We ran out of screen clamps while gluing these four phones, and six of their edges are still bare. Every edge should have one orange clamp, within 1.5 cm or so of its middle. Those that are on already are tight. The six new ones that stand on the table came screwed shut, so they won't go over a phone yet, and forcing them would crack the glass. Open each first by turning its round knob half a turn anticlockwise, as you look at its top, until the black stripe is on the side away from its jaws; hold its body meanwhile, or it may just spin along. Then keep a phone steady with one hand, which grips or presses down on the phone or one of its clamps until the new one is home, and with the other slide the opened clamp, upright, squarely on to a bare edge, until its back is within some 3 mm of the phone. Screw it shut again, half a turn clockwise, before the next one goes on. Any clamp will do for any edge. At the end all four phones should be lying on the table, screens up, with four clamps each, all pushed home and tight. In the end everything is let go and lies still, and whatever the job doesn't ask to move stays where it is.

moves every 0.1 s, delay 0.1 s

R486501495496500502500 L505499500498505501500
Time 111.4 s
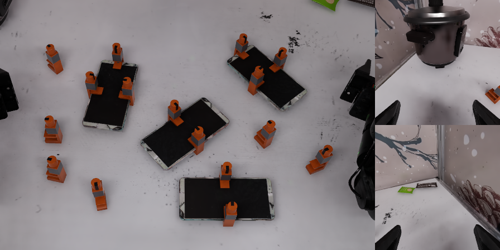C558 R595646369541512590591504458091 L416655371464526590593506535090

R472503490493500505500 L511497500496509501500
R461502486489500505500 L515496499495513502500
R462504485487502504500 L516495499494515502500
R466508484483504500500 L517498500493516503500
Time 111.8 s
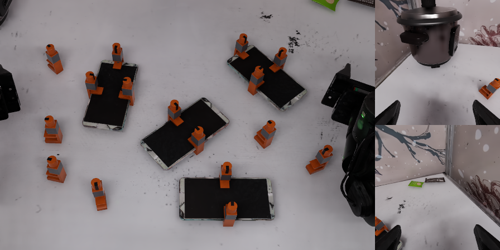C558 R582645367535520592593504464091 L419653371472528592596507527090

R468512482480504497500 L517501500492516503500
R469512480479503493500 L518500501493516503500
R471510479478502490500 L517496502494516502500
R471509479478500487500 L517493503496516502500
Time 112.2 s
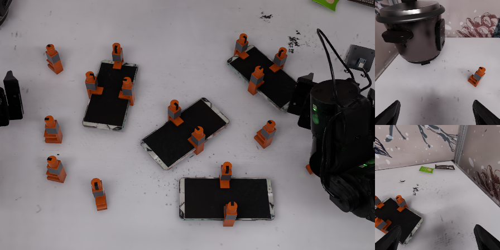C558 R567647363532536588595494468091 L423655370485535593599510512090

R471508478478499485500 L516492503496516501500
R471510478477497484500 L516493503497516501500
R471509477478496484500 L516492503497515501500
R472508477479496486500 L516491502498515501500
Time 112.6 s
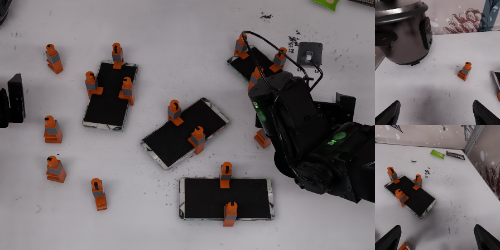C558 R553649358530550581595477479091 L427654370498539592599510498090

R471506477480496488500 L515490502498515501500
R471505477482497491500 L514490503499514501500
R469505477482497494500 L513490503499514500500
R468506477483498497500 L513490502499514500500
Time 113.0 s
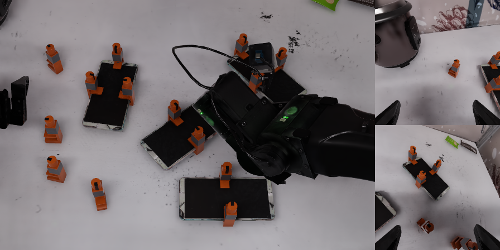C558 R539651353529563572594466492091 L431654370511542590598509484090

R467506477483499498500 L512489502499513500500
R466506477484500501500 L513489502500513500500
R466505477485501502500 L513488502500513499500
R466505477485503504500 L511489502500512499500
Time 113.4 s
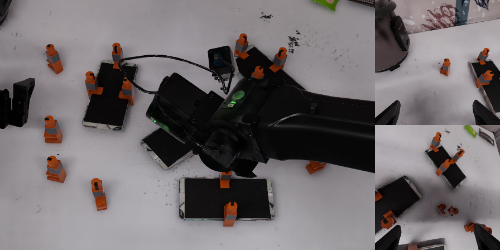C558 R527652349525572564595468499091 L433653370520544587596507474090

R465505477485504505500 L510489502500512499500
R464505477486506506500 L510490502500512499500
R465505476486507506500 L510491501500512499500
R465505476486508506500 L510492501500511499460
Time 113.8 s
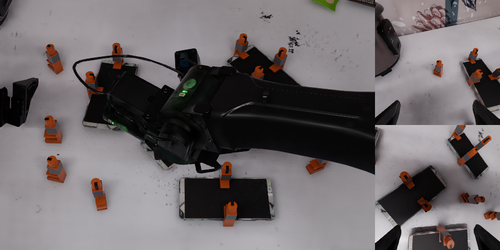C558 R512653344519582554597477500091 L435651370529545585594505465090

R466505476486509506500 L510494501499511498460
R467505477486510506500 L509495502499511498466
R469505477486511506500 L508494502499510498485
R471505477486512506500 L508494501499510498492
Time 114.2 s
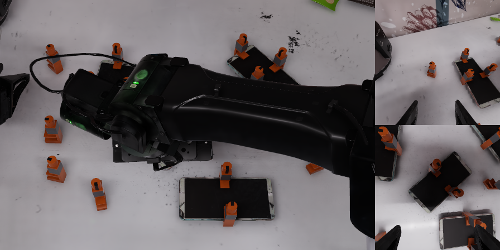C558 R498655340514590542599487494091 L437651370537545581590502457037

R473505477486512506500 L508493501500510498500
R476504477486513506500 L507494501500508499500
R478504478485514506500 L507494502500507499500
R480504479485515505500 L507494502500506499500
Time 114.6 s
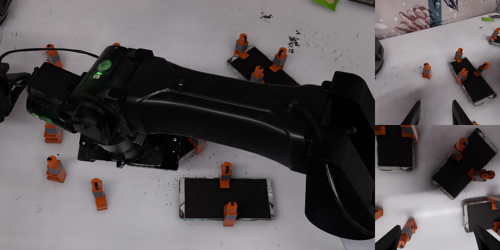C558 R487655336507595530599497484091 L439651369543546578588500452037

R481505480485515505500 L506494502500506500500
R484506480484516504500 L505494502501505500500
R487505481485516503500 L505494502501505500500
R493504484488512501500 L504494502501504500500
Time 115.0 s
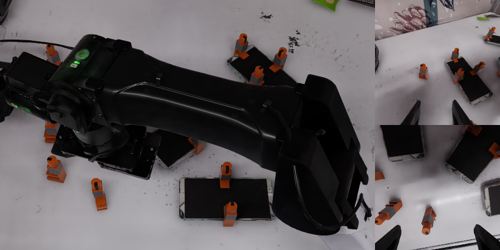C558 R478656332501599517595504470091 L440650369546546576586499449037

R497504486489512500460 L504494503501504500500
R499504487489511499460 L504494503501504500500
R498503490489511499464 L504494503501504500500
R500504492491509498485 L503494503501503500500
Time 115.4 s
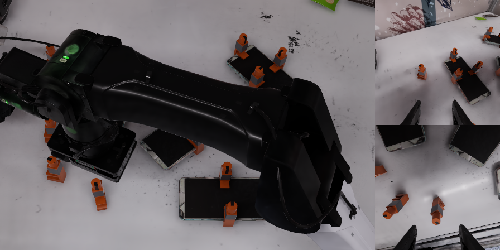C558 R474656330497600508592506460045 L441650369547546575585499447037

R502504491492507497492 L503494503501503500500
R503504492494506496500 L503494503501503500500
R501504493494505497500 L504494503501503500500
R502504494495504496500 L503494502501503500500
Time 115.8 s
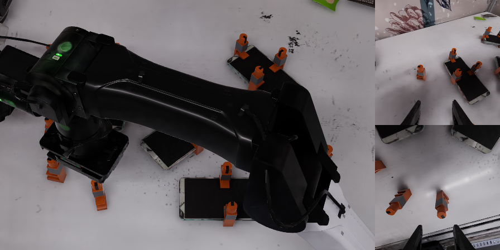C558 R472657328495600503589506455037 L441649370548546575584499446037

R505504495496503496500 L502497500
R507504495497502495500
R509503496497502495500
R509503497498502495500
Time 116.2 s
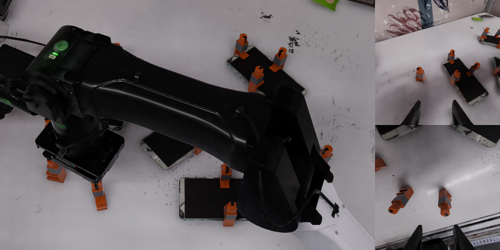C558 R471657328495600502588505454037 L442649370549546574583499445037

R508503497498501495500
R508503497498501495500
R507503498498501496500
R506503499499501497500
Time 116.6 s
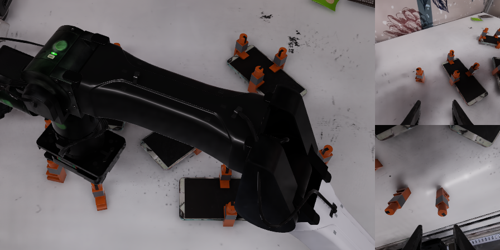C558 R472657327498600500588502453037 L442649370550545574583499444037

R503501499
hold
hold
hold
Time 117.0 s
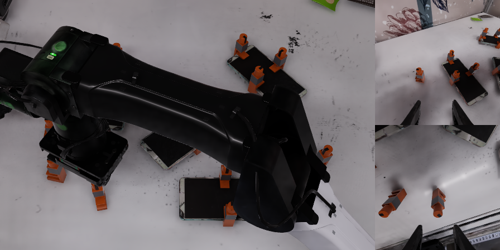C558 R473657327499600500588500452037 L442649370550545574583499444037

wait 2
R498507502
R497512502500501500500
R496516502500502500500
R497514502
R498513501
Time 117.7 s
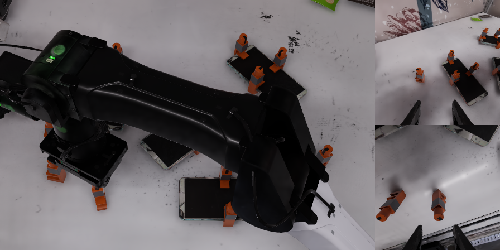C558 R473660327500600499587500451037 L442649370550545574583499444037

R499512500501502501500
R500512500
R499508501
R497501502502502504500
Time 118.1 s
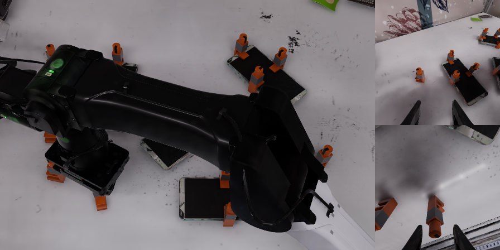C558 R474666326503600498587496450037 L442649370550545574583499444037

R496497502502501505500
R497494502502501505500
R496489502502501505500
R496486502502500505500
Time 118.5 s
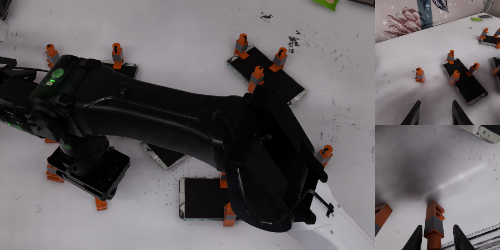C558 R474670326504600498586496449037 L442649370550545574583499444037

R497485502502500505500
R497485502502500505500
R497486501502500504500
R498490501502500503500
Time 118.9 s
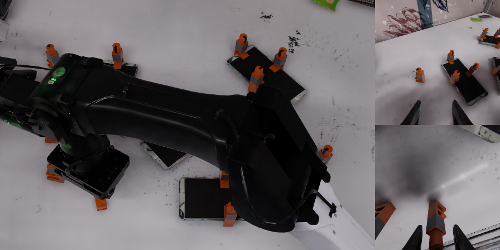C558 R473667327500600499586499449037 L442649370550545574583499444037

R499496500
hold
R501502500
R501502500
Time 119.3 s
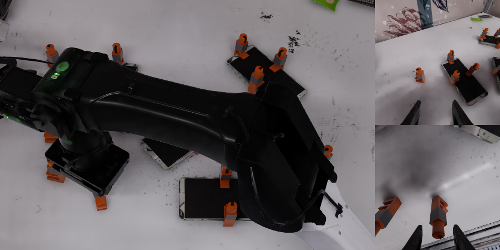C558 R473666327499600500586501449037 L442649370550545574583499444037

hold
hold
hold
hold
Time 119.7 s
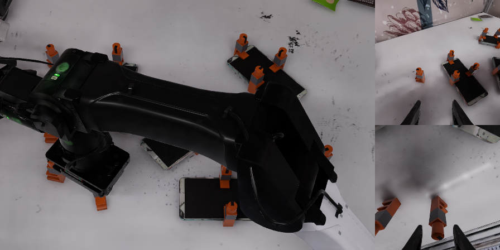C558 R473666327499600500586501449037 L442649370550545574583499444037

R501501501500500500464
R501500501500500500464
R500500500500500500485
R500500500500500500488
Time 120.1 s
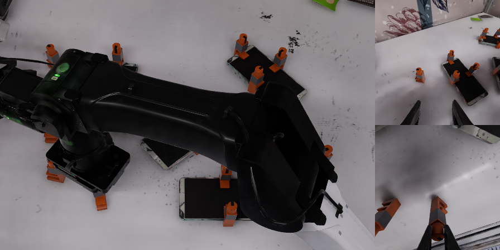C558 R473666327499600500586501449014 L442649370550545574583499444037

R500500500500500500488
R500500500500500500488
R500487500
R500474500
R512470507498505503490
R526475512496510506490
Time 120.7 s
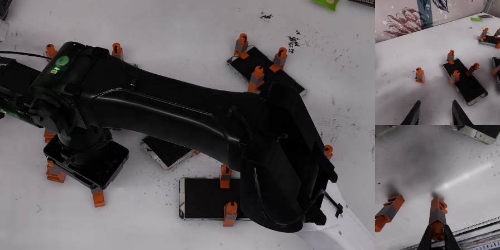C558 R472659328495600502586505449014 L442649370550545574583499444037

R530489509494510503490
R527487514494513508490
R520484515494514512490
R515489507494510510490
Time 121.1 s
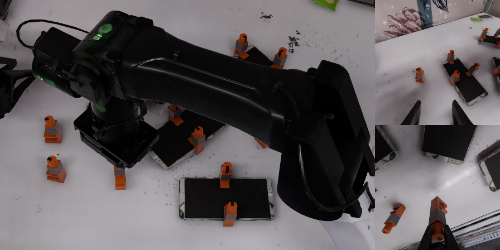C558 R485656332493600497578503437014 L442649370550545574583499444037

R515485510494512512490
R517484513493514513490
R514488509493511511490
R514487510493511510490 L515500496502503501500
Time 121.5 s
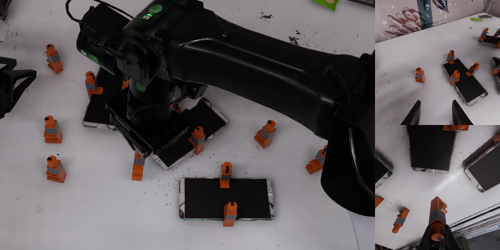C558 R494652337484599493567506426014 L442649370550545574583499444037

R511488508493510510490 L529500491505506502500
R514489507492511510490 L541500487507508503500
R509490504494508508490 L532501487506506502500
R511489506494509508490 L529499488507504502500
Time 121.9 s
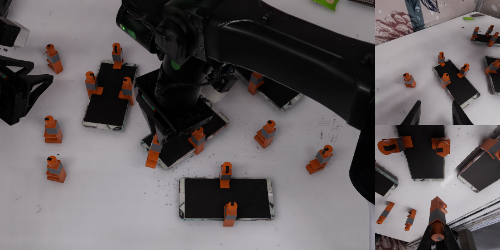C558 R500650341477597491557506418014 L452649367556544570577503437037

R511489506492510508490 L531498489509504501500
R515489506491511509490 L540499485509506502500
R511490505492509508490 L530499488507504501500
R512490503492509508490 L527496490508502500500
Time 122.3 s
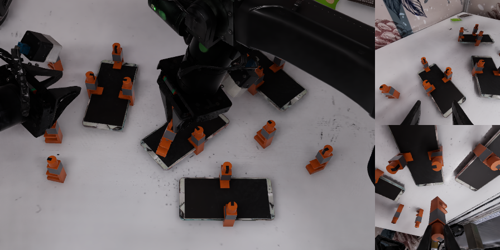C558 R506647345470595490547505412014 L464650363561541568572509431037

R510490503491509508490 L529496490509502500500
R513490503489510508490 L538498485509504500500
R510491502491508507490 L528498489507502500500
R511491501490509507490 L526500491506501499500
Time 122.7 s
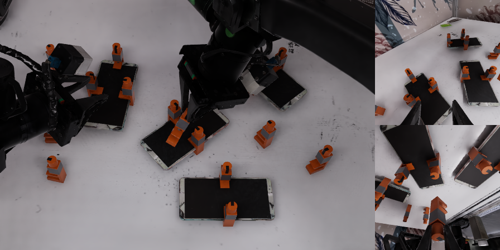C558 R510645348464593488537502407014 L475648359565536567566515427037

R510489499489509508490 L528502490506501498500
R512488500488510509490 L536504487506503498500
R515488502486512509490 L538503485506504497500
R516487502484514510490 L537499487507503495500
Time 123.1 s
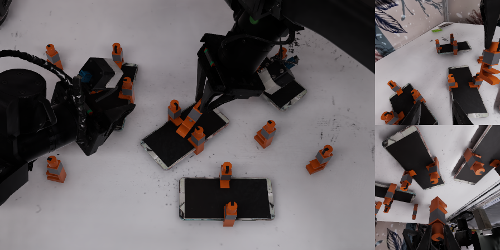C558 R517643351457589485524495403014 L488650355570532563561518423037

R510488499486511509490 L527496491506501495500
R509489499485511510490 L526495491506502493500
R508490500484512511490 L527493492506502492500
R504492499486509509490 L521494493504502493500
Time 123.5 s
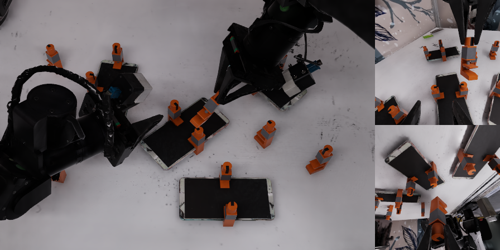C558 R521641353450584482514487402014 L497651352574528561558519421037

R503499500485509510490 L521492493504503492500
R500505498485508510490 L520487495505502490500
R498508498485507509490 L520489495505503491500
R497513498486506508490 L519490494504503491500
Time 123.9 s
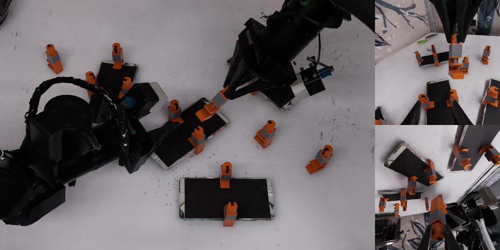C558 R524641353442579479505478403014 L503652350578523558555518418037

R495514499489504507490 L515487496504503491500
R493514498490503506490 L515487495504503491500
R493512500492503506490 L513489495503503492500
R494509501494502505490 L512491495503502493500
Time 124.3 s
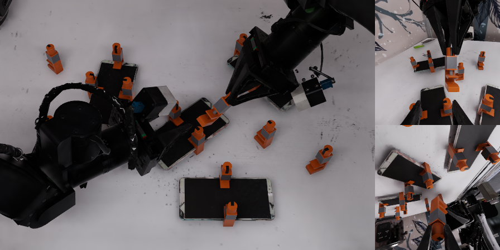C558 R524643353440577477503474404014 L507651350581518557554517418037

R494507501494502505490 L511491494502502494500
R494505501495501504490 L512492494502502495500
R494504500495501504490 L511492494502502495500
R495505500495501504490 L508494496501501496500
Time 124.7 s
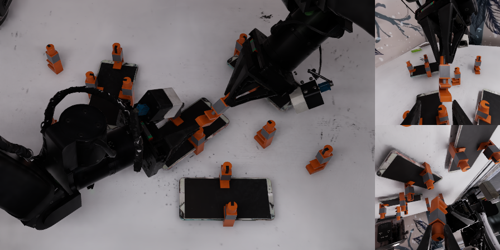C558 R524644353439576477503474404014 L510650349582514555553516417037

R495505500494501504490 L505496496501500497500
R496504500495501503490 L503496497
R497503500496500502490 L503496497
L502497497
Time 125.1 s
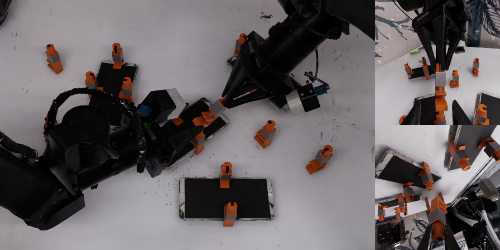C558 R523646353437573475503469405014 L511650348583513554552516416037

R499498499 L502497497
R500498499 L501498498
R501498499
R501498500
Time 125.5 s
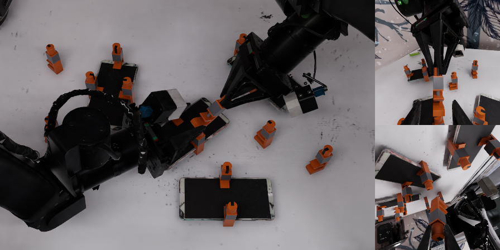C558 R523646353436573474503468405014 L511648348583511554552516416037

R501498500
L500502499
L500502499
L499503499
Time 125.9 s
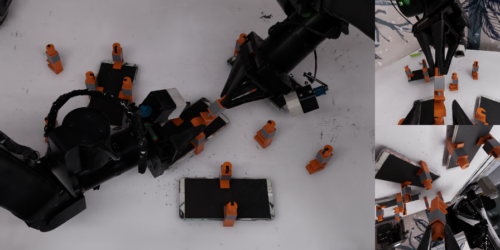C558 R523645353436573474503468405014 L511648348583511555553516417037

L499502499
L499502499
L499502499
L506503503
L512503507
L516502509500499501500
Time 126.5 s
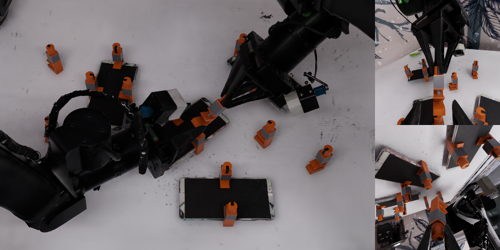C558 R523645353436573474503468405014 L512650348583512554552516416037

L514497509
L511497508
L509500508501498500500
L510501508
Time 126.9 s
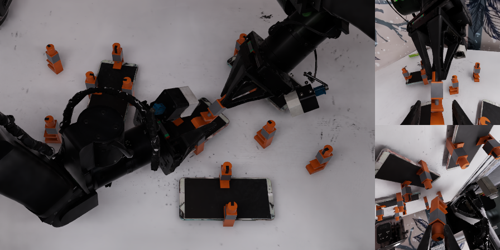C558 R523645353436573474503468405014 L516650350583511555553516417037

L510500507
L510496507501498500500
L510496508
L509498507
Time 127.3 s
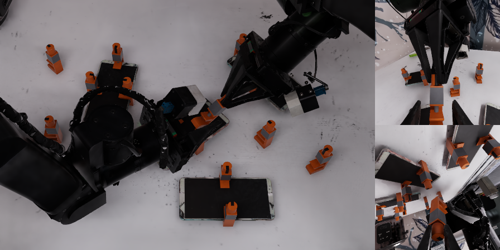C558 R523645353436573474503468405014 L519649352582510556554517418036

L506500505
L504501504
L503500503500499501473
L503500503500500501473
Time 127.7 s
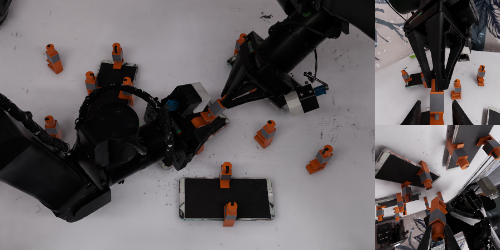C558 R523645353437573474503468405014 L519650352582511557555517418023

L503500502500500501487
L503500502500500501494
L503500502500500501494
L502500502500500501494
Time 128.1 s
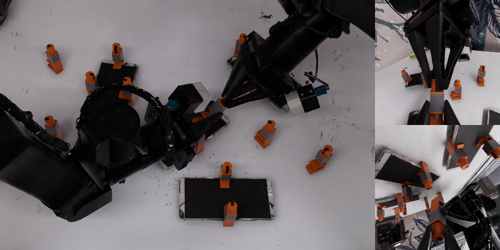C558 R523645353436573474502468405014 L520650352582511557555517418016

R499500500516483506490 L501500502500500500505
R499500500531466512490
R498500500543452517490
R498500500550444519490
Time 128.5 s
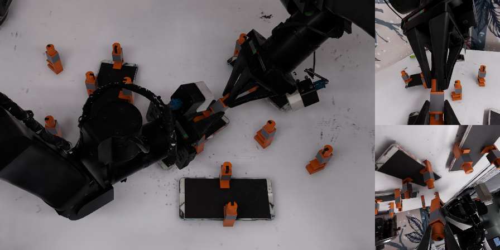C558 R524645354436573474524487404014 L520650353582511557555518418016

R498500499553440521490
R498500499555437522490
R498500499556436522490
R498500499557436522490
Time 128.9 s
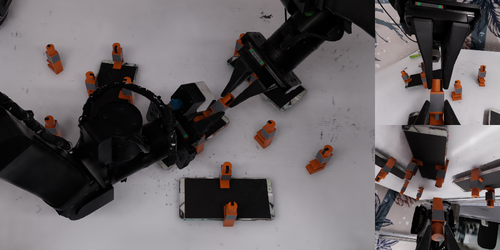C558 R524645354437573474569537438014 L520650353582511557555518418016

R498500499557436522490
R498500499557435522490
R498500499557435522490
R498500499557435522490
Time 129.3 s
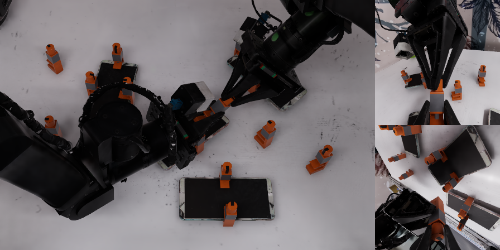C558 R524645354437573474574567510014 L520650353582511557555518418016

R498500499557435522490
R498500499557435522490
R498500499557435522490
R498500500557435522490
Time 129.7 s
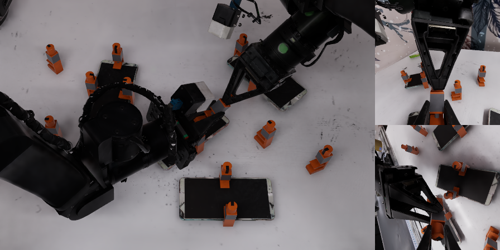C558 R524645354437573475533555577014 L520650353582511557554517418016

R498500500543452517490
R498500500528469511490
R498500500515483506490
R498500500509490504490
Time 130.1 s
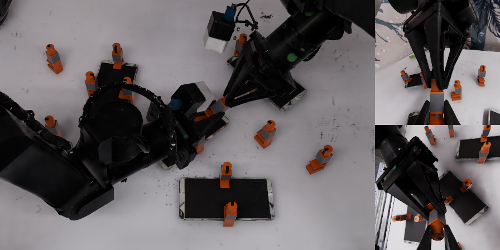C558 R524645354437573475496529596014 L520650353582511557554518418016

R498500500507493503490 L500499499500500500520
R498500499507493503490 L500499499500500500520
R498499499504495502490 L500499500500500500513
R498499498
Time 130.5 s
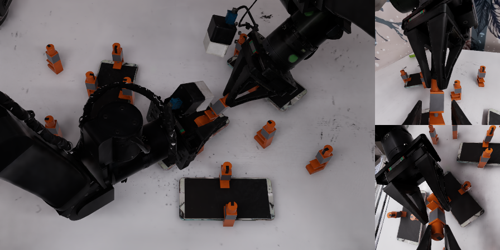C558 R524645354437574475488522597014 L520650353582512557555516418035

R498499498
R498499498
R498499498
R499499498498502500490
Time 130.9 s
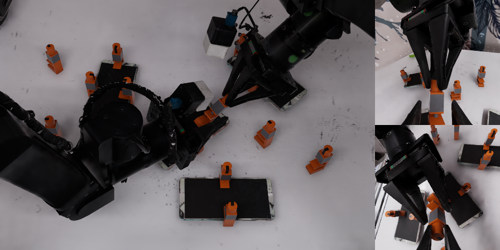C558 R523645354437574475487522597014 L520650353582512557555515418035

hold
hold
hold
L487498491
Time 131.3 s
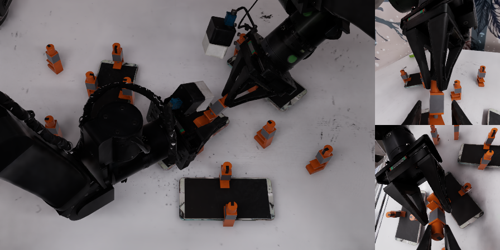C558 R523645354437574475488523597014 L520650353582512557555516418035

L475496483
L464495475
L472491481
R504492502 L473490482502500498500
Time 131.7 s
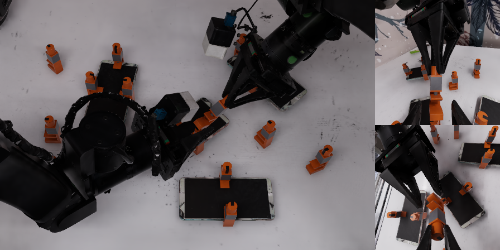C558 R524646354437574475489524596014 L512650347581514557555516418035

R509486504 L472492480
R516489496499504496490 L484498470500505500500
R522493488498508491490 L502500465500510501500
R524498484497509488490 L514503468499512501500
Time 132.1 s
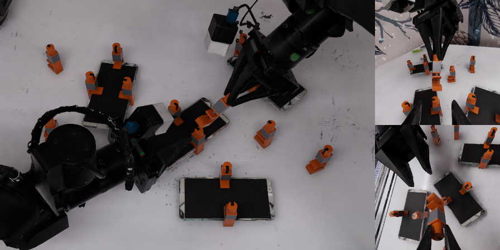C558 R525644352438574475491525596014 L507648341582512556554517417035

R529501479496512484490 L518511463497515504500
R533505478496515481490 L517514462496516505500
R537509475496518478490 L517515461495517506500
R537508478497519477490 L517513463495518505500
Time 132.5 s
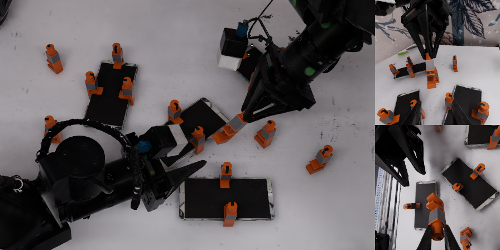C558 R533644343447581477506531595014 L513651330589517543540516410035

R536507482499520477490 L514513468494517505500
R534508484500520477490 L513511473494517504500
R533509484501520477490 L512513477494517503500
R532509486502520477490 L510515479494517503500
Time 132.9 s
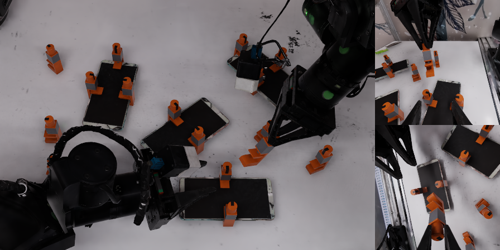C558 R542646335460590483530530591014 L517653323593522528526513404035

R529508487503518477490 L507519484493516503500
R528508488504518478490 L504520487492515503500
R526510491505517478490 L502517492492512503500
R525512492506517478490 L501515492493511502500
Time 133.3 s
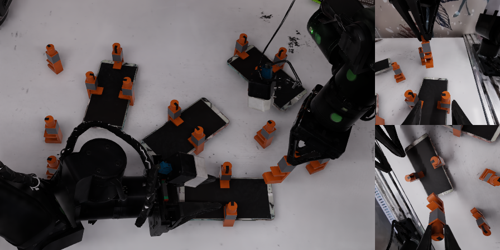C558 R548648328476596489549522585014 L519659320595526514513507401035

R521516497507516479490 L501513492494510502500
R519518501508515480490 L500513493495508502500
R515513506507511485490 L499509495496506501500
R511511510508509488490 L499508496497505501500
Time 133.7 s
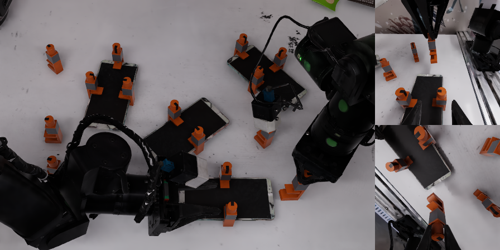C558 R552653324492599493561511578014 L519661319596528506506503400035

R508509512508506491490 L499508497497504501500
R507510510507504492490 L500508497497503501500
R505509510506503494490 L499507497498503501500
R504508510506502495490 L499505498
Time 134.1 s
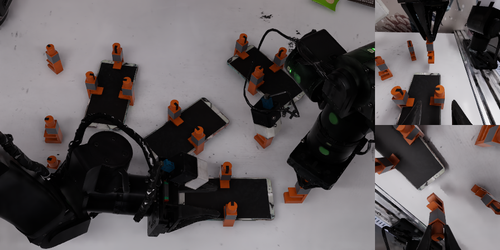C558 R553657325497600496566505575014 L519663318596529503503501400035

R502508509505501496490 L499503499
R502509509504501496490 L499504499
R502507509504500497490 L499504499
R503506509504500497490 L499504499
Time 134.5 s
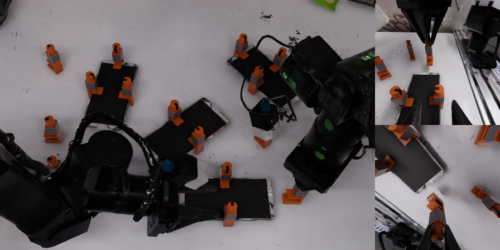C558 R553658325497600498566504575014 L519663318596529502502501400035

R503504508503500496490
R503503507503500496490
R504502507503500496490
R504502507503500496490
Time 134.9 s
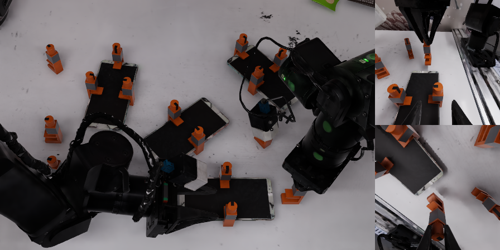C558 R553659325498600499566502575014 L519664318596529501502500400035

R504502506502500497490
R502501504
R501500502
hold
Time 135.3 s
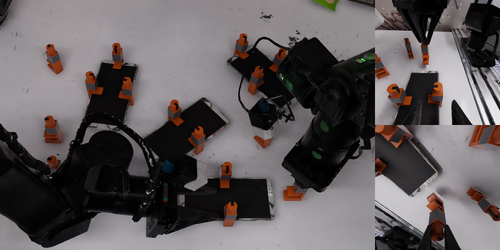C558 R554660327501600500566499575014 L519664318596529501502500400035

hold
hold
hold
R497505501 L509504500
R494511501 L518509500
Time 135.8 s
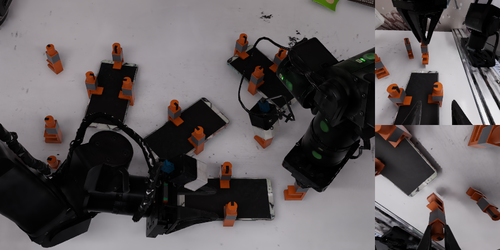C558 R554660327501600500566499575014 L519664318596529501502500400035

R493514501500499500490 L525512499
R493516500 L528512498
R496512501 L520505498
R498510501 L511500500
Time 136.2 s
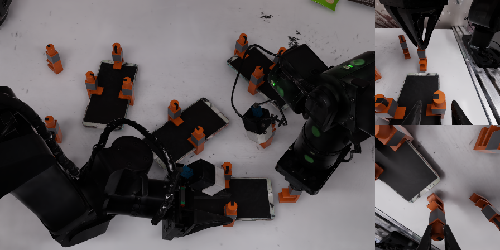C558 R552664327501600500565499576014 L527669318595530500500501400035

R499507501 L503497500
R500506500 L502497499
R500505500 L502498498499499499473
R500504499 L501499498499500499473
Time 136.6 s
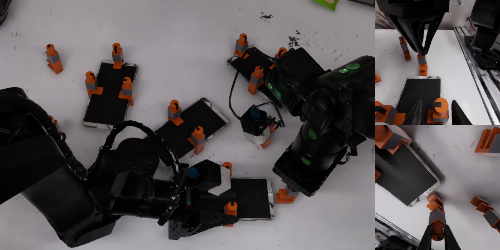C558 R552665327501600501565499576014 L527669319596529502501501400022

R501503498 L501500498499500500486
R501503498 L500500499500500500492
R501503498 L500500499500500500492
R501502498 L500500499500501500492
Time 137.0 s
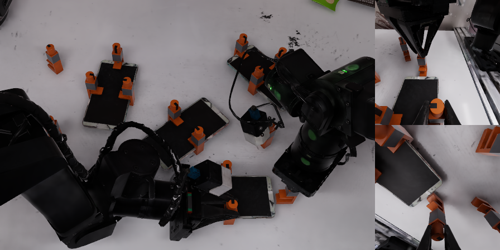C558 R552665327501600501566499575014 L528669319596529502502501400017

R500501499499500500524
R500501499499500500524
R500500500500500500519
hold
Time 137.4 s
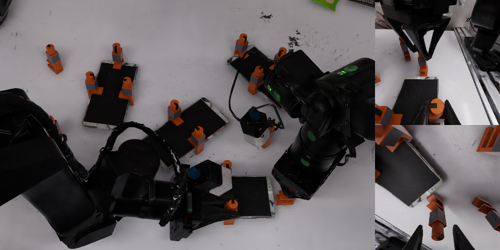C558 R552666327501600500566499575036 L528669318596529502502500400017

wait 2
R500500500500513500500 L497506498499500501490
R500500500500526500500 L493512497498500503490
R500486499500525501500 L493512497498500503490
R500472499500518501500 L493511497498500503490
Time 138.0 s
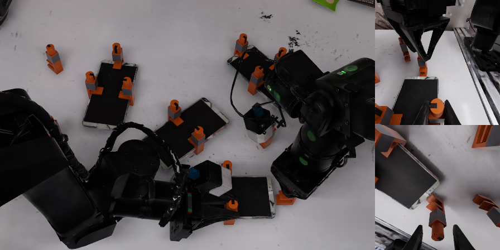C558 R552666327501600500577499564036 L528669318596528502502501400017

R505469500503515505500 L494511497497500503490
R510471502506516510500 L494511497497500503490
R517483497506518512464 L494511497497500503490
R519494495505518512464 L494511497497500504490
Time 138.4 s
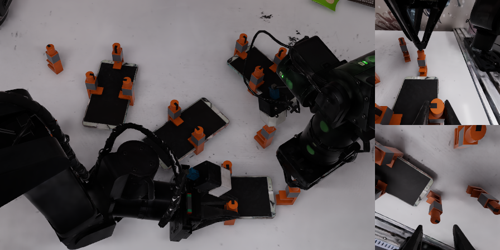C558 R554658328494600507586501551016 L528669318596528502502501400017

R517501493504516511485 L494511497497500504490
R514501496505515512500 L495511497497500504490
R508501502507514513500 L495511497497500504490
R503503505508513513500 L496511497497500504490
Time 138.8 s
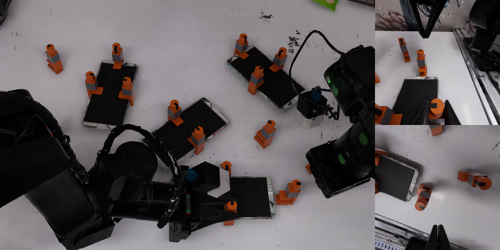C558 R561659325487598511593508535000 L527669318596527502502501400017

R500505506508513512500 L496510498497500504490
R499505508509513512500 L496510498497500504490
R497514509510515513500 L496510498497500504490
R495521510511515514500 L497509498498500504490
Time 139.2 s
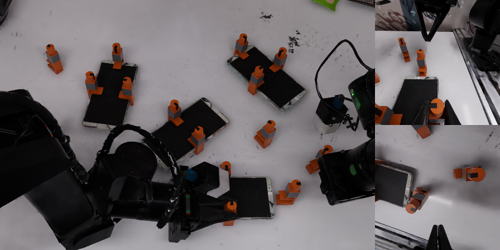C558 R562663324480596519596516523000 L527669318596527502502501400017

R494520510509513512500 L497509498498500503490
R492514514509510510500 L497509498498500503490
R490508517510508508500 L497508498498500503490
R489507515509506507500 L497508498498500503490
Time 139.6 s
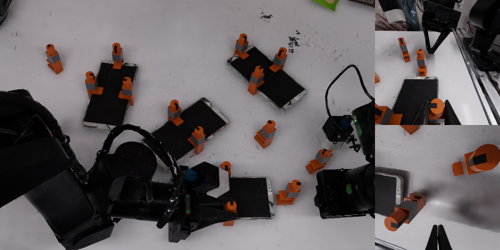C558 R562672323475594524597522512000 L527669318596527502502501400017

R491505513508505506500 L498508498498500503490
R491502512507503505500 L498507499498500503490
R492501511506502504500 L498507499498500503490
R492502509506501503500 L498507499498500503490
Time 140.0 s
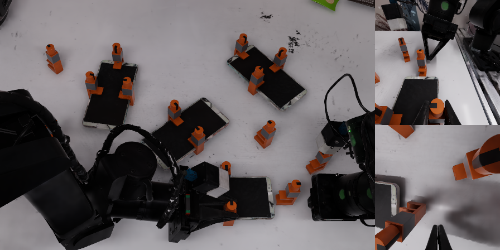C558 R560676324473592528596525509000 L527669318596527502502501400017

R492503508505501502500 L498507499498500503490
R493504507504501502500 L498507499498500503490
R495502508504501501500 L498507499498500503490
R497500509504501501500 L498507498498500503490
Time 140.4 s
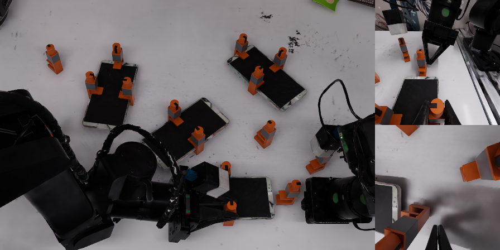C558 R558678324472592529596526509000 L527669318596527502502501400017

R498498508504501501500 L498507498498500503490
R499497508504500500500 L498507499498500503490
R499497507504500500500 L498507499499500503490
R499497506504500500500 L498507499498500503490
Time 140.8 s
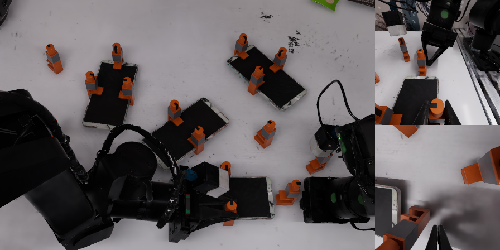C558 R558678325472591529596526509000 L527669318596527502502501400017

R499497506503500500500 L498507498498500503490
R499498505 L498507499498500503490
R500498504 L498507499498500503490
R500498503 L498507499498500503490
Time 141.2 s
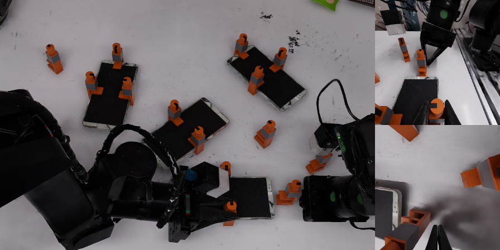C558 R558678326472591531596526509000 L527669318596527502502501400017

L498507498498500503490
L497507498498500503490
L498507499498500503490
L498507499499500503490
R495498503 L498507499499500503490
R491497506501500501500 L498507499498500503490
R487497506 L498507499498500503490
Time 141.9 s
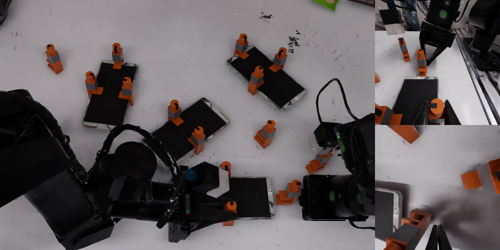C558 R557678326472591531596526510000 L527669318596527502502501400017

R485495506 L498507499498500503490
R484494506 L498507498498500503490
R484494507 L498507499498500503490
R484495507 L498507499498500503490
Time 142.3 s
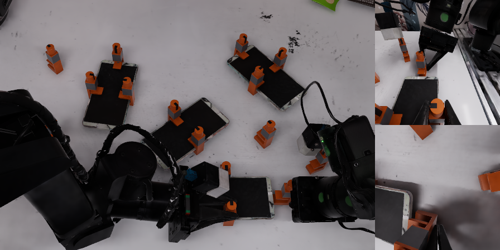C558 R552679325472591530596526512000 L527669318596527502502501400017

R484494507502502501500 L498507499498500503490
R484494507502502501500 L498507498498500503490
R484494508502503501500 L498507498498500503490
R486493508502502502500 L498507499498500503490
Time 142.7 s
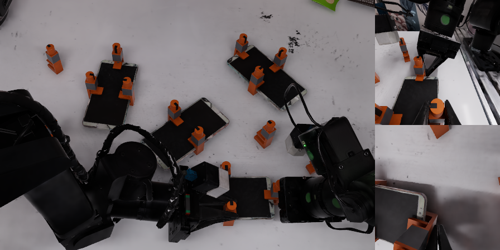C558 R548679325472591530596526512000 L527669318596527502502501400017

R488491508503501504500 L498507499499500503490
R488489509503500506500 L498507499498500503490
R485487510504499507500 L498507498498500503490
R485487510504499507500 L498507499498500503490
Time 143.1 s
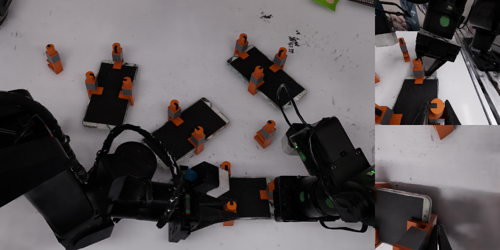C558 R547679325473591530596525510000 L527669318596527502502501400017

R486487510504499506500 L498507498499500503490
R493490509504499505500 L498507499499500503490
R499491508503499503500 L498507499499500503490
R503493507503500502500 L498507499
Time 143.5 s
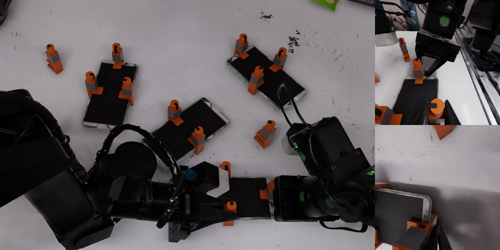C558 R547679326472591530596526510000 L527669318596527502502501400017

R502493506503499502500 L498507499498500503490
R504495504 L498506499498500503490
R506496502 L498506499
R508497501501499500500 L498507499499500503490
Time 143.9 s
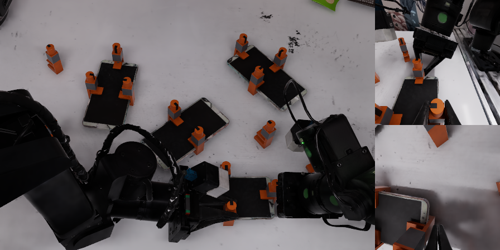C558 R549677327472590533596527509000 L527669318596527502502501400017

R509499499 L498507499499500503490
R509501496 L498507499
R511502495498498499500 L498507499498500503490
R508503494498497499500 L498507499498500503490
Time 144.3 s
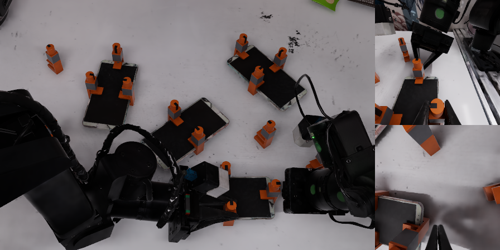C558 R551676329472589535596527509000 L527669318596527502502501400017

R505503493497497499500 L498506499
R502504492497497499500 L498507499499500503490
R501503493497498499500 L498507499
R501503494498498500500 L498507499499500503490
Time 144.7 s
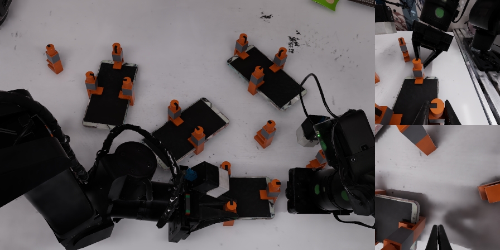C558 R552676328472590534596526509000 L527669318596527502502501400017

R501503494 L498507499498500503490
R501502495 L498507499498500503490
R501502496 L498507499498500503490
R501502498 L498507499499500503490
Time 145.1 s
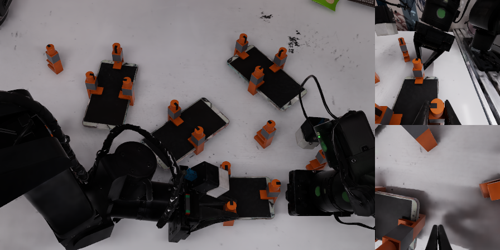C558 R552677327471590533596527511000 L527669318596527502502501400017

L498507499499500503490
L498507499499500503490
L498507499498500503490
L498507499498500503490
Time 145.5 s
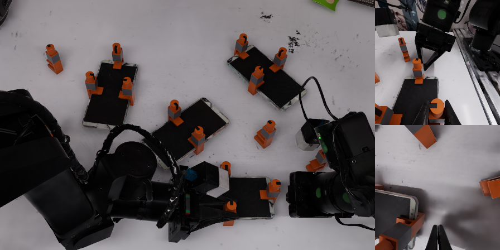C558 R552677327471590532596527511000 L527669318596527502501501400017

L498507499498500503490
L497507499499500502490
R500500501500502500500 L496507499499500501490
R500496501 L497506499
R502491501 L497505499
R507479495498502498500 L498506499
R511466489496502496500 L498506499
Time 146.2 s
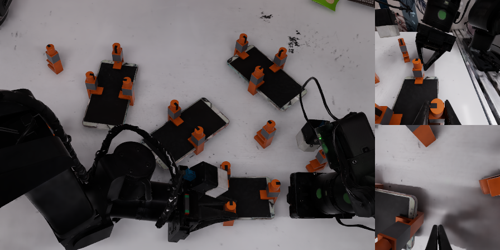C558 R553676326472591531596526510000 L527669318596526501501501400017

R513461488496502496500 L498506500
R510466490492502492536 L498506500
R508476490487502489536 L498506499
R504477494485502487523 L498506500
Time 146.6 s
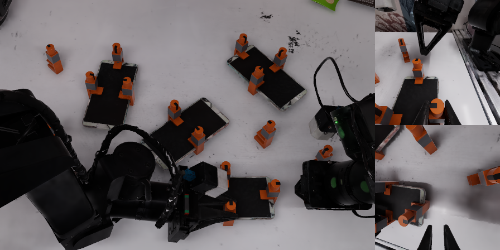C558 R555664325475592529597524508036 L527669318596526501501501400017

R502477496485503486500 L498506500
R492484498485504486500 L498506499
R485490501487504487500 L498506499
R486498500489504489500 L498506500
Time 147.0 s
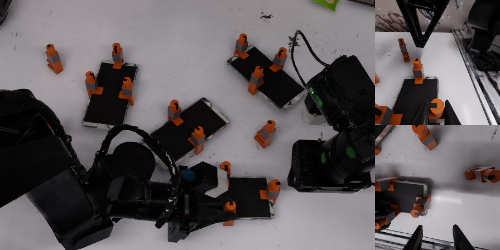C558 R551659326487598514599513506036 L527669318596526501501501400017

R488499501491505490500 L498506500
R489497502493506491500 L498506500
R488495504495505492500 L498506499
R490496504496504493500 L498506500
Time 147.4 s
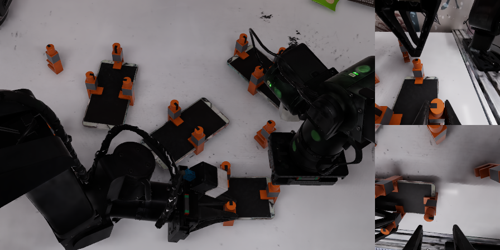C558 R545659327494600505600506503036 L527669318596526501501501400017

R493496502496503493500 L498506500
R495496501497503494500 L498506499
R498497500499483494500 L498506500
R501497499500463495500 L498506500
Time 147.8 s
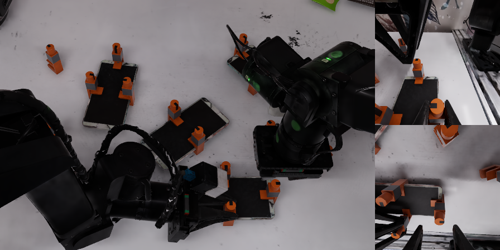C558 R543659328497600502600503503036 L527669318596526501501501400017

R502497499501447495500 L498506499
R501497500501437495500 L498506500
R501497500501433495500 L498506500
R501497500501430495500 L498506500
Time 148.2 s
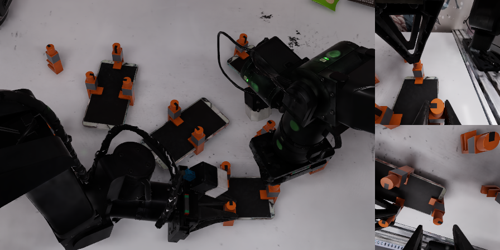C558 R543659328498600502585501553036 L527669318596526501501501400017

R500497500501429495500 L498506499
R500497500501429496500 L498506499
R500500499500443496500 L498506500
R499503499500457497500 L498506500
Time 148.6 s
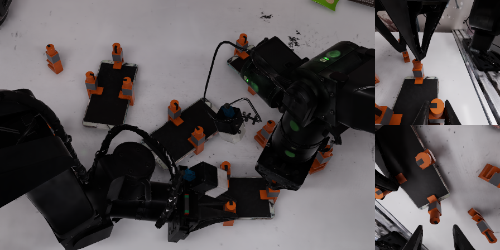C558 R543659328499600503537498593036 L527669318596526501501501400017

R499506499500469497500 L498506500
R499506499500478497500 L498506499
R500506498499486497500 L498506499
R500504498499491497500 L498506500
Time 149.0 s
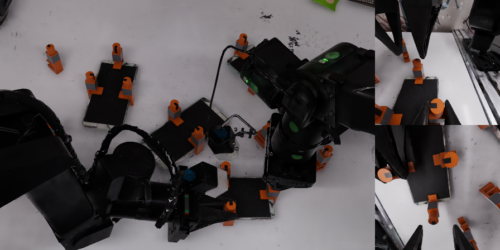C558 R543660329499600503513497599036 L527669318596526501501501400017

R500504497499494497500 L498506500
R501503497499496497500 L498506500
R501503496498497497500 L498506499
R501503497498498498500 L498506499
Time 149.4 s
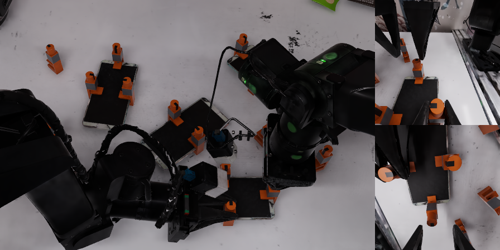C558 R543661329500600504510496599036 L527669318596526501501501400017

R501502497 L498506500
R501500498 L498506500
R501500498 L498506500
R502500498 L498506500
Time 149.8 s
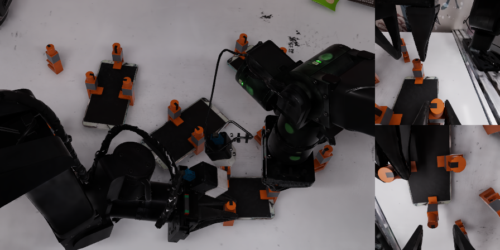C558 R543661329500600503508497600036 L527669318596526501501501400017

L498506499
L498506499
L498506500
L498506500
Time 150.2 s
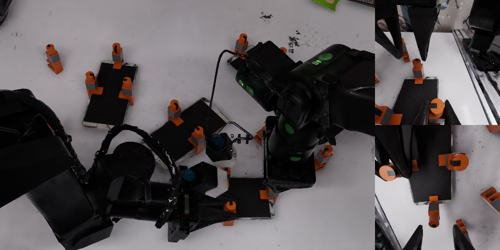C558 R543661328501600502508498600036 L527669318596526501501501400017

L498506500
R500503499 L498506500
R500505498 L498506499
R500508497499501501500 L498506499
R498507499 L498506500
R496507501 L498506500
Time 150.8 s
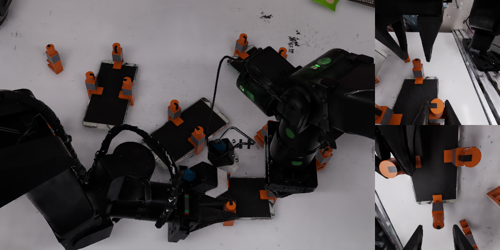C558 R545663326503600500508500600036 L527669318596526501501501400017

R495506503501501503500 L498506499
R494504503501501503500 L498506499
R494502504501501503500 L498506500
R495501503 L498506500
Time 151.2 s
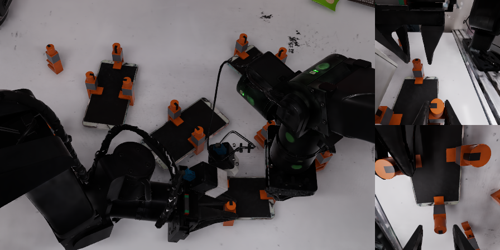C558 R545664326502600500508500600036 L527669318596526501501501400017

R495501503 L498506500
R495501502 L498506499
R495501502 L498506500
R496501502 L498506499
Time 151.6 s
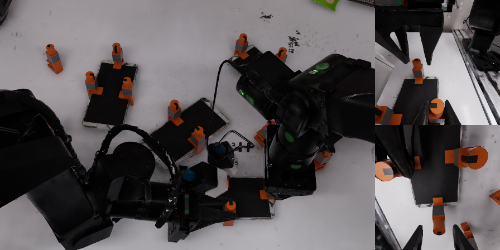C558 R544665327501600501508499600036 L527669318596526501501501400017

R497501501 L498506500
L498506499
L498506500
L498506500
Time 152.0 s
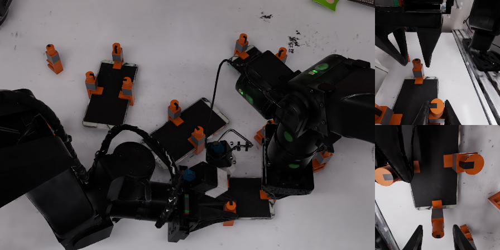C558 R543665327500600501508499600036 L527669318596526501501501400017

L498506500
L498506499
R501500500500500499464 L498506500
R501500500500500499464 L498506500
R501500500500500499485 L498506500
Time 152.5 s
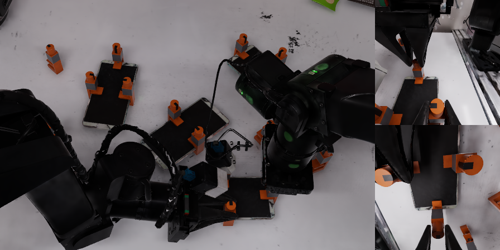C558 R543665327500600501509499600014 L527669318596526501501501400017

R501500500500500499488 L498506499
R501500500500500499488 L498506499
R501500500500500500488 L498506499
R500506496498499500490 L496510498498499504490
R500513492495499500490 L495515497497500505490
R487513494495498506490 L497514495497501505490
R476514496496498511490 L498512494497502504490
R476514495495498512490 L499512493497502504490
R476514495495498511490 L498512494497502504490
R476514495495498511490 L498512495498502504490
R476514495493521511490 L498512495498502504490
R476514495492545511490 L498512494497502504490
R476514495491564511490 L498512495497501504490
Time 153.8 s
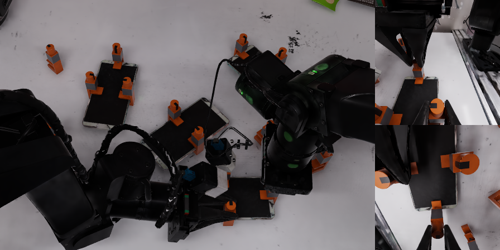C558 R543665327500600501523499597014 L527669318597526501501501400017

R476514495490575510490 L498512495497501504490
R476514495489581510490 L498512495497501504490
R476514495489584511490 L498512495498501504490
R476514494489585511490 L498512495498501504490
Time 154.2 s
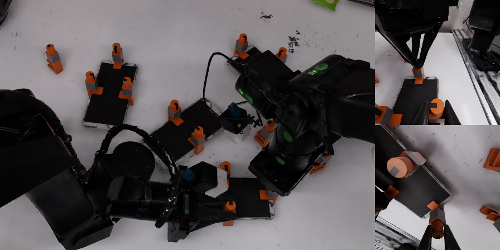C558 R543665327501600501582499557014 L527669318597526501501501400017

R476514494489586511490 L498512494498501504490
R475514494488586511490 L498512495497501504490
R475514494488587512490 L498512495497501504490
R474513494488587512490 L498512494498501504490
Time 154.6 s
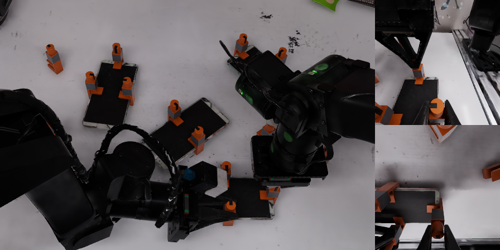C558 R544665327501600501595499470014 L527669318597526501501500400017

R474513494489587512490 L498512494498501504490
R474513494489587512490 L498512495498501504490
R473513494489587512490 L498512495498501504490
R473513495491564513490 L498512495498501504490
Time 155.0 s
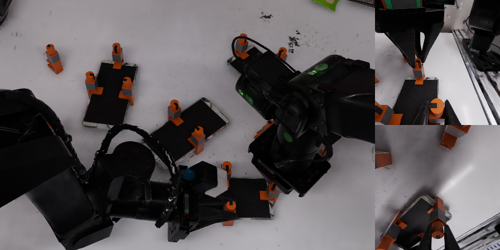C558 R544665327501600500552500414014 L527669318597526501501500400017

R473513495492540513490 L498512495498501504490
R473513495494521514490 L498512495498501504490
R473513496494511514490 L498512495498501504490
R481513494495505510490 L497513496497501505490
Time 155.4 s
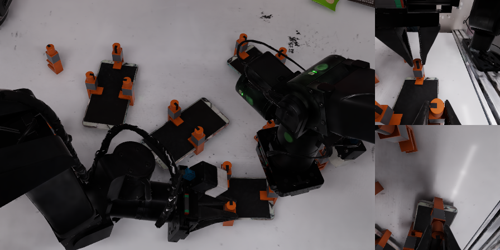C558 R544665327501600500521500402014 L527669318597526501501500400017

R487512493495502507490 L496513497497500505490
R493512492495501504490 L495514497497499505490
R496512492495500502490 L495515498497499505490
R498512491495500501490 L495515498497499505490
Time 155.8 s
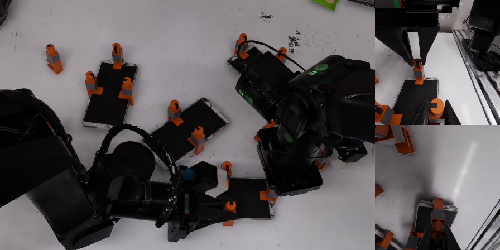C558 R544665327501600500520500402014 L527669318597526501501500400017

R498505495497499501490 L496510500498499504490
R499499499500498501490 L497505501499499502490
R499499500500498502524 L497505501
R498499500500498502524 L498506499
R498499500500498502519 L498506499
L498506499
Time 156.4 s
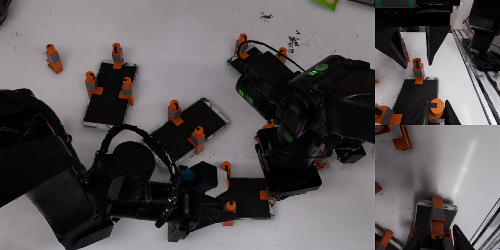C558 R543665326499600499520499402036 L527669318597526501501500400017

L498506500
R501499502 L498506500
R502499502 L498506500
R502499501 L498506500
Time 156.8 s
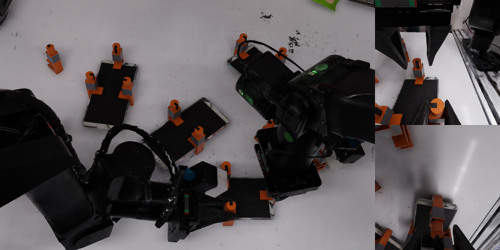C558 R543665326499600499521499402036 L527669318597526501501500400017

R501499501501487499500 L498506500
R501499501501474499500 L498506499
R501499501501464499500 L498506500
R502499501502459499500 L498506500
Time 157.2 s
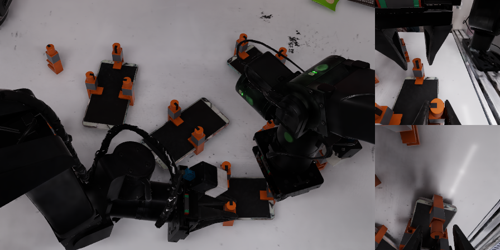C558 R543665326499600499538500408036 L527669318597526501501500400017

R501499501501469499500 L498506500
R502499501501481499500 L498506499
R501499502501490499500 L498506500
R501499502501495500500 L498506500
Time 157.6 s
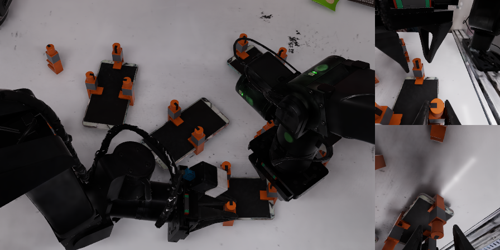C558 R543665326499600499560500420036 L527669318597526501501500400017

R501499502 L498506500
R501499502 L498506499
L498506500
L498506500
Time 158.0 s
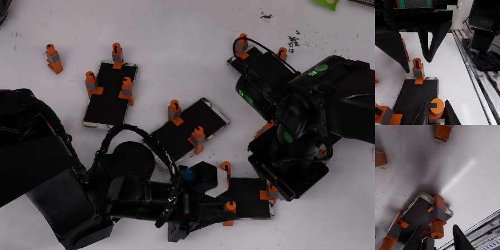C558 R543665326499600499562500422036 L527669318597526501501500400017

L498506500
L498506500
L498506500
L498506499
L498506500
R500499501501501500464 L498506500
R500499500501501500464 L498506500
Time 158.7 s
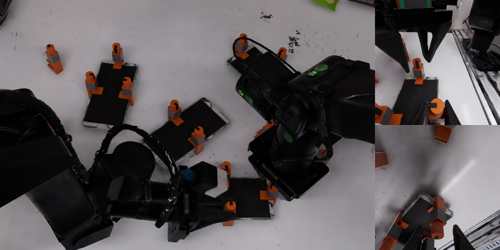C558 R543665326499600499562500422015 L527669318597526501501500400017

R500499500501501500485 L498506500
R500499500501501500488 L498506500
R500499501500501500488 L498506499
R500499501500501500488 L498506500
R499505497498500500490 L496510498498499504490
R498512494496500500490 L495515496497499506490
R485512497496499506490 L497514494497501505490
R473513499496498513490 L499512494498502504490
R474513498496498512490 L498512494498501504490
R475513498496498512490 L498512494498501504490
R475513499494519511490 L498512494497501504490
R475512499493539511490 L498512494497501504490
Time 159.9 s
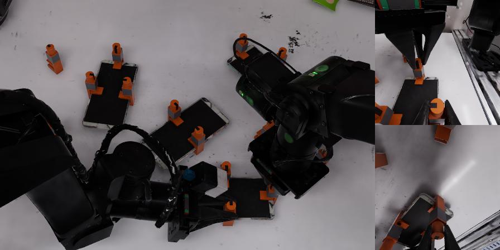C558 R543665326499600500560500420014 L527669318597526501501500400017

R475512498493536511490 L498512495498501504490
R475512498494525511490 L498512494498501504490
R475512498495513511490 L498512494498501504490
R475512498495507511490 L498512495497501504490
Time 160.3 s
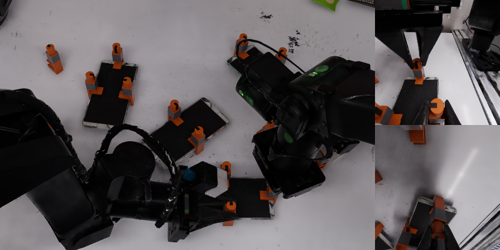C558 R543665326499600500534500406014 L527669318597526501501500400017

R488512496495503505490 L496513497497500505490
R501511493495500499490 L494515499497499506490
R502504497497498499490 L496506500498499504490
R502498501500497499490 L497497501499498502490
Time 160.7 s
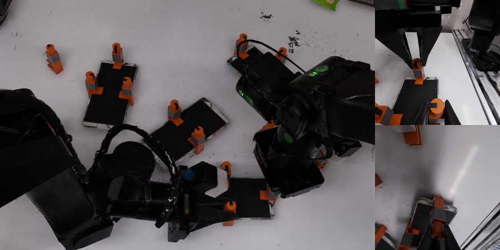C558 R543665326499600500532500405014 L527669318597526501501500400017

R500498501 L498493500499499502520
R500498501500497500490 L498489500499499502520
R501498501 L493483502500499500514
R500498501 L496465508505498493500
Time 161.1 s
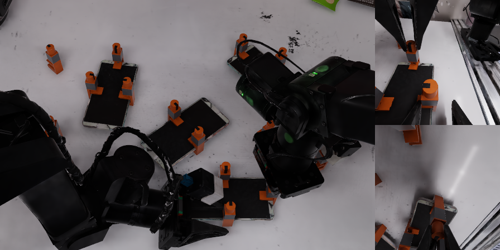C558 R543665326498600499533500406014 L523674315593537498501493400035

R500498501 L494461508507499490500
R500498501 L497459510508499489500
R500498501 L501457512510499487500
L504456514511499486500
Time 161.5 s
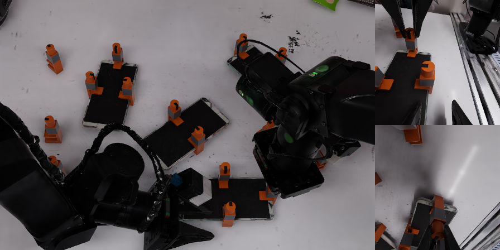C558 R543665326498600500534500406014 L517674313591541496501488401035

L506454514512499485500
L507453515513499485500
L507452515514499485500
L509451516515499484500
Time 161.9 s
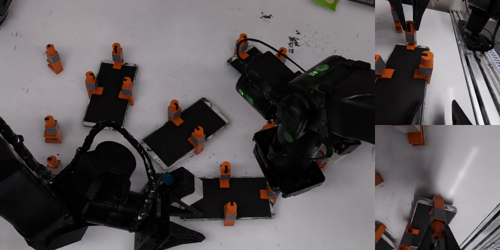C558 R544665327500600500535501406014 L513674313590543495502485401035

L512450517515499483500
R498500499 L516450518516499482500
R498501499 L517450518516499482500
R498501499 L518450518517499482500
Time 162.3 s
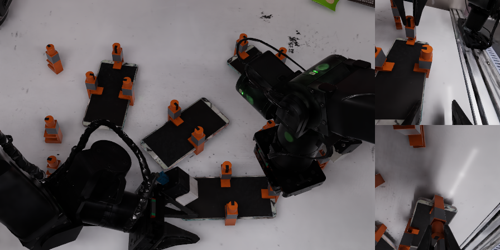C558 R544665327500600501535500406014 L512674312590544494502484401035

R498501499 L518450518517499482500
R498501499 L518450518517499482500
R498501499 L517453518516499483500
L516459517514498484500
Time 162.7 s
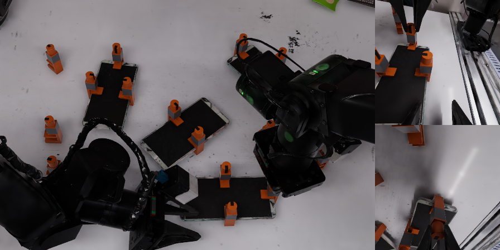C558 R543665327499600500535500406014 L513671313591540496501488401035

L514466514512498487500
L510474510509499489500
L507480507507499492500
L505485505506500494500
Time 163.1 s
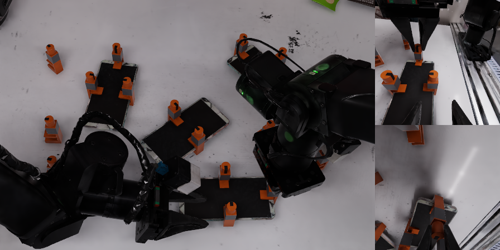C558 R543665326499600500535500406014 L516664316594533500501495400035

L504489504504500496500
L502493502502500497500
L501496501
hold
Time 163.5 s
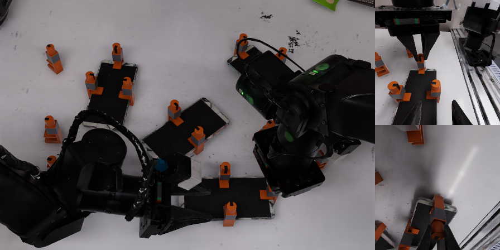C558 R543665327499600500535500406014 L517662317596529501501499400035

L499502500
L499503499
L499503499
L499502499
L499503499
L499503499
L499502499
L499502499
R501501500500500499524 L502488503499500500500
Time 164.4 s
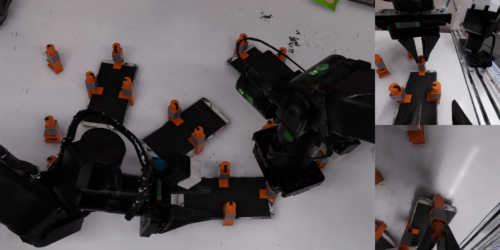C558 R543665327499600500535500406014 L517662317596529501501499400035

R501501500500500499524 L505474507498500499500
R501500500500500499519 L507463510498500498500
R502488500 L514470519497501497500
R502475500 L517488526495501499500
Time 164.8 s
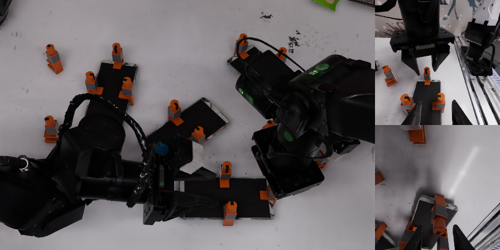C558 R543664327498600500535501406036 L519650322597523503502501400035

R502470499 L517504526493501502500
R515478505499506499500 L518509527493502502500
R529490508498512498500 L520506528494503500500
R529496507498512498500 L517503522495503499500
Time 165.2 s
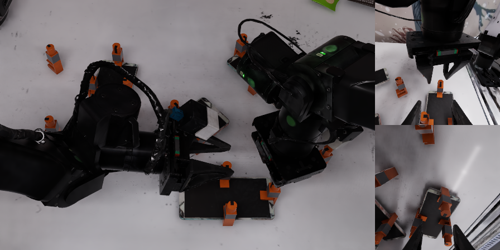C558 R545658330498600501529502404036 L525649332597523502503497400035

R528497509499511499500 L517503522495503499500
R527497511499510499500 L518502522496503498500
R530497513499511499500 L520502526496503498500
R530498514499511499500 L519503526496502497500
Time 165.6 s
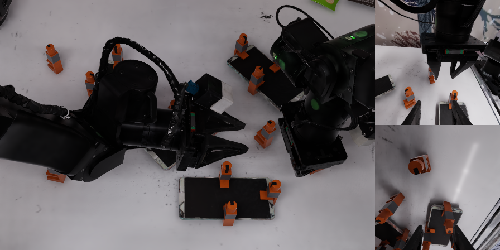C558 R554658335498600501513501401036 L531648341598519501502495400035

R518498509499505499500 L512504515497502499500
R516499508499504499500 L511504513497503498500
R515499508499503499500 L511502513498503498500
R513499507 L511502513498502498500
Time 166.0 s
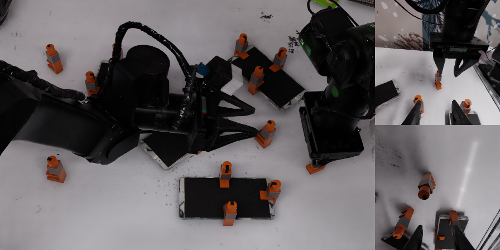C558 R560658338499600501505501400036 L535648347599517500501493400035

R513499507499502499500 L509503511499502498500
R511499506499502499500 L508503509499502498500
R511499506 L509503509499502497500
R509499505 L507503508
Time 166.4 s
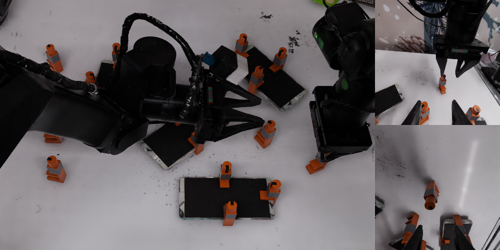C558 R564658341499600501500501400036 L537648351599514499500492400035

R508499504500501499500 L506503507
R508499505 L506503507
R509499506500502500500 L507503508
R508499506 L507504508500501499500
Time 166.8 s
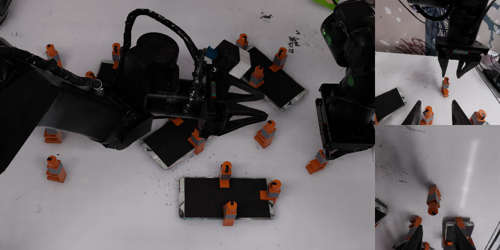C558 R566658342499600500498500400036 L539647353599513499500493400035

R505499505 L505506505
R502499503 L503507503
R501498503 L503506501
R501498503 L502505501
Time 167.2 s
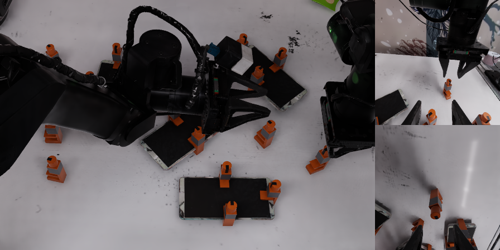C558 R567658342499600500497500400036 L539647354599512499500493400035

R501498503 L503505501
L502505501
L501503500
hold
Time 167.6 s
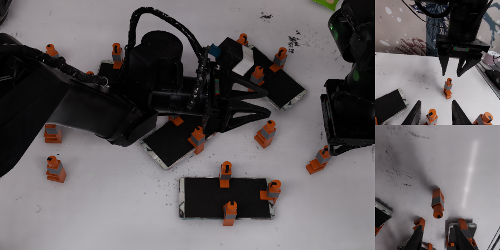C558 R567658343499600501498501400036 L540649354599513498499492400035

hold
hold
R500506500499502499500
R500511501
R500515502499503500500
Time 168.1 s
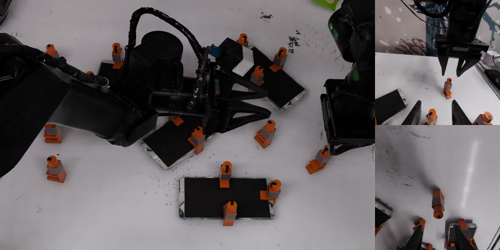C558 R567659343499600500498500400036 L540649354599512498499492400035

R500512501
R501513498500503500500
R501512497500504500500
R501514496500504500500
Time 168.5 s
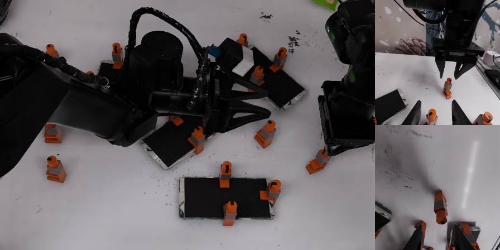C558 R567661344499600500497500400036 L540649354599512498499492400035

R501513496500504500500
R501514496500504500500
R500511497500504500500
R500508498500504500500
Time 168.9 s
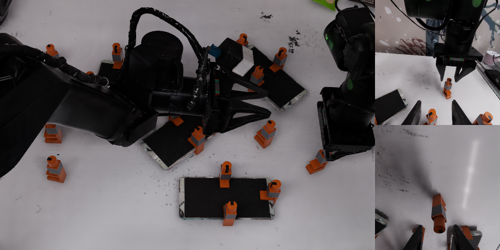C558 R567664343499600500496500400036 L540649354599512498499492400035

R500505498500503500500
R500505497
R500505496
R500505496
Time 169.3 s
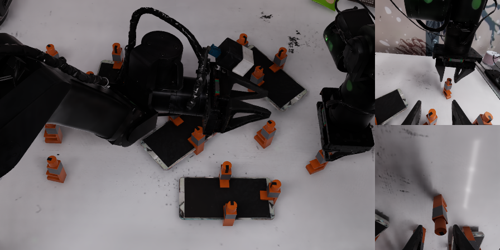C558 R567665344499600501495501400036 L540649354599512498499492400035

R500504496
R500502498
hold
hold
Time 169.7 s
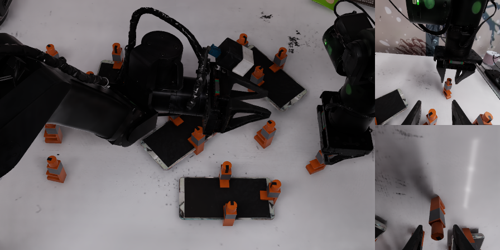C558 R567666343499600500493500400036 L540649354599512498499492400035

hold
R500500500500500500464
R500500500500500500464
R500499500500500500485
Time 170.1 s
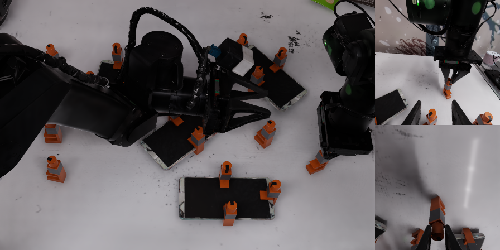C558 R567666343499600500493500400014 L540649354599512498499492400035

R500499500500500500488
R500500500500500500488
R500500500500500500488
R500486500
R500474500
R496460503500503505490
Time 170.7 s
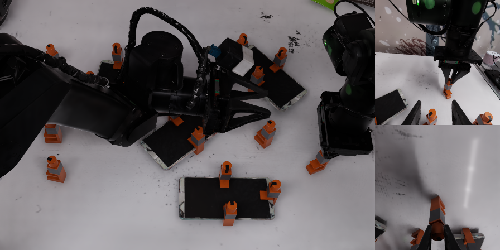C558 R567664343499600499493499400014 L540649354599512498499492400035

R492451506500506510490
R491455503499507512490
R490456500496508516490
R488456498494509518490
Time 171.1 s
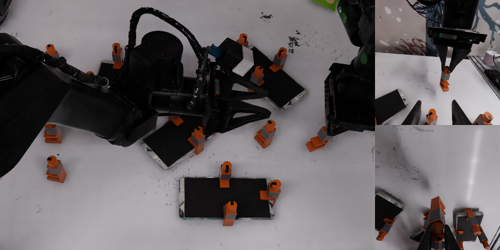C558 R565651347489599502487501401014 L540649354599512498499492400035

R489465498494507515490
R487468498493508517490
R485471497491509520490
R482479503490510523490
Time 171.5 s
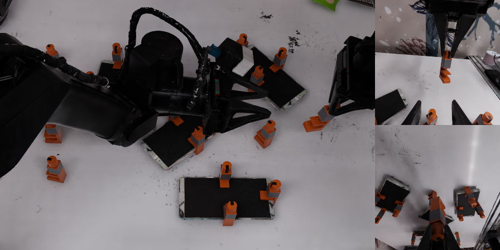C558 R563640349474597501478495403014 L540649354599512498499492400035

R478488507491509524490
R477503506490508525490
R479509506491508524490
R484508505494507519490
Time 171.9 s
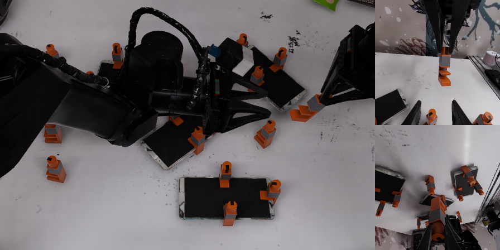C558 R559639351454589497471482406014 L540649354599512498499492400035

R486508506495507517490
R487506508495507517490
R489507508495507516490
R491506507495506514490
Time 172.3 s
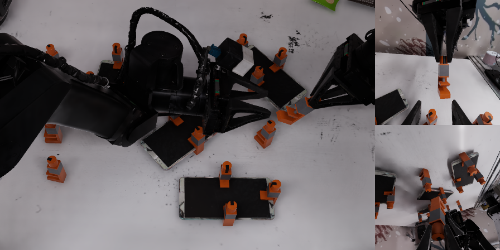C558 R556642352442581496468472409014 L540649354599512498499492400035

R491505506497504511490
R491504506498503510490
R491505506498503509490
R493506505497502508490
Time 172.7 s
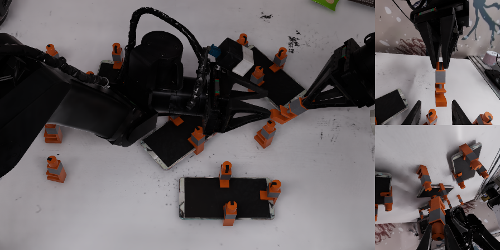C558 R554644353436577496468468411014 L540649354599512498499492400035

R494503504498502507490
R496501503498502506490
R497500502499501505490
R497499502499501504490
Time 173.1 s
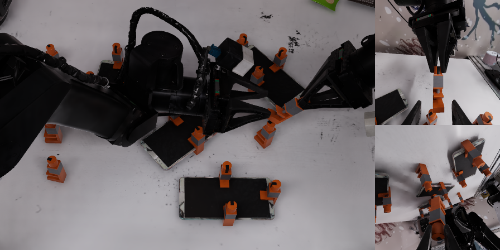C558 R553645354434575496468467411014 L540649354599512498499492400035

R497500501499501503490
R497500501499501503490
R498500501498501503490
hold
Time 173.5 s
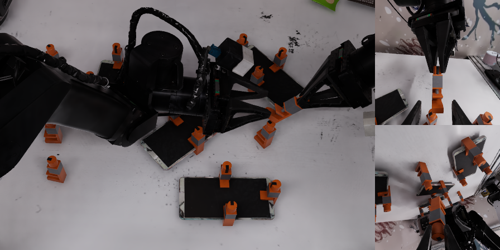C558 R553645354432574496468466412014 L540649354599512498499492400035

hold
hold
R500498499
R500498499
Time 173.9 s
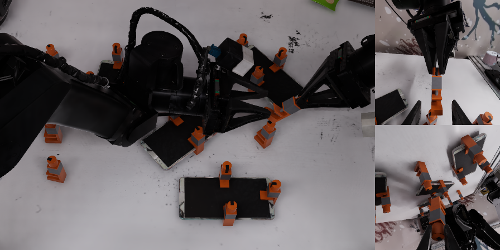C558 R553646354431573496468464412014 L540649354599512498499492400035

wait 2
L509502500
L515503500500499500500
L519504502501498499500
L516505499
L514505499
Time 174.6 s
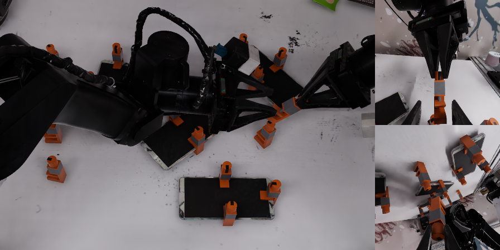C558 R553646354431572495468464412014 L543649355599512499500493400035

L513502501
L513500502501498499500
L514502500
L513503499
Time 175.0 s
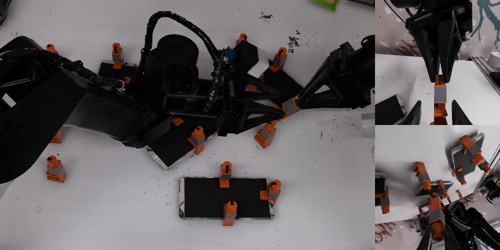C558 R553646354431572495468464413014 L546650355599512500501493400035

L513504500501498499500
L511503501
L509502500
L506500500
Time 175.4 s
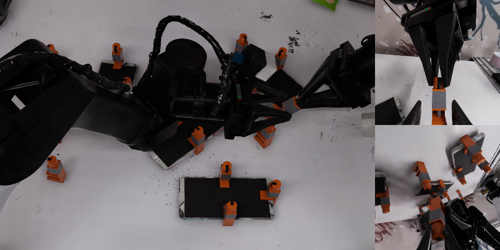C558 R553645354431573495468464412014 L549651355599512501502494400035

L505499500501500499474
L505499500501500499474
L505499500501500499487
L504499501501499499495
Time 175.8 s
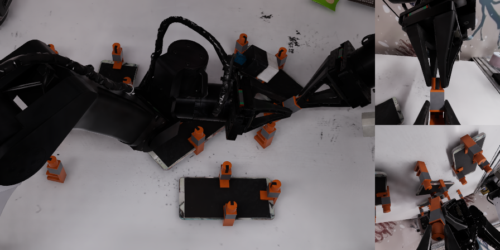C558 R553645354432573496468464412014 L549651354599512501501494400016

L503499500500499499495
L502499500500499499494
R499499499516482501490 L501499500500500500504
R499500500532465502490
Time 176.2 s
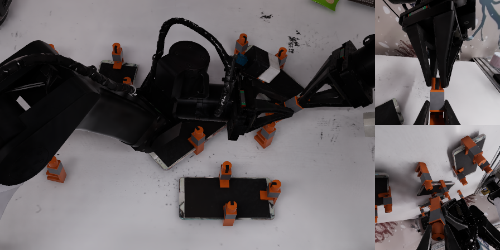C558 R554645354432573496469466411014 L550651354599511501502494400016

R499500500546451503490
R498500500553442503490
R498500500557438504490
R498500500560436504490
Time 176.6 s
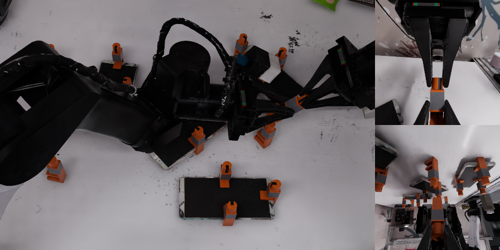C558 R554645354432573496514507401014 L550651354599511501502495400016

R498501500561435504490
R498501500561434504490
R498501500561434504490
R498501500561434504490
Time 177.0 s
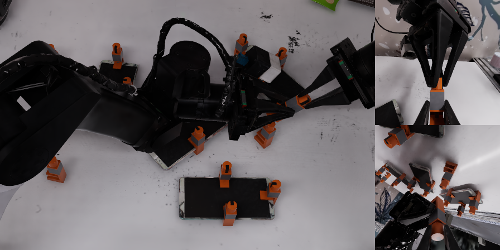C558 R554645354432574496562553442014 L550651354599511501501495400016

R497501500561434504490
R497501500562434504490
R497501500562433504490
R497501501562433504490
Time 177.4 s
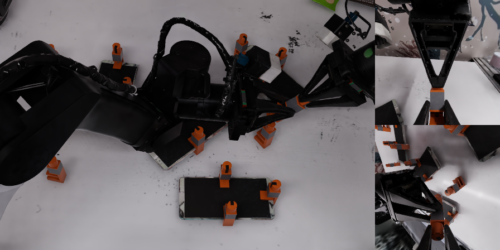C558 R554645354433574496572567519014 L550651354599511501501495400016

R497500501562433504490
R497500501562433504490
R497500501546450503490
R497500501531467503490
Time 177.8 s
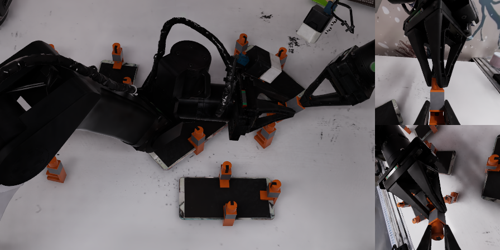C558 R554645354433574496540540583014 L550651354599511501501494400016

R497500501518481502490
R497500501511488502490
R497500501508492502490 L499500501500500500521
R496500501507492502490 L499500500499500500521
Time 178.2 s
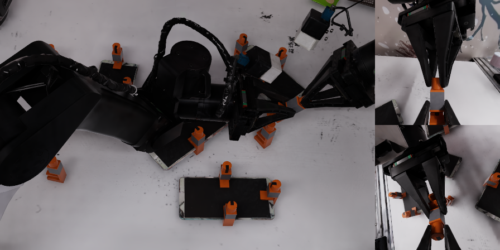C558 R554645354433574496529531590014 L550651354599512501502494400023

R496500500505494501490 L500499499500500500513
R497500500502497501490 L500498499
R498500501 L500498500
L499498500
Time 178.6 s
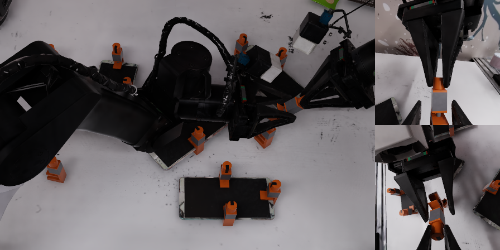C558 R553645354433574496523526594014 L550651354599512501502492400035

L500497500
L500498499
L500498499
L500498499
L500498500
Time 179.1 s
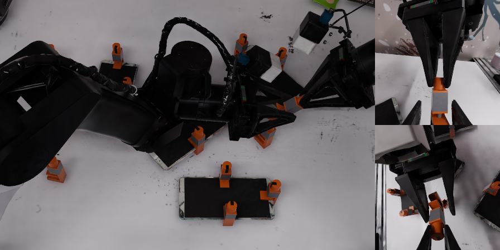C558 R553645354433574496523526594014 L550651354599512502502493400035

L500498500
L500498500
L500498500
L500498500
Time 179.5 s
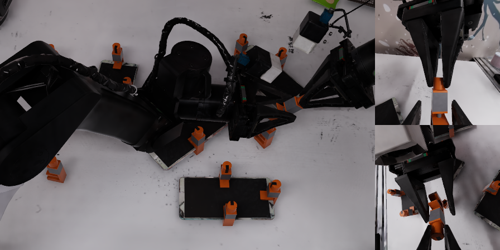C558 R553645354433574496524527593014 L550651354599512502502493400035

hold
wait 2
L485498500
L470496500
L457495498
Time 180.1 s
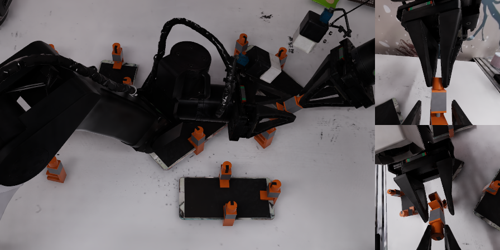C558 R553645354433574496524527593014 L547652354599513502503493400035

L466492500
R505495500 L467490498502502498500
R510489501 L466493494501503498500
R512491502498503497490 L473501507499502501500
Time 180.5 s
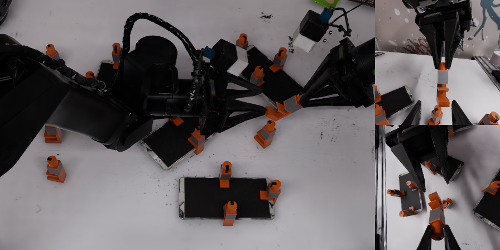C558 R554643356433574497524526594014 L534650355599512504505494400035

R511497501495506494490 L484503525499500502500
R510503500491508491490 L494506538499498504500
R509505498491507492490 L500510527497499504500
R511506501491508490490 L500524527494499507500
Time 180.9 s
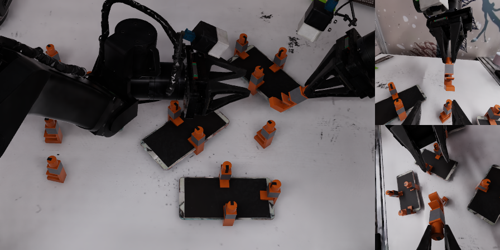C558 R556642358435576499530527591014 L532644365599510508508499400035

R511507501490510488490 L499533529491498509500
R511507502490510487490 L498532535492497509500
R511507503490512485490 L496530540492495509500
R513508504489515484490 L496531541493495510500
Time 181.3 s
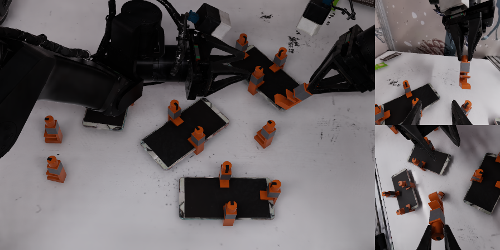C558 R558643360443582499542531585014 L532647377598515512513497401035

R511508502491512486490 L498529528493496509500
R512508503491514485490 L498531526493496509500
R513508505491515484490 L497532525493495510500
R514508508491518482490 L498531530494494510500
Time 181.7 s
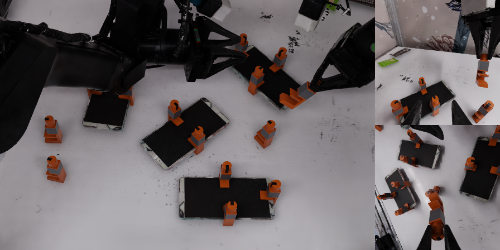C558 R559644361451587499555532578014 L532649385597519515516497401035

R516508509491520481490 L495530531494493510500
R516509509491521481490 L495530528494493510500
R517509509492522480490 L495531525495493510500
R517510508493522480490 L496531521495494510500
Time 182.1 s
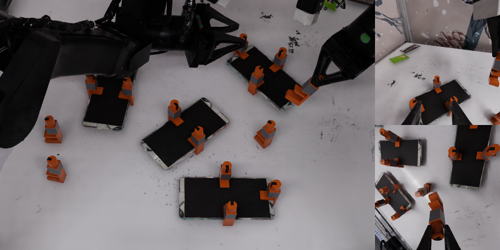C558 R561646365465594499572528564014 L532651394594525522523499403035

R517510508494523480490 L496530518495494510500
R517512508495523480490 L495529516496494509500
R517513509497523480490 L495528515496495509500
R516515509498523479490 L495527514496496508500
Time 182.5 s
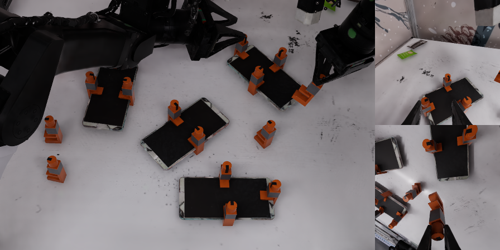C558 R564649367479598498587519546014 L532652399592530527528502404035

R515516509500523479490 L496527514495496507500
R514518507501519482490 L495527511495497506500
R513518505501515486490 L495526509495498505500
R513517503501511489490 L496525507495498504500
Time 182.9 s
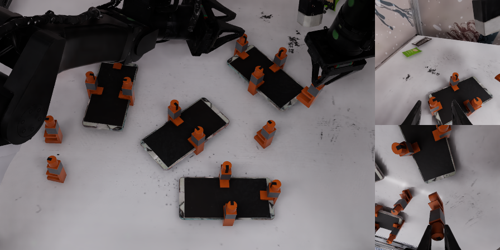C558 R565653368493600500595507529014 L532653402590533530530504405035

R511515503501507491490 L496523506495499504500
R508514503501503493490 L497522504495499503500
R506514503501501494490 L497521503495499503500
R506515502500501494490 L497521503495499503500
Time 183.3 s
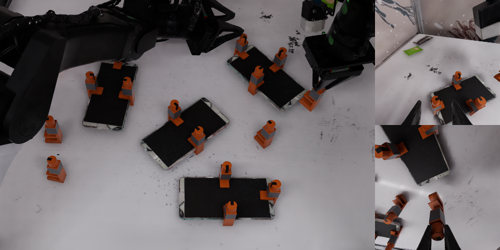C558 R566655369496600500597504524014 L531654403589533530531504405035

R506514501500501495490 L497522502495499503500
R506511501500501495490 L497519502495499503500
R507508500500500495490 L497513501496500502500
R507506500500500495490 L499504500
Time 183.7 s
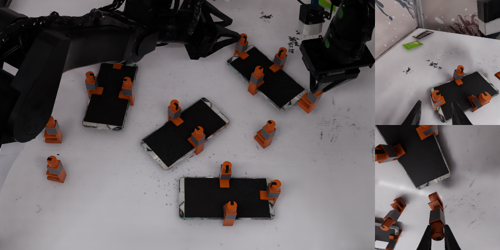C558 R565658369496600499597504524014 L530660403588538529532500405035

R507506499500500495490 L500498500
R507506499500500495490 L501496499
R506505499500500496490 L501496499
R504503500500500497490 L501497499
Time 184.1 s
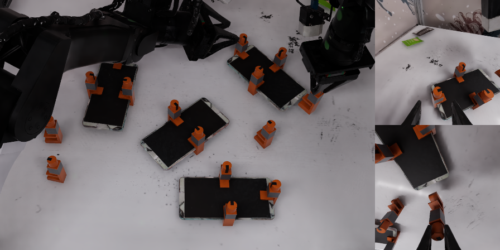C558 R566659369499600499597502524014 L530660403588538529532500405035

R502501500 L501497499
L501497499
L501497499
L501497499
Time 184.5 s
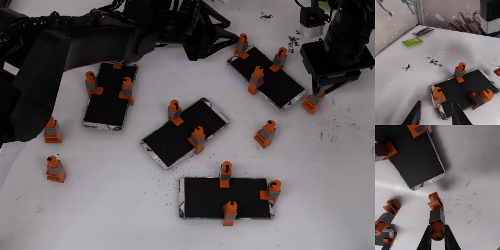C558 R567659369500600500597500524014 L530660403588538529532500405035

L501498499
L501498500
R498506502 L509504503
R497512505 L517509505
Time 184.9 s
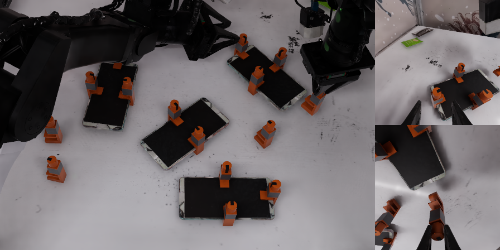C558 R567659369500600500597500524014 L531659404588537529531500405035

R496515506 L523517507
R496515507500501500490 L525528505
R497510505 L520527500497499502500
R498507504 L512521497497498502500
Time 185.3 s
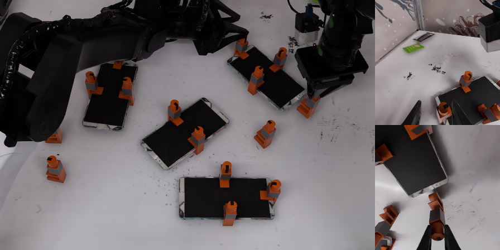C558 R566664371501600499597500523014 L537662407589535529530503405035

R499504502 L504512498497498502500
R499503502 L502507500498497501500
R500502502 L501507500498498501470
R500501502 L501507500498498501470
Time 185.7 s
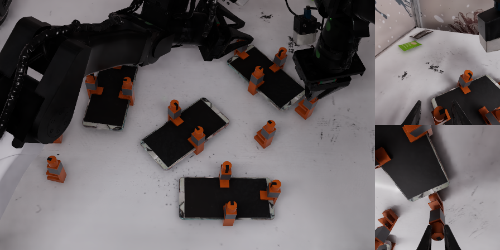C558 R566665371500600500597500523014 L538663406589536529530502405016

L502507500498498501486
L501507500498498501494
L501506500498499501494
L501506499499499501494
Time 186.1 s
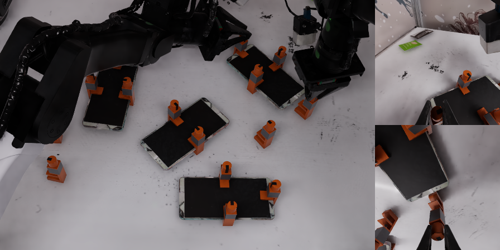C558 R566665371500600499597500523014 L538663407589536529531501405013

R500500501501500500524 L501506499
R500500501501500500524 L501506499
R500500500500500500519 L501506499
L501506498
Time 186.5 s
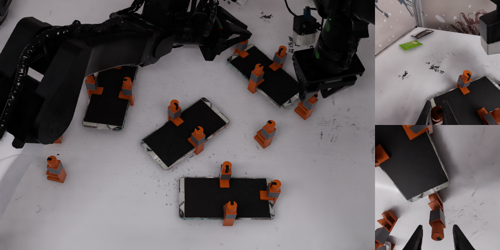C558 R566666371500600500597500523036 L538663407588536530531501405013

L500506498
L500506498
R500499500500519500500 L498514496497500502490
R500500500500539501500 L495522494495500503490
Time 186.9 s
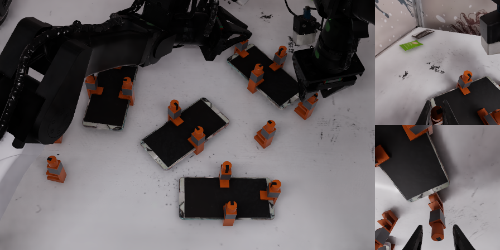C558 R566666371500600500598500520036 L538663407588536530532501405013

R500500500500554501500 L495522494495500503490
R500500500500563501500 L495521494495500503490
R500486500500548501500 L495521494494500503490
R500472499501531501500 L495521494494500503490
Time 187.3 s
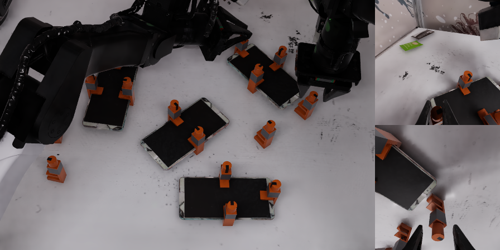C558 R566666371500600499595499469036 L538663407589535530532501405013

R503469496503521503500 L495521494495500503490
R507471492505517505500 L495521494494500503490
R511479486505516507464 L495521494494500503490
R513486483506516508464 L495520495494500504490
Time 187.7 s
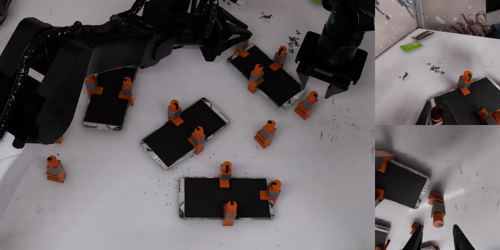C558 R566660369498600501588503453016 L538663407589534530532502405013

R514491486507516508485 L495520495494500504490
R511493489508515507500 L495520495494500504490
R508497496511516509500 L495520495494500504490
R506503500513519510500 L495520495494500504490
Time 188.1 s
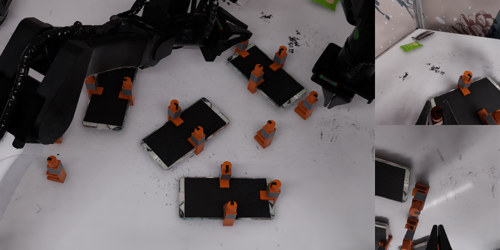C558 R570661362493600504580508440000 L538663407589534530532502405013

R504514505513519510500 L495519495494500504490
R501520511513517509500 L495519495494500504490
R499515516512513507500 L495519495494500504490
R497511519511510505500 L495519495494500504490
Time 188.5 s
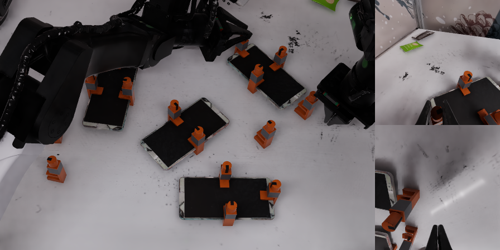C558 R571670359487599510568516429000 L538663407589534530532502405013

R497506521511508504500 L495519495494500504490
R497508518509506504500 L495519495494500504490
R498509514507505503500 L495519495494500504490
R498508512505503502500 L495519495494500504490
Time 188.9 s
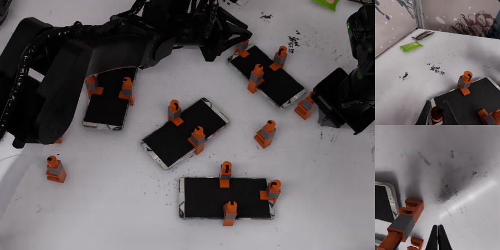C558 R570673363486597518563523426000 L538663407589534530532502405013

R499507510504502502500 L495519495494500504490
R498507509503501501500 L495519495494500504490
R498507507 L495519495494500504490
R497508507 L496519495494500504490
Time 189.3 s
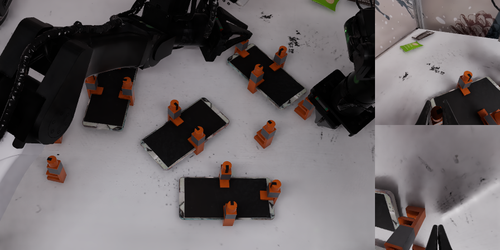C558 R570676364485597520562525425000 L538663407589534530532502405013

R497506506 L495519495494500504490
R497503505 L495519495494500504490
R498501504 L495519495494500504490
R498500503 L495519495494500504490
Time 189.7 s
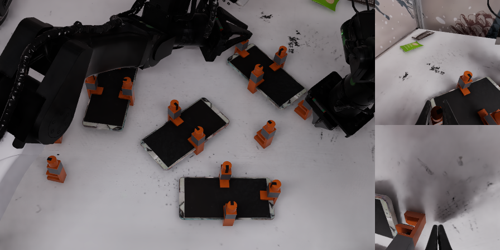C558 R570678365485597520561525425000 L538663407589534530532502405013

R499500502 L495519495494500504490
R499500502 L495519495494500504490
L495519495494500504490
L495519495494500504490
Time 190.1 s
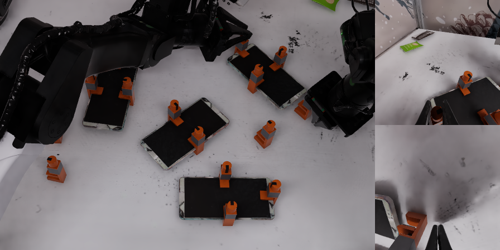C558 R570678366485597521561526425000 L538663407589534530532502405013

L495519495494500504490
L495519495494500504490
L495519495494500504490
L495519495494500504490
L496519495494500504490
L495519495494500504490
R497499505500501502500 L495519495494500504490
R493498510501502503500 L495519495494500504490
R491497513501501503500 L495519495494500504490
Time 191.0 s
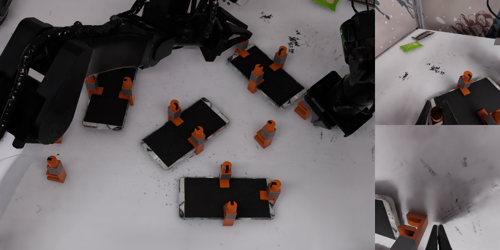C558 R569679365484597520561526425000 L538663407589534530532502405013

R489494518502501502500 L495519495494500504490
R490493520503501501500 L495519495494500503490
R490494518 L495519495494500503490
R491495516 L495519495493500503490
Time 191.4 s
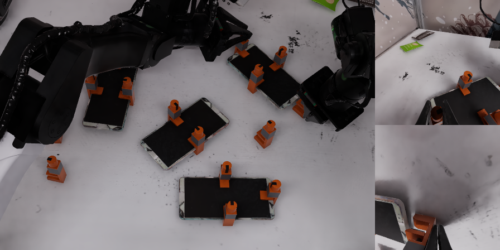C558 R565679369482596521560527425000 L538663407589534530532502405013

R492495517 L495519496493500503490
R492494518 L495519496493500503490
R492494517 L495519496492500502490
R493493516503501501500 L495518496492500502490
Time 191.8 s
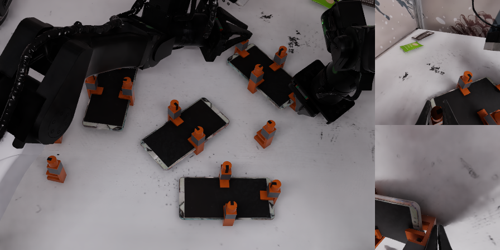C558 R562679373482596521560528425000 L538663407589534530532502405013

R494492515504500501500 L494518497492500502490
R495490516506500502500 L494518497492500502490
R493487520508499502500 L494518497492500502490
R493487520508499502500 L494518497491500501490
R493487520508499502500 L494518497491500501490
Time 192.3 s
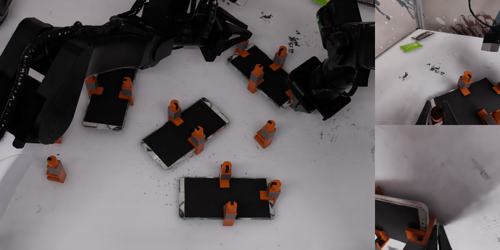C558 R562679374482596521560528425000 L538663407589533530532501405013

R493488519508499502500 L494518497491500501490
R493488519508499502500 L494518497491499502490
R494488520508500502500 L494518497491499502490
R494488519508500502500 L494518497491499502490
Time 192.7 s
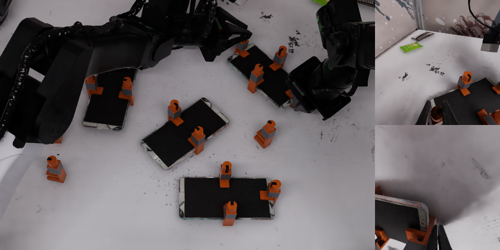C558 R562679374482596521560528425000 L538663407590533530532501405013

R498491512506500502500 L494518497493499503490
R502494505504500501500 L495518496494500504490
R505496500502500500500 L496518494495500505490
R505497498 L496518494495500505490
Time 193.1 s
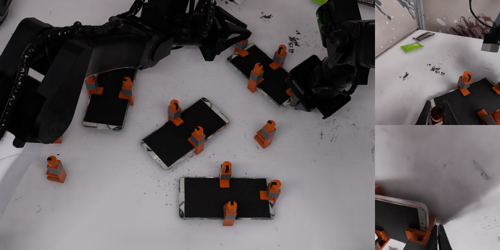C558 R562678375482596521560528425000 L538663407590533530532500405013

R507497495 L496518494496500506490
R509497493 L496518494496500506490
R511497490 L496518494496500506490
R513496488501500500500 L496518494496500506490
R513496486 L497518494496500506490
R514497483 L497518494496500506490
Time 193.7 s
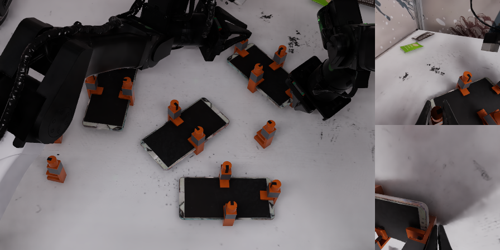C558 R562678375481595524560530426000 L538663407590533530532500405013

R514498482497500499500 L497518494496500506490
R513500481496501498500 L496518494495500506490
R512502481495501498500 L496518494495500506490
R512502481495501498500 L496518494495500506490
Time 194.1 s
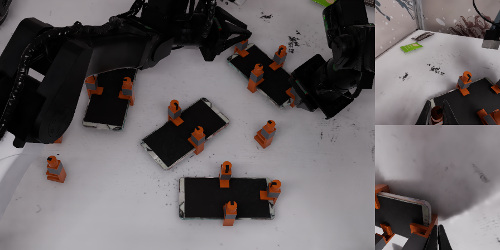C558 R562677375480595526560532427000 L538663407590533530531501405013

R512502481495501498500 L496518494495500506490
R512502481495501498500 L496518494495500506490
R511503482495501498500 L497518494495500506490
R508506483494500498500 L496518494495500506490
R505507486494500498500 L496518494495500506490
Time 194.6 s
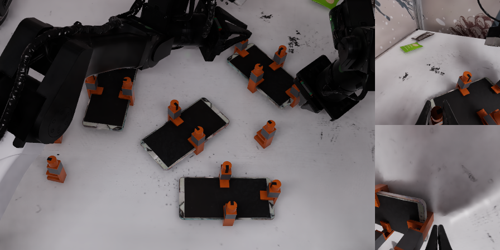C558 R565676373481595526559532426000 L538663407590533530531501405013

R503505491496500498500 L496518494495500506490
R502503495 L496518494495500506490
R501502497 L496518494495500506490
L497518494495500506490
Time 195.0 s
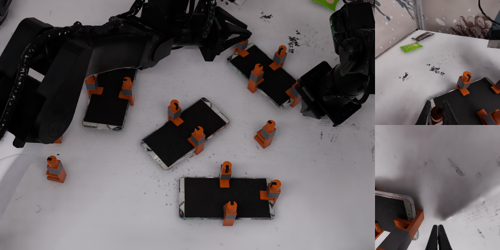C558 R565677370482596522560529425000 L538663407590533530531501405013

L497518494495500506490
L496518494495500506490
L496518494495500506490
L497518494495500506490
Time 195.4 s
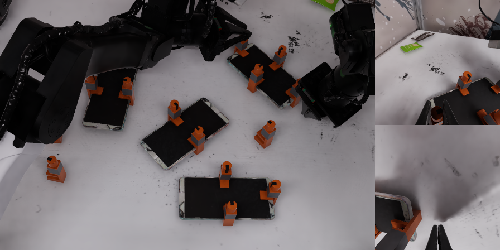C558 R565678370483596522560528425000 L538663407590533530531501405013

L496518494495500506490
R501500503 L496518494495500506490
R502501505501499501500 L497518494495500506490
R502496504 L497518494495500506490
R502491503 L496518494495500506490
R503479495499499500500 L496518494495500506490
R504466488498499499500 L497518494495500506490
R505457485498499498500 L497518494495500506490
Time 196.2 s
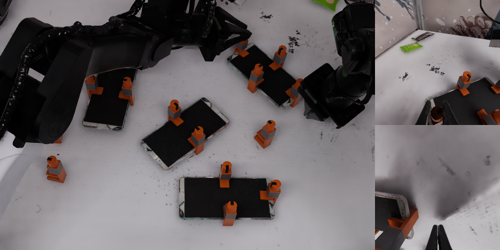C558 R566672367483596520560527425000 L538663407590533530531501405013

R505453492494500494536 L496518494496500506490
R504454497488500490536 L496518494495500506490
R502470498488500491524 L496518494495500506490
R493491503486500492500 L497518494495500506490
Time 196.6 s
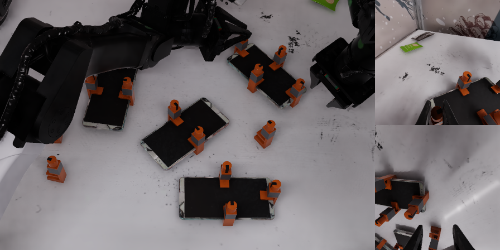C558 R568656371489597522562524425036 L538663407590533530531501405013

R488511503483500492500 L497518494496500506490
R487514507484501494500 L497518494496500506490
R488509512489501494500 L497518494495500506490
R490504510491502495500 L496518494495500506490
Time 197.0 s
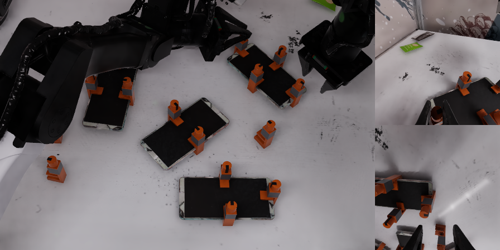C558 R564658374494599510564511424036 L538663407590533530531501405013

R491504510492502495500 L497518494496500506490
R491506508493502496500 L497518494496500506490
R493507504493502496500 L497518494496500506490
R494507503493501497500 L496518494496500506490
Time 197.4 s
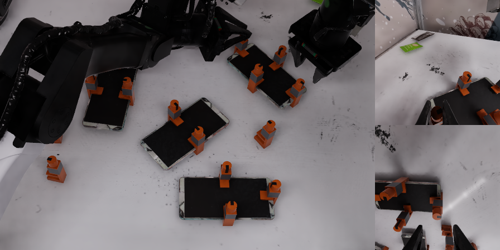C558 R562657378498600506564506423036 L538663407590533530531501405013

R495507502494482496500 L496518494495500506490
R497507500495462496500 L497518494496500506490
R497508497496446495500 L497518494496500506490
R497507498497437496500 L496518494495500506490
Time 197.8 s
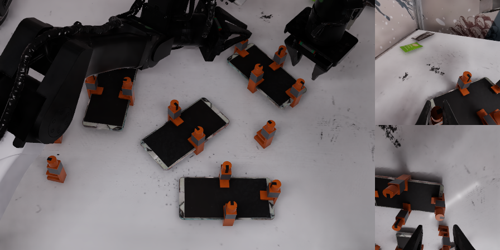C558 R561657379499600504580503440036 L538663407590533530531501405013

R497507499497432496500 L496518494496500506490
R497507499497430496500 L497518494496500506490
R497507499497429496500 L497518494496500506490
R496507500497428496500 L496518494496500506490
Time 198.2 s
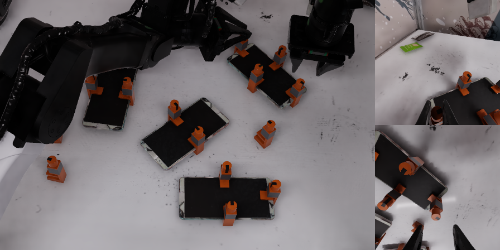C558 R562657379500600504600500500036 L538663407590533530531501405013

R496510500497442497500 L496518494495500506490
R495513500497457498500 L497518494495500506490
R495516500497469499500 L497518494495500506490
R495517499497478499500 L496518494496500506490
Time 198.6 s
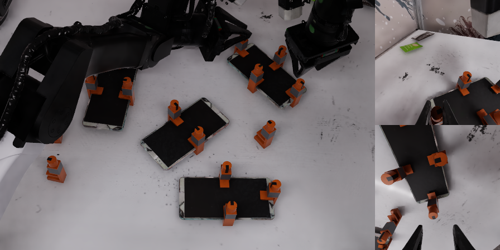C558 R562658379501600504588497547036 L538663407590533530531501405013

R495516499496485500500 L497518494496500506490
R494513500497491500500 L497518494496500506490
R494511501497495500500 L496518494496500506490
R494511501497496500500 L496518494495500506490
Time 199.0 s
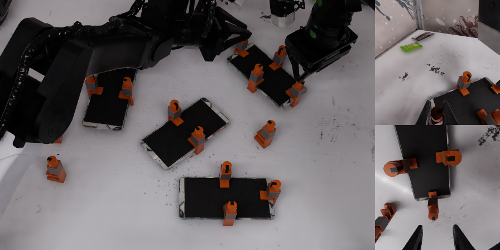C558 R562659378502600503584497554036 L538663407590533530531501405013

R494511501497497501500 L496518494495500506490
R495509501498498501500 L497518494496500506490
R496504502 L497518494496500506490
R496499502 L496518494496500506490
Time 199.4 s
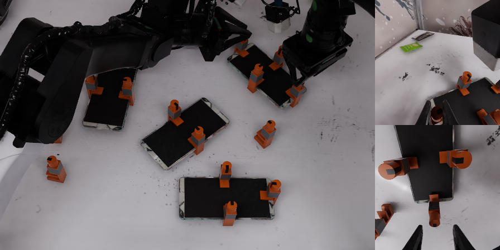C558 R561662379503600501583497556036 L538663407590533530531500405013

R497499501 L496518494496500506490
R498499501 L497518494496500506490
L497518494496500506490
L496518494495500506490
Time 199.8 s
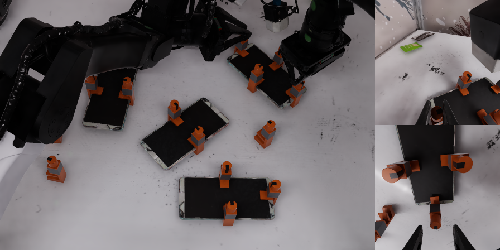C558 R561662379501600501582498557036 L538663407590533530531500405013

L496518494496500506490
L496518494495500506490
L497518494496500506490
L497518494496500506490
R500502499 L496518494495500506490
R500505498 L496518494496500506490
R500508496499500500500 L496518494496500506490
R500509495 L497518494496500506490
R500510494 L497518494496500506490
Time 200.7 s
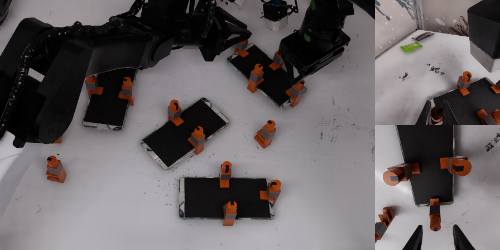C558 R560662379501600502582498557036 L538663407590533530531500405013

R500510495 L496518494496500506490
R501509494 L496518494496500506490
R501508494 L497518494496500506490
R501506494 L496518494495500506490
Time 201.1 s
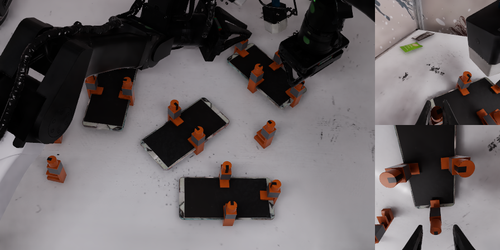C558 R560663379501600502582498557036 L538663407590533530531500405013

R501505494 L496518494496500506490
R500505494 L497518494496500506490
R501505494 L497518494496500506490
R500504495 L496518494496500506490
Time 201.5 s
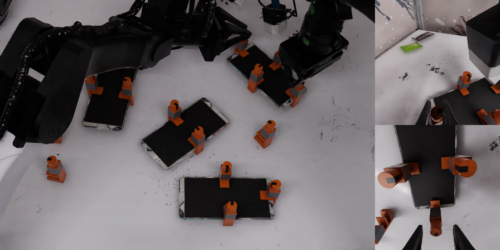C558 R560664379501600502582498557036 L538663407590533530531500405013

R500502497 L496518494496500506490
L497518494496500506490
L497518494496500506490
L496518494496500506490
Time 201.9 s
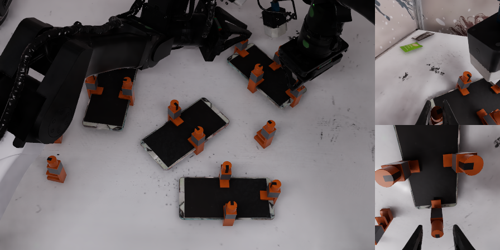C558 R561665378501600501582499557036 L538663407590533530531500405013

L496518494496500506490
L496518494496500506490
R500500500500500500464 L497518494496500506490
R500500500500501500464 L496518494496500506490
R500500500500500500485 L496518494496500506490
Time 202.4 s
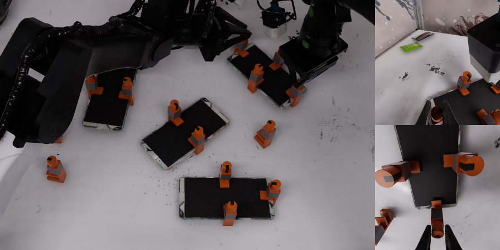C558 R560665378501600501582499557014 L538663407590533530531500405013

R500500500500500500488 L497518494496500506490
R500500500500500500488 L497518494496500506490
R500500500500500500488 L496518494496500506490
R498513498497500501490 L499518490495501506490
R496526496494500501490 L502518486495503505490
R487528508499499505490 L510518476493507505490
R478531519504498509490 L517519465492511504490
R478531520504498509490 L517519466492511504490
R478531520504498509490 L516519466492510504490
R478530519504498509490 L516519467492510504490
R478530519503522510490 L516519467492510504490
R478530519502545511490 L516519467493510504490
R478530520501565512490 L516519467493510504490
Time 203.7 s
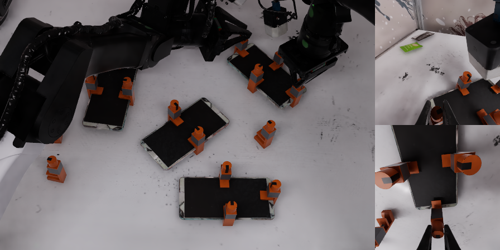C558 R560665378501600501590499544014 L538663407590533530531500405013

R478530520500576512490 L516519467493510504490
R478530520500581512490 L516519467493510504490
R478530520500584512490 L516519467492510504490
R478530520500585513490 L516519467492510504490
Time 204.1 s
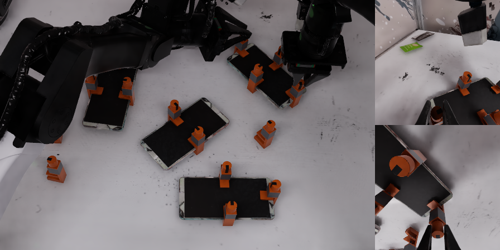C558 R561665378501600500596499473014 L538663407590533530531500405013

R478530520500586513490 L516519467492510504490
R478530521500586513490 L516519467493510504490
R477530521501586513490 L516519467493510504490
R477530521501587513490 L516519467493510504490
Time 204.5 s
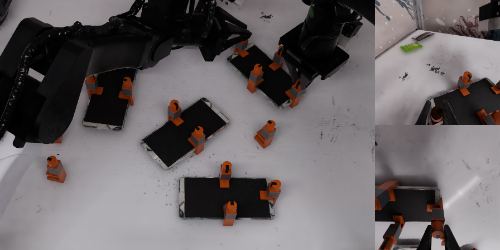C558 R561665377501600500538500407014 L538663407590533530531501405013

R477530521501587513490 L516519467492510504490
R477530521502564512490 L516519467492510504490
R477530522503540511490 L516519467493510504490
R477530522504521510490 L516519467493510504490
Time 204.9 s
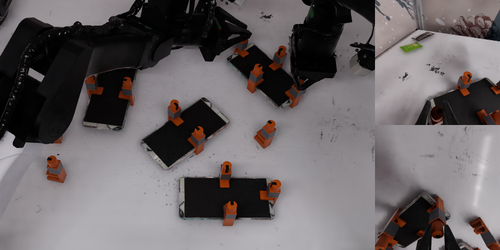C558 R561665377501600500481500402014 L538663407590533530531501405013

R477530522504511510490 L516519467493510504490
R484528513501506507490 L510519475493507505490
R490526505498503504490 L505518482494504505490
R494525499496501502490 L502518487495502505490
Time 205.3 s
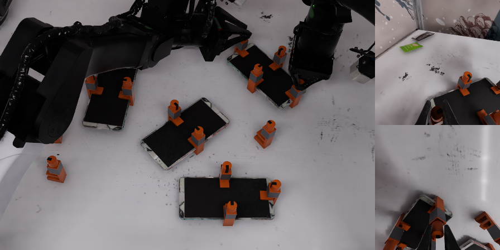C558 R561665377500600500474500403014 L538663407590533530531501405013

R496524497495500502490 L501518489495502506490
R497519497496500501490 L500518490495501506490
R497515498497500501490 L499518491495501506490
R497512499 L499518492495500506490
R498509499498499501490 L498518492495500506490
R498506499 L498518493495500506490
R499504500499499501490 L497518493496500506490
R499501501500499501490 L497518494496500506490
R499500502 L496518494495500506490
R499499502501499501524 L496518494495500506490
R499500502501499501524 L496518494496500506490
R499500502501499501519 L496518494496500506490
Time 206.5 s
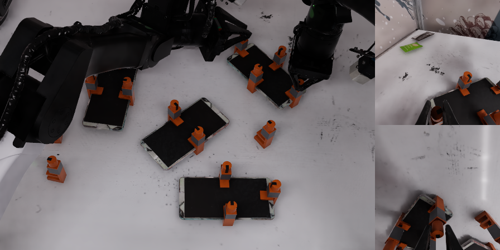C558 R560665378498600501474500403036 L538663407590533530531501405013

L497518494496500506490
R503499500 L496518494495500506490
R503499499 L497518494496500506490
R503499499 L497518494495500506490
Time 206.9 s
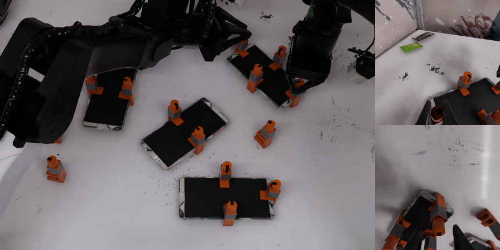C558 R559665378498600501475500403036 L538663407590533530531501405013

R503499499 L496518494495500506490
R503499499500483498500 L496518494496500506490
R503499499500467498500 L497518494496500506490
R503499499500453497500 L497518494496500506490
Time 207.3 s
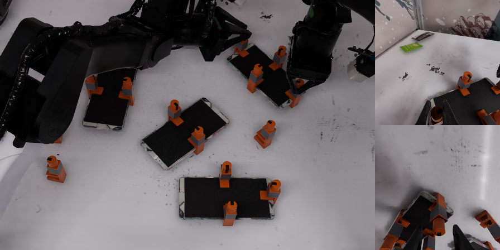C558 R559665378498600501486501401036 L538663407590533530531501405013

R503499499500446497500 L496518494496500506490
R503499499500443497500 L496518494496500506490
R502499499500442498500 L497518494496500506490
R502499499500457498500 L496518494496500506490
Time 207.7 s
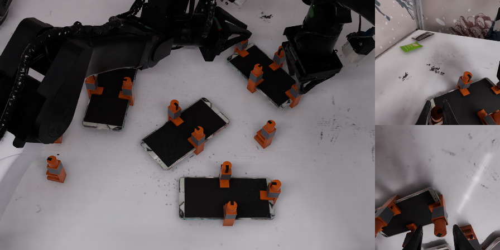C558 R560665378499600501543501410036 L538663407590533530531501405013

R502499499500473499500 L496518494496500506490
R502499499500487499500 L496518494496500506490
R502499500500494499500 L496518494495500506490
R502499499500497499500 L496518494496500506490
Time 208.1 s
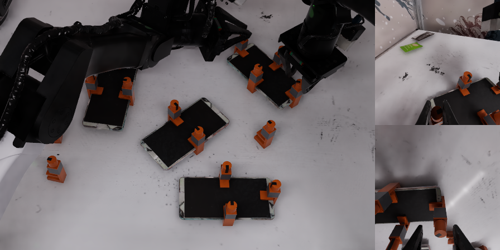C558 R560665378499600501557501418036 L538663407590533530531501405013

R502499499 L497518494496500506490
L497518494495500506490
L496518494495500506490
L496518494496500506490
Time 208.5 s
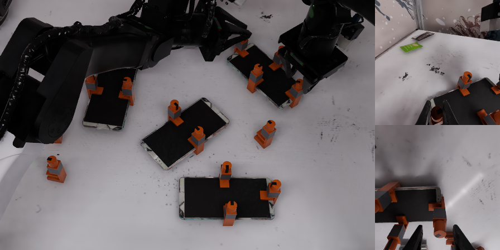C558 R560665378499600501559501419036 L538663407590533530531501405013

L497518494496500506490
L497518494496500506490
L496518494496500506490
L497518494496500506490
R500499501500501500464 L497518494496500506490
R500499501500501500464 L496518494496500506490
R500499501500501500486 L496518494496500506490
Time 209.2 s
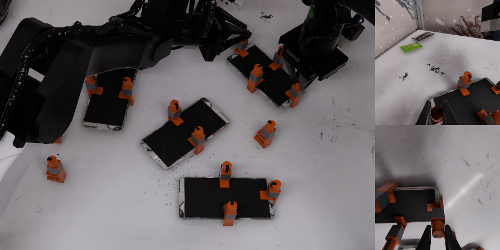C558 R560665377500600500559500419014 L538663407590533530531500405013

R499499502500500501488 L496518494496500506490
R499499502500500501488 L497518494496500506490
R499499502501500501488 L496518494496500506490
R497512500498500501490 L498527488493501507490
R496525498495500501490 L499537481490503509490
R487527510500499505490 L507540469488507509490
R479529522505498509490 L514544456486512509490
R478530523505498509490 L514545455486512509490
R479530523505498509490 L514545456486511509490
R479530523505498508490 L513545456486511509490
R479530523504521509490 L513545457486511509490
R479530523503543510490 L513544457486511509490
R479530523502562511490 L514543457487511509490
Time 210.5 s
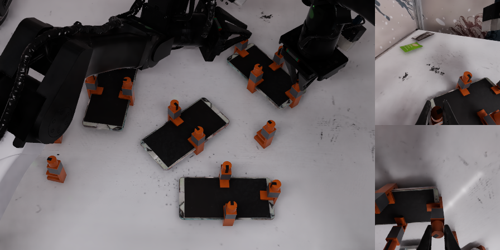C558 R560665377500600500547500412014 L538663407590533530531501405013

R479530523502573511490 L513544456486511509490
R479530522502555511490 L513544457486511509490
R479530522503536510490 L514543457486511509490
R479530522504519509490 L514543457486511509490
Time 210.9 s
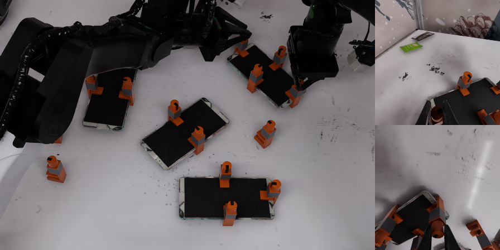C558 R560665377500600500495500400014 L538663407590533530531501405013

R479530522505510509490 L513545456486511509490
R488527510500505505490 L506541469488507509490
R496524499496502501490 L498537482490502509490
R498524496495500501490 L497535485490501509490
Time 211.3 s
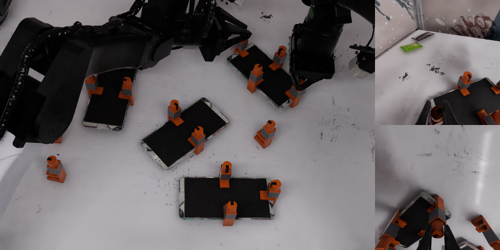C558 R560665377500600500487500401014 L538663407590533530531501405013

R499511498497499500490 L497522490493500508490
R501498500500498500490 L496509496496499506490
L496505495496499506524
L496501494495500506524
L490495492496500505517
L492462500507501498500
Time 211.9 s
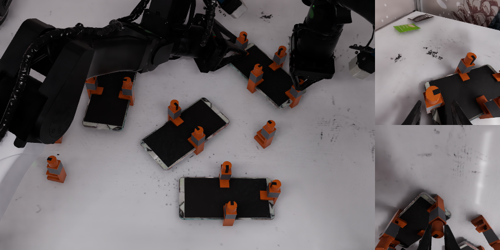C558 R560665377500600500487500401014 L535676403585546525534489406035

R499499501 L492443504513501494500
L491441504513502494500
R499499502 L493439505513502494500
R499499502 L495438508514502493500
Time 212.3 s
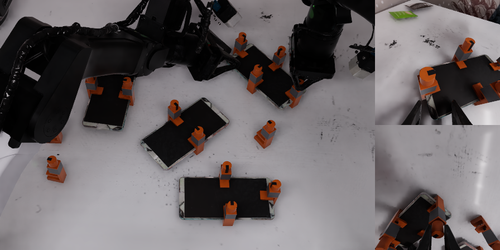C558 R560665377500600500488500401014 L531676400584549524534487407035

R499499502 L495436509515502493500
L496433511517502492500
L501423516520503490500
L502423517520502490500
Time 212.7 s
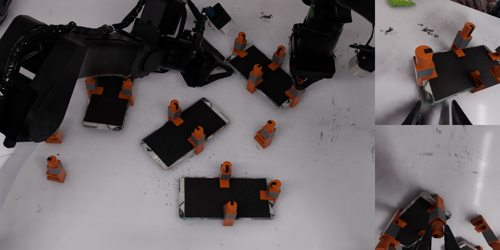C558 R560665378499600500489500401014 L529679398582552522535484408035

L504423518520502489500
L505423518521502489500
L505423519521502489500
L505423519521502489500
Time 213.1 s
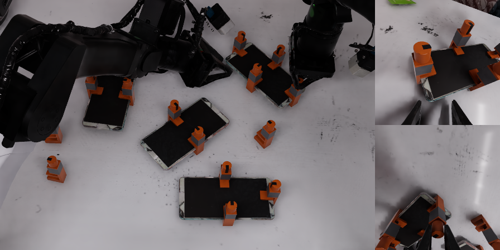C558 R560665378499600501489500401014 L528678398582552522535484408035

L506425518520502489500
L508431515518502490500
L507442511516502491500
L505458507512502493500
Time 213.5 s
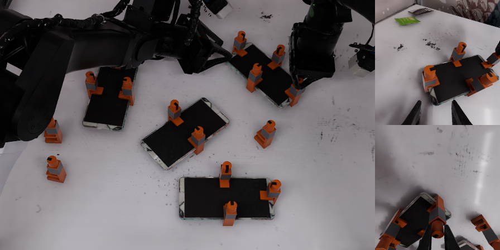C558 R560665378499600501489500401014 L528665401585545526533492406035

L503476505507501496500
L501489503504500498500
L501494503
L501494503
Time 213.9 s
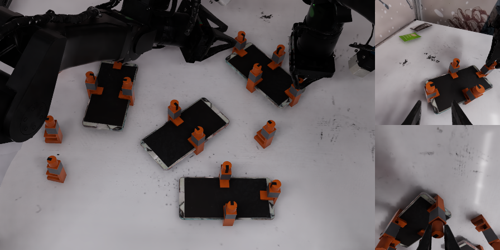C558 R560665378499600500489500401014 L529661401587541527532496405035

L501494504
L501494503
L501494503
L501495503
L500496502
L500497502
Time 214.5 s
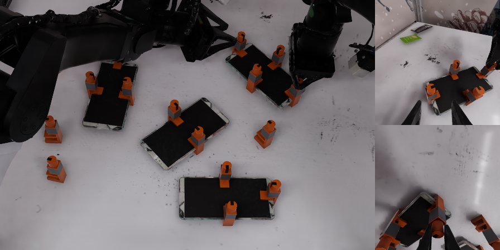C558 R560665378499600500489500401014 L529660402587540528532497405035

L500498502
L500498501
hold
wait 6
R500500500500500500524 L486499495500498500500
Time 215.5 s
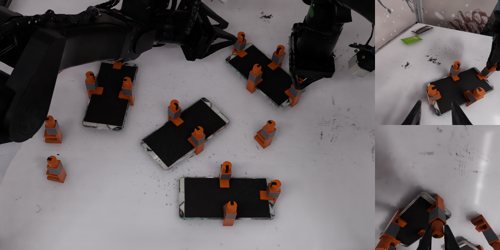C558 R560665378499600500489500401015 L529659402587540529532498405035

R500500500500500500524 L472497490500496501500
R500500500500500500519 L459498485499494502500
R501502497 L469500490500495501500
R501491496 L470504490500495501500
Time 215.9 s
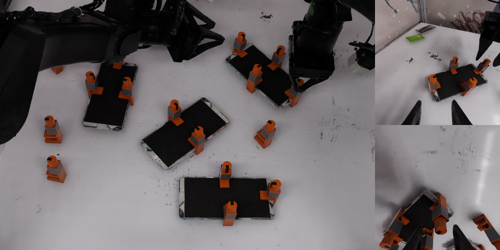C558 R560664379499600502489502401036 L518654399585539534538499407035

R501481496 L469509486499495502500
R501471496 L461514480497494503500
R501477494 L470510487498495502500
R490488483496495499500 L469505489499495502500
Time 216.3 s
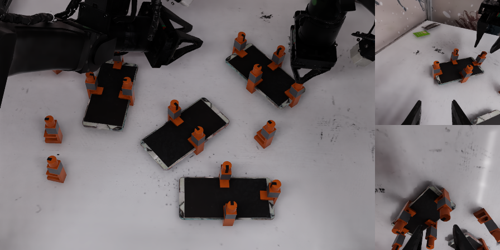C558 R559657381498600505489505401036 L509654395583541538543498410035

R479498474495490498500 L468506487499495502500
R469499470496486498500 L460510480497494502500
R475497474497487499500 L470510486498495502500
R476494477499487499500 L470509487498495502500
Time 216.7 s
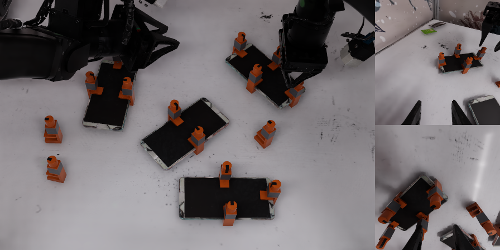C558 R550659375499600500500500400036 L497651392579541545549499413035

R477492478500486499500 L469510485498495502500
R472494474500484499500 L461513479496494502500
R477494479501486499500 L470512485497496502500
R479495481501486500500 L471510485498496502500
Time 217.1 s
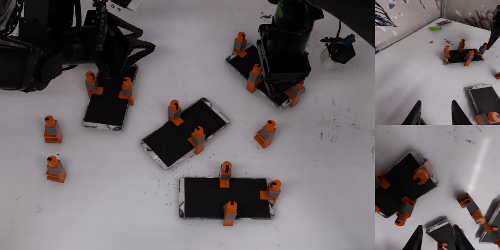C558 R543659370499600499512499401036 L487650388576542550555498417035

R481495483501487500500 L470511482497496501500
R476495480501485500500 L462514477495494501500
R480495483501487500500 L470512483496496501500
R481494483501487500500 L472511483496496501500
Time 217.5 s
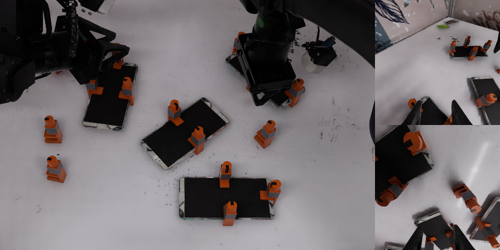C558 R536659366499600499524499403036 L476648385572542556562499422035

R482494484501487500500 L472513479494497501500
R480494482501486500500 L468516475493496500500
R476495480501484500500 L462515476493494500500
R476495480501484500500 L463516475492494500500
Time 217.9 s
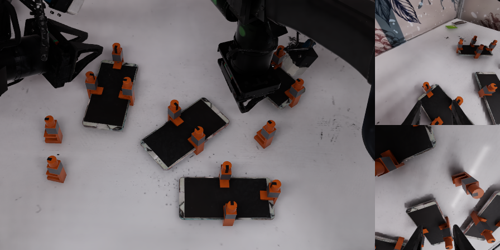C558 R529659362499600499535500406036 L465646382567541562568500427035

R484495484501487500500 L475519477492496500500
R484495485501487500500 L477519478492496500500
R484496485501487500500 L477520477492496500500
R487496488501489500500 L482521480492497500500
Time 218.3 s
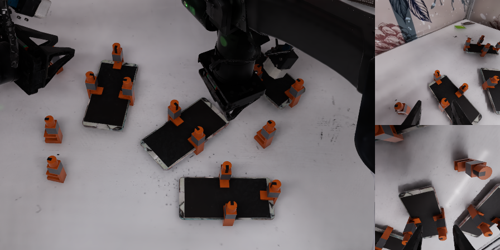C558 R523659358499600499546500411036 L455645378561541568574499433035

R487496488501488500500 L482519481493496501500
R488496489501489500500 L486520482494497501500
R489496491501490500500 L487522483493497501500
R489496491501490500500 L487521485494496502500
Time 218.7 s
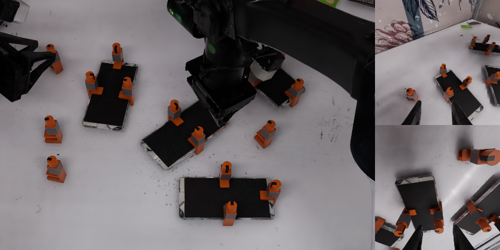C558 R519659355499600499554500416036 L448644375556541572579500438035

R490496493501491500500 L489521486494496502500
R491496494501492500500 L489522486494496502500
R492497494501493500500 L491522488494496502500
R493498494500493499500 L492522489494497501500
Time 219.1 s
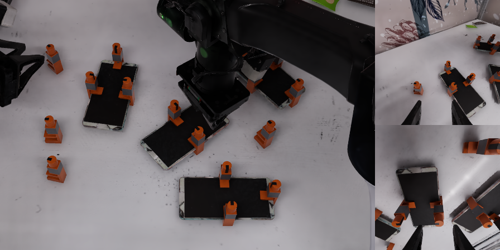C558 R516658354498600500559501419036 L445643373552540575581502442035

R493499494500494499500 L492522489493498501500
R493499494500494499500 L491521490493498500500
R494502492499494498500 L492521490493498500500
R497503493499495498500 L496522490493499500500
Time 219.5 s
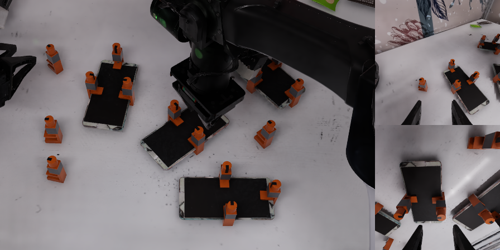C558 R514657353497600501562502422036 L442643373549540577583503445035

R498503494499496498500 L500523490493500500500
R500503496499497498500 L501523490493501500500
R500503496499497498500 L501523491493501500500
R500503496499497498500 L501522491493501500500
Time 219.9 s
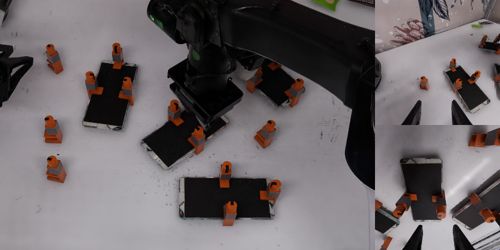C558 R514657353497600501563502422036 L441643372549541577584503445035

R500503496499497498500 L501522491493501500500
R501503496499498498500 L501519493494501500500
R501502497 L501513496495501500500
R502501498 L501508498497501499500
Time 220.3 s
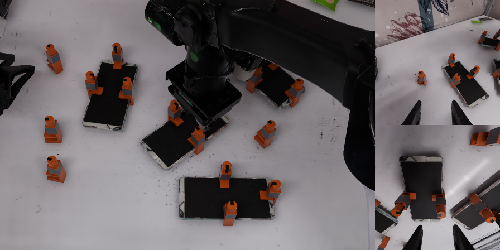C558 R513658352498600500564502424036 L441647370549544575583501445035

R503501499 L501506499
R502500499 L501503500
hold
hold
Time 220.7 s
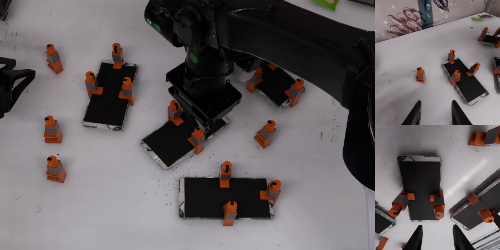C558 R514658352499600500565501424036 L441649370550546574583499445035

L501498500
L501498500
hold
hold
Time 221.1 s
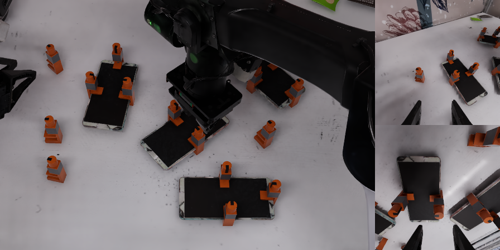C558 R514658352499600500565500424036 L442649370550545574583499444035

hold
L500498501
L500498501
R499508501
R498517502
R498525502
R498530502
R499530502
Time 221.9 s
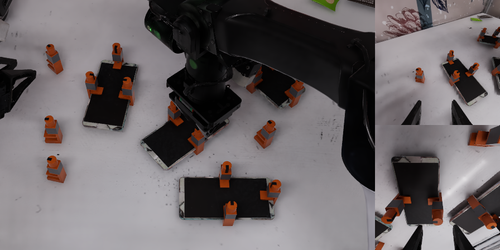C558 R514663351501600498565498424036 L442649370550545574583499444035

R499529501
R498520503502500502500
R496511504503500502500
R495503506503500503464
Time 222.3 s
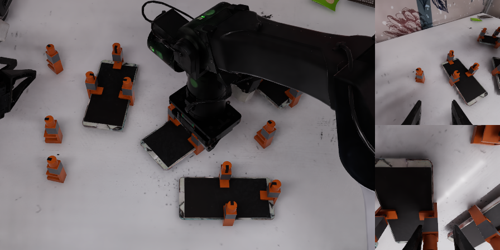C558 R515670351500600499565499424026 L442649370550545574583499444035

R496503504502500502464
R499503501500500501485
R500503501500500501484
R500503501500500501484
R500491501
R500479500
R500479500
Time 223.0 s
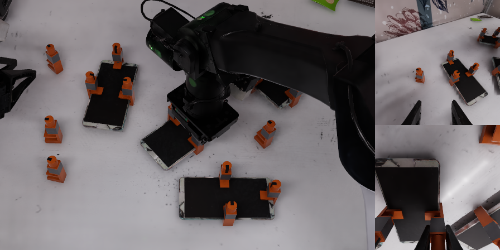C558 R514669351500600500565500424017 L442649370550545574583499444035

R499480501
R497484501501507501490
R495485500501513502490
R493486500501518502490
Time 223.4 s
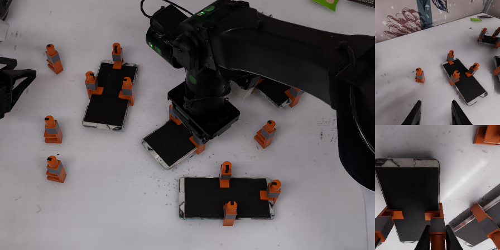C558 R514668351501600499562498422017 L442649370550545574583499444035

R492486499502521502490
R493486500502517502490
R494487501501511502490
R496490502501507502490
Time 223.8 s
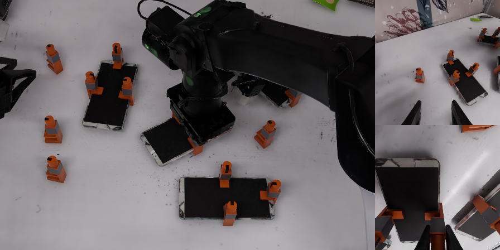C558 R513667350501600499549499413017 L442649370550545574583499444035

R497493503502504502490
R497498503501503502490
R497502503501502502490
R497505502
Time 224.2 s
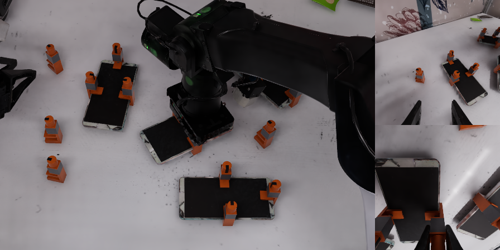C558 R513668350500600499548499412017 L442649370550545574583499444035

R498507502
R497505502
R497504503
R497503502501502501520
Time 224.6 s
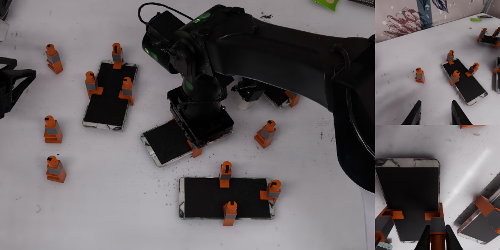C558 R513670350500600499548499412017 L442649370550545574583499444035

R498502502501502501520
R498502501500502501517
hold
hold
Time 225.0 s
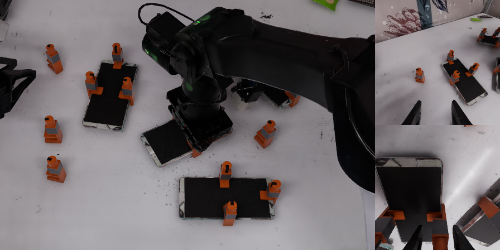C558 R513670350499600500548501412036 L442649370550545574583499444035

hold
R499475500
R499450500
R499453500
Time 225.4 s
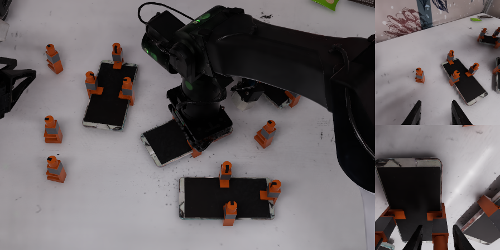C558 R512666351499600501547501412036 L442649370550545574583499444035

R503468496
R508488490497500498500
R507492491498500498500
R504491494
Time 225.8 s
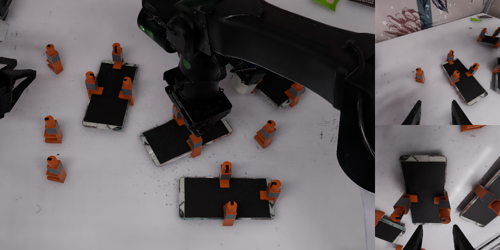C558 R512660351499600500546501411036 L442649370550545574583499444035

R503491495
R502492497
R501492498
R500492499
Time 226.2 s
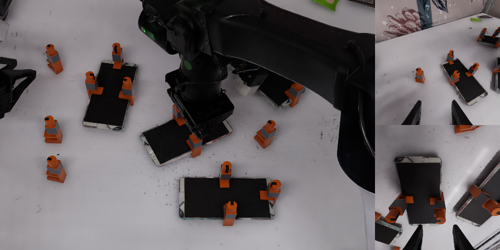C558 R512660350500600499546499411036 L442649370550545574583499444035

R500495500
hold
hold
hold
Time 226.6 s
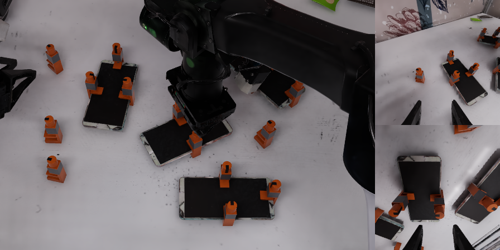C558 R512658350499600500546501411036 L442649370550545574583499444035

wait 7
R511498502500497500500 L514500496502503501500
R523494504500495500500 L529500491504506501500
R533490506500493500500 L540500487506508501500
R526487507501494501500 L530503488504506501500
R526487506501493501500 L527503490504504501500
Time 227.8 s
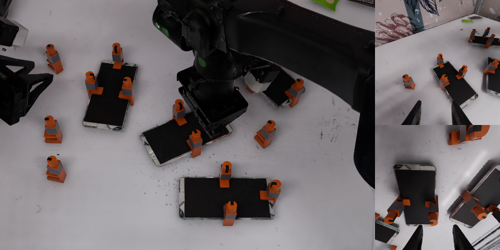C558 R519656351499600500549501413036 L452648366557542571577502437035

R526489503500491500500 L529502491505504501500
R532490502499490499500 L539503487506507501500
R526491502499492499500 L528503491505505501500
R525491502499491500500 L526501492505503500500
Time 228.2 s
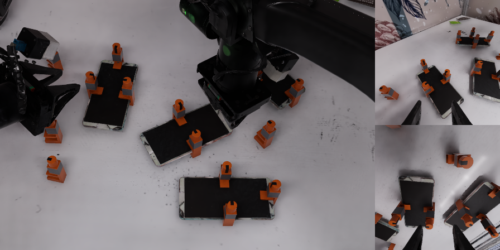C558 R527654353499600501555501416036 L464648363562539567571506430035

R524492501499490499500 L529502492505503500500
R527492500499489499500 L538504488505506500500
R522493500499491500500 L527505491504504500500
R522492500500490500500 L525506493503502499500
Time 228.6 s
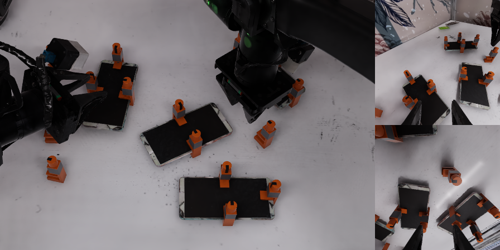C558 R533652354499600501561501421036 L475647359568535565566510425035

R522492501500489500500 L528507492503503499500
R524492501499488500500 L536508489504505498500
R525497502499486499500 L537507488504505497500
R524503500499483499500 L537505489504505495500
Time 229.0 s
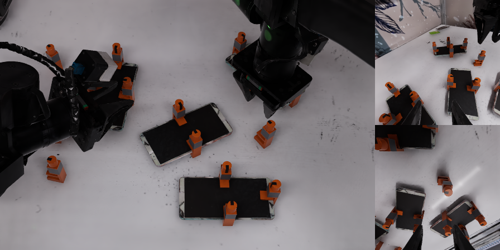C558 R539650355499600501568501427036 L486648356573532561560512421035

R518505499499485499500 L527502492503503496500
R512509501500482500500 L526501493503504494500
R506512504502479501500 L527500494503504493500
R504510505502482501500 L522501495502504494500
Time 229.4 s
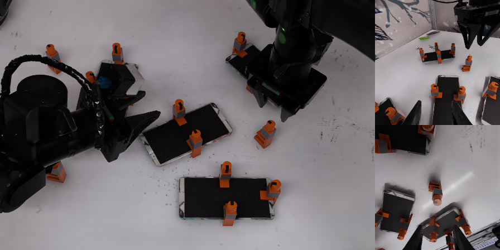C558 R544654353501600497580497440036 L497650352579527555555511417035

R502510506503485502500 L522499495502504493500
R501509508504488502500 L520494497503505492500
R501509506503491502500 L520495497503505493500
R501504507503477501500 L519495497502505493500
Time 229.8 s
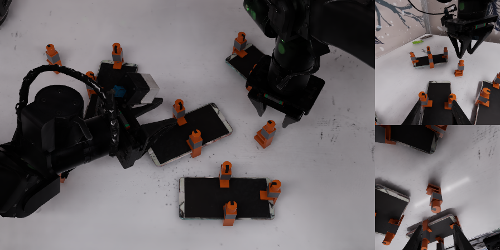C558 R544658353501600497586498449036 L502650351582523552552509415035

R501500508503466502500 L518493496503506492500
R501499507503460501500 L517494496502506493500
R502499506502464501500 L514496496502506494500
R502499505502463501500 L513495495501505495500
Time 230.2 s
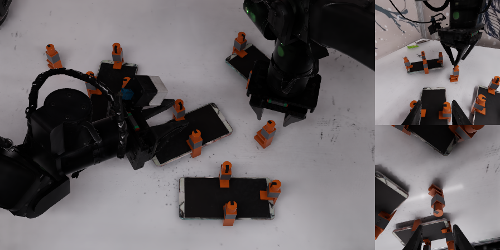C558 R544658354501600499598499479036 L506649350585518549548507413035

R502499504502461501500 L513496495501504496500
R502499504502458501500 L514499495501504497500
R502499504502458500500 L513501496501504497500
R502498505502469501500 L509502497500502498500
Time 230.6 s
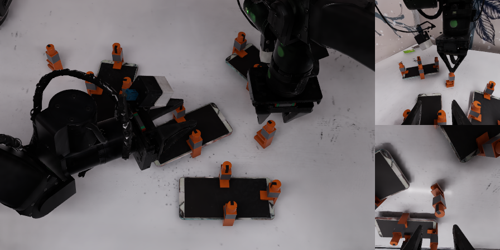C558 R544658354501600499598500520036 L509648349588514546546507411035

R502498505502481501500 L506501498
R502498505502490501500 L504500498
R502498505502495501500 L503501499
R502498505502497501500 L503501500
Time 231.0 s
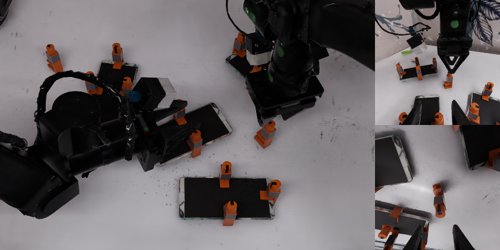C558 R544658354501600499595500531036 L510648349588513545545506411035

R501498505 L503502500
R501498504 L503502500
R500498503 L502503500
R500498502
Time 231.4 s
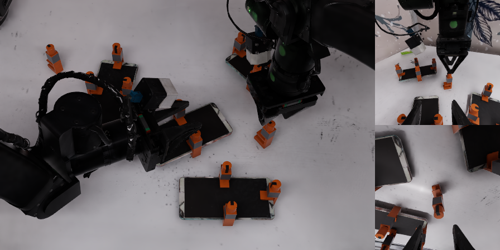C558 R545658354500600500594500533036 L510649348588513545544506411035

hold
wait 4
R499506502500502500500
R499511503
R499514503499503500500
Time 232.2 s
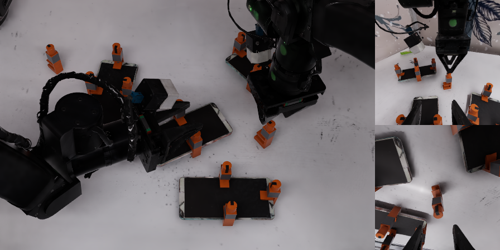C558 R544658355500600501594500533036 L511649348588513545544506411035

R500514501499503500500
R500515500498504499500
R500517499498504499500
R500517499498504499500
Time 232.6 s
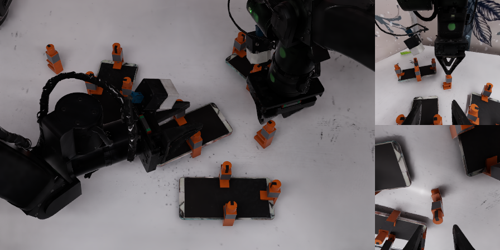C558 R544660356499600502595500531036 L511649348588513545544506411035

R501519498497504499500
R501518498497504499500
R501516498497503499500
R501514498497503499500
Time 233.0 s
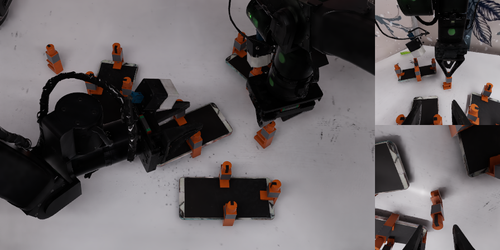C558 R545662355499600502595500530036 L511649348588513545544506411035

R500512498497502499500
R500512498497502499500
R501511498497502499500
R501511497497502499500
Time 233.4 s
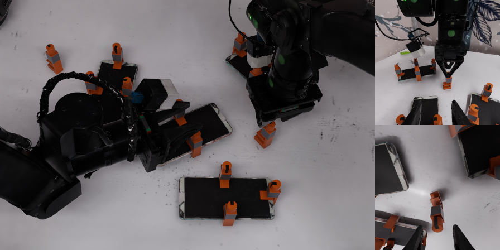C558 R545663356499600503596500529036 L511649348588513545544506411035

R501510497497502499500
R500508498497501499500
R500504499
hold
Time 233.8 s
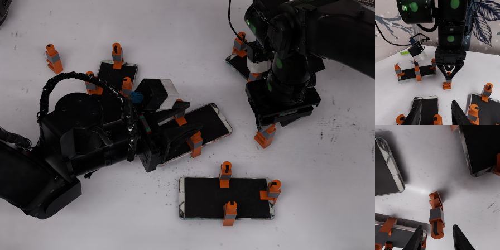C558 R545666355501600499596500528036 L511649348588513545544506411035

R499498501
R499498501
R499498501
R499498502
R499498502
R499498502
R499498502
R499498502
R499498502
hold
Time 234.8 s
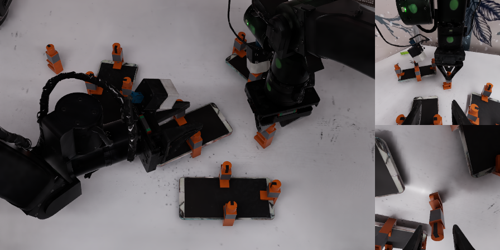C558 R545666355500600500596500528036 L511649348588513545544506411035

hold
hold
hold
R500501499500500500464
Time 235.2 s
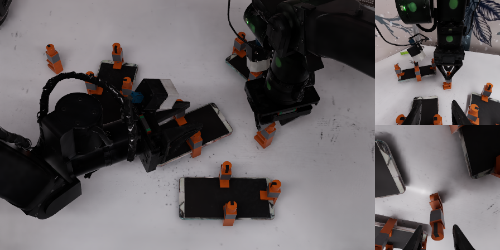C558 R545665356500600500596500528036 L511649348588513545544506411035

R500500499500500500464
R500501499500500500485
R501501499500500500488
R500501499500500500488
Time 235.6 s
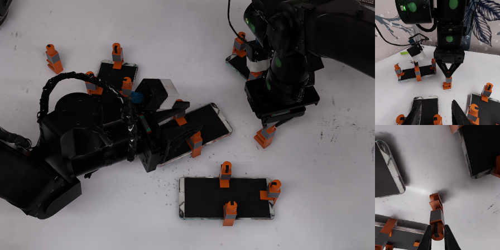C558 R545665356500600500596500528014 L511649348588513545544506411035

R501501499500500500488
R501488498
R501475498
R500475499500524500490
R500480499500548501490
R502489496499567501490
R503492495498577501490
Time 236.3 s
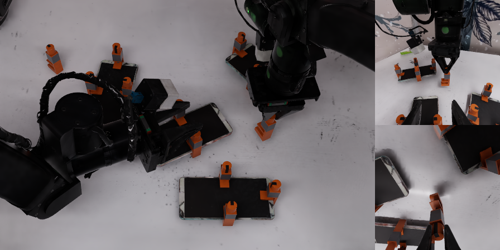C558 R544661356500600500600500496014 L511649348588513545544506411035

R502492496499582501490
R501492497500585502490
R491482497496566507490
R481473496493546512490
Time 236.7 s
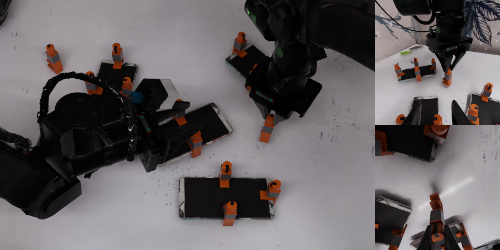C558 R543660356497600498567501425014 L511649348588513545544506411035

R475465496491529517490
R473466494489521519490
R475472490485517519490
R476476487483515519490
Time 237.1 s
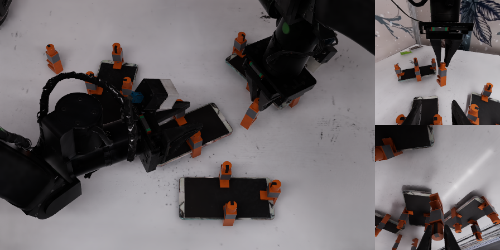C558 R536650357480598497550507414014 L511649348588513545544506411035

R477479488482514520490
R478479488481513520490
R478480489481513520490
R478481490481511519490
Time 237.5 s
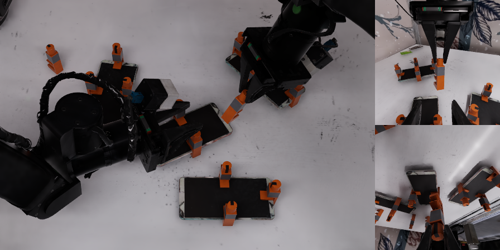C558 R530644356461591487537503407014 L511649348588513545544506411035

R483486490485509514490
R485493492485509514490
R487499493485509513490
R489503494484508513490
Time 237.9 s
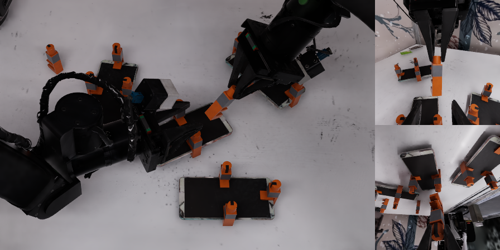C558 R525641355447583481529497404014 L511649348588513545544506411035

R492508495486507510490
R493509495489505508490
R495508496491505507490
R496508497492504506490
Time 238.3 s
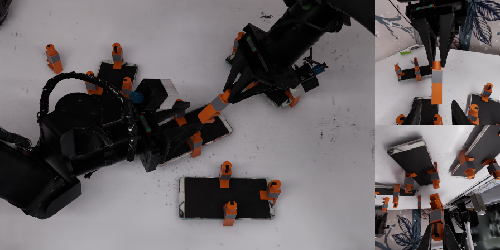C558 R524644354440577476524489404014 L511649348588513545544506411035

R497506498494503505490
R497504498495502503490
R497502497496502503490
R498502497496501502490
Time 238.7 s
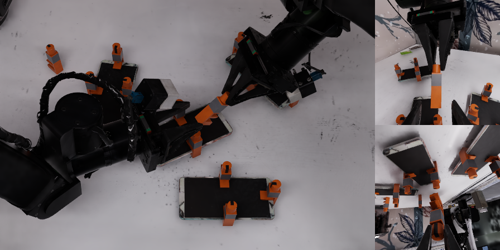C558 R524645354438575476523488403014 L511649348588513545544506411035

R499502497496501502490
R499501497496501502490
R499502497496501501490
R500502497497501501490
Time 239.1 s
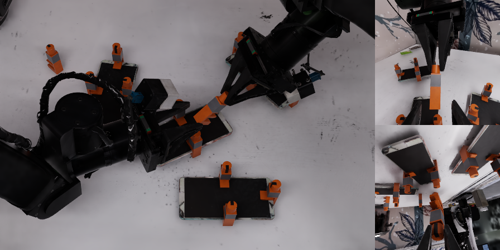C558 R523645354437573476522487403014 L511649348588513545544506411035

R500501497
R500500498
hold
hold
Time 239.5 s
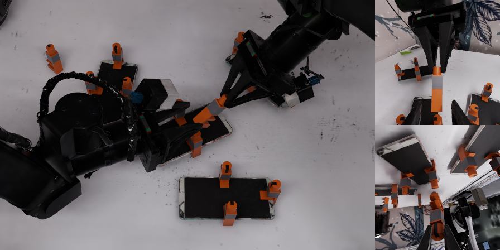C558 R523645353436573474522485404014 L511649348588513545544506411035

L507500504
L512501506501499500500
L516501508
L511500506
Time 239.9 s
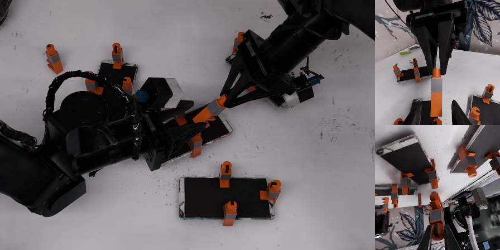C558 R523645353436573474522485404014 L514649349589513544544506410035

L508498507
L507498507
L509499506501498500500
L509500505
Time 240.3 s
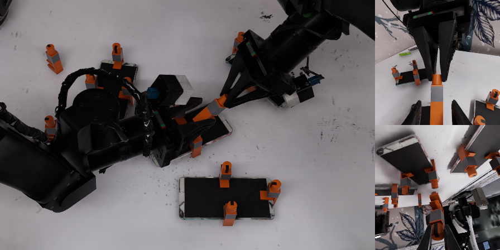C558 R523645353436573474522485404014 L516649351588513545545507411035

L509500505
L508500506
L506500506501499501500
L503500504
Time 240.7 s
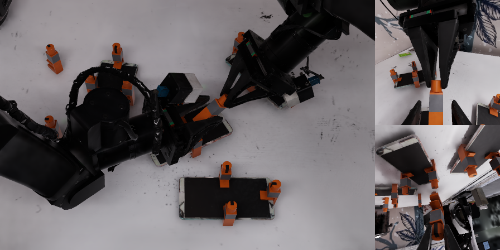C558 R523645353436573474522485404014 L519650352588513546545507411035

L502500502
L501500501501499500474
L501500501501499500474
L501499501501499500487
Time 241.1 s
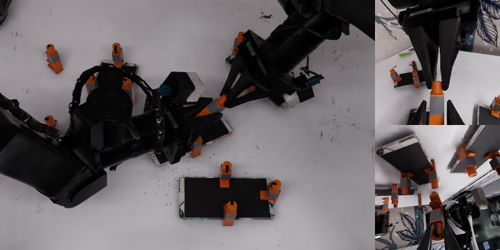C558 R523645353436573474522485404014 L519650353588513546546507411016

L501499501501500500494
L501499501501500500494
L501499501501500500494
R500499499515482505490 L500499500501500500504
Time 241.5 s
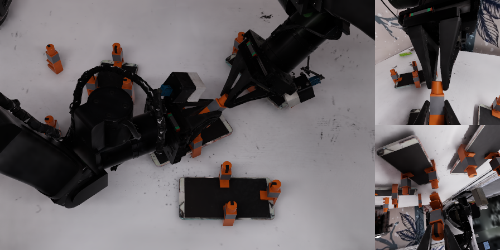C558 R523645354436573475522486404014 L519650353587513547546508412016

R500499500530466511490
R500499500543451516490
R501499500550443519490
R501499500554439520490
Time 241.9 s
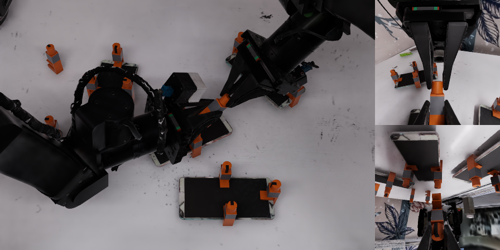C558 R523645354436573475552517416014 L520650353587513547546508412016

R501500500555437521490
R500500499556435521490
R500500499557435521490
R501500499557435521490
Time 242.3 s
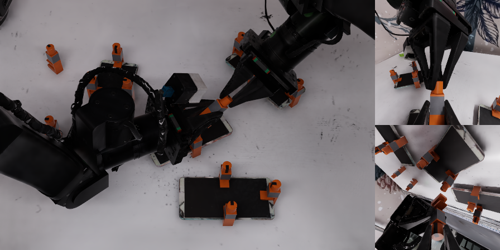C558 R523645354436573475577559476014 L520650352587513547546508412016

R501500500557435521490
R501500500558434521490
R501500500558434521490
R502500500558434521490
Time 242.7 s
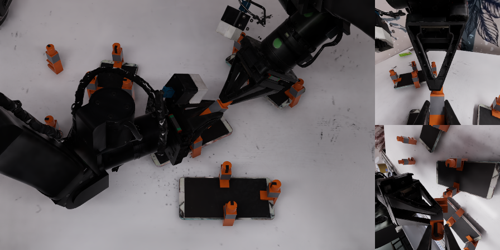C558 R523645354436573475555566552014 L520650352587514547546508411016

R502500500558434521490 L499498501
R502500500558434521490 L499498501
R501500500558435521490 L499498501
R501500500543452515490 L500498501
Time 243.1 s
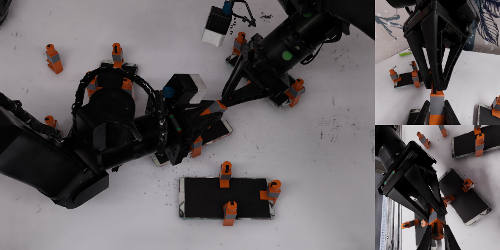C558 R523645354436572475498531595014 L520650352587514547546508412016

R502501500528469509490 L500498500
R502501501516482504490 L500498500
R502501501510489502490 L500498500
R502501500507493501490 L500498500500500499520
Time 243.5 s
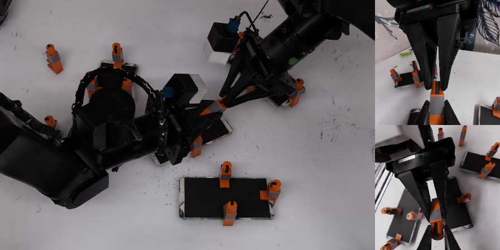C558 R523645354436572475476512596014 L520650353587514547546509412016

R502501500506493500490 L500498500500500499520
R501500500504495500490 L500499499499500499513
L501503498
R499498501 L501504498
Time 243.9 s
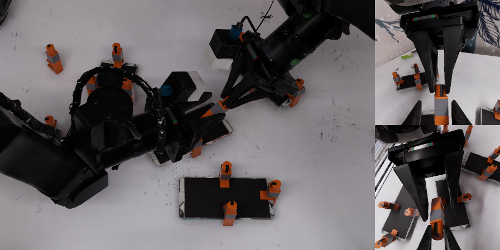C558 R523646353438574475468506595014 L519649353587511548547509412035

R499498502 L501504498
R499498502 L501504498
R499499501 L501504498
L500504499
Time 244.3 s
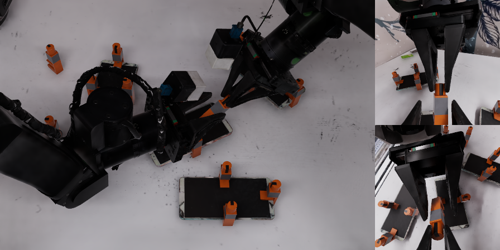C558 R523645354437574475468505595014 L519649353587512548547508412035

L500504499
L500502499
hold
hold
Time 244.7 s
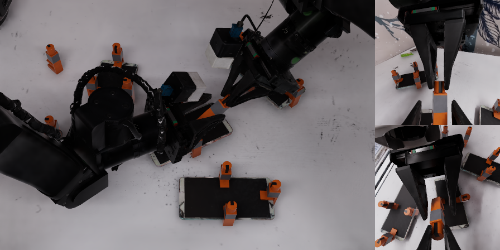C558 R523645354437574475469505595014 L519650353587513548547508412035

hold
hold
hold
L486497493
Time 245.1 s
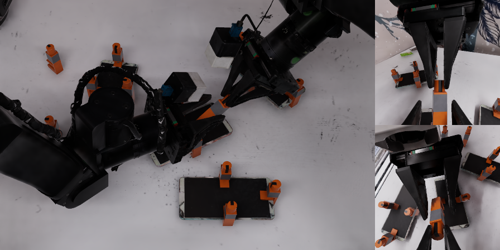C558 R523645354437574475469506595014 L519650353587514547547508412035

L473496486
L463493480
L473488487503500498500
R504495502 L474486488504501497500
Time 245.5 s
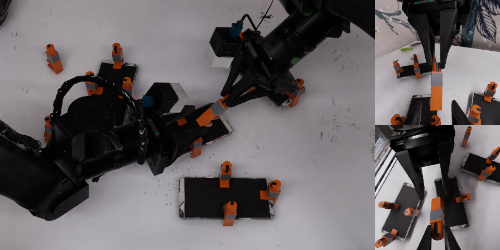C558 R523645354437574475469506595014 L510650348587516548547506412035

R509490504 L472489485503501498500
R511494509499505494490 L464490481500497499500
R511501512498509487490 L463487481498492498500
R511510513497512481490 L472494485496489499500
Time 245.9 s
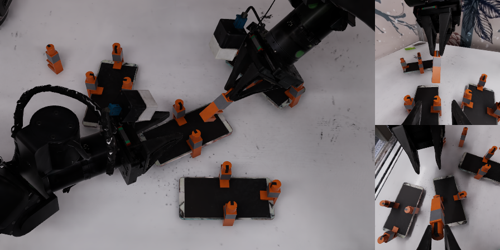C558 R525642356438575477473508596014 L500646341586513549548506413035

R513516516496515476490 L477506491493487501500
R512517515497517474490 L489520499491485503500
R511517515498518474490 L497526501491485503500
R512515516500519474490 L504525505493484503500
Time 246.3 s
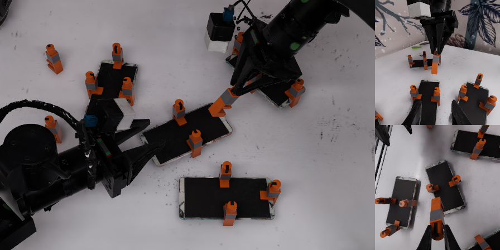C558 R528646360451585481491517598014 L497648338581517556557502418035

R513515519501520474490 L505522509495483502500
R512514520503520475490 L506514512497483500500
R512513520504521475490 L509505515500483498500
R512512520505521475490 L510498517501483497500
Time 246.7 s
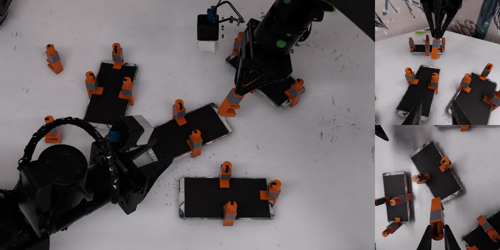C558 R530651364471595486516519597014 L500658338571527565567500426035

R511511521507521476490 L510497516501484497500
R512510521508522476490 L508498514501484497500
R512509520509522477490 L507501513501485498500
R511507520510519480490 L505503511500486499500
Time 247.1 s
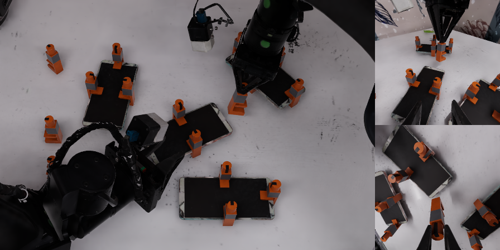C558 R532654367487599492535512593014 L503659340564527572575499433035

R511506520509515484490 L505501511500486499500
R508503517507534488490 L504501509500487499500
R506501515505553492490 L504505508500488501500
R503499511504569494490 L502508507499488502500
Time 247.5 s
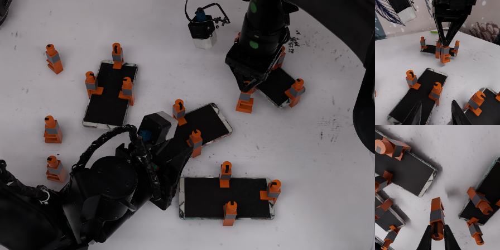C558 R534656369497600495561505579014 L506659342557526578581498441035

R502498510504577496490 L502509507499489503500
R501498510504581496490 L501507506499491502500
R501498510504584496490 L501507505500492502500
R501498509504585496490 L501508504500493502500
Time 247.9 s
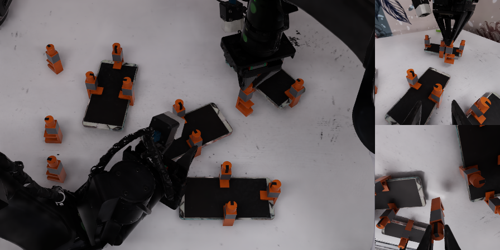C558 R534656369497600495599503515014 L507661343551527581585499447035

R501498509504585497490 L502507504500494502500
R500498509504585497490 L502505504500495502500
R500498509504585497490 L502504504500496502500
R501498508503586497490 L502505503500496502500
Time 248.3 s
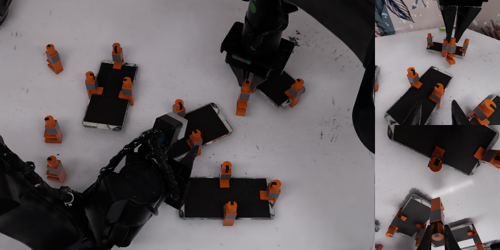C558 R534656369497600496578499438014 L508662344548528583587499450035

R501498508503586497490 L503506502500496502500
R500501508504562497490 L502506501500497502500
R500504508505538497490 L501505501500497501500
R499507507505519497490 L500504502
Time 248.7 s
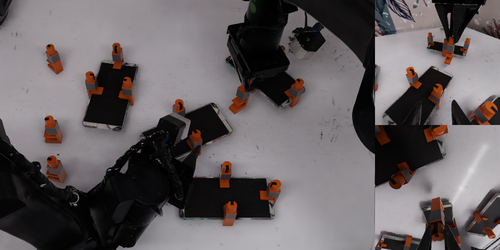C558 R534657370496600496520497402014 L508662344547529584587500451035

R500509505504509497490 L500503502
R500508505504504497490 L501503502
R500505505505501497490 L501502502
R501503505505500496490 L501502501
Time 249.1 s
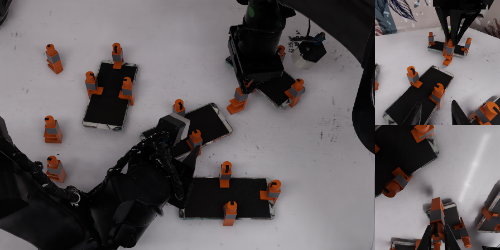C558 R534658370496600496514497401014 L508663344546529584588500452035

R501501505505499496490
R501500505505499496490
R502500505505499496490
R503500505504499496490
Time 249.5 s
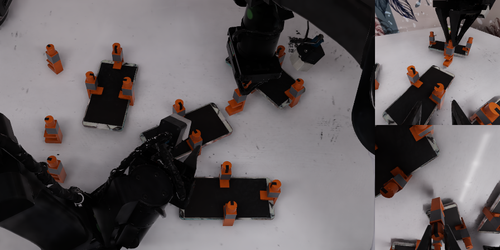C558 R533659370496600497514498401014 L508663344545529585588500453035

R503499505504499496490
R504499504503500497490
R503498503502500498490
R502499501
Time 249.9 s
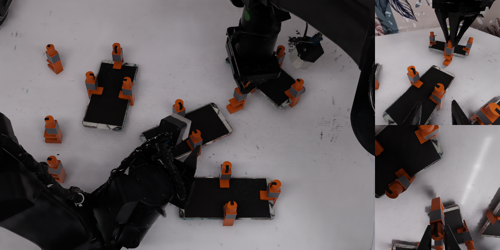C558 R534659371499600500515500401014 L508663344545529585588500453035

hold
hold
hold
hold
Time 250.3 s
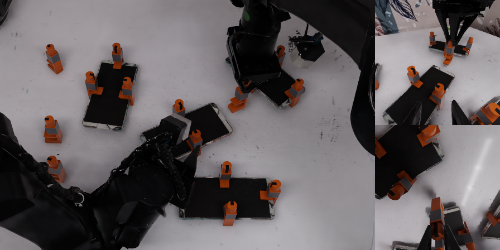C558 R534659371500600500515500401014 L508663344545529585588500453035

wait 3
R499498500
hold
R498504499 L505504507
R496509498 L510509514
R495513498 L514513520
R494512499 L514513524
R495509501 L508506518
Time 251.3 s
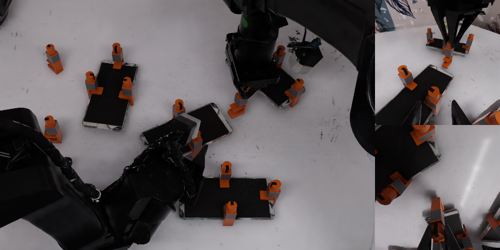C558 R534663370500600499515499401014 L513669348544530584588501453035

R496508502 L504500510
R497505503 L500495504
R497503503 L500495503
R497502502 L499496503502501500473
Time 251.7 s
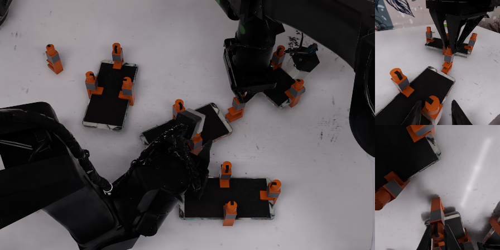C558 R533665370500600500515500401014 L514669350545530584588500453029

R498502501 L498496503502501500473
R498501501 L499497503501501500486
R498500501 L499498502501500500487
R498500501 L498498502501500500487
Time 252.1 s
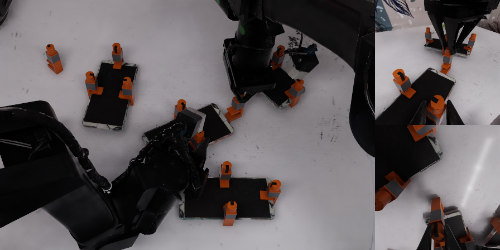C558 R533665370500600500515500401014 L514669351546530584588500452022

R498500501 L498498501
R498500501500499500524 L498498501
R499500500500499500524 L499498500
R499500500500500500519 L499498499
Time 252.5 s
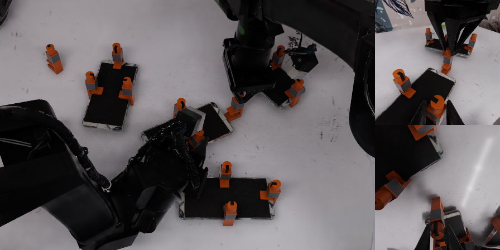C558 R533665370500600500515500401036 L514669351546529584588501452022

hold
hold
L500498500
R500500501500480500500 L497504498499499501490
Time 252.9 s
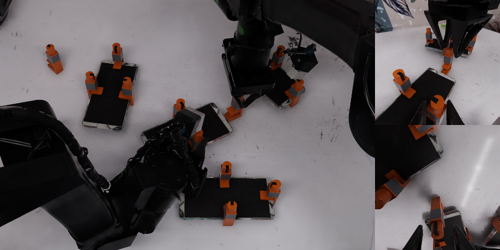C558 R533665370500600500515500401036 L514669351546529584588501452022

R500500501500460499500 L495510496498500502490
R500500501500443499500 L495510496
R500500501500434499500 L496510497
R500500500500429499500 L497510498498500503490
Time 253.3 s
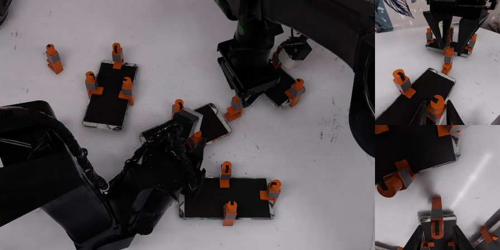C558 R533665370500600500553500415036 L513669351546529584588501452022

R500501500500427499500 L498510498498500503490
R500501500500426499500 L498510498498500503490
R500501500500425499500 L498510498498500503490
R500501500500425499500 L498509498498500503490
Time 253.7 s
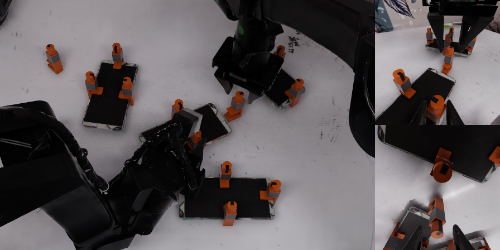C558 R533665370500600500595500468036 L513669351546529584588501452022

R501501500500425498500 L498509498498500503490
R500487500500445499500 L498509498498500503490
R500473500500465500500 L498509498
R505472504501479504500 L497509498498499503490
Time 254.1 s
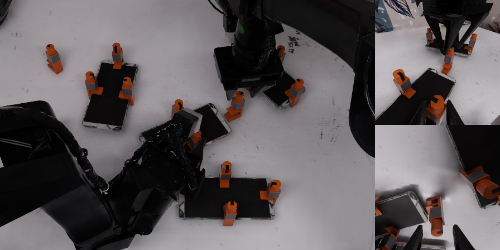C558 R532662371500600501597500524036 L513669351546529584588500452022

R511479505500485507500 L497508499498499503490
R522492504499487511464 L497508499499499503490
R528496508500488516464 L497508499499500503490
R523503508502488519485 L497508499499500503490
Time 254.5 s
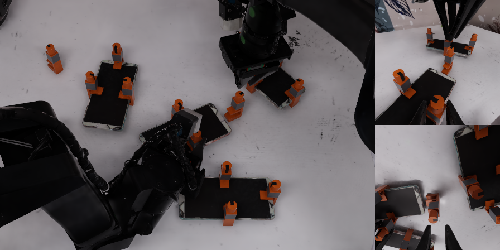C558 R537659372492600499593507535000 L513669351545528584588500452022

R512508508504487520500 L497508499498500503490
R499520507505487519500 L498508498498500503490
R491526506505488518500 L498507498498500503490
R490522506505491514500 L498506499
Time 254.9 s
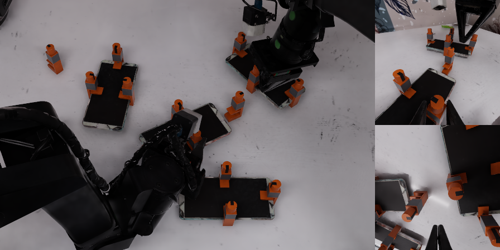C558 R542665372478597497588521542000 L513669351545528584588500453022

R489518506506493512500 L498506499
R491516507506495509500 L498506499
R493516504504496508500 L498506499
R494513504504497507500 L498506500
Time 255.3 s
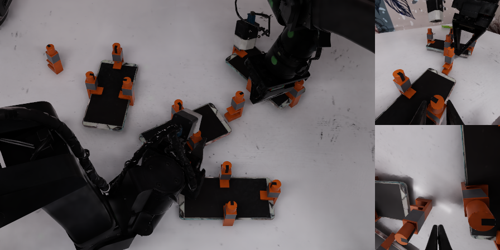C558 R539671372471596498584526547000 L513669351545528584588500453022

R494511503503498506500 L498506499
R495511502502499504500 L498506499
R495510501502499504500 L498506499
R496510501501499503500 L498506499
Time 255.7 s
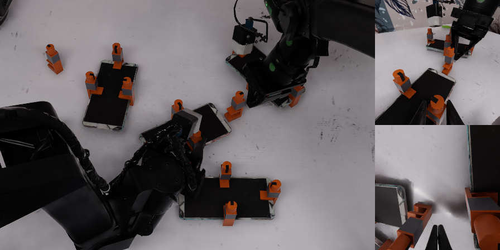C558 R539674372469595500583527548000 L513669351545528585588500453022

R496511499500499503500 L498506499
R495510499500499503500 L498506499
R496510498 L498506499
R496508497 L499506499
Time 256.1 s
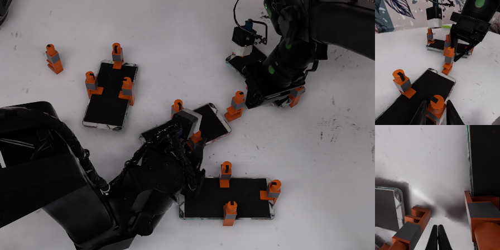C558 R538676372469595501583527548000 L513669351545528585588500453022

R496507498 L499506498
R496506498 L499506499
R496506497 L498506499
R496506497 L498506499
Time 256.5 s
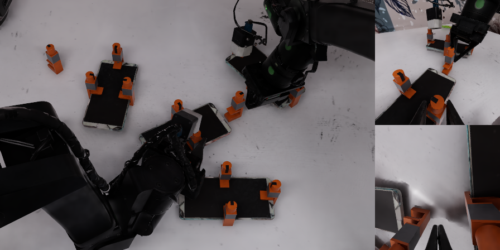C558 R538676373468595501583527548000 L513669351545528585588500453022

R497506497 L498506499
R497505498 L498506499
R498504499 L498506499
R499503499 L499506499
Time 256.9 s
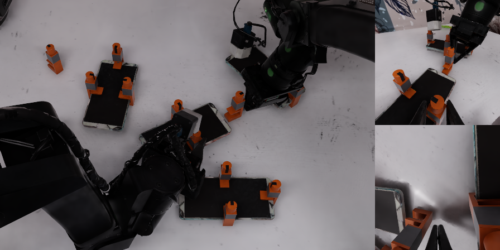C558 R537677372466594500583529548000 L513669351545528585588500453022

L499506498
L499506499
L498506499
R496501500502498499500 L497506498500500501490
R492500500503496499500 L496506497500500499490
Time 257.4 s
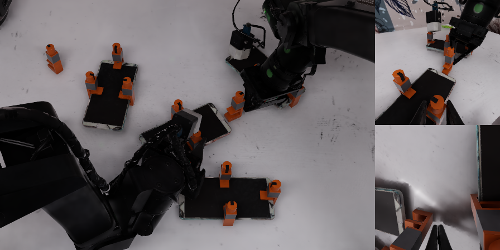C558 R536677372466594500582529549000 L513669351545528585588500453022

R489500498503497499500 L496505497
R490499498503498499500 L496505498
R492499497 L496505498
R492498498 L496505498
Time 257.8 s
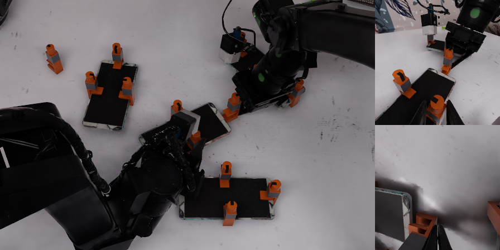C558 R532678370466594499580529553000 L513669350546527585588499453022

R492496498 L497505498
R492495498502503499500 L497505498
R492494498502503499500 L498505498
R492493499502503499500 L498504499
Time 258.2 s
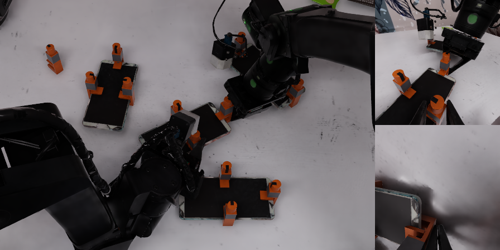C558 R529680367466594498579529553000 L512669350546526585588499453022

R492491500503503499500 L498503499
R492491499503503499500 L498503499
R492491498502503500500 L498503498
R490490496501501502500 L498503498
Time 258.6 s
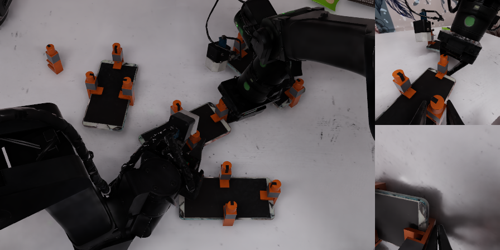C558 R528680367468595499580528552000 L512669350546526585588499453022

R488490495500500504500 L498503499
R486489493500499505500 L498503499
R487489493500499505500 L498503499
R487489494500499505500 L498503498
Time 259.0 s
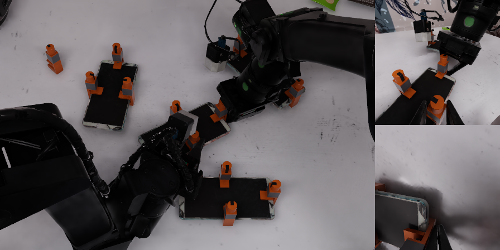C558 R528680367468595500581528552000 L512669350546526585588498453022

R494490498500500503500 L498503499
R499490501501500502500 L498503499
R503491504501501501500 L498503499
R503491504 L499503499
R506491505 L499503499
R508490507 L499503500
R509490508 L500503500
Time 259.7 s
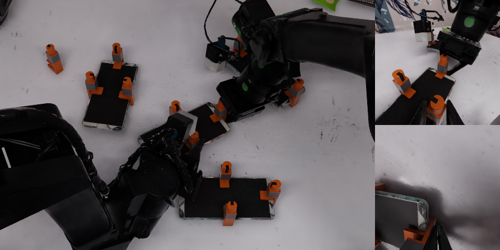C558 R528680367467595499580528553000 L512669350546526585588498453022

R511490509 L500503500
R512490511 L501503500
R512490512503501500500 L501503500
R509491511 L501504500
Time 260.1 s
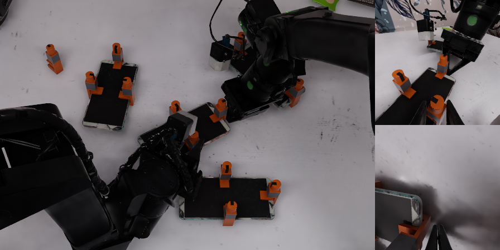C558 R530679368467594499580528552000 L512669350546526585588498453022

R506491509 L500505500
R505491508 L499505500
R505491508 L499505499
R505491508 L500505499
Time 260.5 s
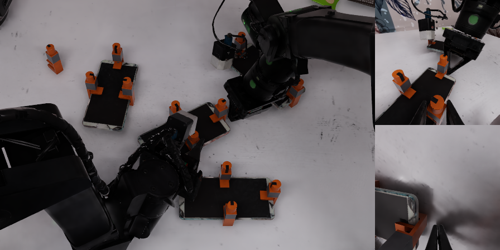C558 R530679368467594499580528553000 L512669350546526585588498453022

R505491508 L500505499
R504492507 L500505500
R503494504 L499505500
R501496502 L499505499
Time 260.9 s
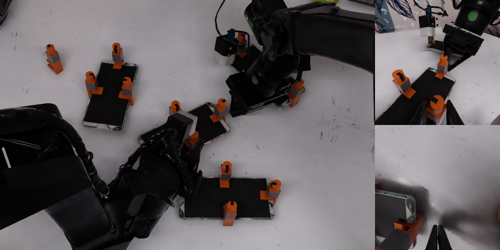C558 R531678370467594501581528552000 L512669350546526585588498453022

R501497501 L500505499
R501497501 L500505499
R501497501 L499505500
R500497501 L499505500
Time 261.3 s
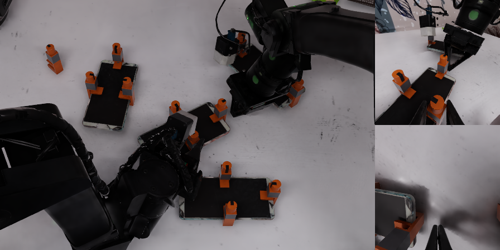C558 R531678370467594500581528552000 L512669350546526585588498453022

R500497501 L499505500
R500497501 L500505499
R500497501 L500505499
L499505499
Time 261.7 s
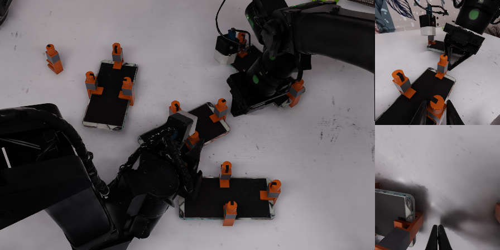C558 R532677370467595501581527552000 L512669350546526585588498453022

L499505500
L499505500
L500505500
R499500501 L501505500499501503490
R498500502 L502505500498501504490
R499496503 L502505500498501504490
R500492502 L502505500498501504490
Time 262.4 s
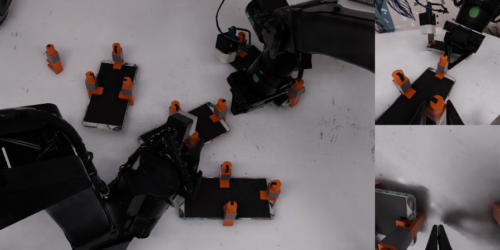C558 R531676371467594502581527553000 L512669350546526585588498453022

R506480496499499498500 L502505500498501504490
R511470491498500496500 L502505500498501504490
R514462488499500494500 L502505500498501504490
R511458491499501487536 L502505500498501504490
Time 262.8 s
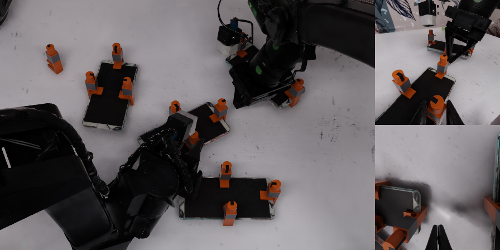C558 R533668370469595503581525553000 L512669350546526585588498453022

R507460493497501481536 L502505500498501504490
R505476494496501483524 L502505500498501504490
R492496486494502484500 L502505500498501504490
R487518479490503483500 L502505500498501504490
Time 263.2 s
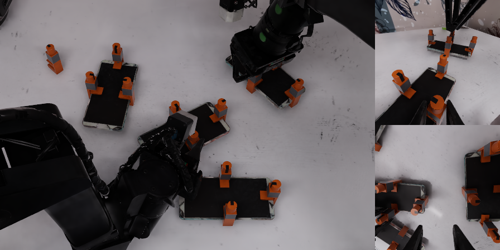C558 R533653373480597510583512554036 L512669350546526585588498453022

R486522481490503485500 L502505500498501504490
R484520488493503487500 L502505500498501504490
R489516491495504489500 L502505500498501504490
R489514493496504490500 L502505500498501504490
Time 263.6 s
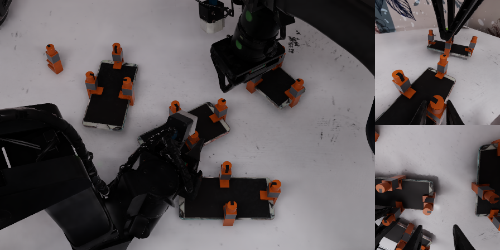C558 R528655369491599506584505554036 L512669350546526585588498453022

R489515493496504491500 L502505500498501504490
R490515493495503491500 L502505500498501504490
R494516494495503493500 L502505500498501504490
R497516495496481493500 L502505500498501504490
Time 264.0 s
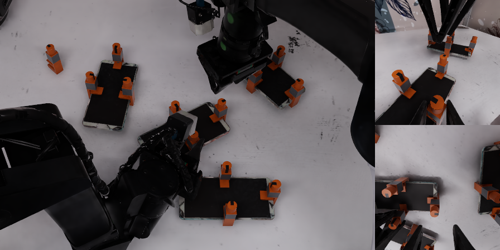C558 R524655368496600505585501553036 L512669350546526585588498453022

R500515495497459493500 L502505500498501504490
R499515495498440493500 L502505500498501504490
R498515496498430493500 L502505500498501504490
R498515496498425493500 L501505500498501504490
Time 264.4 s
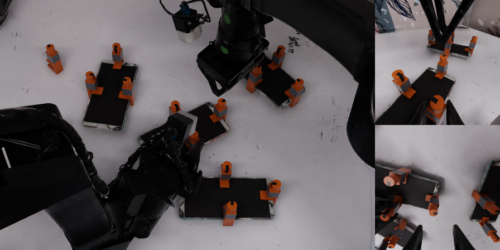C558 R524655368497600505555497583036 L512669350546526585588498453022

R497515496498422493500 L502505500498501504490
R497518495498438494500 L501505500498501504490
R497521495497454495500 L501505500498501504490
R496524495497467495500 L501505500498501504490
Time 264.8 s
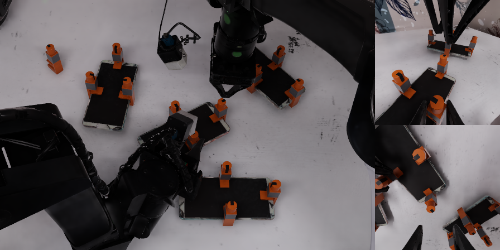C558 R525655368498600506497494600036 L512669350546526585588498453022

R497525494496477496500 L501505500498500504490
R497523494496485496500 L501505500498500504490
R497521494496491497500 L501505500498501504490
R498520494495495497500 L502505500498501504490
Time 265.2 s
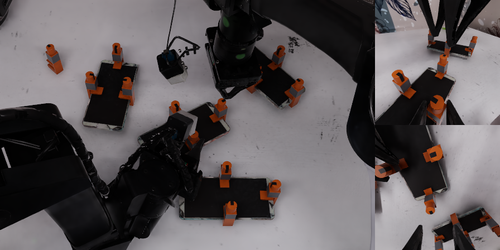C558 R524656369498600507480493598036 L512669350546526585588498453022

R498520493495497497500 L502505500498501504490
R498519493495498497500 L501505500498501504490
R498517493495498497500 L502505500498501504490
R498512495497499498500 L502505500498501504490
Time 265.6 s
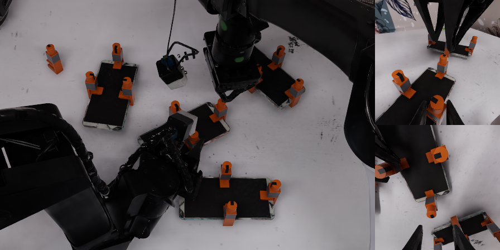C558 R524660367500600504477496597036 L512669350546526585588498453022

R499505498 L501505500498501504490
L502505500498501504490
L502505500498501504490
L501505500498501504490
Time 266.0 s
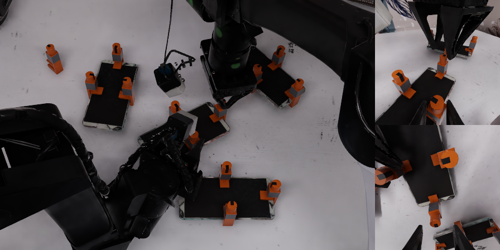C558 R524661367500600503477497597036 L512669350546526585588498453022

L501505500498501504490
L501505500498501504490
L501505500498501504490
L501505500498501504490
L501505500498500504490
L501505500498500504490
L501505500498501504490
R500502499 L501505500498501504490
R500504498499500500500 L502505500498501504490
R500507497 L501505500498501504490
R500508496 L501505500498501504490
R500510496 L502505500498501504490
R499509497 L502505500498501504490
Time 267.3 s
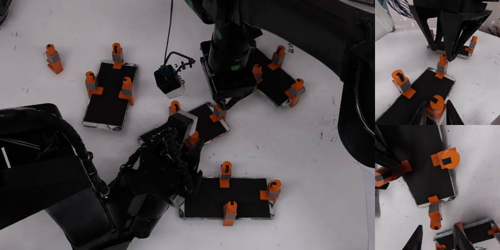C558 R524663366501600502477498597036 L512669350546526585588498453022

R499507498 L501505500498501504490
R499505498 L501505500498501504490
R499504498 L501505500498501504490
R499504497 L501505500498501504490
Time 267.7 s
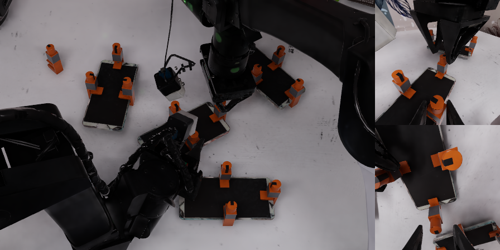C558 R524664367500600503477497597036 L512669350546526585588498453022

R500503497 L501505500498501504490
R500503497 L501505500498500504490
R500503497 L501505500498500504490
R499502498 L501505500498501504490
R499501498 L501505500498501504490
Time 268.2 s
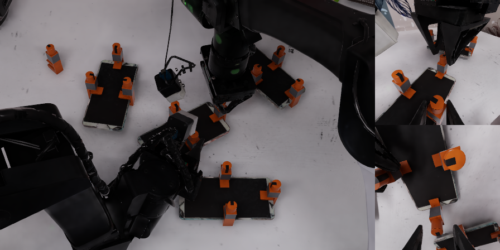C558 R524664366501600502477498597036 L512669350546526585588499453022

L502505500498501504490
L501505500498501504490
L501505500498501504490
L502505500498501504490
R499500500499500501464 L501505500498501504490
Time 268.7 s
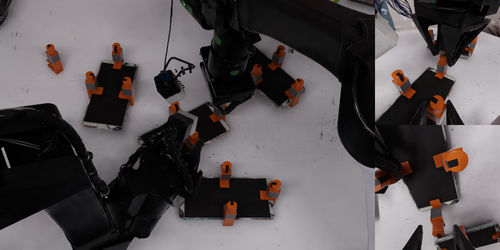C558 R524665366501600502476498597036 L512669350546526585588499453022

R499500500499500500464 L501505500498501504490
R500500500500500500485 L501505500498501504490
R500500500500500500488 L501505500498501504490
R500500500500500500488 L501505500498501504490
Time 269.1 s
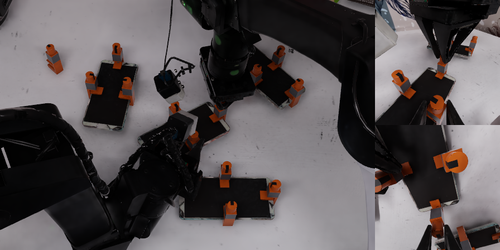C558 R524665366500600502477498597014 L512669350546526585588499453022

R500500500500500500488 L501505500498501504490
R500513492495500499490 L501509498497502505490
R500526484489499498490 L502514497496503507490
R500528483489499498490 L502514496496503507490
R490532473484498502490 L508512494496506506490
R480538462479497505490 L514509493496508505490
R481538462479497505490 L513509493497508505490
R481537463479497505490 L512510494496508505490
R481537463479497505490 L512510494496508504490
R481537463478520503490 L512509494496508504490
R482537463478543501490 L512510494497508504490
R482537463478561500490 L512510494497508504490
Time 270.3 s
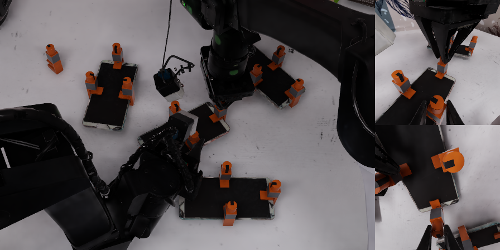C558 R524665366501600501491499600014 L512669350546526585588499453022

R481537463478571499490 L512509494496508504490
R481537463478577499490 L512509494496508504490
R481537463477580498490 L512509494496508504490
R481537462477581498490 L512510494496508504490
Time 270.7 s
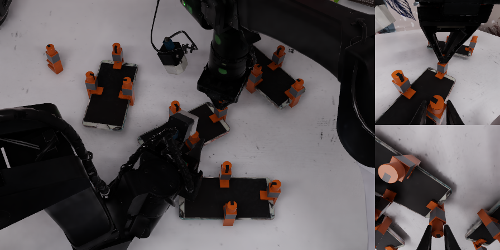C558 R524665366501600501557499582014 L512669350546526585588499453022

R481537462477581498490 L512509494496508504490
R481537462477582498490 L512509494496508504490
R481537462477582498490 L512509494496507504490
R481537462477582498490 L512509494496507504490
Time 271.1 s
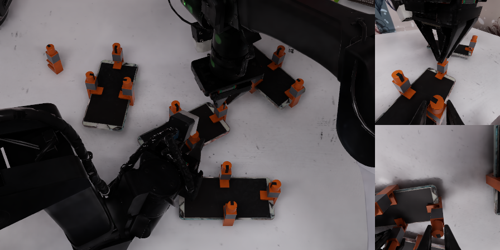C558 R524665366501600501600499508014 L512669350546526585588500453022

R480537462477582499490 L512509494496507504490
R480537462478583499490 L512509494496507503490
R480537462478583499490 L511509494496507503490
R480537462478583499490 L511509494496507503490
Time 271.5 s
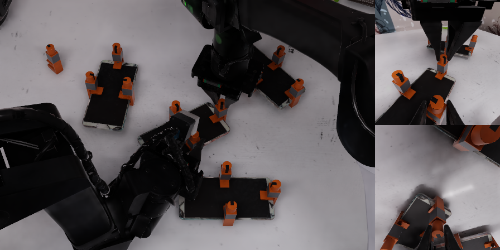C558 R524665366501600500582499443014 L512669350546527585588500453022

R479537462478582499490 L511509494496507503490
R479537462478560501490 L511509494496507503490
R479537462479537503490 L511509494496507503490
R479537462479519504490 L511509494496507503490
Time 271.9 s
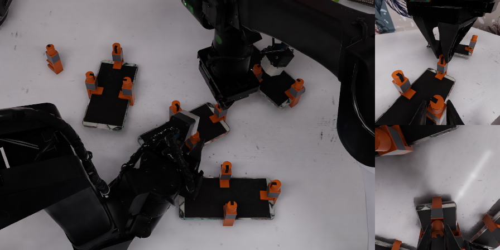C558 R525665366501600500531500405014 L512669350546527585588500453022

R479537462479509505490 L511509494496507503490
R489531473485504502490 L505512496496504504490
R498526484490501499490 L499514498496501505490
R498526484490499499490 L499514498496502505490
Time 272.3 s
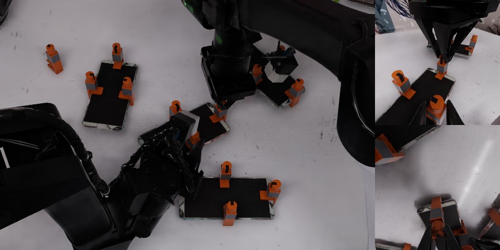C558 R525665366501600500523500403014 L512669350546527585588500453022

R497513492495498500490 L499505499497501504490
R497498500501497502490 L499496501498500502490
R497499500501497502490 L500492500498500502515
R497500500 L500488500499500502515
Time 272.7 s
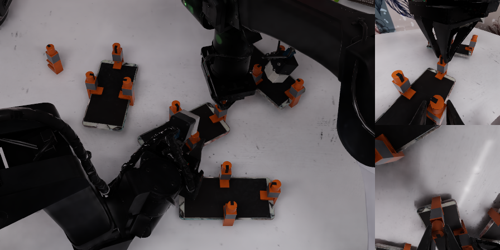C558 R524665366501600500523500403014 L512669350545528585588500453024

R497500500 L497484494499500501511
R497500500 L505460494505500491500
R497500500 L503457492506500490500
R498500500 L507455493507500488500
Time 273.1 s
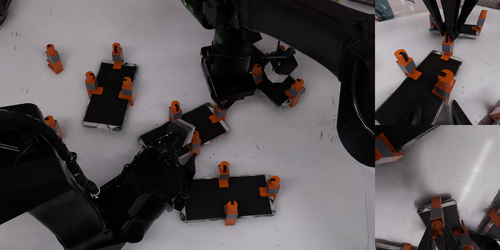C558 R524665366500600500524500403014 L506675346541541582587509452035

R498500500 L511453496508500486500
L512452499508500485500
L514450500509500484500
L514449501509500483500
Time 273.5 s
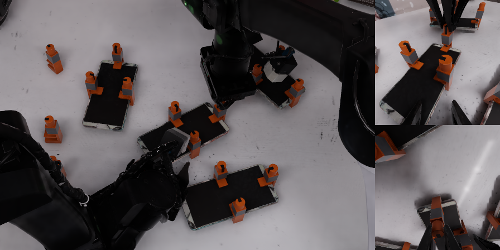C558 R524665366500600501525501403014 L504675342540543581587511452035

L516447501509499482500
L517446502509499482500
L519446504510499481500
L520446507510499480500
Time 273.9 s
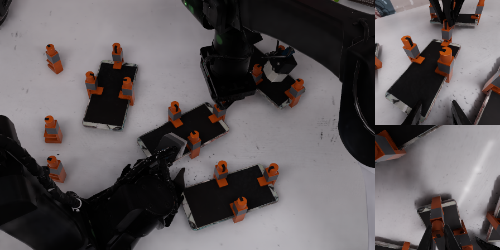C558 R524665366500600501526501403014 L502675340538545580586513451035

L521446509510499479500
L522446509510500479500
L522446509510500479500
L522446509510500479500
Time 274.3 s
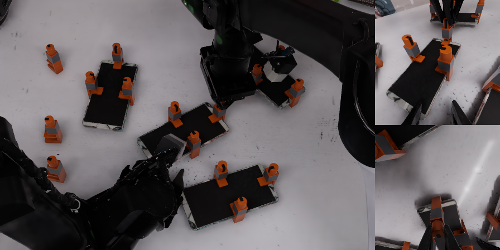C558 R524665366499600501526501403014 L502675340539545581587513452035

L521448509510500480500
L519456508509500482500
L517465507507500485500
L513475505506500489500
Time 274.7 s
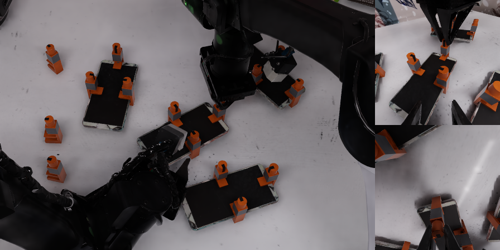C558 R524665366499600501526501403014 L505667341542536583588506453035

L509482503504500492500
L505487502503500494500
L503492501502500497500
L502496501
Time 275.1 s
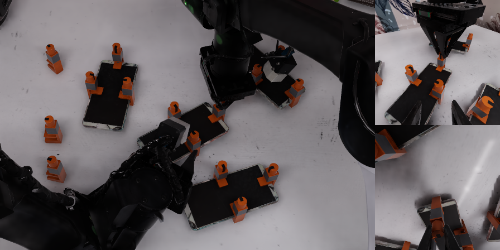C558 R524665366499600501526501403014 L507663342544531584588502453035

hold
hold
hold
hold
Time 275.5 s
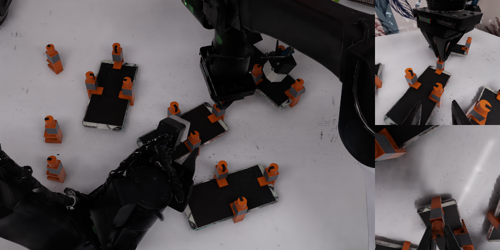C558 R524665366499600501526501403014 L508662342545530584588501453035

hold
L499502499
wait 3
L499502500
R501500499500500499524 L489499499498502508500
R501500499500500499524 L479497498496504515500
R501484499500500499519 L472496497493506520500
R505467504 L467504497491507524500
R506466506502502497500 L472519495490506523500
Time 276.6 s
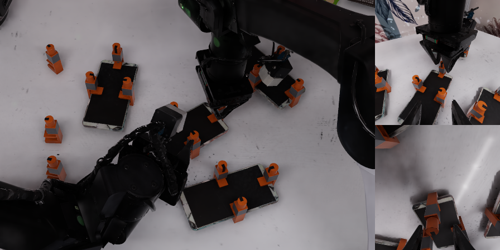C558 R522663364496600499527500404036 L503653343545533583586508450035

R508475505502478497500 L472525493488507525500
R511489501501454495500 L471523492487508525500
R511495500502434494500 L468513494487508523500
R509495503503423495500 L470505495487508520500
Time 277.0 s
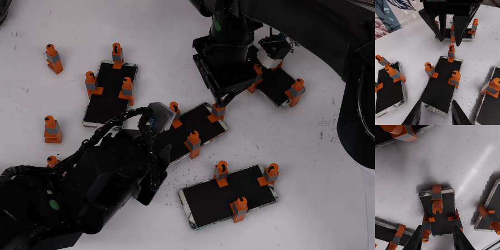C558 R521658365496600499554501416036 L494656342540549577581521445035

R508495505504418496500 L471506493486508519500
R508495505504415496500 L470510491484508519500
R507495506504413497500 L469511490483508518500
R507495507504412497500 L469509489483507517500
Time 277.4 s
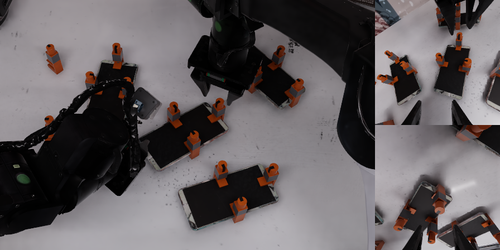C558 R522658364497600498598502479036 L486653342536562570574526439035

R507495507505412497500 L471507489483507515500
R506495508505412497500 L472506488483507514500
R500492500510435503500 L473506489482506512500
R494490491513457509500 L474505488482505511500
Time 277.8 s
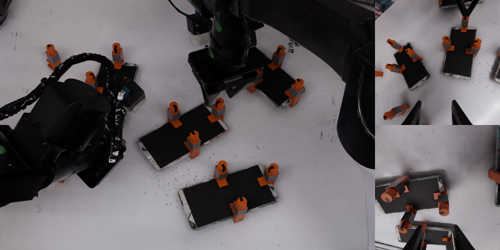C558 R522659364497600498584503554036 L477652341529575560569527433035

R489486483515475515500 L475504488483505510500
R480477487519483522500 L476503487483504509500
R474474492522488525500 L477504488483504509500
R472477494522490526500 L478504488483503508500
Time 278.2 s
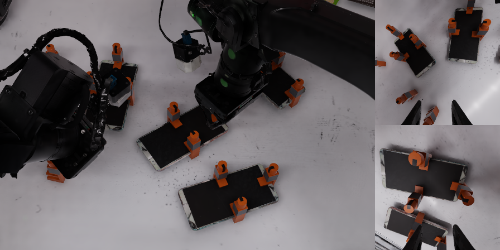C558 R521658352484599504570509571036 L470650341524583550566525429035

R471479495522490525500 L479505488482503508500
R470478496522490525500 L479506488482503508500
R470476497523490525500 L481506488482503508500
R470474497524490526500 L481505488483503507500
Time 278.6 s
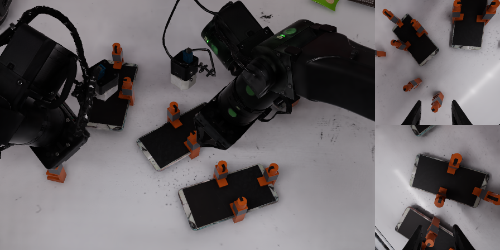C558 R515657343463592514560512579036 L464649340518590540563521425035

R471473498526490526500 L482506487483503507500
R471471498527491526500 L483506487483503507500
R471469500528491526500 L484507488483503507500
R472467501528492526500 L485508488483502506500
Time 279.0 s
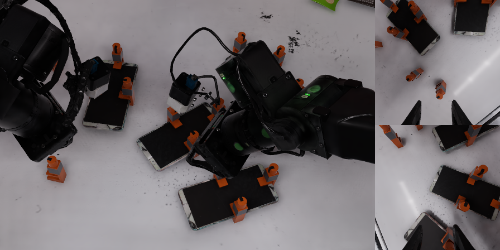C558 R511657335444580523549510586036 L459648340512595529560517422035

R473466502529493526500 L486511488484502506500
R473465502529494526500 L487512488484503505500
R474462503529495526500 L490514489485504505500
R475460504530497527500 L492514490485504505500
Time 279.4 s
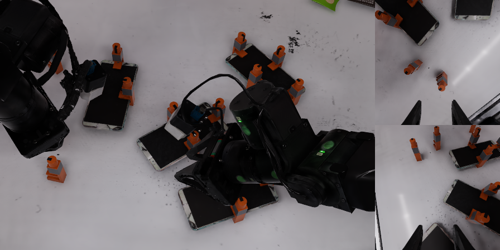C558 R506657329428563529540503592036 L455650339506598519558512419035

R478458506530499528500 L495515490485505505500
R480457507529501528500 L496515491486505505500
R484456512525502524500 L496512491488503503500
R485455513523503524500 L496510491490502502500
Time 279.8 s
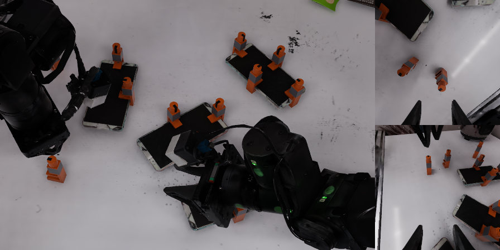C558 R502656325417544534535494594036 L455654339502599510552508415035

R487458512521504522500 L496508492492501501500
R489464508520504521500 L497508493492501501500
R492466510517504518500 L497508493492500501500
R493464510515505517500 L497509492492500501500
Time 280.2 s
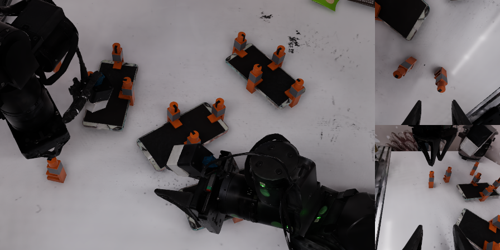C558 R499654323412530536534488593036 L455655338501600508550507414035

R493462510514505516500 L497509492492500501500
R493466507513505515500 L497509493492500501500
R496472508511505512500 L497509493492499501500
R499475510509506510500 L498507493493499501500
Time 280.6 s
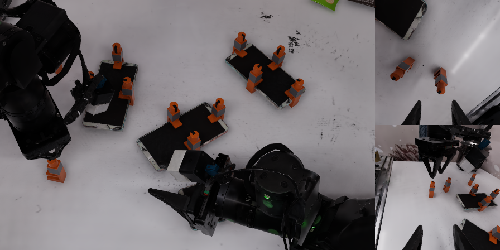C558 R497651322409520537535485593036 L455657338500600506549506413035

R500475512508506509500 L498506493494498500500
R500478512507506507500 L498505493494498500500
R500481511506505506500 L498505493494498500500
R501482511506505505500 L498505493494498500500
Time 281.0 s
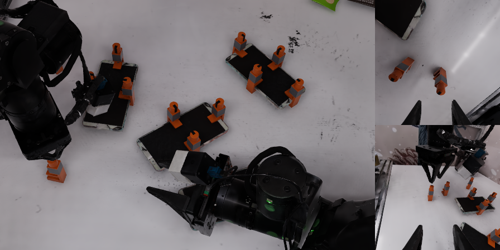C558 R497649323410517539537484592036 L455657338499600506549505413035

R500484509505504505500 L498504493494498500500
R500487508504503504500 L498502494495499500500
R500490506503502503500 L499501496
R499493504 L500499498
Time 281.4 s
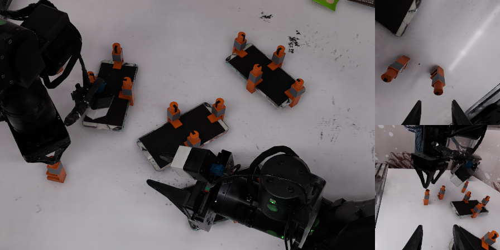C558 R497646324410512542540482590036 L454658337499600501550501413035

R499496502
R499498501
R499499501
hold
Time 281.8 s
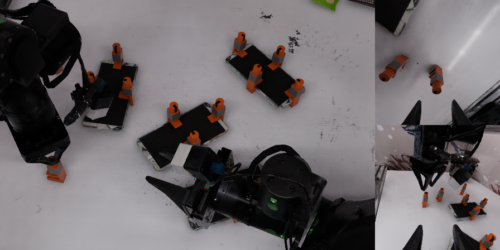C558 R496645325410511543540481590036 L454658337500600500550500413035

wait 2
R500502500
R500502500
R500502500 L500507502
L500512502
L501516503
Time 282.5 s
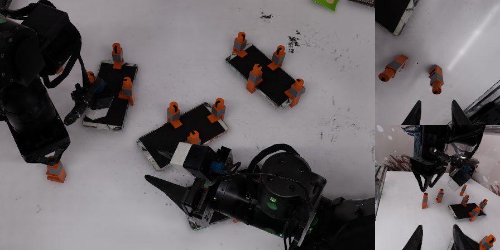C558 R496644325410510543540481590036 L454658337499600500550500413035

R501502500 L500514501
R501502500 L499514499
L499513498501499500500
L498515497
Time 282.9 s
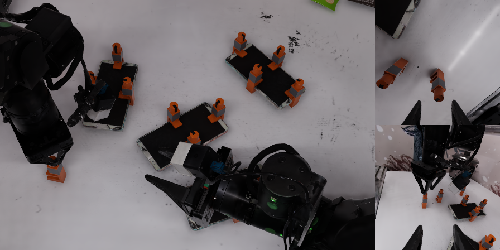C558 R496644325410510543541481589036 L455661338500600501550501413035

R500502500 L498515497
L498514497
L498512498
L498509498
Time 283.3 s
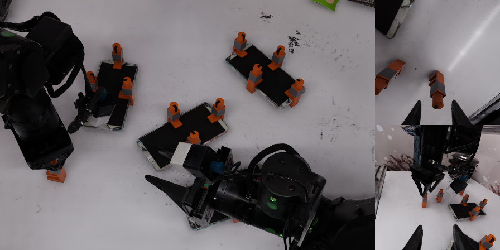C558 R496644325410511543541481589036 L454664337500600500550501413035

L499506499
L499505499
L498505498
L498505497
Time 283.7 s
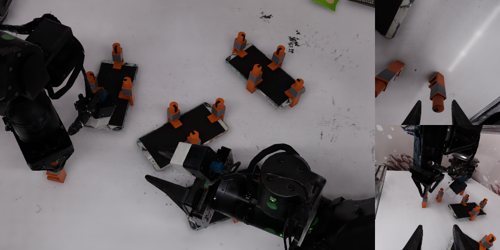C558 R496644325410511543541481590036 L454665337500600501550501413035

L498504497
L499502499
hold
hold
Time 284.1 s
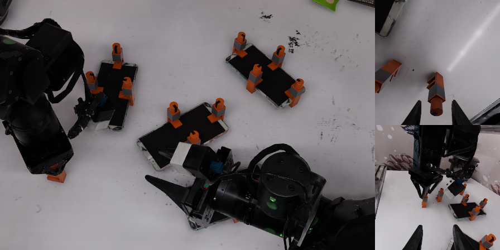C558 R496645325410511543540481590036 L454666336500600501550501414035

hold
hold
hold
L500499500500500500464
L500499500500500500464
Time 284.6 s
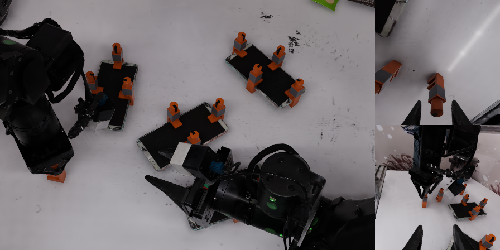C558 R496645325410511543540481590036 L454666336500600501551501414014

L500499500500500500486
L499499500500500500487
L500499500500500500487
L500499500500500500487
R491501504 L500486500
R481503509 L500473500
R475503511 L504469501499503494490
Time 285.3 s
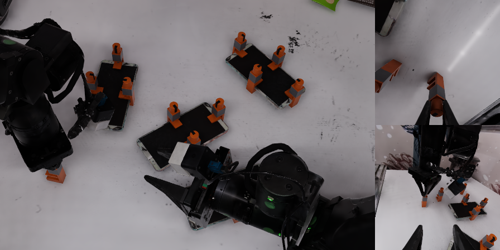C558 R494647326411514543540482590036 L454665336499600500551500414013

R475497510502500503500 L508471503498505487490
R479493509502500504500 L511478499496508481490
R480492507503500504500 L515482497495511478490
R482492505502500504500 L519481498496513476490
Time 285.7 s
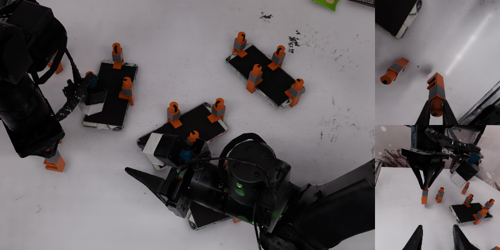C558 R487649331411514543541482590036 L454658337512599498549493413013

R484494503502499503500 L522479500498514474490
R486495501502499503500 L522478501499514473490
R486495500502499503500 L522479500499514473490
R487496499502499503500 L522479500500513472490
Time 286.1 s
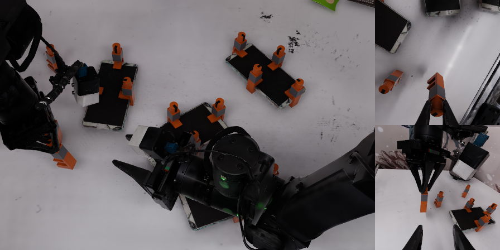C558 R483649333411514544541482589036 L457654338533594494538481409013

R489495499502499503500 L522480500500513473490
R492494498502499503500 L519484500500510478490
R493493498501499503500 L518485500499510480490
R493493498 L517486500499509480490
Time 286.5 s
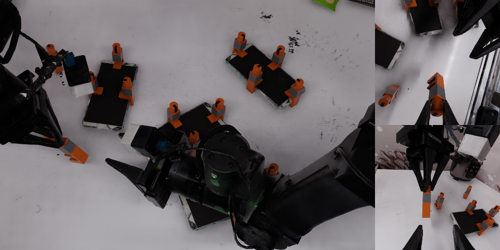C558 R481649334411513544541481589036 L461650338551586491526475407013

R493494498 L516487501499508480490
R493497497 L515487501500507482490
R494498497 L515486501500506484490
R494497496 L514487501500506486490
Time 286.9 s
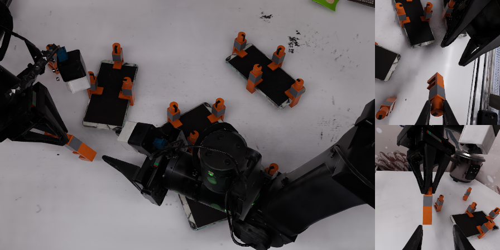C558 R480649335411513544541481589036 L462648338560579489519473406013

R495496496 L512489502500504489490
R496496496 L509491502499503492490
R496496495 L508493501499502493490
R496496495 L507494502499502494490
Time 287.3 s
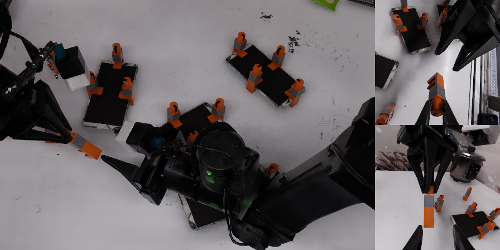C558 R479649335411513543541481589036 L464647338563577488515473405013

R497496496 L507494502499502495490
R498496498 L506495502499501495490
R499497500 L505496501499501496490
L504497500499501497490
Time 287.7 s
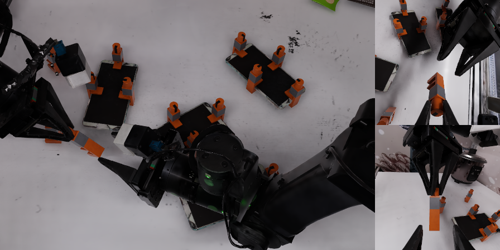C558 R479648334410511543540481590036 L465646338565575487513472405013

L502498500
hold
hold
hold
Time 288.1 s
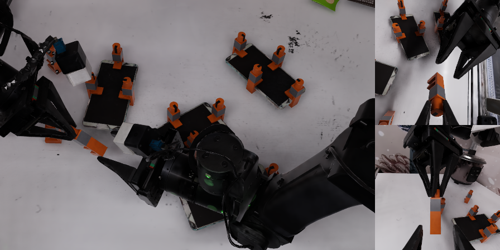C558 R478648334410511543541482589036 L466645338567573486512471405013

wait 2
R492501503500501500500
R486501505
R482502507501502500500
R489502505
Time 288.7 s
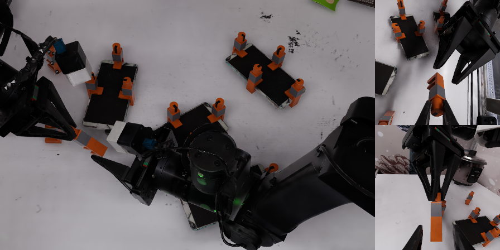C558 R474648335410509543541481589036 L466645338567573486512471405013

R492503505
R493503504
R492503505
R492504504
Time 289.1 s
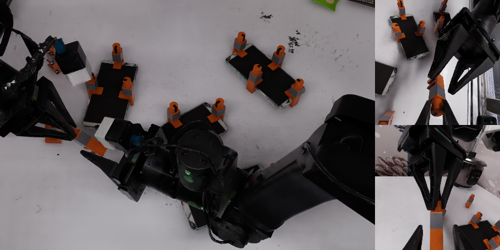C558 R471647336411508544542481589036 L466645338567573486512471405013

R493505503500501499500
R492506503
R493507502
R496504502
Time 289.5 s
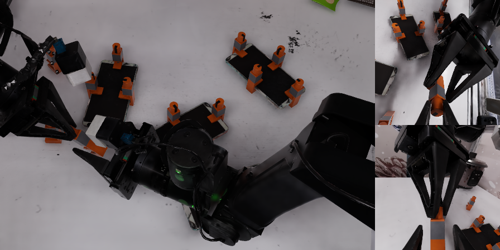C558 R469648337411508545543481588036 L466645338567573486512471405013

R499502502
R500502501500501499474
R500503501499501498474
R500503500499500498486
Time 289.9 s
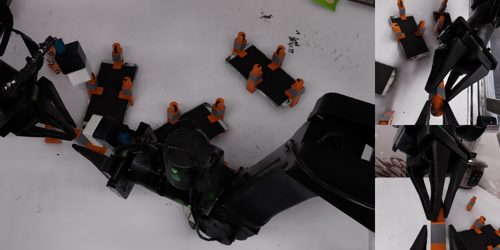C558 R468648338411508545543481588016 L465645338567573486512471405013

R500503500499500498495
R500503500500500498495
R500503500500500499495
R501503500500500499505 L500500500485483503490
R501503500 L500500500469466506490
R501502500 L500500500456452509490
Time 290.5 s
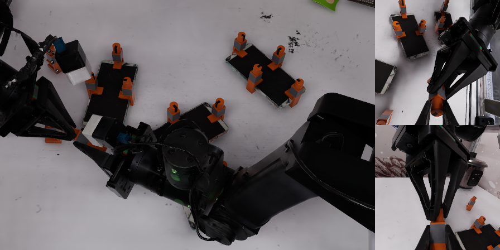C558 R468648338411508545543481588016 L465645338566573486522463410013

R501503500 L500500500449445510490
R501502500 L500500500446441511490
R501502500 L500500500444439511490
R501502500 L500500500443438511490
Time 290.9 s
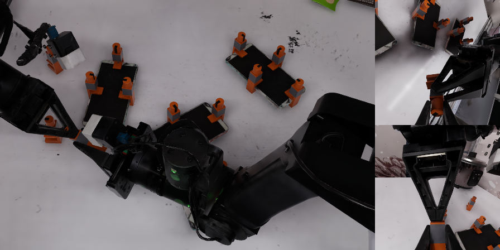C558 R468648338411508545543481588016 L465645338566573486564434459013

R501502500 L500500500442437511490
R501502500 L500500500442437511490
R501502500 L500500500442437512490
R501502500 L500500500442437512490
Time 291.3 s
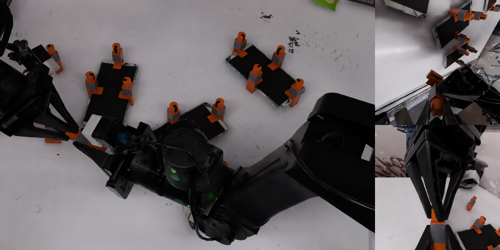C558 R468648338411508545543481588016 L466645338567573485572441536013

R501502500 L500500501442436512490
R501502500 L500500501442436512490
R501502500 L500500501442436512490
R501502501 L500500501442436511490
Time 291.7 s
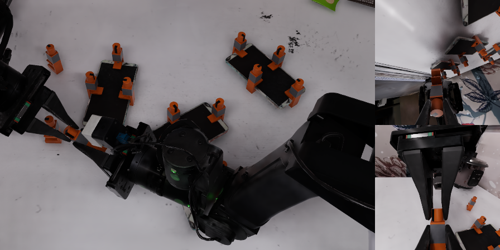C558 R468648338411508545543481588016 L466645338567573485537484592013

R501502501 L500500501442437511490
R501502501 L500500501457453508490
L500500501473470505490
R501502501 L501500501485483503490
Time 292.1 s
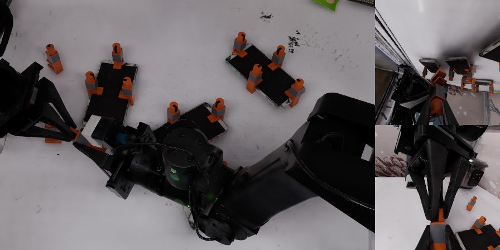C558 R468648337411508545543481588016 L466645338567573485491527596013

R501502501 L501500501491490501490
R501502501499501499521 L500500501495494501490
R501502501499501499521 L500500501496495501490
R501500500500500500513 L500500501498497500490
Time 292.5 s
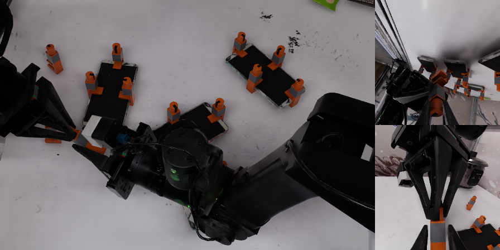C558 R469650338412510546544481588036 L466645338567573486483534593013

R499496499 L500500500
R499495499
R498495499
R498494499
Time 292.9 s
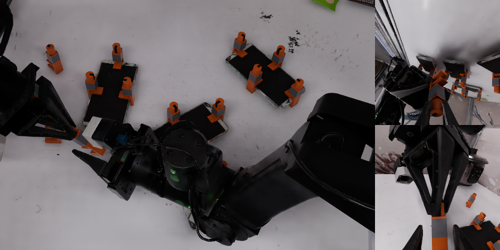C558 R469650338412511546544481588036 L466645338567573486481534592013

R499494500
R499494500
R499495500
R499496499
R499497500
R499498500
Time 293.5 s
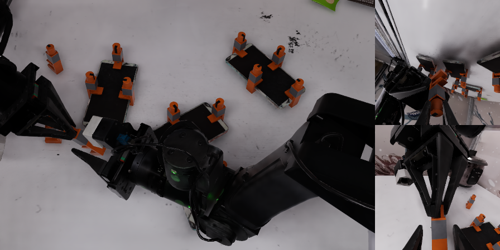C558 R469649338412509546544481588036 L466645339567573486482534592013

hold
hold
R513498493
R526497487
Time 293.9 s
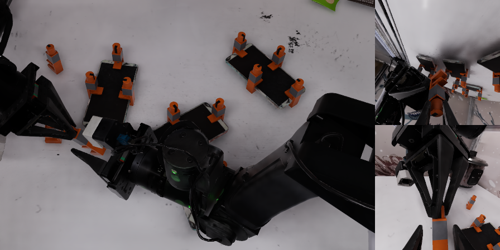C558 R469649337411509546543481588036 L466645339567573486482534592013

R538496481
R528486486
R526480486502500504500 L495494500
R529482485502500504500 L490489501
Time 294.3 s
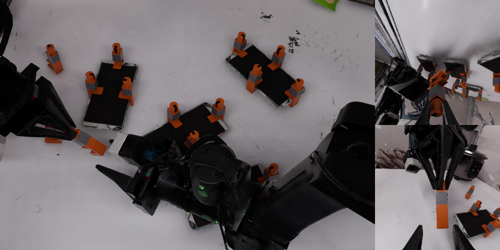C558 R479650332412512545543481588036 L466645338567573486482534592013

R537488497502499501500 L495491501503504503490
R537490512503498500500 L502494502507508505490
R532492523504497499500 L507500501509510507490
R531497521503495496500 L509504501511512509490
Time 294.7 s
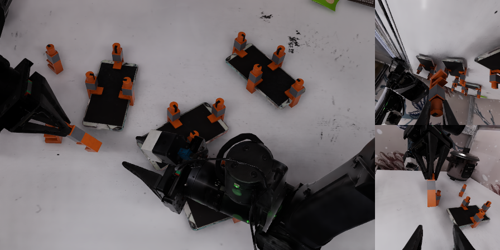C558 R491648336412510547545480587036 L465644338566574486485531594013

R530501516502492495500 L509505504514512510490
R527503512502491494500 L507504506514511509490
R528506512500491494500 L507504507514511510490
R528508511499490493500 L507505507514512511490
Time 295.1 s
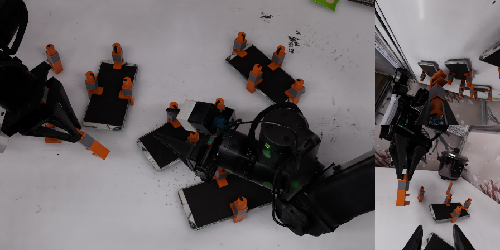C558 R501647345411511545542477588036 L468646338559579486494522597013

R524505509499491495500 L507504507513511510490
R524503511498491496500 L507504509514511511490
R524501513498490496500 L508504511515512512490
R518499509498492497500 L507502511513510510490
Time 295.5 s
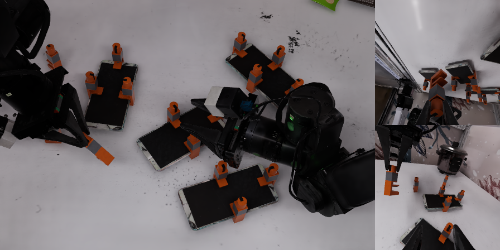C558 R512648353410516541538477590036 L472648336549586486506513599013

R519500510497492497500 L508502512513510510490
R519502508495491497500 L508504513513511512490
R522501512494492497500 L510506512513513513490
R524503514492493498500 L511508512513514514490
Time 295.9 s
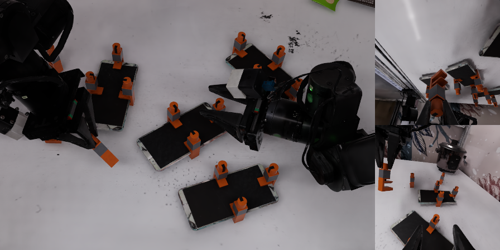C558 R520647359409517538534478591036 L475649337540591489517505598013

R519507508490493498500 L510509513512513515490
R517511506488493498500 L509509513512513516490
R514514503487493498500 L510508514512513516490
R513514502487494498500 L508507513512513516490
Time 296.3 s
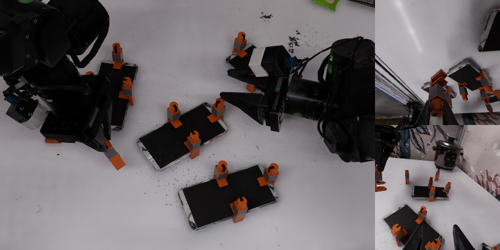C558 R525647364408520534531483594036 L478652337528595491529501596013

R511516500487494498500 L508507512511513516490
R509517499487495499500 L507507512510512516490
R506518497488495499500 L506506511509512517490
R504518495489495499500 L505506509508512517490
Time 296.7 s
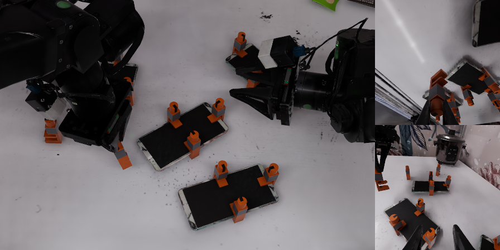C558 R528651366407524529528492596036 L482654338514599495542499591013

R502516494491496499500 L504506508507511515490
R502514495492496499500 L504505508506509513490
R501513495493497499500 L501504508506530510490
R501511496494497499500 L499502507506551507490
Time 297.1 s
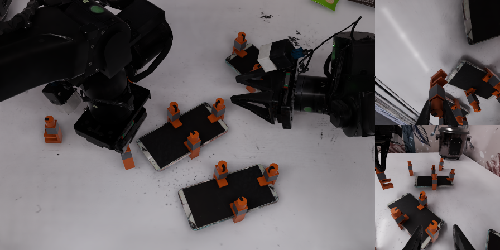C558 R529655366407527526526496597036 L484656338506600496552500585013

R501510495495497499500 L498500506506569505490
R501509495495497500500 L499499506506579505490
R501508495496498500500 L499499506506584504490
R501508495496498500500 L500500507506586504490
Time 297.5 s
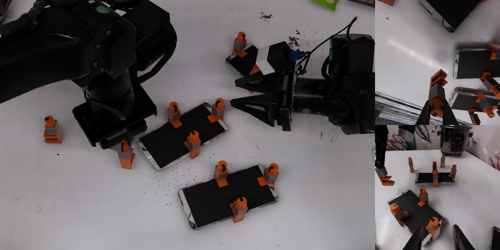C558 R529658366407528524525497597036 L483656338504600496597497525013

R501506495496498500500 L502503507506564503490
R501505496496498500500 L503505508505541503490
R501503496496498501500 L503508508505522503490
R501502496496498501500 L504511509504512503490
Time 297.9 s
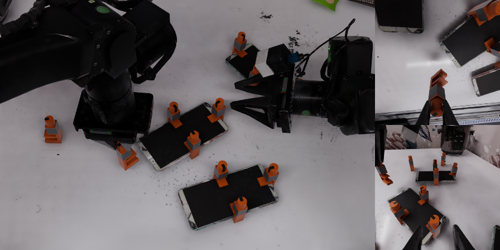C558 R529659366407529524524498597036 L483656338503600497599496486013

R501501496497498501500 L504512509504507503490
R500501496497499501500 L503511507504505504490
R500501496497499500500 L502509507504503504490
R500501497 L502506506504503503490
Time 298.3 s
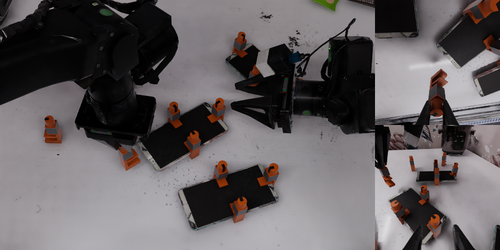C558 R529659365407528523523499597036 L483657339503600497598496482013

R500501498 L502506507504503503490
L502506506504502503490
L502506506504502503490
L501505505503502503490
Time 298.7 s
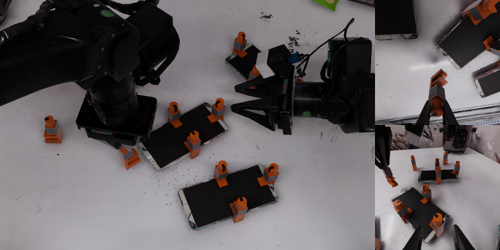C558 R529659365407529522523501597036 L484658339502600498598498480013

L500504504
L500501503
hold
hold
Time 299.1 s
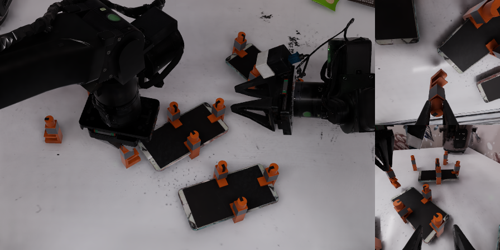C558 R529659365407529521523501597036 L484659340500600500598500479013

hold
hold
R492504502 L503506501
R483509505 L504512502
R477514507 L505516503500501500490
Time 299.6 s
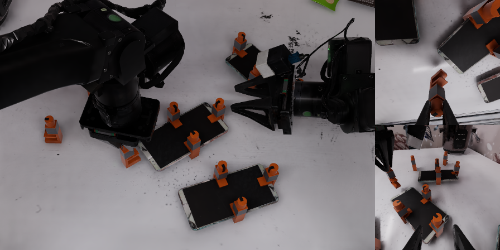C558 R528659365407528522523500597036 L484660341500600500598500479013

R472518508 L504517502
R480511508 L503514502
R490504509501503500500 L502511501
R496499508502503500500 L500508500
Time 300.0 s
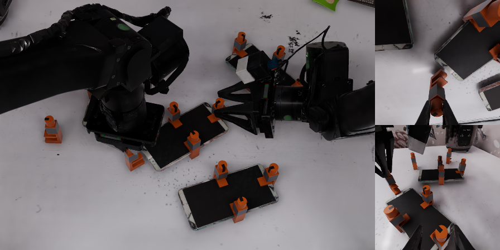C558 R522664366406529520521501598036 L486665342500600500598500478013

R497500506 L499506499
R498502504500502500470 L499505499
R498503503499502499470 L499503499
R498503502499502499486 L499503499
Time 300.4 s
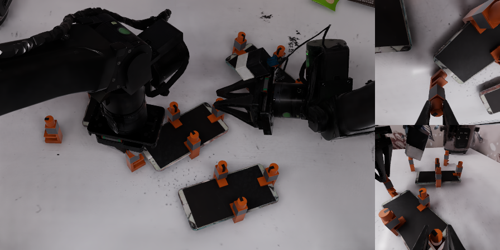C558 R522663367406528521522500598014 L486665342500600501598500478013

R498503501499501499494 L499503499
R498503501499501499494 L499502498
R499503500499501499494 L499502499
R499503499 L499502499500500501523
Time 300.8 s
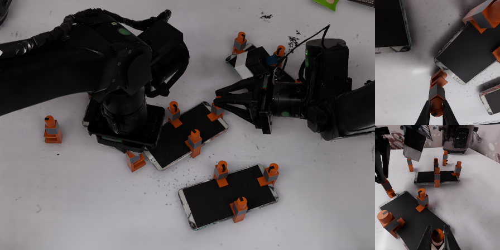C558 R521663368407528522523500597014 L486666342500600501598500478013

R500503499 L499501499500500500523
R500503499 L499501499500500500519
R500503499 L500500500
R500503498
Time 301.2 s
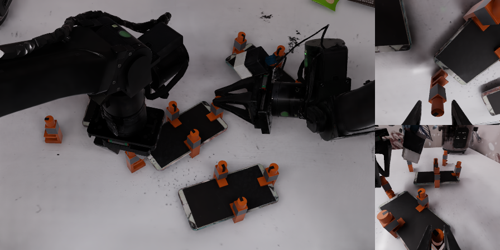C558 R521663368407528522523500597014 L485667341499600500598501478035

R500503498
R502507497498500500490 L501498501500477499500
R504512495496501499490 L501498501500453499500
R503511495496501499490 L500484500500456499500
R504511495496501499490 L500470500500469499500
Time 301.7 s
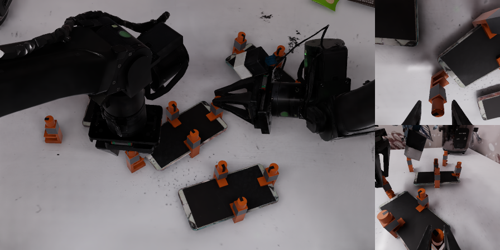C558 R521663368407528522523499597014 L485666341499600500600501504035

R504511495496501499490 L496468498501479496500
R504511495496501499490 L492471494503482493500
R504511495496501499490 L480482485503480489464
R504511495496501499490 L474490480504477486464
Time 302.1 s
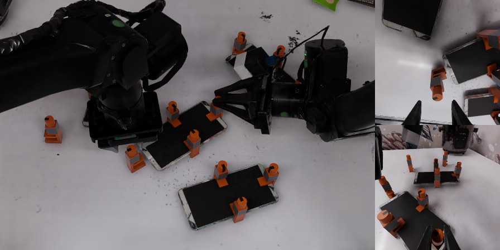C558 R521663368407527523523499597014 L482660338504600502597496524007

R503511495495501499490 L480499487505476484486
R504511495495501499490 L492505497506476483500
R504511495495501498490 L504516506506479483500
R503511495495500498490 L508523510506482485500
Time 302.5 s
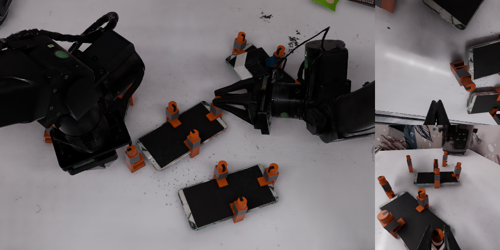C558 R521663368406527523523499597014 L476664333513599507590486541000

R503511496495500498490 L510519511505486487500
R503510496496500498490 L513513514506489488500
R503510496496500499490 L514508515506492490500
R503510496496500499490 L512509514504493492500
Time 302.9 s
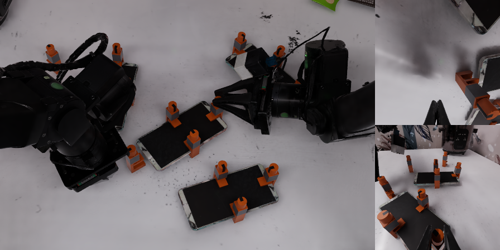C558 R521663368406527523523499597014 L478672334519597512584477549000

R503510496496501498490 L510509511503494493500
R503510496496501498490 L508509508501496495500
R503510496496501498490 L506508506501497496500
R503510496496501498490 L506507506500498497500
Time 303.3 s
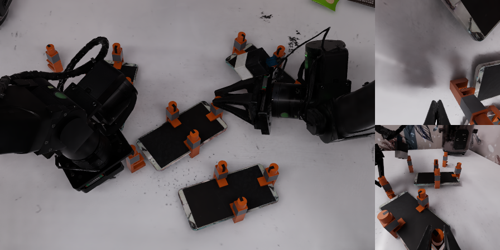C558 R521663368406527522523499597014 L479675336521597514582474551000

R503510496496501498490 L505508504500498497500
R503510496496501498490 L505508503500498497500
R503510496496501498490 L504506503500498497500
R503510496496501498490 L504503503500498498500
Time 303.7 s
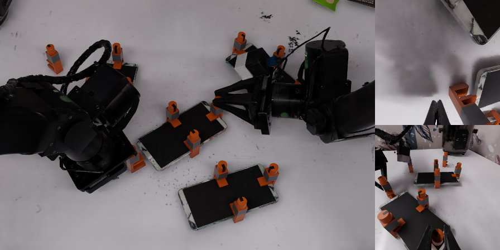C558 R521663368406527522523499597014 L480678337522597515582474551000

R503510496496501498490 L503501503500498498500
R503510496496501498490 L502500502
R503510496496501498490 L502499502
R503510496496501498490
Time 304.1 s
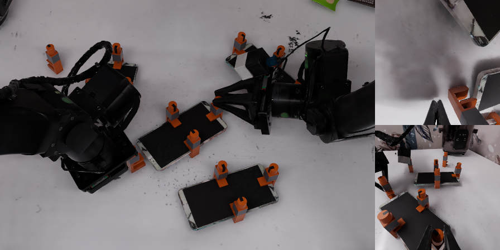C558 R521663368406527522523499597014 L480678337522596515581473552000

R503510496496501498490
R503510496496501498490
R503510496496501498490
R503510496496501498490
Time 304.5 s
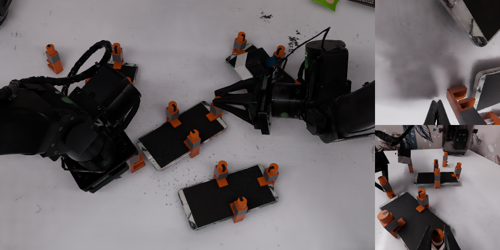C558 R521663368406527522523499597014 L481678337523596515581472552000

R503510496496501498490
R503510496496501498490
R503510496496501498490
R503510496496501498490
R503510496496501498490 L505500504500498499500
R503510496496501498490 L510500509500496498500
R503510496496501498490 L513499511500496498500
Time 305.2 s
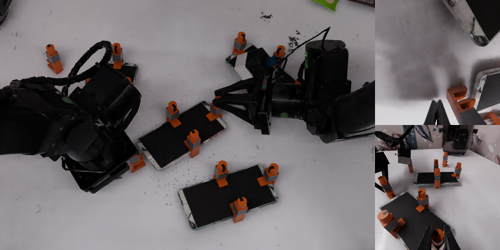C558 R521663368406527522523499597014 L481679337523596514580473554000

R503510496496501498490 L515496514501497498500
R503510496495501499490 L516493514502498498500
R503510497495501499490 L516494513
R504510497495501499490 L515495511
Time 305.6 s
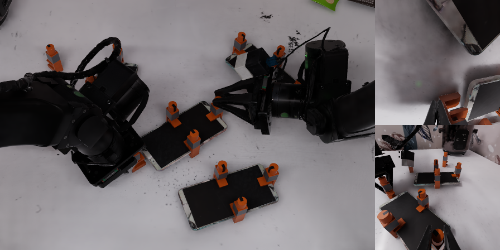C558 R521663368406527523523499597013 L484679341523596514578473557000

R504509497495501499490 L515495510
R504509497494501500490 L515495510
R504509497494501500490 L514495510
R504509497494501500490 L515493511503501498500
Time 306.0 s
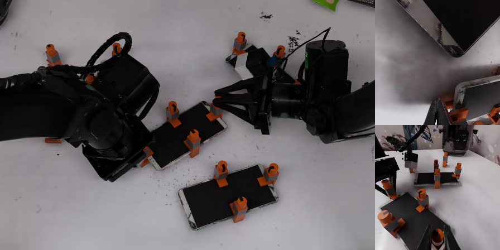C558 R521663368406526522523499597013 L488679344524596514578472557000

R504509497494501500490 L514491511505501497500
R505509497494501500490 L515489511506501495500
R505509497493501500490 L517487513507501494500
R504509497493501500490 L517487513507501494500
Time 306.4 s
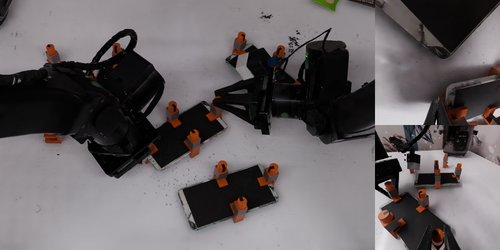C558 R521663368406525522522500597013 L489679344524596515577472557000

R504509497493501501490 L516487513507501494500
R504509497493501501490 L516487513507501494500
R504509497493501500490 L516487513507501494500
R503509497493501499490 L516487513507501494500
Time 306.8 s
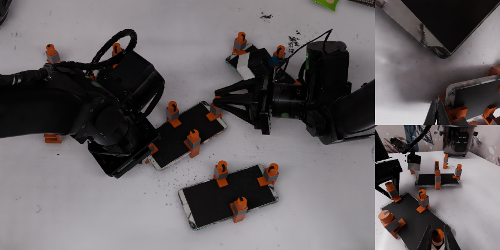C558 R521663368405524521522500598013 L489679344524596515577472557000

R503509497493501499490 L516487513507501494500
R503509496494501498490 L509490508505501496500
R502509496495501497490 L504493503503501498500
R502509496495501496490 L499495500502500499500
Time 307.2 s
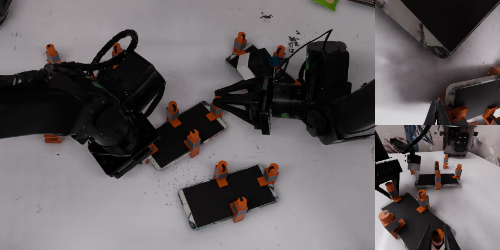C558 R521663368405524521522500598013 L489679344523596515578472556000

R503510496495502496490 L497496498
R503510497495502496490 L494496496
R503510497496502496490 L492496494501501499500
R503510497496502496490 L490496492
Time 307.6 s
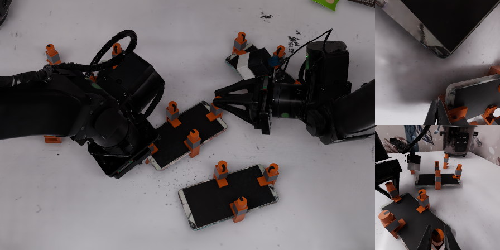C558 R521663368405524521522500598013 L489679344525595517577470556000

R503510496496502495490 L487497490
R503510496496502495490 L485499488498500502500
R503510497496502495490 L483501487497500503500
R503510496496502495490 L482504486496500504500
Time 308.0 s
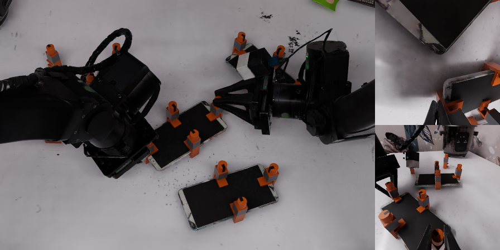C558 R521663368405524521522500598014 L489677344527594519577467555000

R503510496496502495490 L482505486496500504500
R503510496496502496490 L483506486495500504500
R503510496496502496490 L483506486495500505500
R503510496496502496490 L483507486495500505500
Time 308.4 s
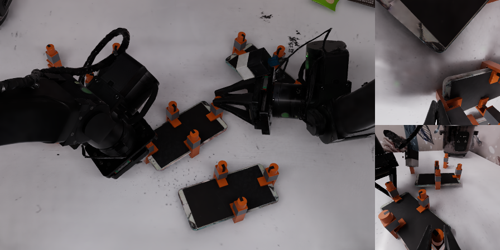C558 R521663368406525521522500598014 L489677344528594520576466555000

R503510497496502496490 L483507486495500505500
R503510496496502496490 L484506487495500505500
R503510497496502496490 L488504491496500504500
R503510496496502496490 L492503495497500503500
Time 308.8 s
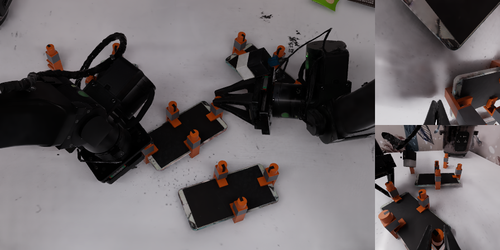C558 R521663368406525521522500598014 L486678341525595517577469556000

R503510496496502496490 L495502497
R503510496496502496490 L498501499
R503510496496502496490
R503510497496502496490
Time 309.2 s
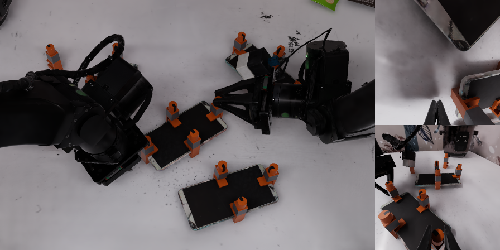C558 R521663368406525521522500598014 L485678341524596515578472556000

R503510496496502496490
R503510496496502496490
R503510496496502496490
R503510496496502496490 L501500501
R503510496496502496490 L500496500
R503510497496502496490 L499491500
R503510497496502496490 L493479494499500501500
R503510496496502496490 L488467489498500502500
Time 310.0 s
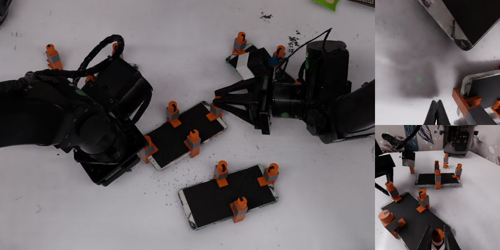C558 R521663368406525521522500598014 L484677340523596515578473556000

R503510496496502496490 L486459486498500503500
R503510496496502496490 L492455491495501507536
R503510496496502496490 L496456496490501513536
R503510496496502496490 L498470498491501513523
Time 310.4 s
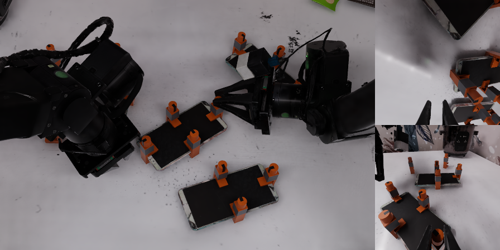C558 R521663368406525521522500598014 L483662339521597513578475557035

R503510496496502496490 L504490502490500514500
R503510496496502496490 L506507501489500515500
R503510496496502496490 L510510504490500513500
R503510496496502496490 L513506507493500511500
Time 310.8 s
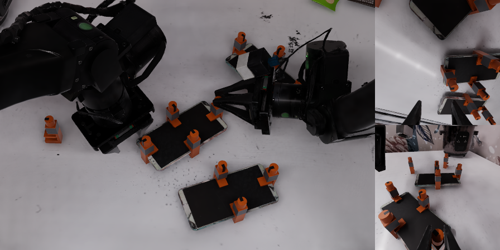C558 R521663368406525521522500598014 L487659343512599505581487558035

R503510497496502496490 L510503506495500509500
R503510496496502496490 L511502506496500508500
R503510496496502496490 L509504504496499508500
R503510496496502496490 L506504502496499508500
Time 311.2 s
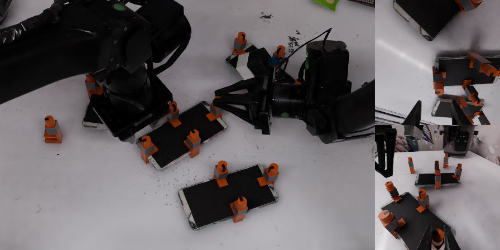C558 R521663368406525521522500598014 L491658346507600502581493558035

R503510496496502496490 L505504501496499507500
R503510496496502496490 L502507498497499506500
R503510496496502496490 L500511497498499505500
R503510496496502496490 L499514496498499505500
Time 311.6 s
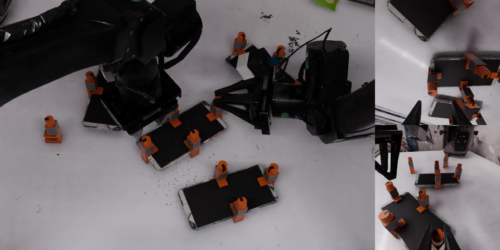C558 R521663368406525521522500598014 L492658348505600500581496558035

R503510496496502496490 L499514496498500504500
R503510496496502496490 L500514496498500504500
R503510496496502496490 L500513496498500504500
R503510496496502496490 L500512497499500504500
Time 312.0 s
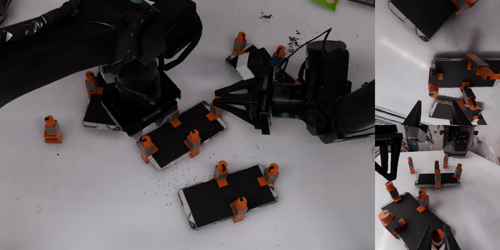C558 R521663368406525521522500598014 L492659348505600500581496558035

R503510496496502496490 L500511497499500504500
R503510496496502496490 L500511497499500504500
R503510496496502496490 L500509497499500503500
R503510496496502496490 L499506498
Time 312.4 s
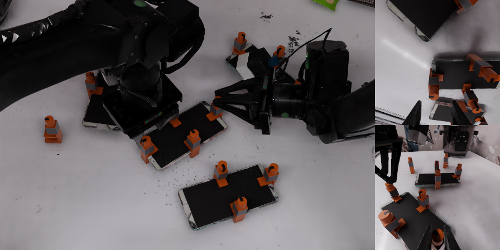C558 R521663368406525521522500598014 L492661347502600499582499558035

R503510496496502496490 L499502499
R503510496496502496490
R503510497496502496490
R503510496496502496490
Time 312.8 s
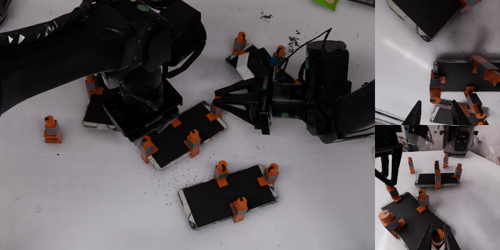C558 R521663368406525521522500598014 L492662347501600499581499558035

R503510496496502496490
R503510496496502496490
R503510496496502496490 L500502499
R503510496496502496490 L500505499
R503510497496502496490 L501507499501500500500
R503510496496502496490 L501507500
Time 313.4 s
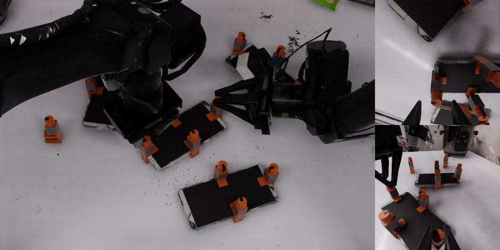C558 R521663368406525521522500598014 L492664346501600498581500558035

R503510496496502496490 L502506501
R503510496496502496490 L501503502
R503510496496502496490 L501501502
R503510497496502496490 L501499502
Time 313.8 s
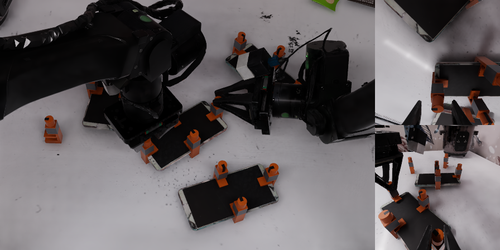C558 R521663368406525521522500598014 L492665346501600499581500558035

R503510496496502496490
R503510497496502496490
R503510497496502496490
R503510496496502496490
R503510497496502496490
R503510496496502496490
R503510496496502496490
R503510496496502496490
R503510496496502496490
R503510496496502496490
R503510496496502496490 L501499500500500500465
R503510496496502496490 L501499500500500500465
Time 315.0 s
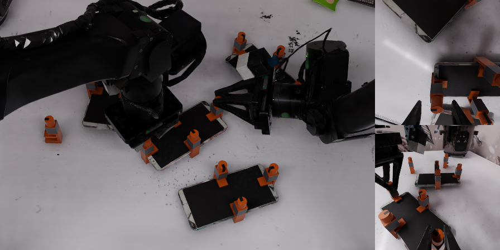C558 R521663368406525521522500598014 L492665346501600499581500558014

R503510497496502496490 L500499501500500500486
R503510497496502496490 L500499501500500500487
R503510496496502496490 L501499501500500500487
R503510497496502496490 L501499500500500500487
R502514493494501495490 L500511499498500501490
R501518489492501495490 L500523498497500503490
R497519481490497496490 L512525508500500498490
R493520473488494497490 L524527517504500493490
R493520473488494497490 L522527515504501493490
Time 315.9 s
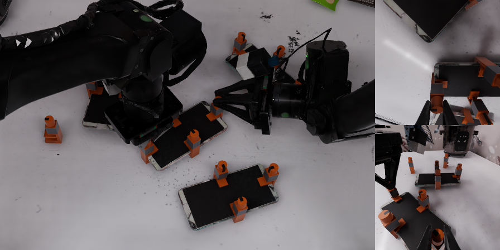C558 R521663368406525521522500598013 L492665346500600499581500558013

R494520473488494497490 L522526515504501493490
R494520474488495497490 L522526515505523494490
R494520474488495497490 L522526515506546494490
R494520475488495497490 L522526515507566495490
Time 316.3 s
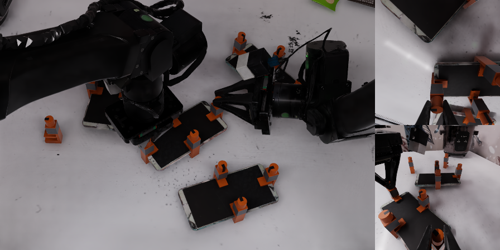C558 R521663368406525521522500598013 L492665346500600499588500548013

R494519476488495497490 L522526515507577495490
R494519476488495497490 L522526515507582495490
R494520475488495497490 L522526515507585495490
R494520475488495497490 L523526515508586495490
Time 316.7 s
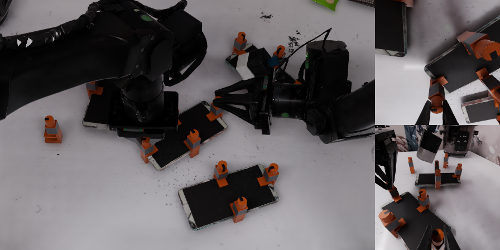C558 R521663368406525521522500598014 L492665346499600499598500479013

R494520475488495497490 L522526515508587495490
R494520475488495497490 L522526516508587495490
R494520475488495497490 L522526516508588495490
R494520475488495497490 L523526515508588495490
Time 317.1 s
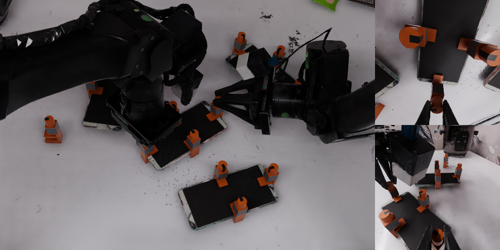C558 R521663368406525521522500598014 L491665346499600500554500416013

R494519475488495497490 L523526515508588495490
R494519475488495497490 L523526515508588495490
R494519475488495497490 L523526515507588495490
R494519475488495497490 L523526515507588495490
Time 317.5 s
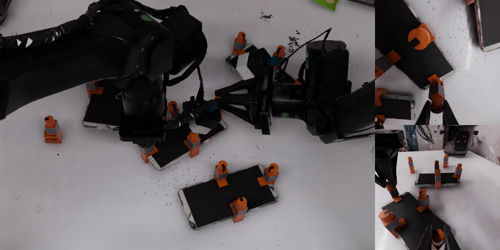C558 R521663368406525521522500598014 L491665347499600500478500402013

R494519475488495497490 L523526514507588495490
R494519475488495497490 L523526514506565494490
R494519475488495497490 L523526514505542493490
R494519475488495497490 L523526514505524493490
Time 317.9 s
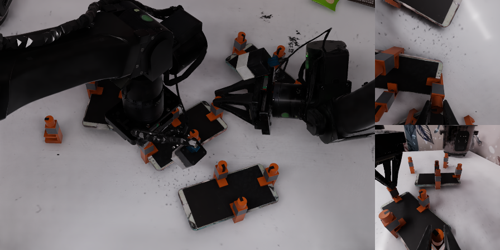C558 R521663368406525521522500598014 L491665347499600501424500435013

R494519475488495497490 L523526514504515493490
R498518484490498496490 L511524505500508497490
R502517492492502495490 L499521496496504502490
R502509494494502496490 L500510498498501501490
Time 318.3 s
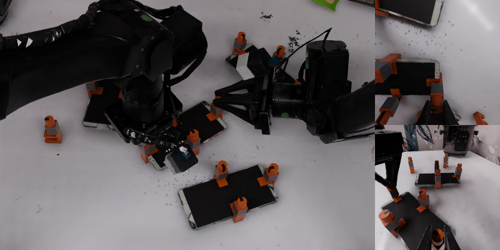C558 R521663368406525521522500598014 L491665347499600501419500442013

R503501497496502496490 L501498500500500499490
R503497497496502496524 L502498501
R503493496496502497524 L502499500
R509488495498501498518 L502499500
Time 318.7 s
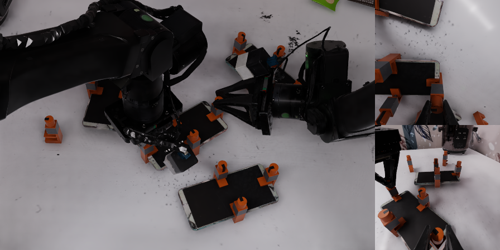C558 R522667366408532522526508596036 L491665347499600501419500442013

R511472499506498501500 L502499500
R513466499508497503500 L502499500
R513464500510496504500
R509463500512495505500
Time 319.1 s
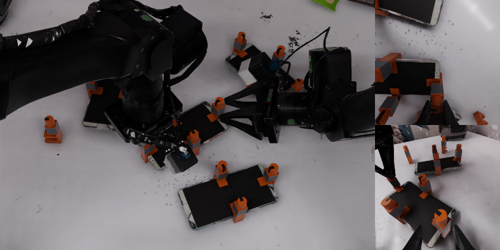C558 R527668365410537522529513595036 L491665347499600501419500442013

R506462500513495505500
R504461501513494506500
R505461501513495506500
R505461502513495506500
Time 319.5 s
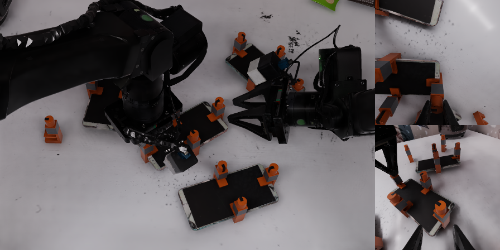C558 R529667363410537522529514595036 L491665347499600501419500442013

R504461503514495506500
R501462504515494506500
R499464505515494506500
R497464506515495506500
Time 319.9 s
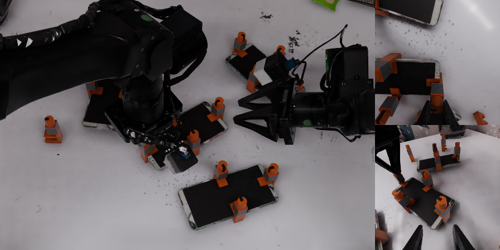C558 R531666362410538521528514595036 L491665347499600501419500442013

R497463507515495506500
R497463508515495506500
R497463508515495506500
R498466508514496506500
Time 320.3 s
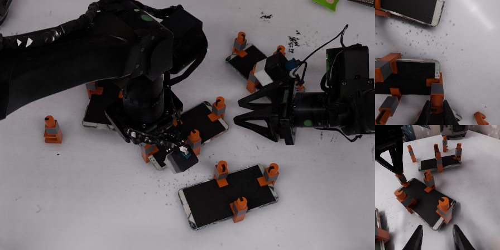C558 R531662363409534521526509596036 L492665348500600501419501442013

R498476506510497505500
R499487503506498503500
R499495502
R500498502
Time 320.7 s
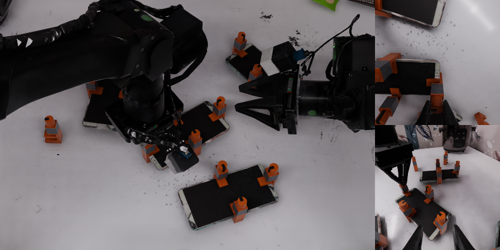C558 R530657364407529521523503597036 L492665347500600501419501442013

hold
hold
hold
hold
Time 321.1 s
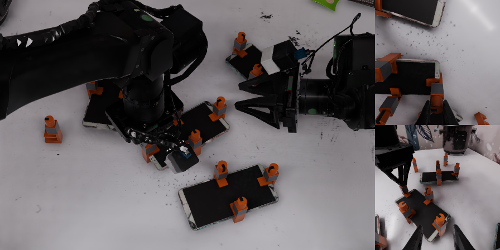C558 R530656364407529521523503597036 L492665347500600501419501442013

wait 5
L499500499500500500523
L499500499500499500523
L499500499500500500519
L499501499
L498502499
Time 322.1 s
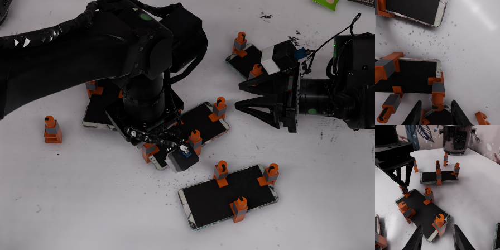C558 R530656364407529521523503597036 L492665348501600502419502442035

L498503499
L499488498
L499472499
L500470499
L486476504500494500500
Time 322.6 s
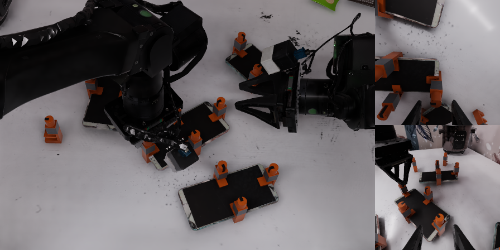C558 R530657364407529522523503597036 L493660348501600502419502442035

L468489504499488501500
L459496504498485502500
R494487498502500500500 L456500506498483502500
R488473496505500501500 L461500506499483501500
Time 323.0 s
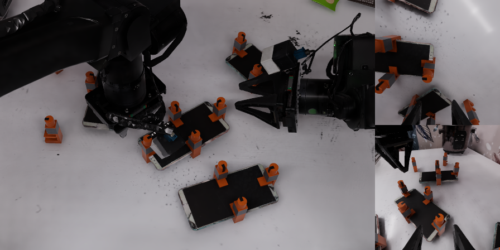C558 R531657364407530522524503597036 L482658350501600502426502433035

R483462495507499501500 L465500506500483501500
R471470491510498501500 L469500508500483500500
R461484488511497500500 L473499509501484500500
R455497487512498500500 L474500509501484500500
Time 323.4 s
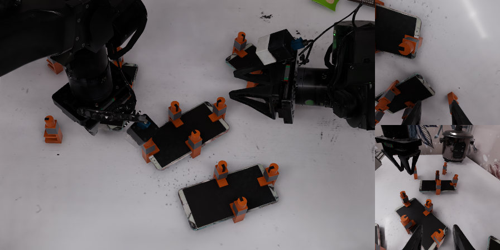C558 R523647363406527523521492597036 L471658351500600501438501422035

R468501490510500500500 L481500506501488500500
R469499493509502501500 L482500506501488500500
R467498495508503502500 L481500506501488500500
R458500491507502502500 L478500507501486500500
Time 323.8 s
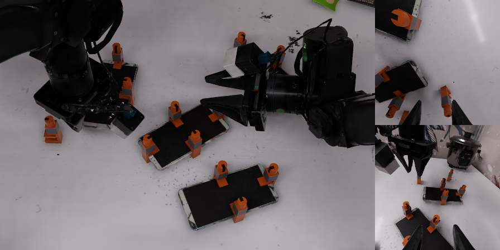C558 R512647359406525523519482597036 L465658352500600501447501415035

R456503489504503503500 L476500507501484500500
R458504491502505504500 L476500507501484500500
R468503494501505504500 L482500506500487500500
R470501495499506505500 L482500506500486500500
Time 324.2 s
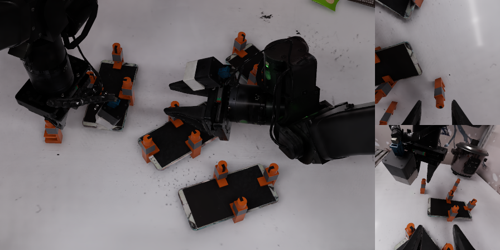C558 R498648354405523523518479596036 L457658354500600501460501408035

R470500496498506506500 L483500505500486500500
R476500496498505505500 L486500504500488500500
R477499496497505506500 L486500504500489500500
R478495499497506507500 L488500504501491500500
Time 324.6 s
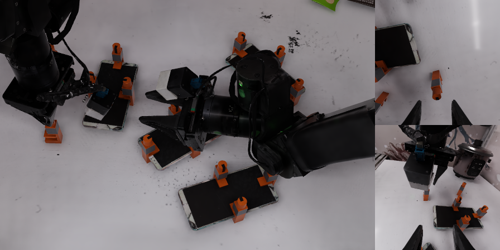C558 R491649352406521526522482596036 L453658355500600501470501405035

R479494498497505507500 L489500503501492500500
R480495498497504507500 L493500502500477500500
R483493500497504507500 L496499502500466500500
R484494500497503507500 L498500502500459500500
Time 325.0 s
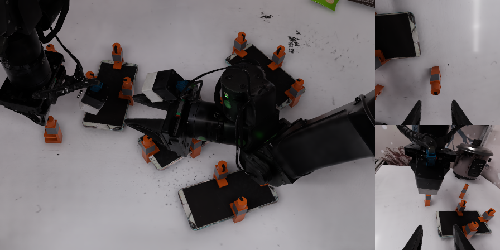C558 R485649351406518529527488596036 L450658355500600501490501401035

R486494499497503507500 L498500502500462500500
R487494498498502506500 L498500502500461500500
R487494497499502505500 L498500502500459500500
R487494497499501505500 L498500502500457500500
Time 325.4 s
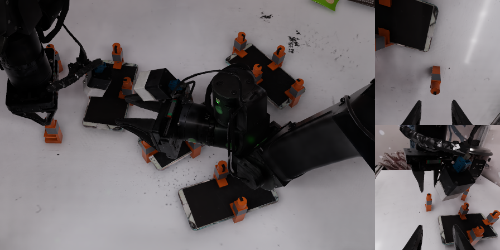C558 R482649351406516529528491595036 L450658355500600501526501403035

R487495497499501505500 L498500502500456500500
R490497498499501504500 L498500502500467500500
R493497498500501503500 L498500502500479500500
R495496498 L498500502500488500500
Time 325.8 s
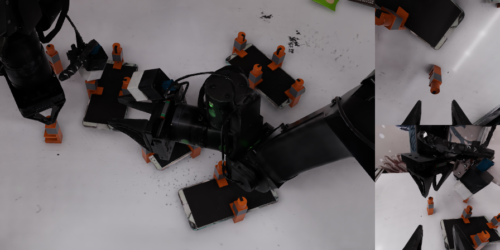C558 R480649350406515530529493595036 L450658355500600500551501414035

R495496498 L498500502500493501500
R495496498 L497500502501495501500
R495496498 L497500502501496501500
R496497498 L497500502
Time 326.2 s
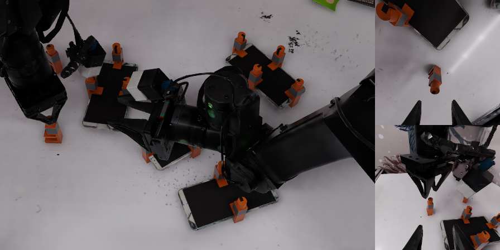C558 R480648350406514530529493595036 L450658355500600500555500417035

R497498499 L498500502
L498500502
L499500502
L499500502
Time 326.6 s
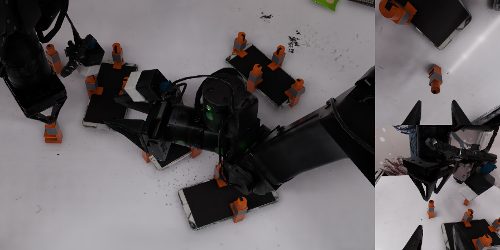C558 R479648350406512531530492595036 L450658355500600501557501418035

hold
hold
hold
hold
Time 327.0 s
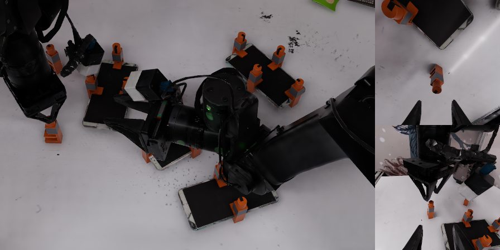C558 R479648350406512531530492595036 L450658356499600501557502418035

hold
L501506501500501500500
L501511502499502500500
L501515503
L501513502
L500515500
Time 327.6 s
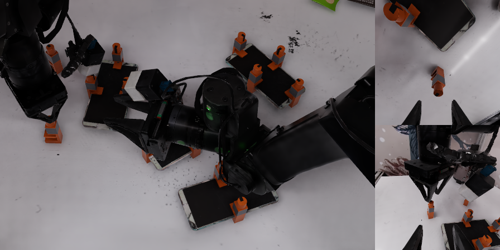C558 R479648350406512531530492595036 L450659356499600503557503418035

L500517498498502500500
L500518497498503500500
L500517498498503500500
L501515499498503500500
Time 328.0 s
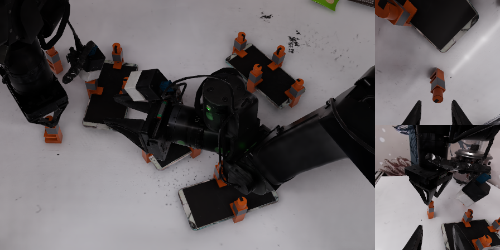C558 R479648350406512531530492595036 L450663356499600502556502417035

L501513500
L501511499
L500510499
L500510498497501500500
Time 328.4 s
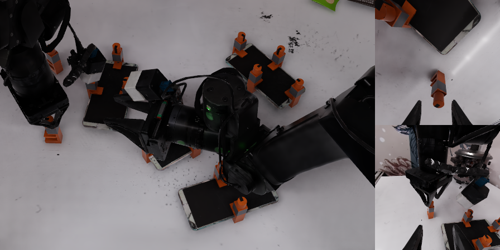C558 R479648350406512531530492595036 L450663356500600504555503417035

L500510497497501500500
L500510497497501501500
L500508497497501500500
L501504499
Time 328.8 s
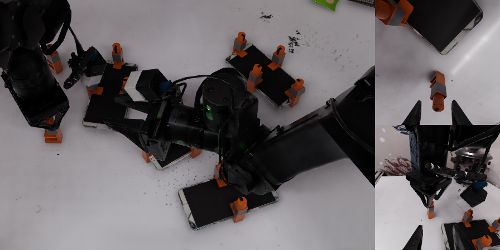C558 R479648350406512531530493595036 L450666356499600501555502416035

hold
hold
hold
L501500499500500500464
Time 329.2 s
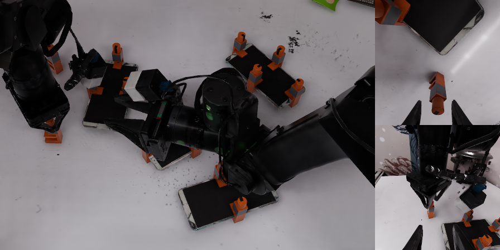C558 R479648350406513531530493595036 L450666356499600501554501416035

L501500500500500500464
L501500500500500500486
L500500500500500500487
L500499500500500500487
L500500500500500500487
L500487500
L500473500
L506469499499503493490
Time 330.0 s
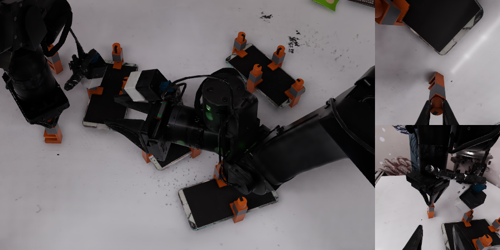C558 R479648350406513531530493595036 L450665355499600500554501416013

L512469499498506486490
L515474495497508481490
L517474494497510479490
L519473495499511477490
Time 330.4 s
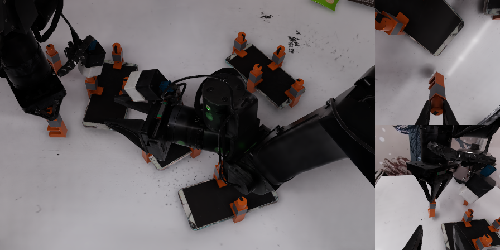C558 R479648350406513531530493595036 L453660355513599496550490414013

L521472495500511475490
L521472495500511474490
L521471496501511474490
L521471497502510474490
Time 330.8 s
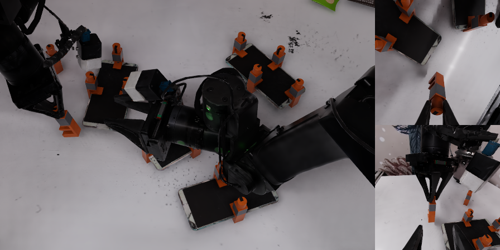C558 R479648350406513531530493595036 L457656354534594491538478410013

L520473497502509474490
L516478497502507480490
L515479497501506481490
L514481497501506482490
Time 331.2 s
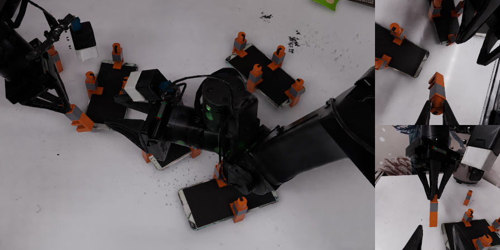C558 R479648350406513531530493595036 L460652354550586489528472408013

L513481498501505482490
L513483498501505484490
L513483498501505486490
L512484498501504488490
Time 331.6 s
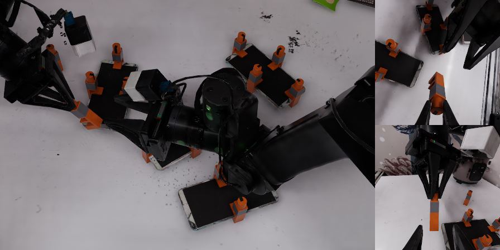C558 R479648350406513531530493595036 L463649353561578487520470407013

L509485499501502491490
L506487500500501494490
L504489500500501495490
L503490500500501496490
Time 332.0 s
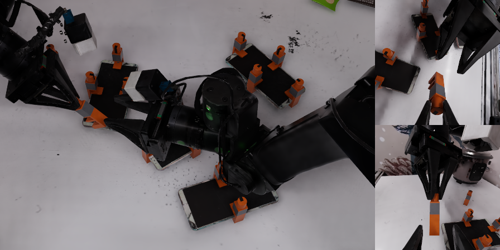C558 R479648350406513531530493595036 L465648353564576487516469406013

L503491500500500496490
L503491500500500497490
L502492501
L502494500
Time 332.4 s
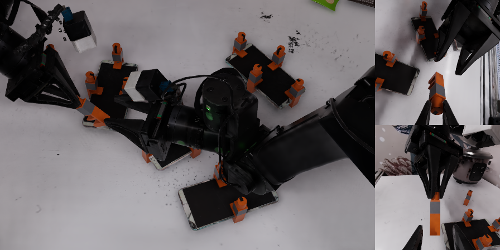C558 R479648350406513531530493595036 L465646353566574487516469406013

L501497500
hold
hold
hold
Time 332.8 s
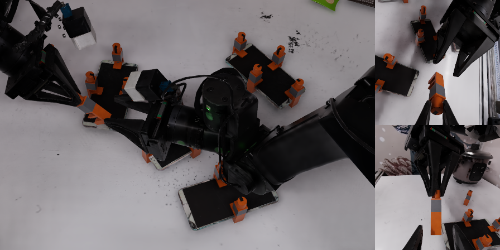C558 R479648350406513531530493595036 L465645353566574486515469406013

hold
R492501502
R486501504499500501500
R482502504
R488503503
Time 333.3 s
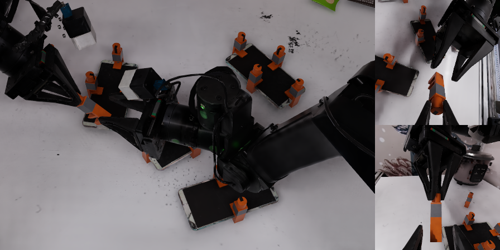C558 R475648351405512530529492595036 L465645353566574486515469406013

R491502503498501501500
R492502503
R491502503
R491502502
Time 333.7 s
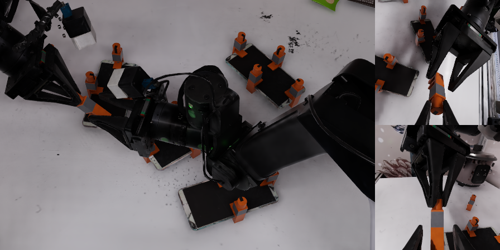C558 R472648352405511530529493595036 L465645353566574486515469406013

R492501503498502501500
R492502503
R493502502
R496502502
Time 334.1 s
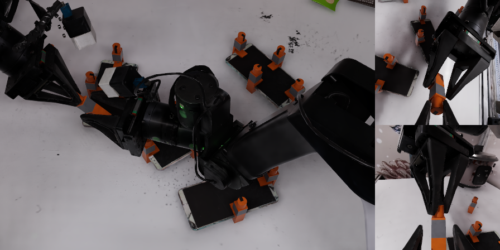C558 R469649352405511531530493595036 L465645353566574486515469406013

R499501501
R500502501499501501474
R500502501499500501474
R500501500499500501487
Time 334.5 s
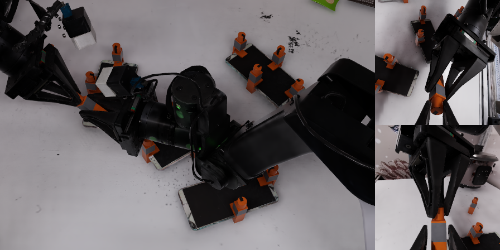C558 R469649353406511531531493595017 L465645353566574486515469406013

R500501500499500500495
R501501500499500500495
R501501500499500500495
R501501500499500500505 L500500500485483503490
L500500500469466506490
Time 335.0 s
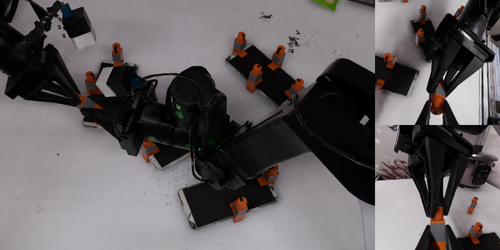C558 R468649353406510531531493595017 L465645353566574486517467407013

L500500500456452508490
L500500500449444510490
L500500501445440511490
L500500501443438511490
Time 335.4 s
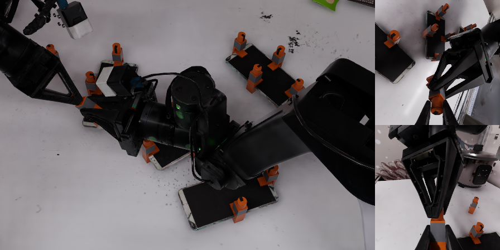C558 R468649352405511531530495595016 L465645353566574486561436454013

L500500501443437511490
L500500501442437511490
L500500501442436511490
L500500501442436511490
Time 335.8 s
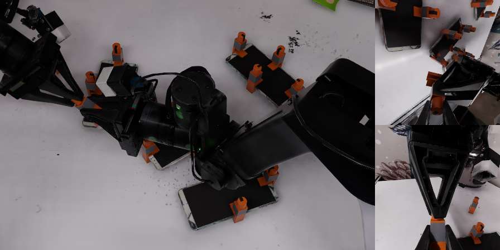C558 R468649352405511531530495595016 L466645352566573485575437521013

L500501501442436511490
L500500502442436511490
L500500502442436511490
L500501502441436511490
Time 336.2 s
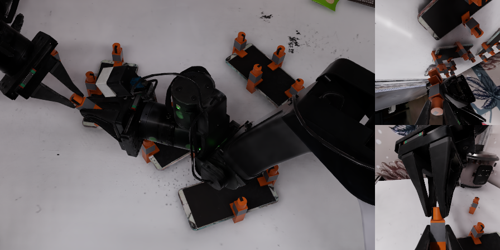C558 R468649352405511530530494595016 L466645352567573485547474584013

L500501502441436511490
L500500502441435512490
L500500502457452509490
L500500502472469505490
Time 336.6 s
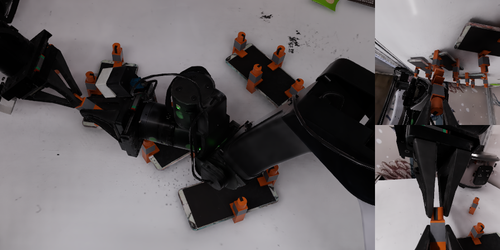C558 R468649352405511530530493595016 L466645353567573485491528596013

L500500502485483503490
L500500502491490502490
R500500501499501500521 L500500502495493501490
R500500501499501500521 L500500502496495501490
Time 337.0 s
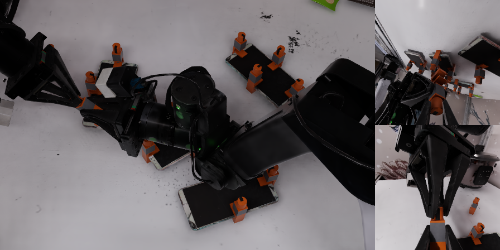C558 R469649352406511531531494595023 L466645353567573486482535592013

R500500500500500500513 L500501500497496500490
R499499498 L499501498
R499499497 L499501497
R499499498 L500502496
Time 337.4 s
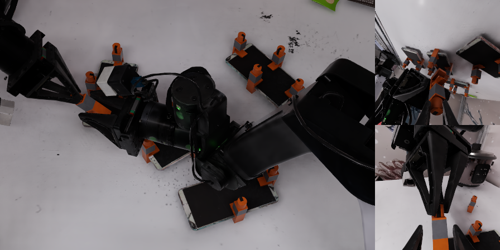C558 R469649353406511532532495595036 L466645354568573487478536590013

R499499498 L500502496
L500502496
R499499498 L500502496
L500501497
L500501497
hold
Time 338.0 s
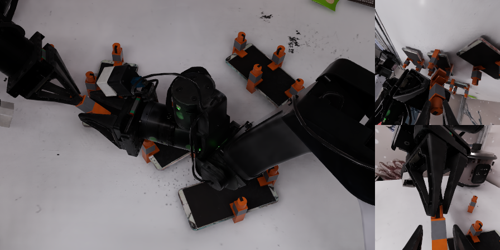C558 R469649353406511532532495595036 L466645354568572487478537590013

hold
hold
hold
hold
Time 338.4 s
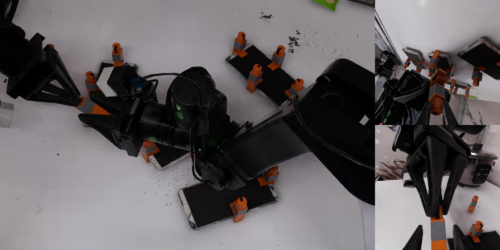C558 R469649353406511532531495595036 L466645353568572486479537590013

R514498496
R528497491
R540493487
R530481493503500504500
R528475493505500506500 L495493502
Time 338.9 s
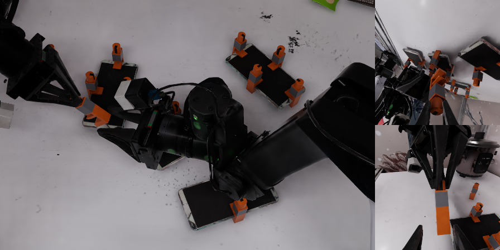C558 R479653349406516531531497595036 L466645353568572486479537590013

R529477491505499505500 L490488503
R523483507506496502500 L492491502504503504490
R510482527509493501500 L496496502507506507490
R498486541510491499500 L500503499509509510490
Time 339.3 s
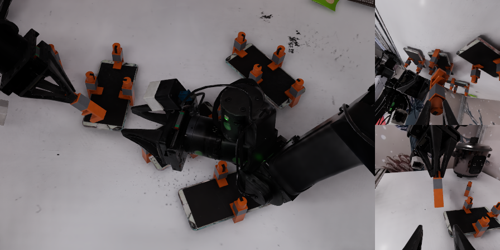C558 R486647353405512530529492595036 L464644353566574486480535591013

R494494528507492498500 L500503500508507509490
R495505525504490495500 L501503501510508510490
R496510527503489494500 L500505503512508512490
R494508536504489494500 L501507502513510513490
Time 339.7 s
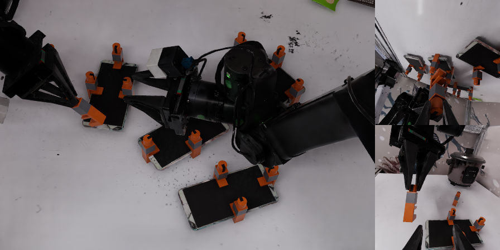C558 R484646361404512524522486597036 L465645352560579486484529594013

R496507542504489494500 L501509502513511514490
R496508539503488494500 L500511503512511515490
R496510533501488494500 L499510504512509515490
R497512532500488493500 L499511504512510516490
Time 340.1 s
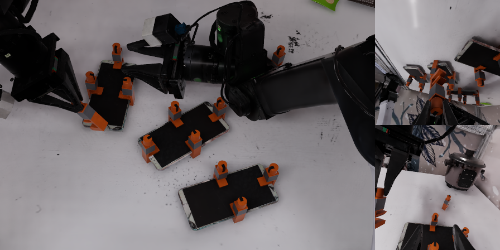C558 R483645379402515515512478597036 L467648351548587487493518598013

R497513533498487493500 L499511504513512518490
R498512523497490494500 L498508505511509514490
R500514521496490494500 L498508506512510516490
R500516519494489494500 L497509506512511517490
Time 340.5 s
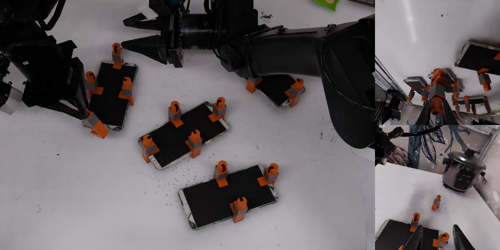C558 R482645388402518508503476597036 L468650350537592489501512599013

R498516524493488494500 L499510505513514520490
R501517523491488494500 L499510505513515521490
R504522515488489493500 L497510507512514521490
R504526509486489493500 L496511509511514522490
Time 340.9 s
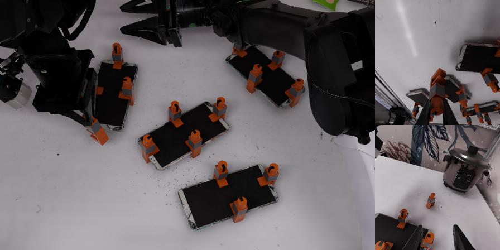C558 R480646398402522498493476597036 L470652348520598493515504599013

R504531500484489493500 L497511510509512519490
R504532495482490493500 L498512510508510516490
R505531490482491493500 L497508511508530511490
R506528489483493494500 L497504512508551507490
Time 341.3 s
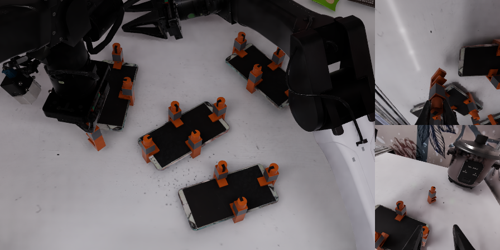C558 R479652401404526487483485597036 L471655347506600496529502596013

R506524489485494495500 L497503512507569505490
R507522490486495496500 L498503511507576504490
R507517491488497497500 L499503511506559504490
R507514491489498498500 L499506511505538504490
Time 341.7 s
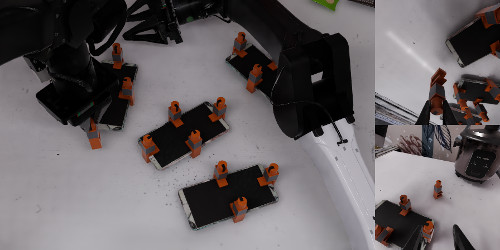C558 R479657401406529481479493597036 L470655347504600497582498557013

R506509491491498498500 L499508512504521504490
R505507494493498499500 L500511513504511504490
R504506495494499500500 L500514513504506504490
R504507495494499500500 L500513513504504504490
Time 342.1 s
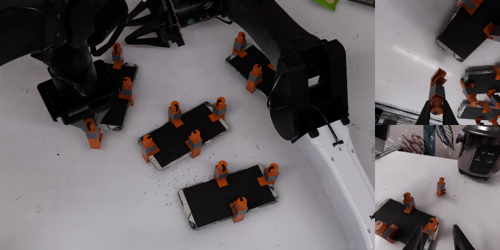C558 R480657400407530480478495597036 L470656348504600497588498548013

R504507496495499500500 L499511511504503504490
R502503498497500500500 L498509510504502504490
L498508509504502504490
L498507509503501504490
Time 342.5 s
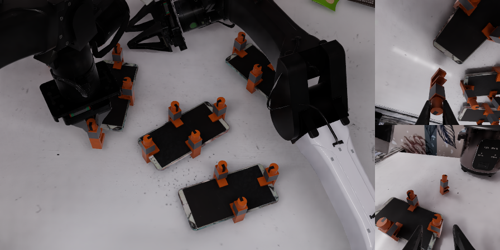C558 R481660399407529478477501597036 L470658349504600497589498546013

R499497500 L499506509503501503490
R499494502 L499505508503501503490
R499492502 L500502506503501502490
R499488502503500501500 L500500504
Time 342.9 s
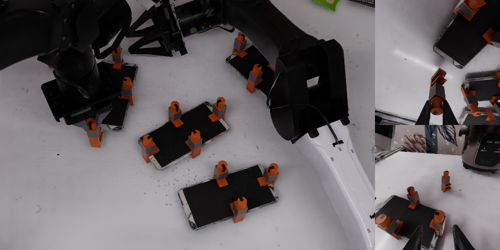C558 R481662398407529478477502597036 L470659350501600499589499546013

R499489502
R499489501
R500494500
R500501498
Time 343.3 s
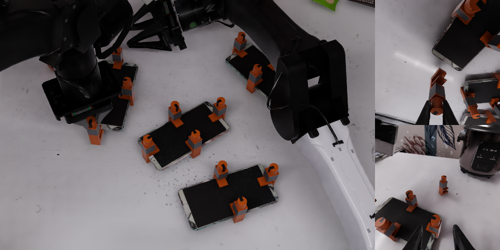C558 R481659399407529479477498597036 L470659351500600501589499545013

R500501498
hold
hold
hold
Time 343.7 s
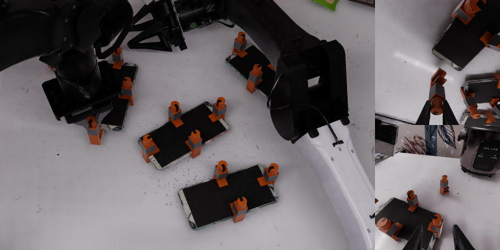C558 R481659399407529478477500597036 L470659351500600501589499545013

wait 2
R500502500
R500502501
R492507499 L501506501
R484512497 L501512503500501500490
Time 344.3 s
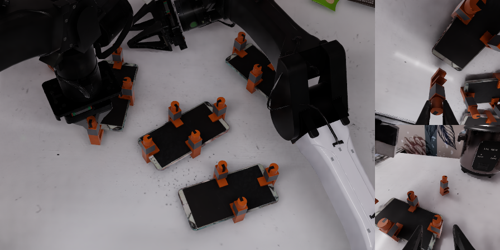C558 R481658399407529478477500597036 L470659351500600501589499545013

R478517496 L501516504
R472518494 L501517504500502500490
R476505496503500501500 L500514503
R483496500504500501500 L500511503
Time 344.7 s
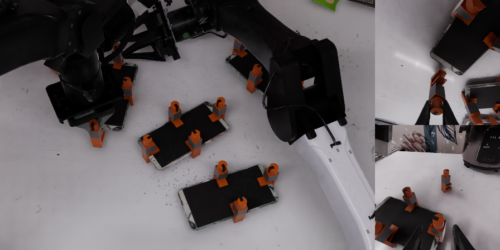C558 R476665397407529477477502597036 L470663352500600500590500544013

R493498502503501500500 L499508502
R497497504503501500500 L499507501
R498500502502501500470 L499505501
R498501502502501500470 L498505500
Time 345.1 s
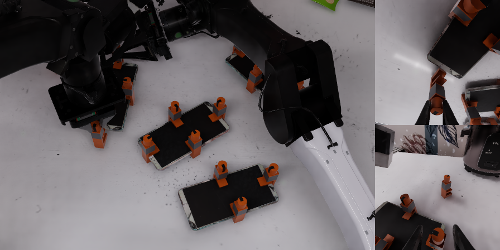C558 R474664397407528477477501597021 L470665352501600501590499543013

R498501502501501499486 L498504500
R498501501501501499494 L498504499
R499501501501501499494 L498503499
R499501501501501499494
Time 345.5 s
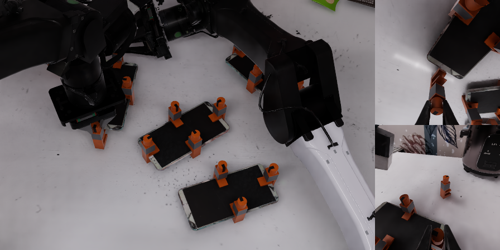C558 R474664397407528478477501597014 L470666352500600501590499543013

L500500500500500500523
L500500500500500500523
L500500500500500500519
hold
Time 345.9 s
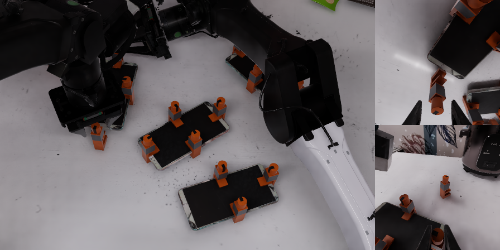C558 R474664397407528478477501597014 L470666352500600501590499543035

hold
hold
R501507499499500499490 L500500500500521501500
R502513498498501498490 L500500500500542501500
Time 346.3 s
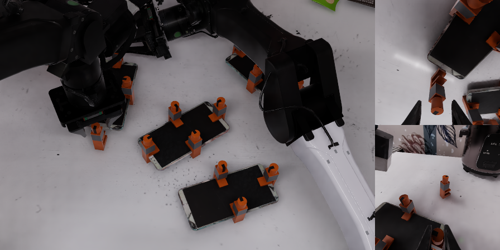C558 R474664397407528478478500597014 L470666352500600501594499535035

R502513498498501498490 L500500500500559501500
R502513499497501498490 L500500500500568502500
R502513499497500498490 L500500500500572502500
R502513499497500498490 L500500500500574502500
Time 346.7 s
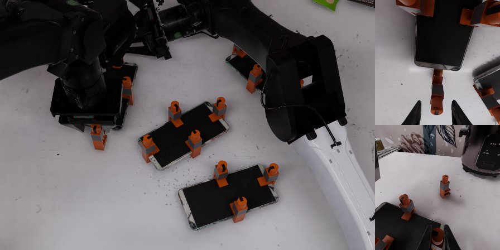C558 R474664397406529479478500598014 L470666352500600501596500473035

R502513499497500498490 L499499500501575502500
R502513499497500498490 L500499500501576502500
R502512499497500498490 L500499500501576502500
R502513499 L500499501501576501500
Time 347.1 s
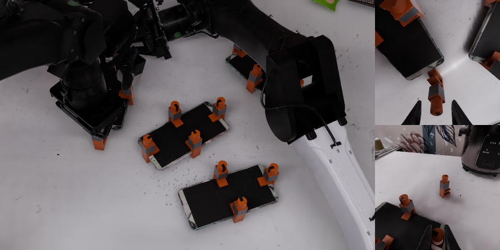C558 R474664397407530479479501598014 L470666352499600501555501416035

R502513499 L500484501501555500500
R502512499 L500470500501535500500
R502512499 L501468495504521496500
R502512499 L502469491508515492500
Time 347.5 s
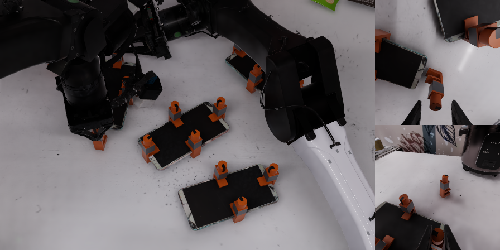C558 R474664397407529479478500598014 L469663353499600501522502402035

R501511499 L500478484509513490464
R501511499 L500485483509511488464
R501511499 L503491486510510487486
R501511499 L505494489510510486500
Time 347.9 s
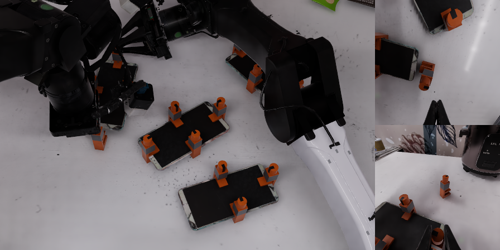C558 R474664397407528479478500597014 L467660346505600507511507401000

R501510499 L507498493512511484500
R501510499 L509502498515513482500
R501510499 L510513504515513482500
R501510499 L513518510514512482500
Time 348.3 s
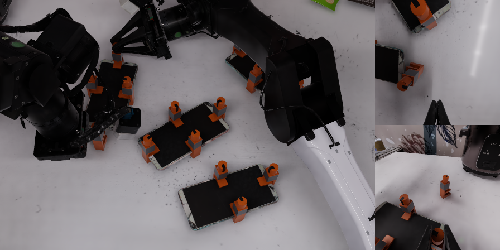C558 R474664397407528478478500597014 L465665340516598513501513401000

R501510499 L515513515513510484500
R501510499 L516508519512508486500
R501510499498501498490 L516504520511506488500
R501510499 L514505518509505490500
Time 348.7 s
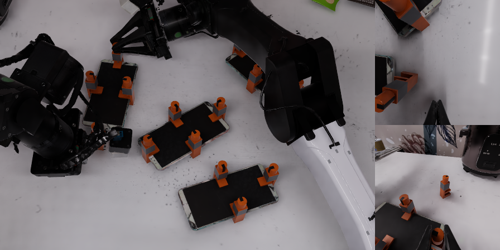C558 R474664397407528478478500597014 L466672342526595519496520402000

R501510499498501498490 L512506514506504492500
R501510499498501497490 L510505512505503493500
R501510499498501497490 L509503511504502494500
R501510499499501497490 L508502510503501494500
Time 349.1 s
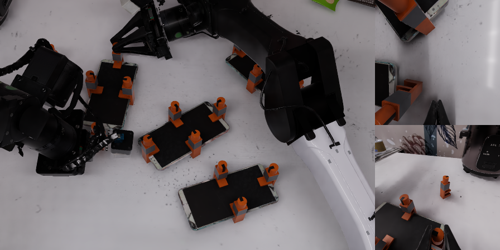C558 R474664397406527478477500597014 L467676344529593521494524403000

R500510499499501497490 L507503509503501495500
R501510499499501497490 L507503508502500495500
R501510499499501497490 L506502506502501495500
R501510499499501497490 L506499506502500495500
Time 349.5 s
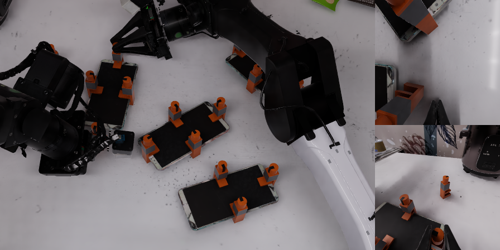C558 R474664397406527478477500597014 L467679345530593521494524403000

R501510499499501497490 L506497505502500495500
R501510499499501497490 L506496504502501496500
R501510499499501497490 L506496503501501496500
R501510499499501497490 L506496503501501496500
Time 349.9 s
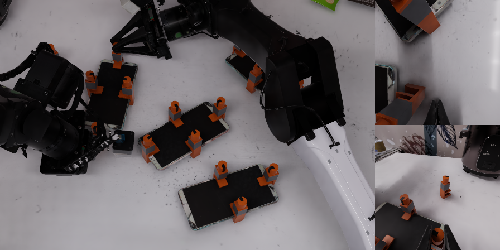C558 R474664397406527478477500597014 L467679346530593522494525403000

R501510499499501497490 L506496503501500496500
R501510499499501497490 L505496503501500496500
R501510499499501497490 L504497502
R501510499499501497490 L502498501
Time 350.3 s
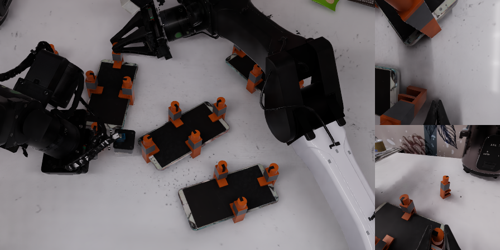C558 R474664397406527478477500597014 L468678346533592522494526404000

R501510499499501497490
R501510499499501497490
R501510499499501497490
R501510499499501497490
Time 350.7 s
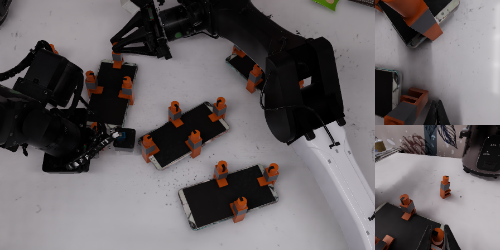C558 R474664397406527478477500597014 L468678347534591522494526404000

R501510499499501497490 L501499505
R501510499499501497490 L503498511501499499500
R501510500498501497490 L504498516
R501510500498501497490 L505497520
R501510500498501497490 L506495523503500499500
R501509500498501497490 L506494522503501499500
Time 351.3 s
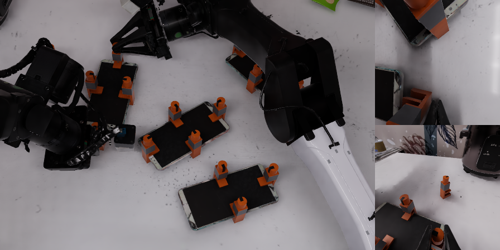C558 R474664397406527478477500597014 L469679350534592522495525403000

R501509500497501497490 L505495521
R501509500497501497490 L505496521
R501509501497502497490 L505496521
R501509501496502498490 L505496520
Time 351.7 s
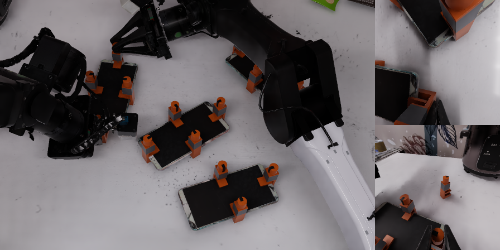C558 R474664397406527477477500597014 L469679355534591523496526404000

R501509501496502498490 L505494519503501499500
R501509501496502497490 L504492518505501499500
R501509501495502496490 L504490518506500499500
R501509502495502496490 L505488521508500499500
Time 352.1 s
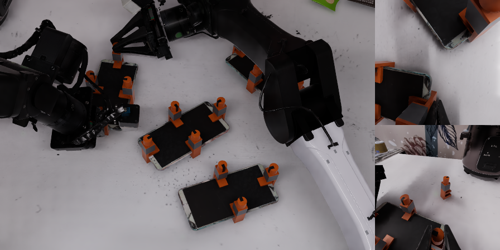C558 R474664397406526477476501597014 L470678358535591524496527404000

R501509502495502496490 L505488521508500499500
R501509501495502497490 L505488521508500499500
R501509501495502497490 L505489520508500499500
R501509501496502497490 L505489520508500499500
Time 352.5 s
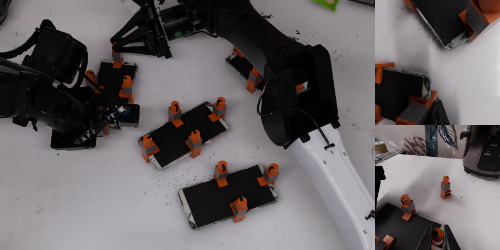C558 R474664398406526476476502597014 L470678358535591524496527404000

R501509501496502497490 L505489520508500499500
R501509501496503497490 L505489520508500499500
R501509501497503497490 L503492511506500499500
R501509500498503496490 L502495503504500499500
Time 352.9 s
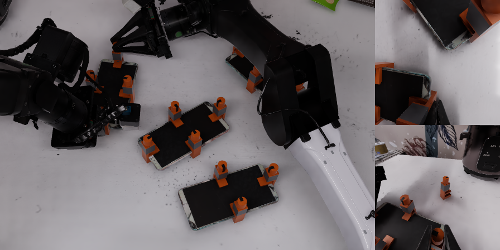C558 R474664398406525476476501597014 L470678358535591523495526404000

R500509499499503495490 L501496497503500499500
R500510499499503495490 L501497495502501499500
R500510499499503494490 L500498491
R500510499499503494490 L499498489
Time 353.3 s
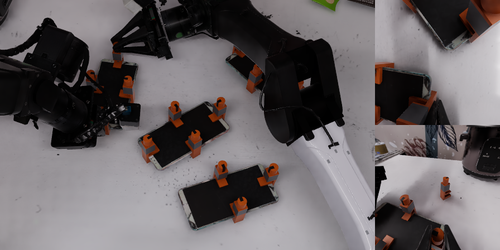C558 R474664398406524477476500597014 L470678358535591523495526404000

R500510499499502494490 L499498486501500500500
R500510499499503494490 L498498483
R500510499499503494490 L497500481
R500510499499502495490 L497501478
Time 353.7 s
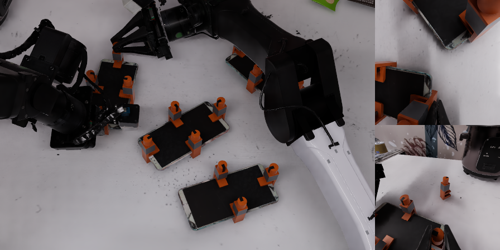C558 R474664398406525477476500597014 L470677358535590526496530405000

R500510499499502495490 L497503477496500501500
R500510499499502495490 L497505477495500501500
R500510499499502495490 L497507477494500501500
R500510499499502495490 L497507477494500501500
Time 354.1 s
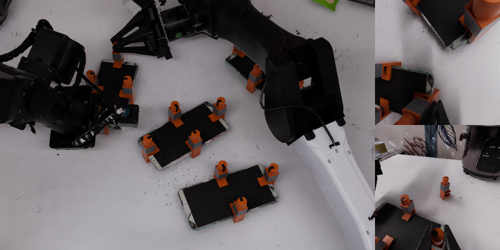C558 R474664398406525477476500597014 L470676358535589529496532405000

R500510499499502495490 L497507477494500501500
R500510499499502495490 L497508477494500501500
R500510499499502495490 L496508478493501501500
R500510499499502495490 L495510480492500502500
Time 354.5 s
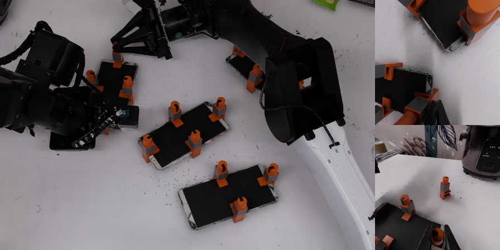C558 R474664398406525477476500597014 L470675356536588530496534406000

R500510499499502495490 L495510484492500502500
R500510499499502495490 L497507487494500502500
R500510499499502495490 L498505491496501501500
R500510499499502495490 L499503495
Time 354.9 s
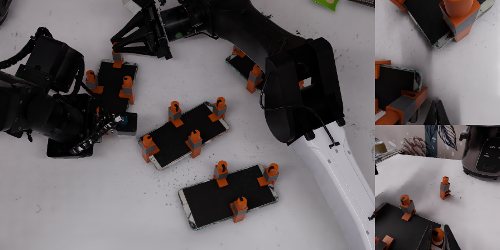C558 R474664398406525477476500597014 L469677353534591525496528404000

R501510499499502495490 L500502498
R500510499499502495490
R501510499499502495490
R501510499499502495490
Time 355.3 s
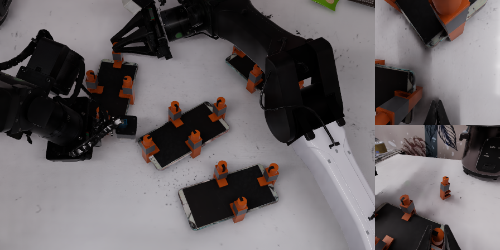C558 R474664398406525477476500597014 L469678352534591524495527404000

R500510499499502495490 L502500501
R501510499499502495490 L504500501500500501500
R501510499499502495490 L503495500
R501510499499502495490 L502491499
R501510499499502495490 L495479493499499503500
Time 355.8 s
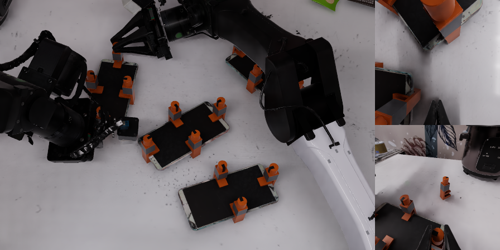C558 R474664398406525477476500597014 L470678351534591522494526404000

R501510499499502495490 L490467488499499505500
R501510499499502495490 L488459485499500506500
R501510499499502495490 L489462491497500510536
R501510499499502495490 L490470495493501514536
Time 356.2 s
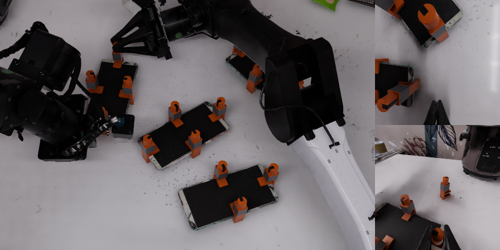C558 R474664398406525477476500597014 L468667347532592521494525403013

R501510499499502495490 L491475498490501516523
R501510499499502495490 L490479498489501518500
R501510499499502495490 L494490508487501519500
R501510499499502495490 L498498516488502519500
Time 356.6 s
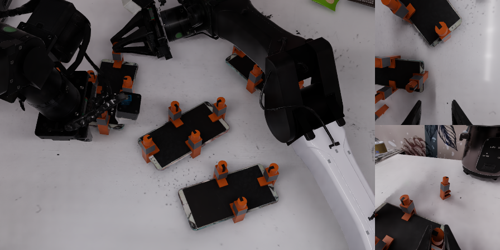C558 R474664398406525477476500597014 L469658350521597514490516402035

R501510499499502495490 L499503517490501517500
R500510499499502495490 L498504515492501515500
R500510499499502495490 L497500511493501513500
R501510499499502495490 L499499513494501512500
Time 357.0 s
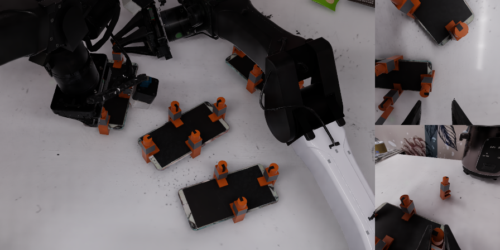C558 R474664398406525477476500597014 L471659357509599506487507401035

R501510499499502495490 L499500511495501510500
R501510499499502495490 L498501507495501510500
R501510499499502495490 L496501505496501509500
R501510499499502495490 L496501503497501507500
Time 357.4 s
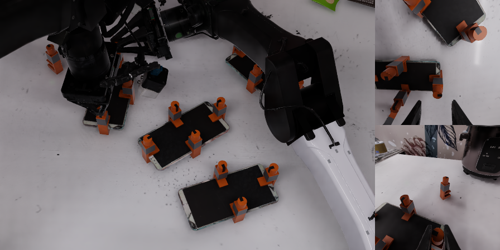C558 R474664398406525477476500597014 L473659362504600502486503401035

R500510499499502495490 L495501501497484506500
R501510499499502495490 L495502499497467505500
R501510499499502495490 L496501500498453504500
R501510499499502495490 L496502501498445504500
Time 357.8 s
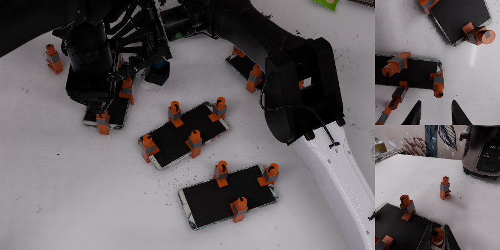C558 R474664398406525477476500597014 L472659361502600500514500401035

R501510499499502495490 L497505501499454504500
R501510499499502495490 L497507501499464504500
R501510499499502495490 L497510502499472504500
R501510499499502495490 L497511502499480504500
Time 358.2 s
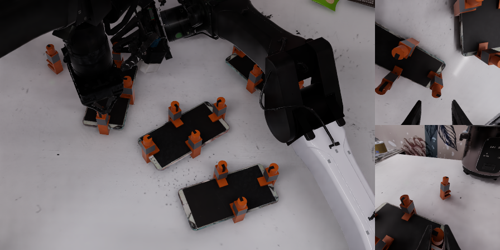C558 R474664398406525477476500597014 L472659361502600500545499411035

R501510499499502495490 L497511502500487503500
R501510499499502495490 L496509501500493503500
R501510499499502495490 L496508501500496504500
R501510499499502495490 L497505502500498503500
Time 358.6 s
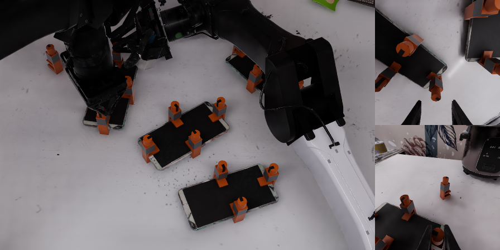C558 R474664398406525477476500597014 L472660361501600499554499416035

R501510499499502495490 L497505502500498503500
R501510499499502495490 L497504502500499503500
R501510499499502495490 L498504501
R501510499499502495490 L499502501
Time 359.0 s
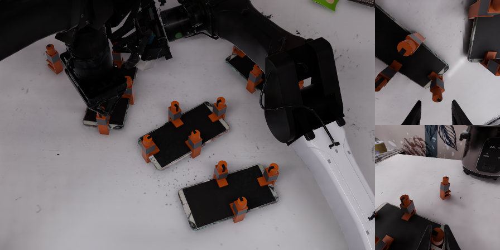C558 R474664398406525477476500597014 L471662361499600499555500417035

R501510499499502495490
R501510499499502495490
R501510499499502495490
R501510499499502495490
R501510499499502495490
R501510499499502495490 L500502500
R501510499499502495490 L500505499501500499500
R501510499499502495490 L500508499
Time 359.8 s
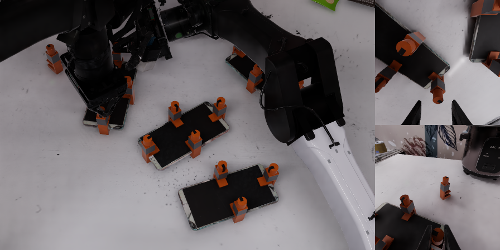C558 R474664398406525477476499597014 L472662362499600500555500416035

R501510499499502495490 L499508497501500499500
R501510499499502495490 L499506498
R501510499499502495490 L499505499
R501510499499502495490 L500502500
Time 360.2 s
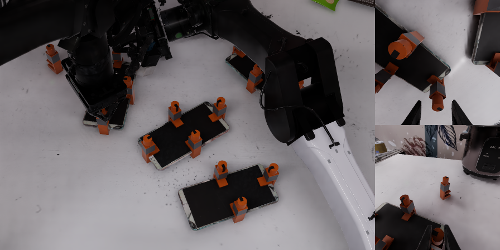C558 R474664398406525477476499597014 L471665361499600500555500416035

R501510499499502495490
R501510499499502495490
R501510499499502495490 L499499498
R501510499499502495490 L499499498
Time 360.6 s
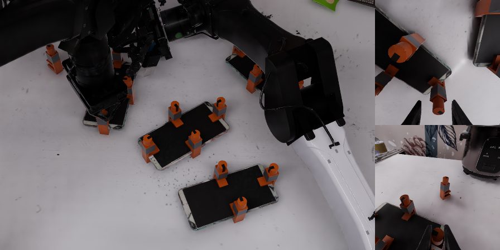C558 R474664398406525477476499597014 L471666361499600500555501416035

R501510499499502495490 L499499498
R501510499499502495490 L499497499
R501510499499502495490 L500496500
R501510499499502495490 L500495500
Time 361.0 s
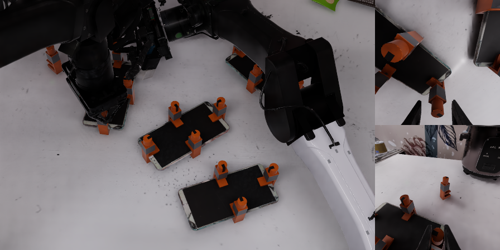C558 R474664398406525477476499597014 L471667361499600499555500416035

R501510499499502495490 L500495501
R501510499499502495490 L500496501
R501510499499502495490 L500498500
R501510499498502495490
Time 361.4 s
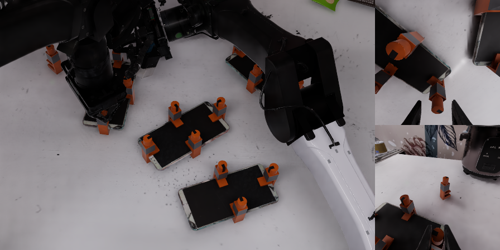C558 R474664398406525477476499597014 L471665361499600501555501416035

R501510499498502495490
R501510499499502495490
R501510499499502495490 L500500500500500500464
R501510499499502495490 L500500500500500500464
R501510499499502495490 L500500500500500500486
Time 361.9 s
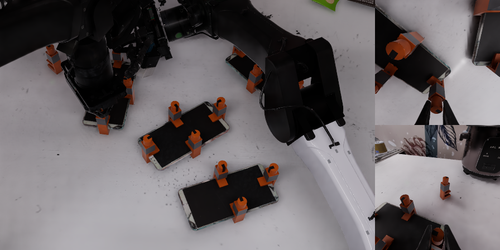C558 R474664398406525477476499597014 L471665361499600500555501416013

R501510499498502495490 L500500500500500500487
R501510499498502495490 L500500500500500500487
R501510499499502495490 L500500500500500500487
R500516495496502493490 L498512499498500502490
R499523492494502492490 L496524497496500504490
R495526482491499492490 L498527509501499503490
R492529473488496492490 L500529520505499502490
R492529473488496491490 L500529519505499502490
R492529474488497491490 L501529518504499502490
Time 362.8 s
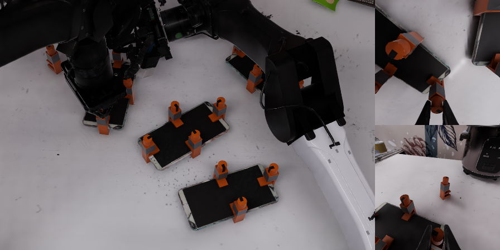C558 R474664397406525477476499597014 L471665361500600501555501416013

R492529474488497492490 L501529518504522503490
R493529474488497492490 L501529518504544504490
R492529474488497492490 L501529518504563505490
R492529474488497492490 L502529518504574505490
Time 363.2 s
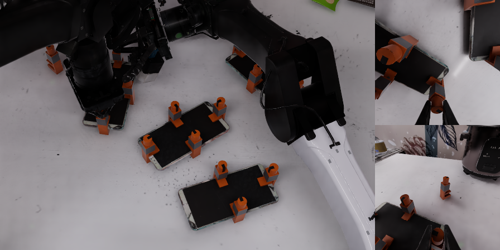C558 R474664397406525477476499597014 L471665361500600501530501405013

R492529474488497492490 L501529518504579506490
R492529474487497492490 L501529518504582506490
R492529475487497492490 L501529518504583506490
R492529474487497492490 L501529518504584506490
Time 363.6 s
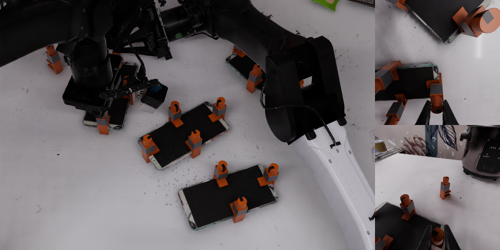C558 R474664397406525478476498597014 L471665361500600501459501409013

R492529475487497491490 L501529518504562505490
R492529474487497492490 L501529518504540504490
R492529474487497492490 L501529518504522503490
R492529474487497492490 L501529518504512503490
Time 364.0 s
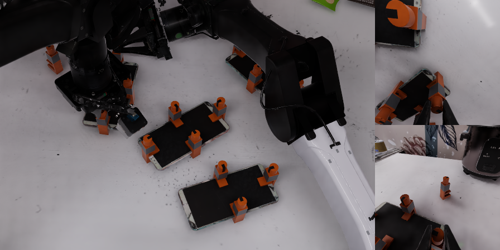C558 R474664397406526478476498597014 L471665361500600501422501438013

R496526482490499492490 L500526509501507503490
R498524488491500492490 L498524501498504503490
R500523493493502492490 L497522496495502503490
R500523493493502492490 L496522496495501503490
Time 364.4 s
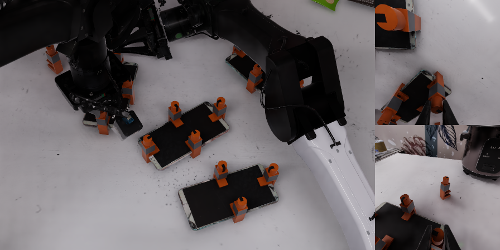C558 R474664397406526478476499597014 L471665361500600501419501441013

R500516496495502494490 L499511498497500502490
R501509500498502495490 L501499500500499500490
R501509499497502495490 L501499501500499500524
R501509499497502495490 L501500501500500500524
R501510499498502495490 L501500501500500500519
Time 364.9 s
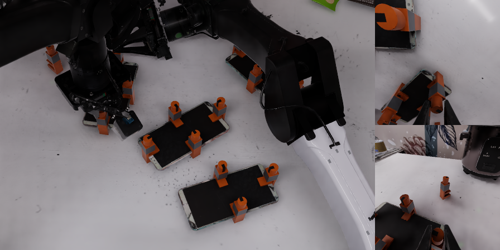C558 R474664397406526478477499597014 L471665361500600502419501441035

R501510499498502495490
R501510499498502495490
R501510499498502495490
R501510499498502495490
R501509499498502495490
R501510499498502495490 L500500500499477500500
R501509499498502495490 L500500500499455499500
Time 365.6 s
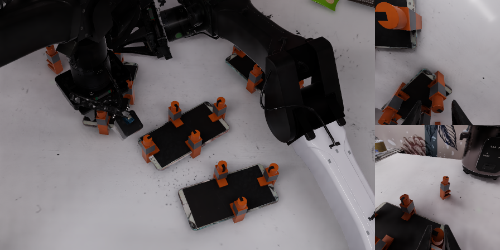C558 R474664397406526478477499597014 L472665361500600502421501438035

R501510499498502495490 L500500500499437499500
R501510499498502495490 L500500500499428499500
R501510499498502495490 L500500500499423499500
R501510499498502495490 L500500500499421499500
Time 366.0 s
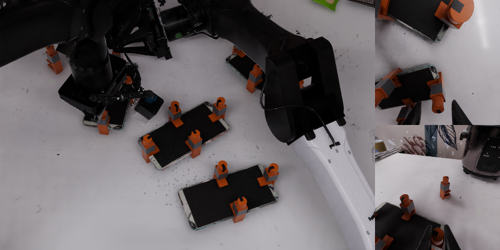C558 R474664397406526478477499597014 L471665361500600502473502404035

R501509499498502495490 L500500500499419499500
R501510499498502495490 L500500500498419499500
R501509499498502495490 L501500500499441499500
R501510499498502495490 L501500501499463499500
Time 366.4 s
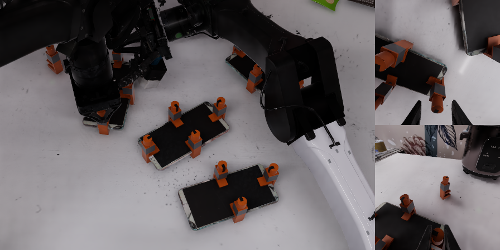C558 R474664397406526478477499597014 L471665361500600501544501410035

R501510499498502495490 L501501501500481500500
R501509499498502495490 L501501501500490500500
R501509499498502495490 L501500501500495500500
R501510499498502495490
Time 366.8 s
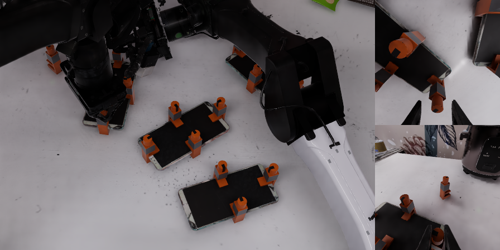C558 R474664397406526478477499597014 L471665361499600501558501418035

R501510499498502495490
R501510499498502495490
R501509499498502495490
R501509499498502496490
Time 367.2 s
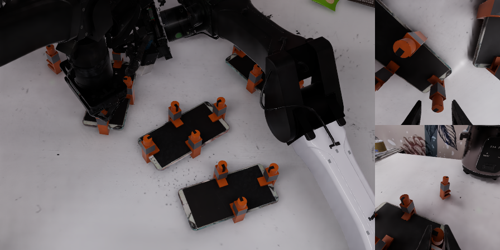C558 R474664397406526478477499597014 L471665361500600501559501419035

R501510499498502495490
R501510499498502495490 L500502499
R501510499498502495490 L500502499
R501510499498502495490 L500503500
R501510499498502495490 L499503499
R501509499498502495490 L499503499
R501510499498502495490 L499503499
R501510499498502495490 L499503499
R501509499498502495490 L499503499
R501510499498502495490 L499503500
R501510499498502495490 L499503499
R501510499498502495490 L499503499
R501510499498502495490 L499503499
R501510499498502495490 L499502500
R501510499498502495490
R501510499498502495490
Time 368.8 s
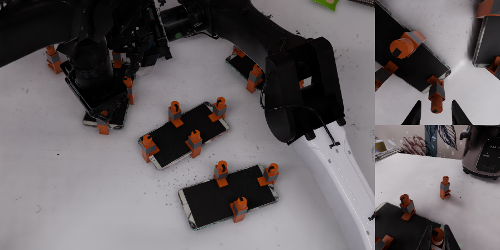C558 R474664397406526478477499597014 L471665361500600501559501419035

R501510499498502495490
R501510499498502495490
R501509499498502495490 L500501500500500500464
R501509499498502495490 L500501500500500500464
R501509499498502495490 L500500500500500500486
R501509499498502495490 L500500500499500500487
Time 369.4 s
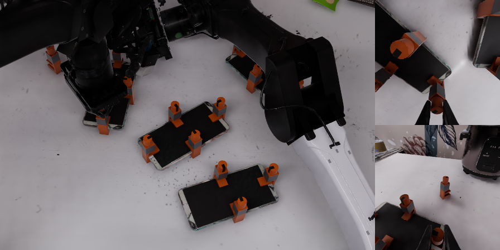C558 R474664397406526478477499597014 L471665361499600501558501419013

R501509499498502495490 L500500500500500500487
R501509499498502495490 L500500500500500500487
R500516496496502494490 L497512499497500502490
R500523493494502492490 L495524497495500504490
R496526485491499492490 L497527509500499503490
R493529476488497492490 L500530520505499502490
R493528477489497492490 L501529518504499502490
R494528477489498492490 L501529518504499502490
R494528477489498492490 L501529518504522503490
R494529478489498492490 L501529518504545504490
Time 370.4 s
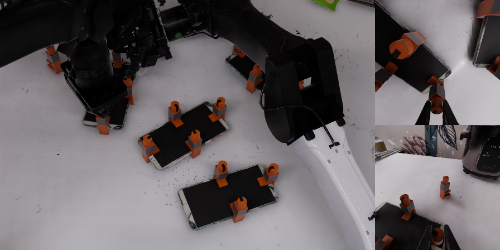C558 R474664397406526478477498597014 L471665361499600501556501417013

R494529478488498492490 L501529517503564505490
R494529478488498492490 L501529518504575505490
R494529478488498492490 L501529518504580505490
R494529478488498492490 L501529518504583506490
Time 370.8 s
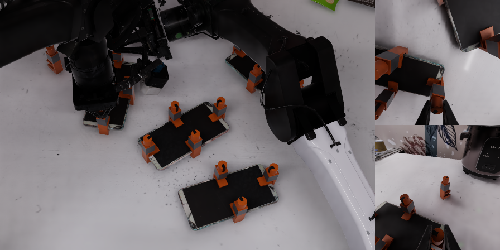C558 R474664397406526478477498597014 L472665361500600501496501400013

R494529478488498492490 L501529518504584506490
R494529478488498492490 L501529518504585505490
R494529478488498492490 L501529518504562505490
R494529478488498492490 L501529518504540504490
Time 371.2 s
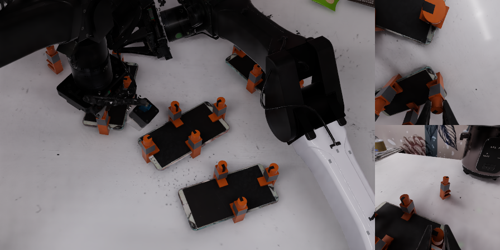C558 R474664397406526478477498597014 L472665361500600501429501429013

R494529478488498492490 L501529519505521503490
R494529478488498492490 L501529519505512502490
R497525486491500492490 L499526507500506503490
R500522494493502492490 L497522495495502503490
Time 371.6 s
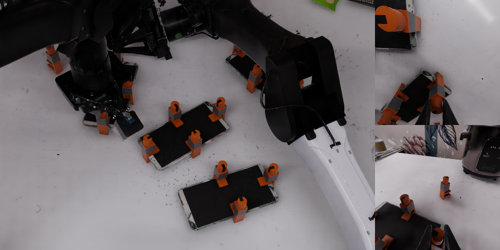C558 R474664397406526478477498597014 L472665361500600501418501442013

R501512497495502494490 L499511497498499501490
R501501500497502495490 L501499500500498499490
R501493499497502496524
R501485499498502496524
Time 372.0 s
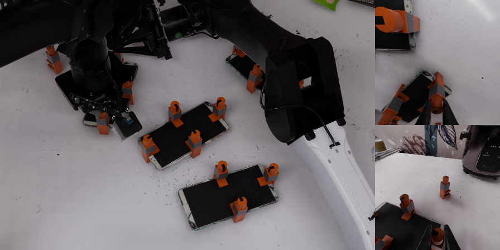C558 R474664398406528478477500597018 L472665361500600501418501443013

R502473499498501497518
R501451499501499503500
R499437500505497507500
R505437500506497509500
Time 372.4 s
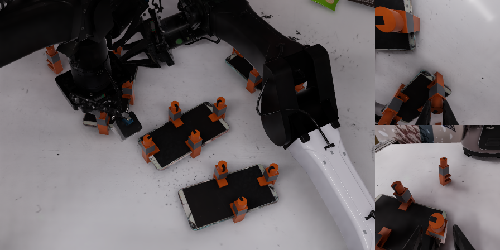C558 R476669397409537480482510598036 L472665361500600501418501442013

R509442502506496510500
R512450502505496509500
R512449503506496510500
R512450503506497510500
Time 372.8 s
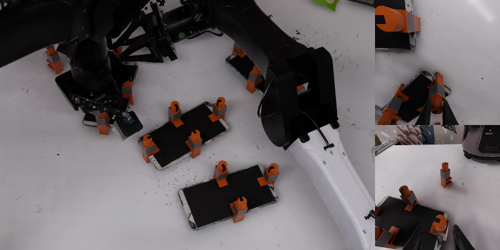C558 R478666398410538480482509598036 L472665361500600501419501441013

R510452502505496510500
R508453501505496511500
R507452501506496512500
R505451501506496512500
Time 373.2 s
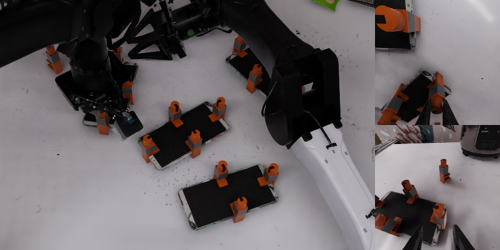C558 R482667398410539480482510598036 L472665361500600501419501441013

R503450501506496512500
R500450501506495512500
R498449500507495513500
R497449501507495513500
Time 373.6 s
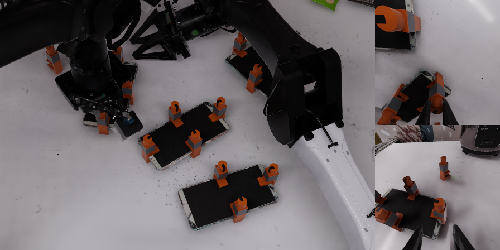C558 R483667398410539480482510598036 L472665361500600501419501441013

R497449501507495513500
R498454501506496512500
R499461500504496510500
R499468499503497507500
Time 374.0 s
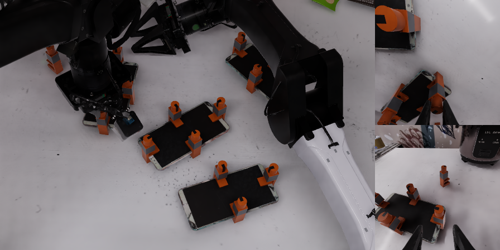C558 R483661399408534479480507598036 L472665361500600501419501441013

R498472499503498505500
R498477500503498503500
R498485500502499502500
R499495500
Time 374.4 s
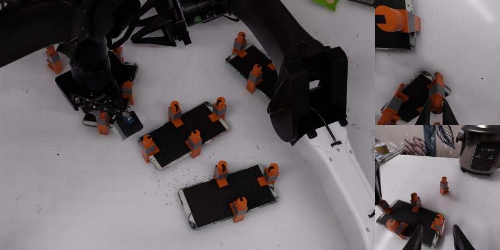C558 R483653399407529479478501598036 L472665361500600501419501441013

R499504500
R500507500
R500507500
R500507501
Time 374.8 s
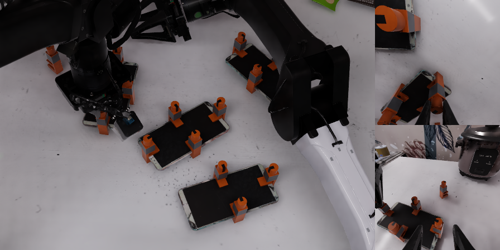C558 R483653399407529479478501598036 L472665361500600501419501441013

R500507500
R500507500
R500507501
R500507501
R500507501
R500503497504501500500 L500500500500500500523
R502503488507502501500 L500500500500500500523
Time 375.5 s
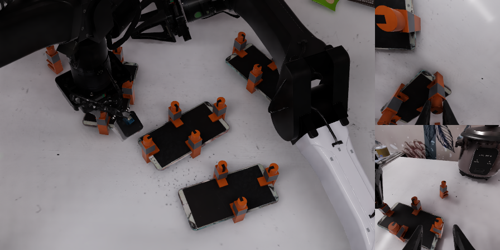C558 R483653399407529479479502598036 L472665361500600501419501441017

R505499475514503504500 L500500499500500500519
R508485466522505506500 L497484494
R502461472536506512500 L497468493497500502500
R492450494537504513500 L497467494497500502500
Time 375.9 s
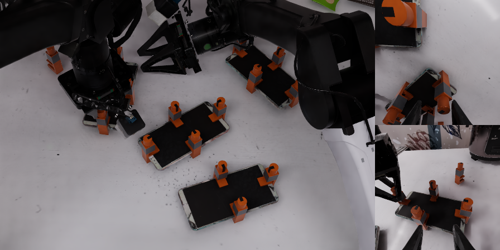C558 R489660385407532482483503598036 L472664363501600503419503441035

R490457494532505512500 L488469507498493501500
R493471487526506509500 L476479514497486502500
R497484484517505505500 L476486512496486502500
R496478482517506505500 L473488516496483502500
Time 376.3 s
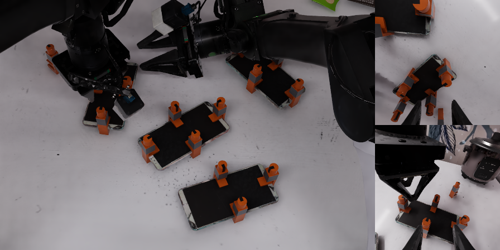C558 R488653379404528494488479597036 L468657369502600505426504433035

R497472480518508506500 L473488517496482501500
R499476481514507505500 L480488513497486501500
R498473480514508506500 L477487516497484501500
R499473479513509506500 L475486516497483501500
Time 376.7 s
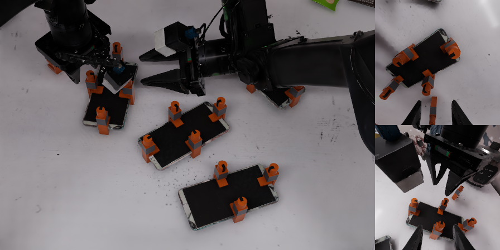C558 R489649372403526502494470595036 L463656376501600505435504424035

R502476469511511505500 L474485521497481501500
R501472468511512506500 L471486521497480501500
R501470471510513507500 L473487517497481500500
R503472473509514507500 L475488514497482500500
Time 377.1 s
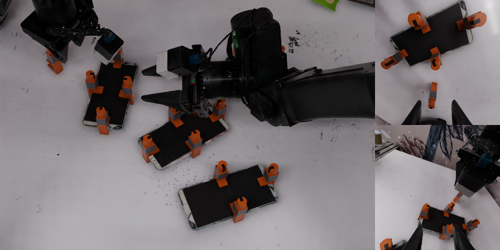C558 R491646359404524511502465594036 L455653386501600506450506413035

R504474475507515507500 L478488511498483500500
R504475477505515507500 L480488511500484499500
R503476479504516508500 L481491509500485499500
R504477481503516508500 L483492509500485499500
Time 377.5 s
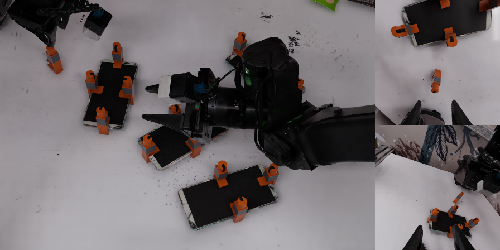C558 R493642348405521523514463592036 L449651392501600509464508407035

R505480482502516508500 L485497509500486499500
R506480484501517509500 L487502507499486499500
R505487487500517510500 L490506502497488500500
R505493490499517510500 L493508502496489500500
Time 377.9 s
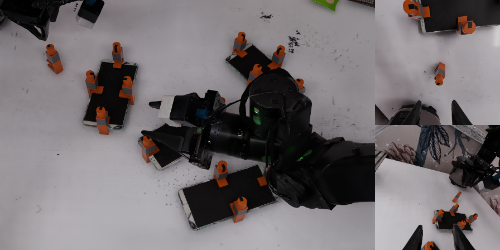C558 R494640339407517534526465590036 L445653396501600509476509403035

R505494497500514509500 L495504500497492500500
R504494503500513509500 L496502498497493500500
R503493506501512510500 L496500496497494500500
R502497504501511510500 L496501496497494500500
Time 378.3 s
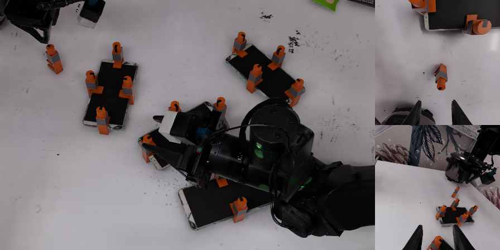C558 R495642337411514543538470588036 L445656397500600507482507402035

R502500503501509508500 L496501496497495500500
R502497503501508507500 L496501496497496500500
R501494504502506508500 L496501496497496500500
R500496503502505507500 L496501496497497500500
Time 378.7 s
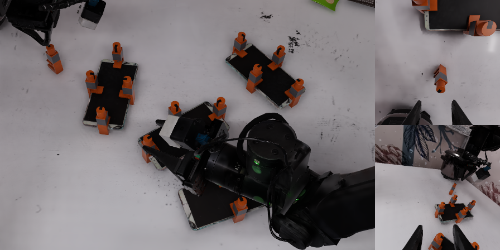C558 R495644337414513549544472585036 L445658397500600506485505401035

R501500502502505506500 L496502496497497501500
R501497500502504505500 L497500496497497501500
R500493500503503505500 L497498496497497500500
R500490500503502505500 L497496496498498500500
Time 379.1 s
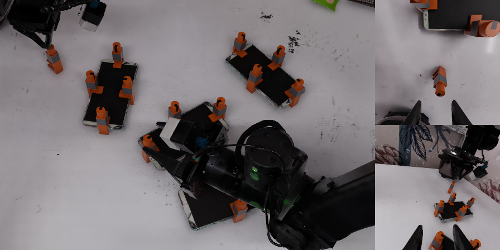C558 R495646338415511551547474584036 L445660397500600504486504401035

R500492500503501504500 L497494496
R500494499502501504500 L496494495
R500495499502501503500 L497494495
R500496499501501503500 L497494496
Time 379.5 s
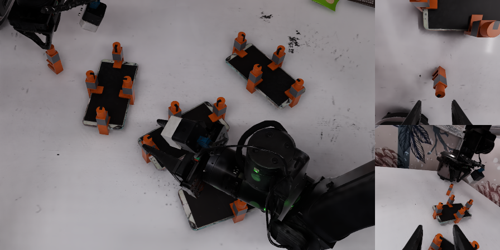C558 R495645338415509552548474584036 L444659396500600503487503401035

R500496500 L498494497
R500497500 L499495499
L500498499
hold
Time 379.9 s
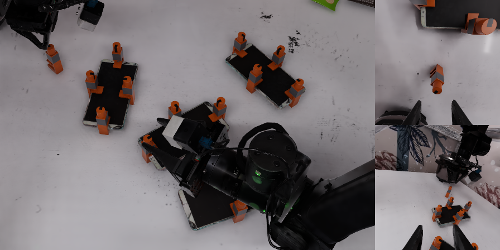C558 R495644338415507552549474583036 L444658396499600502487502401035

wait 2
L501505502
L501510503
L502514504
L501513503500501500500
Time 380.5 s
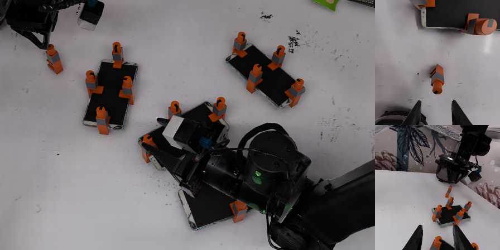C558 R495644338415507552549474583036 L444660396500600502488502401035

L501513502
L502513501
L502515499
L502511501
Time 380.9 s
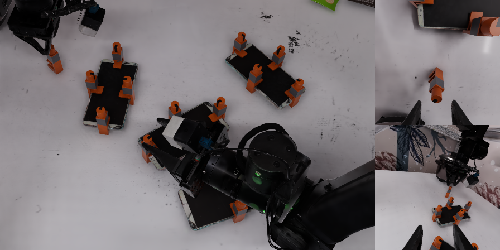C558 R495644338415507552549474583036 L444664395499600500487500401035

L502508502502502500500
L502503503
L502500503503502500500
L502498502
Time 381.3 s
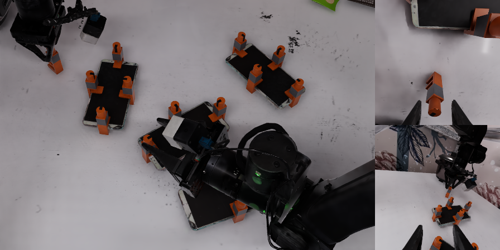C558 R495644338415507552549474583036 L444667395499600499487499401035

L502497501
L502496501
L502496500
L502494501
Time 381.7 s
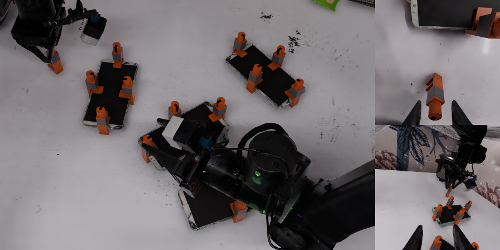C558 R495645338415508552549474583036 L444668395499600500487499401035

L501494501
L500494502
L500497501
hold
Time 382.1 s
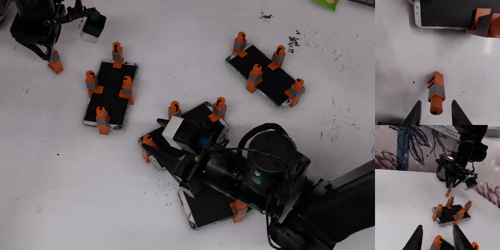C558 R495645338415508552549474583036 L444666396500600502487502401035

hold
hold
L500501500499500500464
L500501500499500500464
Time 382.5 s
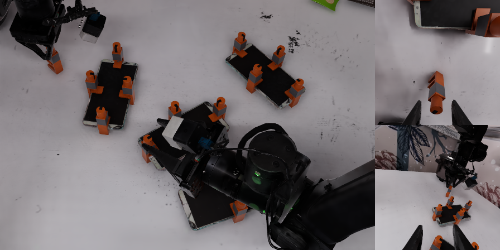C558 R495645338415508552549474583036 L444666396500600502486502401014

L500501500500499500486
L500501500500499500487
L500501500499500500487
L500501500500500500487
L500488500
L500476499
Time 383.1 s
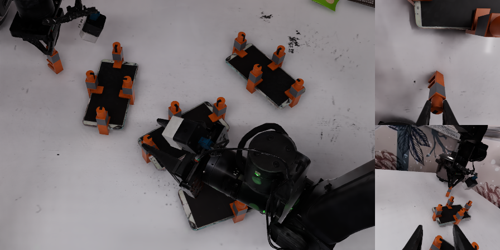C558 R495645338415508552549474583036 L444664396500600503486503401013

L503464493500499496490
L506463484500498493490
L507469475497498490490
L513469467497499488490
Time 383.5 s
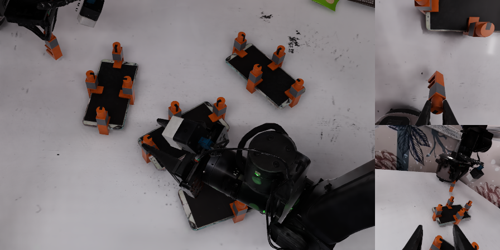C558 R495645338415508552549474583036 L445655395504600505487505401013

L517470463496499487490
L519477460494499487490
L521481460494499487490
L522484459494499486490
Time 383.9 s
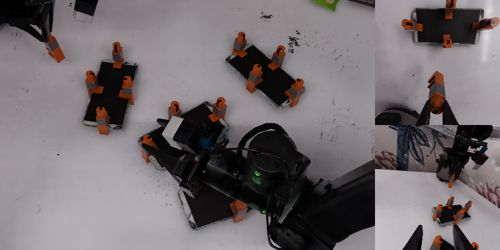C558 R495645338415508552549474583036 L449646384514599502487504401013

L523484460494500486490
L526481461496501485490
L526480461496501485490
L524483465495500486490
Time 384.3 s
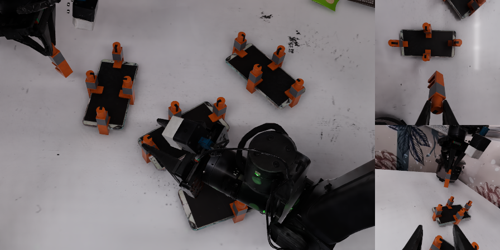C558 R495645338415508552549474583036 L454640372525597498487501401013

R491502506 L524482465495500485490
R481503512 L525483462493499484490
R481503512 L520489469494499487490
R479502514 L520492470494499485490
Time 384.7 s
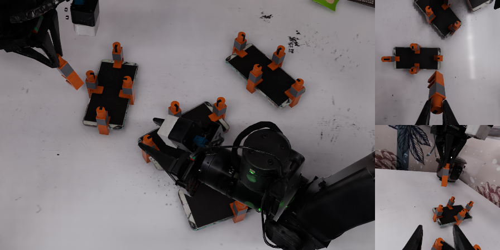C558 R491646340415508552548474584036 L459635362536593495487500401013

R479503514 L520496470494498484490
R476504516 L518508475492496482490
R478504515 L515513486493494482490
R484503512 L512513496495494484490
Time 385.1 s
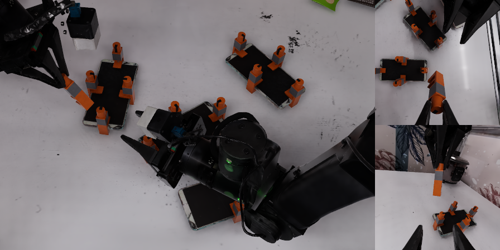C558 R485646344415508551548474584036 L463638353549586488488493401013

R487504510 L509513502495494485490
R488504510 L507510504495493486490
R488505509 L507509504495494487490
R489505508 L506509502495494489490
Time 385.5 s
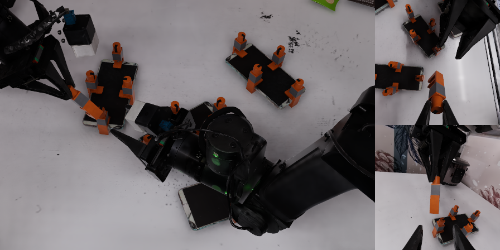C558 R482646345415507552548474584036 L464641353557581488492490401013

R490506508 L506510502495495490490
R491506508 L505511501495496491490
R490507508 L505511502495496492490
R490509508 L504512502495496493490
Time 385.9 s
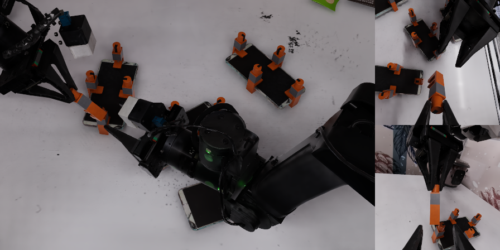C558 R480646347415506552549474583036 L464643353562578488495489401013

R492509507 L504511501495497494490
R495508505 L503509501495498495490
R497507504 L503507501496498496490
R497507504 L503507501496498496490
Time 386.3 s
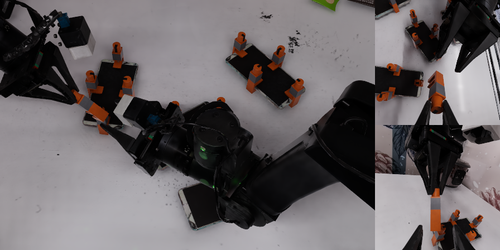C558 R479646347415506552549474583036 L465644353563576488495488401013

R497507504 L503506500496498496490
R497507504 L503506500496498496490
R497506503 L502506500496498497490
R498504502 L501504500497499498490
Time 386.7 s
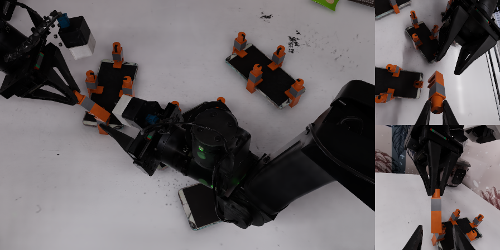C558 R478648348415507552549474583036 L465645353565575487496486401013

hold
hold
hold
hold
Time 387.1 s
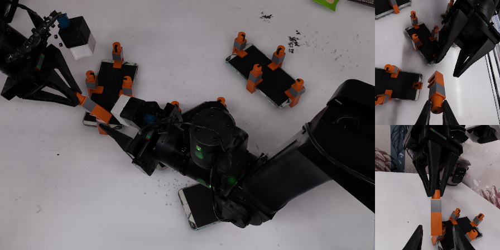C558 R478648348415508552549474583036 L465646353566574487497485401013

hold
R493500504
R487501507
R484501509
R490502505
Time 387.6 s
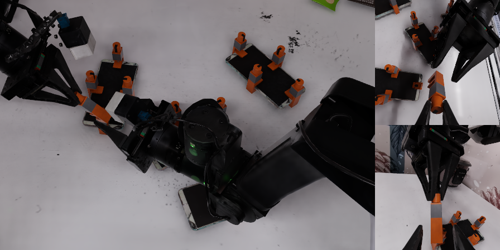C558 R474648350415507552549474583036 L465646353566573487497485401013

R493503504
R494503504
R492503505
R492502504
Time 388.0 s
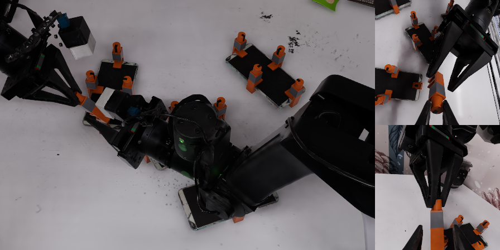C558 R472648352415507552549474583036 L465646353566573487497485401013

R493502504500500500500
R493502504
R495503503
R497502502
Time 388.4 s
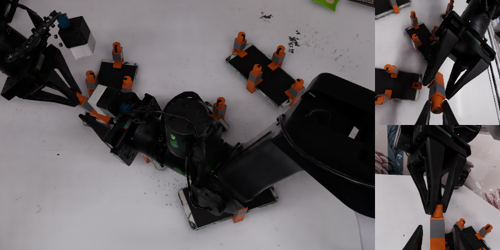C558 R469649353415507552549474583036 L465646353566573486497485401013

hold
R500500500499500500474
R500500500499500500474
R500500500500500500486
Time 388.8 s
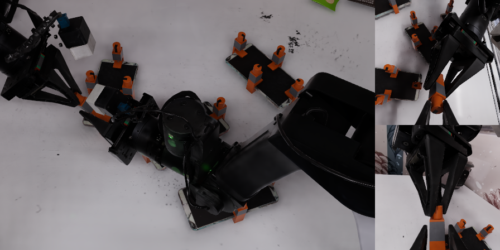C558 R469649353415507552549474583016 L465646353567573486497485401013

R500500501500500500495
R500500501500500500495
R500500501500500500495
R500500500500500500505 L500500500485483503490
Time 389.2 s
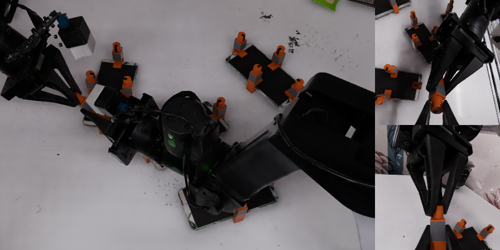C558 R469649353415507552549474583016 L465646353567573486497484401013

L500500500469466506490
L500500500456452509490
L500500500449444510490
L500500501445440511490
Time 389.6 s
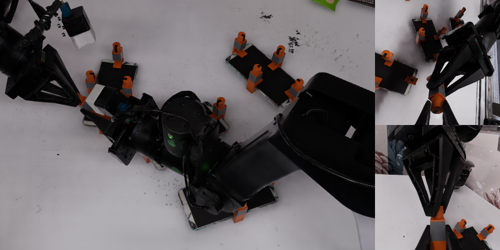C558 R469649353415507552549475584016 L465646353566573486531455416013

L500500501444438511490
L500500501443438512490
L500500501443437512490
L500501502443437512490
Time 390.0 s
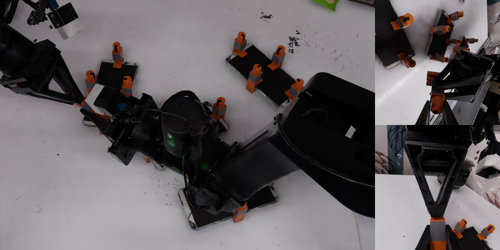C558 R469649353415507552549475584016 L465645352567573485570432479013

L500501502442437512490
L499501502442437512490
L499501502442437512490
L499501502442437513490
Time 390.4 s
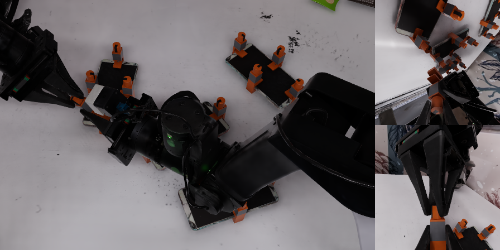C558 R469649353415508552548475584016 L466645352567572485566450556013

R501499501 L499501502442437513490
R501499501 L499502502442436513490
R502499501 L498502502442436513490
R502499502 L498502502457453510490
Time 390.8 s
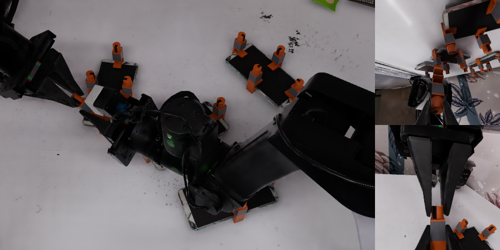C558 R469649353414508551548475584016 L466645353568572485516505599013

R502499502 L498502502473470507490
R502499502 L498502501486484504490
R501499501 L498502501492491503490
R501499501500501501521 L498502501495494502490
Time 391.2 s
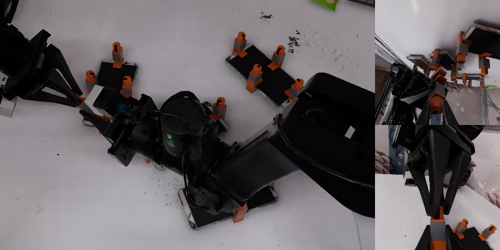C558 R469649353414508551548475584017 L466645353568572485501519598013

R501499501500501501521 L498501501495494502490
R501500500500500500513 L498502501497496502490
R500503498
R499505498
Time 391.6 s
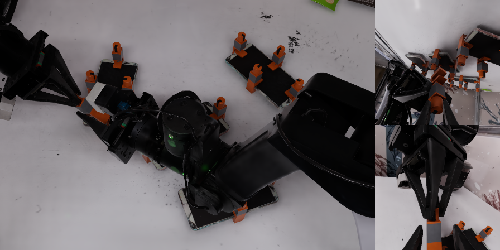C558 R469648353415505553550475583036 L466645353568572486494525597013

R499505497
R499504498
R499504498
R500504499
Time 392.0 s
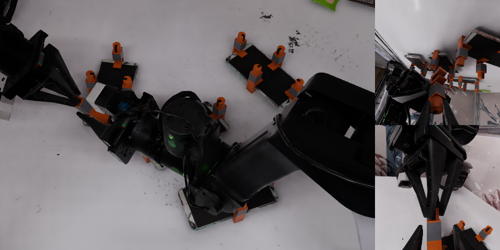C558 R469648353415506553550475583036 L466645353567573486494524597013

R499503499
R499502499
hold
hold
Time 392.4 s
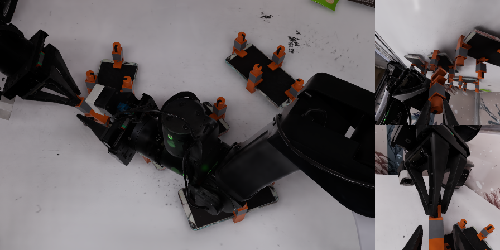C558 R469649353415507552549475583036 L466645353567573486495523597013

hold
hold
hold
R513498492
R526497485
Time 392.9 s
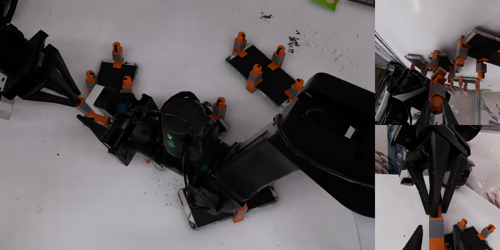C558 R469650353415508552549475584036 L466645353567573486495523597013

R536493478
R525479485503500505500
R524470488505501508500 L496494501
R527472487505501508500 L490488502
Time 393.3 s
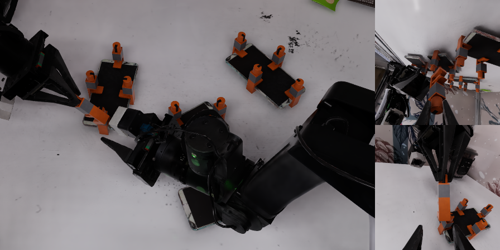C558 R479653346415513551547475585036 L466645353567573486495523597013

R525464489506500505500 L491489501
R516449495508499503500 L493490502
R506451501508499503500 L497495499
R507469500507499499500 L505498493505506502490
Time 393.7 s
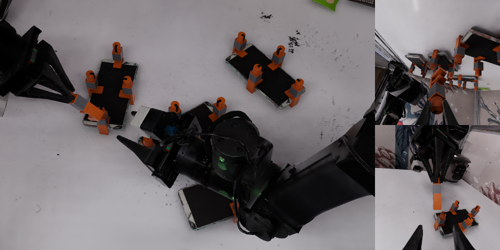C558 R486641342415506551548473583036 L464643353567573486495523597013

R509490500505498495500 L512500488511511504490
R512498500505498493500 L517503483515516506490
R515495499506498494500 L521501481519519507490
R516497496507497495500 L520499484521519507490
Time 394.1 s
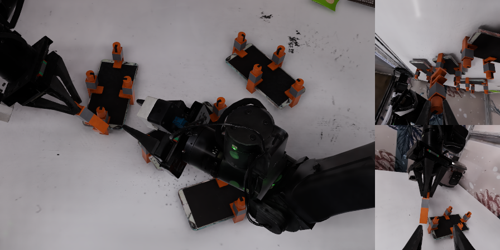C558 R489640343414509551545467583036 L468646348562577483507515599013

R516499496507497495500 L519501486521519507490
R516500496507497495500 L518502487521519508490
R515498496508497495500 L518503487520519508490
R515496495508497496500 L518503488520519507490
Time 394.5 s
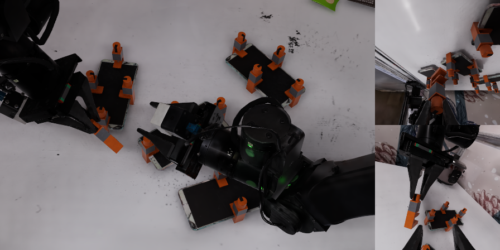C558 R495641342414511549541459582036 L476648340551584484530499595013

R515497495508497496500 L517502489519519507490
R515498495508496496500 L517502490519519507490
R515498496508496496500 L517502490518519507490
R515498496507496496500 L517501490517519507490
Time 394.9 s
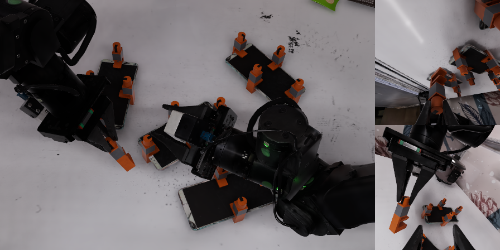C558 R499642342413512548538453580036 L481650334543589486548491587013

R514498495507496496500 L516501491517519508490
R514498494507496496500 L516500492516519508490
R514499494507496495500 L515500492515518508490
R515500494507496495500 L514500493514518507490
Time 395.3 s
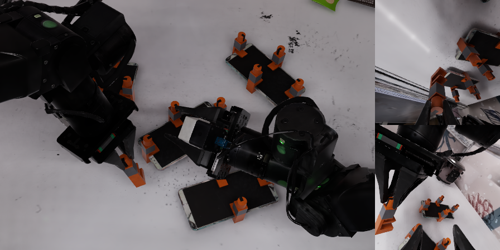C558 R504642341412513546533447578036 L487653328532594488566487574013

R515500495507496495500 L515500495514518507490
R515502494506496496500 L516500496513517508490
R514503494506496496500 L517500497512517508490
R514503493506496496500 L517499498511517508490
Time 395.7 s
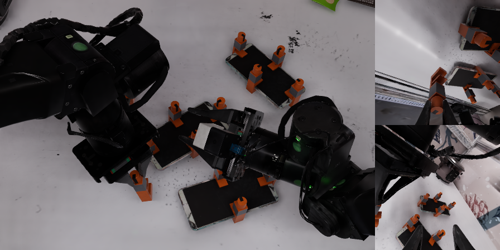C558 R509642340412514545529442576036 L491654323522597491580487559013

R514501494506496496500 L514499497510516509490
R515500494506496496500 L512498497509516509490
R514501494505496496500 L511498496508516510490
R509502494503496497500 L507497500507511507490
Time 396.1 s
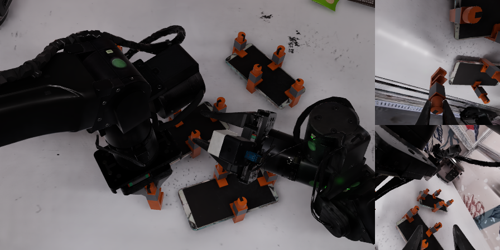C558 R514642340411515544525436573036 L496656320512599494591492542013

R508503493503496497500 L506497500506510507490
R508504494502496497500 L505497501506509507490
R510503495503497497500 L507497500506510507490
R509502495503497498500 L507497499505509505490
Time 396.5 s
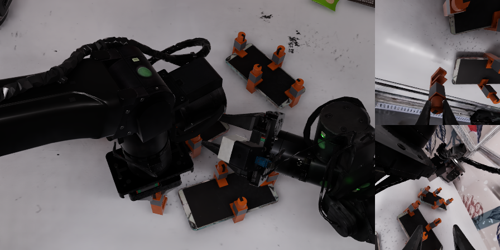C558 R517643339411516542522434571036 L498657318505600496594497533013

R509502494502497498500 L505497499504507504490
R509502494502497498500 L505496500504506503490
R507501495502497498500 L506496501504505503490
R504502495501498498500 L505495502504504502490
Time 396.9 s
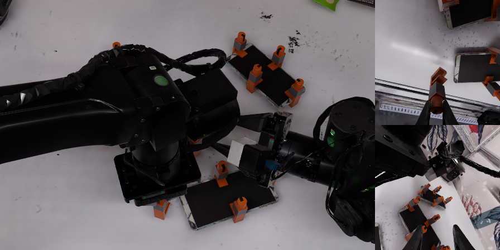C558 R519643339410516541520432570036 L499657317502600496596499528013

R502502496 L504495504503503501490
R501501497 L502495504503502501490
R501501497 L503495505503501500490
R501500498 L503495505503501500490
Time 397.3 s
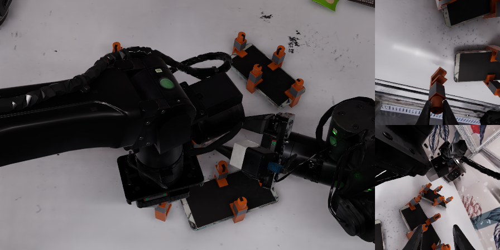C558 R519644338410517540518432571036 L499657317501600497596500527013

L502496504
L501498502
hold
hold
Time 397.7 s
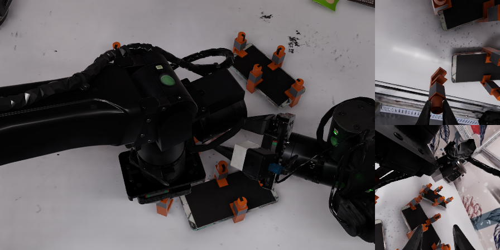C558 R519644338410517540518431571036 L499656318501600499596499526013

R505501499501499500500 L501500500501524500490
R510502499502498499500 L501500500501547500490
R513502498502498498500 L501500500501567501490
R512502496502497498500 L501500500501577501490
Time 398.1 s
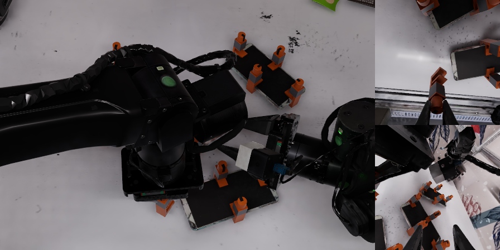C558 R523644338410517541518431570036 L499656318500600499600500494013

R511503493502496498500 L502506500501558500490
R512506493500495497500 L503512501500536500490
R512506493499495498500 L503512501500518499490
R512505493499495498500 L503511501500509499490
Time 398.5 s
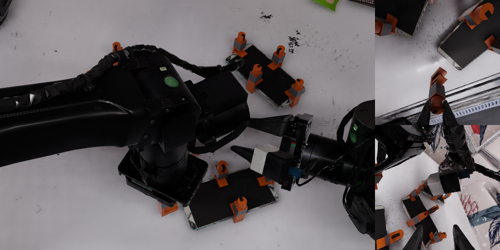C558 R527645338410518540516429568036 L500657318499600500587500450013

R511504493499495498500 L501508500500505499490
R511504493498495499500 L501506500
R511503494497496499500 L501506500
R510503494496496500500 L501506500
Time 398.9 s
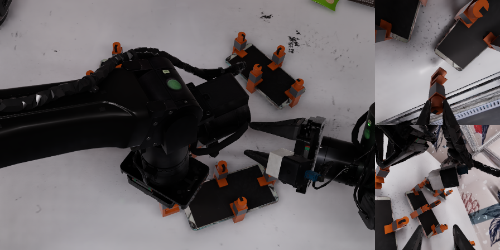C558 R532646337410520538514430570036 L500658318500600500584500446013

R510501495496496500500 L501504499
R510499495495496501500 L501502500
R510497496493496502500
R510497496492497502500
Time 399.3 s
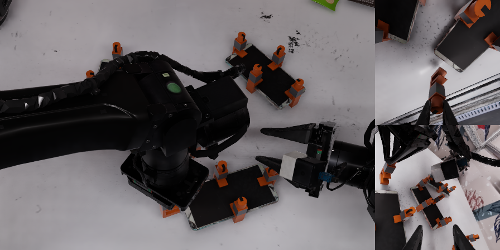C558 R537648336410522537514433573036 L500659318500600500584500446013

R510498496490497503500
R510499495488498504500
R510499494485498505500
R509500494482499506500
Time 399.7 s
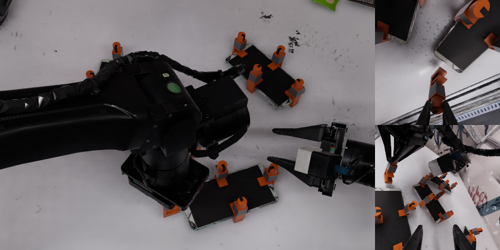C558 R541648335410524536516441579036 L500659318500600500584500446013

R509500494479499507500
R509501493477500508500
R509501493474501509500
R508501492472502509500
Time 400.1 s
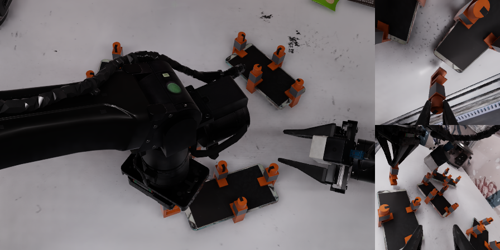C558 R545649335410526534522459589036 L500659318500600500584500446013

R507503491472502510500
R507504491472502510500
R506507491474502510500
R505507493476502509500
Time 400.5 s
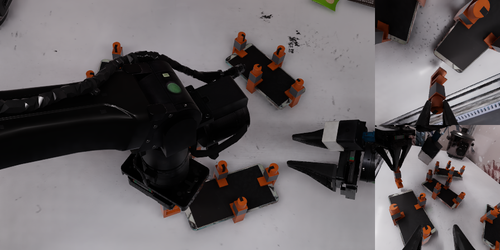C558 R549652335409528531528485595036 L500659318500600500584500446013

R502508493484500507500
R500507495490499505500
R500506497494499503500
R500502499496499503500
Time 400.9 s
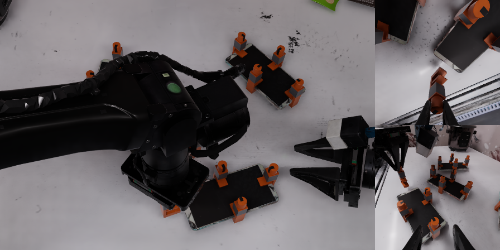C558 R550656333409529528529498596036 L500659318500600500584500446013

R499503499497499503500
R499504499497499502500
R499505500
R499507500
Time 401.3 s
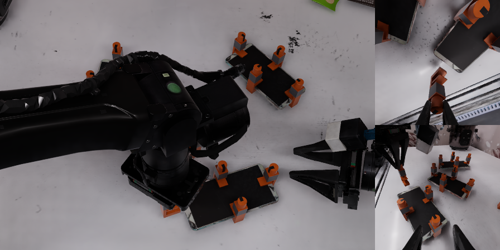C558 R550658333408529527528499596036 L500659318500600500584500446013

R499505499
R498504498
R498502498
R498501498
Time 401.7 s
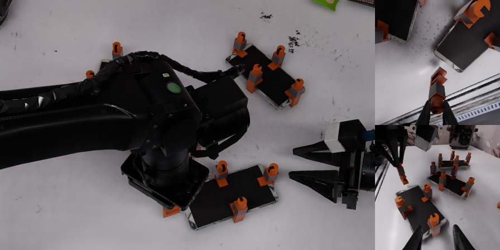C558 R550659334408529528528498596036 L500659318500600500584500446013

R498501497497500502500
R498501497497500502500
R498501497497500502500
R499500498498500502500
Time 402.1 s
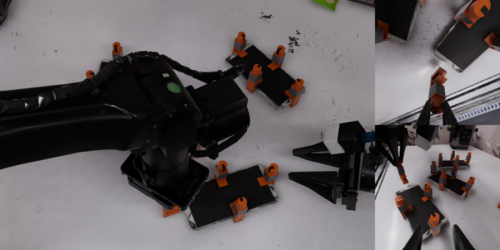C558 R550659333408529527528498596036 L500659318500600500584500446013

hold
hold
R499498499
R499498499
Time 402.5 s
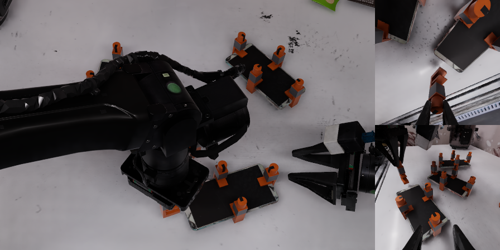C558 R550659333408529527528499596036 L500659318500600500584500446013

hold
hold
hold
R492505502 L502506499
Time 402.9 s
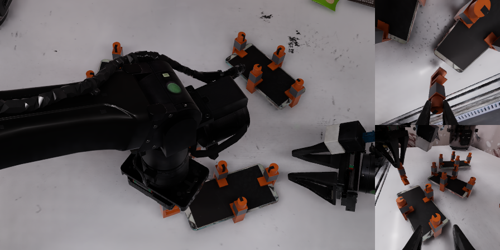C558 R550659333408528527528500596036 L500659318500600500584500446013

R483510504 L503512499
R477513508 L504516499
R477511516504501499500 L507516500500501499490
R488505523506503497500 L508513501
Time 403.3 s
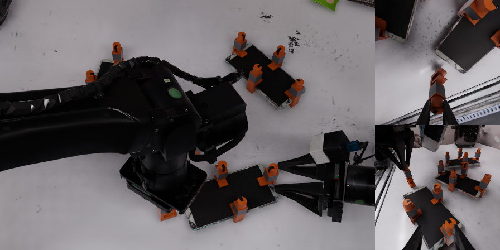C558 R543663330406526523525505597036 L499663318498600499584501446013

R496502521505504497500 L508510501
R502498520506504496500 L507508500
R502499515506503496500 L506506500
R502500511505502496470 L506505500
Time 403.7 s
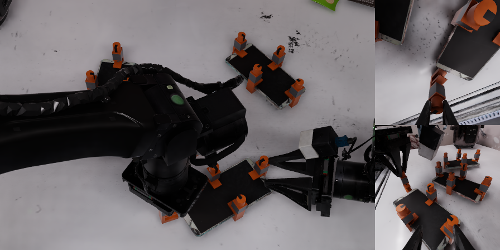C558 R541664333407526524527506596036 L500665318499600499584501446013

R501501510505502496470 L506503500
R501500508504501497486 L505503500
R501500506504501498500 L505503500
R501500504 L505502500
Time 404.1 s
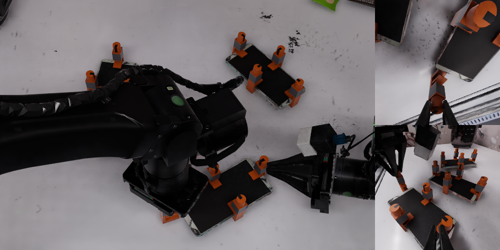C558 R542664334408528527528502596003 L500665318499600499584500446013

R500499503 L504502499
L503501499501501500524
L501500500501500500524
L500500500500500500519
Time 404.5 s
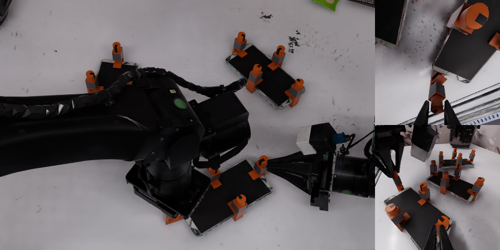C558 R542664335408528528529500596003 L501666317500600500583500445035

hold
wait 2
R501503498499500500500 L499500501500483500500
R503507496497501499500 L499500501499466500500
R503507496 L499500501499451500500
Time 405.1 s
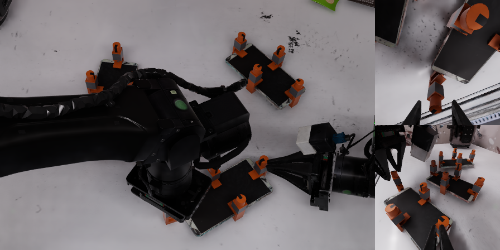C558 R542664335408528527529501596003 L501666317500600499589499454035

R503506497 L499500501499444500500
R502504497 L499486501500457500500
R502504497 L499472501500472500500
R502503498 L494470500502482497500
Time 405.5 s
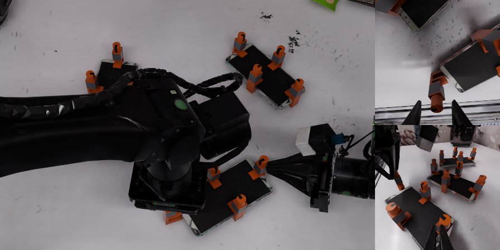C558 R542665335408529527529502596003 L501664317500600499600500495035

R503503498 L489472498505486494500
R502503498 L477482493508485491464
R502502498 L471488492512483488464
L480497496514483486486
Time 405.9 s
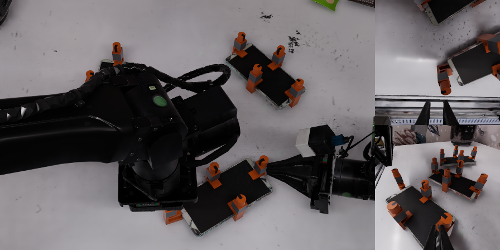C558 R542666334408530527529503596003 L495661314505600503599495509000

L492503502515483484500
L505515509514484485500
L510522511513486486500
L513516512511489488500
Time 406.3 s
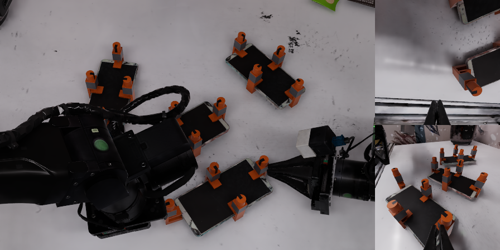C558 R542666334408530527529503596003 L490669312513598514596484523000

L517511513510492489500
L519506514509494490500
L516508512508496492500
L512509509506497495500
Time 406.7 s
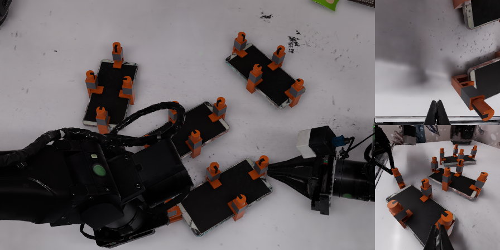C558 R542666334408530527529503596003 L493673313519596520594476526000

L509508507505497497500
L509505507504498497500
L507505507504498498500
L505505506504499498500
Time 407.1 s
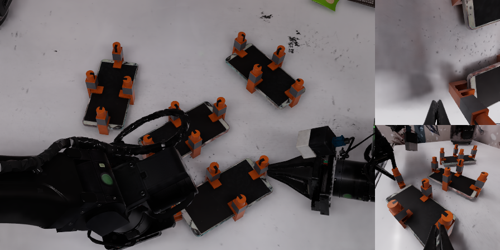C558 R542666334408530527529503596003 L495676314520596521593475527000

L505506506503499499500
L504504505503499499500
L504501505503499499500
L503498505503499499500
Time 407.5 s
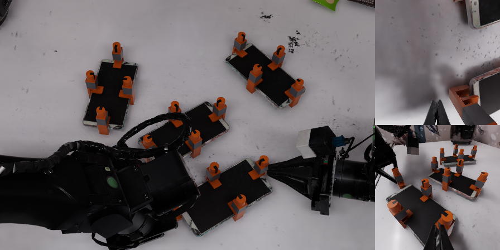C558 R542666334408530527529503596003 L495678315520596522593474527000

L502498504503499499500
L501498504503499499500
L501498504503499499500
L500498503
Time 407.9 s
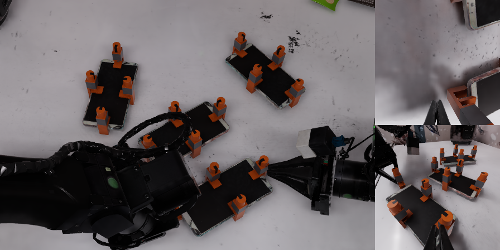C558 R542666334408530527529503596003 L496678315521595523592473528000

L500498502
hold
hold
hold
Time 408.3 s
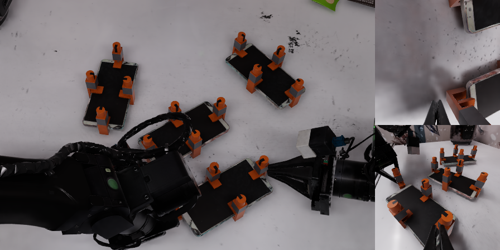C558 R542666334408530527529503596003 L496678316520595524592473528000

R500491501501500501534
R500483501501500501534
R506480498500500501518
R512483497
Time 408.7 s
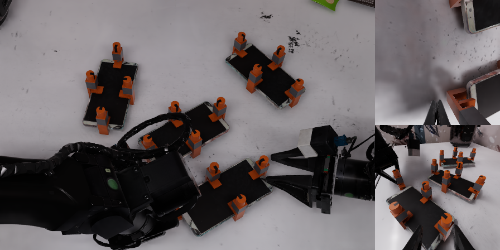C558 R543662334409529529530500595036 L496678316520595524592473528000

R514487495497499501500
R510490491497497502500
R506492488497496503500
R505493488497496503500
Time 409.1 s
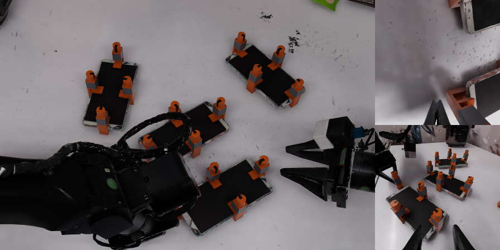C558 R548659335410531530532499595036 L496678316521595525592473528000

R504492490498496503500
R504491492499497503500
R504490493499497504500
R503491494499498504500
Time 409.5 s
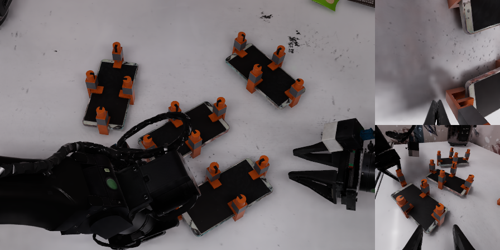C558 R551659333410532529530500595036 L496678316521595525592473528000

R500492495499498504500
R498492496499498504500
R498493498499499504500
R498493500498499504500
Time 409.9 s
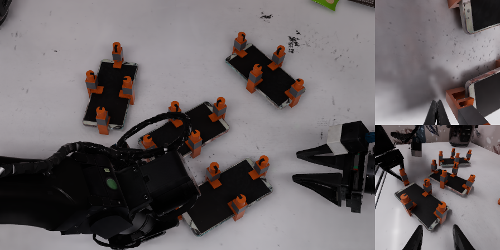C558 R551658332409532528529499596036 L496678316521595525592473528000

R499494500498500504500
R499495500498500503500
R499496500
R499498500
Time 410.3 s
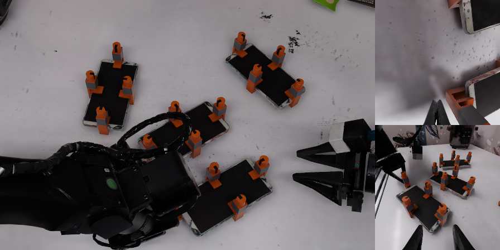C558 R551657332408530527529502596036 L496678316521595525592473528000

hold
hold
hold
R498503501
R497505502499500501500
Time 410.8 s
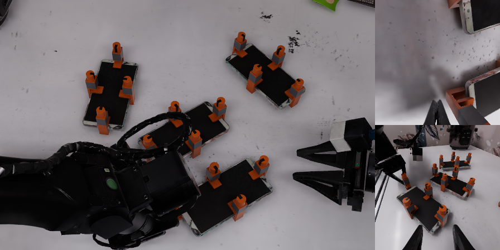C558 R551656332408529527529502596036 L496678316521595525592473528000

R498505502
R496508502501499501500
R495509501502498500500
R495508499
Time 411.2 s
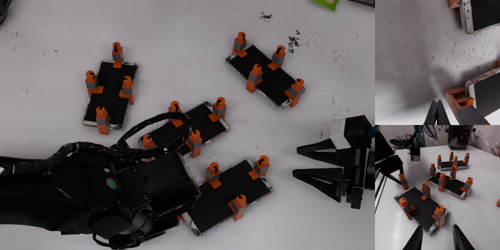C558 R551657333408528527529502596036 L496678316521595525592473528000

R497506499
R497504498
R497504498
R497504497
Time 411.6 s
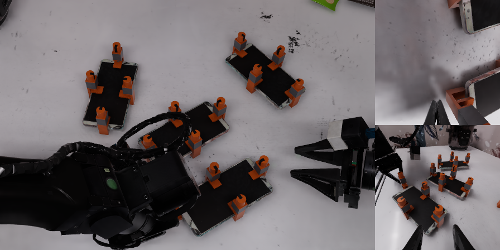C558 R550658334408528528529500596036 L496678316521595525592473528000

R497504497
R498503497
R499502499
hold
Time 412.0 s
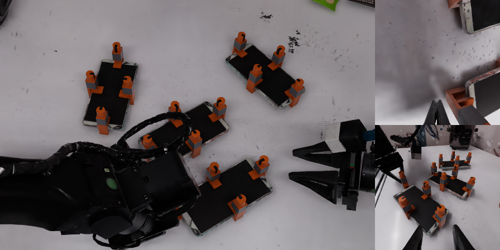C558 R550659333408528527528500596036 L496678316521595525592473528000

hold
hold
hold
R492503503
R483507507
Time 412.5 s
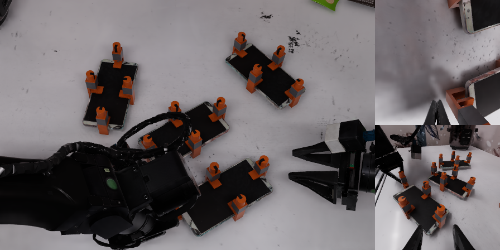C558 R549659333408528526528501596036 L496678316521595525592473528000

R478508511
R482505520504503499500
R490501524505505498500
R493500526506506498500
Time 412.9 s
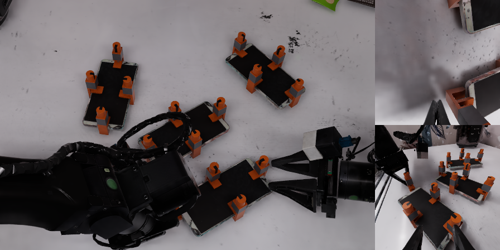C558 R541663332406527522525506597036 L496678316521595524592473528000

R494500524506505497500
R493502521505504497500
R494502518504504497500
R495503516504505497500
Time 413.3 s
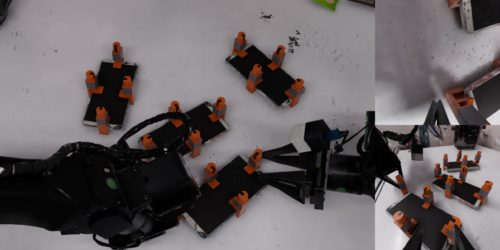C558 R538664335406526523525505597036 L496678316521595524592473528000

R499501514504505497500
R501500513505504497500
R503499513505504497500
R503499512505504497500
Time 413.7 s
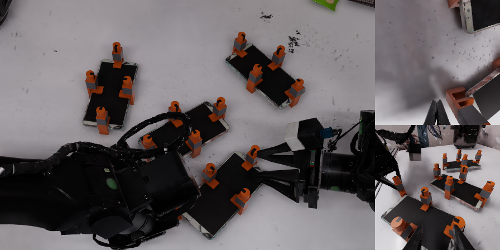C558 R537664336406526523526506596036 L496678316521595524592473528000

R503499511505504497470
R503499511505503497470
R503499508504503497486
R502499506503502498500
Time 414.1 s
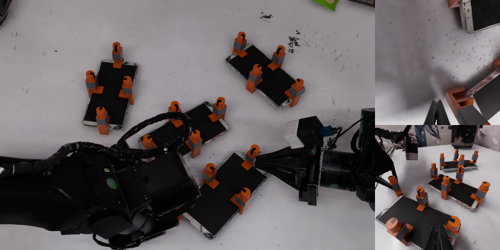C558 R537665337407528526528503596002 L496678316521595524592473528000

R501499504
R501498503
R500498501
hold
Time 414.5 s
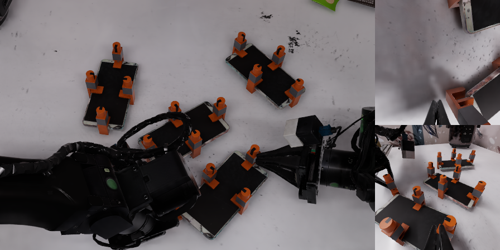C558 R538665338408528528529501596002 L496678316521595524592473528000

R501501499499500500500
R502504498
R503506498498500500500
R503505497
R502505497
R502504497
R501504497
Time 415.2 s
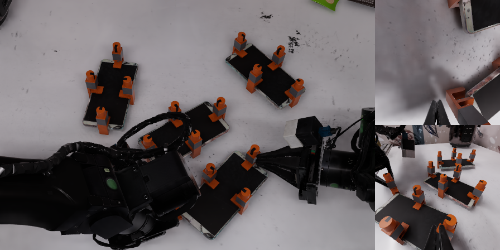C558 R538665338408529528529501596002 L496678316521595524592473528000

R501504497
R501504497
R501503497
R501501498
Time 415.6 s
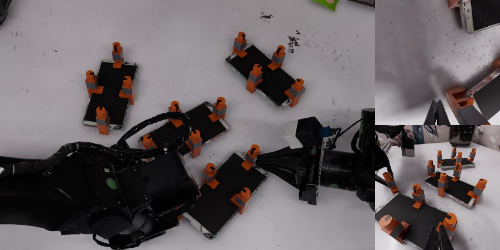C558 R538666338408529528529502596002 L496678316521595524592473528000

R500500498
hold
hold
hold
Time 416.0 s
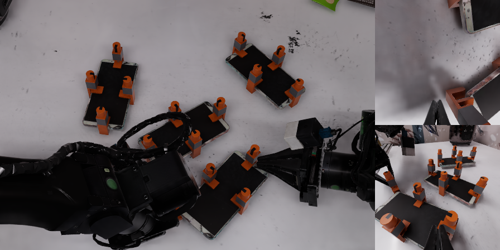C558 R538666338408529527529503596002 L496678316521595524592473528000

hold
R500491500500500500534
R500483500500500500534
R507479499501500500519
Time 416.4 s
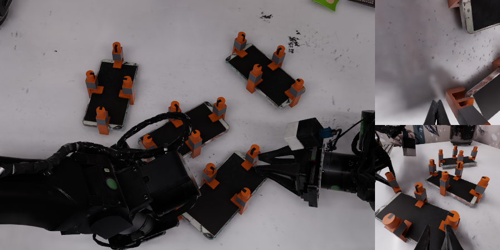C558 R538665337408529526529504596036 L496678316521595524592473528000

R512481498
R515488495
R512493490497499500500
R509494489
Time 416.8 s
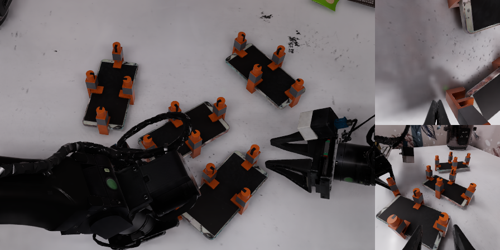C558 R543660338409529529531502595036 L496678316521595524592473528000

R507494490
R506494492
R506493493
R506493493
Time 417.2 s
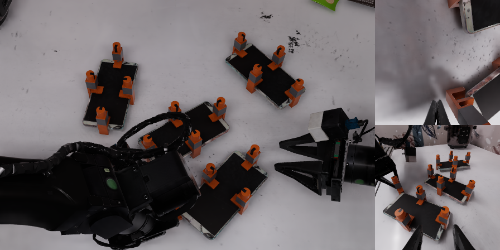C558 R545658337409529528530503595036 L496678316521595524592473528000

R505494494
R502496494
R500497495
R499498496
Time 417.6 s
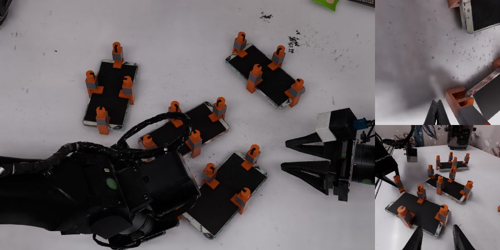C558 R547657336408529528529502596036 L496678316521595524592473528000

R500498498
R500497499
R500497500
R500498500
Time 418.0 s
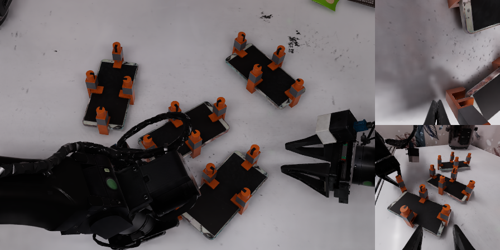C558 R547657335408529527529502596036 L496678316521595524592473528000

hold
hold
hold
hold
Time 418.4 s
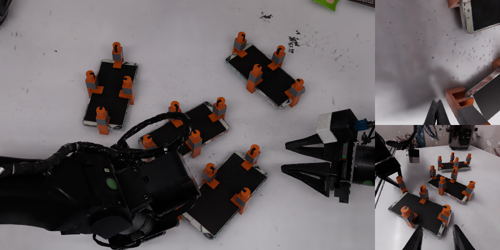C558 R547657335408529527529503596036 L496678316521595524592473528000

R499502501
R497505503502500500500
R496507503
R496509502502499500500
R496508500
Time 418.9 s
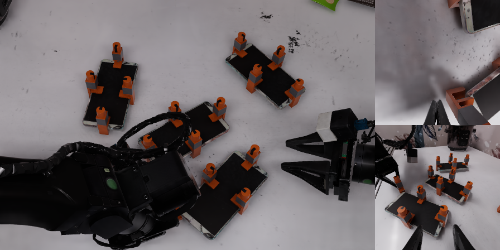C558 R547658337408528528530500596036 L496678316521595524592473528000

R496506498
R496504497
R496503496
R496503496
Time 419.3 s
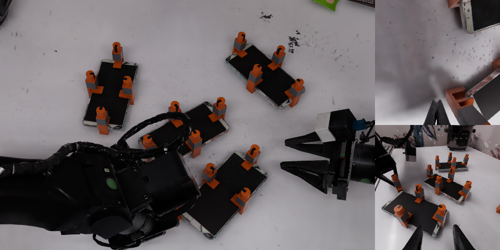C558 R547658337408528528529499596036 L496678316521595524592473528000

R496503496
R497503496
R498503497
R499501499
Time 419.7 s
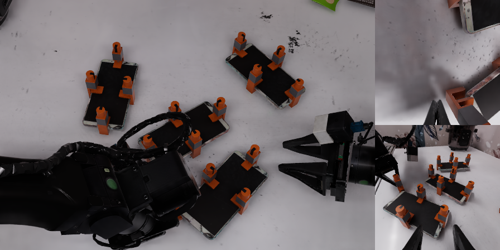C558 R546659336408528527528500596036 L496678316521595524592473528000

hold
hold
hold
R492504505
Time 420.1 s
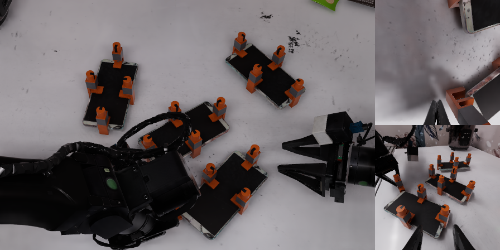C558 R546659336408528527528500596036 L496678316521595524592473528000

R484507510
R479510515
R483509522501503499500
R490505524503505498500
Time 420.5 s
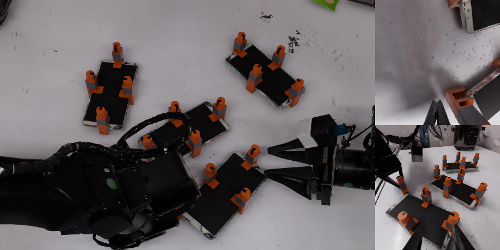C558 R539662336406527522524505597036 L496678316521595524592473528000

R492502524504506498500
R493501521504505498500
R493503518504505498500
R494504516503505497500
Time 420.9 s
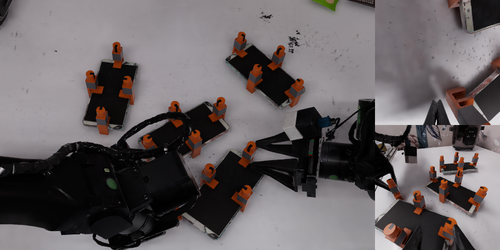C558 R536663340406526523525504597036 L496678316521595524592473528000

R495504514503504497500
R498503512502504497500
R500502511502504498500
R502501510502504498500
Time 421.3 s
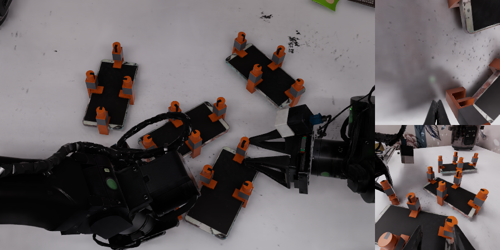C558 R534664342407527524526504597036 L496678316521595524592473528000

R502501509503504498500
R502501508503503497500
R502502508503503497470
R502502506502502498470
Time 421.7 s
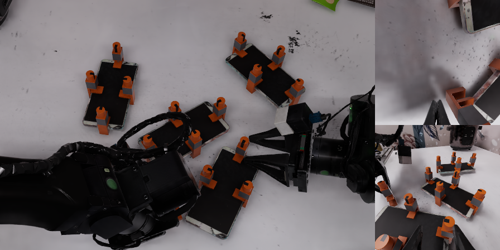C558 R534664343407527526527503596021 L496678316521595524592473528000

R501501505502502499486
R501500503
R501499502
hold
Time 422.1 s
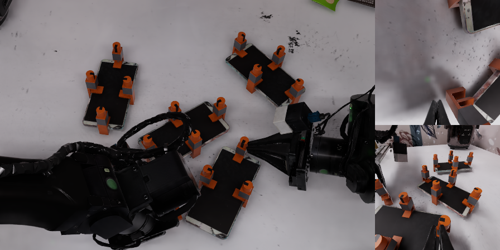C558 R534664344408528528529500596003 L496678316521595524592473528000

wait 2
R501503498498500500500
R502505497497500500500
R503507496496501499500
R503507497497501499500
R502506497497500500500
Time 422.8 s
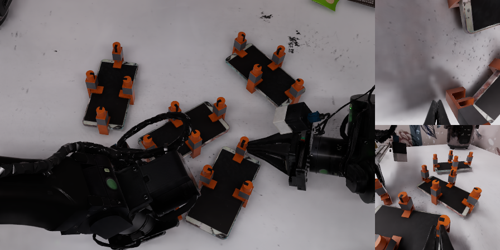C558 R534665344408528528529501596003 L496678316521595524592473528000

R502505497
R502504497
R501502498
R501501498
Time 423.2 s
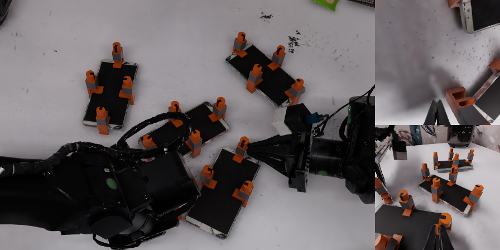C558 R534666343408529527529503596003 L496678316521595524592473528000

R501501498
R501501498
R501501498
hold
hold
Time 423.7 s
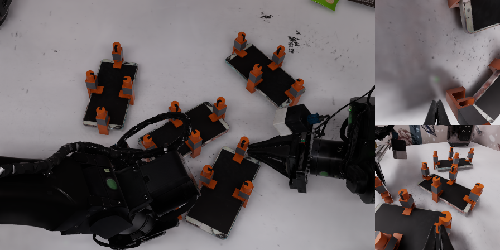C558 R535666343408529527529503596003 L496678316521595524592473528000

hold
hold
hold
hold
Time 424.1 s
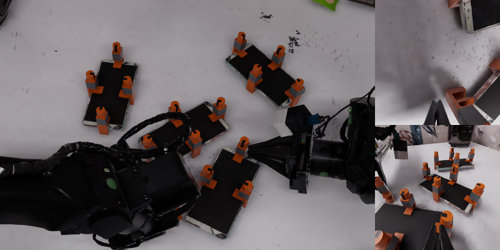C558 R535666343408529527529503596003 L496678316521595524592473528000

R508493498 L496494498
R517486496 L492487497
R514486496 L492473497
R506488498 L493463497
R499495497 L495466498
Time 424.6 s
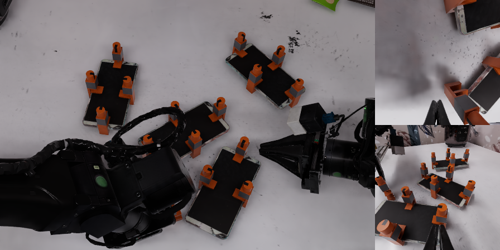C558 R540664342409529529531504595003 L494672315522594525592472528000

R498496499 L500462500
R498495502 L501461500
R499494503 L500468500499500503500
R498487505502502496533 L502481501495503507536
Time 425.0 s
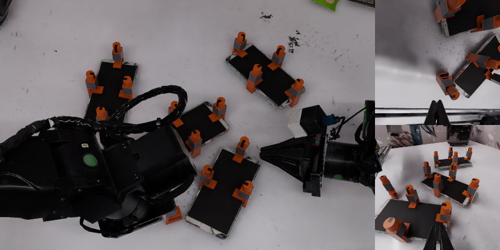C558 R539664341408530527530505595003 L496659316523594526591470528000

R497482505500504493533 L503494501491506511536
R497481505499506491518 L506501503488509515523
R498486505494508489500 L506506504486511516500
R499495504491509489500 L503506503486512516500
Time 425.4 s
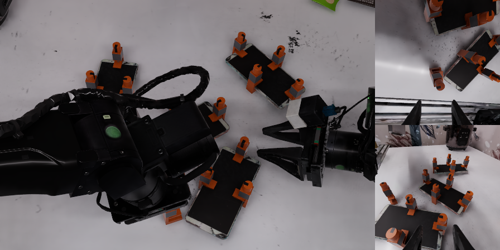C558 R538656342410533530531498595036 L500657317515597516595481524035

R500497504490510489500 L502504501485512515500
R501499505491510489500 L501504500487510513500
R502499505491510489500 L501504500488508511500
R502504506492510489500 L497504499493529509500
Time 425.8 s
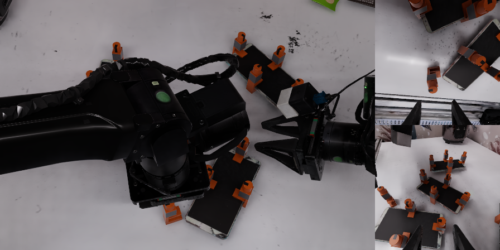C558 R537653343416543533536500593036 L503657318506600504598494516035

R503509505493510490500 L495503499496551508500
R504514504494510490500 L494503499499569506500
R504513505495510491500 L496503501500578505500
R504511505497509492500 L498503502500582504500
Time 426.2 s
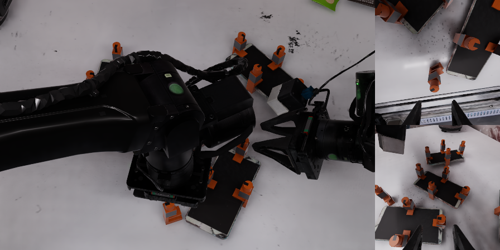C558 R537655343421551534541502591036 L502657317502600501593498463035

R504511505497509493500 L498503503500584503500
R504510505498508494500 L499503503500586503500
R503510504498507495500 L500503503501586503500
R503509503499506495500 L500503503501587503500
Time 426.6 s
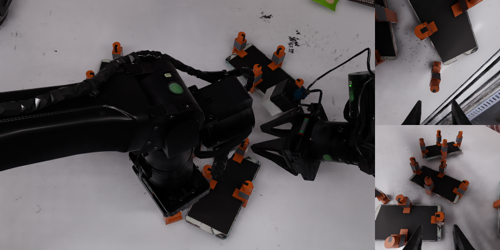C558 R537657344426556537545501589036 L501657318501600501538501407035

R503509502499505496500 L500503504501587503500
R503509502499505496500 L500503504501587503500
R503509502499505497500 L500503503501587503500
R502509502499505497500 L500503503501587503500
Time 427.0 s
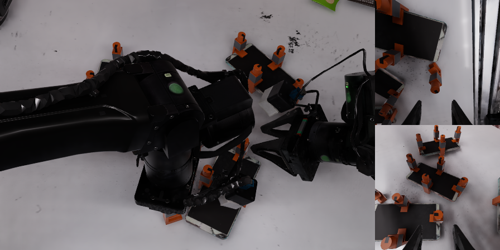C558 R537658344428558538547501588036 L501657318501600502457503410035

R502509502499504497500 L501503503501587502500
R502507502500504498500 L501503503500563502500
R502506503500504498500 L501503503500539502500
R502505503500503499500 L501503503499520501500
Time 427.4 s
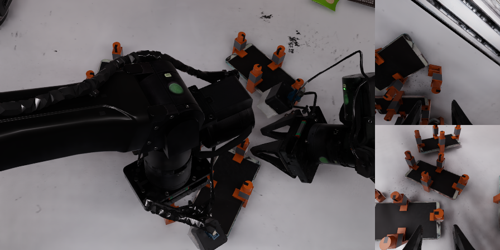C558 R537660343429560538548501588036 L502657318501600503410502455035

R502504503500503499500 L501503503499510501500
R501504503500503499500 L501503503499506501500
R501504503 L501503503499503501500
R501503502 L501503503
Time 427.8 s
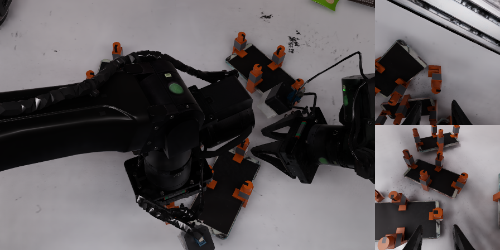C558 R538660344430560539549501587036 L502658319501600502407502464035

R501501502 L501502502
hold
hold
hold
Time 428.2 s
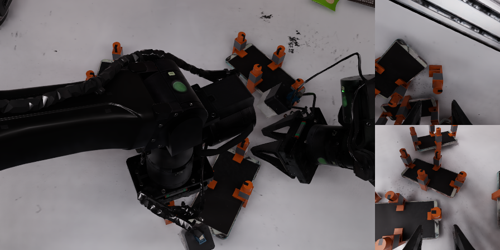C558 R538661344431560540550500586036 L502658319501600502407502464035

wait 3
L500506499
L501511500499501500500
L502515500
L502514500
L500514498
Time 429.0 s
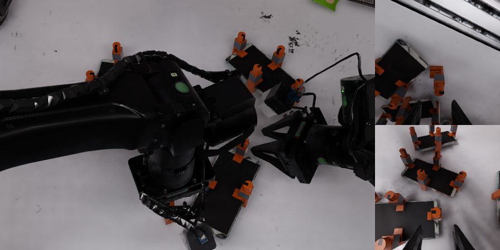C558 R538661344431560540550500586036 L502660320500600502407501464035

L498513498
L498514497500502500500
L498515497
L498514498
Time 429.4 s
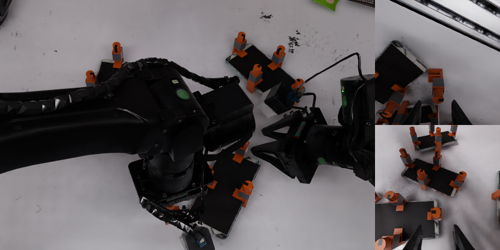C558 R538661344431560540550500586036 L502663319500600502407501465035

L499512498
L499509498
L500506499
L499506498
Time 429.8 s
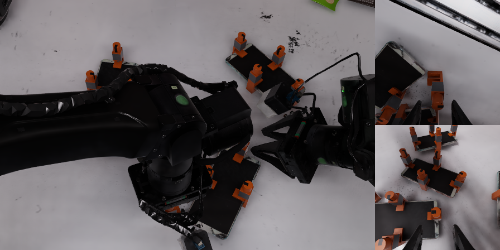C558 R538661344431560540550501586036 L502664319501600502406501465035

L499505498
L498506498
L499504498
L499502499
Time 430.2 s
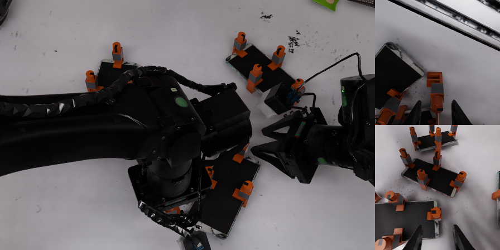C558 R538661344431560540550501586036 L501666319500600502406501465035

L501500499
hold
hold
hold
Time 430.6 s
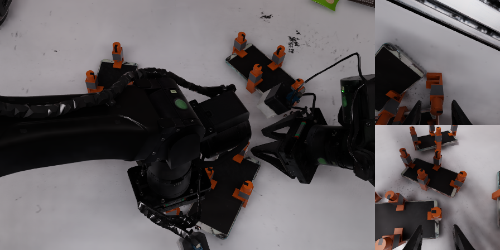C558 R538661344431561540550501586036 L502666319501600502406501466035

L499499500500501500464
L499499500500501500464
R499500500 L500486500500501500486
L500473499500500500487
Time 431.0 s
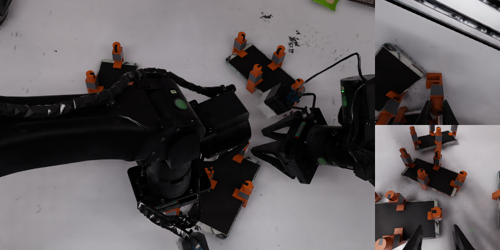C558 R538661344431561540550501586036 L502666319500600502406501466013

L503473495500493500487
L508476491500487499487
L508483485500481499490
L509486483499478499490
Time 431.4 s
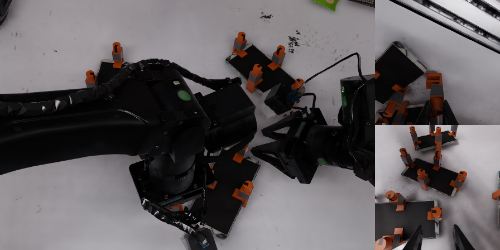C558 R538661344431561540550501586036 L503662317500600501409500460013

L511486484500475499490
L512485486500474498490
R500500500 L513487486500473498490
L511489486500473499490
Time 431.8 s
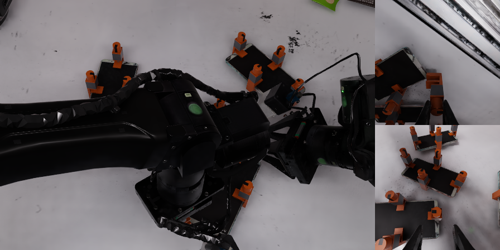C558 R538661344431561540550501586036 L506659313500600501419501441013

L511490487500472499490
L511491488499472499490
L511493489499471500490
L511494489499471500490
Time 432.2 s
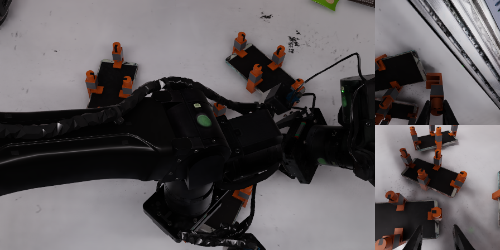C558 R538661344431561540550501586036 L508657309501600501436502423013

L511495489499476500490
L510495489500482500490
L508495493500488500490
L506498497500492500490
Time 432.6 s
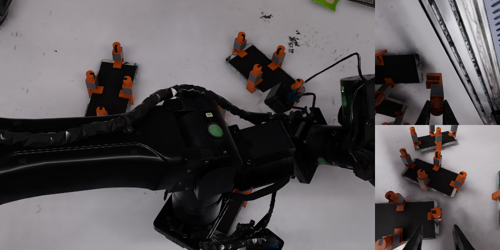C558 R538661344431560540550501586036 L510657305500600501452501413013

L505502500500495500490
L505504501500496500490
L505507502
L506507502
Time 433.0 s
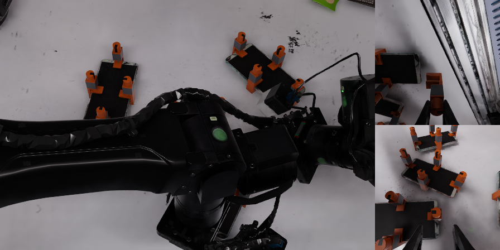C558 R538661344431560540550501586036 L510658305499600501453500411013

L505505502
L504504501
L503503501
L502503501
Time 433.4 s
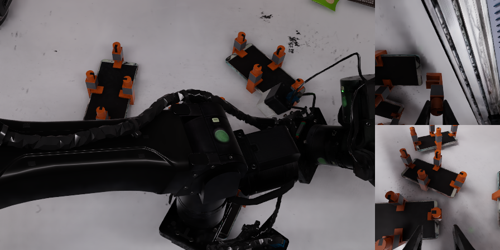C558 R538661344431560540550501586036 L511658305500600501454501411013

L502503501
L502503501
L501502501
hold
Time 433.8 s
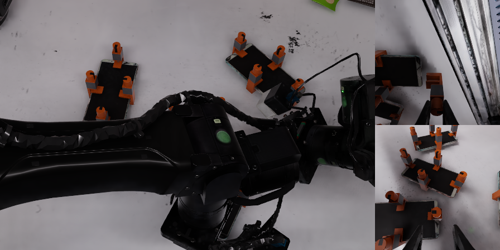C558 R538661344431560540550501586036 L511659306500600501455501411013

hold
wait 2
R493507503 L501505501
R486515507 L502511503
R481522510 L503515503
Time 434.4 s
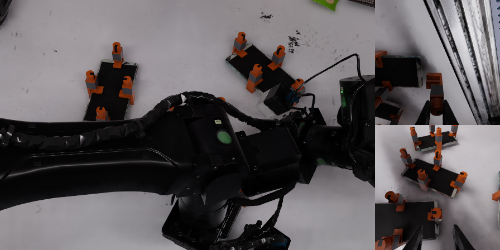C558 R536663344430560538549501587036 L512660306500600501455501411013

R481523514 L504516503500500501490
R488511515504504500500 L503512503
R494502513504504500500 L503509503
R499496511504504500500 L501506502
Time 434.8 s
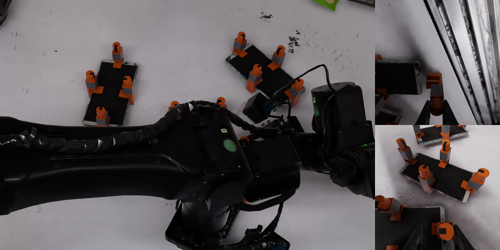C558 R531669346430561537548502587036 L513665306499600501455500411013

R500497508503503500500 L501504502
R500499506502502499473 L500503502
R500500505501502499473 L500502502
R500501503500502499486 L499502502
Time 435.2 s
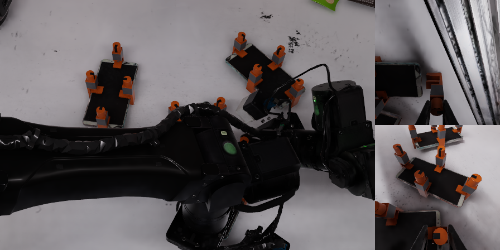C558 R531668347430560540550501587017 L513665306500600501455501411013

R500501502500501499493 L499502502
R500501502500501499493 L499502502
R500501502500500499493 L499501501
L499501501500500500523
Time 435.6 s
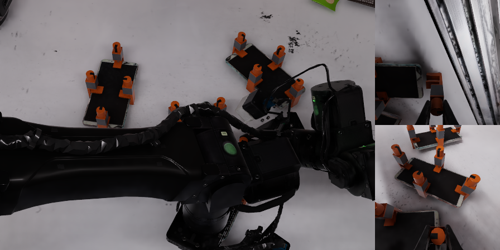C558 R531668347430560540550501587017 L513666306499600501455500411013

L499500501500500500523
L499500501500500500519
hold
hold
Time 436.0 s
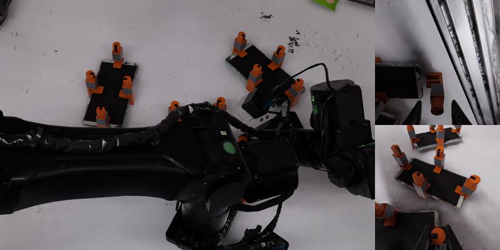C558 R531668347430560540550501587017 L513666306499600501456500410035

hold
R503505497498501499490 L500485500
R506510494496501498490 L499471500
R506510494496501498490 L498469495504500498500
R505509494496501498490 L497471490506501496500
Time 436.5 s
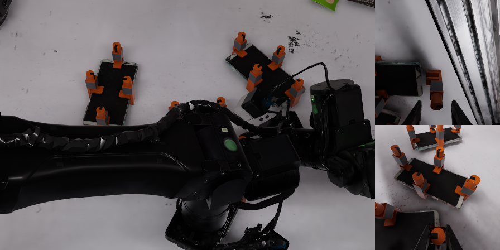C558 R531668348430560540550501587017 L513663307499600501456500410035

R505510494496501498490 L489481480510501495465
R506510494496501498490 L485488472513501494465
R505509494496501498490 L489497477515500493486
R505510494496501498490 L498503488516499490500
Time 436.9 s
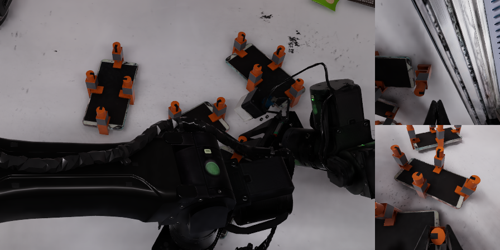C558 R531668348430560540550501587017 L507661298500600509452508412000

R505509494496501498490 L507515501515498489500
R505509494496501498490 L510521506513498490500
R504509494497501498490 L513516507510498490500
R504509494497500498490 L516512508508499490500
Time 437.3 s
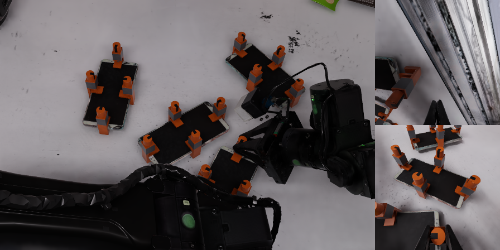C558 R531668348430560540550501587017 L505669297504598519453519414000

R504509494497500498490 L516510508507499491500
R504509494497500498490 L514511507506500493500
R504509494497500498490 L512510506505500495500
R504509494497500498490 L510510506504500497500
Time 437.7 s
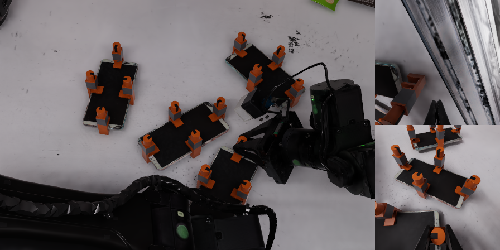C558 R531668348430560540550501587017 L507674299509597523455525414000

R504509494496500498490 L508508506503500497500
R504509494496500498490 L507507505503500498500
R504509494496500498490 L505507505502500498500
R503508494497501499490 L505508506
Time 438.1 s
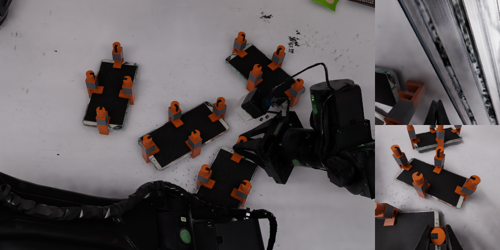C558 R531668348430560540550500587017 L509676299510597524455526414000

R503508495497501499490 L504506506
R503508495497501499490 L503504505
R503508495497501498490 L503501503
R503508495497501498490 L503500503
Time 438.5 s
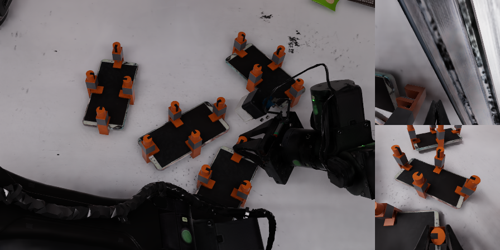C558 R531668348430559540550500587018 L509678300510597524456526414000

R503508495497501498490 L502500503
R503508495497501498490 L502500503
R503508495497501498490 L502500502
R503508495497501498490 L501500502
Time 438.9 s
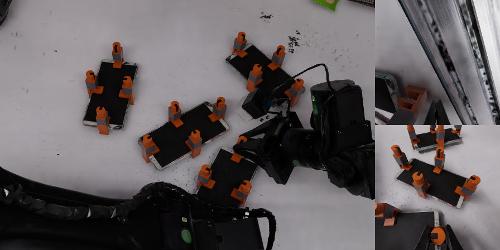C558 R531668348430559540550500587018 L509678301511596524456527415000

R503508495497501498490
R503508495497501498490
R503508495497501498490
R503508495497501498490
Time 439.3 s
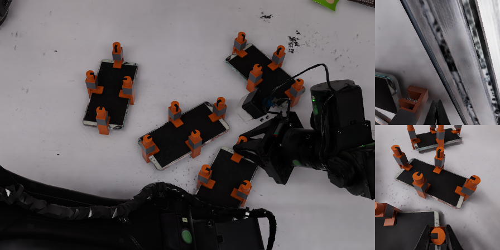C558 R531668348430559540550500587018 L509678301511596525455528415000

R503508495497501498490
R503508495497501498490
R503508495497501498490 L504499504
R503508495497501498490 L508499509501500499500
R503508495496501498490 L510498512
R503508495496501498490 L513495514
R503508495496501499490 L515493513
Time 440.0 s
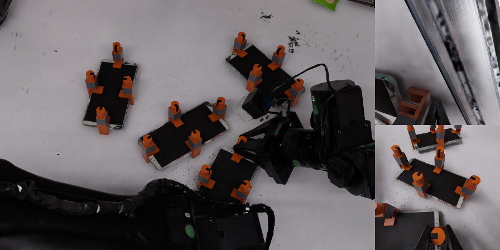C558 R531668348430559540550500587018 L509679304509596526456527415000

R503508495496501499490 L515493513
R503508495495501499490 L515494513
R503507495495501499490 L515495513
R503507495495501499490 L515495513
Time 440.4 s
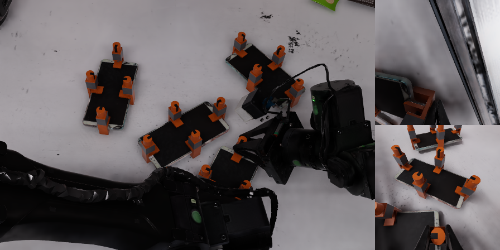C558 R531668348430559540550500587018 L512679308509596526456528415000

R503507496494501499490 L514495512
R503507496494501500490 L514492511501500496500
R503507496493501500490 L515490510502500495500
R503507496493501500490 L516489509503499494500
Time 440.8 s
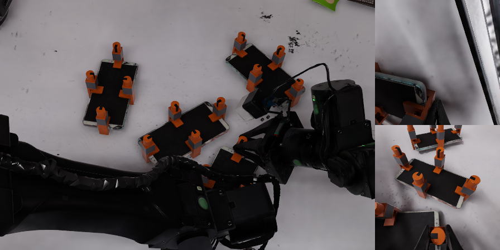C558 R531668348429559539549501587018 L513679311510596527456528415000

R503507496493501499490 L517488511504499493500
R503507496493501499490 L517488511504499493500
R503507496493501500490 L517489511504499494500
R503507496493501500490 L517489511504499493500
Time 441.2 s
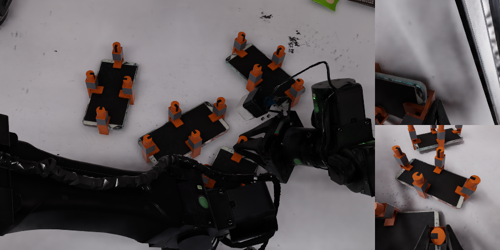C558 R531668348429559538549502587018 L514679311510596526455528415000

R503507496493502500490 L516489511504498494500
R503507496494502499490 L516489511504498494500
R503507496494502499490 L516489511504498493500
R503507495495502498490 L511492504503499495500
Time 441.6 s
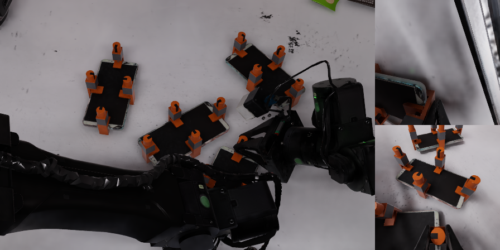C558 R531668348429559538548502588018 L514679311509596526455527415000

R503507495496502498490 L507493498501500496500
R503507495497502497490 L504495494500500497500
R503508494497502497490 L504495494500500497500
R503507495498502497490 L502495491500500497500
R504508495498503497490 L500495488
R504508495498503497490 L499495487
R504508495498503497490 L497496485
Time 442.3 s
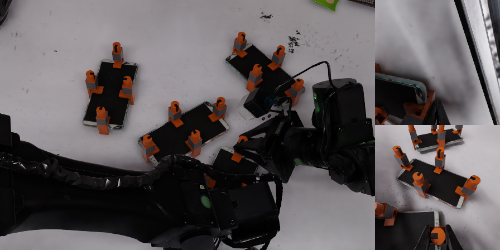C558 R531668348429559539548501588017 L514679311510596527456529415000

R504508496497503497490 L493496483
R504508496497503497490 L490496482
R504508496497503497490 L489496482497501501500
R504508496497503497490 L487498483496501502500
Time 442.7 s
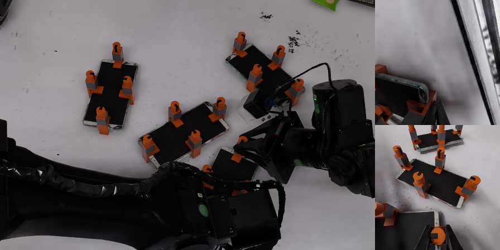C558 R531668348429558539548501587017 L516678310514595530457533416000

R504508496497503497490 L486500484496501503500
R504508496497502497490 L486501484496501504500
R504508496497503497490 L486501484496501504500
R504508496497503497490 L486501484496501504500
R504508496497502497490 L487501486496501503500
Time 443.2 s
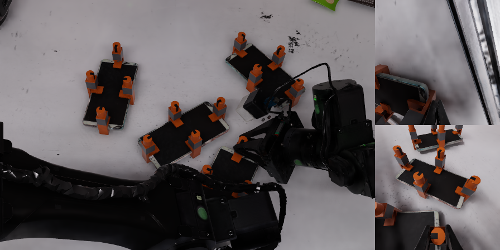C558 R531668348429559539548501587017 L515678308514595529457533416000

R504508496497502497490 L489501491496501503500
R504507496497503497490 L493502495497500502500
R504507496497503497490 L496502497
R504508496497503497490 L498502499
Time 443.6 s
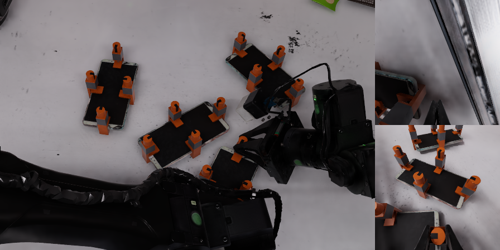C558 R531668348429559539548501587017 L513677306512596527457530415000

R504508496497502497490
R504508496497502497490
R504508496497502497490
R504508496497503497490
R504508496497503497490 L505500498
R504508496497503497490 L508500495500499501500
R504508496497502497490 L508496494
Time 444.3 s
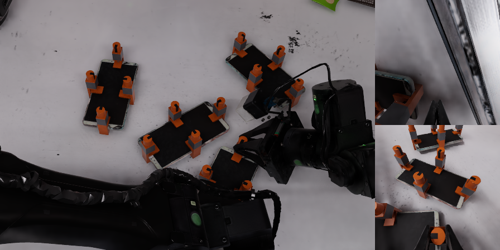C558 R531668348429559539548501587017 L512678306511596526457529415000

R504508496497503497490 L507491495
R504508496497503497490 L499481494499500502500
R504508496497502497490 L491471492497500503500
R504508496497502497490 L487461490497500503500
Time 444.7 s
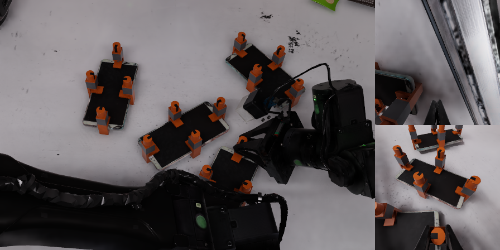C558 R531668348429559539548501587017 L512674304509596525456526414000

R504508496497502497490 L494452493491500503536
R504507496497503497490 L501450496486500506536
R504508496497503497490 L509467508485500508523
R504508496497503497490 L508488517486501510500
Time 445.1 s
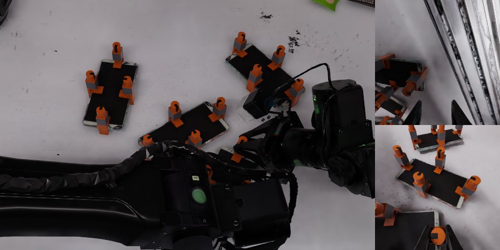C558 R531668348429559539548501587017 L515656303512598517458520412035

R504508496497502497490 L500509515489502513500
R504508496497502497490 L499515511490503512500
R504508496497502497490 L503508509492504508500
R504508496497503497490 L509503510493503505500
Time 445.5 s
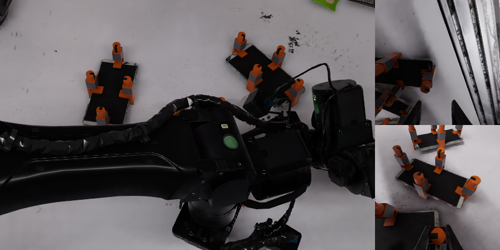C558 R531668348429559539548501587017 L516658308502600508457508410035

R504508496497503497490 L508503511494502504500
R504507496497503497490 L506505509494502505500
R504508496497503497490 L503506506495503505500
R504508496497502497490 L501506504496485504500
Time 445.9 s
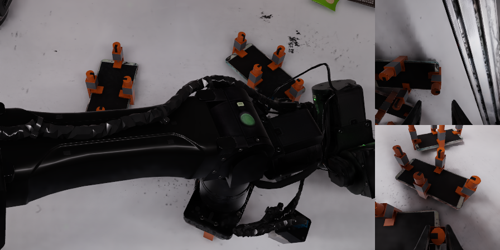C558 R531668348429559539548501587018 L519658312501600504457504410035

R504508496497502497490 L500506502497467503500
R504507496497502497490 L500509501497465502500
R504507496497503497490 L501512502498469502500
R504508496497503497490 L501515503498475502500
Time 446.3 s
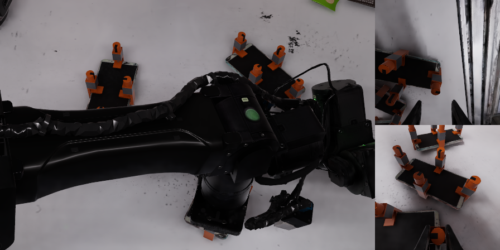C558 R531668348429559539549500587018 L519658311500600502484502401035

R504507496497502497490 L501515503498482502500
R504507496497502498490 L501515503498488502500
R504507496497502498490 L500514503499493502500
R504507496497502498490 L500513503499496502500
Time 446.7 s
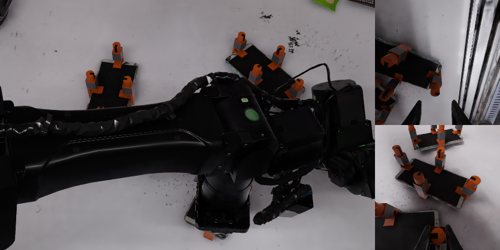C558 R531668348429559539549500587018 L519658311500600502495502400035

R504507496497502498490 L500513503499497503500
R504507496497502498490 L501511503499498502500
R504507496497502498490 L501509503
R504507496497502498490 L501505502
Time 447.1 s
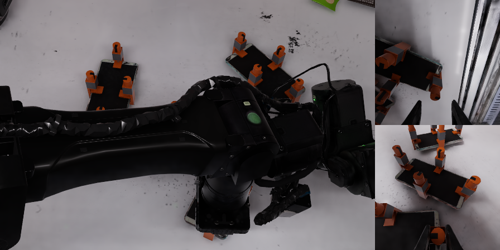C558 R531668348429559539549500587018 L518661312498600501498501400035

R504507496497502498490
R504507496497502498490
R504507496497502498490
R504507496497502498490
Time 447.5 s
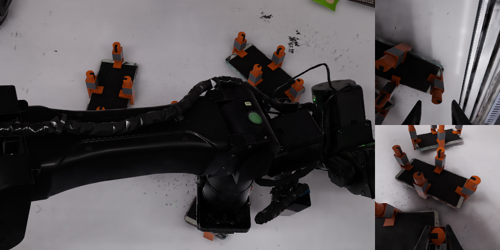C558 R531668348429559539549500587018 L519662312498600501498501400035

R504507496497502498490
R504507496497502498490
R504507496497502498490 L499503500
R504507496497502498490 L499506500500500499500
R504507496497502498490 L498509500500500498500
R504507496497502498490 L497507501
R504508496497502498490 L500503502
R504507496497502498490 L503499502501501496500
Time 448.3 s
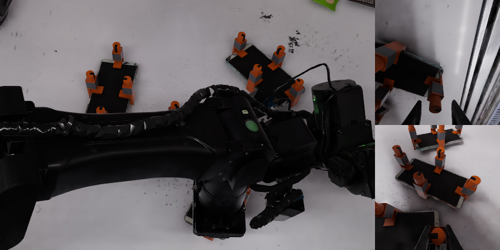C558 R531668348429559539549500587018 L517666312497600500498500400035

R504507496497502498490 L503497501501501497500
R504507496497502498490 L501496501
R504507496497502498490 L501494501
R504507496497502498490 L501495501
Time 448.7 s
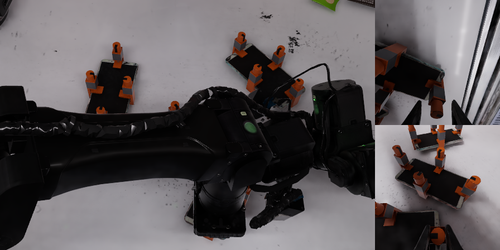C558 R531668348429559539549500587018 L518667312498600500498500400035

R504507496497502498490 L501494500
R504507496497502498490 L500494500
R504508496497502498490 L500495500
R504507496497502498490 L500495500
R504507496497502498490 L500495500
R504507496497502498490 L500495500
R504507496497502498490 L500495500
R504507496497502498490 L500498500
R504507496497502498490
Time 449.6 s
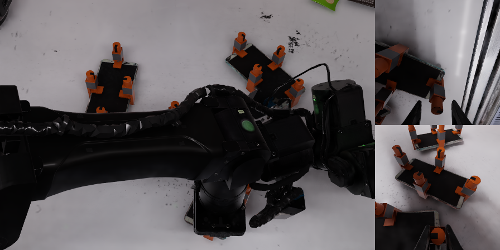C558 R531668348429559539549500587018 L518665312500600501498501400035

R504507496497502498490
R504507496497502498490
R504507496497502498490 L500501500500500500465
R504507496497502498490 L500501500500500500465
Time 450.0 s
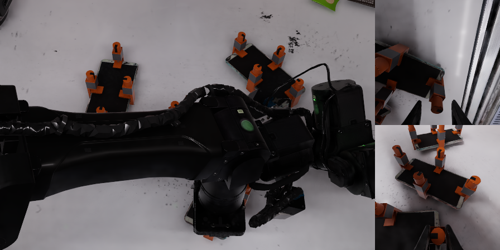C558 R531668348429559539549500587018 L518665312500600501498501400014

R504508496497502498490 L500501500500500500486
R504507496497502498490 L500501500500500500487
R504507496497502498490 L500501500500500500487
R504507496497502498490 L500500500500500500487
R503509493496501498490 L495513501500500504490
R502510490495500498490 L490526502499500508490
R499512481491498499490 L493530509503499507490
R497515473488495500490 L497535517506498506490
R497515473488495500490 L496534515505498506490
R497515473488495500490 L496534515505498506490
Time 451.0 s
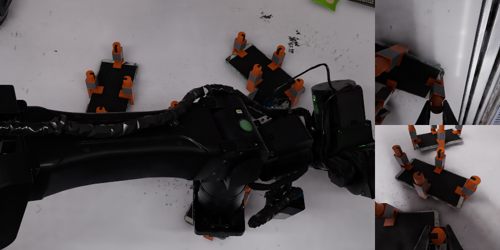C558 R531668347429559539549500587018 L518665312500600501498501400013

R498515474488496500490 L496534515505518507490
R498515474488496500490 L496534515504537508490
R497515474488496500490 L496534515504553509490
R497515474488496500490 L496534515504561509490
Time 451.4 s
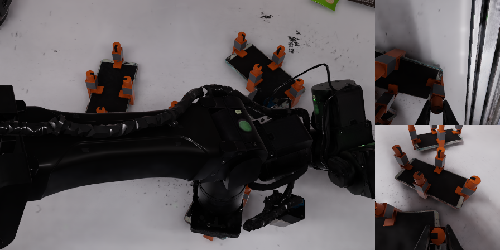C558 R531668347429559539549500587018 L518665312501600501473501404013

R498515474488496500490 L496534515505566509490
R497515474488495500490 L496534515505568509490
R497515474488495500490 L496534515505570509490
R497515474488495500490 L496534515505570509490
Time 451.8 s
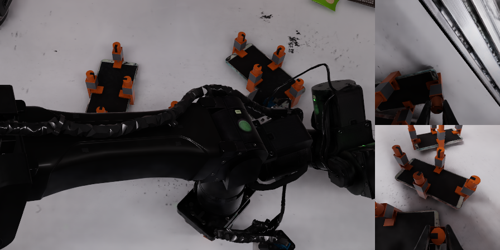C558 R531668348429559539549500587018 L518665312501600500417501444013

R497515474488495500490 L496534516505571509490
R497515474488496500490 L496534516505571509490
R497515474488496500490 L496534516505552508490
R497515474488495500490 L496534517506532508490
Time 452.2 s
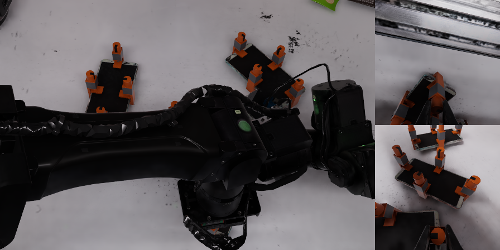C558 R531668348429559539549500587018 L518665312502600499400502497013

R497515474488495500490 L496534517506516507490
R497515474488495500490 L496534518506508507490
R500512483491498499490 L493529510503503508490
R502510489494500498490 L491525504501501508490
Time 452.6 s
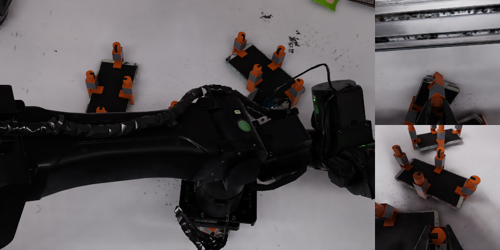C558 R531668348429559539549500587018 L518665312502600499401502511013

R503510491495501498490 L490525502500499509490
R503509491495501498490 L492520503500499507490
R503509492495501498490 L495516503501498505490
R503508493496501498490 L496512503501498504490
R503508494496501498490 L497510503501498504490
R504508494496501498490 L498507503501498503490
R504508495496502498490 L499505503501498502490
R504508495497502498490 L500502503501498501490
R504507496497502498490 L501500503
R504507496497502498490 L501500503501497501523
R504507496497502498490 L501500503502497501523
R504507496497502498490 L501500503502498501519
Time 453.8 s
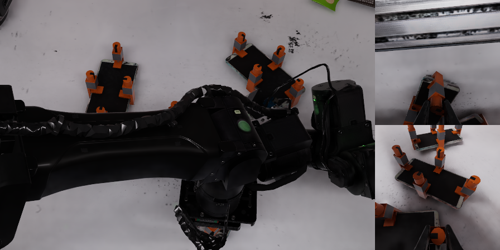C558 R531668348429559539549500587018 L518665312502600500401502511034

R504507496497502498490 L501500502
R504507496497502498490
R504507496497502498490
R504507496497502498490
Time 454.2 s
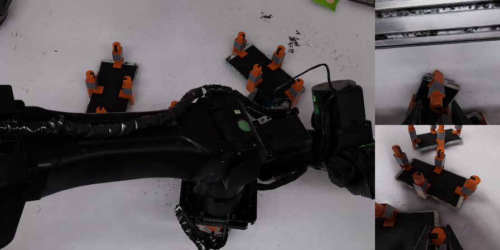C558 R531668348429559539549500587018 L519665313502600501401502510035

R504507496497502498490
R504507496497502498490 L500501500499476501500
R504507496497502498490 L499502499498454501500
R504507496497502498490 L498503499497436501500
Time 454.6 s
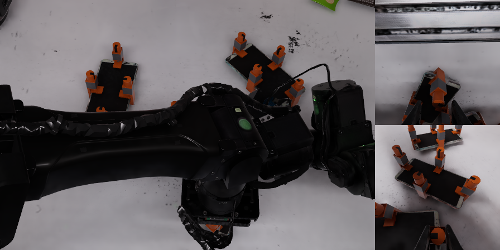C558 R531668348429559539549500587018 L519664313503600502400503493035

R504507496497502498490 L498504499497427501500
R504507496497502498490 L498504499497422500500
R504507496497502498490 L499504499497419500500
R504507496497502498490 L499504499497418500500
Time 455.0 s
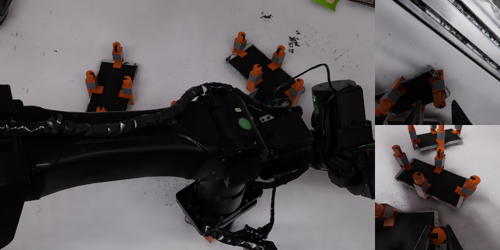C558 R531668348429559539549500587018 L518664313502600502429503429035

R504507496497502498490 L499504499497418500500
R504507496497502498490 L499504499498440501500
R504507496497502498490 L499504499498463501500
R504507496497502498490 L500504499499481501500
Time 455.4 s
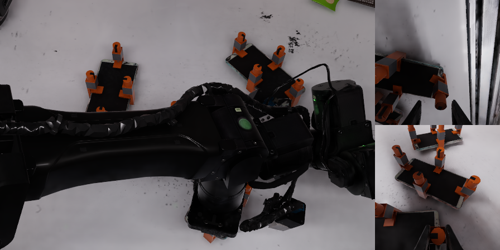C558 R531668348429559539549500587018 L518664313501600502485502401035

R504508496497502498490 L500504500499491501500
R504507496497502498490 L501504500499495500500
R504507496497502498490 L501503500
R504507496497502498490 L501503500
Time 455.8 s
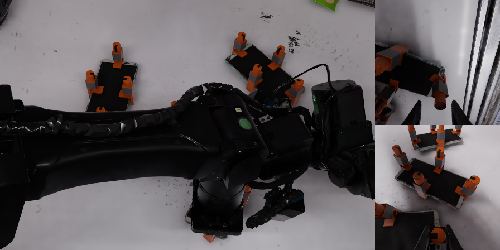C558 R531668348429559539549500587018 L518664313500600501494501400035

R504507496497502498490 L501503500
R504507496497502498490 L501502500
R504508496497502498490
R504507496497502498490
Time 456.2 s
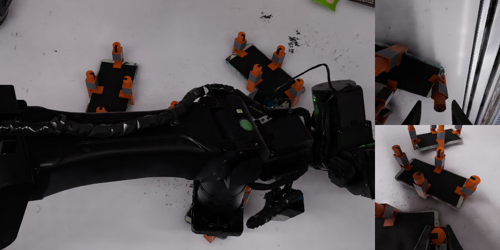C558 R531668348429559539549500587018 L518665312500600501494501400035

R504507496497502498490
R504507496497502498490
R504507496497502498490
R504507496497502498490
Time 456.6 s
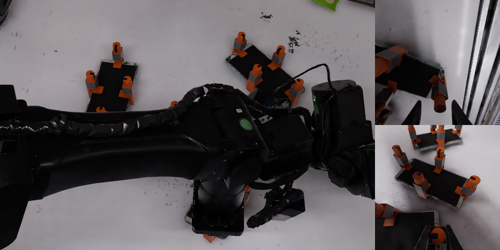C558 R531668348429559539549500587018 L518665313501600501494501400035

R504507496497502498490
R504507496497502498490
R504507496497502498490 L500501497
R504507496497502498490 L500502495
R504507496497502498490 L500502496
R504507496497502498490 L499502496
R504507496497502498490 L498502497501518501500
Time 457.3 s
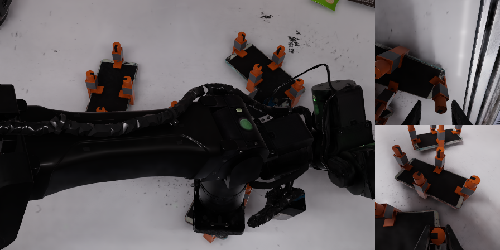C558 R531668348429559539549500587018 L519665313501600501493501400035

R504507496497502498490 L498502497501536502500
R504508496497502498490 L498501497501551502500
R504507496497502498490 L498501497502559502500
R504507496497502498490 L498501497502563502500
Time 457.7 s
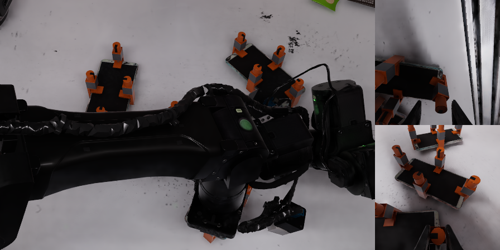C558 R531668348429559539549500587018 L519665313501600501458502409035

R504507496497502498490 L498501497502565502500
R504507496497502498490 L498501497502566502500
R504507496497502498490 L498501497502566502500
R504507496497502498490 L498501497501549501500
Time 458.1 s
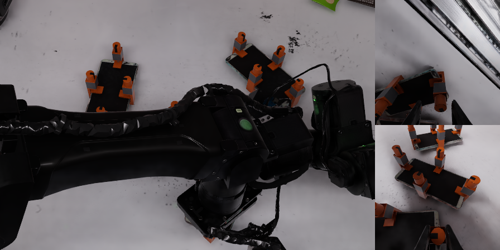C558 R531668348429559539549500587018 L519665313502600501414502450035

R504507496497502498490 L498501497501531501500
R504507496497502498490 L498501497501516501500
R504507496497502498490 L497501497500509501500
R504508496497502498490 L497501496500505502500
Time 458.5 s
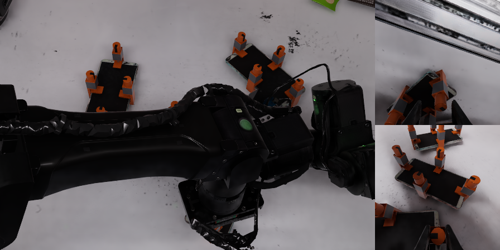C558 R531668348429559539549500587018 L519665313503600501404503472035

R504507496497502498490 L497501496500503502500
R504507496497502498490 L497501496
R504508496497502498490 L497501497
R504507496497502498490 L497501497
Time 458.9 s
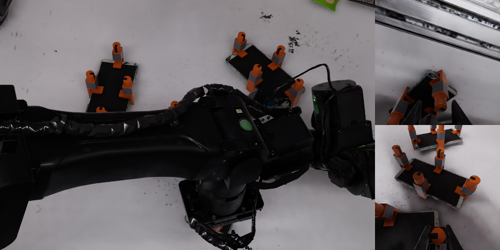C558 R531668348429559539549500587018 L519665313502600501403503474035

R504507496497502498490 L497500498
R504507496497502498490 L497500499
R504507496497502498490 L498500499
R504507496497502498490
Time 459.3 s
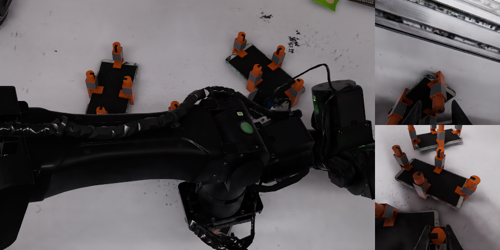C558 R531668348429559539549500587018 L519665312501600501403501475035

R504507496497502498490
R504507496497502498490
R504507496497502498490
R504507496497502498490 L500500500500500500464
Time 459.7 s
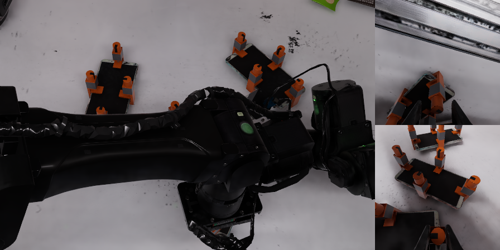C558 R531668348429559539549500587018 L518665312501600501403501475024

R504507496497502498490 L500500500500500500464
R504507496497502498490 L500500500500500500486
R504507496497502498490 L500500501500500500488
R504507496497502498490 L500500500500500500488
R504507496497502498490 L501500500500500499488
R503509492495501498490 L497513503500499503490
R501510489494500498490 L494525505500499506490
R498513479490497500490 L500529516505498504490
R495516469486494501490 L507532528510497502490
R495516469486494501490 L507532525509498502490
R496516470486494501490 L506531524509498502490
R496516470486494500490 L506531523508475501490
R496516470486494500490 L506531523508452499490
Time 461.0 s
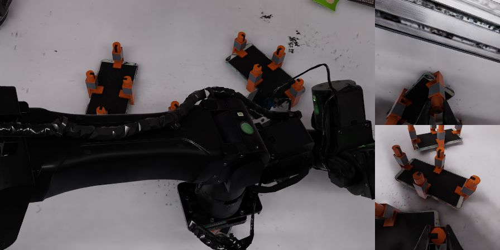C558 R531668348429559539549500587018 L518666312500600502404501472013

R496516470486494500490 L506531523508433498490
R496516470486494501490 L506532523507423497490
R496516470486494501490 L507532522507419497490
R496517470486494500490 L508532522507416496490
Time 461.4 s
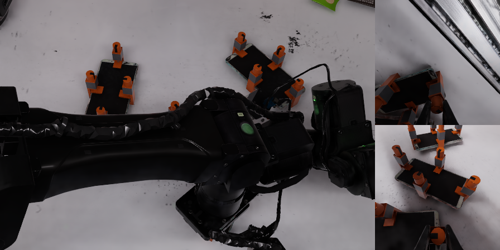C558 R531668348429559539549500587018 L517665312499600503439501421013

R496516470486494500490 L509531522507437497490
R496516470486494500490 L509531522507459498490
R496516470486494501490 L509531522507477499490
R496516470486494501490 L510532523507486500490
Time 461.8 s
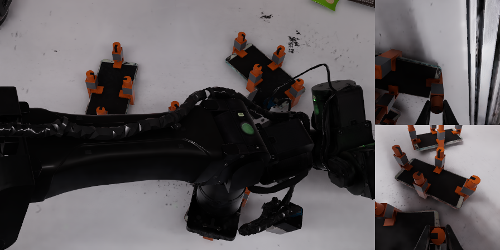C558 R531668348429559539549500587018 L517665312498600502481502402013

R499514478490497500490 L505528513504493502490
R501512485492499499490 L501526506501497503490
R502510490494500498490 L498524501498499504490
R502510490494500498490 L498524501498499504490
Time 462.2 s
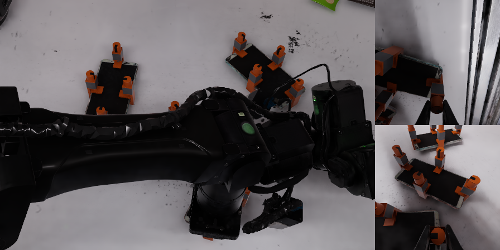C558 R531668348429559540549500587018 L517665312498600502485502401013

R502509491495500498490 L499519501499500503490
R503509492495501498490 L501515501499500502490
R503509493495501498490 L502512502499501501490
R503508493496501498490 L503509502499501500490
R503508494496501498490 L504506502
R504508495496501498490 L505504502499501499490
R504508495496502498490 L506501501499501498490
R504507496497502498490 L506499501499501497490
R503507495497502498490 L506499501499501497490
R504507496497502498490 L506500501499501497490
R504508496497502498490 L506500501
R504507496497502498490 L506500501
R504507496497502498490 L506500501
R504507496497502498490 L506500501
R504507496497502498490 L506500500
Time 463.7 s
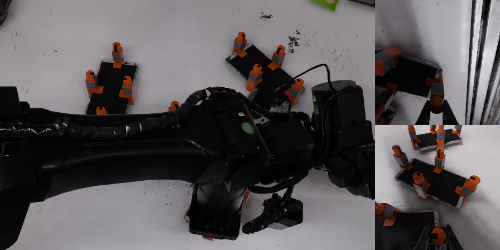C558 R531668348429559540549500587018 L517665312498600502484501401013

R504507496497502498490 L505500499
R504507496497502498490 L505500499
R504508496497502498490 L505500500
R504507496497502498490 L504500500
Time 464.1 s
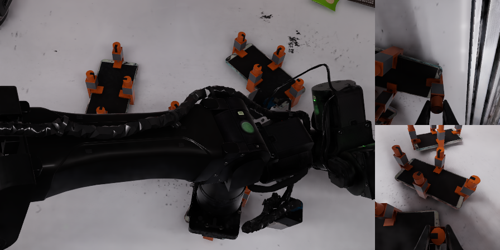C558 R531668348429559540549500587018 L517665312498600501484501401013

R504507496496502498490 L504500500
R504507496497502498490 L504500500
R504507496497502498490 L504500501
R504507495497502498490 L503500501
R504507496497502498490 L503500501
R504507496497502498490 L503500501
R504507496497502498490 L503500501
R504507496497502498490 L503500501
R504507496497502498490 L502500501
R504507496496502498490 L502500501
R504507496496502498490 L502500501
R504507496497502498490 L502500501
R503507495497502498490
R504507495497502498490
R504507496496502498490
R504507496496502498490
R504507496497502498490
R504507496497502498490 L501500501501507500490
R504507496497502498490 L501500501501515500490
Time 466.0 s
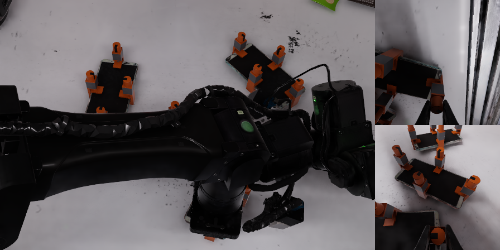C558 R531668348429559540549500587017 L518666312499600500484500401013

R504507496496502498490 L499500502501514500490
R504507496496502498490 L497500503501510500490
R504507495497501498490 L496500504501506500490
R503507495496501498490 L494500505501503500490
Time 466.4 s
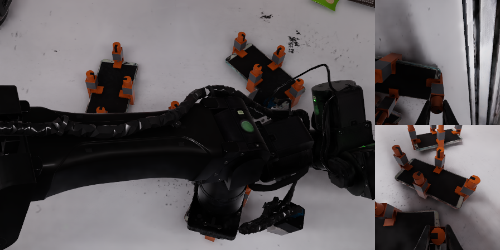C558 R531668348429559540549500587017 L518666312500600500473500404013

R503507495496501498490 L492500505
R503507495496501498490 L490500506
R503507495496502498490 L491500506
R503507495496501498490 L491500505
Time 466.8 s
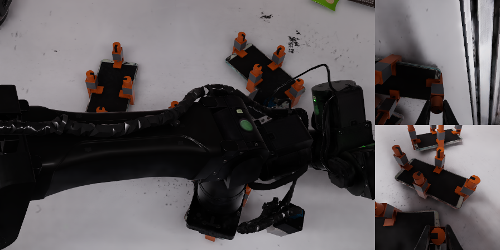C558 R531668348429559540549500587017 L518666312501600499472500404013

R503507495497501498490 L491500505
R504507496497502498490 L491500505
R503507495496502498490 L491500505
R504507496496502498490 L491500505
R504507496497502498490 L491500505
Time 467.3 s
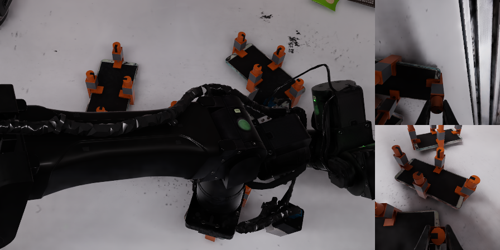C558 R531668348429559540549500587017 L518666312502600499471500404013

R504507496497502498490 L492500505502500503490
R504507495497501498490 L492500504502500503490
R504507496497501498490 L493500503501500503490
R504507495497501498490 L493500503501500503490
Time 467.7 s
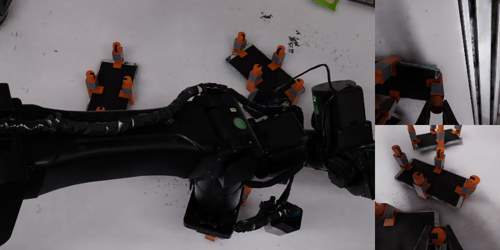C558 R531668348429559540549500587017 L518665312503600499471500404013

R503507495497501498490 L493500503501500503490
R503507495496501498490 L493500503501499503490
R503507495496501498490 L493500503501499503490
R503507495497501498490 L493500503501499503490
R503507495497501498490 L494500503501499503490
R503507495497501498490 L495500503
R504507496497501498490 L495500503
R504507496497501498490 L495500503
R504507495497501498490 L496500503
R503507495497501498490 L496500502
R503507495496501498490 L496500502
R503507495497501498490 L496500502
R503507495497501498490 L496500502
R503507495497501498490 L497500501
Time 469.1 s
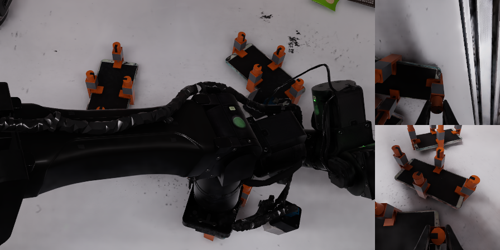C558 R531668348429559540549500587018 L517665313502600499471500404013

R504507496497501498490 L497500501
R504507496497501498490 L497500501
R503507495497501498490 L498500501
R503507495497501498490 L498500501
R503507495497501498490
R504507495497501498490 L502500499
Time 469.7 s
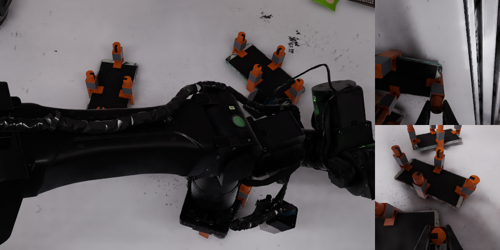C558 R531668348430559540550500587018 L515665314498600501472500404013

R503507495497501498490 L508500496499501497490
R503507495497501498490 L508500496499501497490
R503507495497501498490 L508500496499501497490
R504507495497501498490 L505499497499501497523
R504507495497501498490 L502499499499501497523
R503507495497501498490 L502499498498501497519
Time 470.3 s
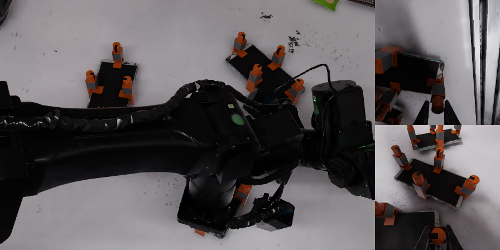C558 R531668348430559540550500587018 L515665316498600505472504404034

R503507495497501498490 L502499492495501497500
R503507495497501498490 L503499488494502497500
R504507495497501498490 L503499488494484496500
R504507495497501498490 L503499488494467496500
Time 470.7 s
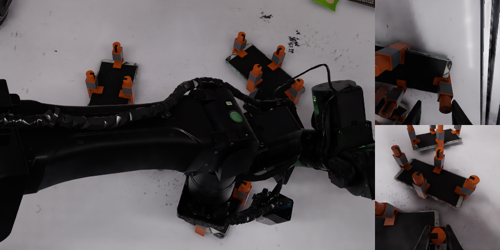C558 R531668348430559540550500587018 L514666317498600505479505402035

R504507495497501498490 L503499488494469496500
R503507495497501498490 L504498488494479496500
R503507495497501498490 L504498489494489496500
R503507495497501498490 L505498489495494496500
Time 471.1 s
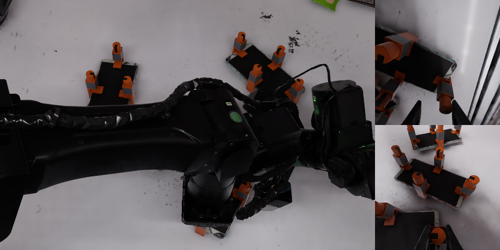C558 R531668348430559540550500587018 L514666317497600505498505400035

R504507495497501498490 L505498489495497496500
R503507495497501498490 L505498489495498496500
R504507495497501498490 L505498489495499496500
R503507495497501498490 L504497490495500497500
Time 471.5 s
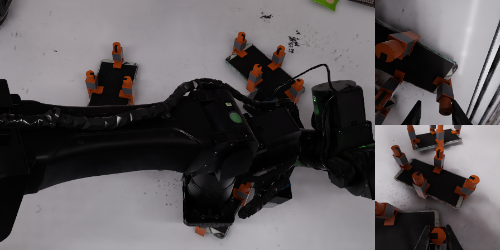C558 R531668348430559540550500587018 L514666316498600504502504400035

R504507495497501498490 L502496492496501498500
R503507495497501498490 L501496494498501498500
R503507495497501498490 L500496496
R503507495497501498490 L500497498
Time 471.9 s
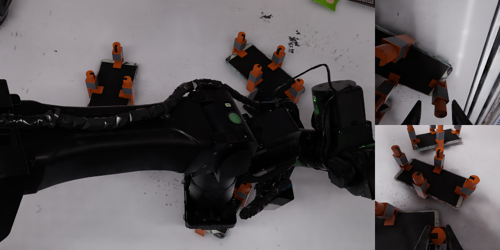C558 R531668348430559540550500587018 L515666315500600501502501400035

R504507495497501498490
R504507495497501498490
R504507495497501498490
R503507495497501498490 L499501500500501501464
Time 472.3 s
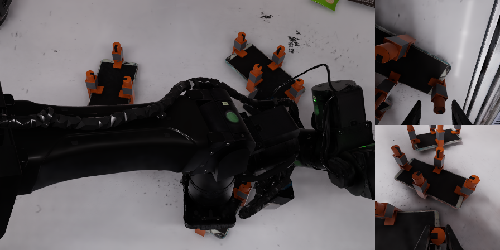C558 R531668348430559540550500587018 L515665315501600501502501400035

R503507495497501498490 L499501500500501501464
R503507495497501498490 L499501501500501501486
R503507495497501498490 L499501501500500501487
R503507495497501498490 L499501501501500501487
R503507495497501498490 L499501501501500501487
R502508492496500498490 L495513500500500505490
R501509489495499498490 L490526498499500508490
R498512481491496499490 L494530506502499507490
R496515472488494501490 L498533513505499505490
R496515473488494501490 L497533513505499505490
R496515473488494500490 L497533511505499506490
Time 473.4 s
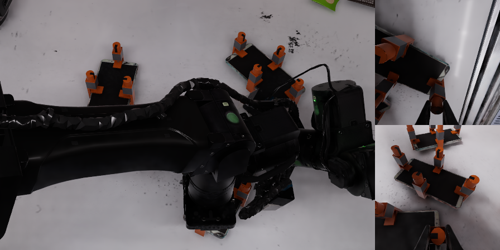C558 R531668348430559540550500587018 L515665314501600501502501400013

R496515474488494500490 L497532511504518506490
R497515474488494500490 L497532511504538507490
R496515474488494500490 L497532511504554508490
R496515473488494500490 L497532511504563508490
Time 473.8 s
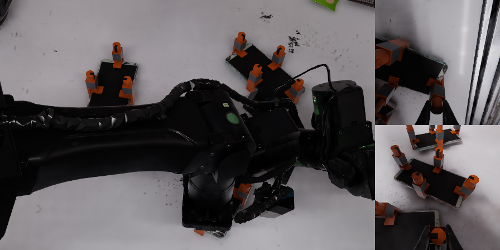C558 R531668348430559541550500586018 L515665315500600501478501402013

R496515473488494500490 L498532511503567508490
R496515473488493501490 L498532511503570508490
R495515472488493501490 L498532510503571507490
R495515472488493501490 L498532510503571507490
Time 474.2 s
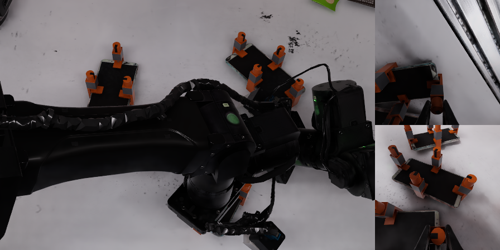C558 R531668348431559541551500586018 L515665315500600502424501435013

R495515472488493501490 L499532510503572507490
R495515472488493501490 L499532511503572507490
R495515472488493501490 L499532511503553506490
R495515472488493501490 L499532511503534506490
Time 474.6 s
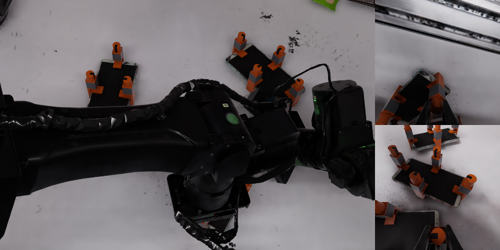C558 R531668348431559541551500586018 L515665315500600502400500492013

R495515472488493501490 L499532511504518505490
R495515472488493501490 L499532511504510505490
R497512480491495500490 L496528503501505505490
R500510487494497499490 L493524497498503506490
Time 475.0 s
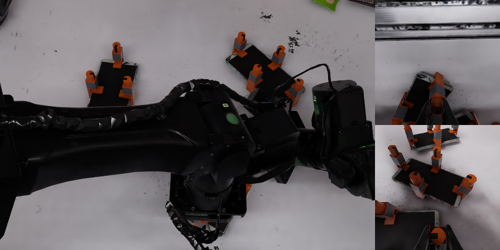C558 R531668348431559541551500586018 L515665315500600502400500506013

R500509489495498499490 L492523496497501506490
R500509489495498499490 L494519496498501505490
R500508490495498499490 L497515497498500503490
R501508491495498499490 L498512498
R501508491496499499490 L499509498499499502490
R501508492496499498490 L500506498499499501490
R501508492496499498490 L501504499499499500490
R502507493496499498490 L502501498
R502507493497499498490 L502500498499499499490
R502507493496499498490 L502500498499499499523
R502507493496499498490 L502500498499499499523
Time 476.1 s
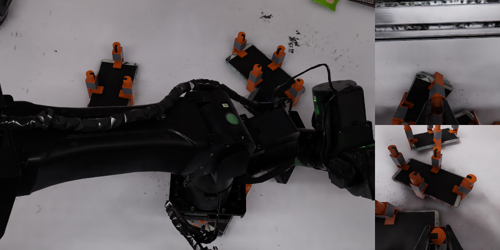C558 R531668348431559541551500586018 L515665315500600502400500506017

R502507493496499498490 L502500498499499499519
R501507493496499498490 L502500498
R501507493497499498490 L502500498
R502507493497499498490 L502500498
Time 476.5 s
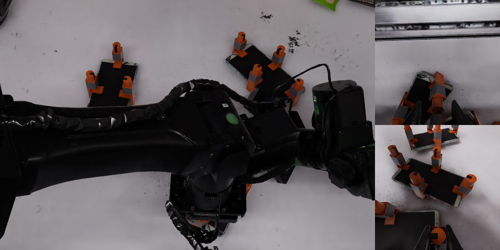C558 R531668348431559541551500586017 L515665315500600502400500506035

R502507493496499498490 L501500498
R502507493496499498490 L501500498
R502507493497499498490 L501500499499480499500
R502507493496499498490 L501500499499460499500
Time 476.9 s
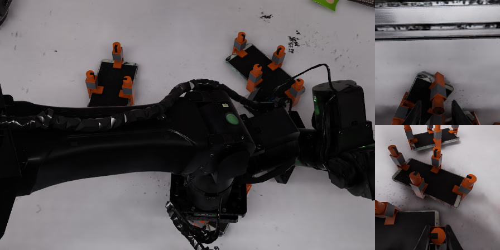C558 R531668348431559541551500586017 L515665315501600501400501502035

R502507493496499498490 L500500499499443499500
R502507493496499498490 L500500499499435500500
R501507493497499498490 L500500499499431500500
R501507493496499498490 L500500499499429500500
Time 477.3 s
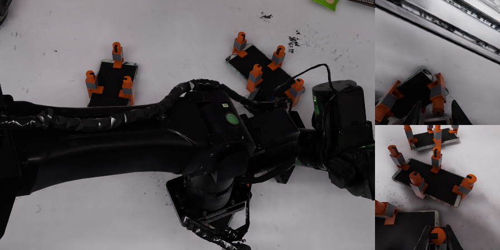C558 R531668348431559541551500586017 L515665315501600501415502448035

R502507493496499498490 L500500499499448500500
R502507493496499498490 L500500500499468500500
R502507493496499498490 L500500500500484500500
R502507493497499498490 L500500500500492500500
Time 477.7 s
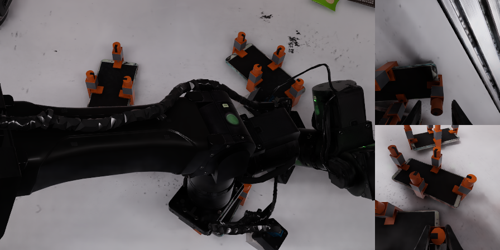C558 R531668348431559541551500586017 L515665314501600501443501418035

R501507493496499498490 L499500500500496501500
R502507493496499498490
R502507493496499498490
R502507493497499498490
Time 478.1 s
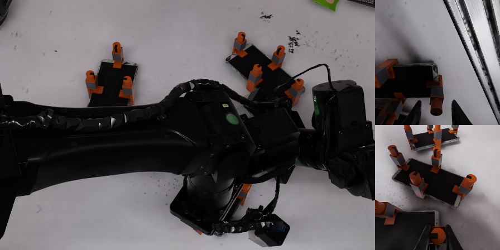C558 R531668348431559541551500586017 L515665314501600501447501415035

R501507493496499498490
R502507493496499498490
R502507493496499498490
R502507493496499498490
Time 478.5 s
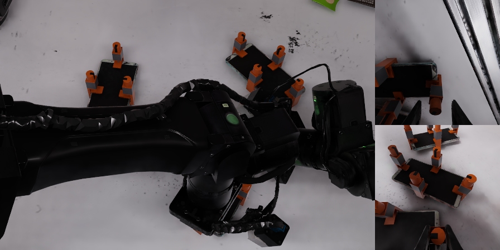C558 R531668348431559541551500586017 L515665314500600501447501415035

R501507493496499498490
R501507493496499498490
R502507493497499498490
R502507493497499498490 L499502502
R502507493497499498490 L498502503
R502507493496499498490 L498502503
R502507494497499498490 L498502503
R502507493496499498490 L498502503500491500500
R501507493497499498490 L498502503500482500500
R501507493497499498490 L498502503500483500500
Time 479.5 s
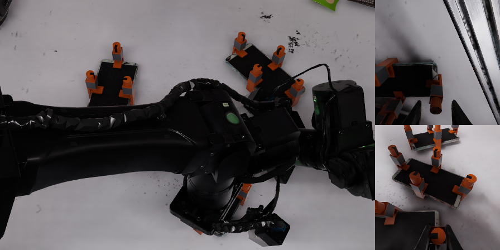C558 R531668348431559541551500586017 L515665314500600501451501413035

R502507493496499498490 L498502503500488500500
R502507493496499498490 L498502503500493500500
R502507493496499498490 L498502503500496500500
R501507493497499498490 L498502503500497500500
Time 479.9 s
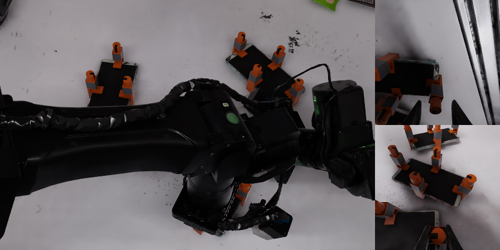C558 R531668348431559541551500586017 L515665314500600501458501409035

R501507493497499498490 L498502502
R502507493497499498490 L498502502
R502507493496499498490 L499502501
R502507493496499498490 L499502501
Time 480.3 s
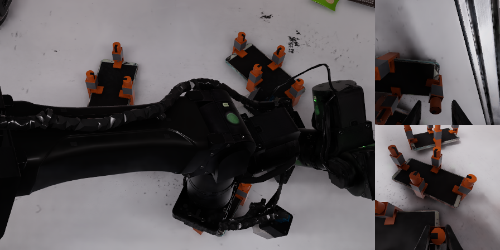C558 R531668348431559541551500586017 L515665314500600501459501409035

R502507493497499498490 L498502501
R501507493497499498490 L498502501
R502507493497499498490
R502507493496499498490
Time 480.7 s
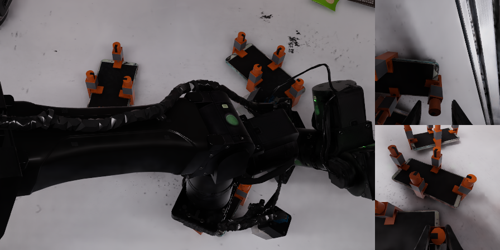C558 R531668348431559541551500586017 L514666314500600501460501409035

R502507493496499498490
R502507493497499498490
R501507493497499498490
R501507493496499498490 L500499500500500500464
R502507493496499498490 L500499500500500500464
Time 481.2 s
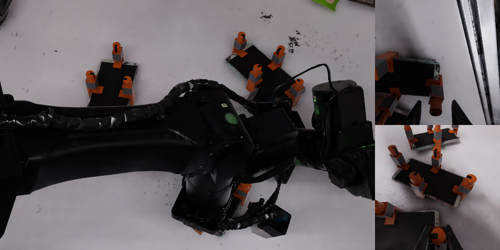C558 R531668348431559541551500586017 L514666315500600501460501409014

R502507493497499498490 L500499500500500500486
R502507493497499498490 L500499499500500500487
R502507493497499498490 L500499499500500500487
R502507494496499498490 L500499499500500500487
R502513487493498498490 L497511502500500503490
R503518481490498497490 L494523506500499506490
R500522470486495498490 L502526518506498503490
R498527459482492498490 L511528530511498499490
R498527459482492498490 L510528529511498499490
R498526461482492498490 L510528528510498500490
R498525462483492498490 L509528528510498500490
R498525462483492498490 L510527528511519501490
R498525462482492498490 L510527528511541502490
R498525463483492498490 L509528528511559503490
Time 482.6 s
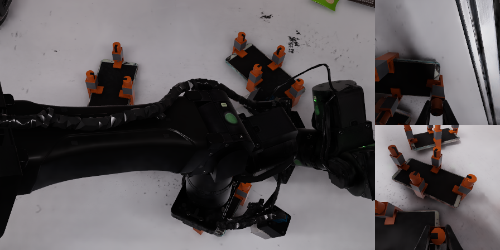C558 R531668348431559541551500586017 L514666315500600501449501414013

R498525462482492498490 L510528528512570504490
R499526461482492498490 L510528528512575504490
R498526461482492498490 L510527528512577504490
R499527460482492498490 L510528528512557503490
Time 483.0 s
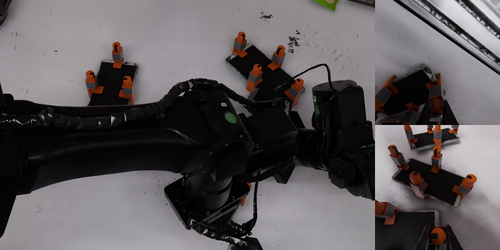C558 R531668348431559541551500586017 L514666315501600501407501464013

R499526461482492498490 L510527528511536502490
R498526461482492498490 L510527528511519501490
R498525462482492498490 L510527528511510500490
R501522472486495497490 L502525516505505503490
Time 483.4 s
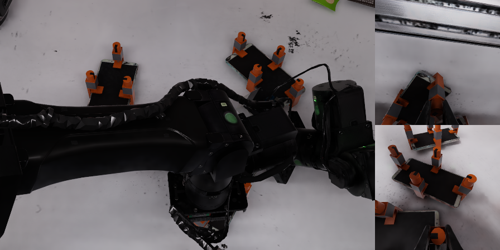C558 R531668348431559541551500586017 L514666315501600500400501492013

R504517483491499497490 L494522503500503506490
R504518483491498497490 L494522503500501506490
R502508488493499498490 L497510502500500502490
R502499494497499498490 L501498501500499499490
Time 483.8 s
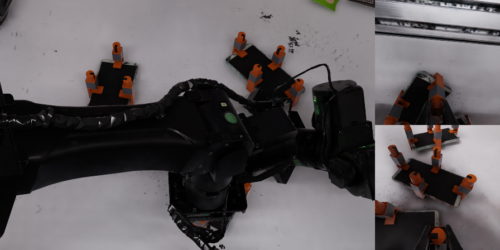C558 R531668348431559541551500586017 L514666315501600501400501494013

R502495494497499498520 L502498501
R501491494497499499520 L501499502
R504482493498498500516 L501499502
R500462503507496506500 L501499502
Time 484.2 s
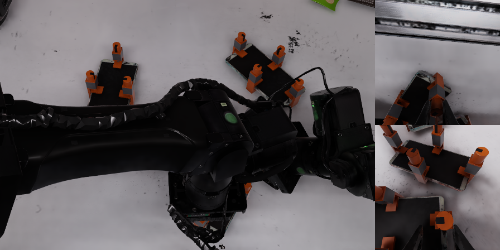C558 R536675342438571534554508584036 L514666315501600500400501494013

R497451509513495508500 L501499502
R494450512514494510500 L501499502
R491451514514493510500 L501499502
R489451516515493511500 L501499502
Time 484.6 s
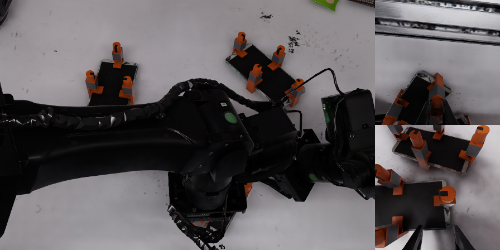C558 R541672339441574533556509582037 L514666315501600500400501494013

R487451517516493511500 L501499502
R487451517516493512500 L501499502
R487450518517493512500 L501499502
R487450519517493512500 L501499502
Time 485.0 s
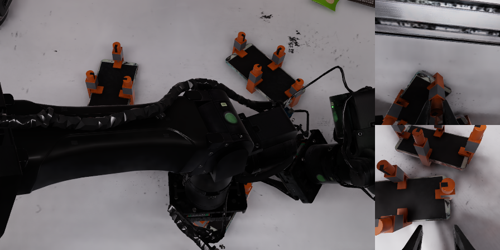C558 R542670337441574532556510582037 L514666315501600500400501493013

R485452520517493512500
R483454521517493512500
R482456522518493512500
R482456523518493512500
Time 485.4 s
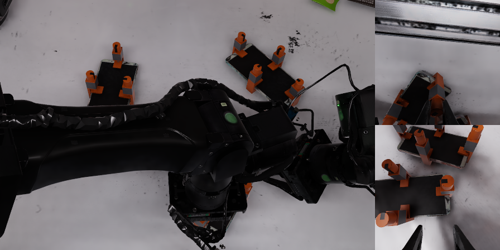C558 R543669336441574531556510582037 L514666315501600500400501493013

R482455523518493512500
R482455523518493512500
R484460521517494511500
R487470516513495509500
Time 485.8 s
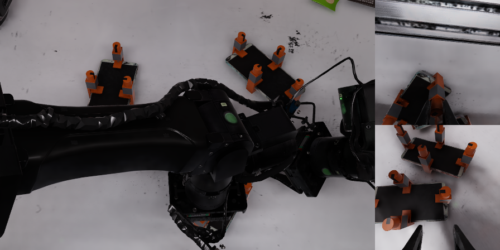C558 R541663340436569535554506584037 L514666315501600500400501493013

R491482510509496506500
R494488507506498504500
R496493506504499502500
R498496504
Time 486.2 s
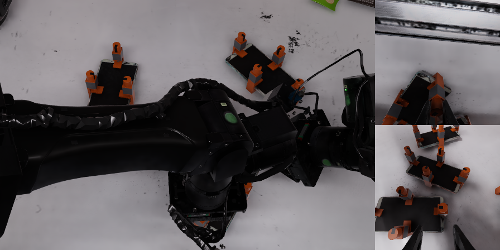C558 R538659342432563537550504586037 L514666315501600500400501493013

R500499502
hold
hold
R501502499 L501500497
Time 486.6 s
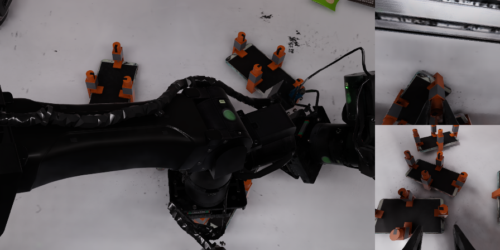C558 R538658343431562538550502586037 L514666316501600502400501492013

R501502499 L501500496
R501502499 L500500496
R501502499 L500500497
R501502499 L500500497
L500500497
L500500497
R496508504 L500500497500501500523
R491515509499501500500 L500500498500501500523
R488521515500502500500 L499500498499500501519
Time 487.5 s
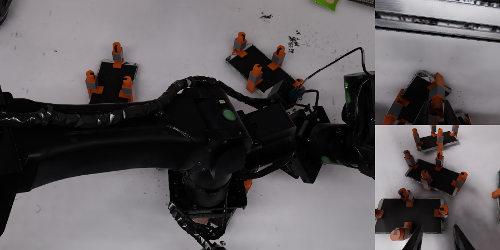C558 R537660344432563537550503586037 L515666316502600502400502493034

R486521515
R490514512502503500500 L498500499
R492512511502503500500 L496502498
R493511510502503500500 L496502498
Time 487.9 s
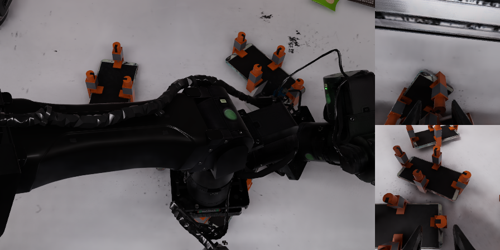C558 R534664347432563539551503586037 L515665316502600502400502493035

R493513508 L496502499
R493512506 L497502499
R495509504 L498502499
R497507501 L499502499
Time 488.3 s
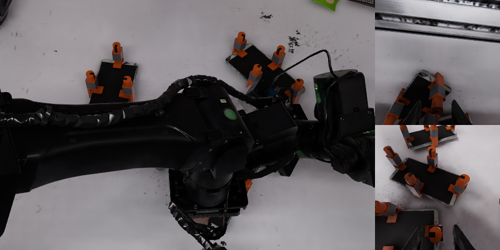C558 R532667350433563540552502585037 L515665316501600501400501493035

R498505499 L499502500
R498505498 L500502500
R499506497 L500502500
R499506497499501500472 L500502500
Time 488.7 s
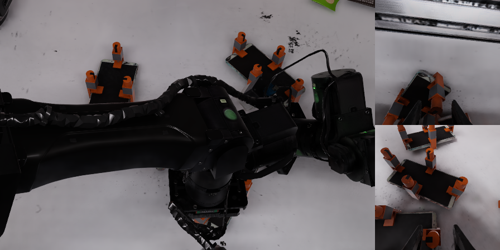C558 R532667351433562541553501585037 L515665316501600501400501493035

R499506497499501500472
R500505498499501500486
R502505499499501499493
R502505499499501499493
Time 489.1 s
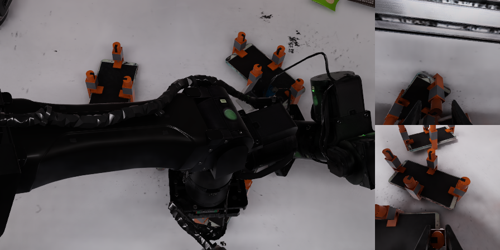C558 R532667350432561541553502585017 L515665316501600501400501493035

R501505499499500499493
R501505499
R501505499
R503507497498501498490
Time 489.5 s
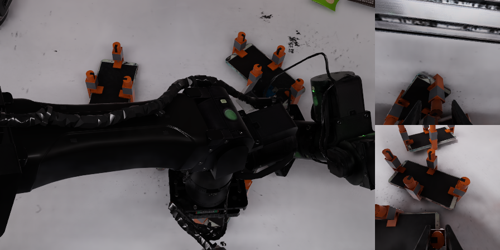C558 R532667350432561541553502585017 L515665316501600501400501493035

R504510496497501498490
R505512494496501497490
R506514493496501497490
R505514493495501497490
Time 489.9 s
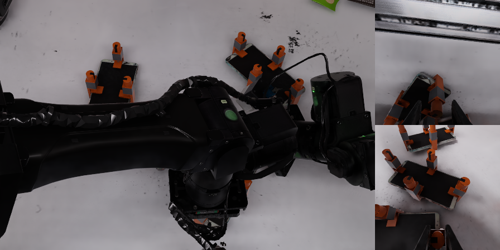C558 R532667350432561541553502585017 L515665316501600501400501493035

R505514493495501497490
R505514493495501497490
R505514493495501497490
R505514493495501497490
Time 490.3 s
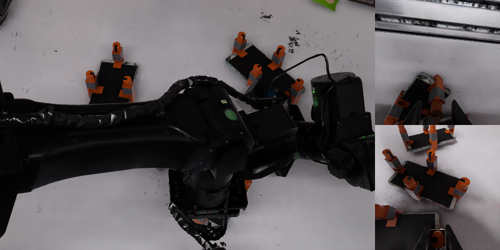C558 R532667350432560541553502585017 L515665316501600501400501493035

R505514493495501497490
R505514493495501497490
R505514493494501497490
R505514493494501497490
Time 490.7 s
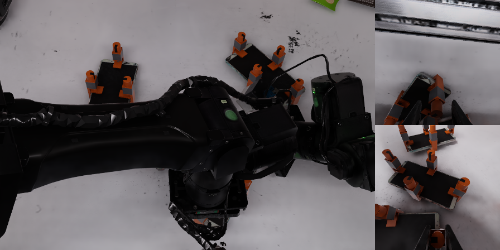C558 R532667350432560542553501585017 L515666316501600501400501493035

R505514493494501497490
R505514493494501497490
R505514493494501497490
R505514493494501497490
R506514493494501497490 L500500503
R505514493494501497490 L500500506
R505514493494501497490 L500500507
R506514493494501497490 L501499506
R505514493494501497490 L501497505
R505514493494501497490 L502496503
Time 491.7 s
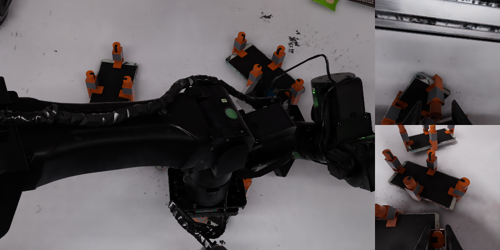C558 R532667350432560542553501585017 L514666316500600500400500492035

R506514493494501497490 L502496503
R506514493494501497490 L502496503
R506514493494501497490 L501497502
R506514493494501497490
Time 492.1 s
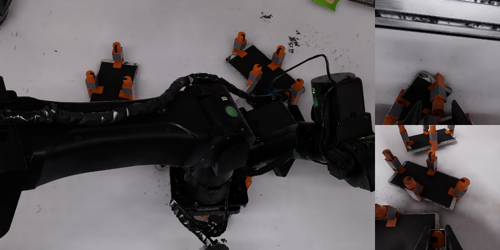C558 R532667350432560541553501585017 L515666317501600501400501493035

R506514493494501497490
R506514493494501497490
R506514493494501497490
R506514493494501497490
R506514493494501497490
R506514493494501497490
R506514493494501497490 L500500500501500500464
R506514493494501497490 L500500500501500500464
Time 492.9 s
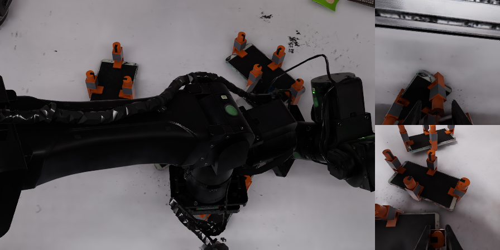C558 R531667350432560542553501585017 L515666317501600501400501493014

R506514493494501497490 L500500500501500500486
R506514493494501497490 L500500501501500499487
R506514493494501497490 L500500501501500499487
R506514493494501497490 L500500501501500499487
R505515490493500497490 L496512502500500503490
R504516487492499498490 L492525504500500506490
R500518479489496499490 L498528513504499504490
R498521470486494500490 L504531522508499502490
R498521471486494500490 L504531521507499502490
R498521471486494500490 L503531520506499502490
R498520472486494500490 L503531520506479501490
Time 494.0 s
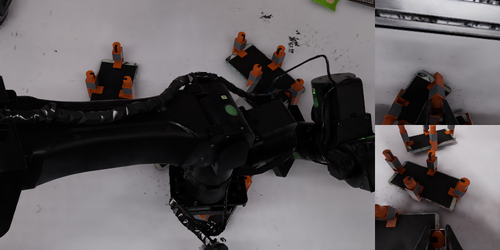C558 R531667350432560542553501585017 L515666317500600501400501493013

R498520472486494500490 L503531520506458500490
R498520472486494500490 L503531520506441500490
R498520472486494500490 L503531520506431499490
R498520472486494500490 L503531520506426499490
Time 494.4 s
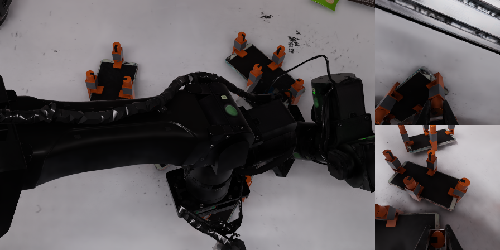C558 R531667350431560542553501585017 L514666317500600501410501456013

R498520472486494500490 L503531520506423499490
R498520472486494500490 L503531520506422499490
R498520472486495500490 L503531520506421499490
R498520472486495499490 L503531520506441500490
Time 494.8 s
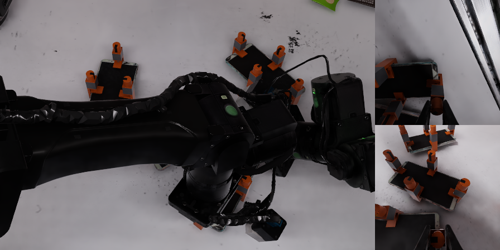C558 R531667350431560542553501585017 L514666317500600501465501406013

R498520472486495499490 L503531520506461501490
R498520472486495499490 L503531520506478501490
R498520472486495499490 L503531519506486502490
R501517480489497498490 L498527511503492504490
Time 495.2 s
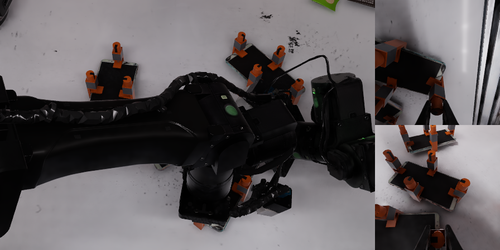C558 R531667350431559542553501585017 L514666317500600501486501401013

R503516485491499498490 L494525505500496506490
R505514489493500497490 L491523501498498507490
R505514490493500497490 L493518501499499505490
R505514490493500497490 L494514501499500504490
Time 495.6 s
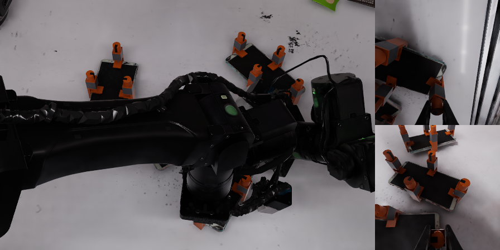C558 R531667350431559542552501585017 L514666317500600501487501401013

R506514491493501497490 L496511502
R506514491493501496490 L497509502500500502490
R506514492493501496490 L498506502
R506514492493501496490 L498503502500500501490
R507514493494502496490 L499501502500501500490
R507514493494502496490 L499499502
R507514493494502496490 L500500502
R507514493494502496490 L499500502
R507514493494502496490 L499500502
R507514493494502496490 L499500502
R507514493494502496490 L499500502
R507514493494502496490 L499500502
R507514493494502496490 L499500502
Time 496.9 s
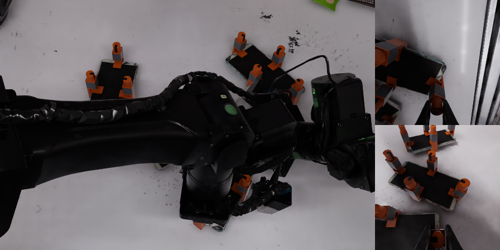C558 R531667350431559542552501585017 L514666317500600500486500401013

R507514493494502496490
R507514493494502496490
R507514493494502496490
R507514493494502496490
R507514493494502496490
R507514493494502496490
R507514493494502496490 L500499500501500500523
R507514493494502496490 L500499500501500500523
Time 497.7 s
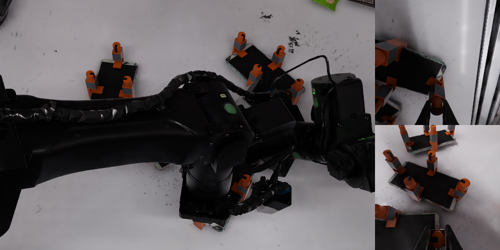C558 R531667350431559542552501585017 L514666317500600500486500401017

R507514493494502496490 L500499500500500500519
R507514493494502496490 L500499498
R507514493494502496490 L501499497500521500500
R507514493494502496490 L501499497501542500500
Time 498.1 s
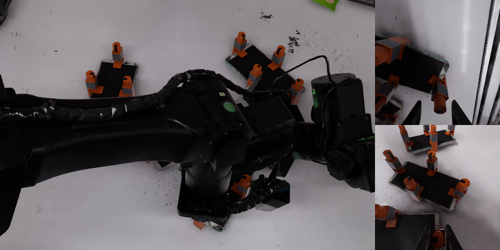C558 R531667350431559542552501585017 L514666318500600501483501401035

R507514493494502496490 L501499497501559500500
R507514493493502496490 L501499498501568500500
R507514493493502496490 L501499497501572500500
R507514493494502496490 L501499497501575500500
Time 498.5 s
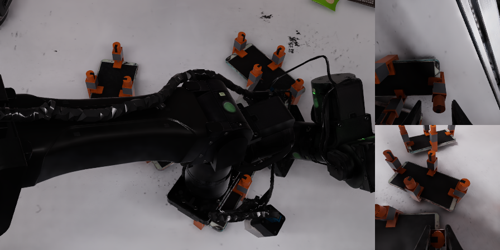C558 R531667350431559542552501585017 L514666318500600501432501427035

R507514493494502496490 L502499497501576500500
R507514493493502496490 L502499497501577500500
R507514493493502496490 L502499497501556500500
R507514493493502496490 L502499497500535500500
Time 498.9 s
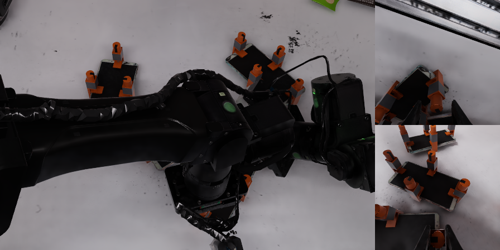C558 R531667350431559542552501585017 L514666318500600502400500490035

R507514493494502496490 L502499497500518499500
R507514493493502496490 L502499497500509499500
R507514493493502496490 L502499497500505499500
R507514493493502496490 L502499497500503499500
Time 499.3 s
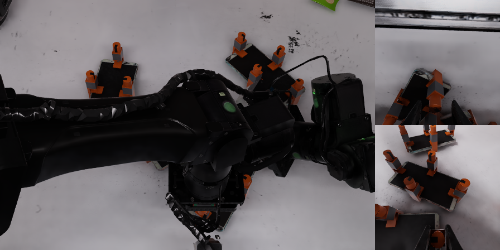C558 R531667350431559542552501585017 L514666318500600502400500500035

R507514493493502496490 L501499497
R507514493493502496490 L501499498
R507514493493502496490 L501499498
R507514493493502496490 L500499498
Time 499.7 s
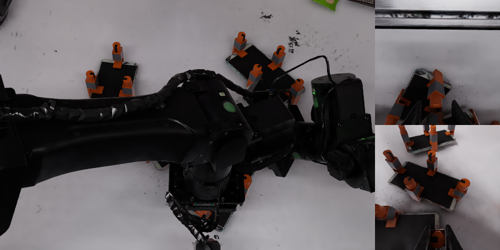C558 R531667350431559542552501585017 L514666319501600502400501502035

R507514493493502496490 L500499498
R507514493493502496490 L500499498
R507514493494502496490 L500498498
R507514493493502496490 L500498498
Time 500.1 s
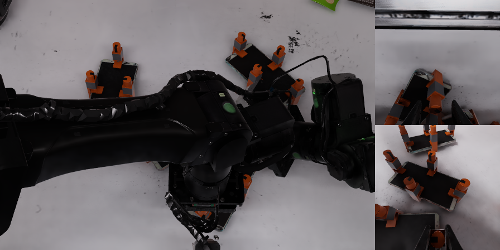C558 R531667350431559542552501585017 L514666318501600502400501502035

R507514493493502496490 L500499499
R507514493493502496490 L501499499
R507514493493502496490
R507514493493502496490
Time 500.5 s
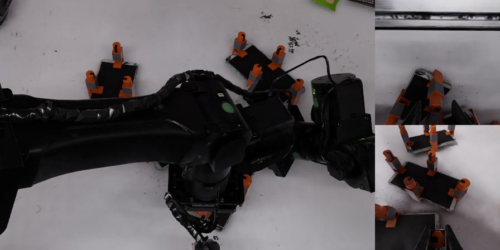C558 R531667350431559542552501585017 L514665318501600502400501502035

R507514493493502496490 L501500498
R507514493493502496490 L502500497
R507514493493502496490 L502500497
R507514493493502496490 L501500498
R507514493493502496490
R507514493493502496490
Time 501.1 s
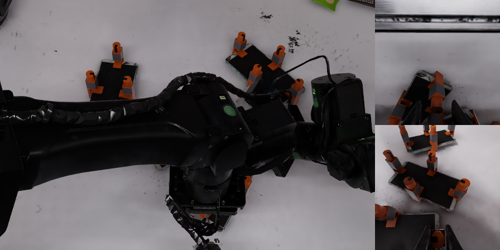C558 R531667350431559542552501585017 L515665317501600502400501502035

R507514493494502496490
R507514493493502496490
R507514493493502496490
R507514493493502496490
R507514493493502496490
R507514493493502496490
R507514493493502496490
R507514493493502496490
R507514493493502496490
R507514493493502496490 L500500501500500500464
R507514493493502496490 L500500501500500500464
R507514493493502496490 L500500500500500500486
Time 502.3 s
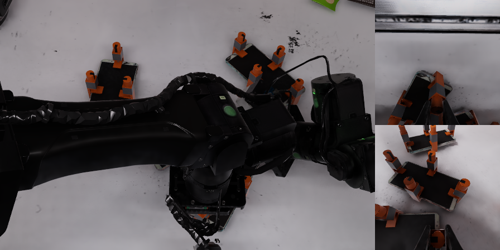C558 R531667350431559542552501585017 L515665317501600502400501502013

R507514493493502496490 L501500500500500500487
R507514493493502496490 L501500501500500500487
R507514493493502496490 L501500501500500500487
R507519487490501495490 L498512503500500503490
R508525481487500495490 L495525506500500506490
R505529470483497495490 L504527518505499502490
R503532460479494496490 L513529530510498499490
R503532460479495496490 L513529529510498499490
R503532460479495496490 L512529527509498499490
R503532460479495496490 L512529527509498499490
R503532460479495496490 L512529527509479498490
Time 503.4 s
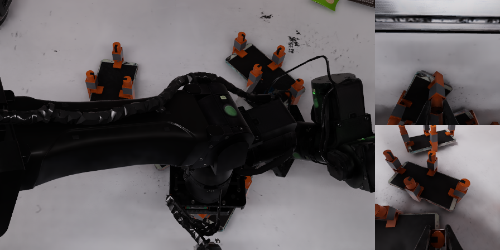C558 R531667350431559542552501585017 L515665317501600502400501502013

R503532460479495496490 L512529527509460497490
R503532460479495496490 L512529527508444496490
R503532460479495496490 L512529527508435495490
R503532460479495496490 L512529527508431495490
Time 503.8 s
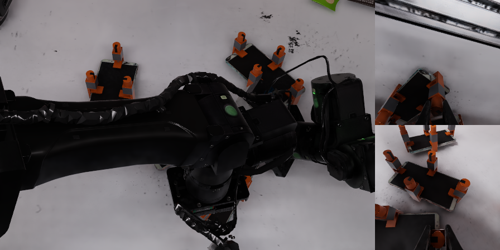C558 R531667350431559542552501585017 L515665317500600502407501464013

R503532460479495496490 L512529527508428495490
R503532460479495496490 L512529526508447495490
R503532460479495496490 L512529526508465497490
R503532460479495496490 L512529526509480497490
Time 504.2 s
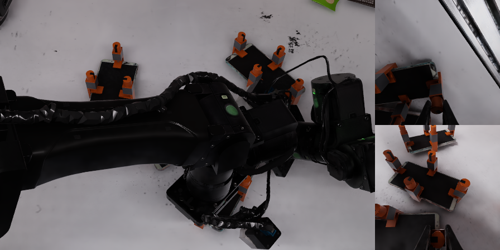C558 R531667350431559542552501585017 L514665317500600502437501423013

R503532460479495496490 L512529526509487498490
R505529468482497496490 L506527517505493501490
R506526475485499495490 L501525509502497503490
R507524480487500495490 L497524503499499505490
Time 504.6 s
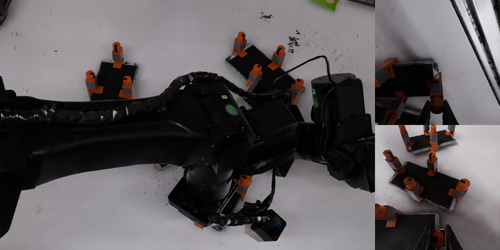C558 R531667350431559542552501585017 L514665317500600502443501418013

R508523482488501495490 L495523501498500505490
R508521485489501495490 L496518501499501504490
R507519486490501495490 L498515502499501503490
R507518488491501496490 L499512502499501502490
R507517489492501496490 L499509501
R507515491492501496490 L500506501499502501490
R507514492493502496490 L501503500
R507513494494502496490 L502501500499502500490
R507513494494502496490 L502500500
R507513493494502496490
R507514493493502496490
R507514493493502496490
R507514493493502496490
R507514493493502496490
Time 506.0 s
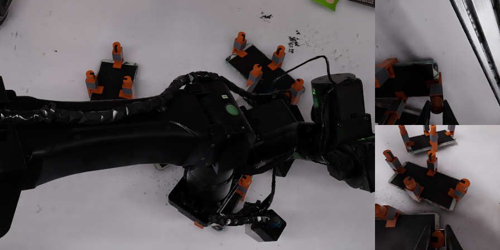C558 R531667351431559542552501585017 L514665317499600502442501419013

R507514493493502496490
R507514493493502496490
R507514493493502496490
R507514493493502496490
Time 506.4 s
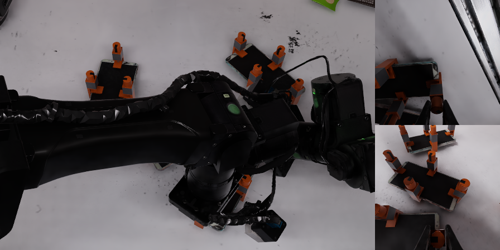C558 R531667351431559542552501585017 L514665317499600501441501419013

R507514493493502496490
R507514493493502496490
R507514493493502496490
R507514493493502496490
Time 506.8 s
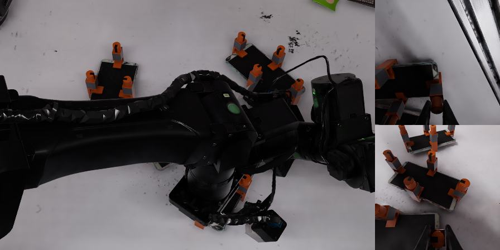C558 R531667351431559542552501585017 L515665317499600501441500419013

R507514493493502496490
R507514493493502496490
R507514493493502496490
R507514493493502496490
R507514493493502496490
R507519487490501495490 L497513503501500502490
R508525481487500495490 L494525504501500505490
R505529470483497495490 L502527517506499502490
R503532460479495496490 L509529528511498499490
R503532459479495496490 L510529529511498499490
R503532460479495496490 L510529527511498499490
R503532460479495496490 L510529527511498499490
R503532460479495496490 L509529527511517500490
R503532460479495496490 L510529527511536501490
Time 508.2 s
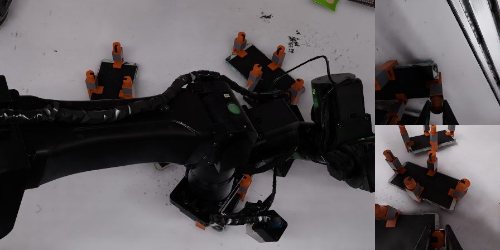C558 R531667351431559542552501585017 L515665317500600501435500424013

R503532460479495496490 L510529527512552502490
R503532460479495496490 L510529527511561502490
R503532460479495496490 L511529526511565502490
R503532460479495496490 L511529526511568502490
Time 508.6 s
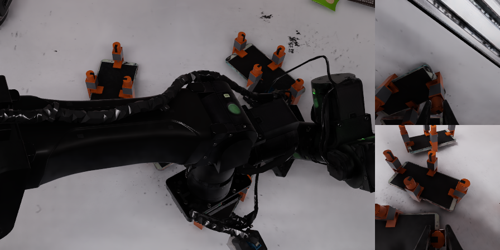C558 R531667351431559542552501585017 L515665317499600501407500462013

R503532460479495496490 L511529526511550501490
R503532460479495496490 L511529526511531500490
R503532460479495496490 L511529526510516499490
R503532460479495496490 L511529526510509498490
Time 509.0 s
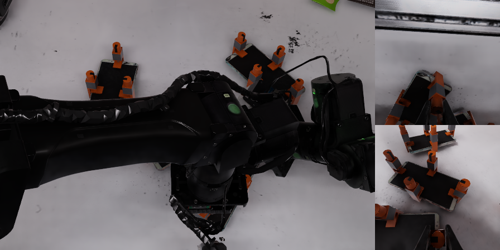C558 R531667351431559542552501585017 L515665317500600501400500502013

R505529468482497496490 L505527517506505501490
R506526475485499495490 L500525509503502502490
R507524480487500495490 L496524504501500504490
R508523482488501495490 L494523501500500504490
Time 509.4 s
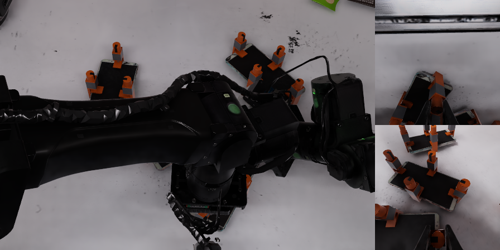C558 R531667351431559542552501585017 L515665317500600501400500504013

R508521484489501495490 L495518502500499503490
R507519486490501495490 L496515501
R507518488491501496490 L497512501500499502490
R507517489491501496490 L498509501
R507515491492502496490 L498506501500498501490
R507514492493502496490 L499503500500498500490
R507513493494502496490 L501501500501498499490
R507513494494502496490 L501500500
R507513493493502496490 L501500500501498498523
R507514493493502496490 L501500501501498499523
R507514493493502496490 L501500501501498499519
R507513493493502496490 L497500499
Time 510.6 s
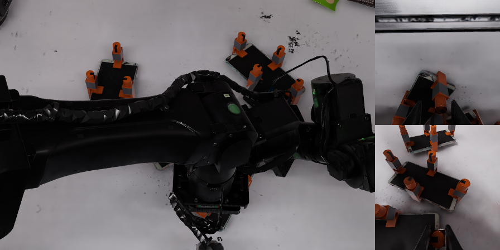C558 R531667351431559542552501585017 L516665318502600501400502504035

R507514493493502496490 L496500499
R507514493493502496490 L495500500
R507514493493502496490 L495500500
R507514493493502496490 L495500500
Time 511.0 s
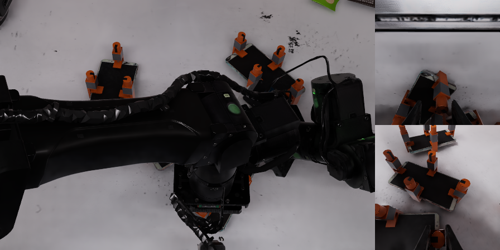C558 R531667351431559542552501585017 L516665318502600501400502503035

R507514493493502496490 L495500499500481501500
R507514493493502496490 L495500500499462501500
R507514493493502496490 L496499500499446500500
R507514493493502496490 L497498500499438500500
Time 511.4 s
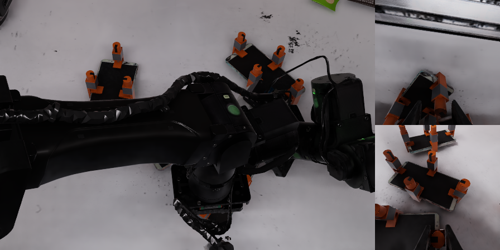C558 R531667351431559542552501585017 L516666317501600501403501476035

R507514493493502496490 L498498500499434500500
R507514493493502496490 L498498500499432500500
R507514493493502496490 L498498500499431500500
R507514493493502496490 L498498500499430500500
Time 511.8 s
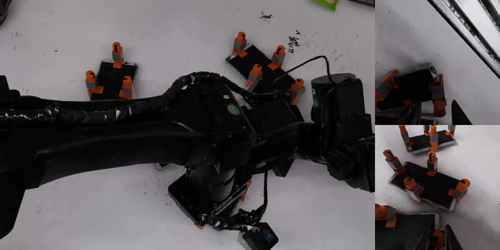C558 R531667351431559542552500585017 L515666317501600501436501423035

R507514493493502496490 L498498500499449500500
R507514493493502496490 L498498500500468500500
R507514493493502496490 L498498500500484500500
R507514493493502496490 L498498500500492500500
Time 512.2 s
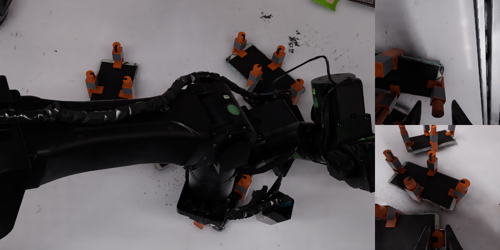C558 R531667351431559542552500585017 L515666317500600501473501404035

R507514493493502496490 L498498500500496500500
R507514493493502496490 L498498500
R507514493493502496490 L498498500
R507514493493502496490 L498498500
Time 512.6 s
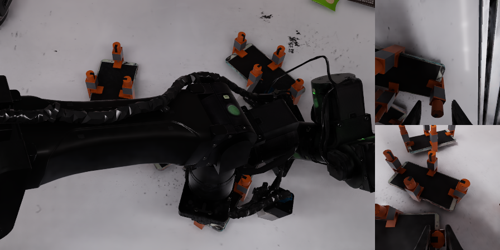C558 R531667351431559542552500585017 L515666317500600501476501403035

R507514493493502496490 L499498500
R507514493493502496490 L500498501
R507514493493502496490 L500498501
R507514493493502496490
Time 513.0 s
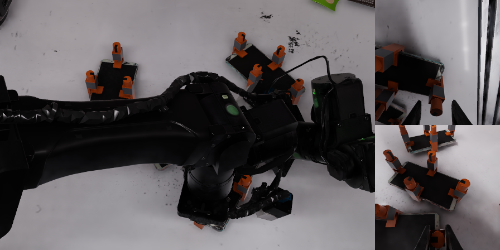C558 R531667351431559542552500585017 L515666317500600501476501403035

R507514493493502496490
R507514493493502496490
R507514493493502496490
R507514493493502496490
R507514493493502496490 L500500501500501500464
R507514493493502496490 L500500501500501500464
R507514493493502496490 L500500500500501500486
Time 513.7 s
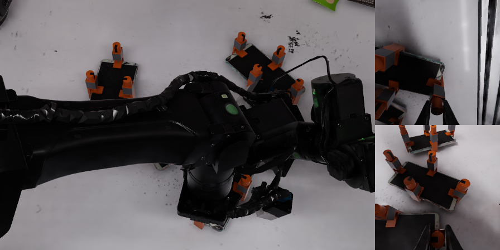C558 R531667351431559542552501585017 L515665317500600501476501403013

R507514493493502496490 L500500500500501500488
R507514493493502496490 L500500500500500500488
R507514493493502496490 L500500500501500500488
R508519487490501495490 L497512503501500503490
R508525480487501495490 L493525505501500506490
R505529470483498495490 L502527518506499503490
R503532459479495496490 L511529530511498499490
R503532459479495496490 L510529529511497500490
R503532460479495496490 L509529528510497500490
R503532460479495496490 L509529528510497500490
R503532460479495496490 L509529528511516501490
R503532460479495496490 L509529528511535502490
R503532460479495496490 L509529528511550503490
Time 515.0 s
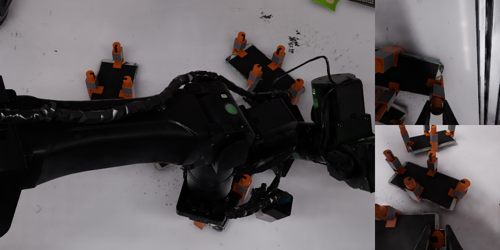C558 R531667351431559542552500585017 L515665317501600500465501406013

R503532460478495496490 L509529528512559504490
R503532460478495496490 L509529528512563504490
R503532460479495496490 L509529529512566504490
R503532460478495496490 L509529529512567504490
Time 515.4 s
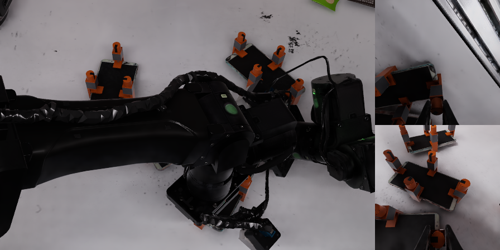C558 R531667351431559542552500585017 L515665317501600500415501448013

R503532460478495496490 L510529529512567504490
R503532460478495496490 L510529529512549502490
R503532460478495496490 L510529529512530501490
R503532460479495496490 L510529529512515500490
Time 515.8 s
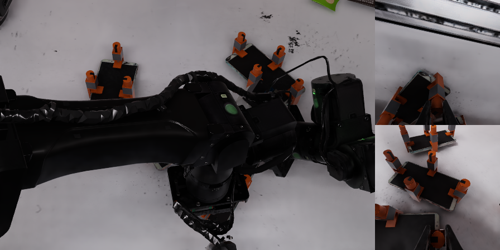C558 R531667351431559542552500585017 L515665317501600500401501489013

R503532460479495496490 L511528529511507500490
R506528471483498495490 L502526517506503503490
R508523482487501495490 L494523504500501506490
R508523482487501495490 L494523504500499506490
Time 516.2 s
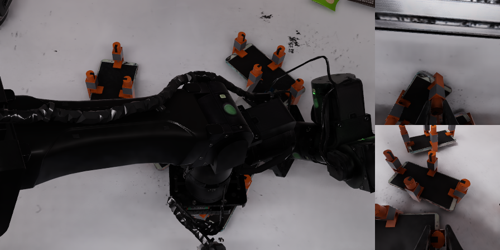C558 R531667351431559542552500585017 L515665317501600500400501496013

R507514488490502496490 L497511503500498503490
R507504494494502496490 L501499502501497500490
R507500494494502496520 L501499502
R507496494494502496520 L501500502
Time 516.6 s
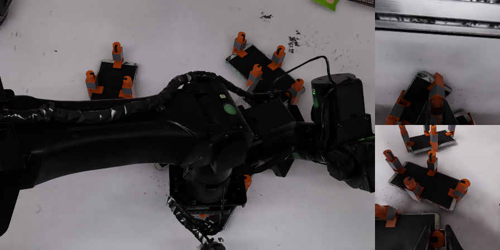C558 R532667350432560541552501585021 L515665317501600500400501496013

R511489492495502497515 L501500502
R511474498 L501500502
R511468501504501501500 L502500503
R508466502505499502500 L503500503
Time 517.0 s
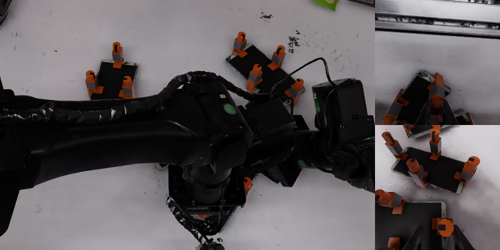C558 R535669345436567537555507583036 L514665317500600500400500496013

R506469504505498503500 L503500503
R506472505505498503500 L503500503
R505473505506498502500 L503500503
R504472506507498502500 L503500502
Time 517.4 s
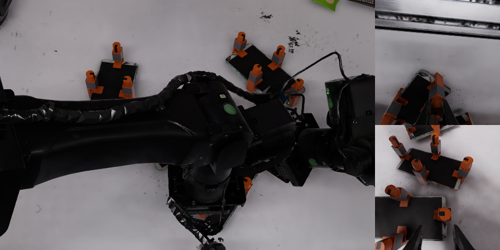C558 R538666343436568535555509583036 L514665317500600501400500494013

R503470507508498503500 L503500501
R504471508508499503500 L504500501
R502473508508499503500 L504500500
R500475509508499503500 L503500500
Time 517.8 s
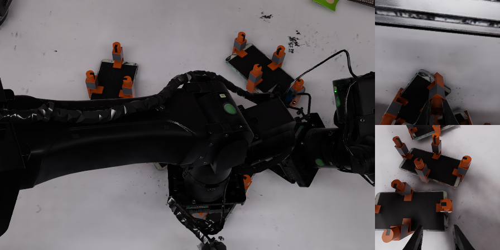C558 R539664342436568535555509583036 L515665318501600502400501493013

R499476510508499503500 L501502499
R499476511508499502500 L500502499
R499476512508499502500 L500502499
R499476512508499503500 L500502499
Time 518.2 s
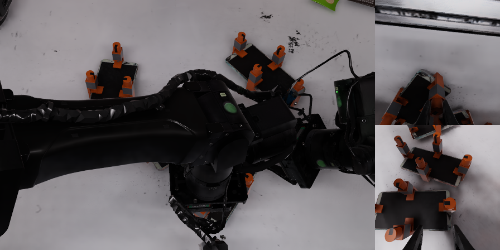C558 R539663342436568535554509584036 L515665318501600502400501493013

R499479510508499503500 L500502499
R500488505505499502500
R500495502
R500498502
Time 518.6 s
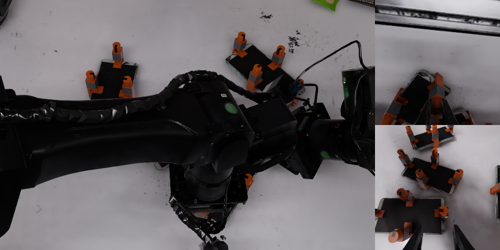C558 R539658344434564538553505584036 L515665318501600502400501493013

R500499502
hold
hold
hold
R510496501499501500500 L500500499500500500523
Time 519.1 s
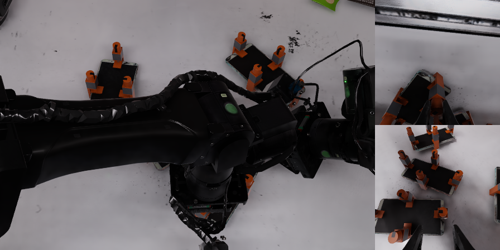C558 R539658344433564538553505585036 L515665318501600502400501494013

R520492501 L500500500500500500523
R526490500497502501500 L499485500500500500519
R524492494496500501500 L498470499
R514497489496498501500 L497470498
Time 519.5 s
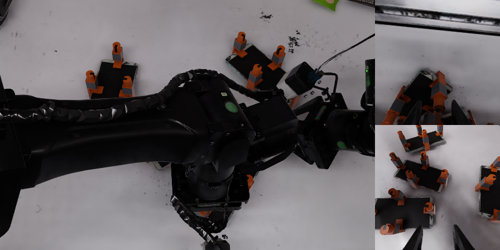C558 R547654348435563543558504582036 L517662319503600503400503494035

R511498487495497501500 L478479500498496503500
R512497488495497501500 L458490502497492505500
R511497490496498501500 L457493501497491504500
R510498491496498501500 L455490502498489503500
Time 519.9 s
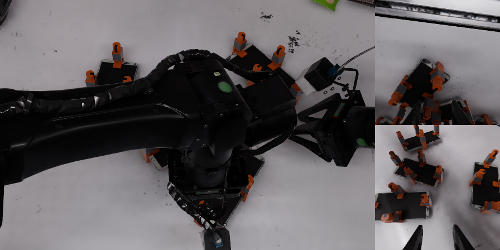C558 R553651348435563543558504581036 L511658321502600502401502488035

R509501489495498501500 L457489502498488501500
R508501490495498501500 L463493499498489502500
R508501491495498501500 L460493502498487501500
R507501490494498502500 L458494502498486501500
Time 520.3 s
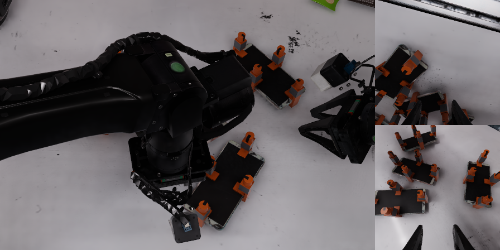C558 R556650347435563543558504582036 L500655324502600502402502478035

R506502490494498502500 L463496500498488502500
R505501490495498502500 L462493502499485501500
R505502490496497501500 L460494501498484501500
R504502491496497501500 L463496499498486502500
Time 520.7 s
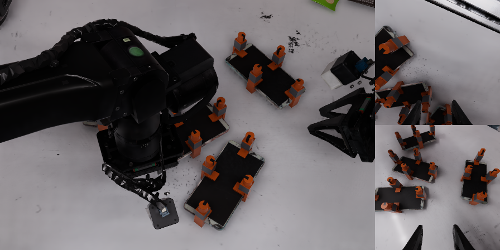C558 R560649347435563542558504582036 L489654327502600502406502465035

R504502491496497501500 L461495501498484501500
R504501491496497502500 L459495500498483502500
R502502491496498502500 L463497497497486502500
R502502491496498502500 L460496498497483502500
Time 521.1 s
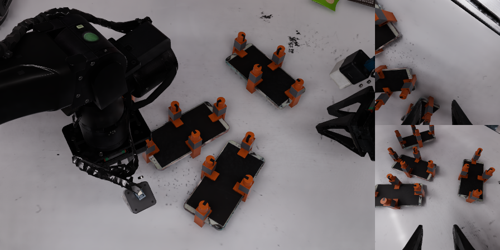C558 R562648347435563542557503582036 L478652331502600503414503450035

R502502491496497502500 L458496498497482502500
R502501492495498502500 L463498496496484502500
R502501492496497502500 L461496496496482502500
R501501491496497502500 L459497496496480502500
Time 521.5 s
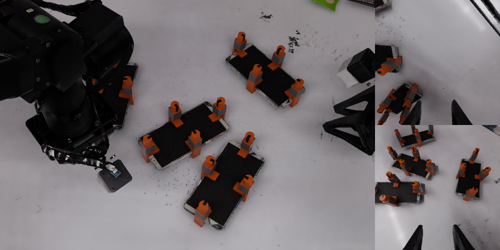C558 R564647348435563542556502583036 L468650334502600504423504436035

R500503490496498502500 L467498493496484502500
R499503491496497502500 L465498494496482502500
R500502491496497502500 L465498494496481501500
R501501492496497502500 L460498495496478501500
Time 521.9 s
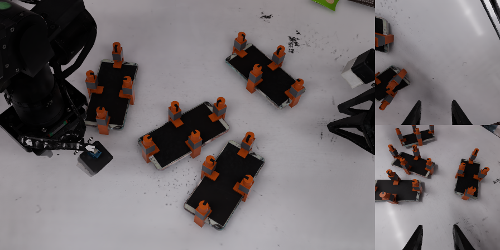C558 R566646347435564542554500584036 L457649337501600503437503423035

R501501492496498502500 L460497495496477501500
R500502491496498502500 L466497493496478501500
R500502490495499503500 L469498493496479501500
R499502491494499503500 L472498493496481501500
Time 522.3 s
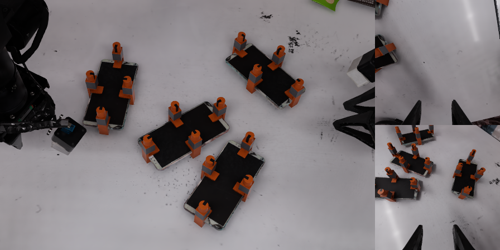C558 R568646348436564542553498585036 L445648339500600503457503410035

R499502491494499504500 L475498493497483501500
R497502492494499504500 L483497492497487500500
R497503491494500504500 L487497492497489500500
R496503491494500504500 L489496492498490500500
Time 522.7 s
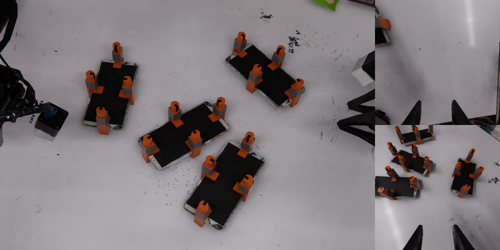C558 R569645348435564542553498585036 L439648340499600501470501404035

R497502491495500504500 L489496493498490500500
R497502492495500504500 L491496494498492500500
R497502492495499503500 L492495494499492500500
R496502492494499503500 L492495495499493500500
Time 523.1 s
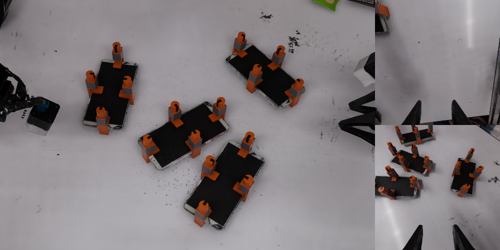C558 R570645347435564542554498584036 L436648340499600501478501402035

R496502492494500504500 L492495495499493500500
R496503492494500504500 L493495495499493500500
R496504492494500504500 L496496494498495500500
R496504493495500503500 L498497493498497500500
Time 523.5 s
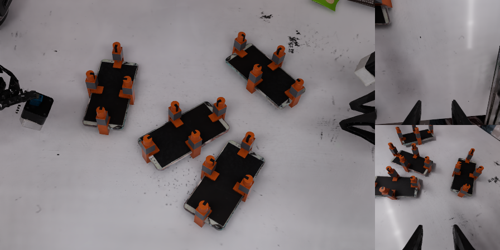C558 R569645347435564541553501585036 L433647341499600501483501401035

R497503495496500502500 L499497493
R498501496 L499498493
R499501498 L499497493
L499498493
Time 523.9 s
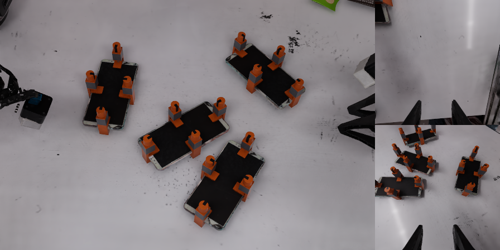C558 R569645346433564539553504585036 L433647340499600501483501401035

L500498494
L500498496
L500498498
L500498499
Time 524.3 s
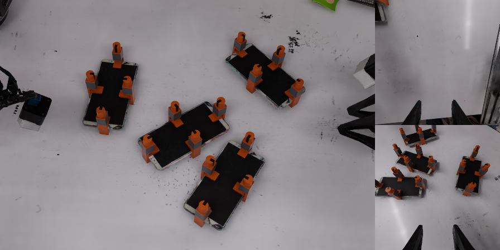C558 R569646346433564539553504585036 L433647339499600499485499401035

hold
hold
hold
hold
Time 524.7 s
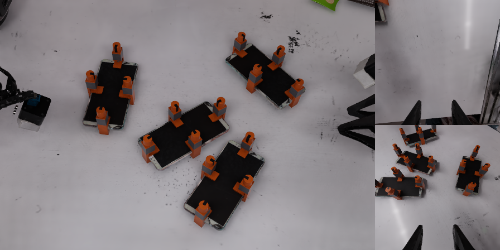C558 R569646346433564539553504585036 L433646339499600499485499401035

hold
hold
hold
hold
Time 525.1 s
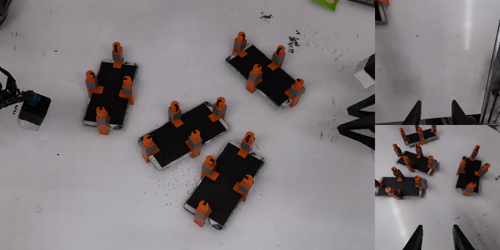C558 R569646346433564539553504585036 L433646339499600499485499401035

hold
hold
hold
hold
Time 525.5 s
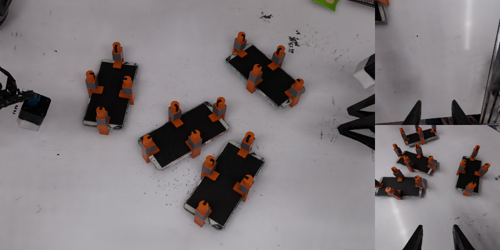C558 R569646346433564539553504585036 L433646339499600499485499401035

hold
hold
hold
hold
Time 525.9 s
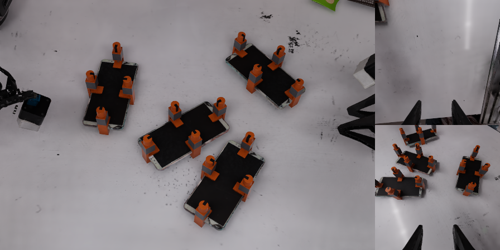C558 R569646346433564539553504585036 L433646339499600499485499401035

done
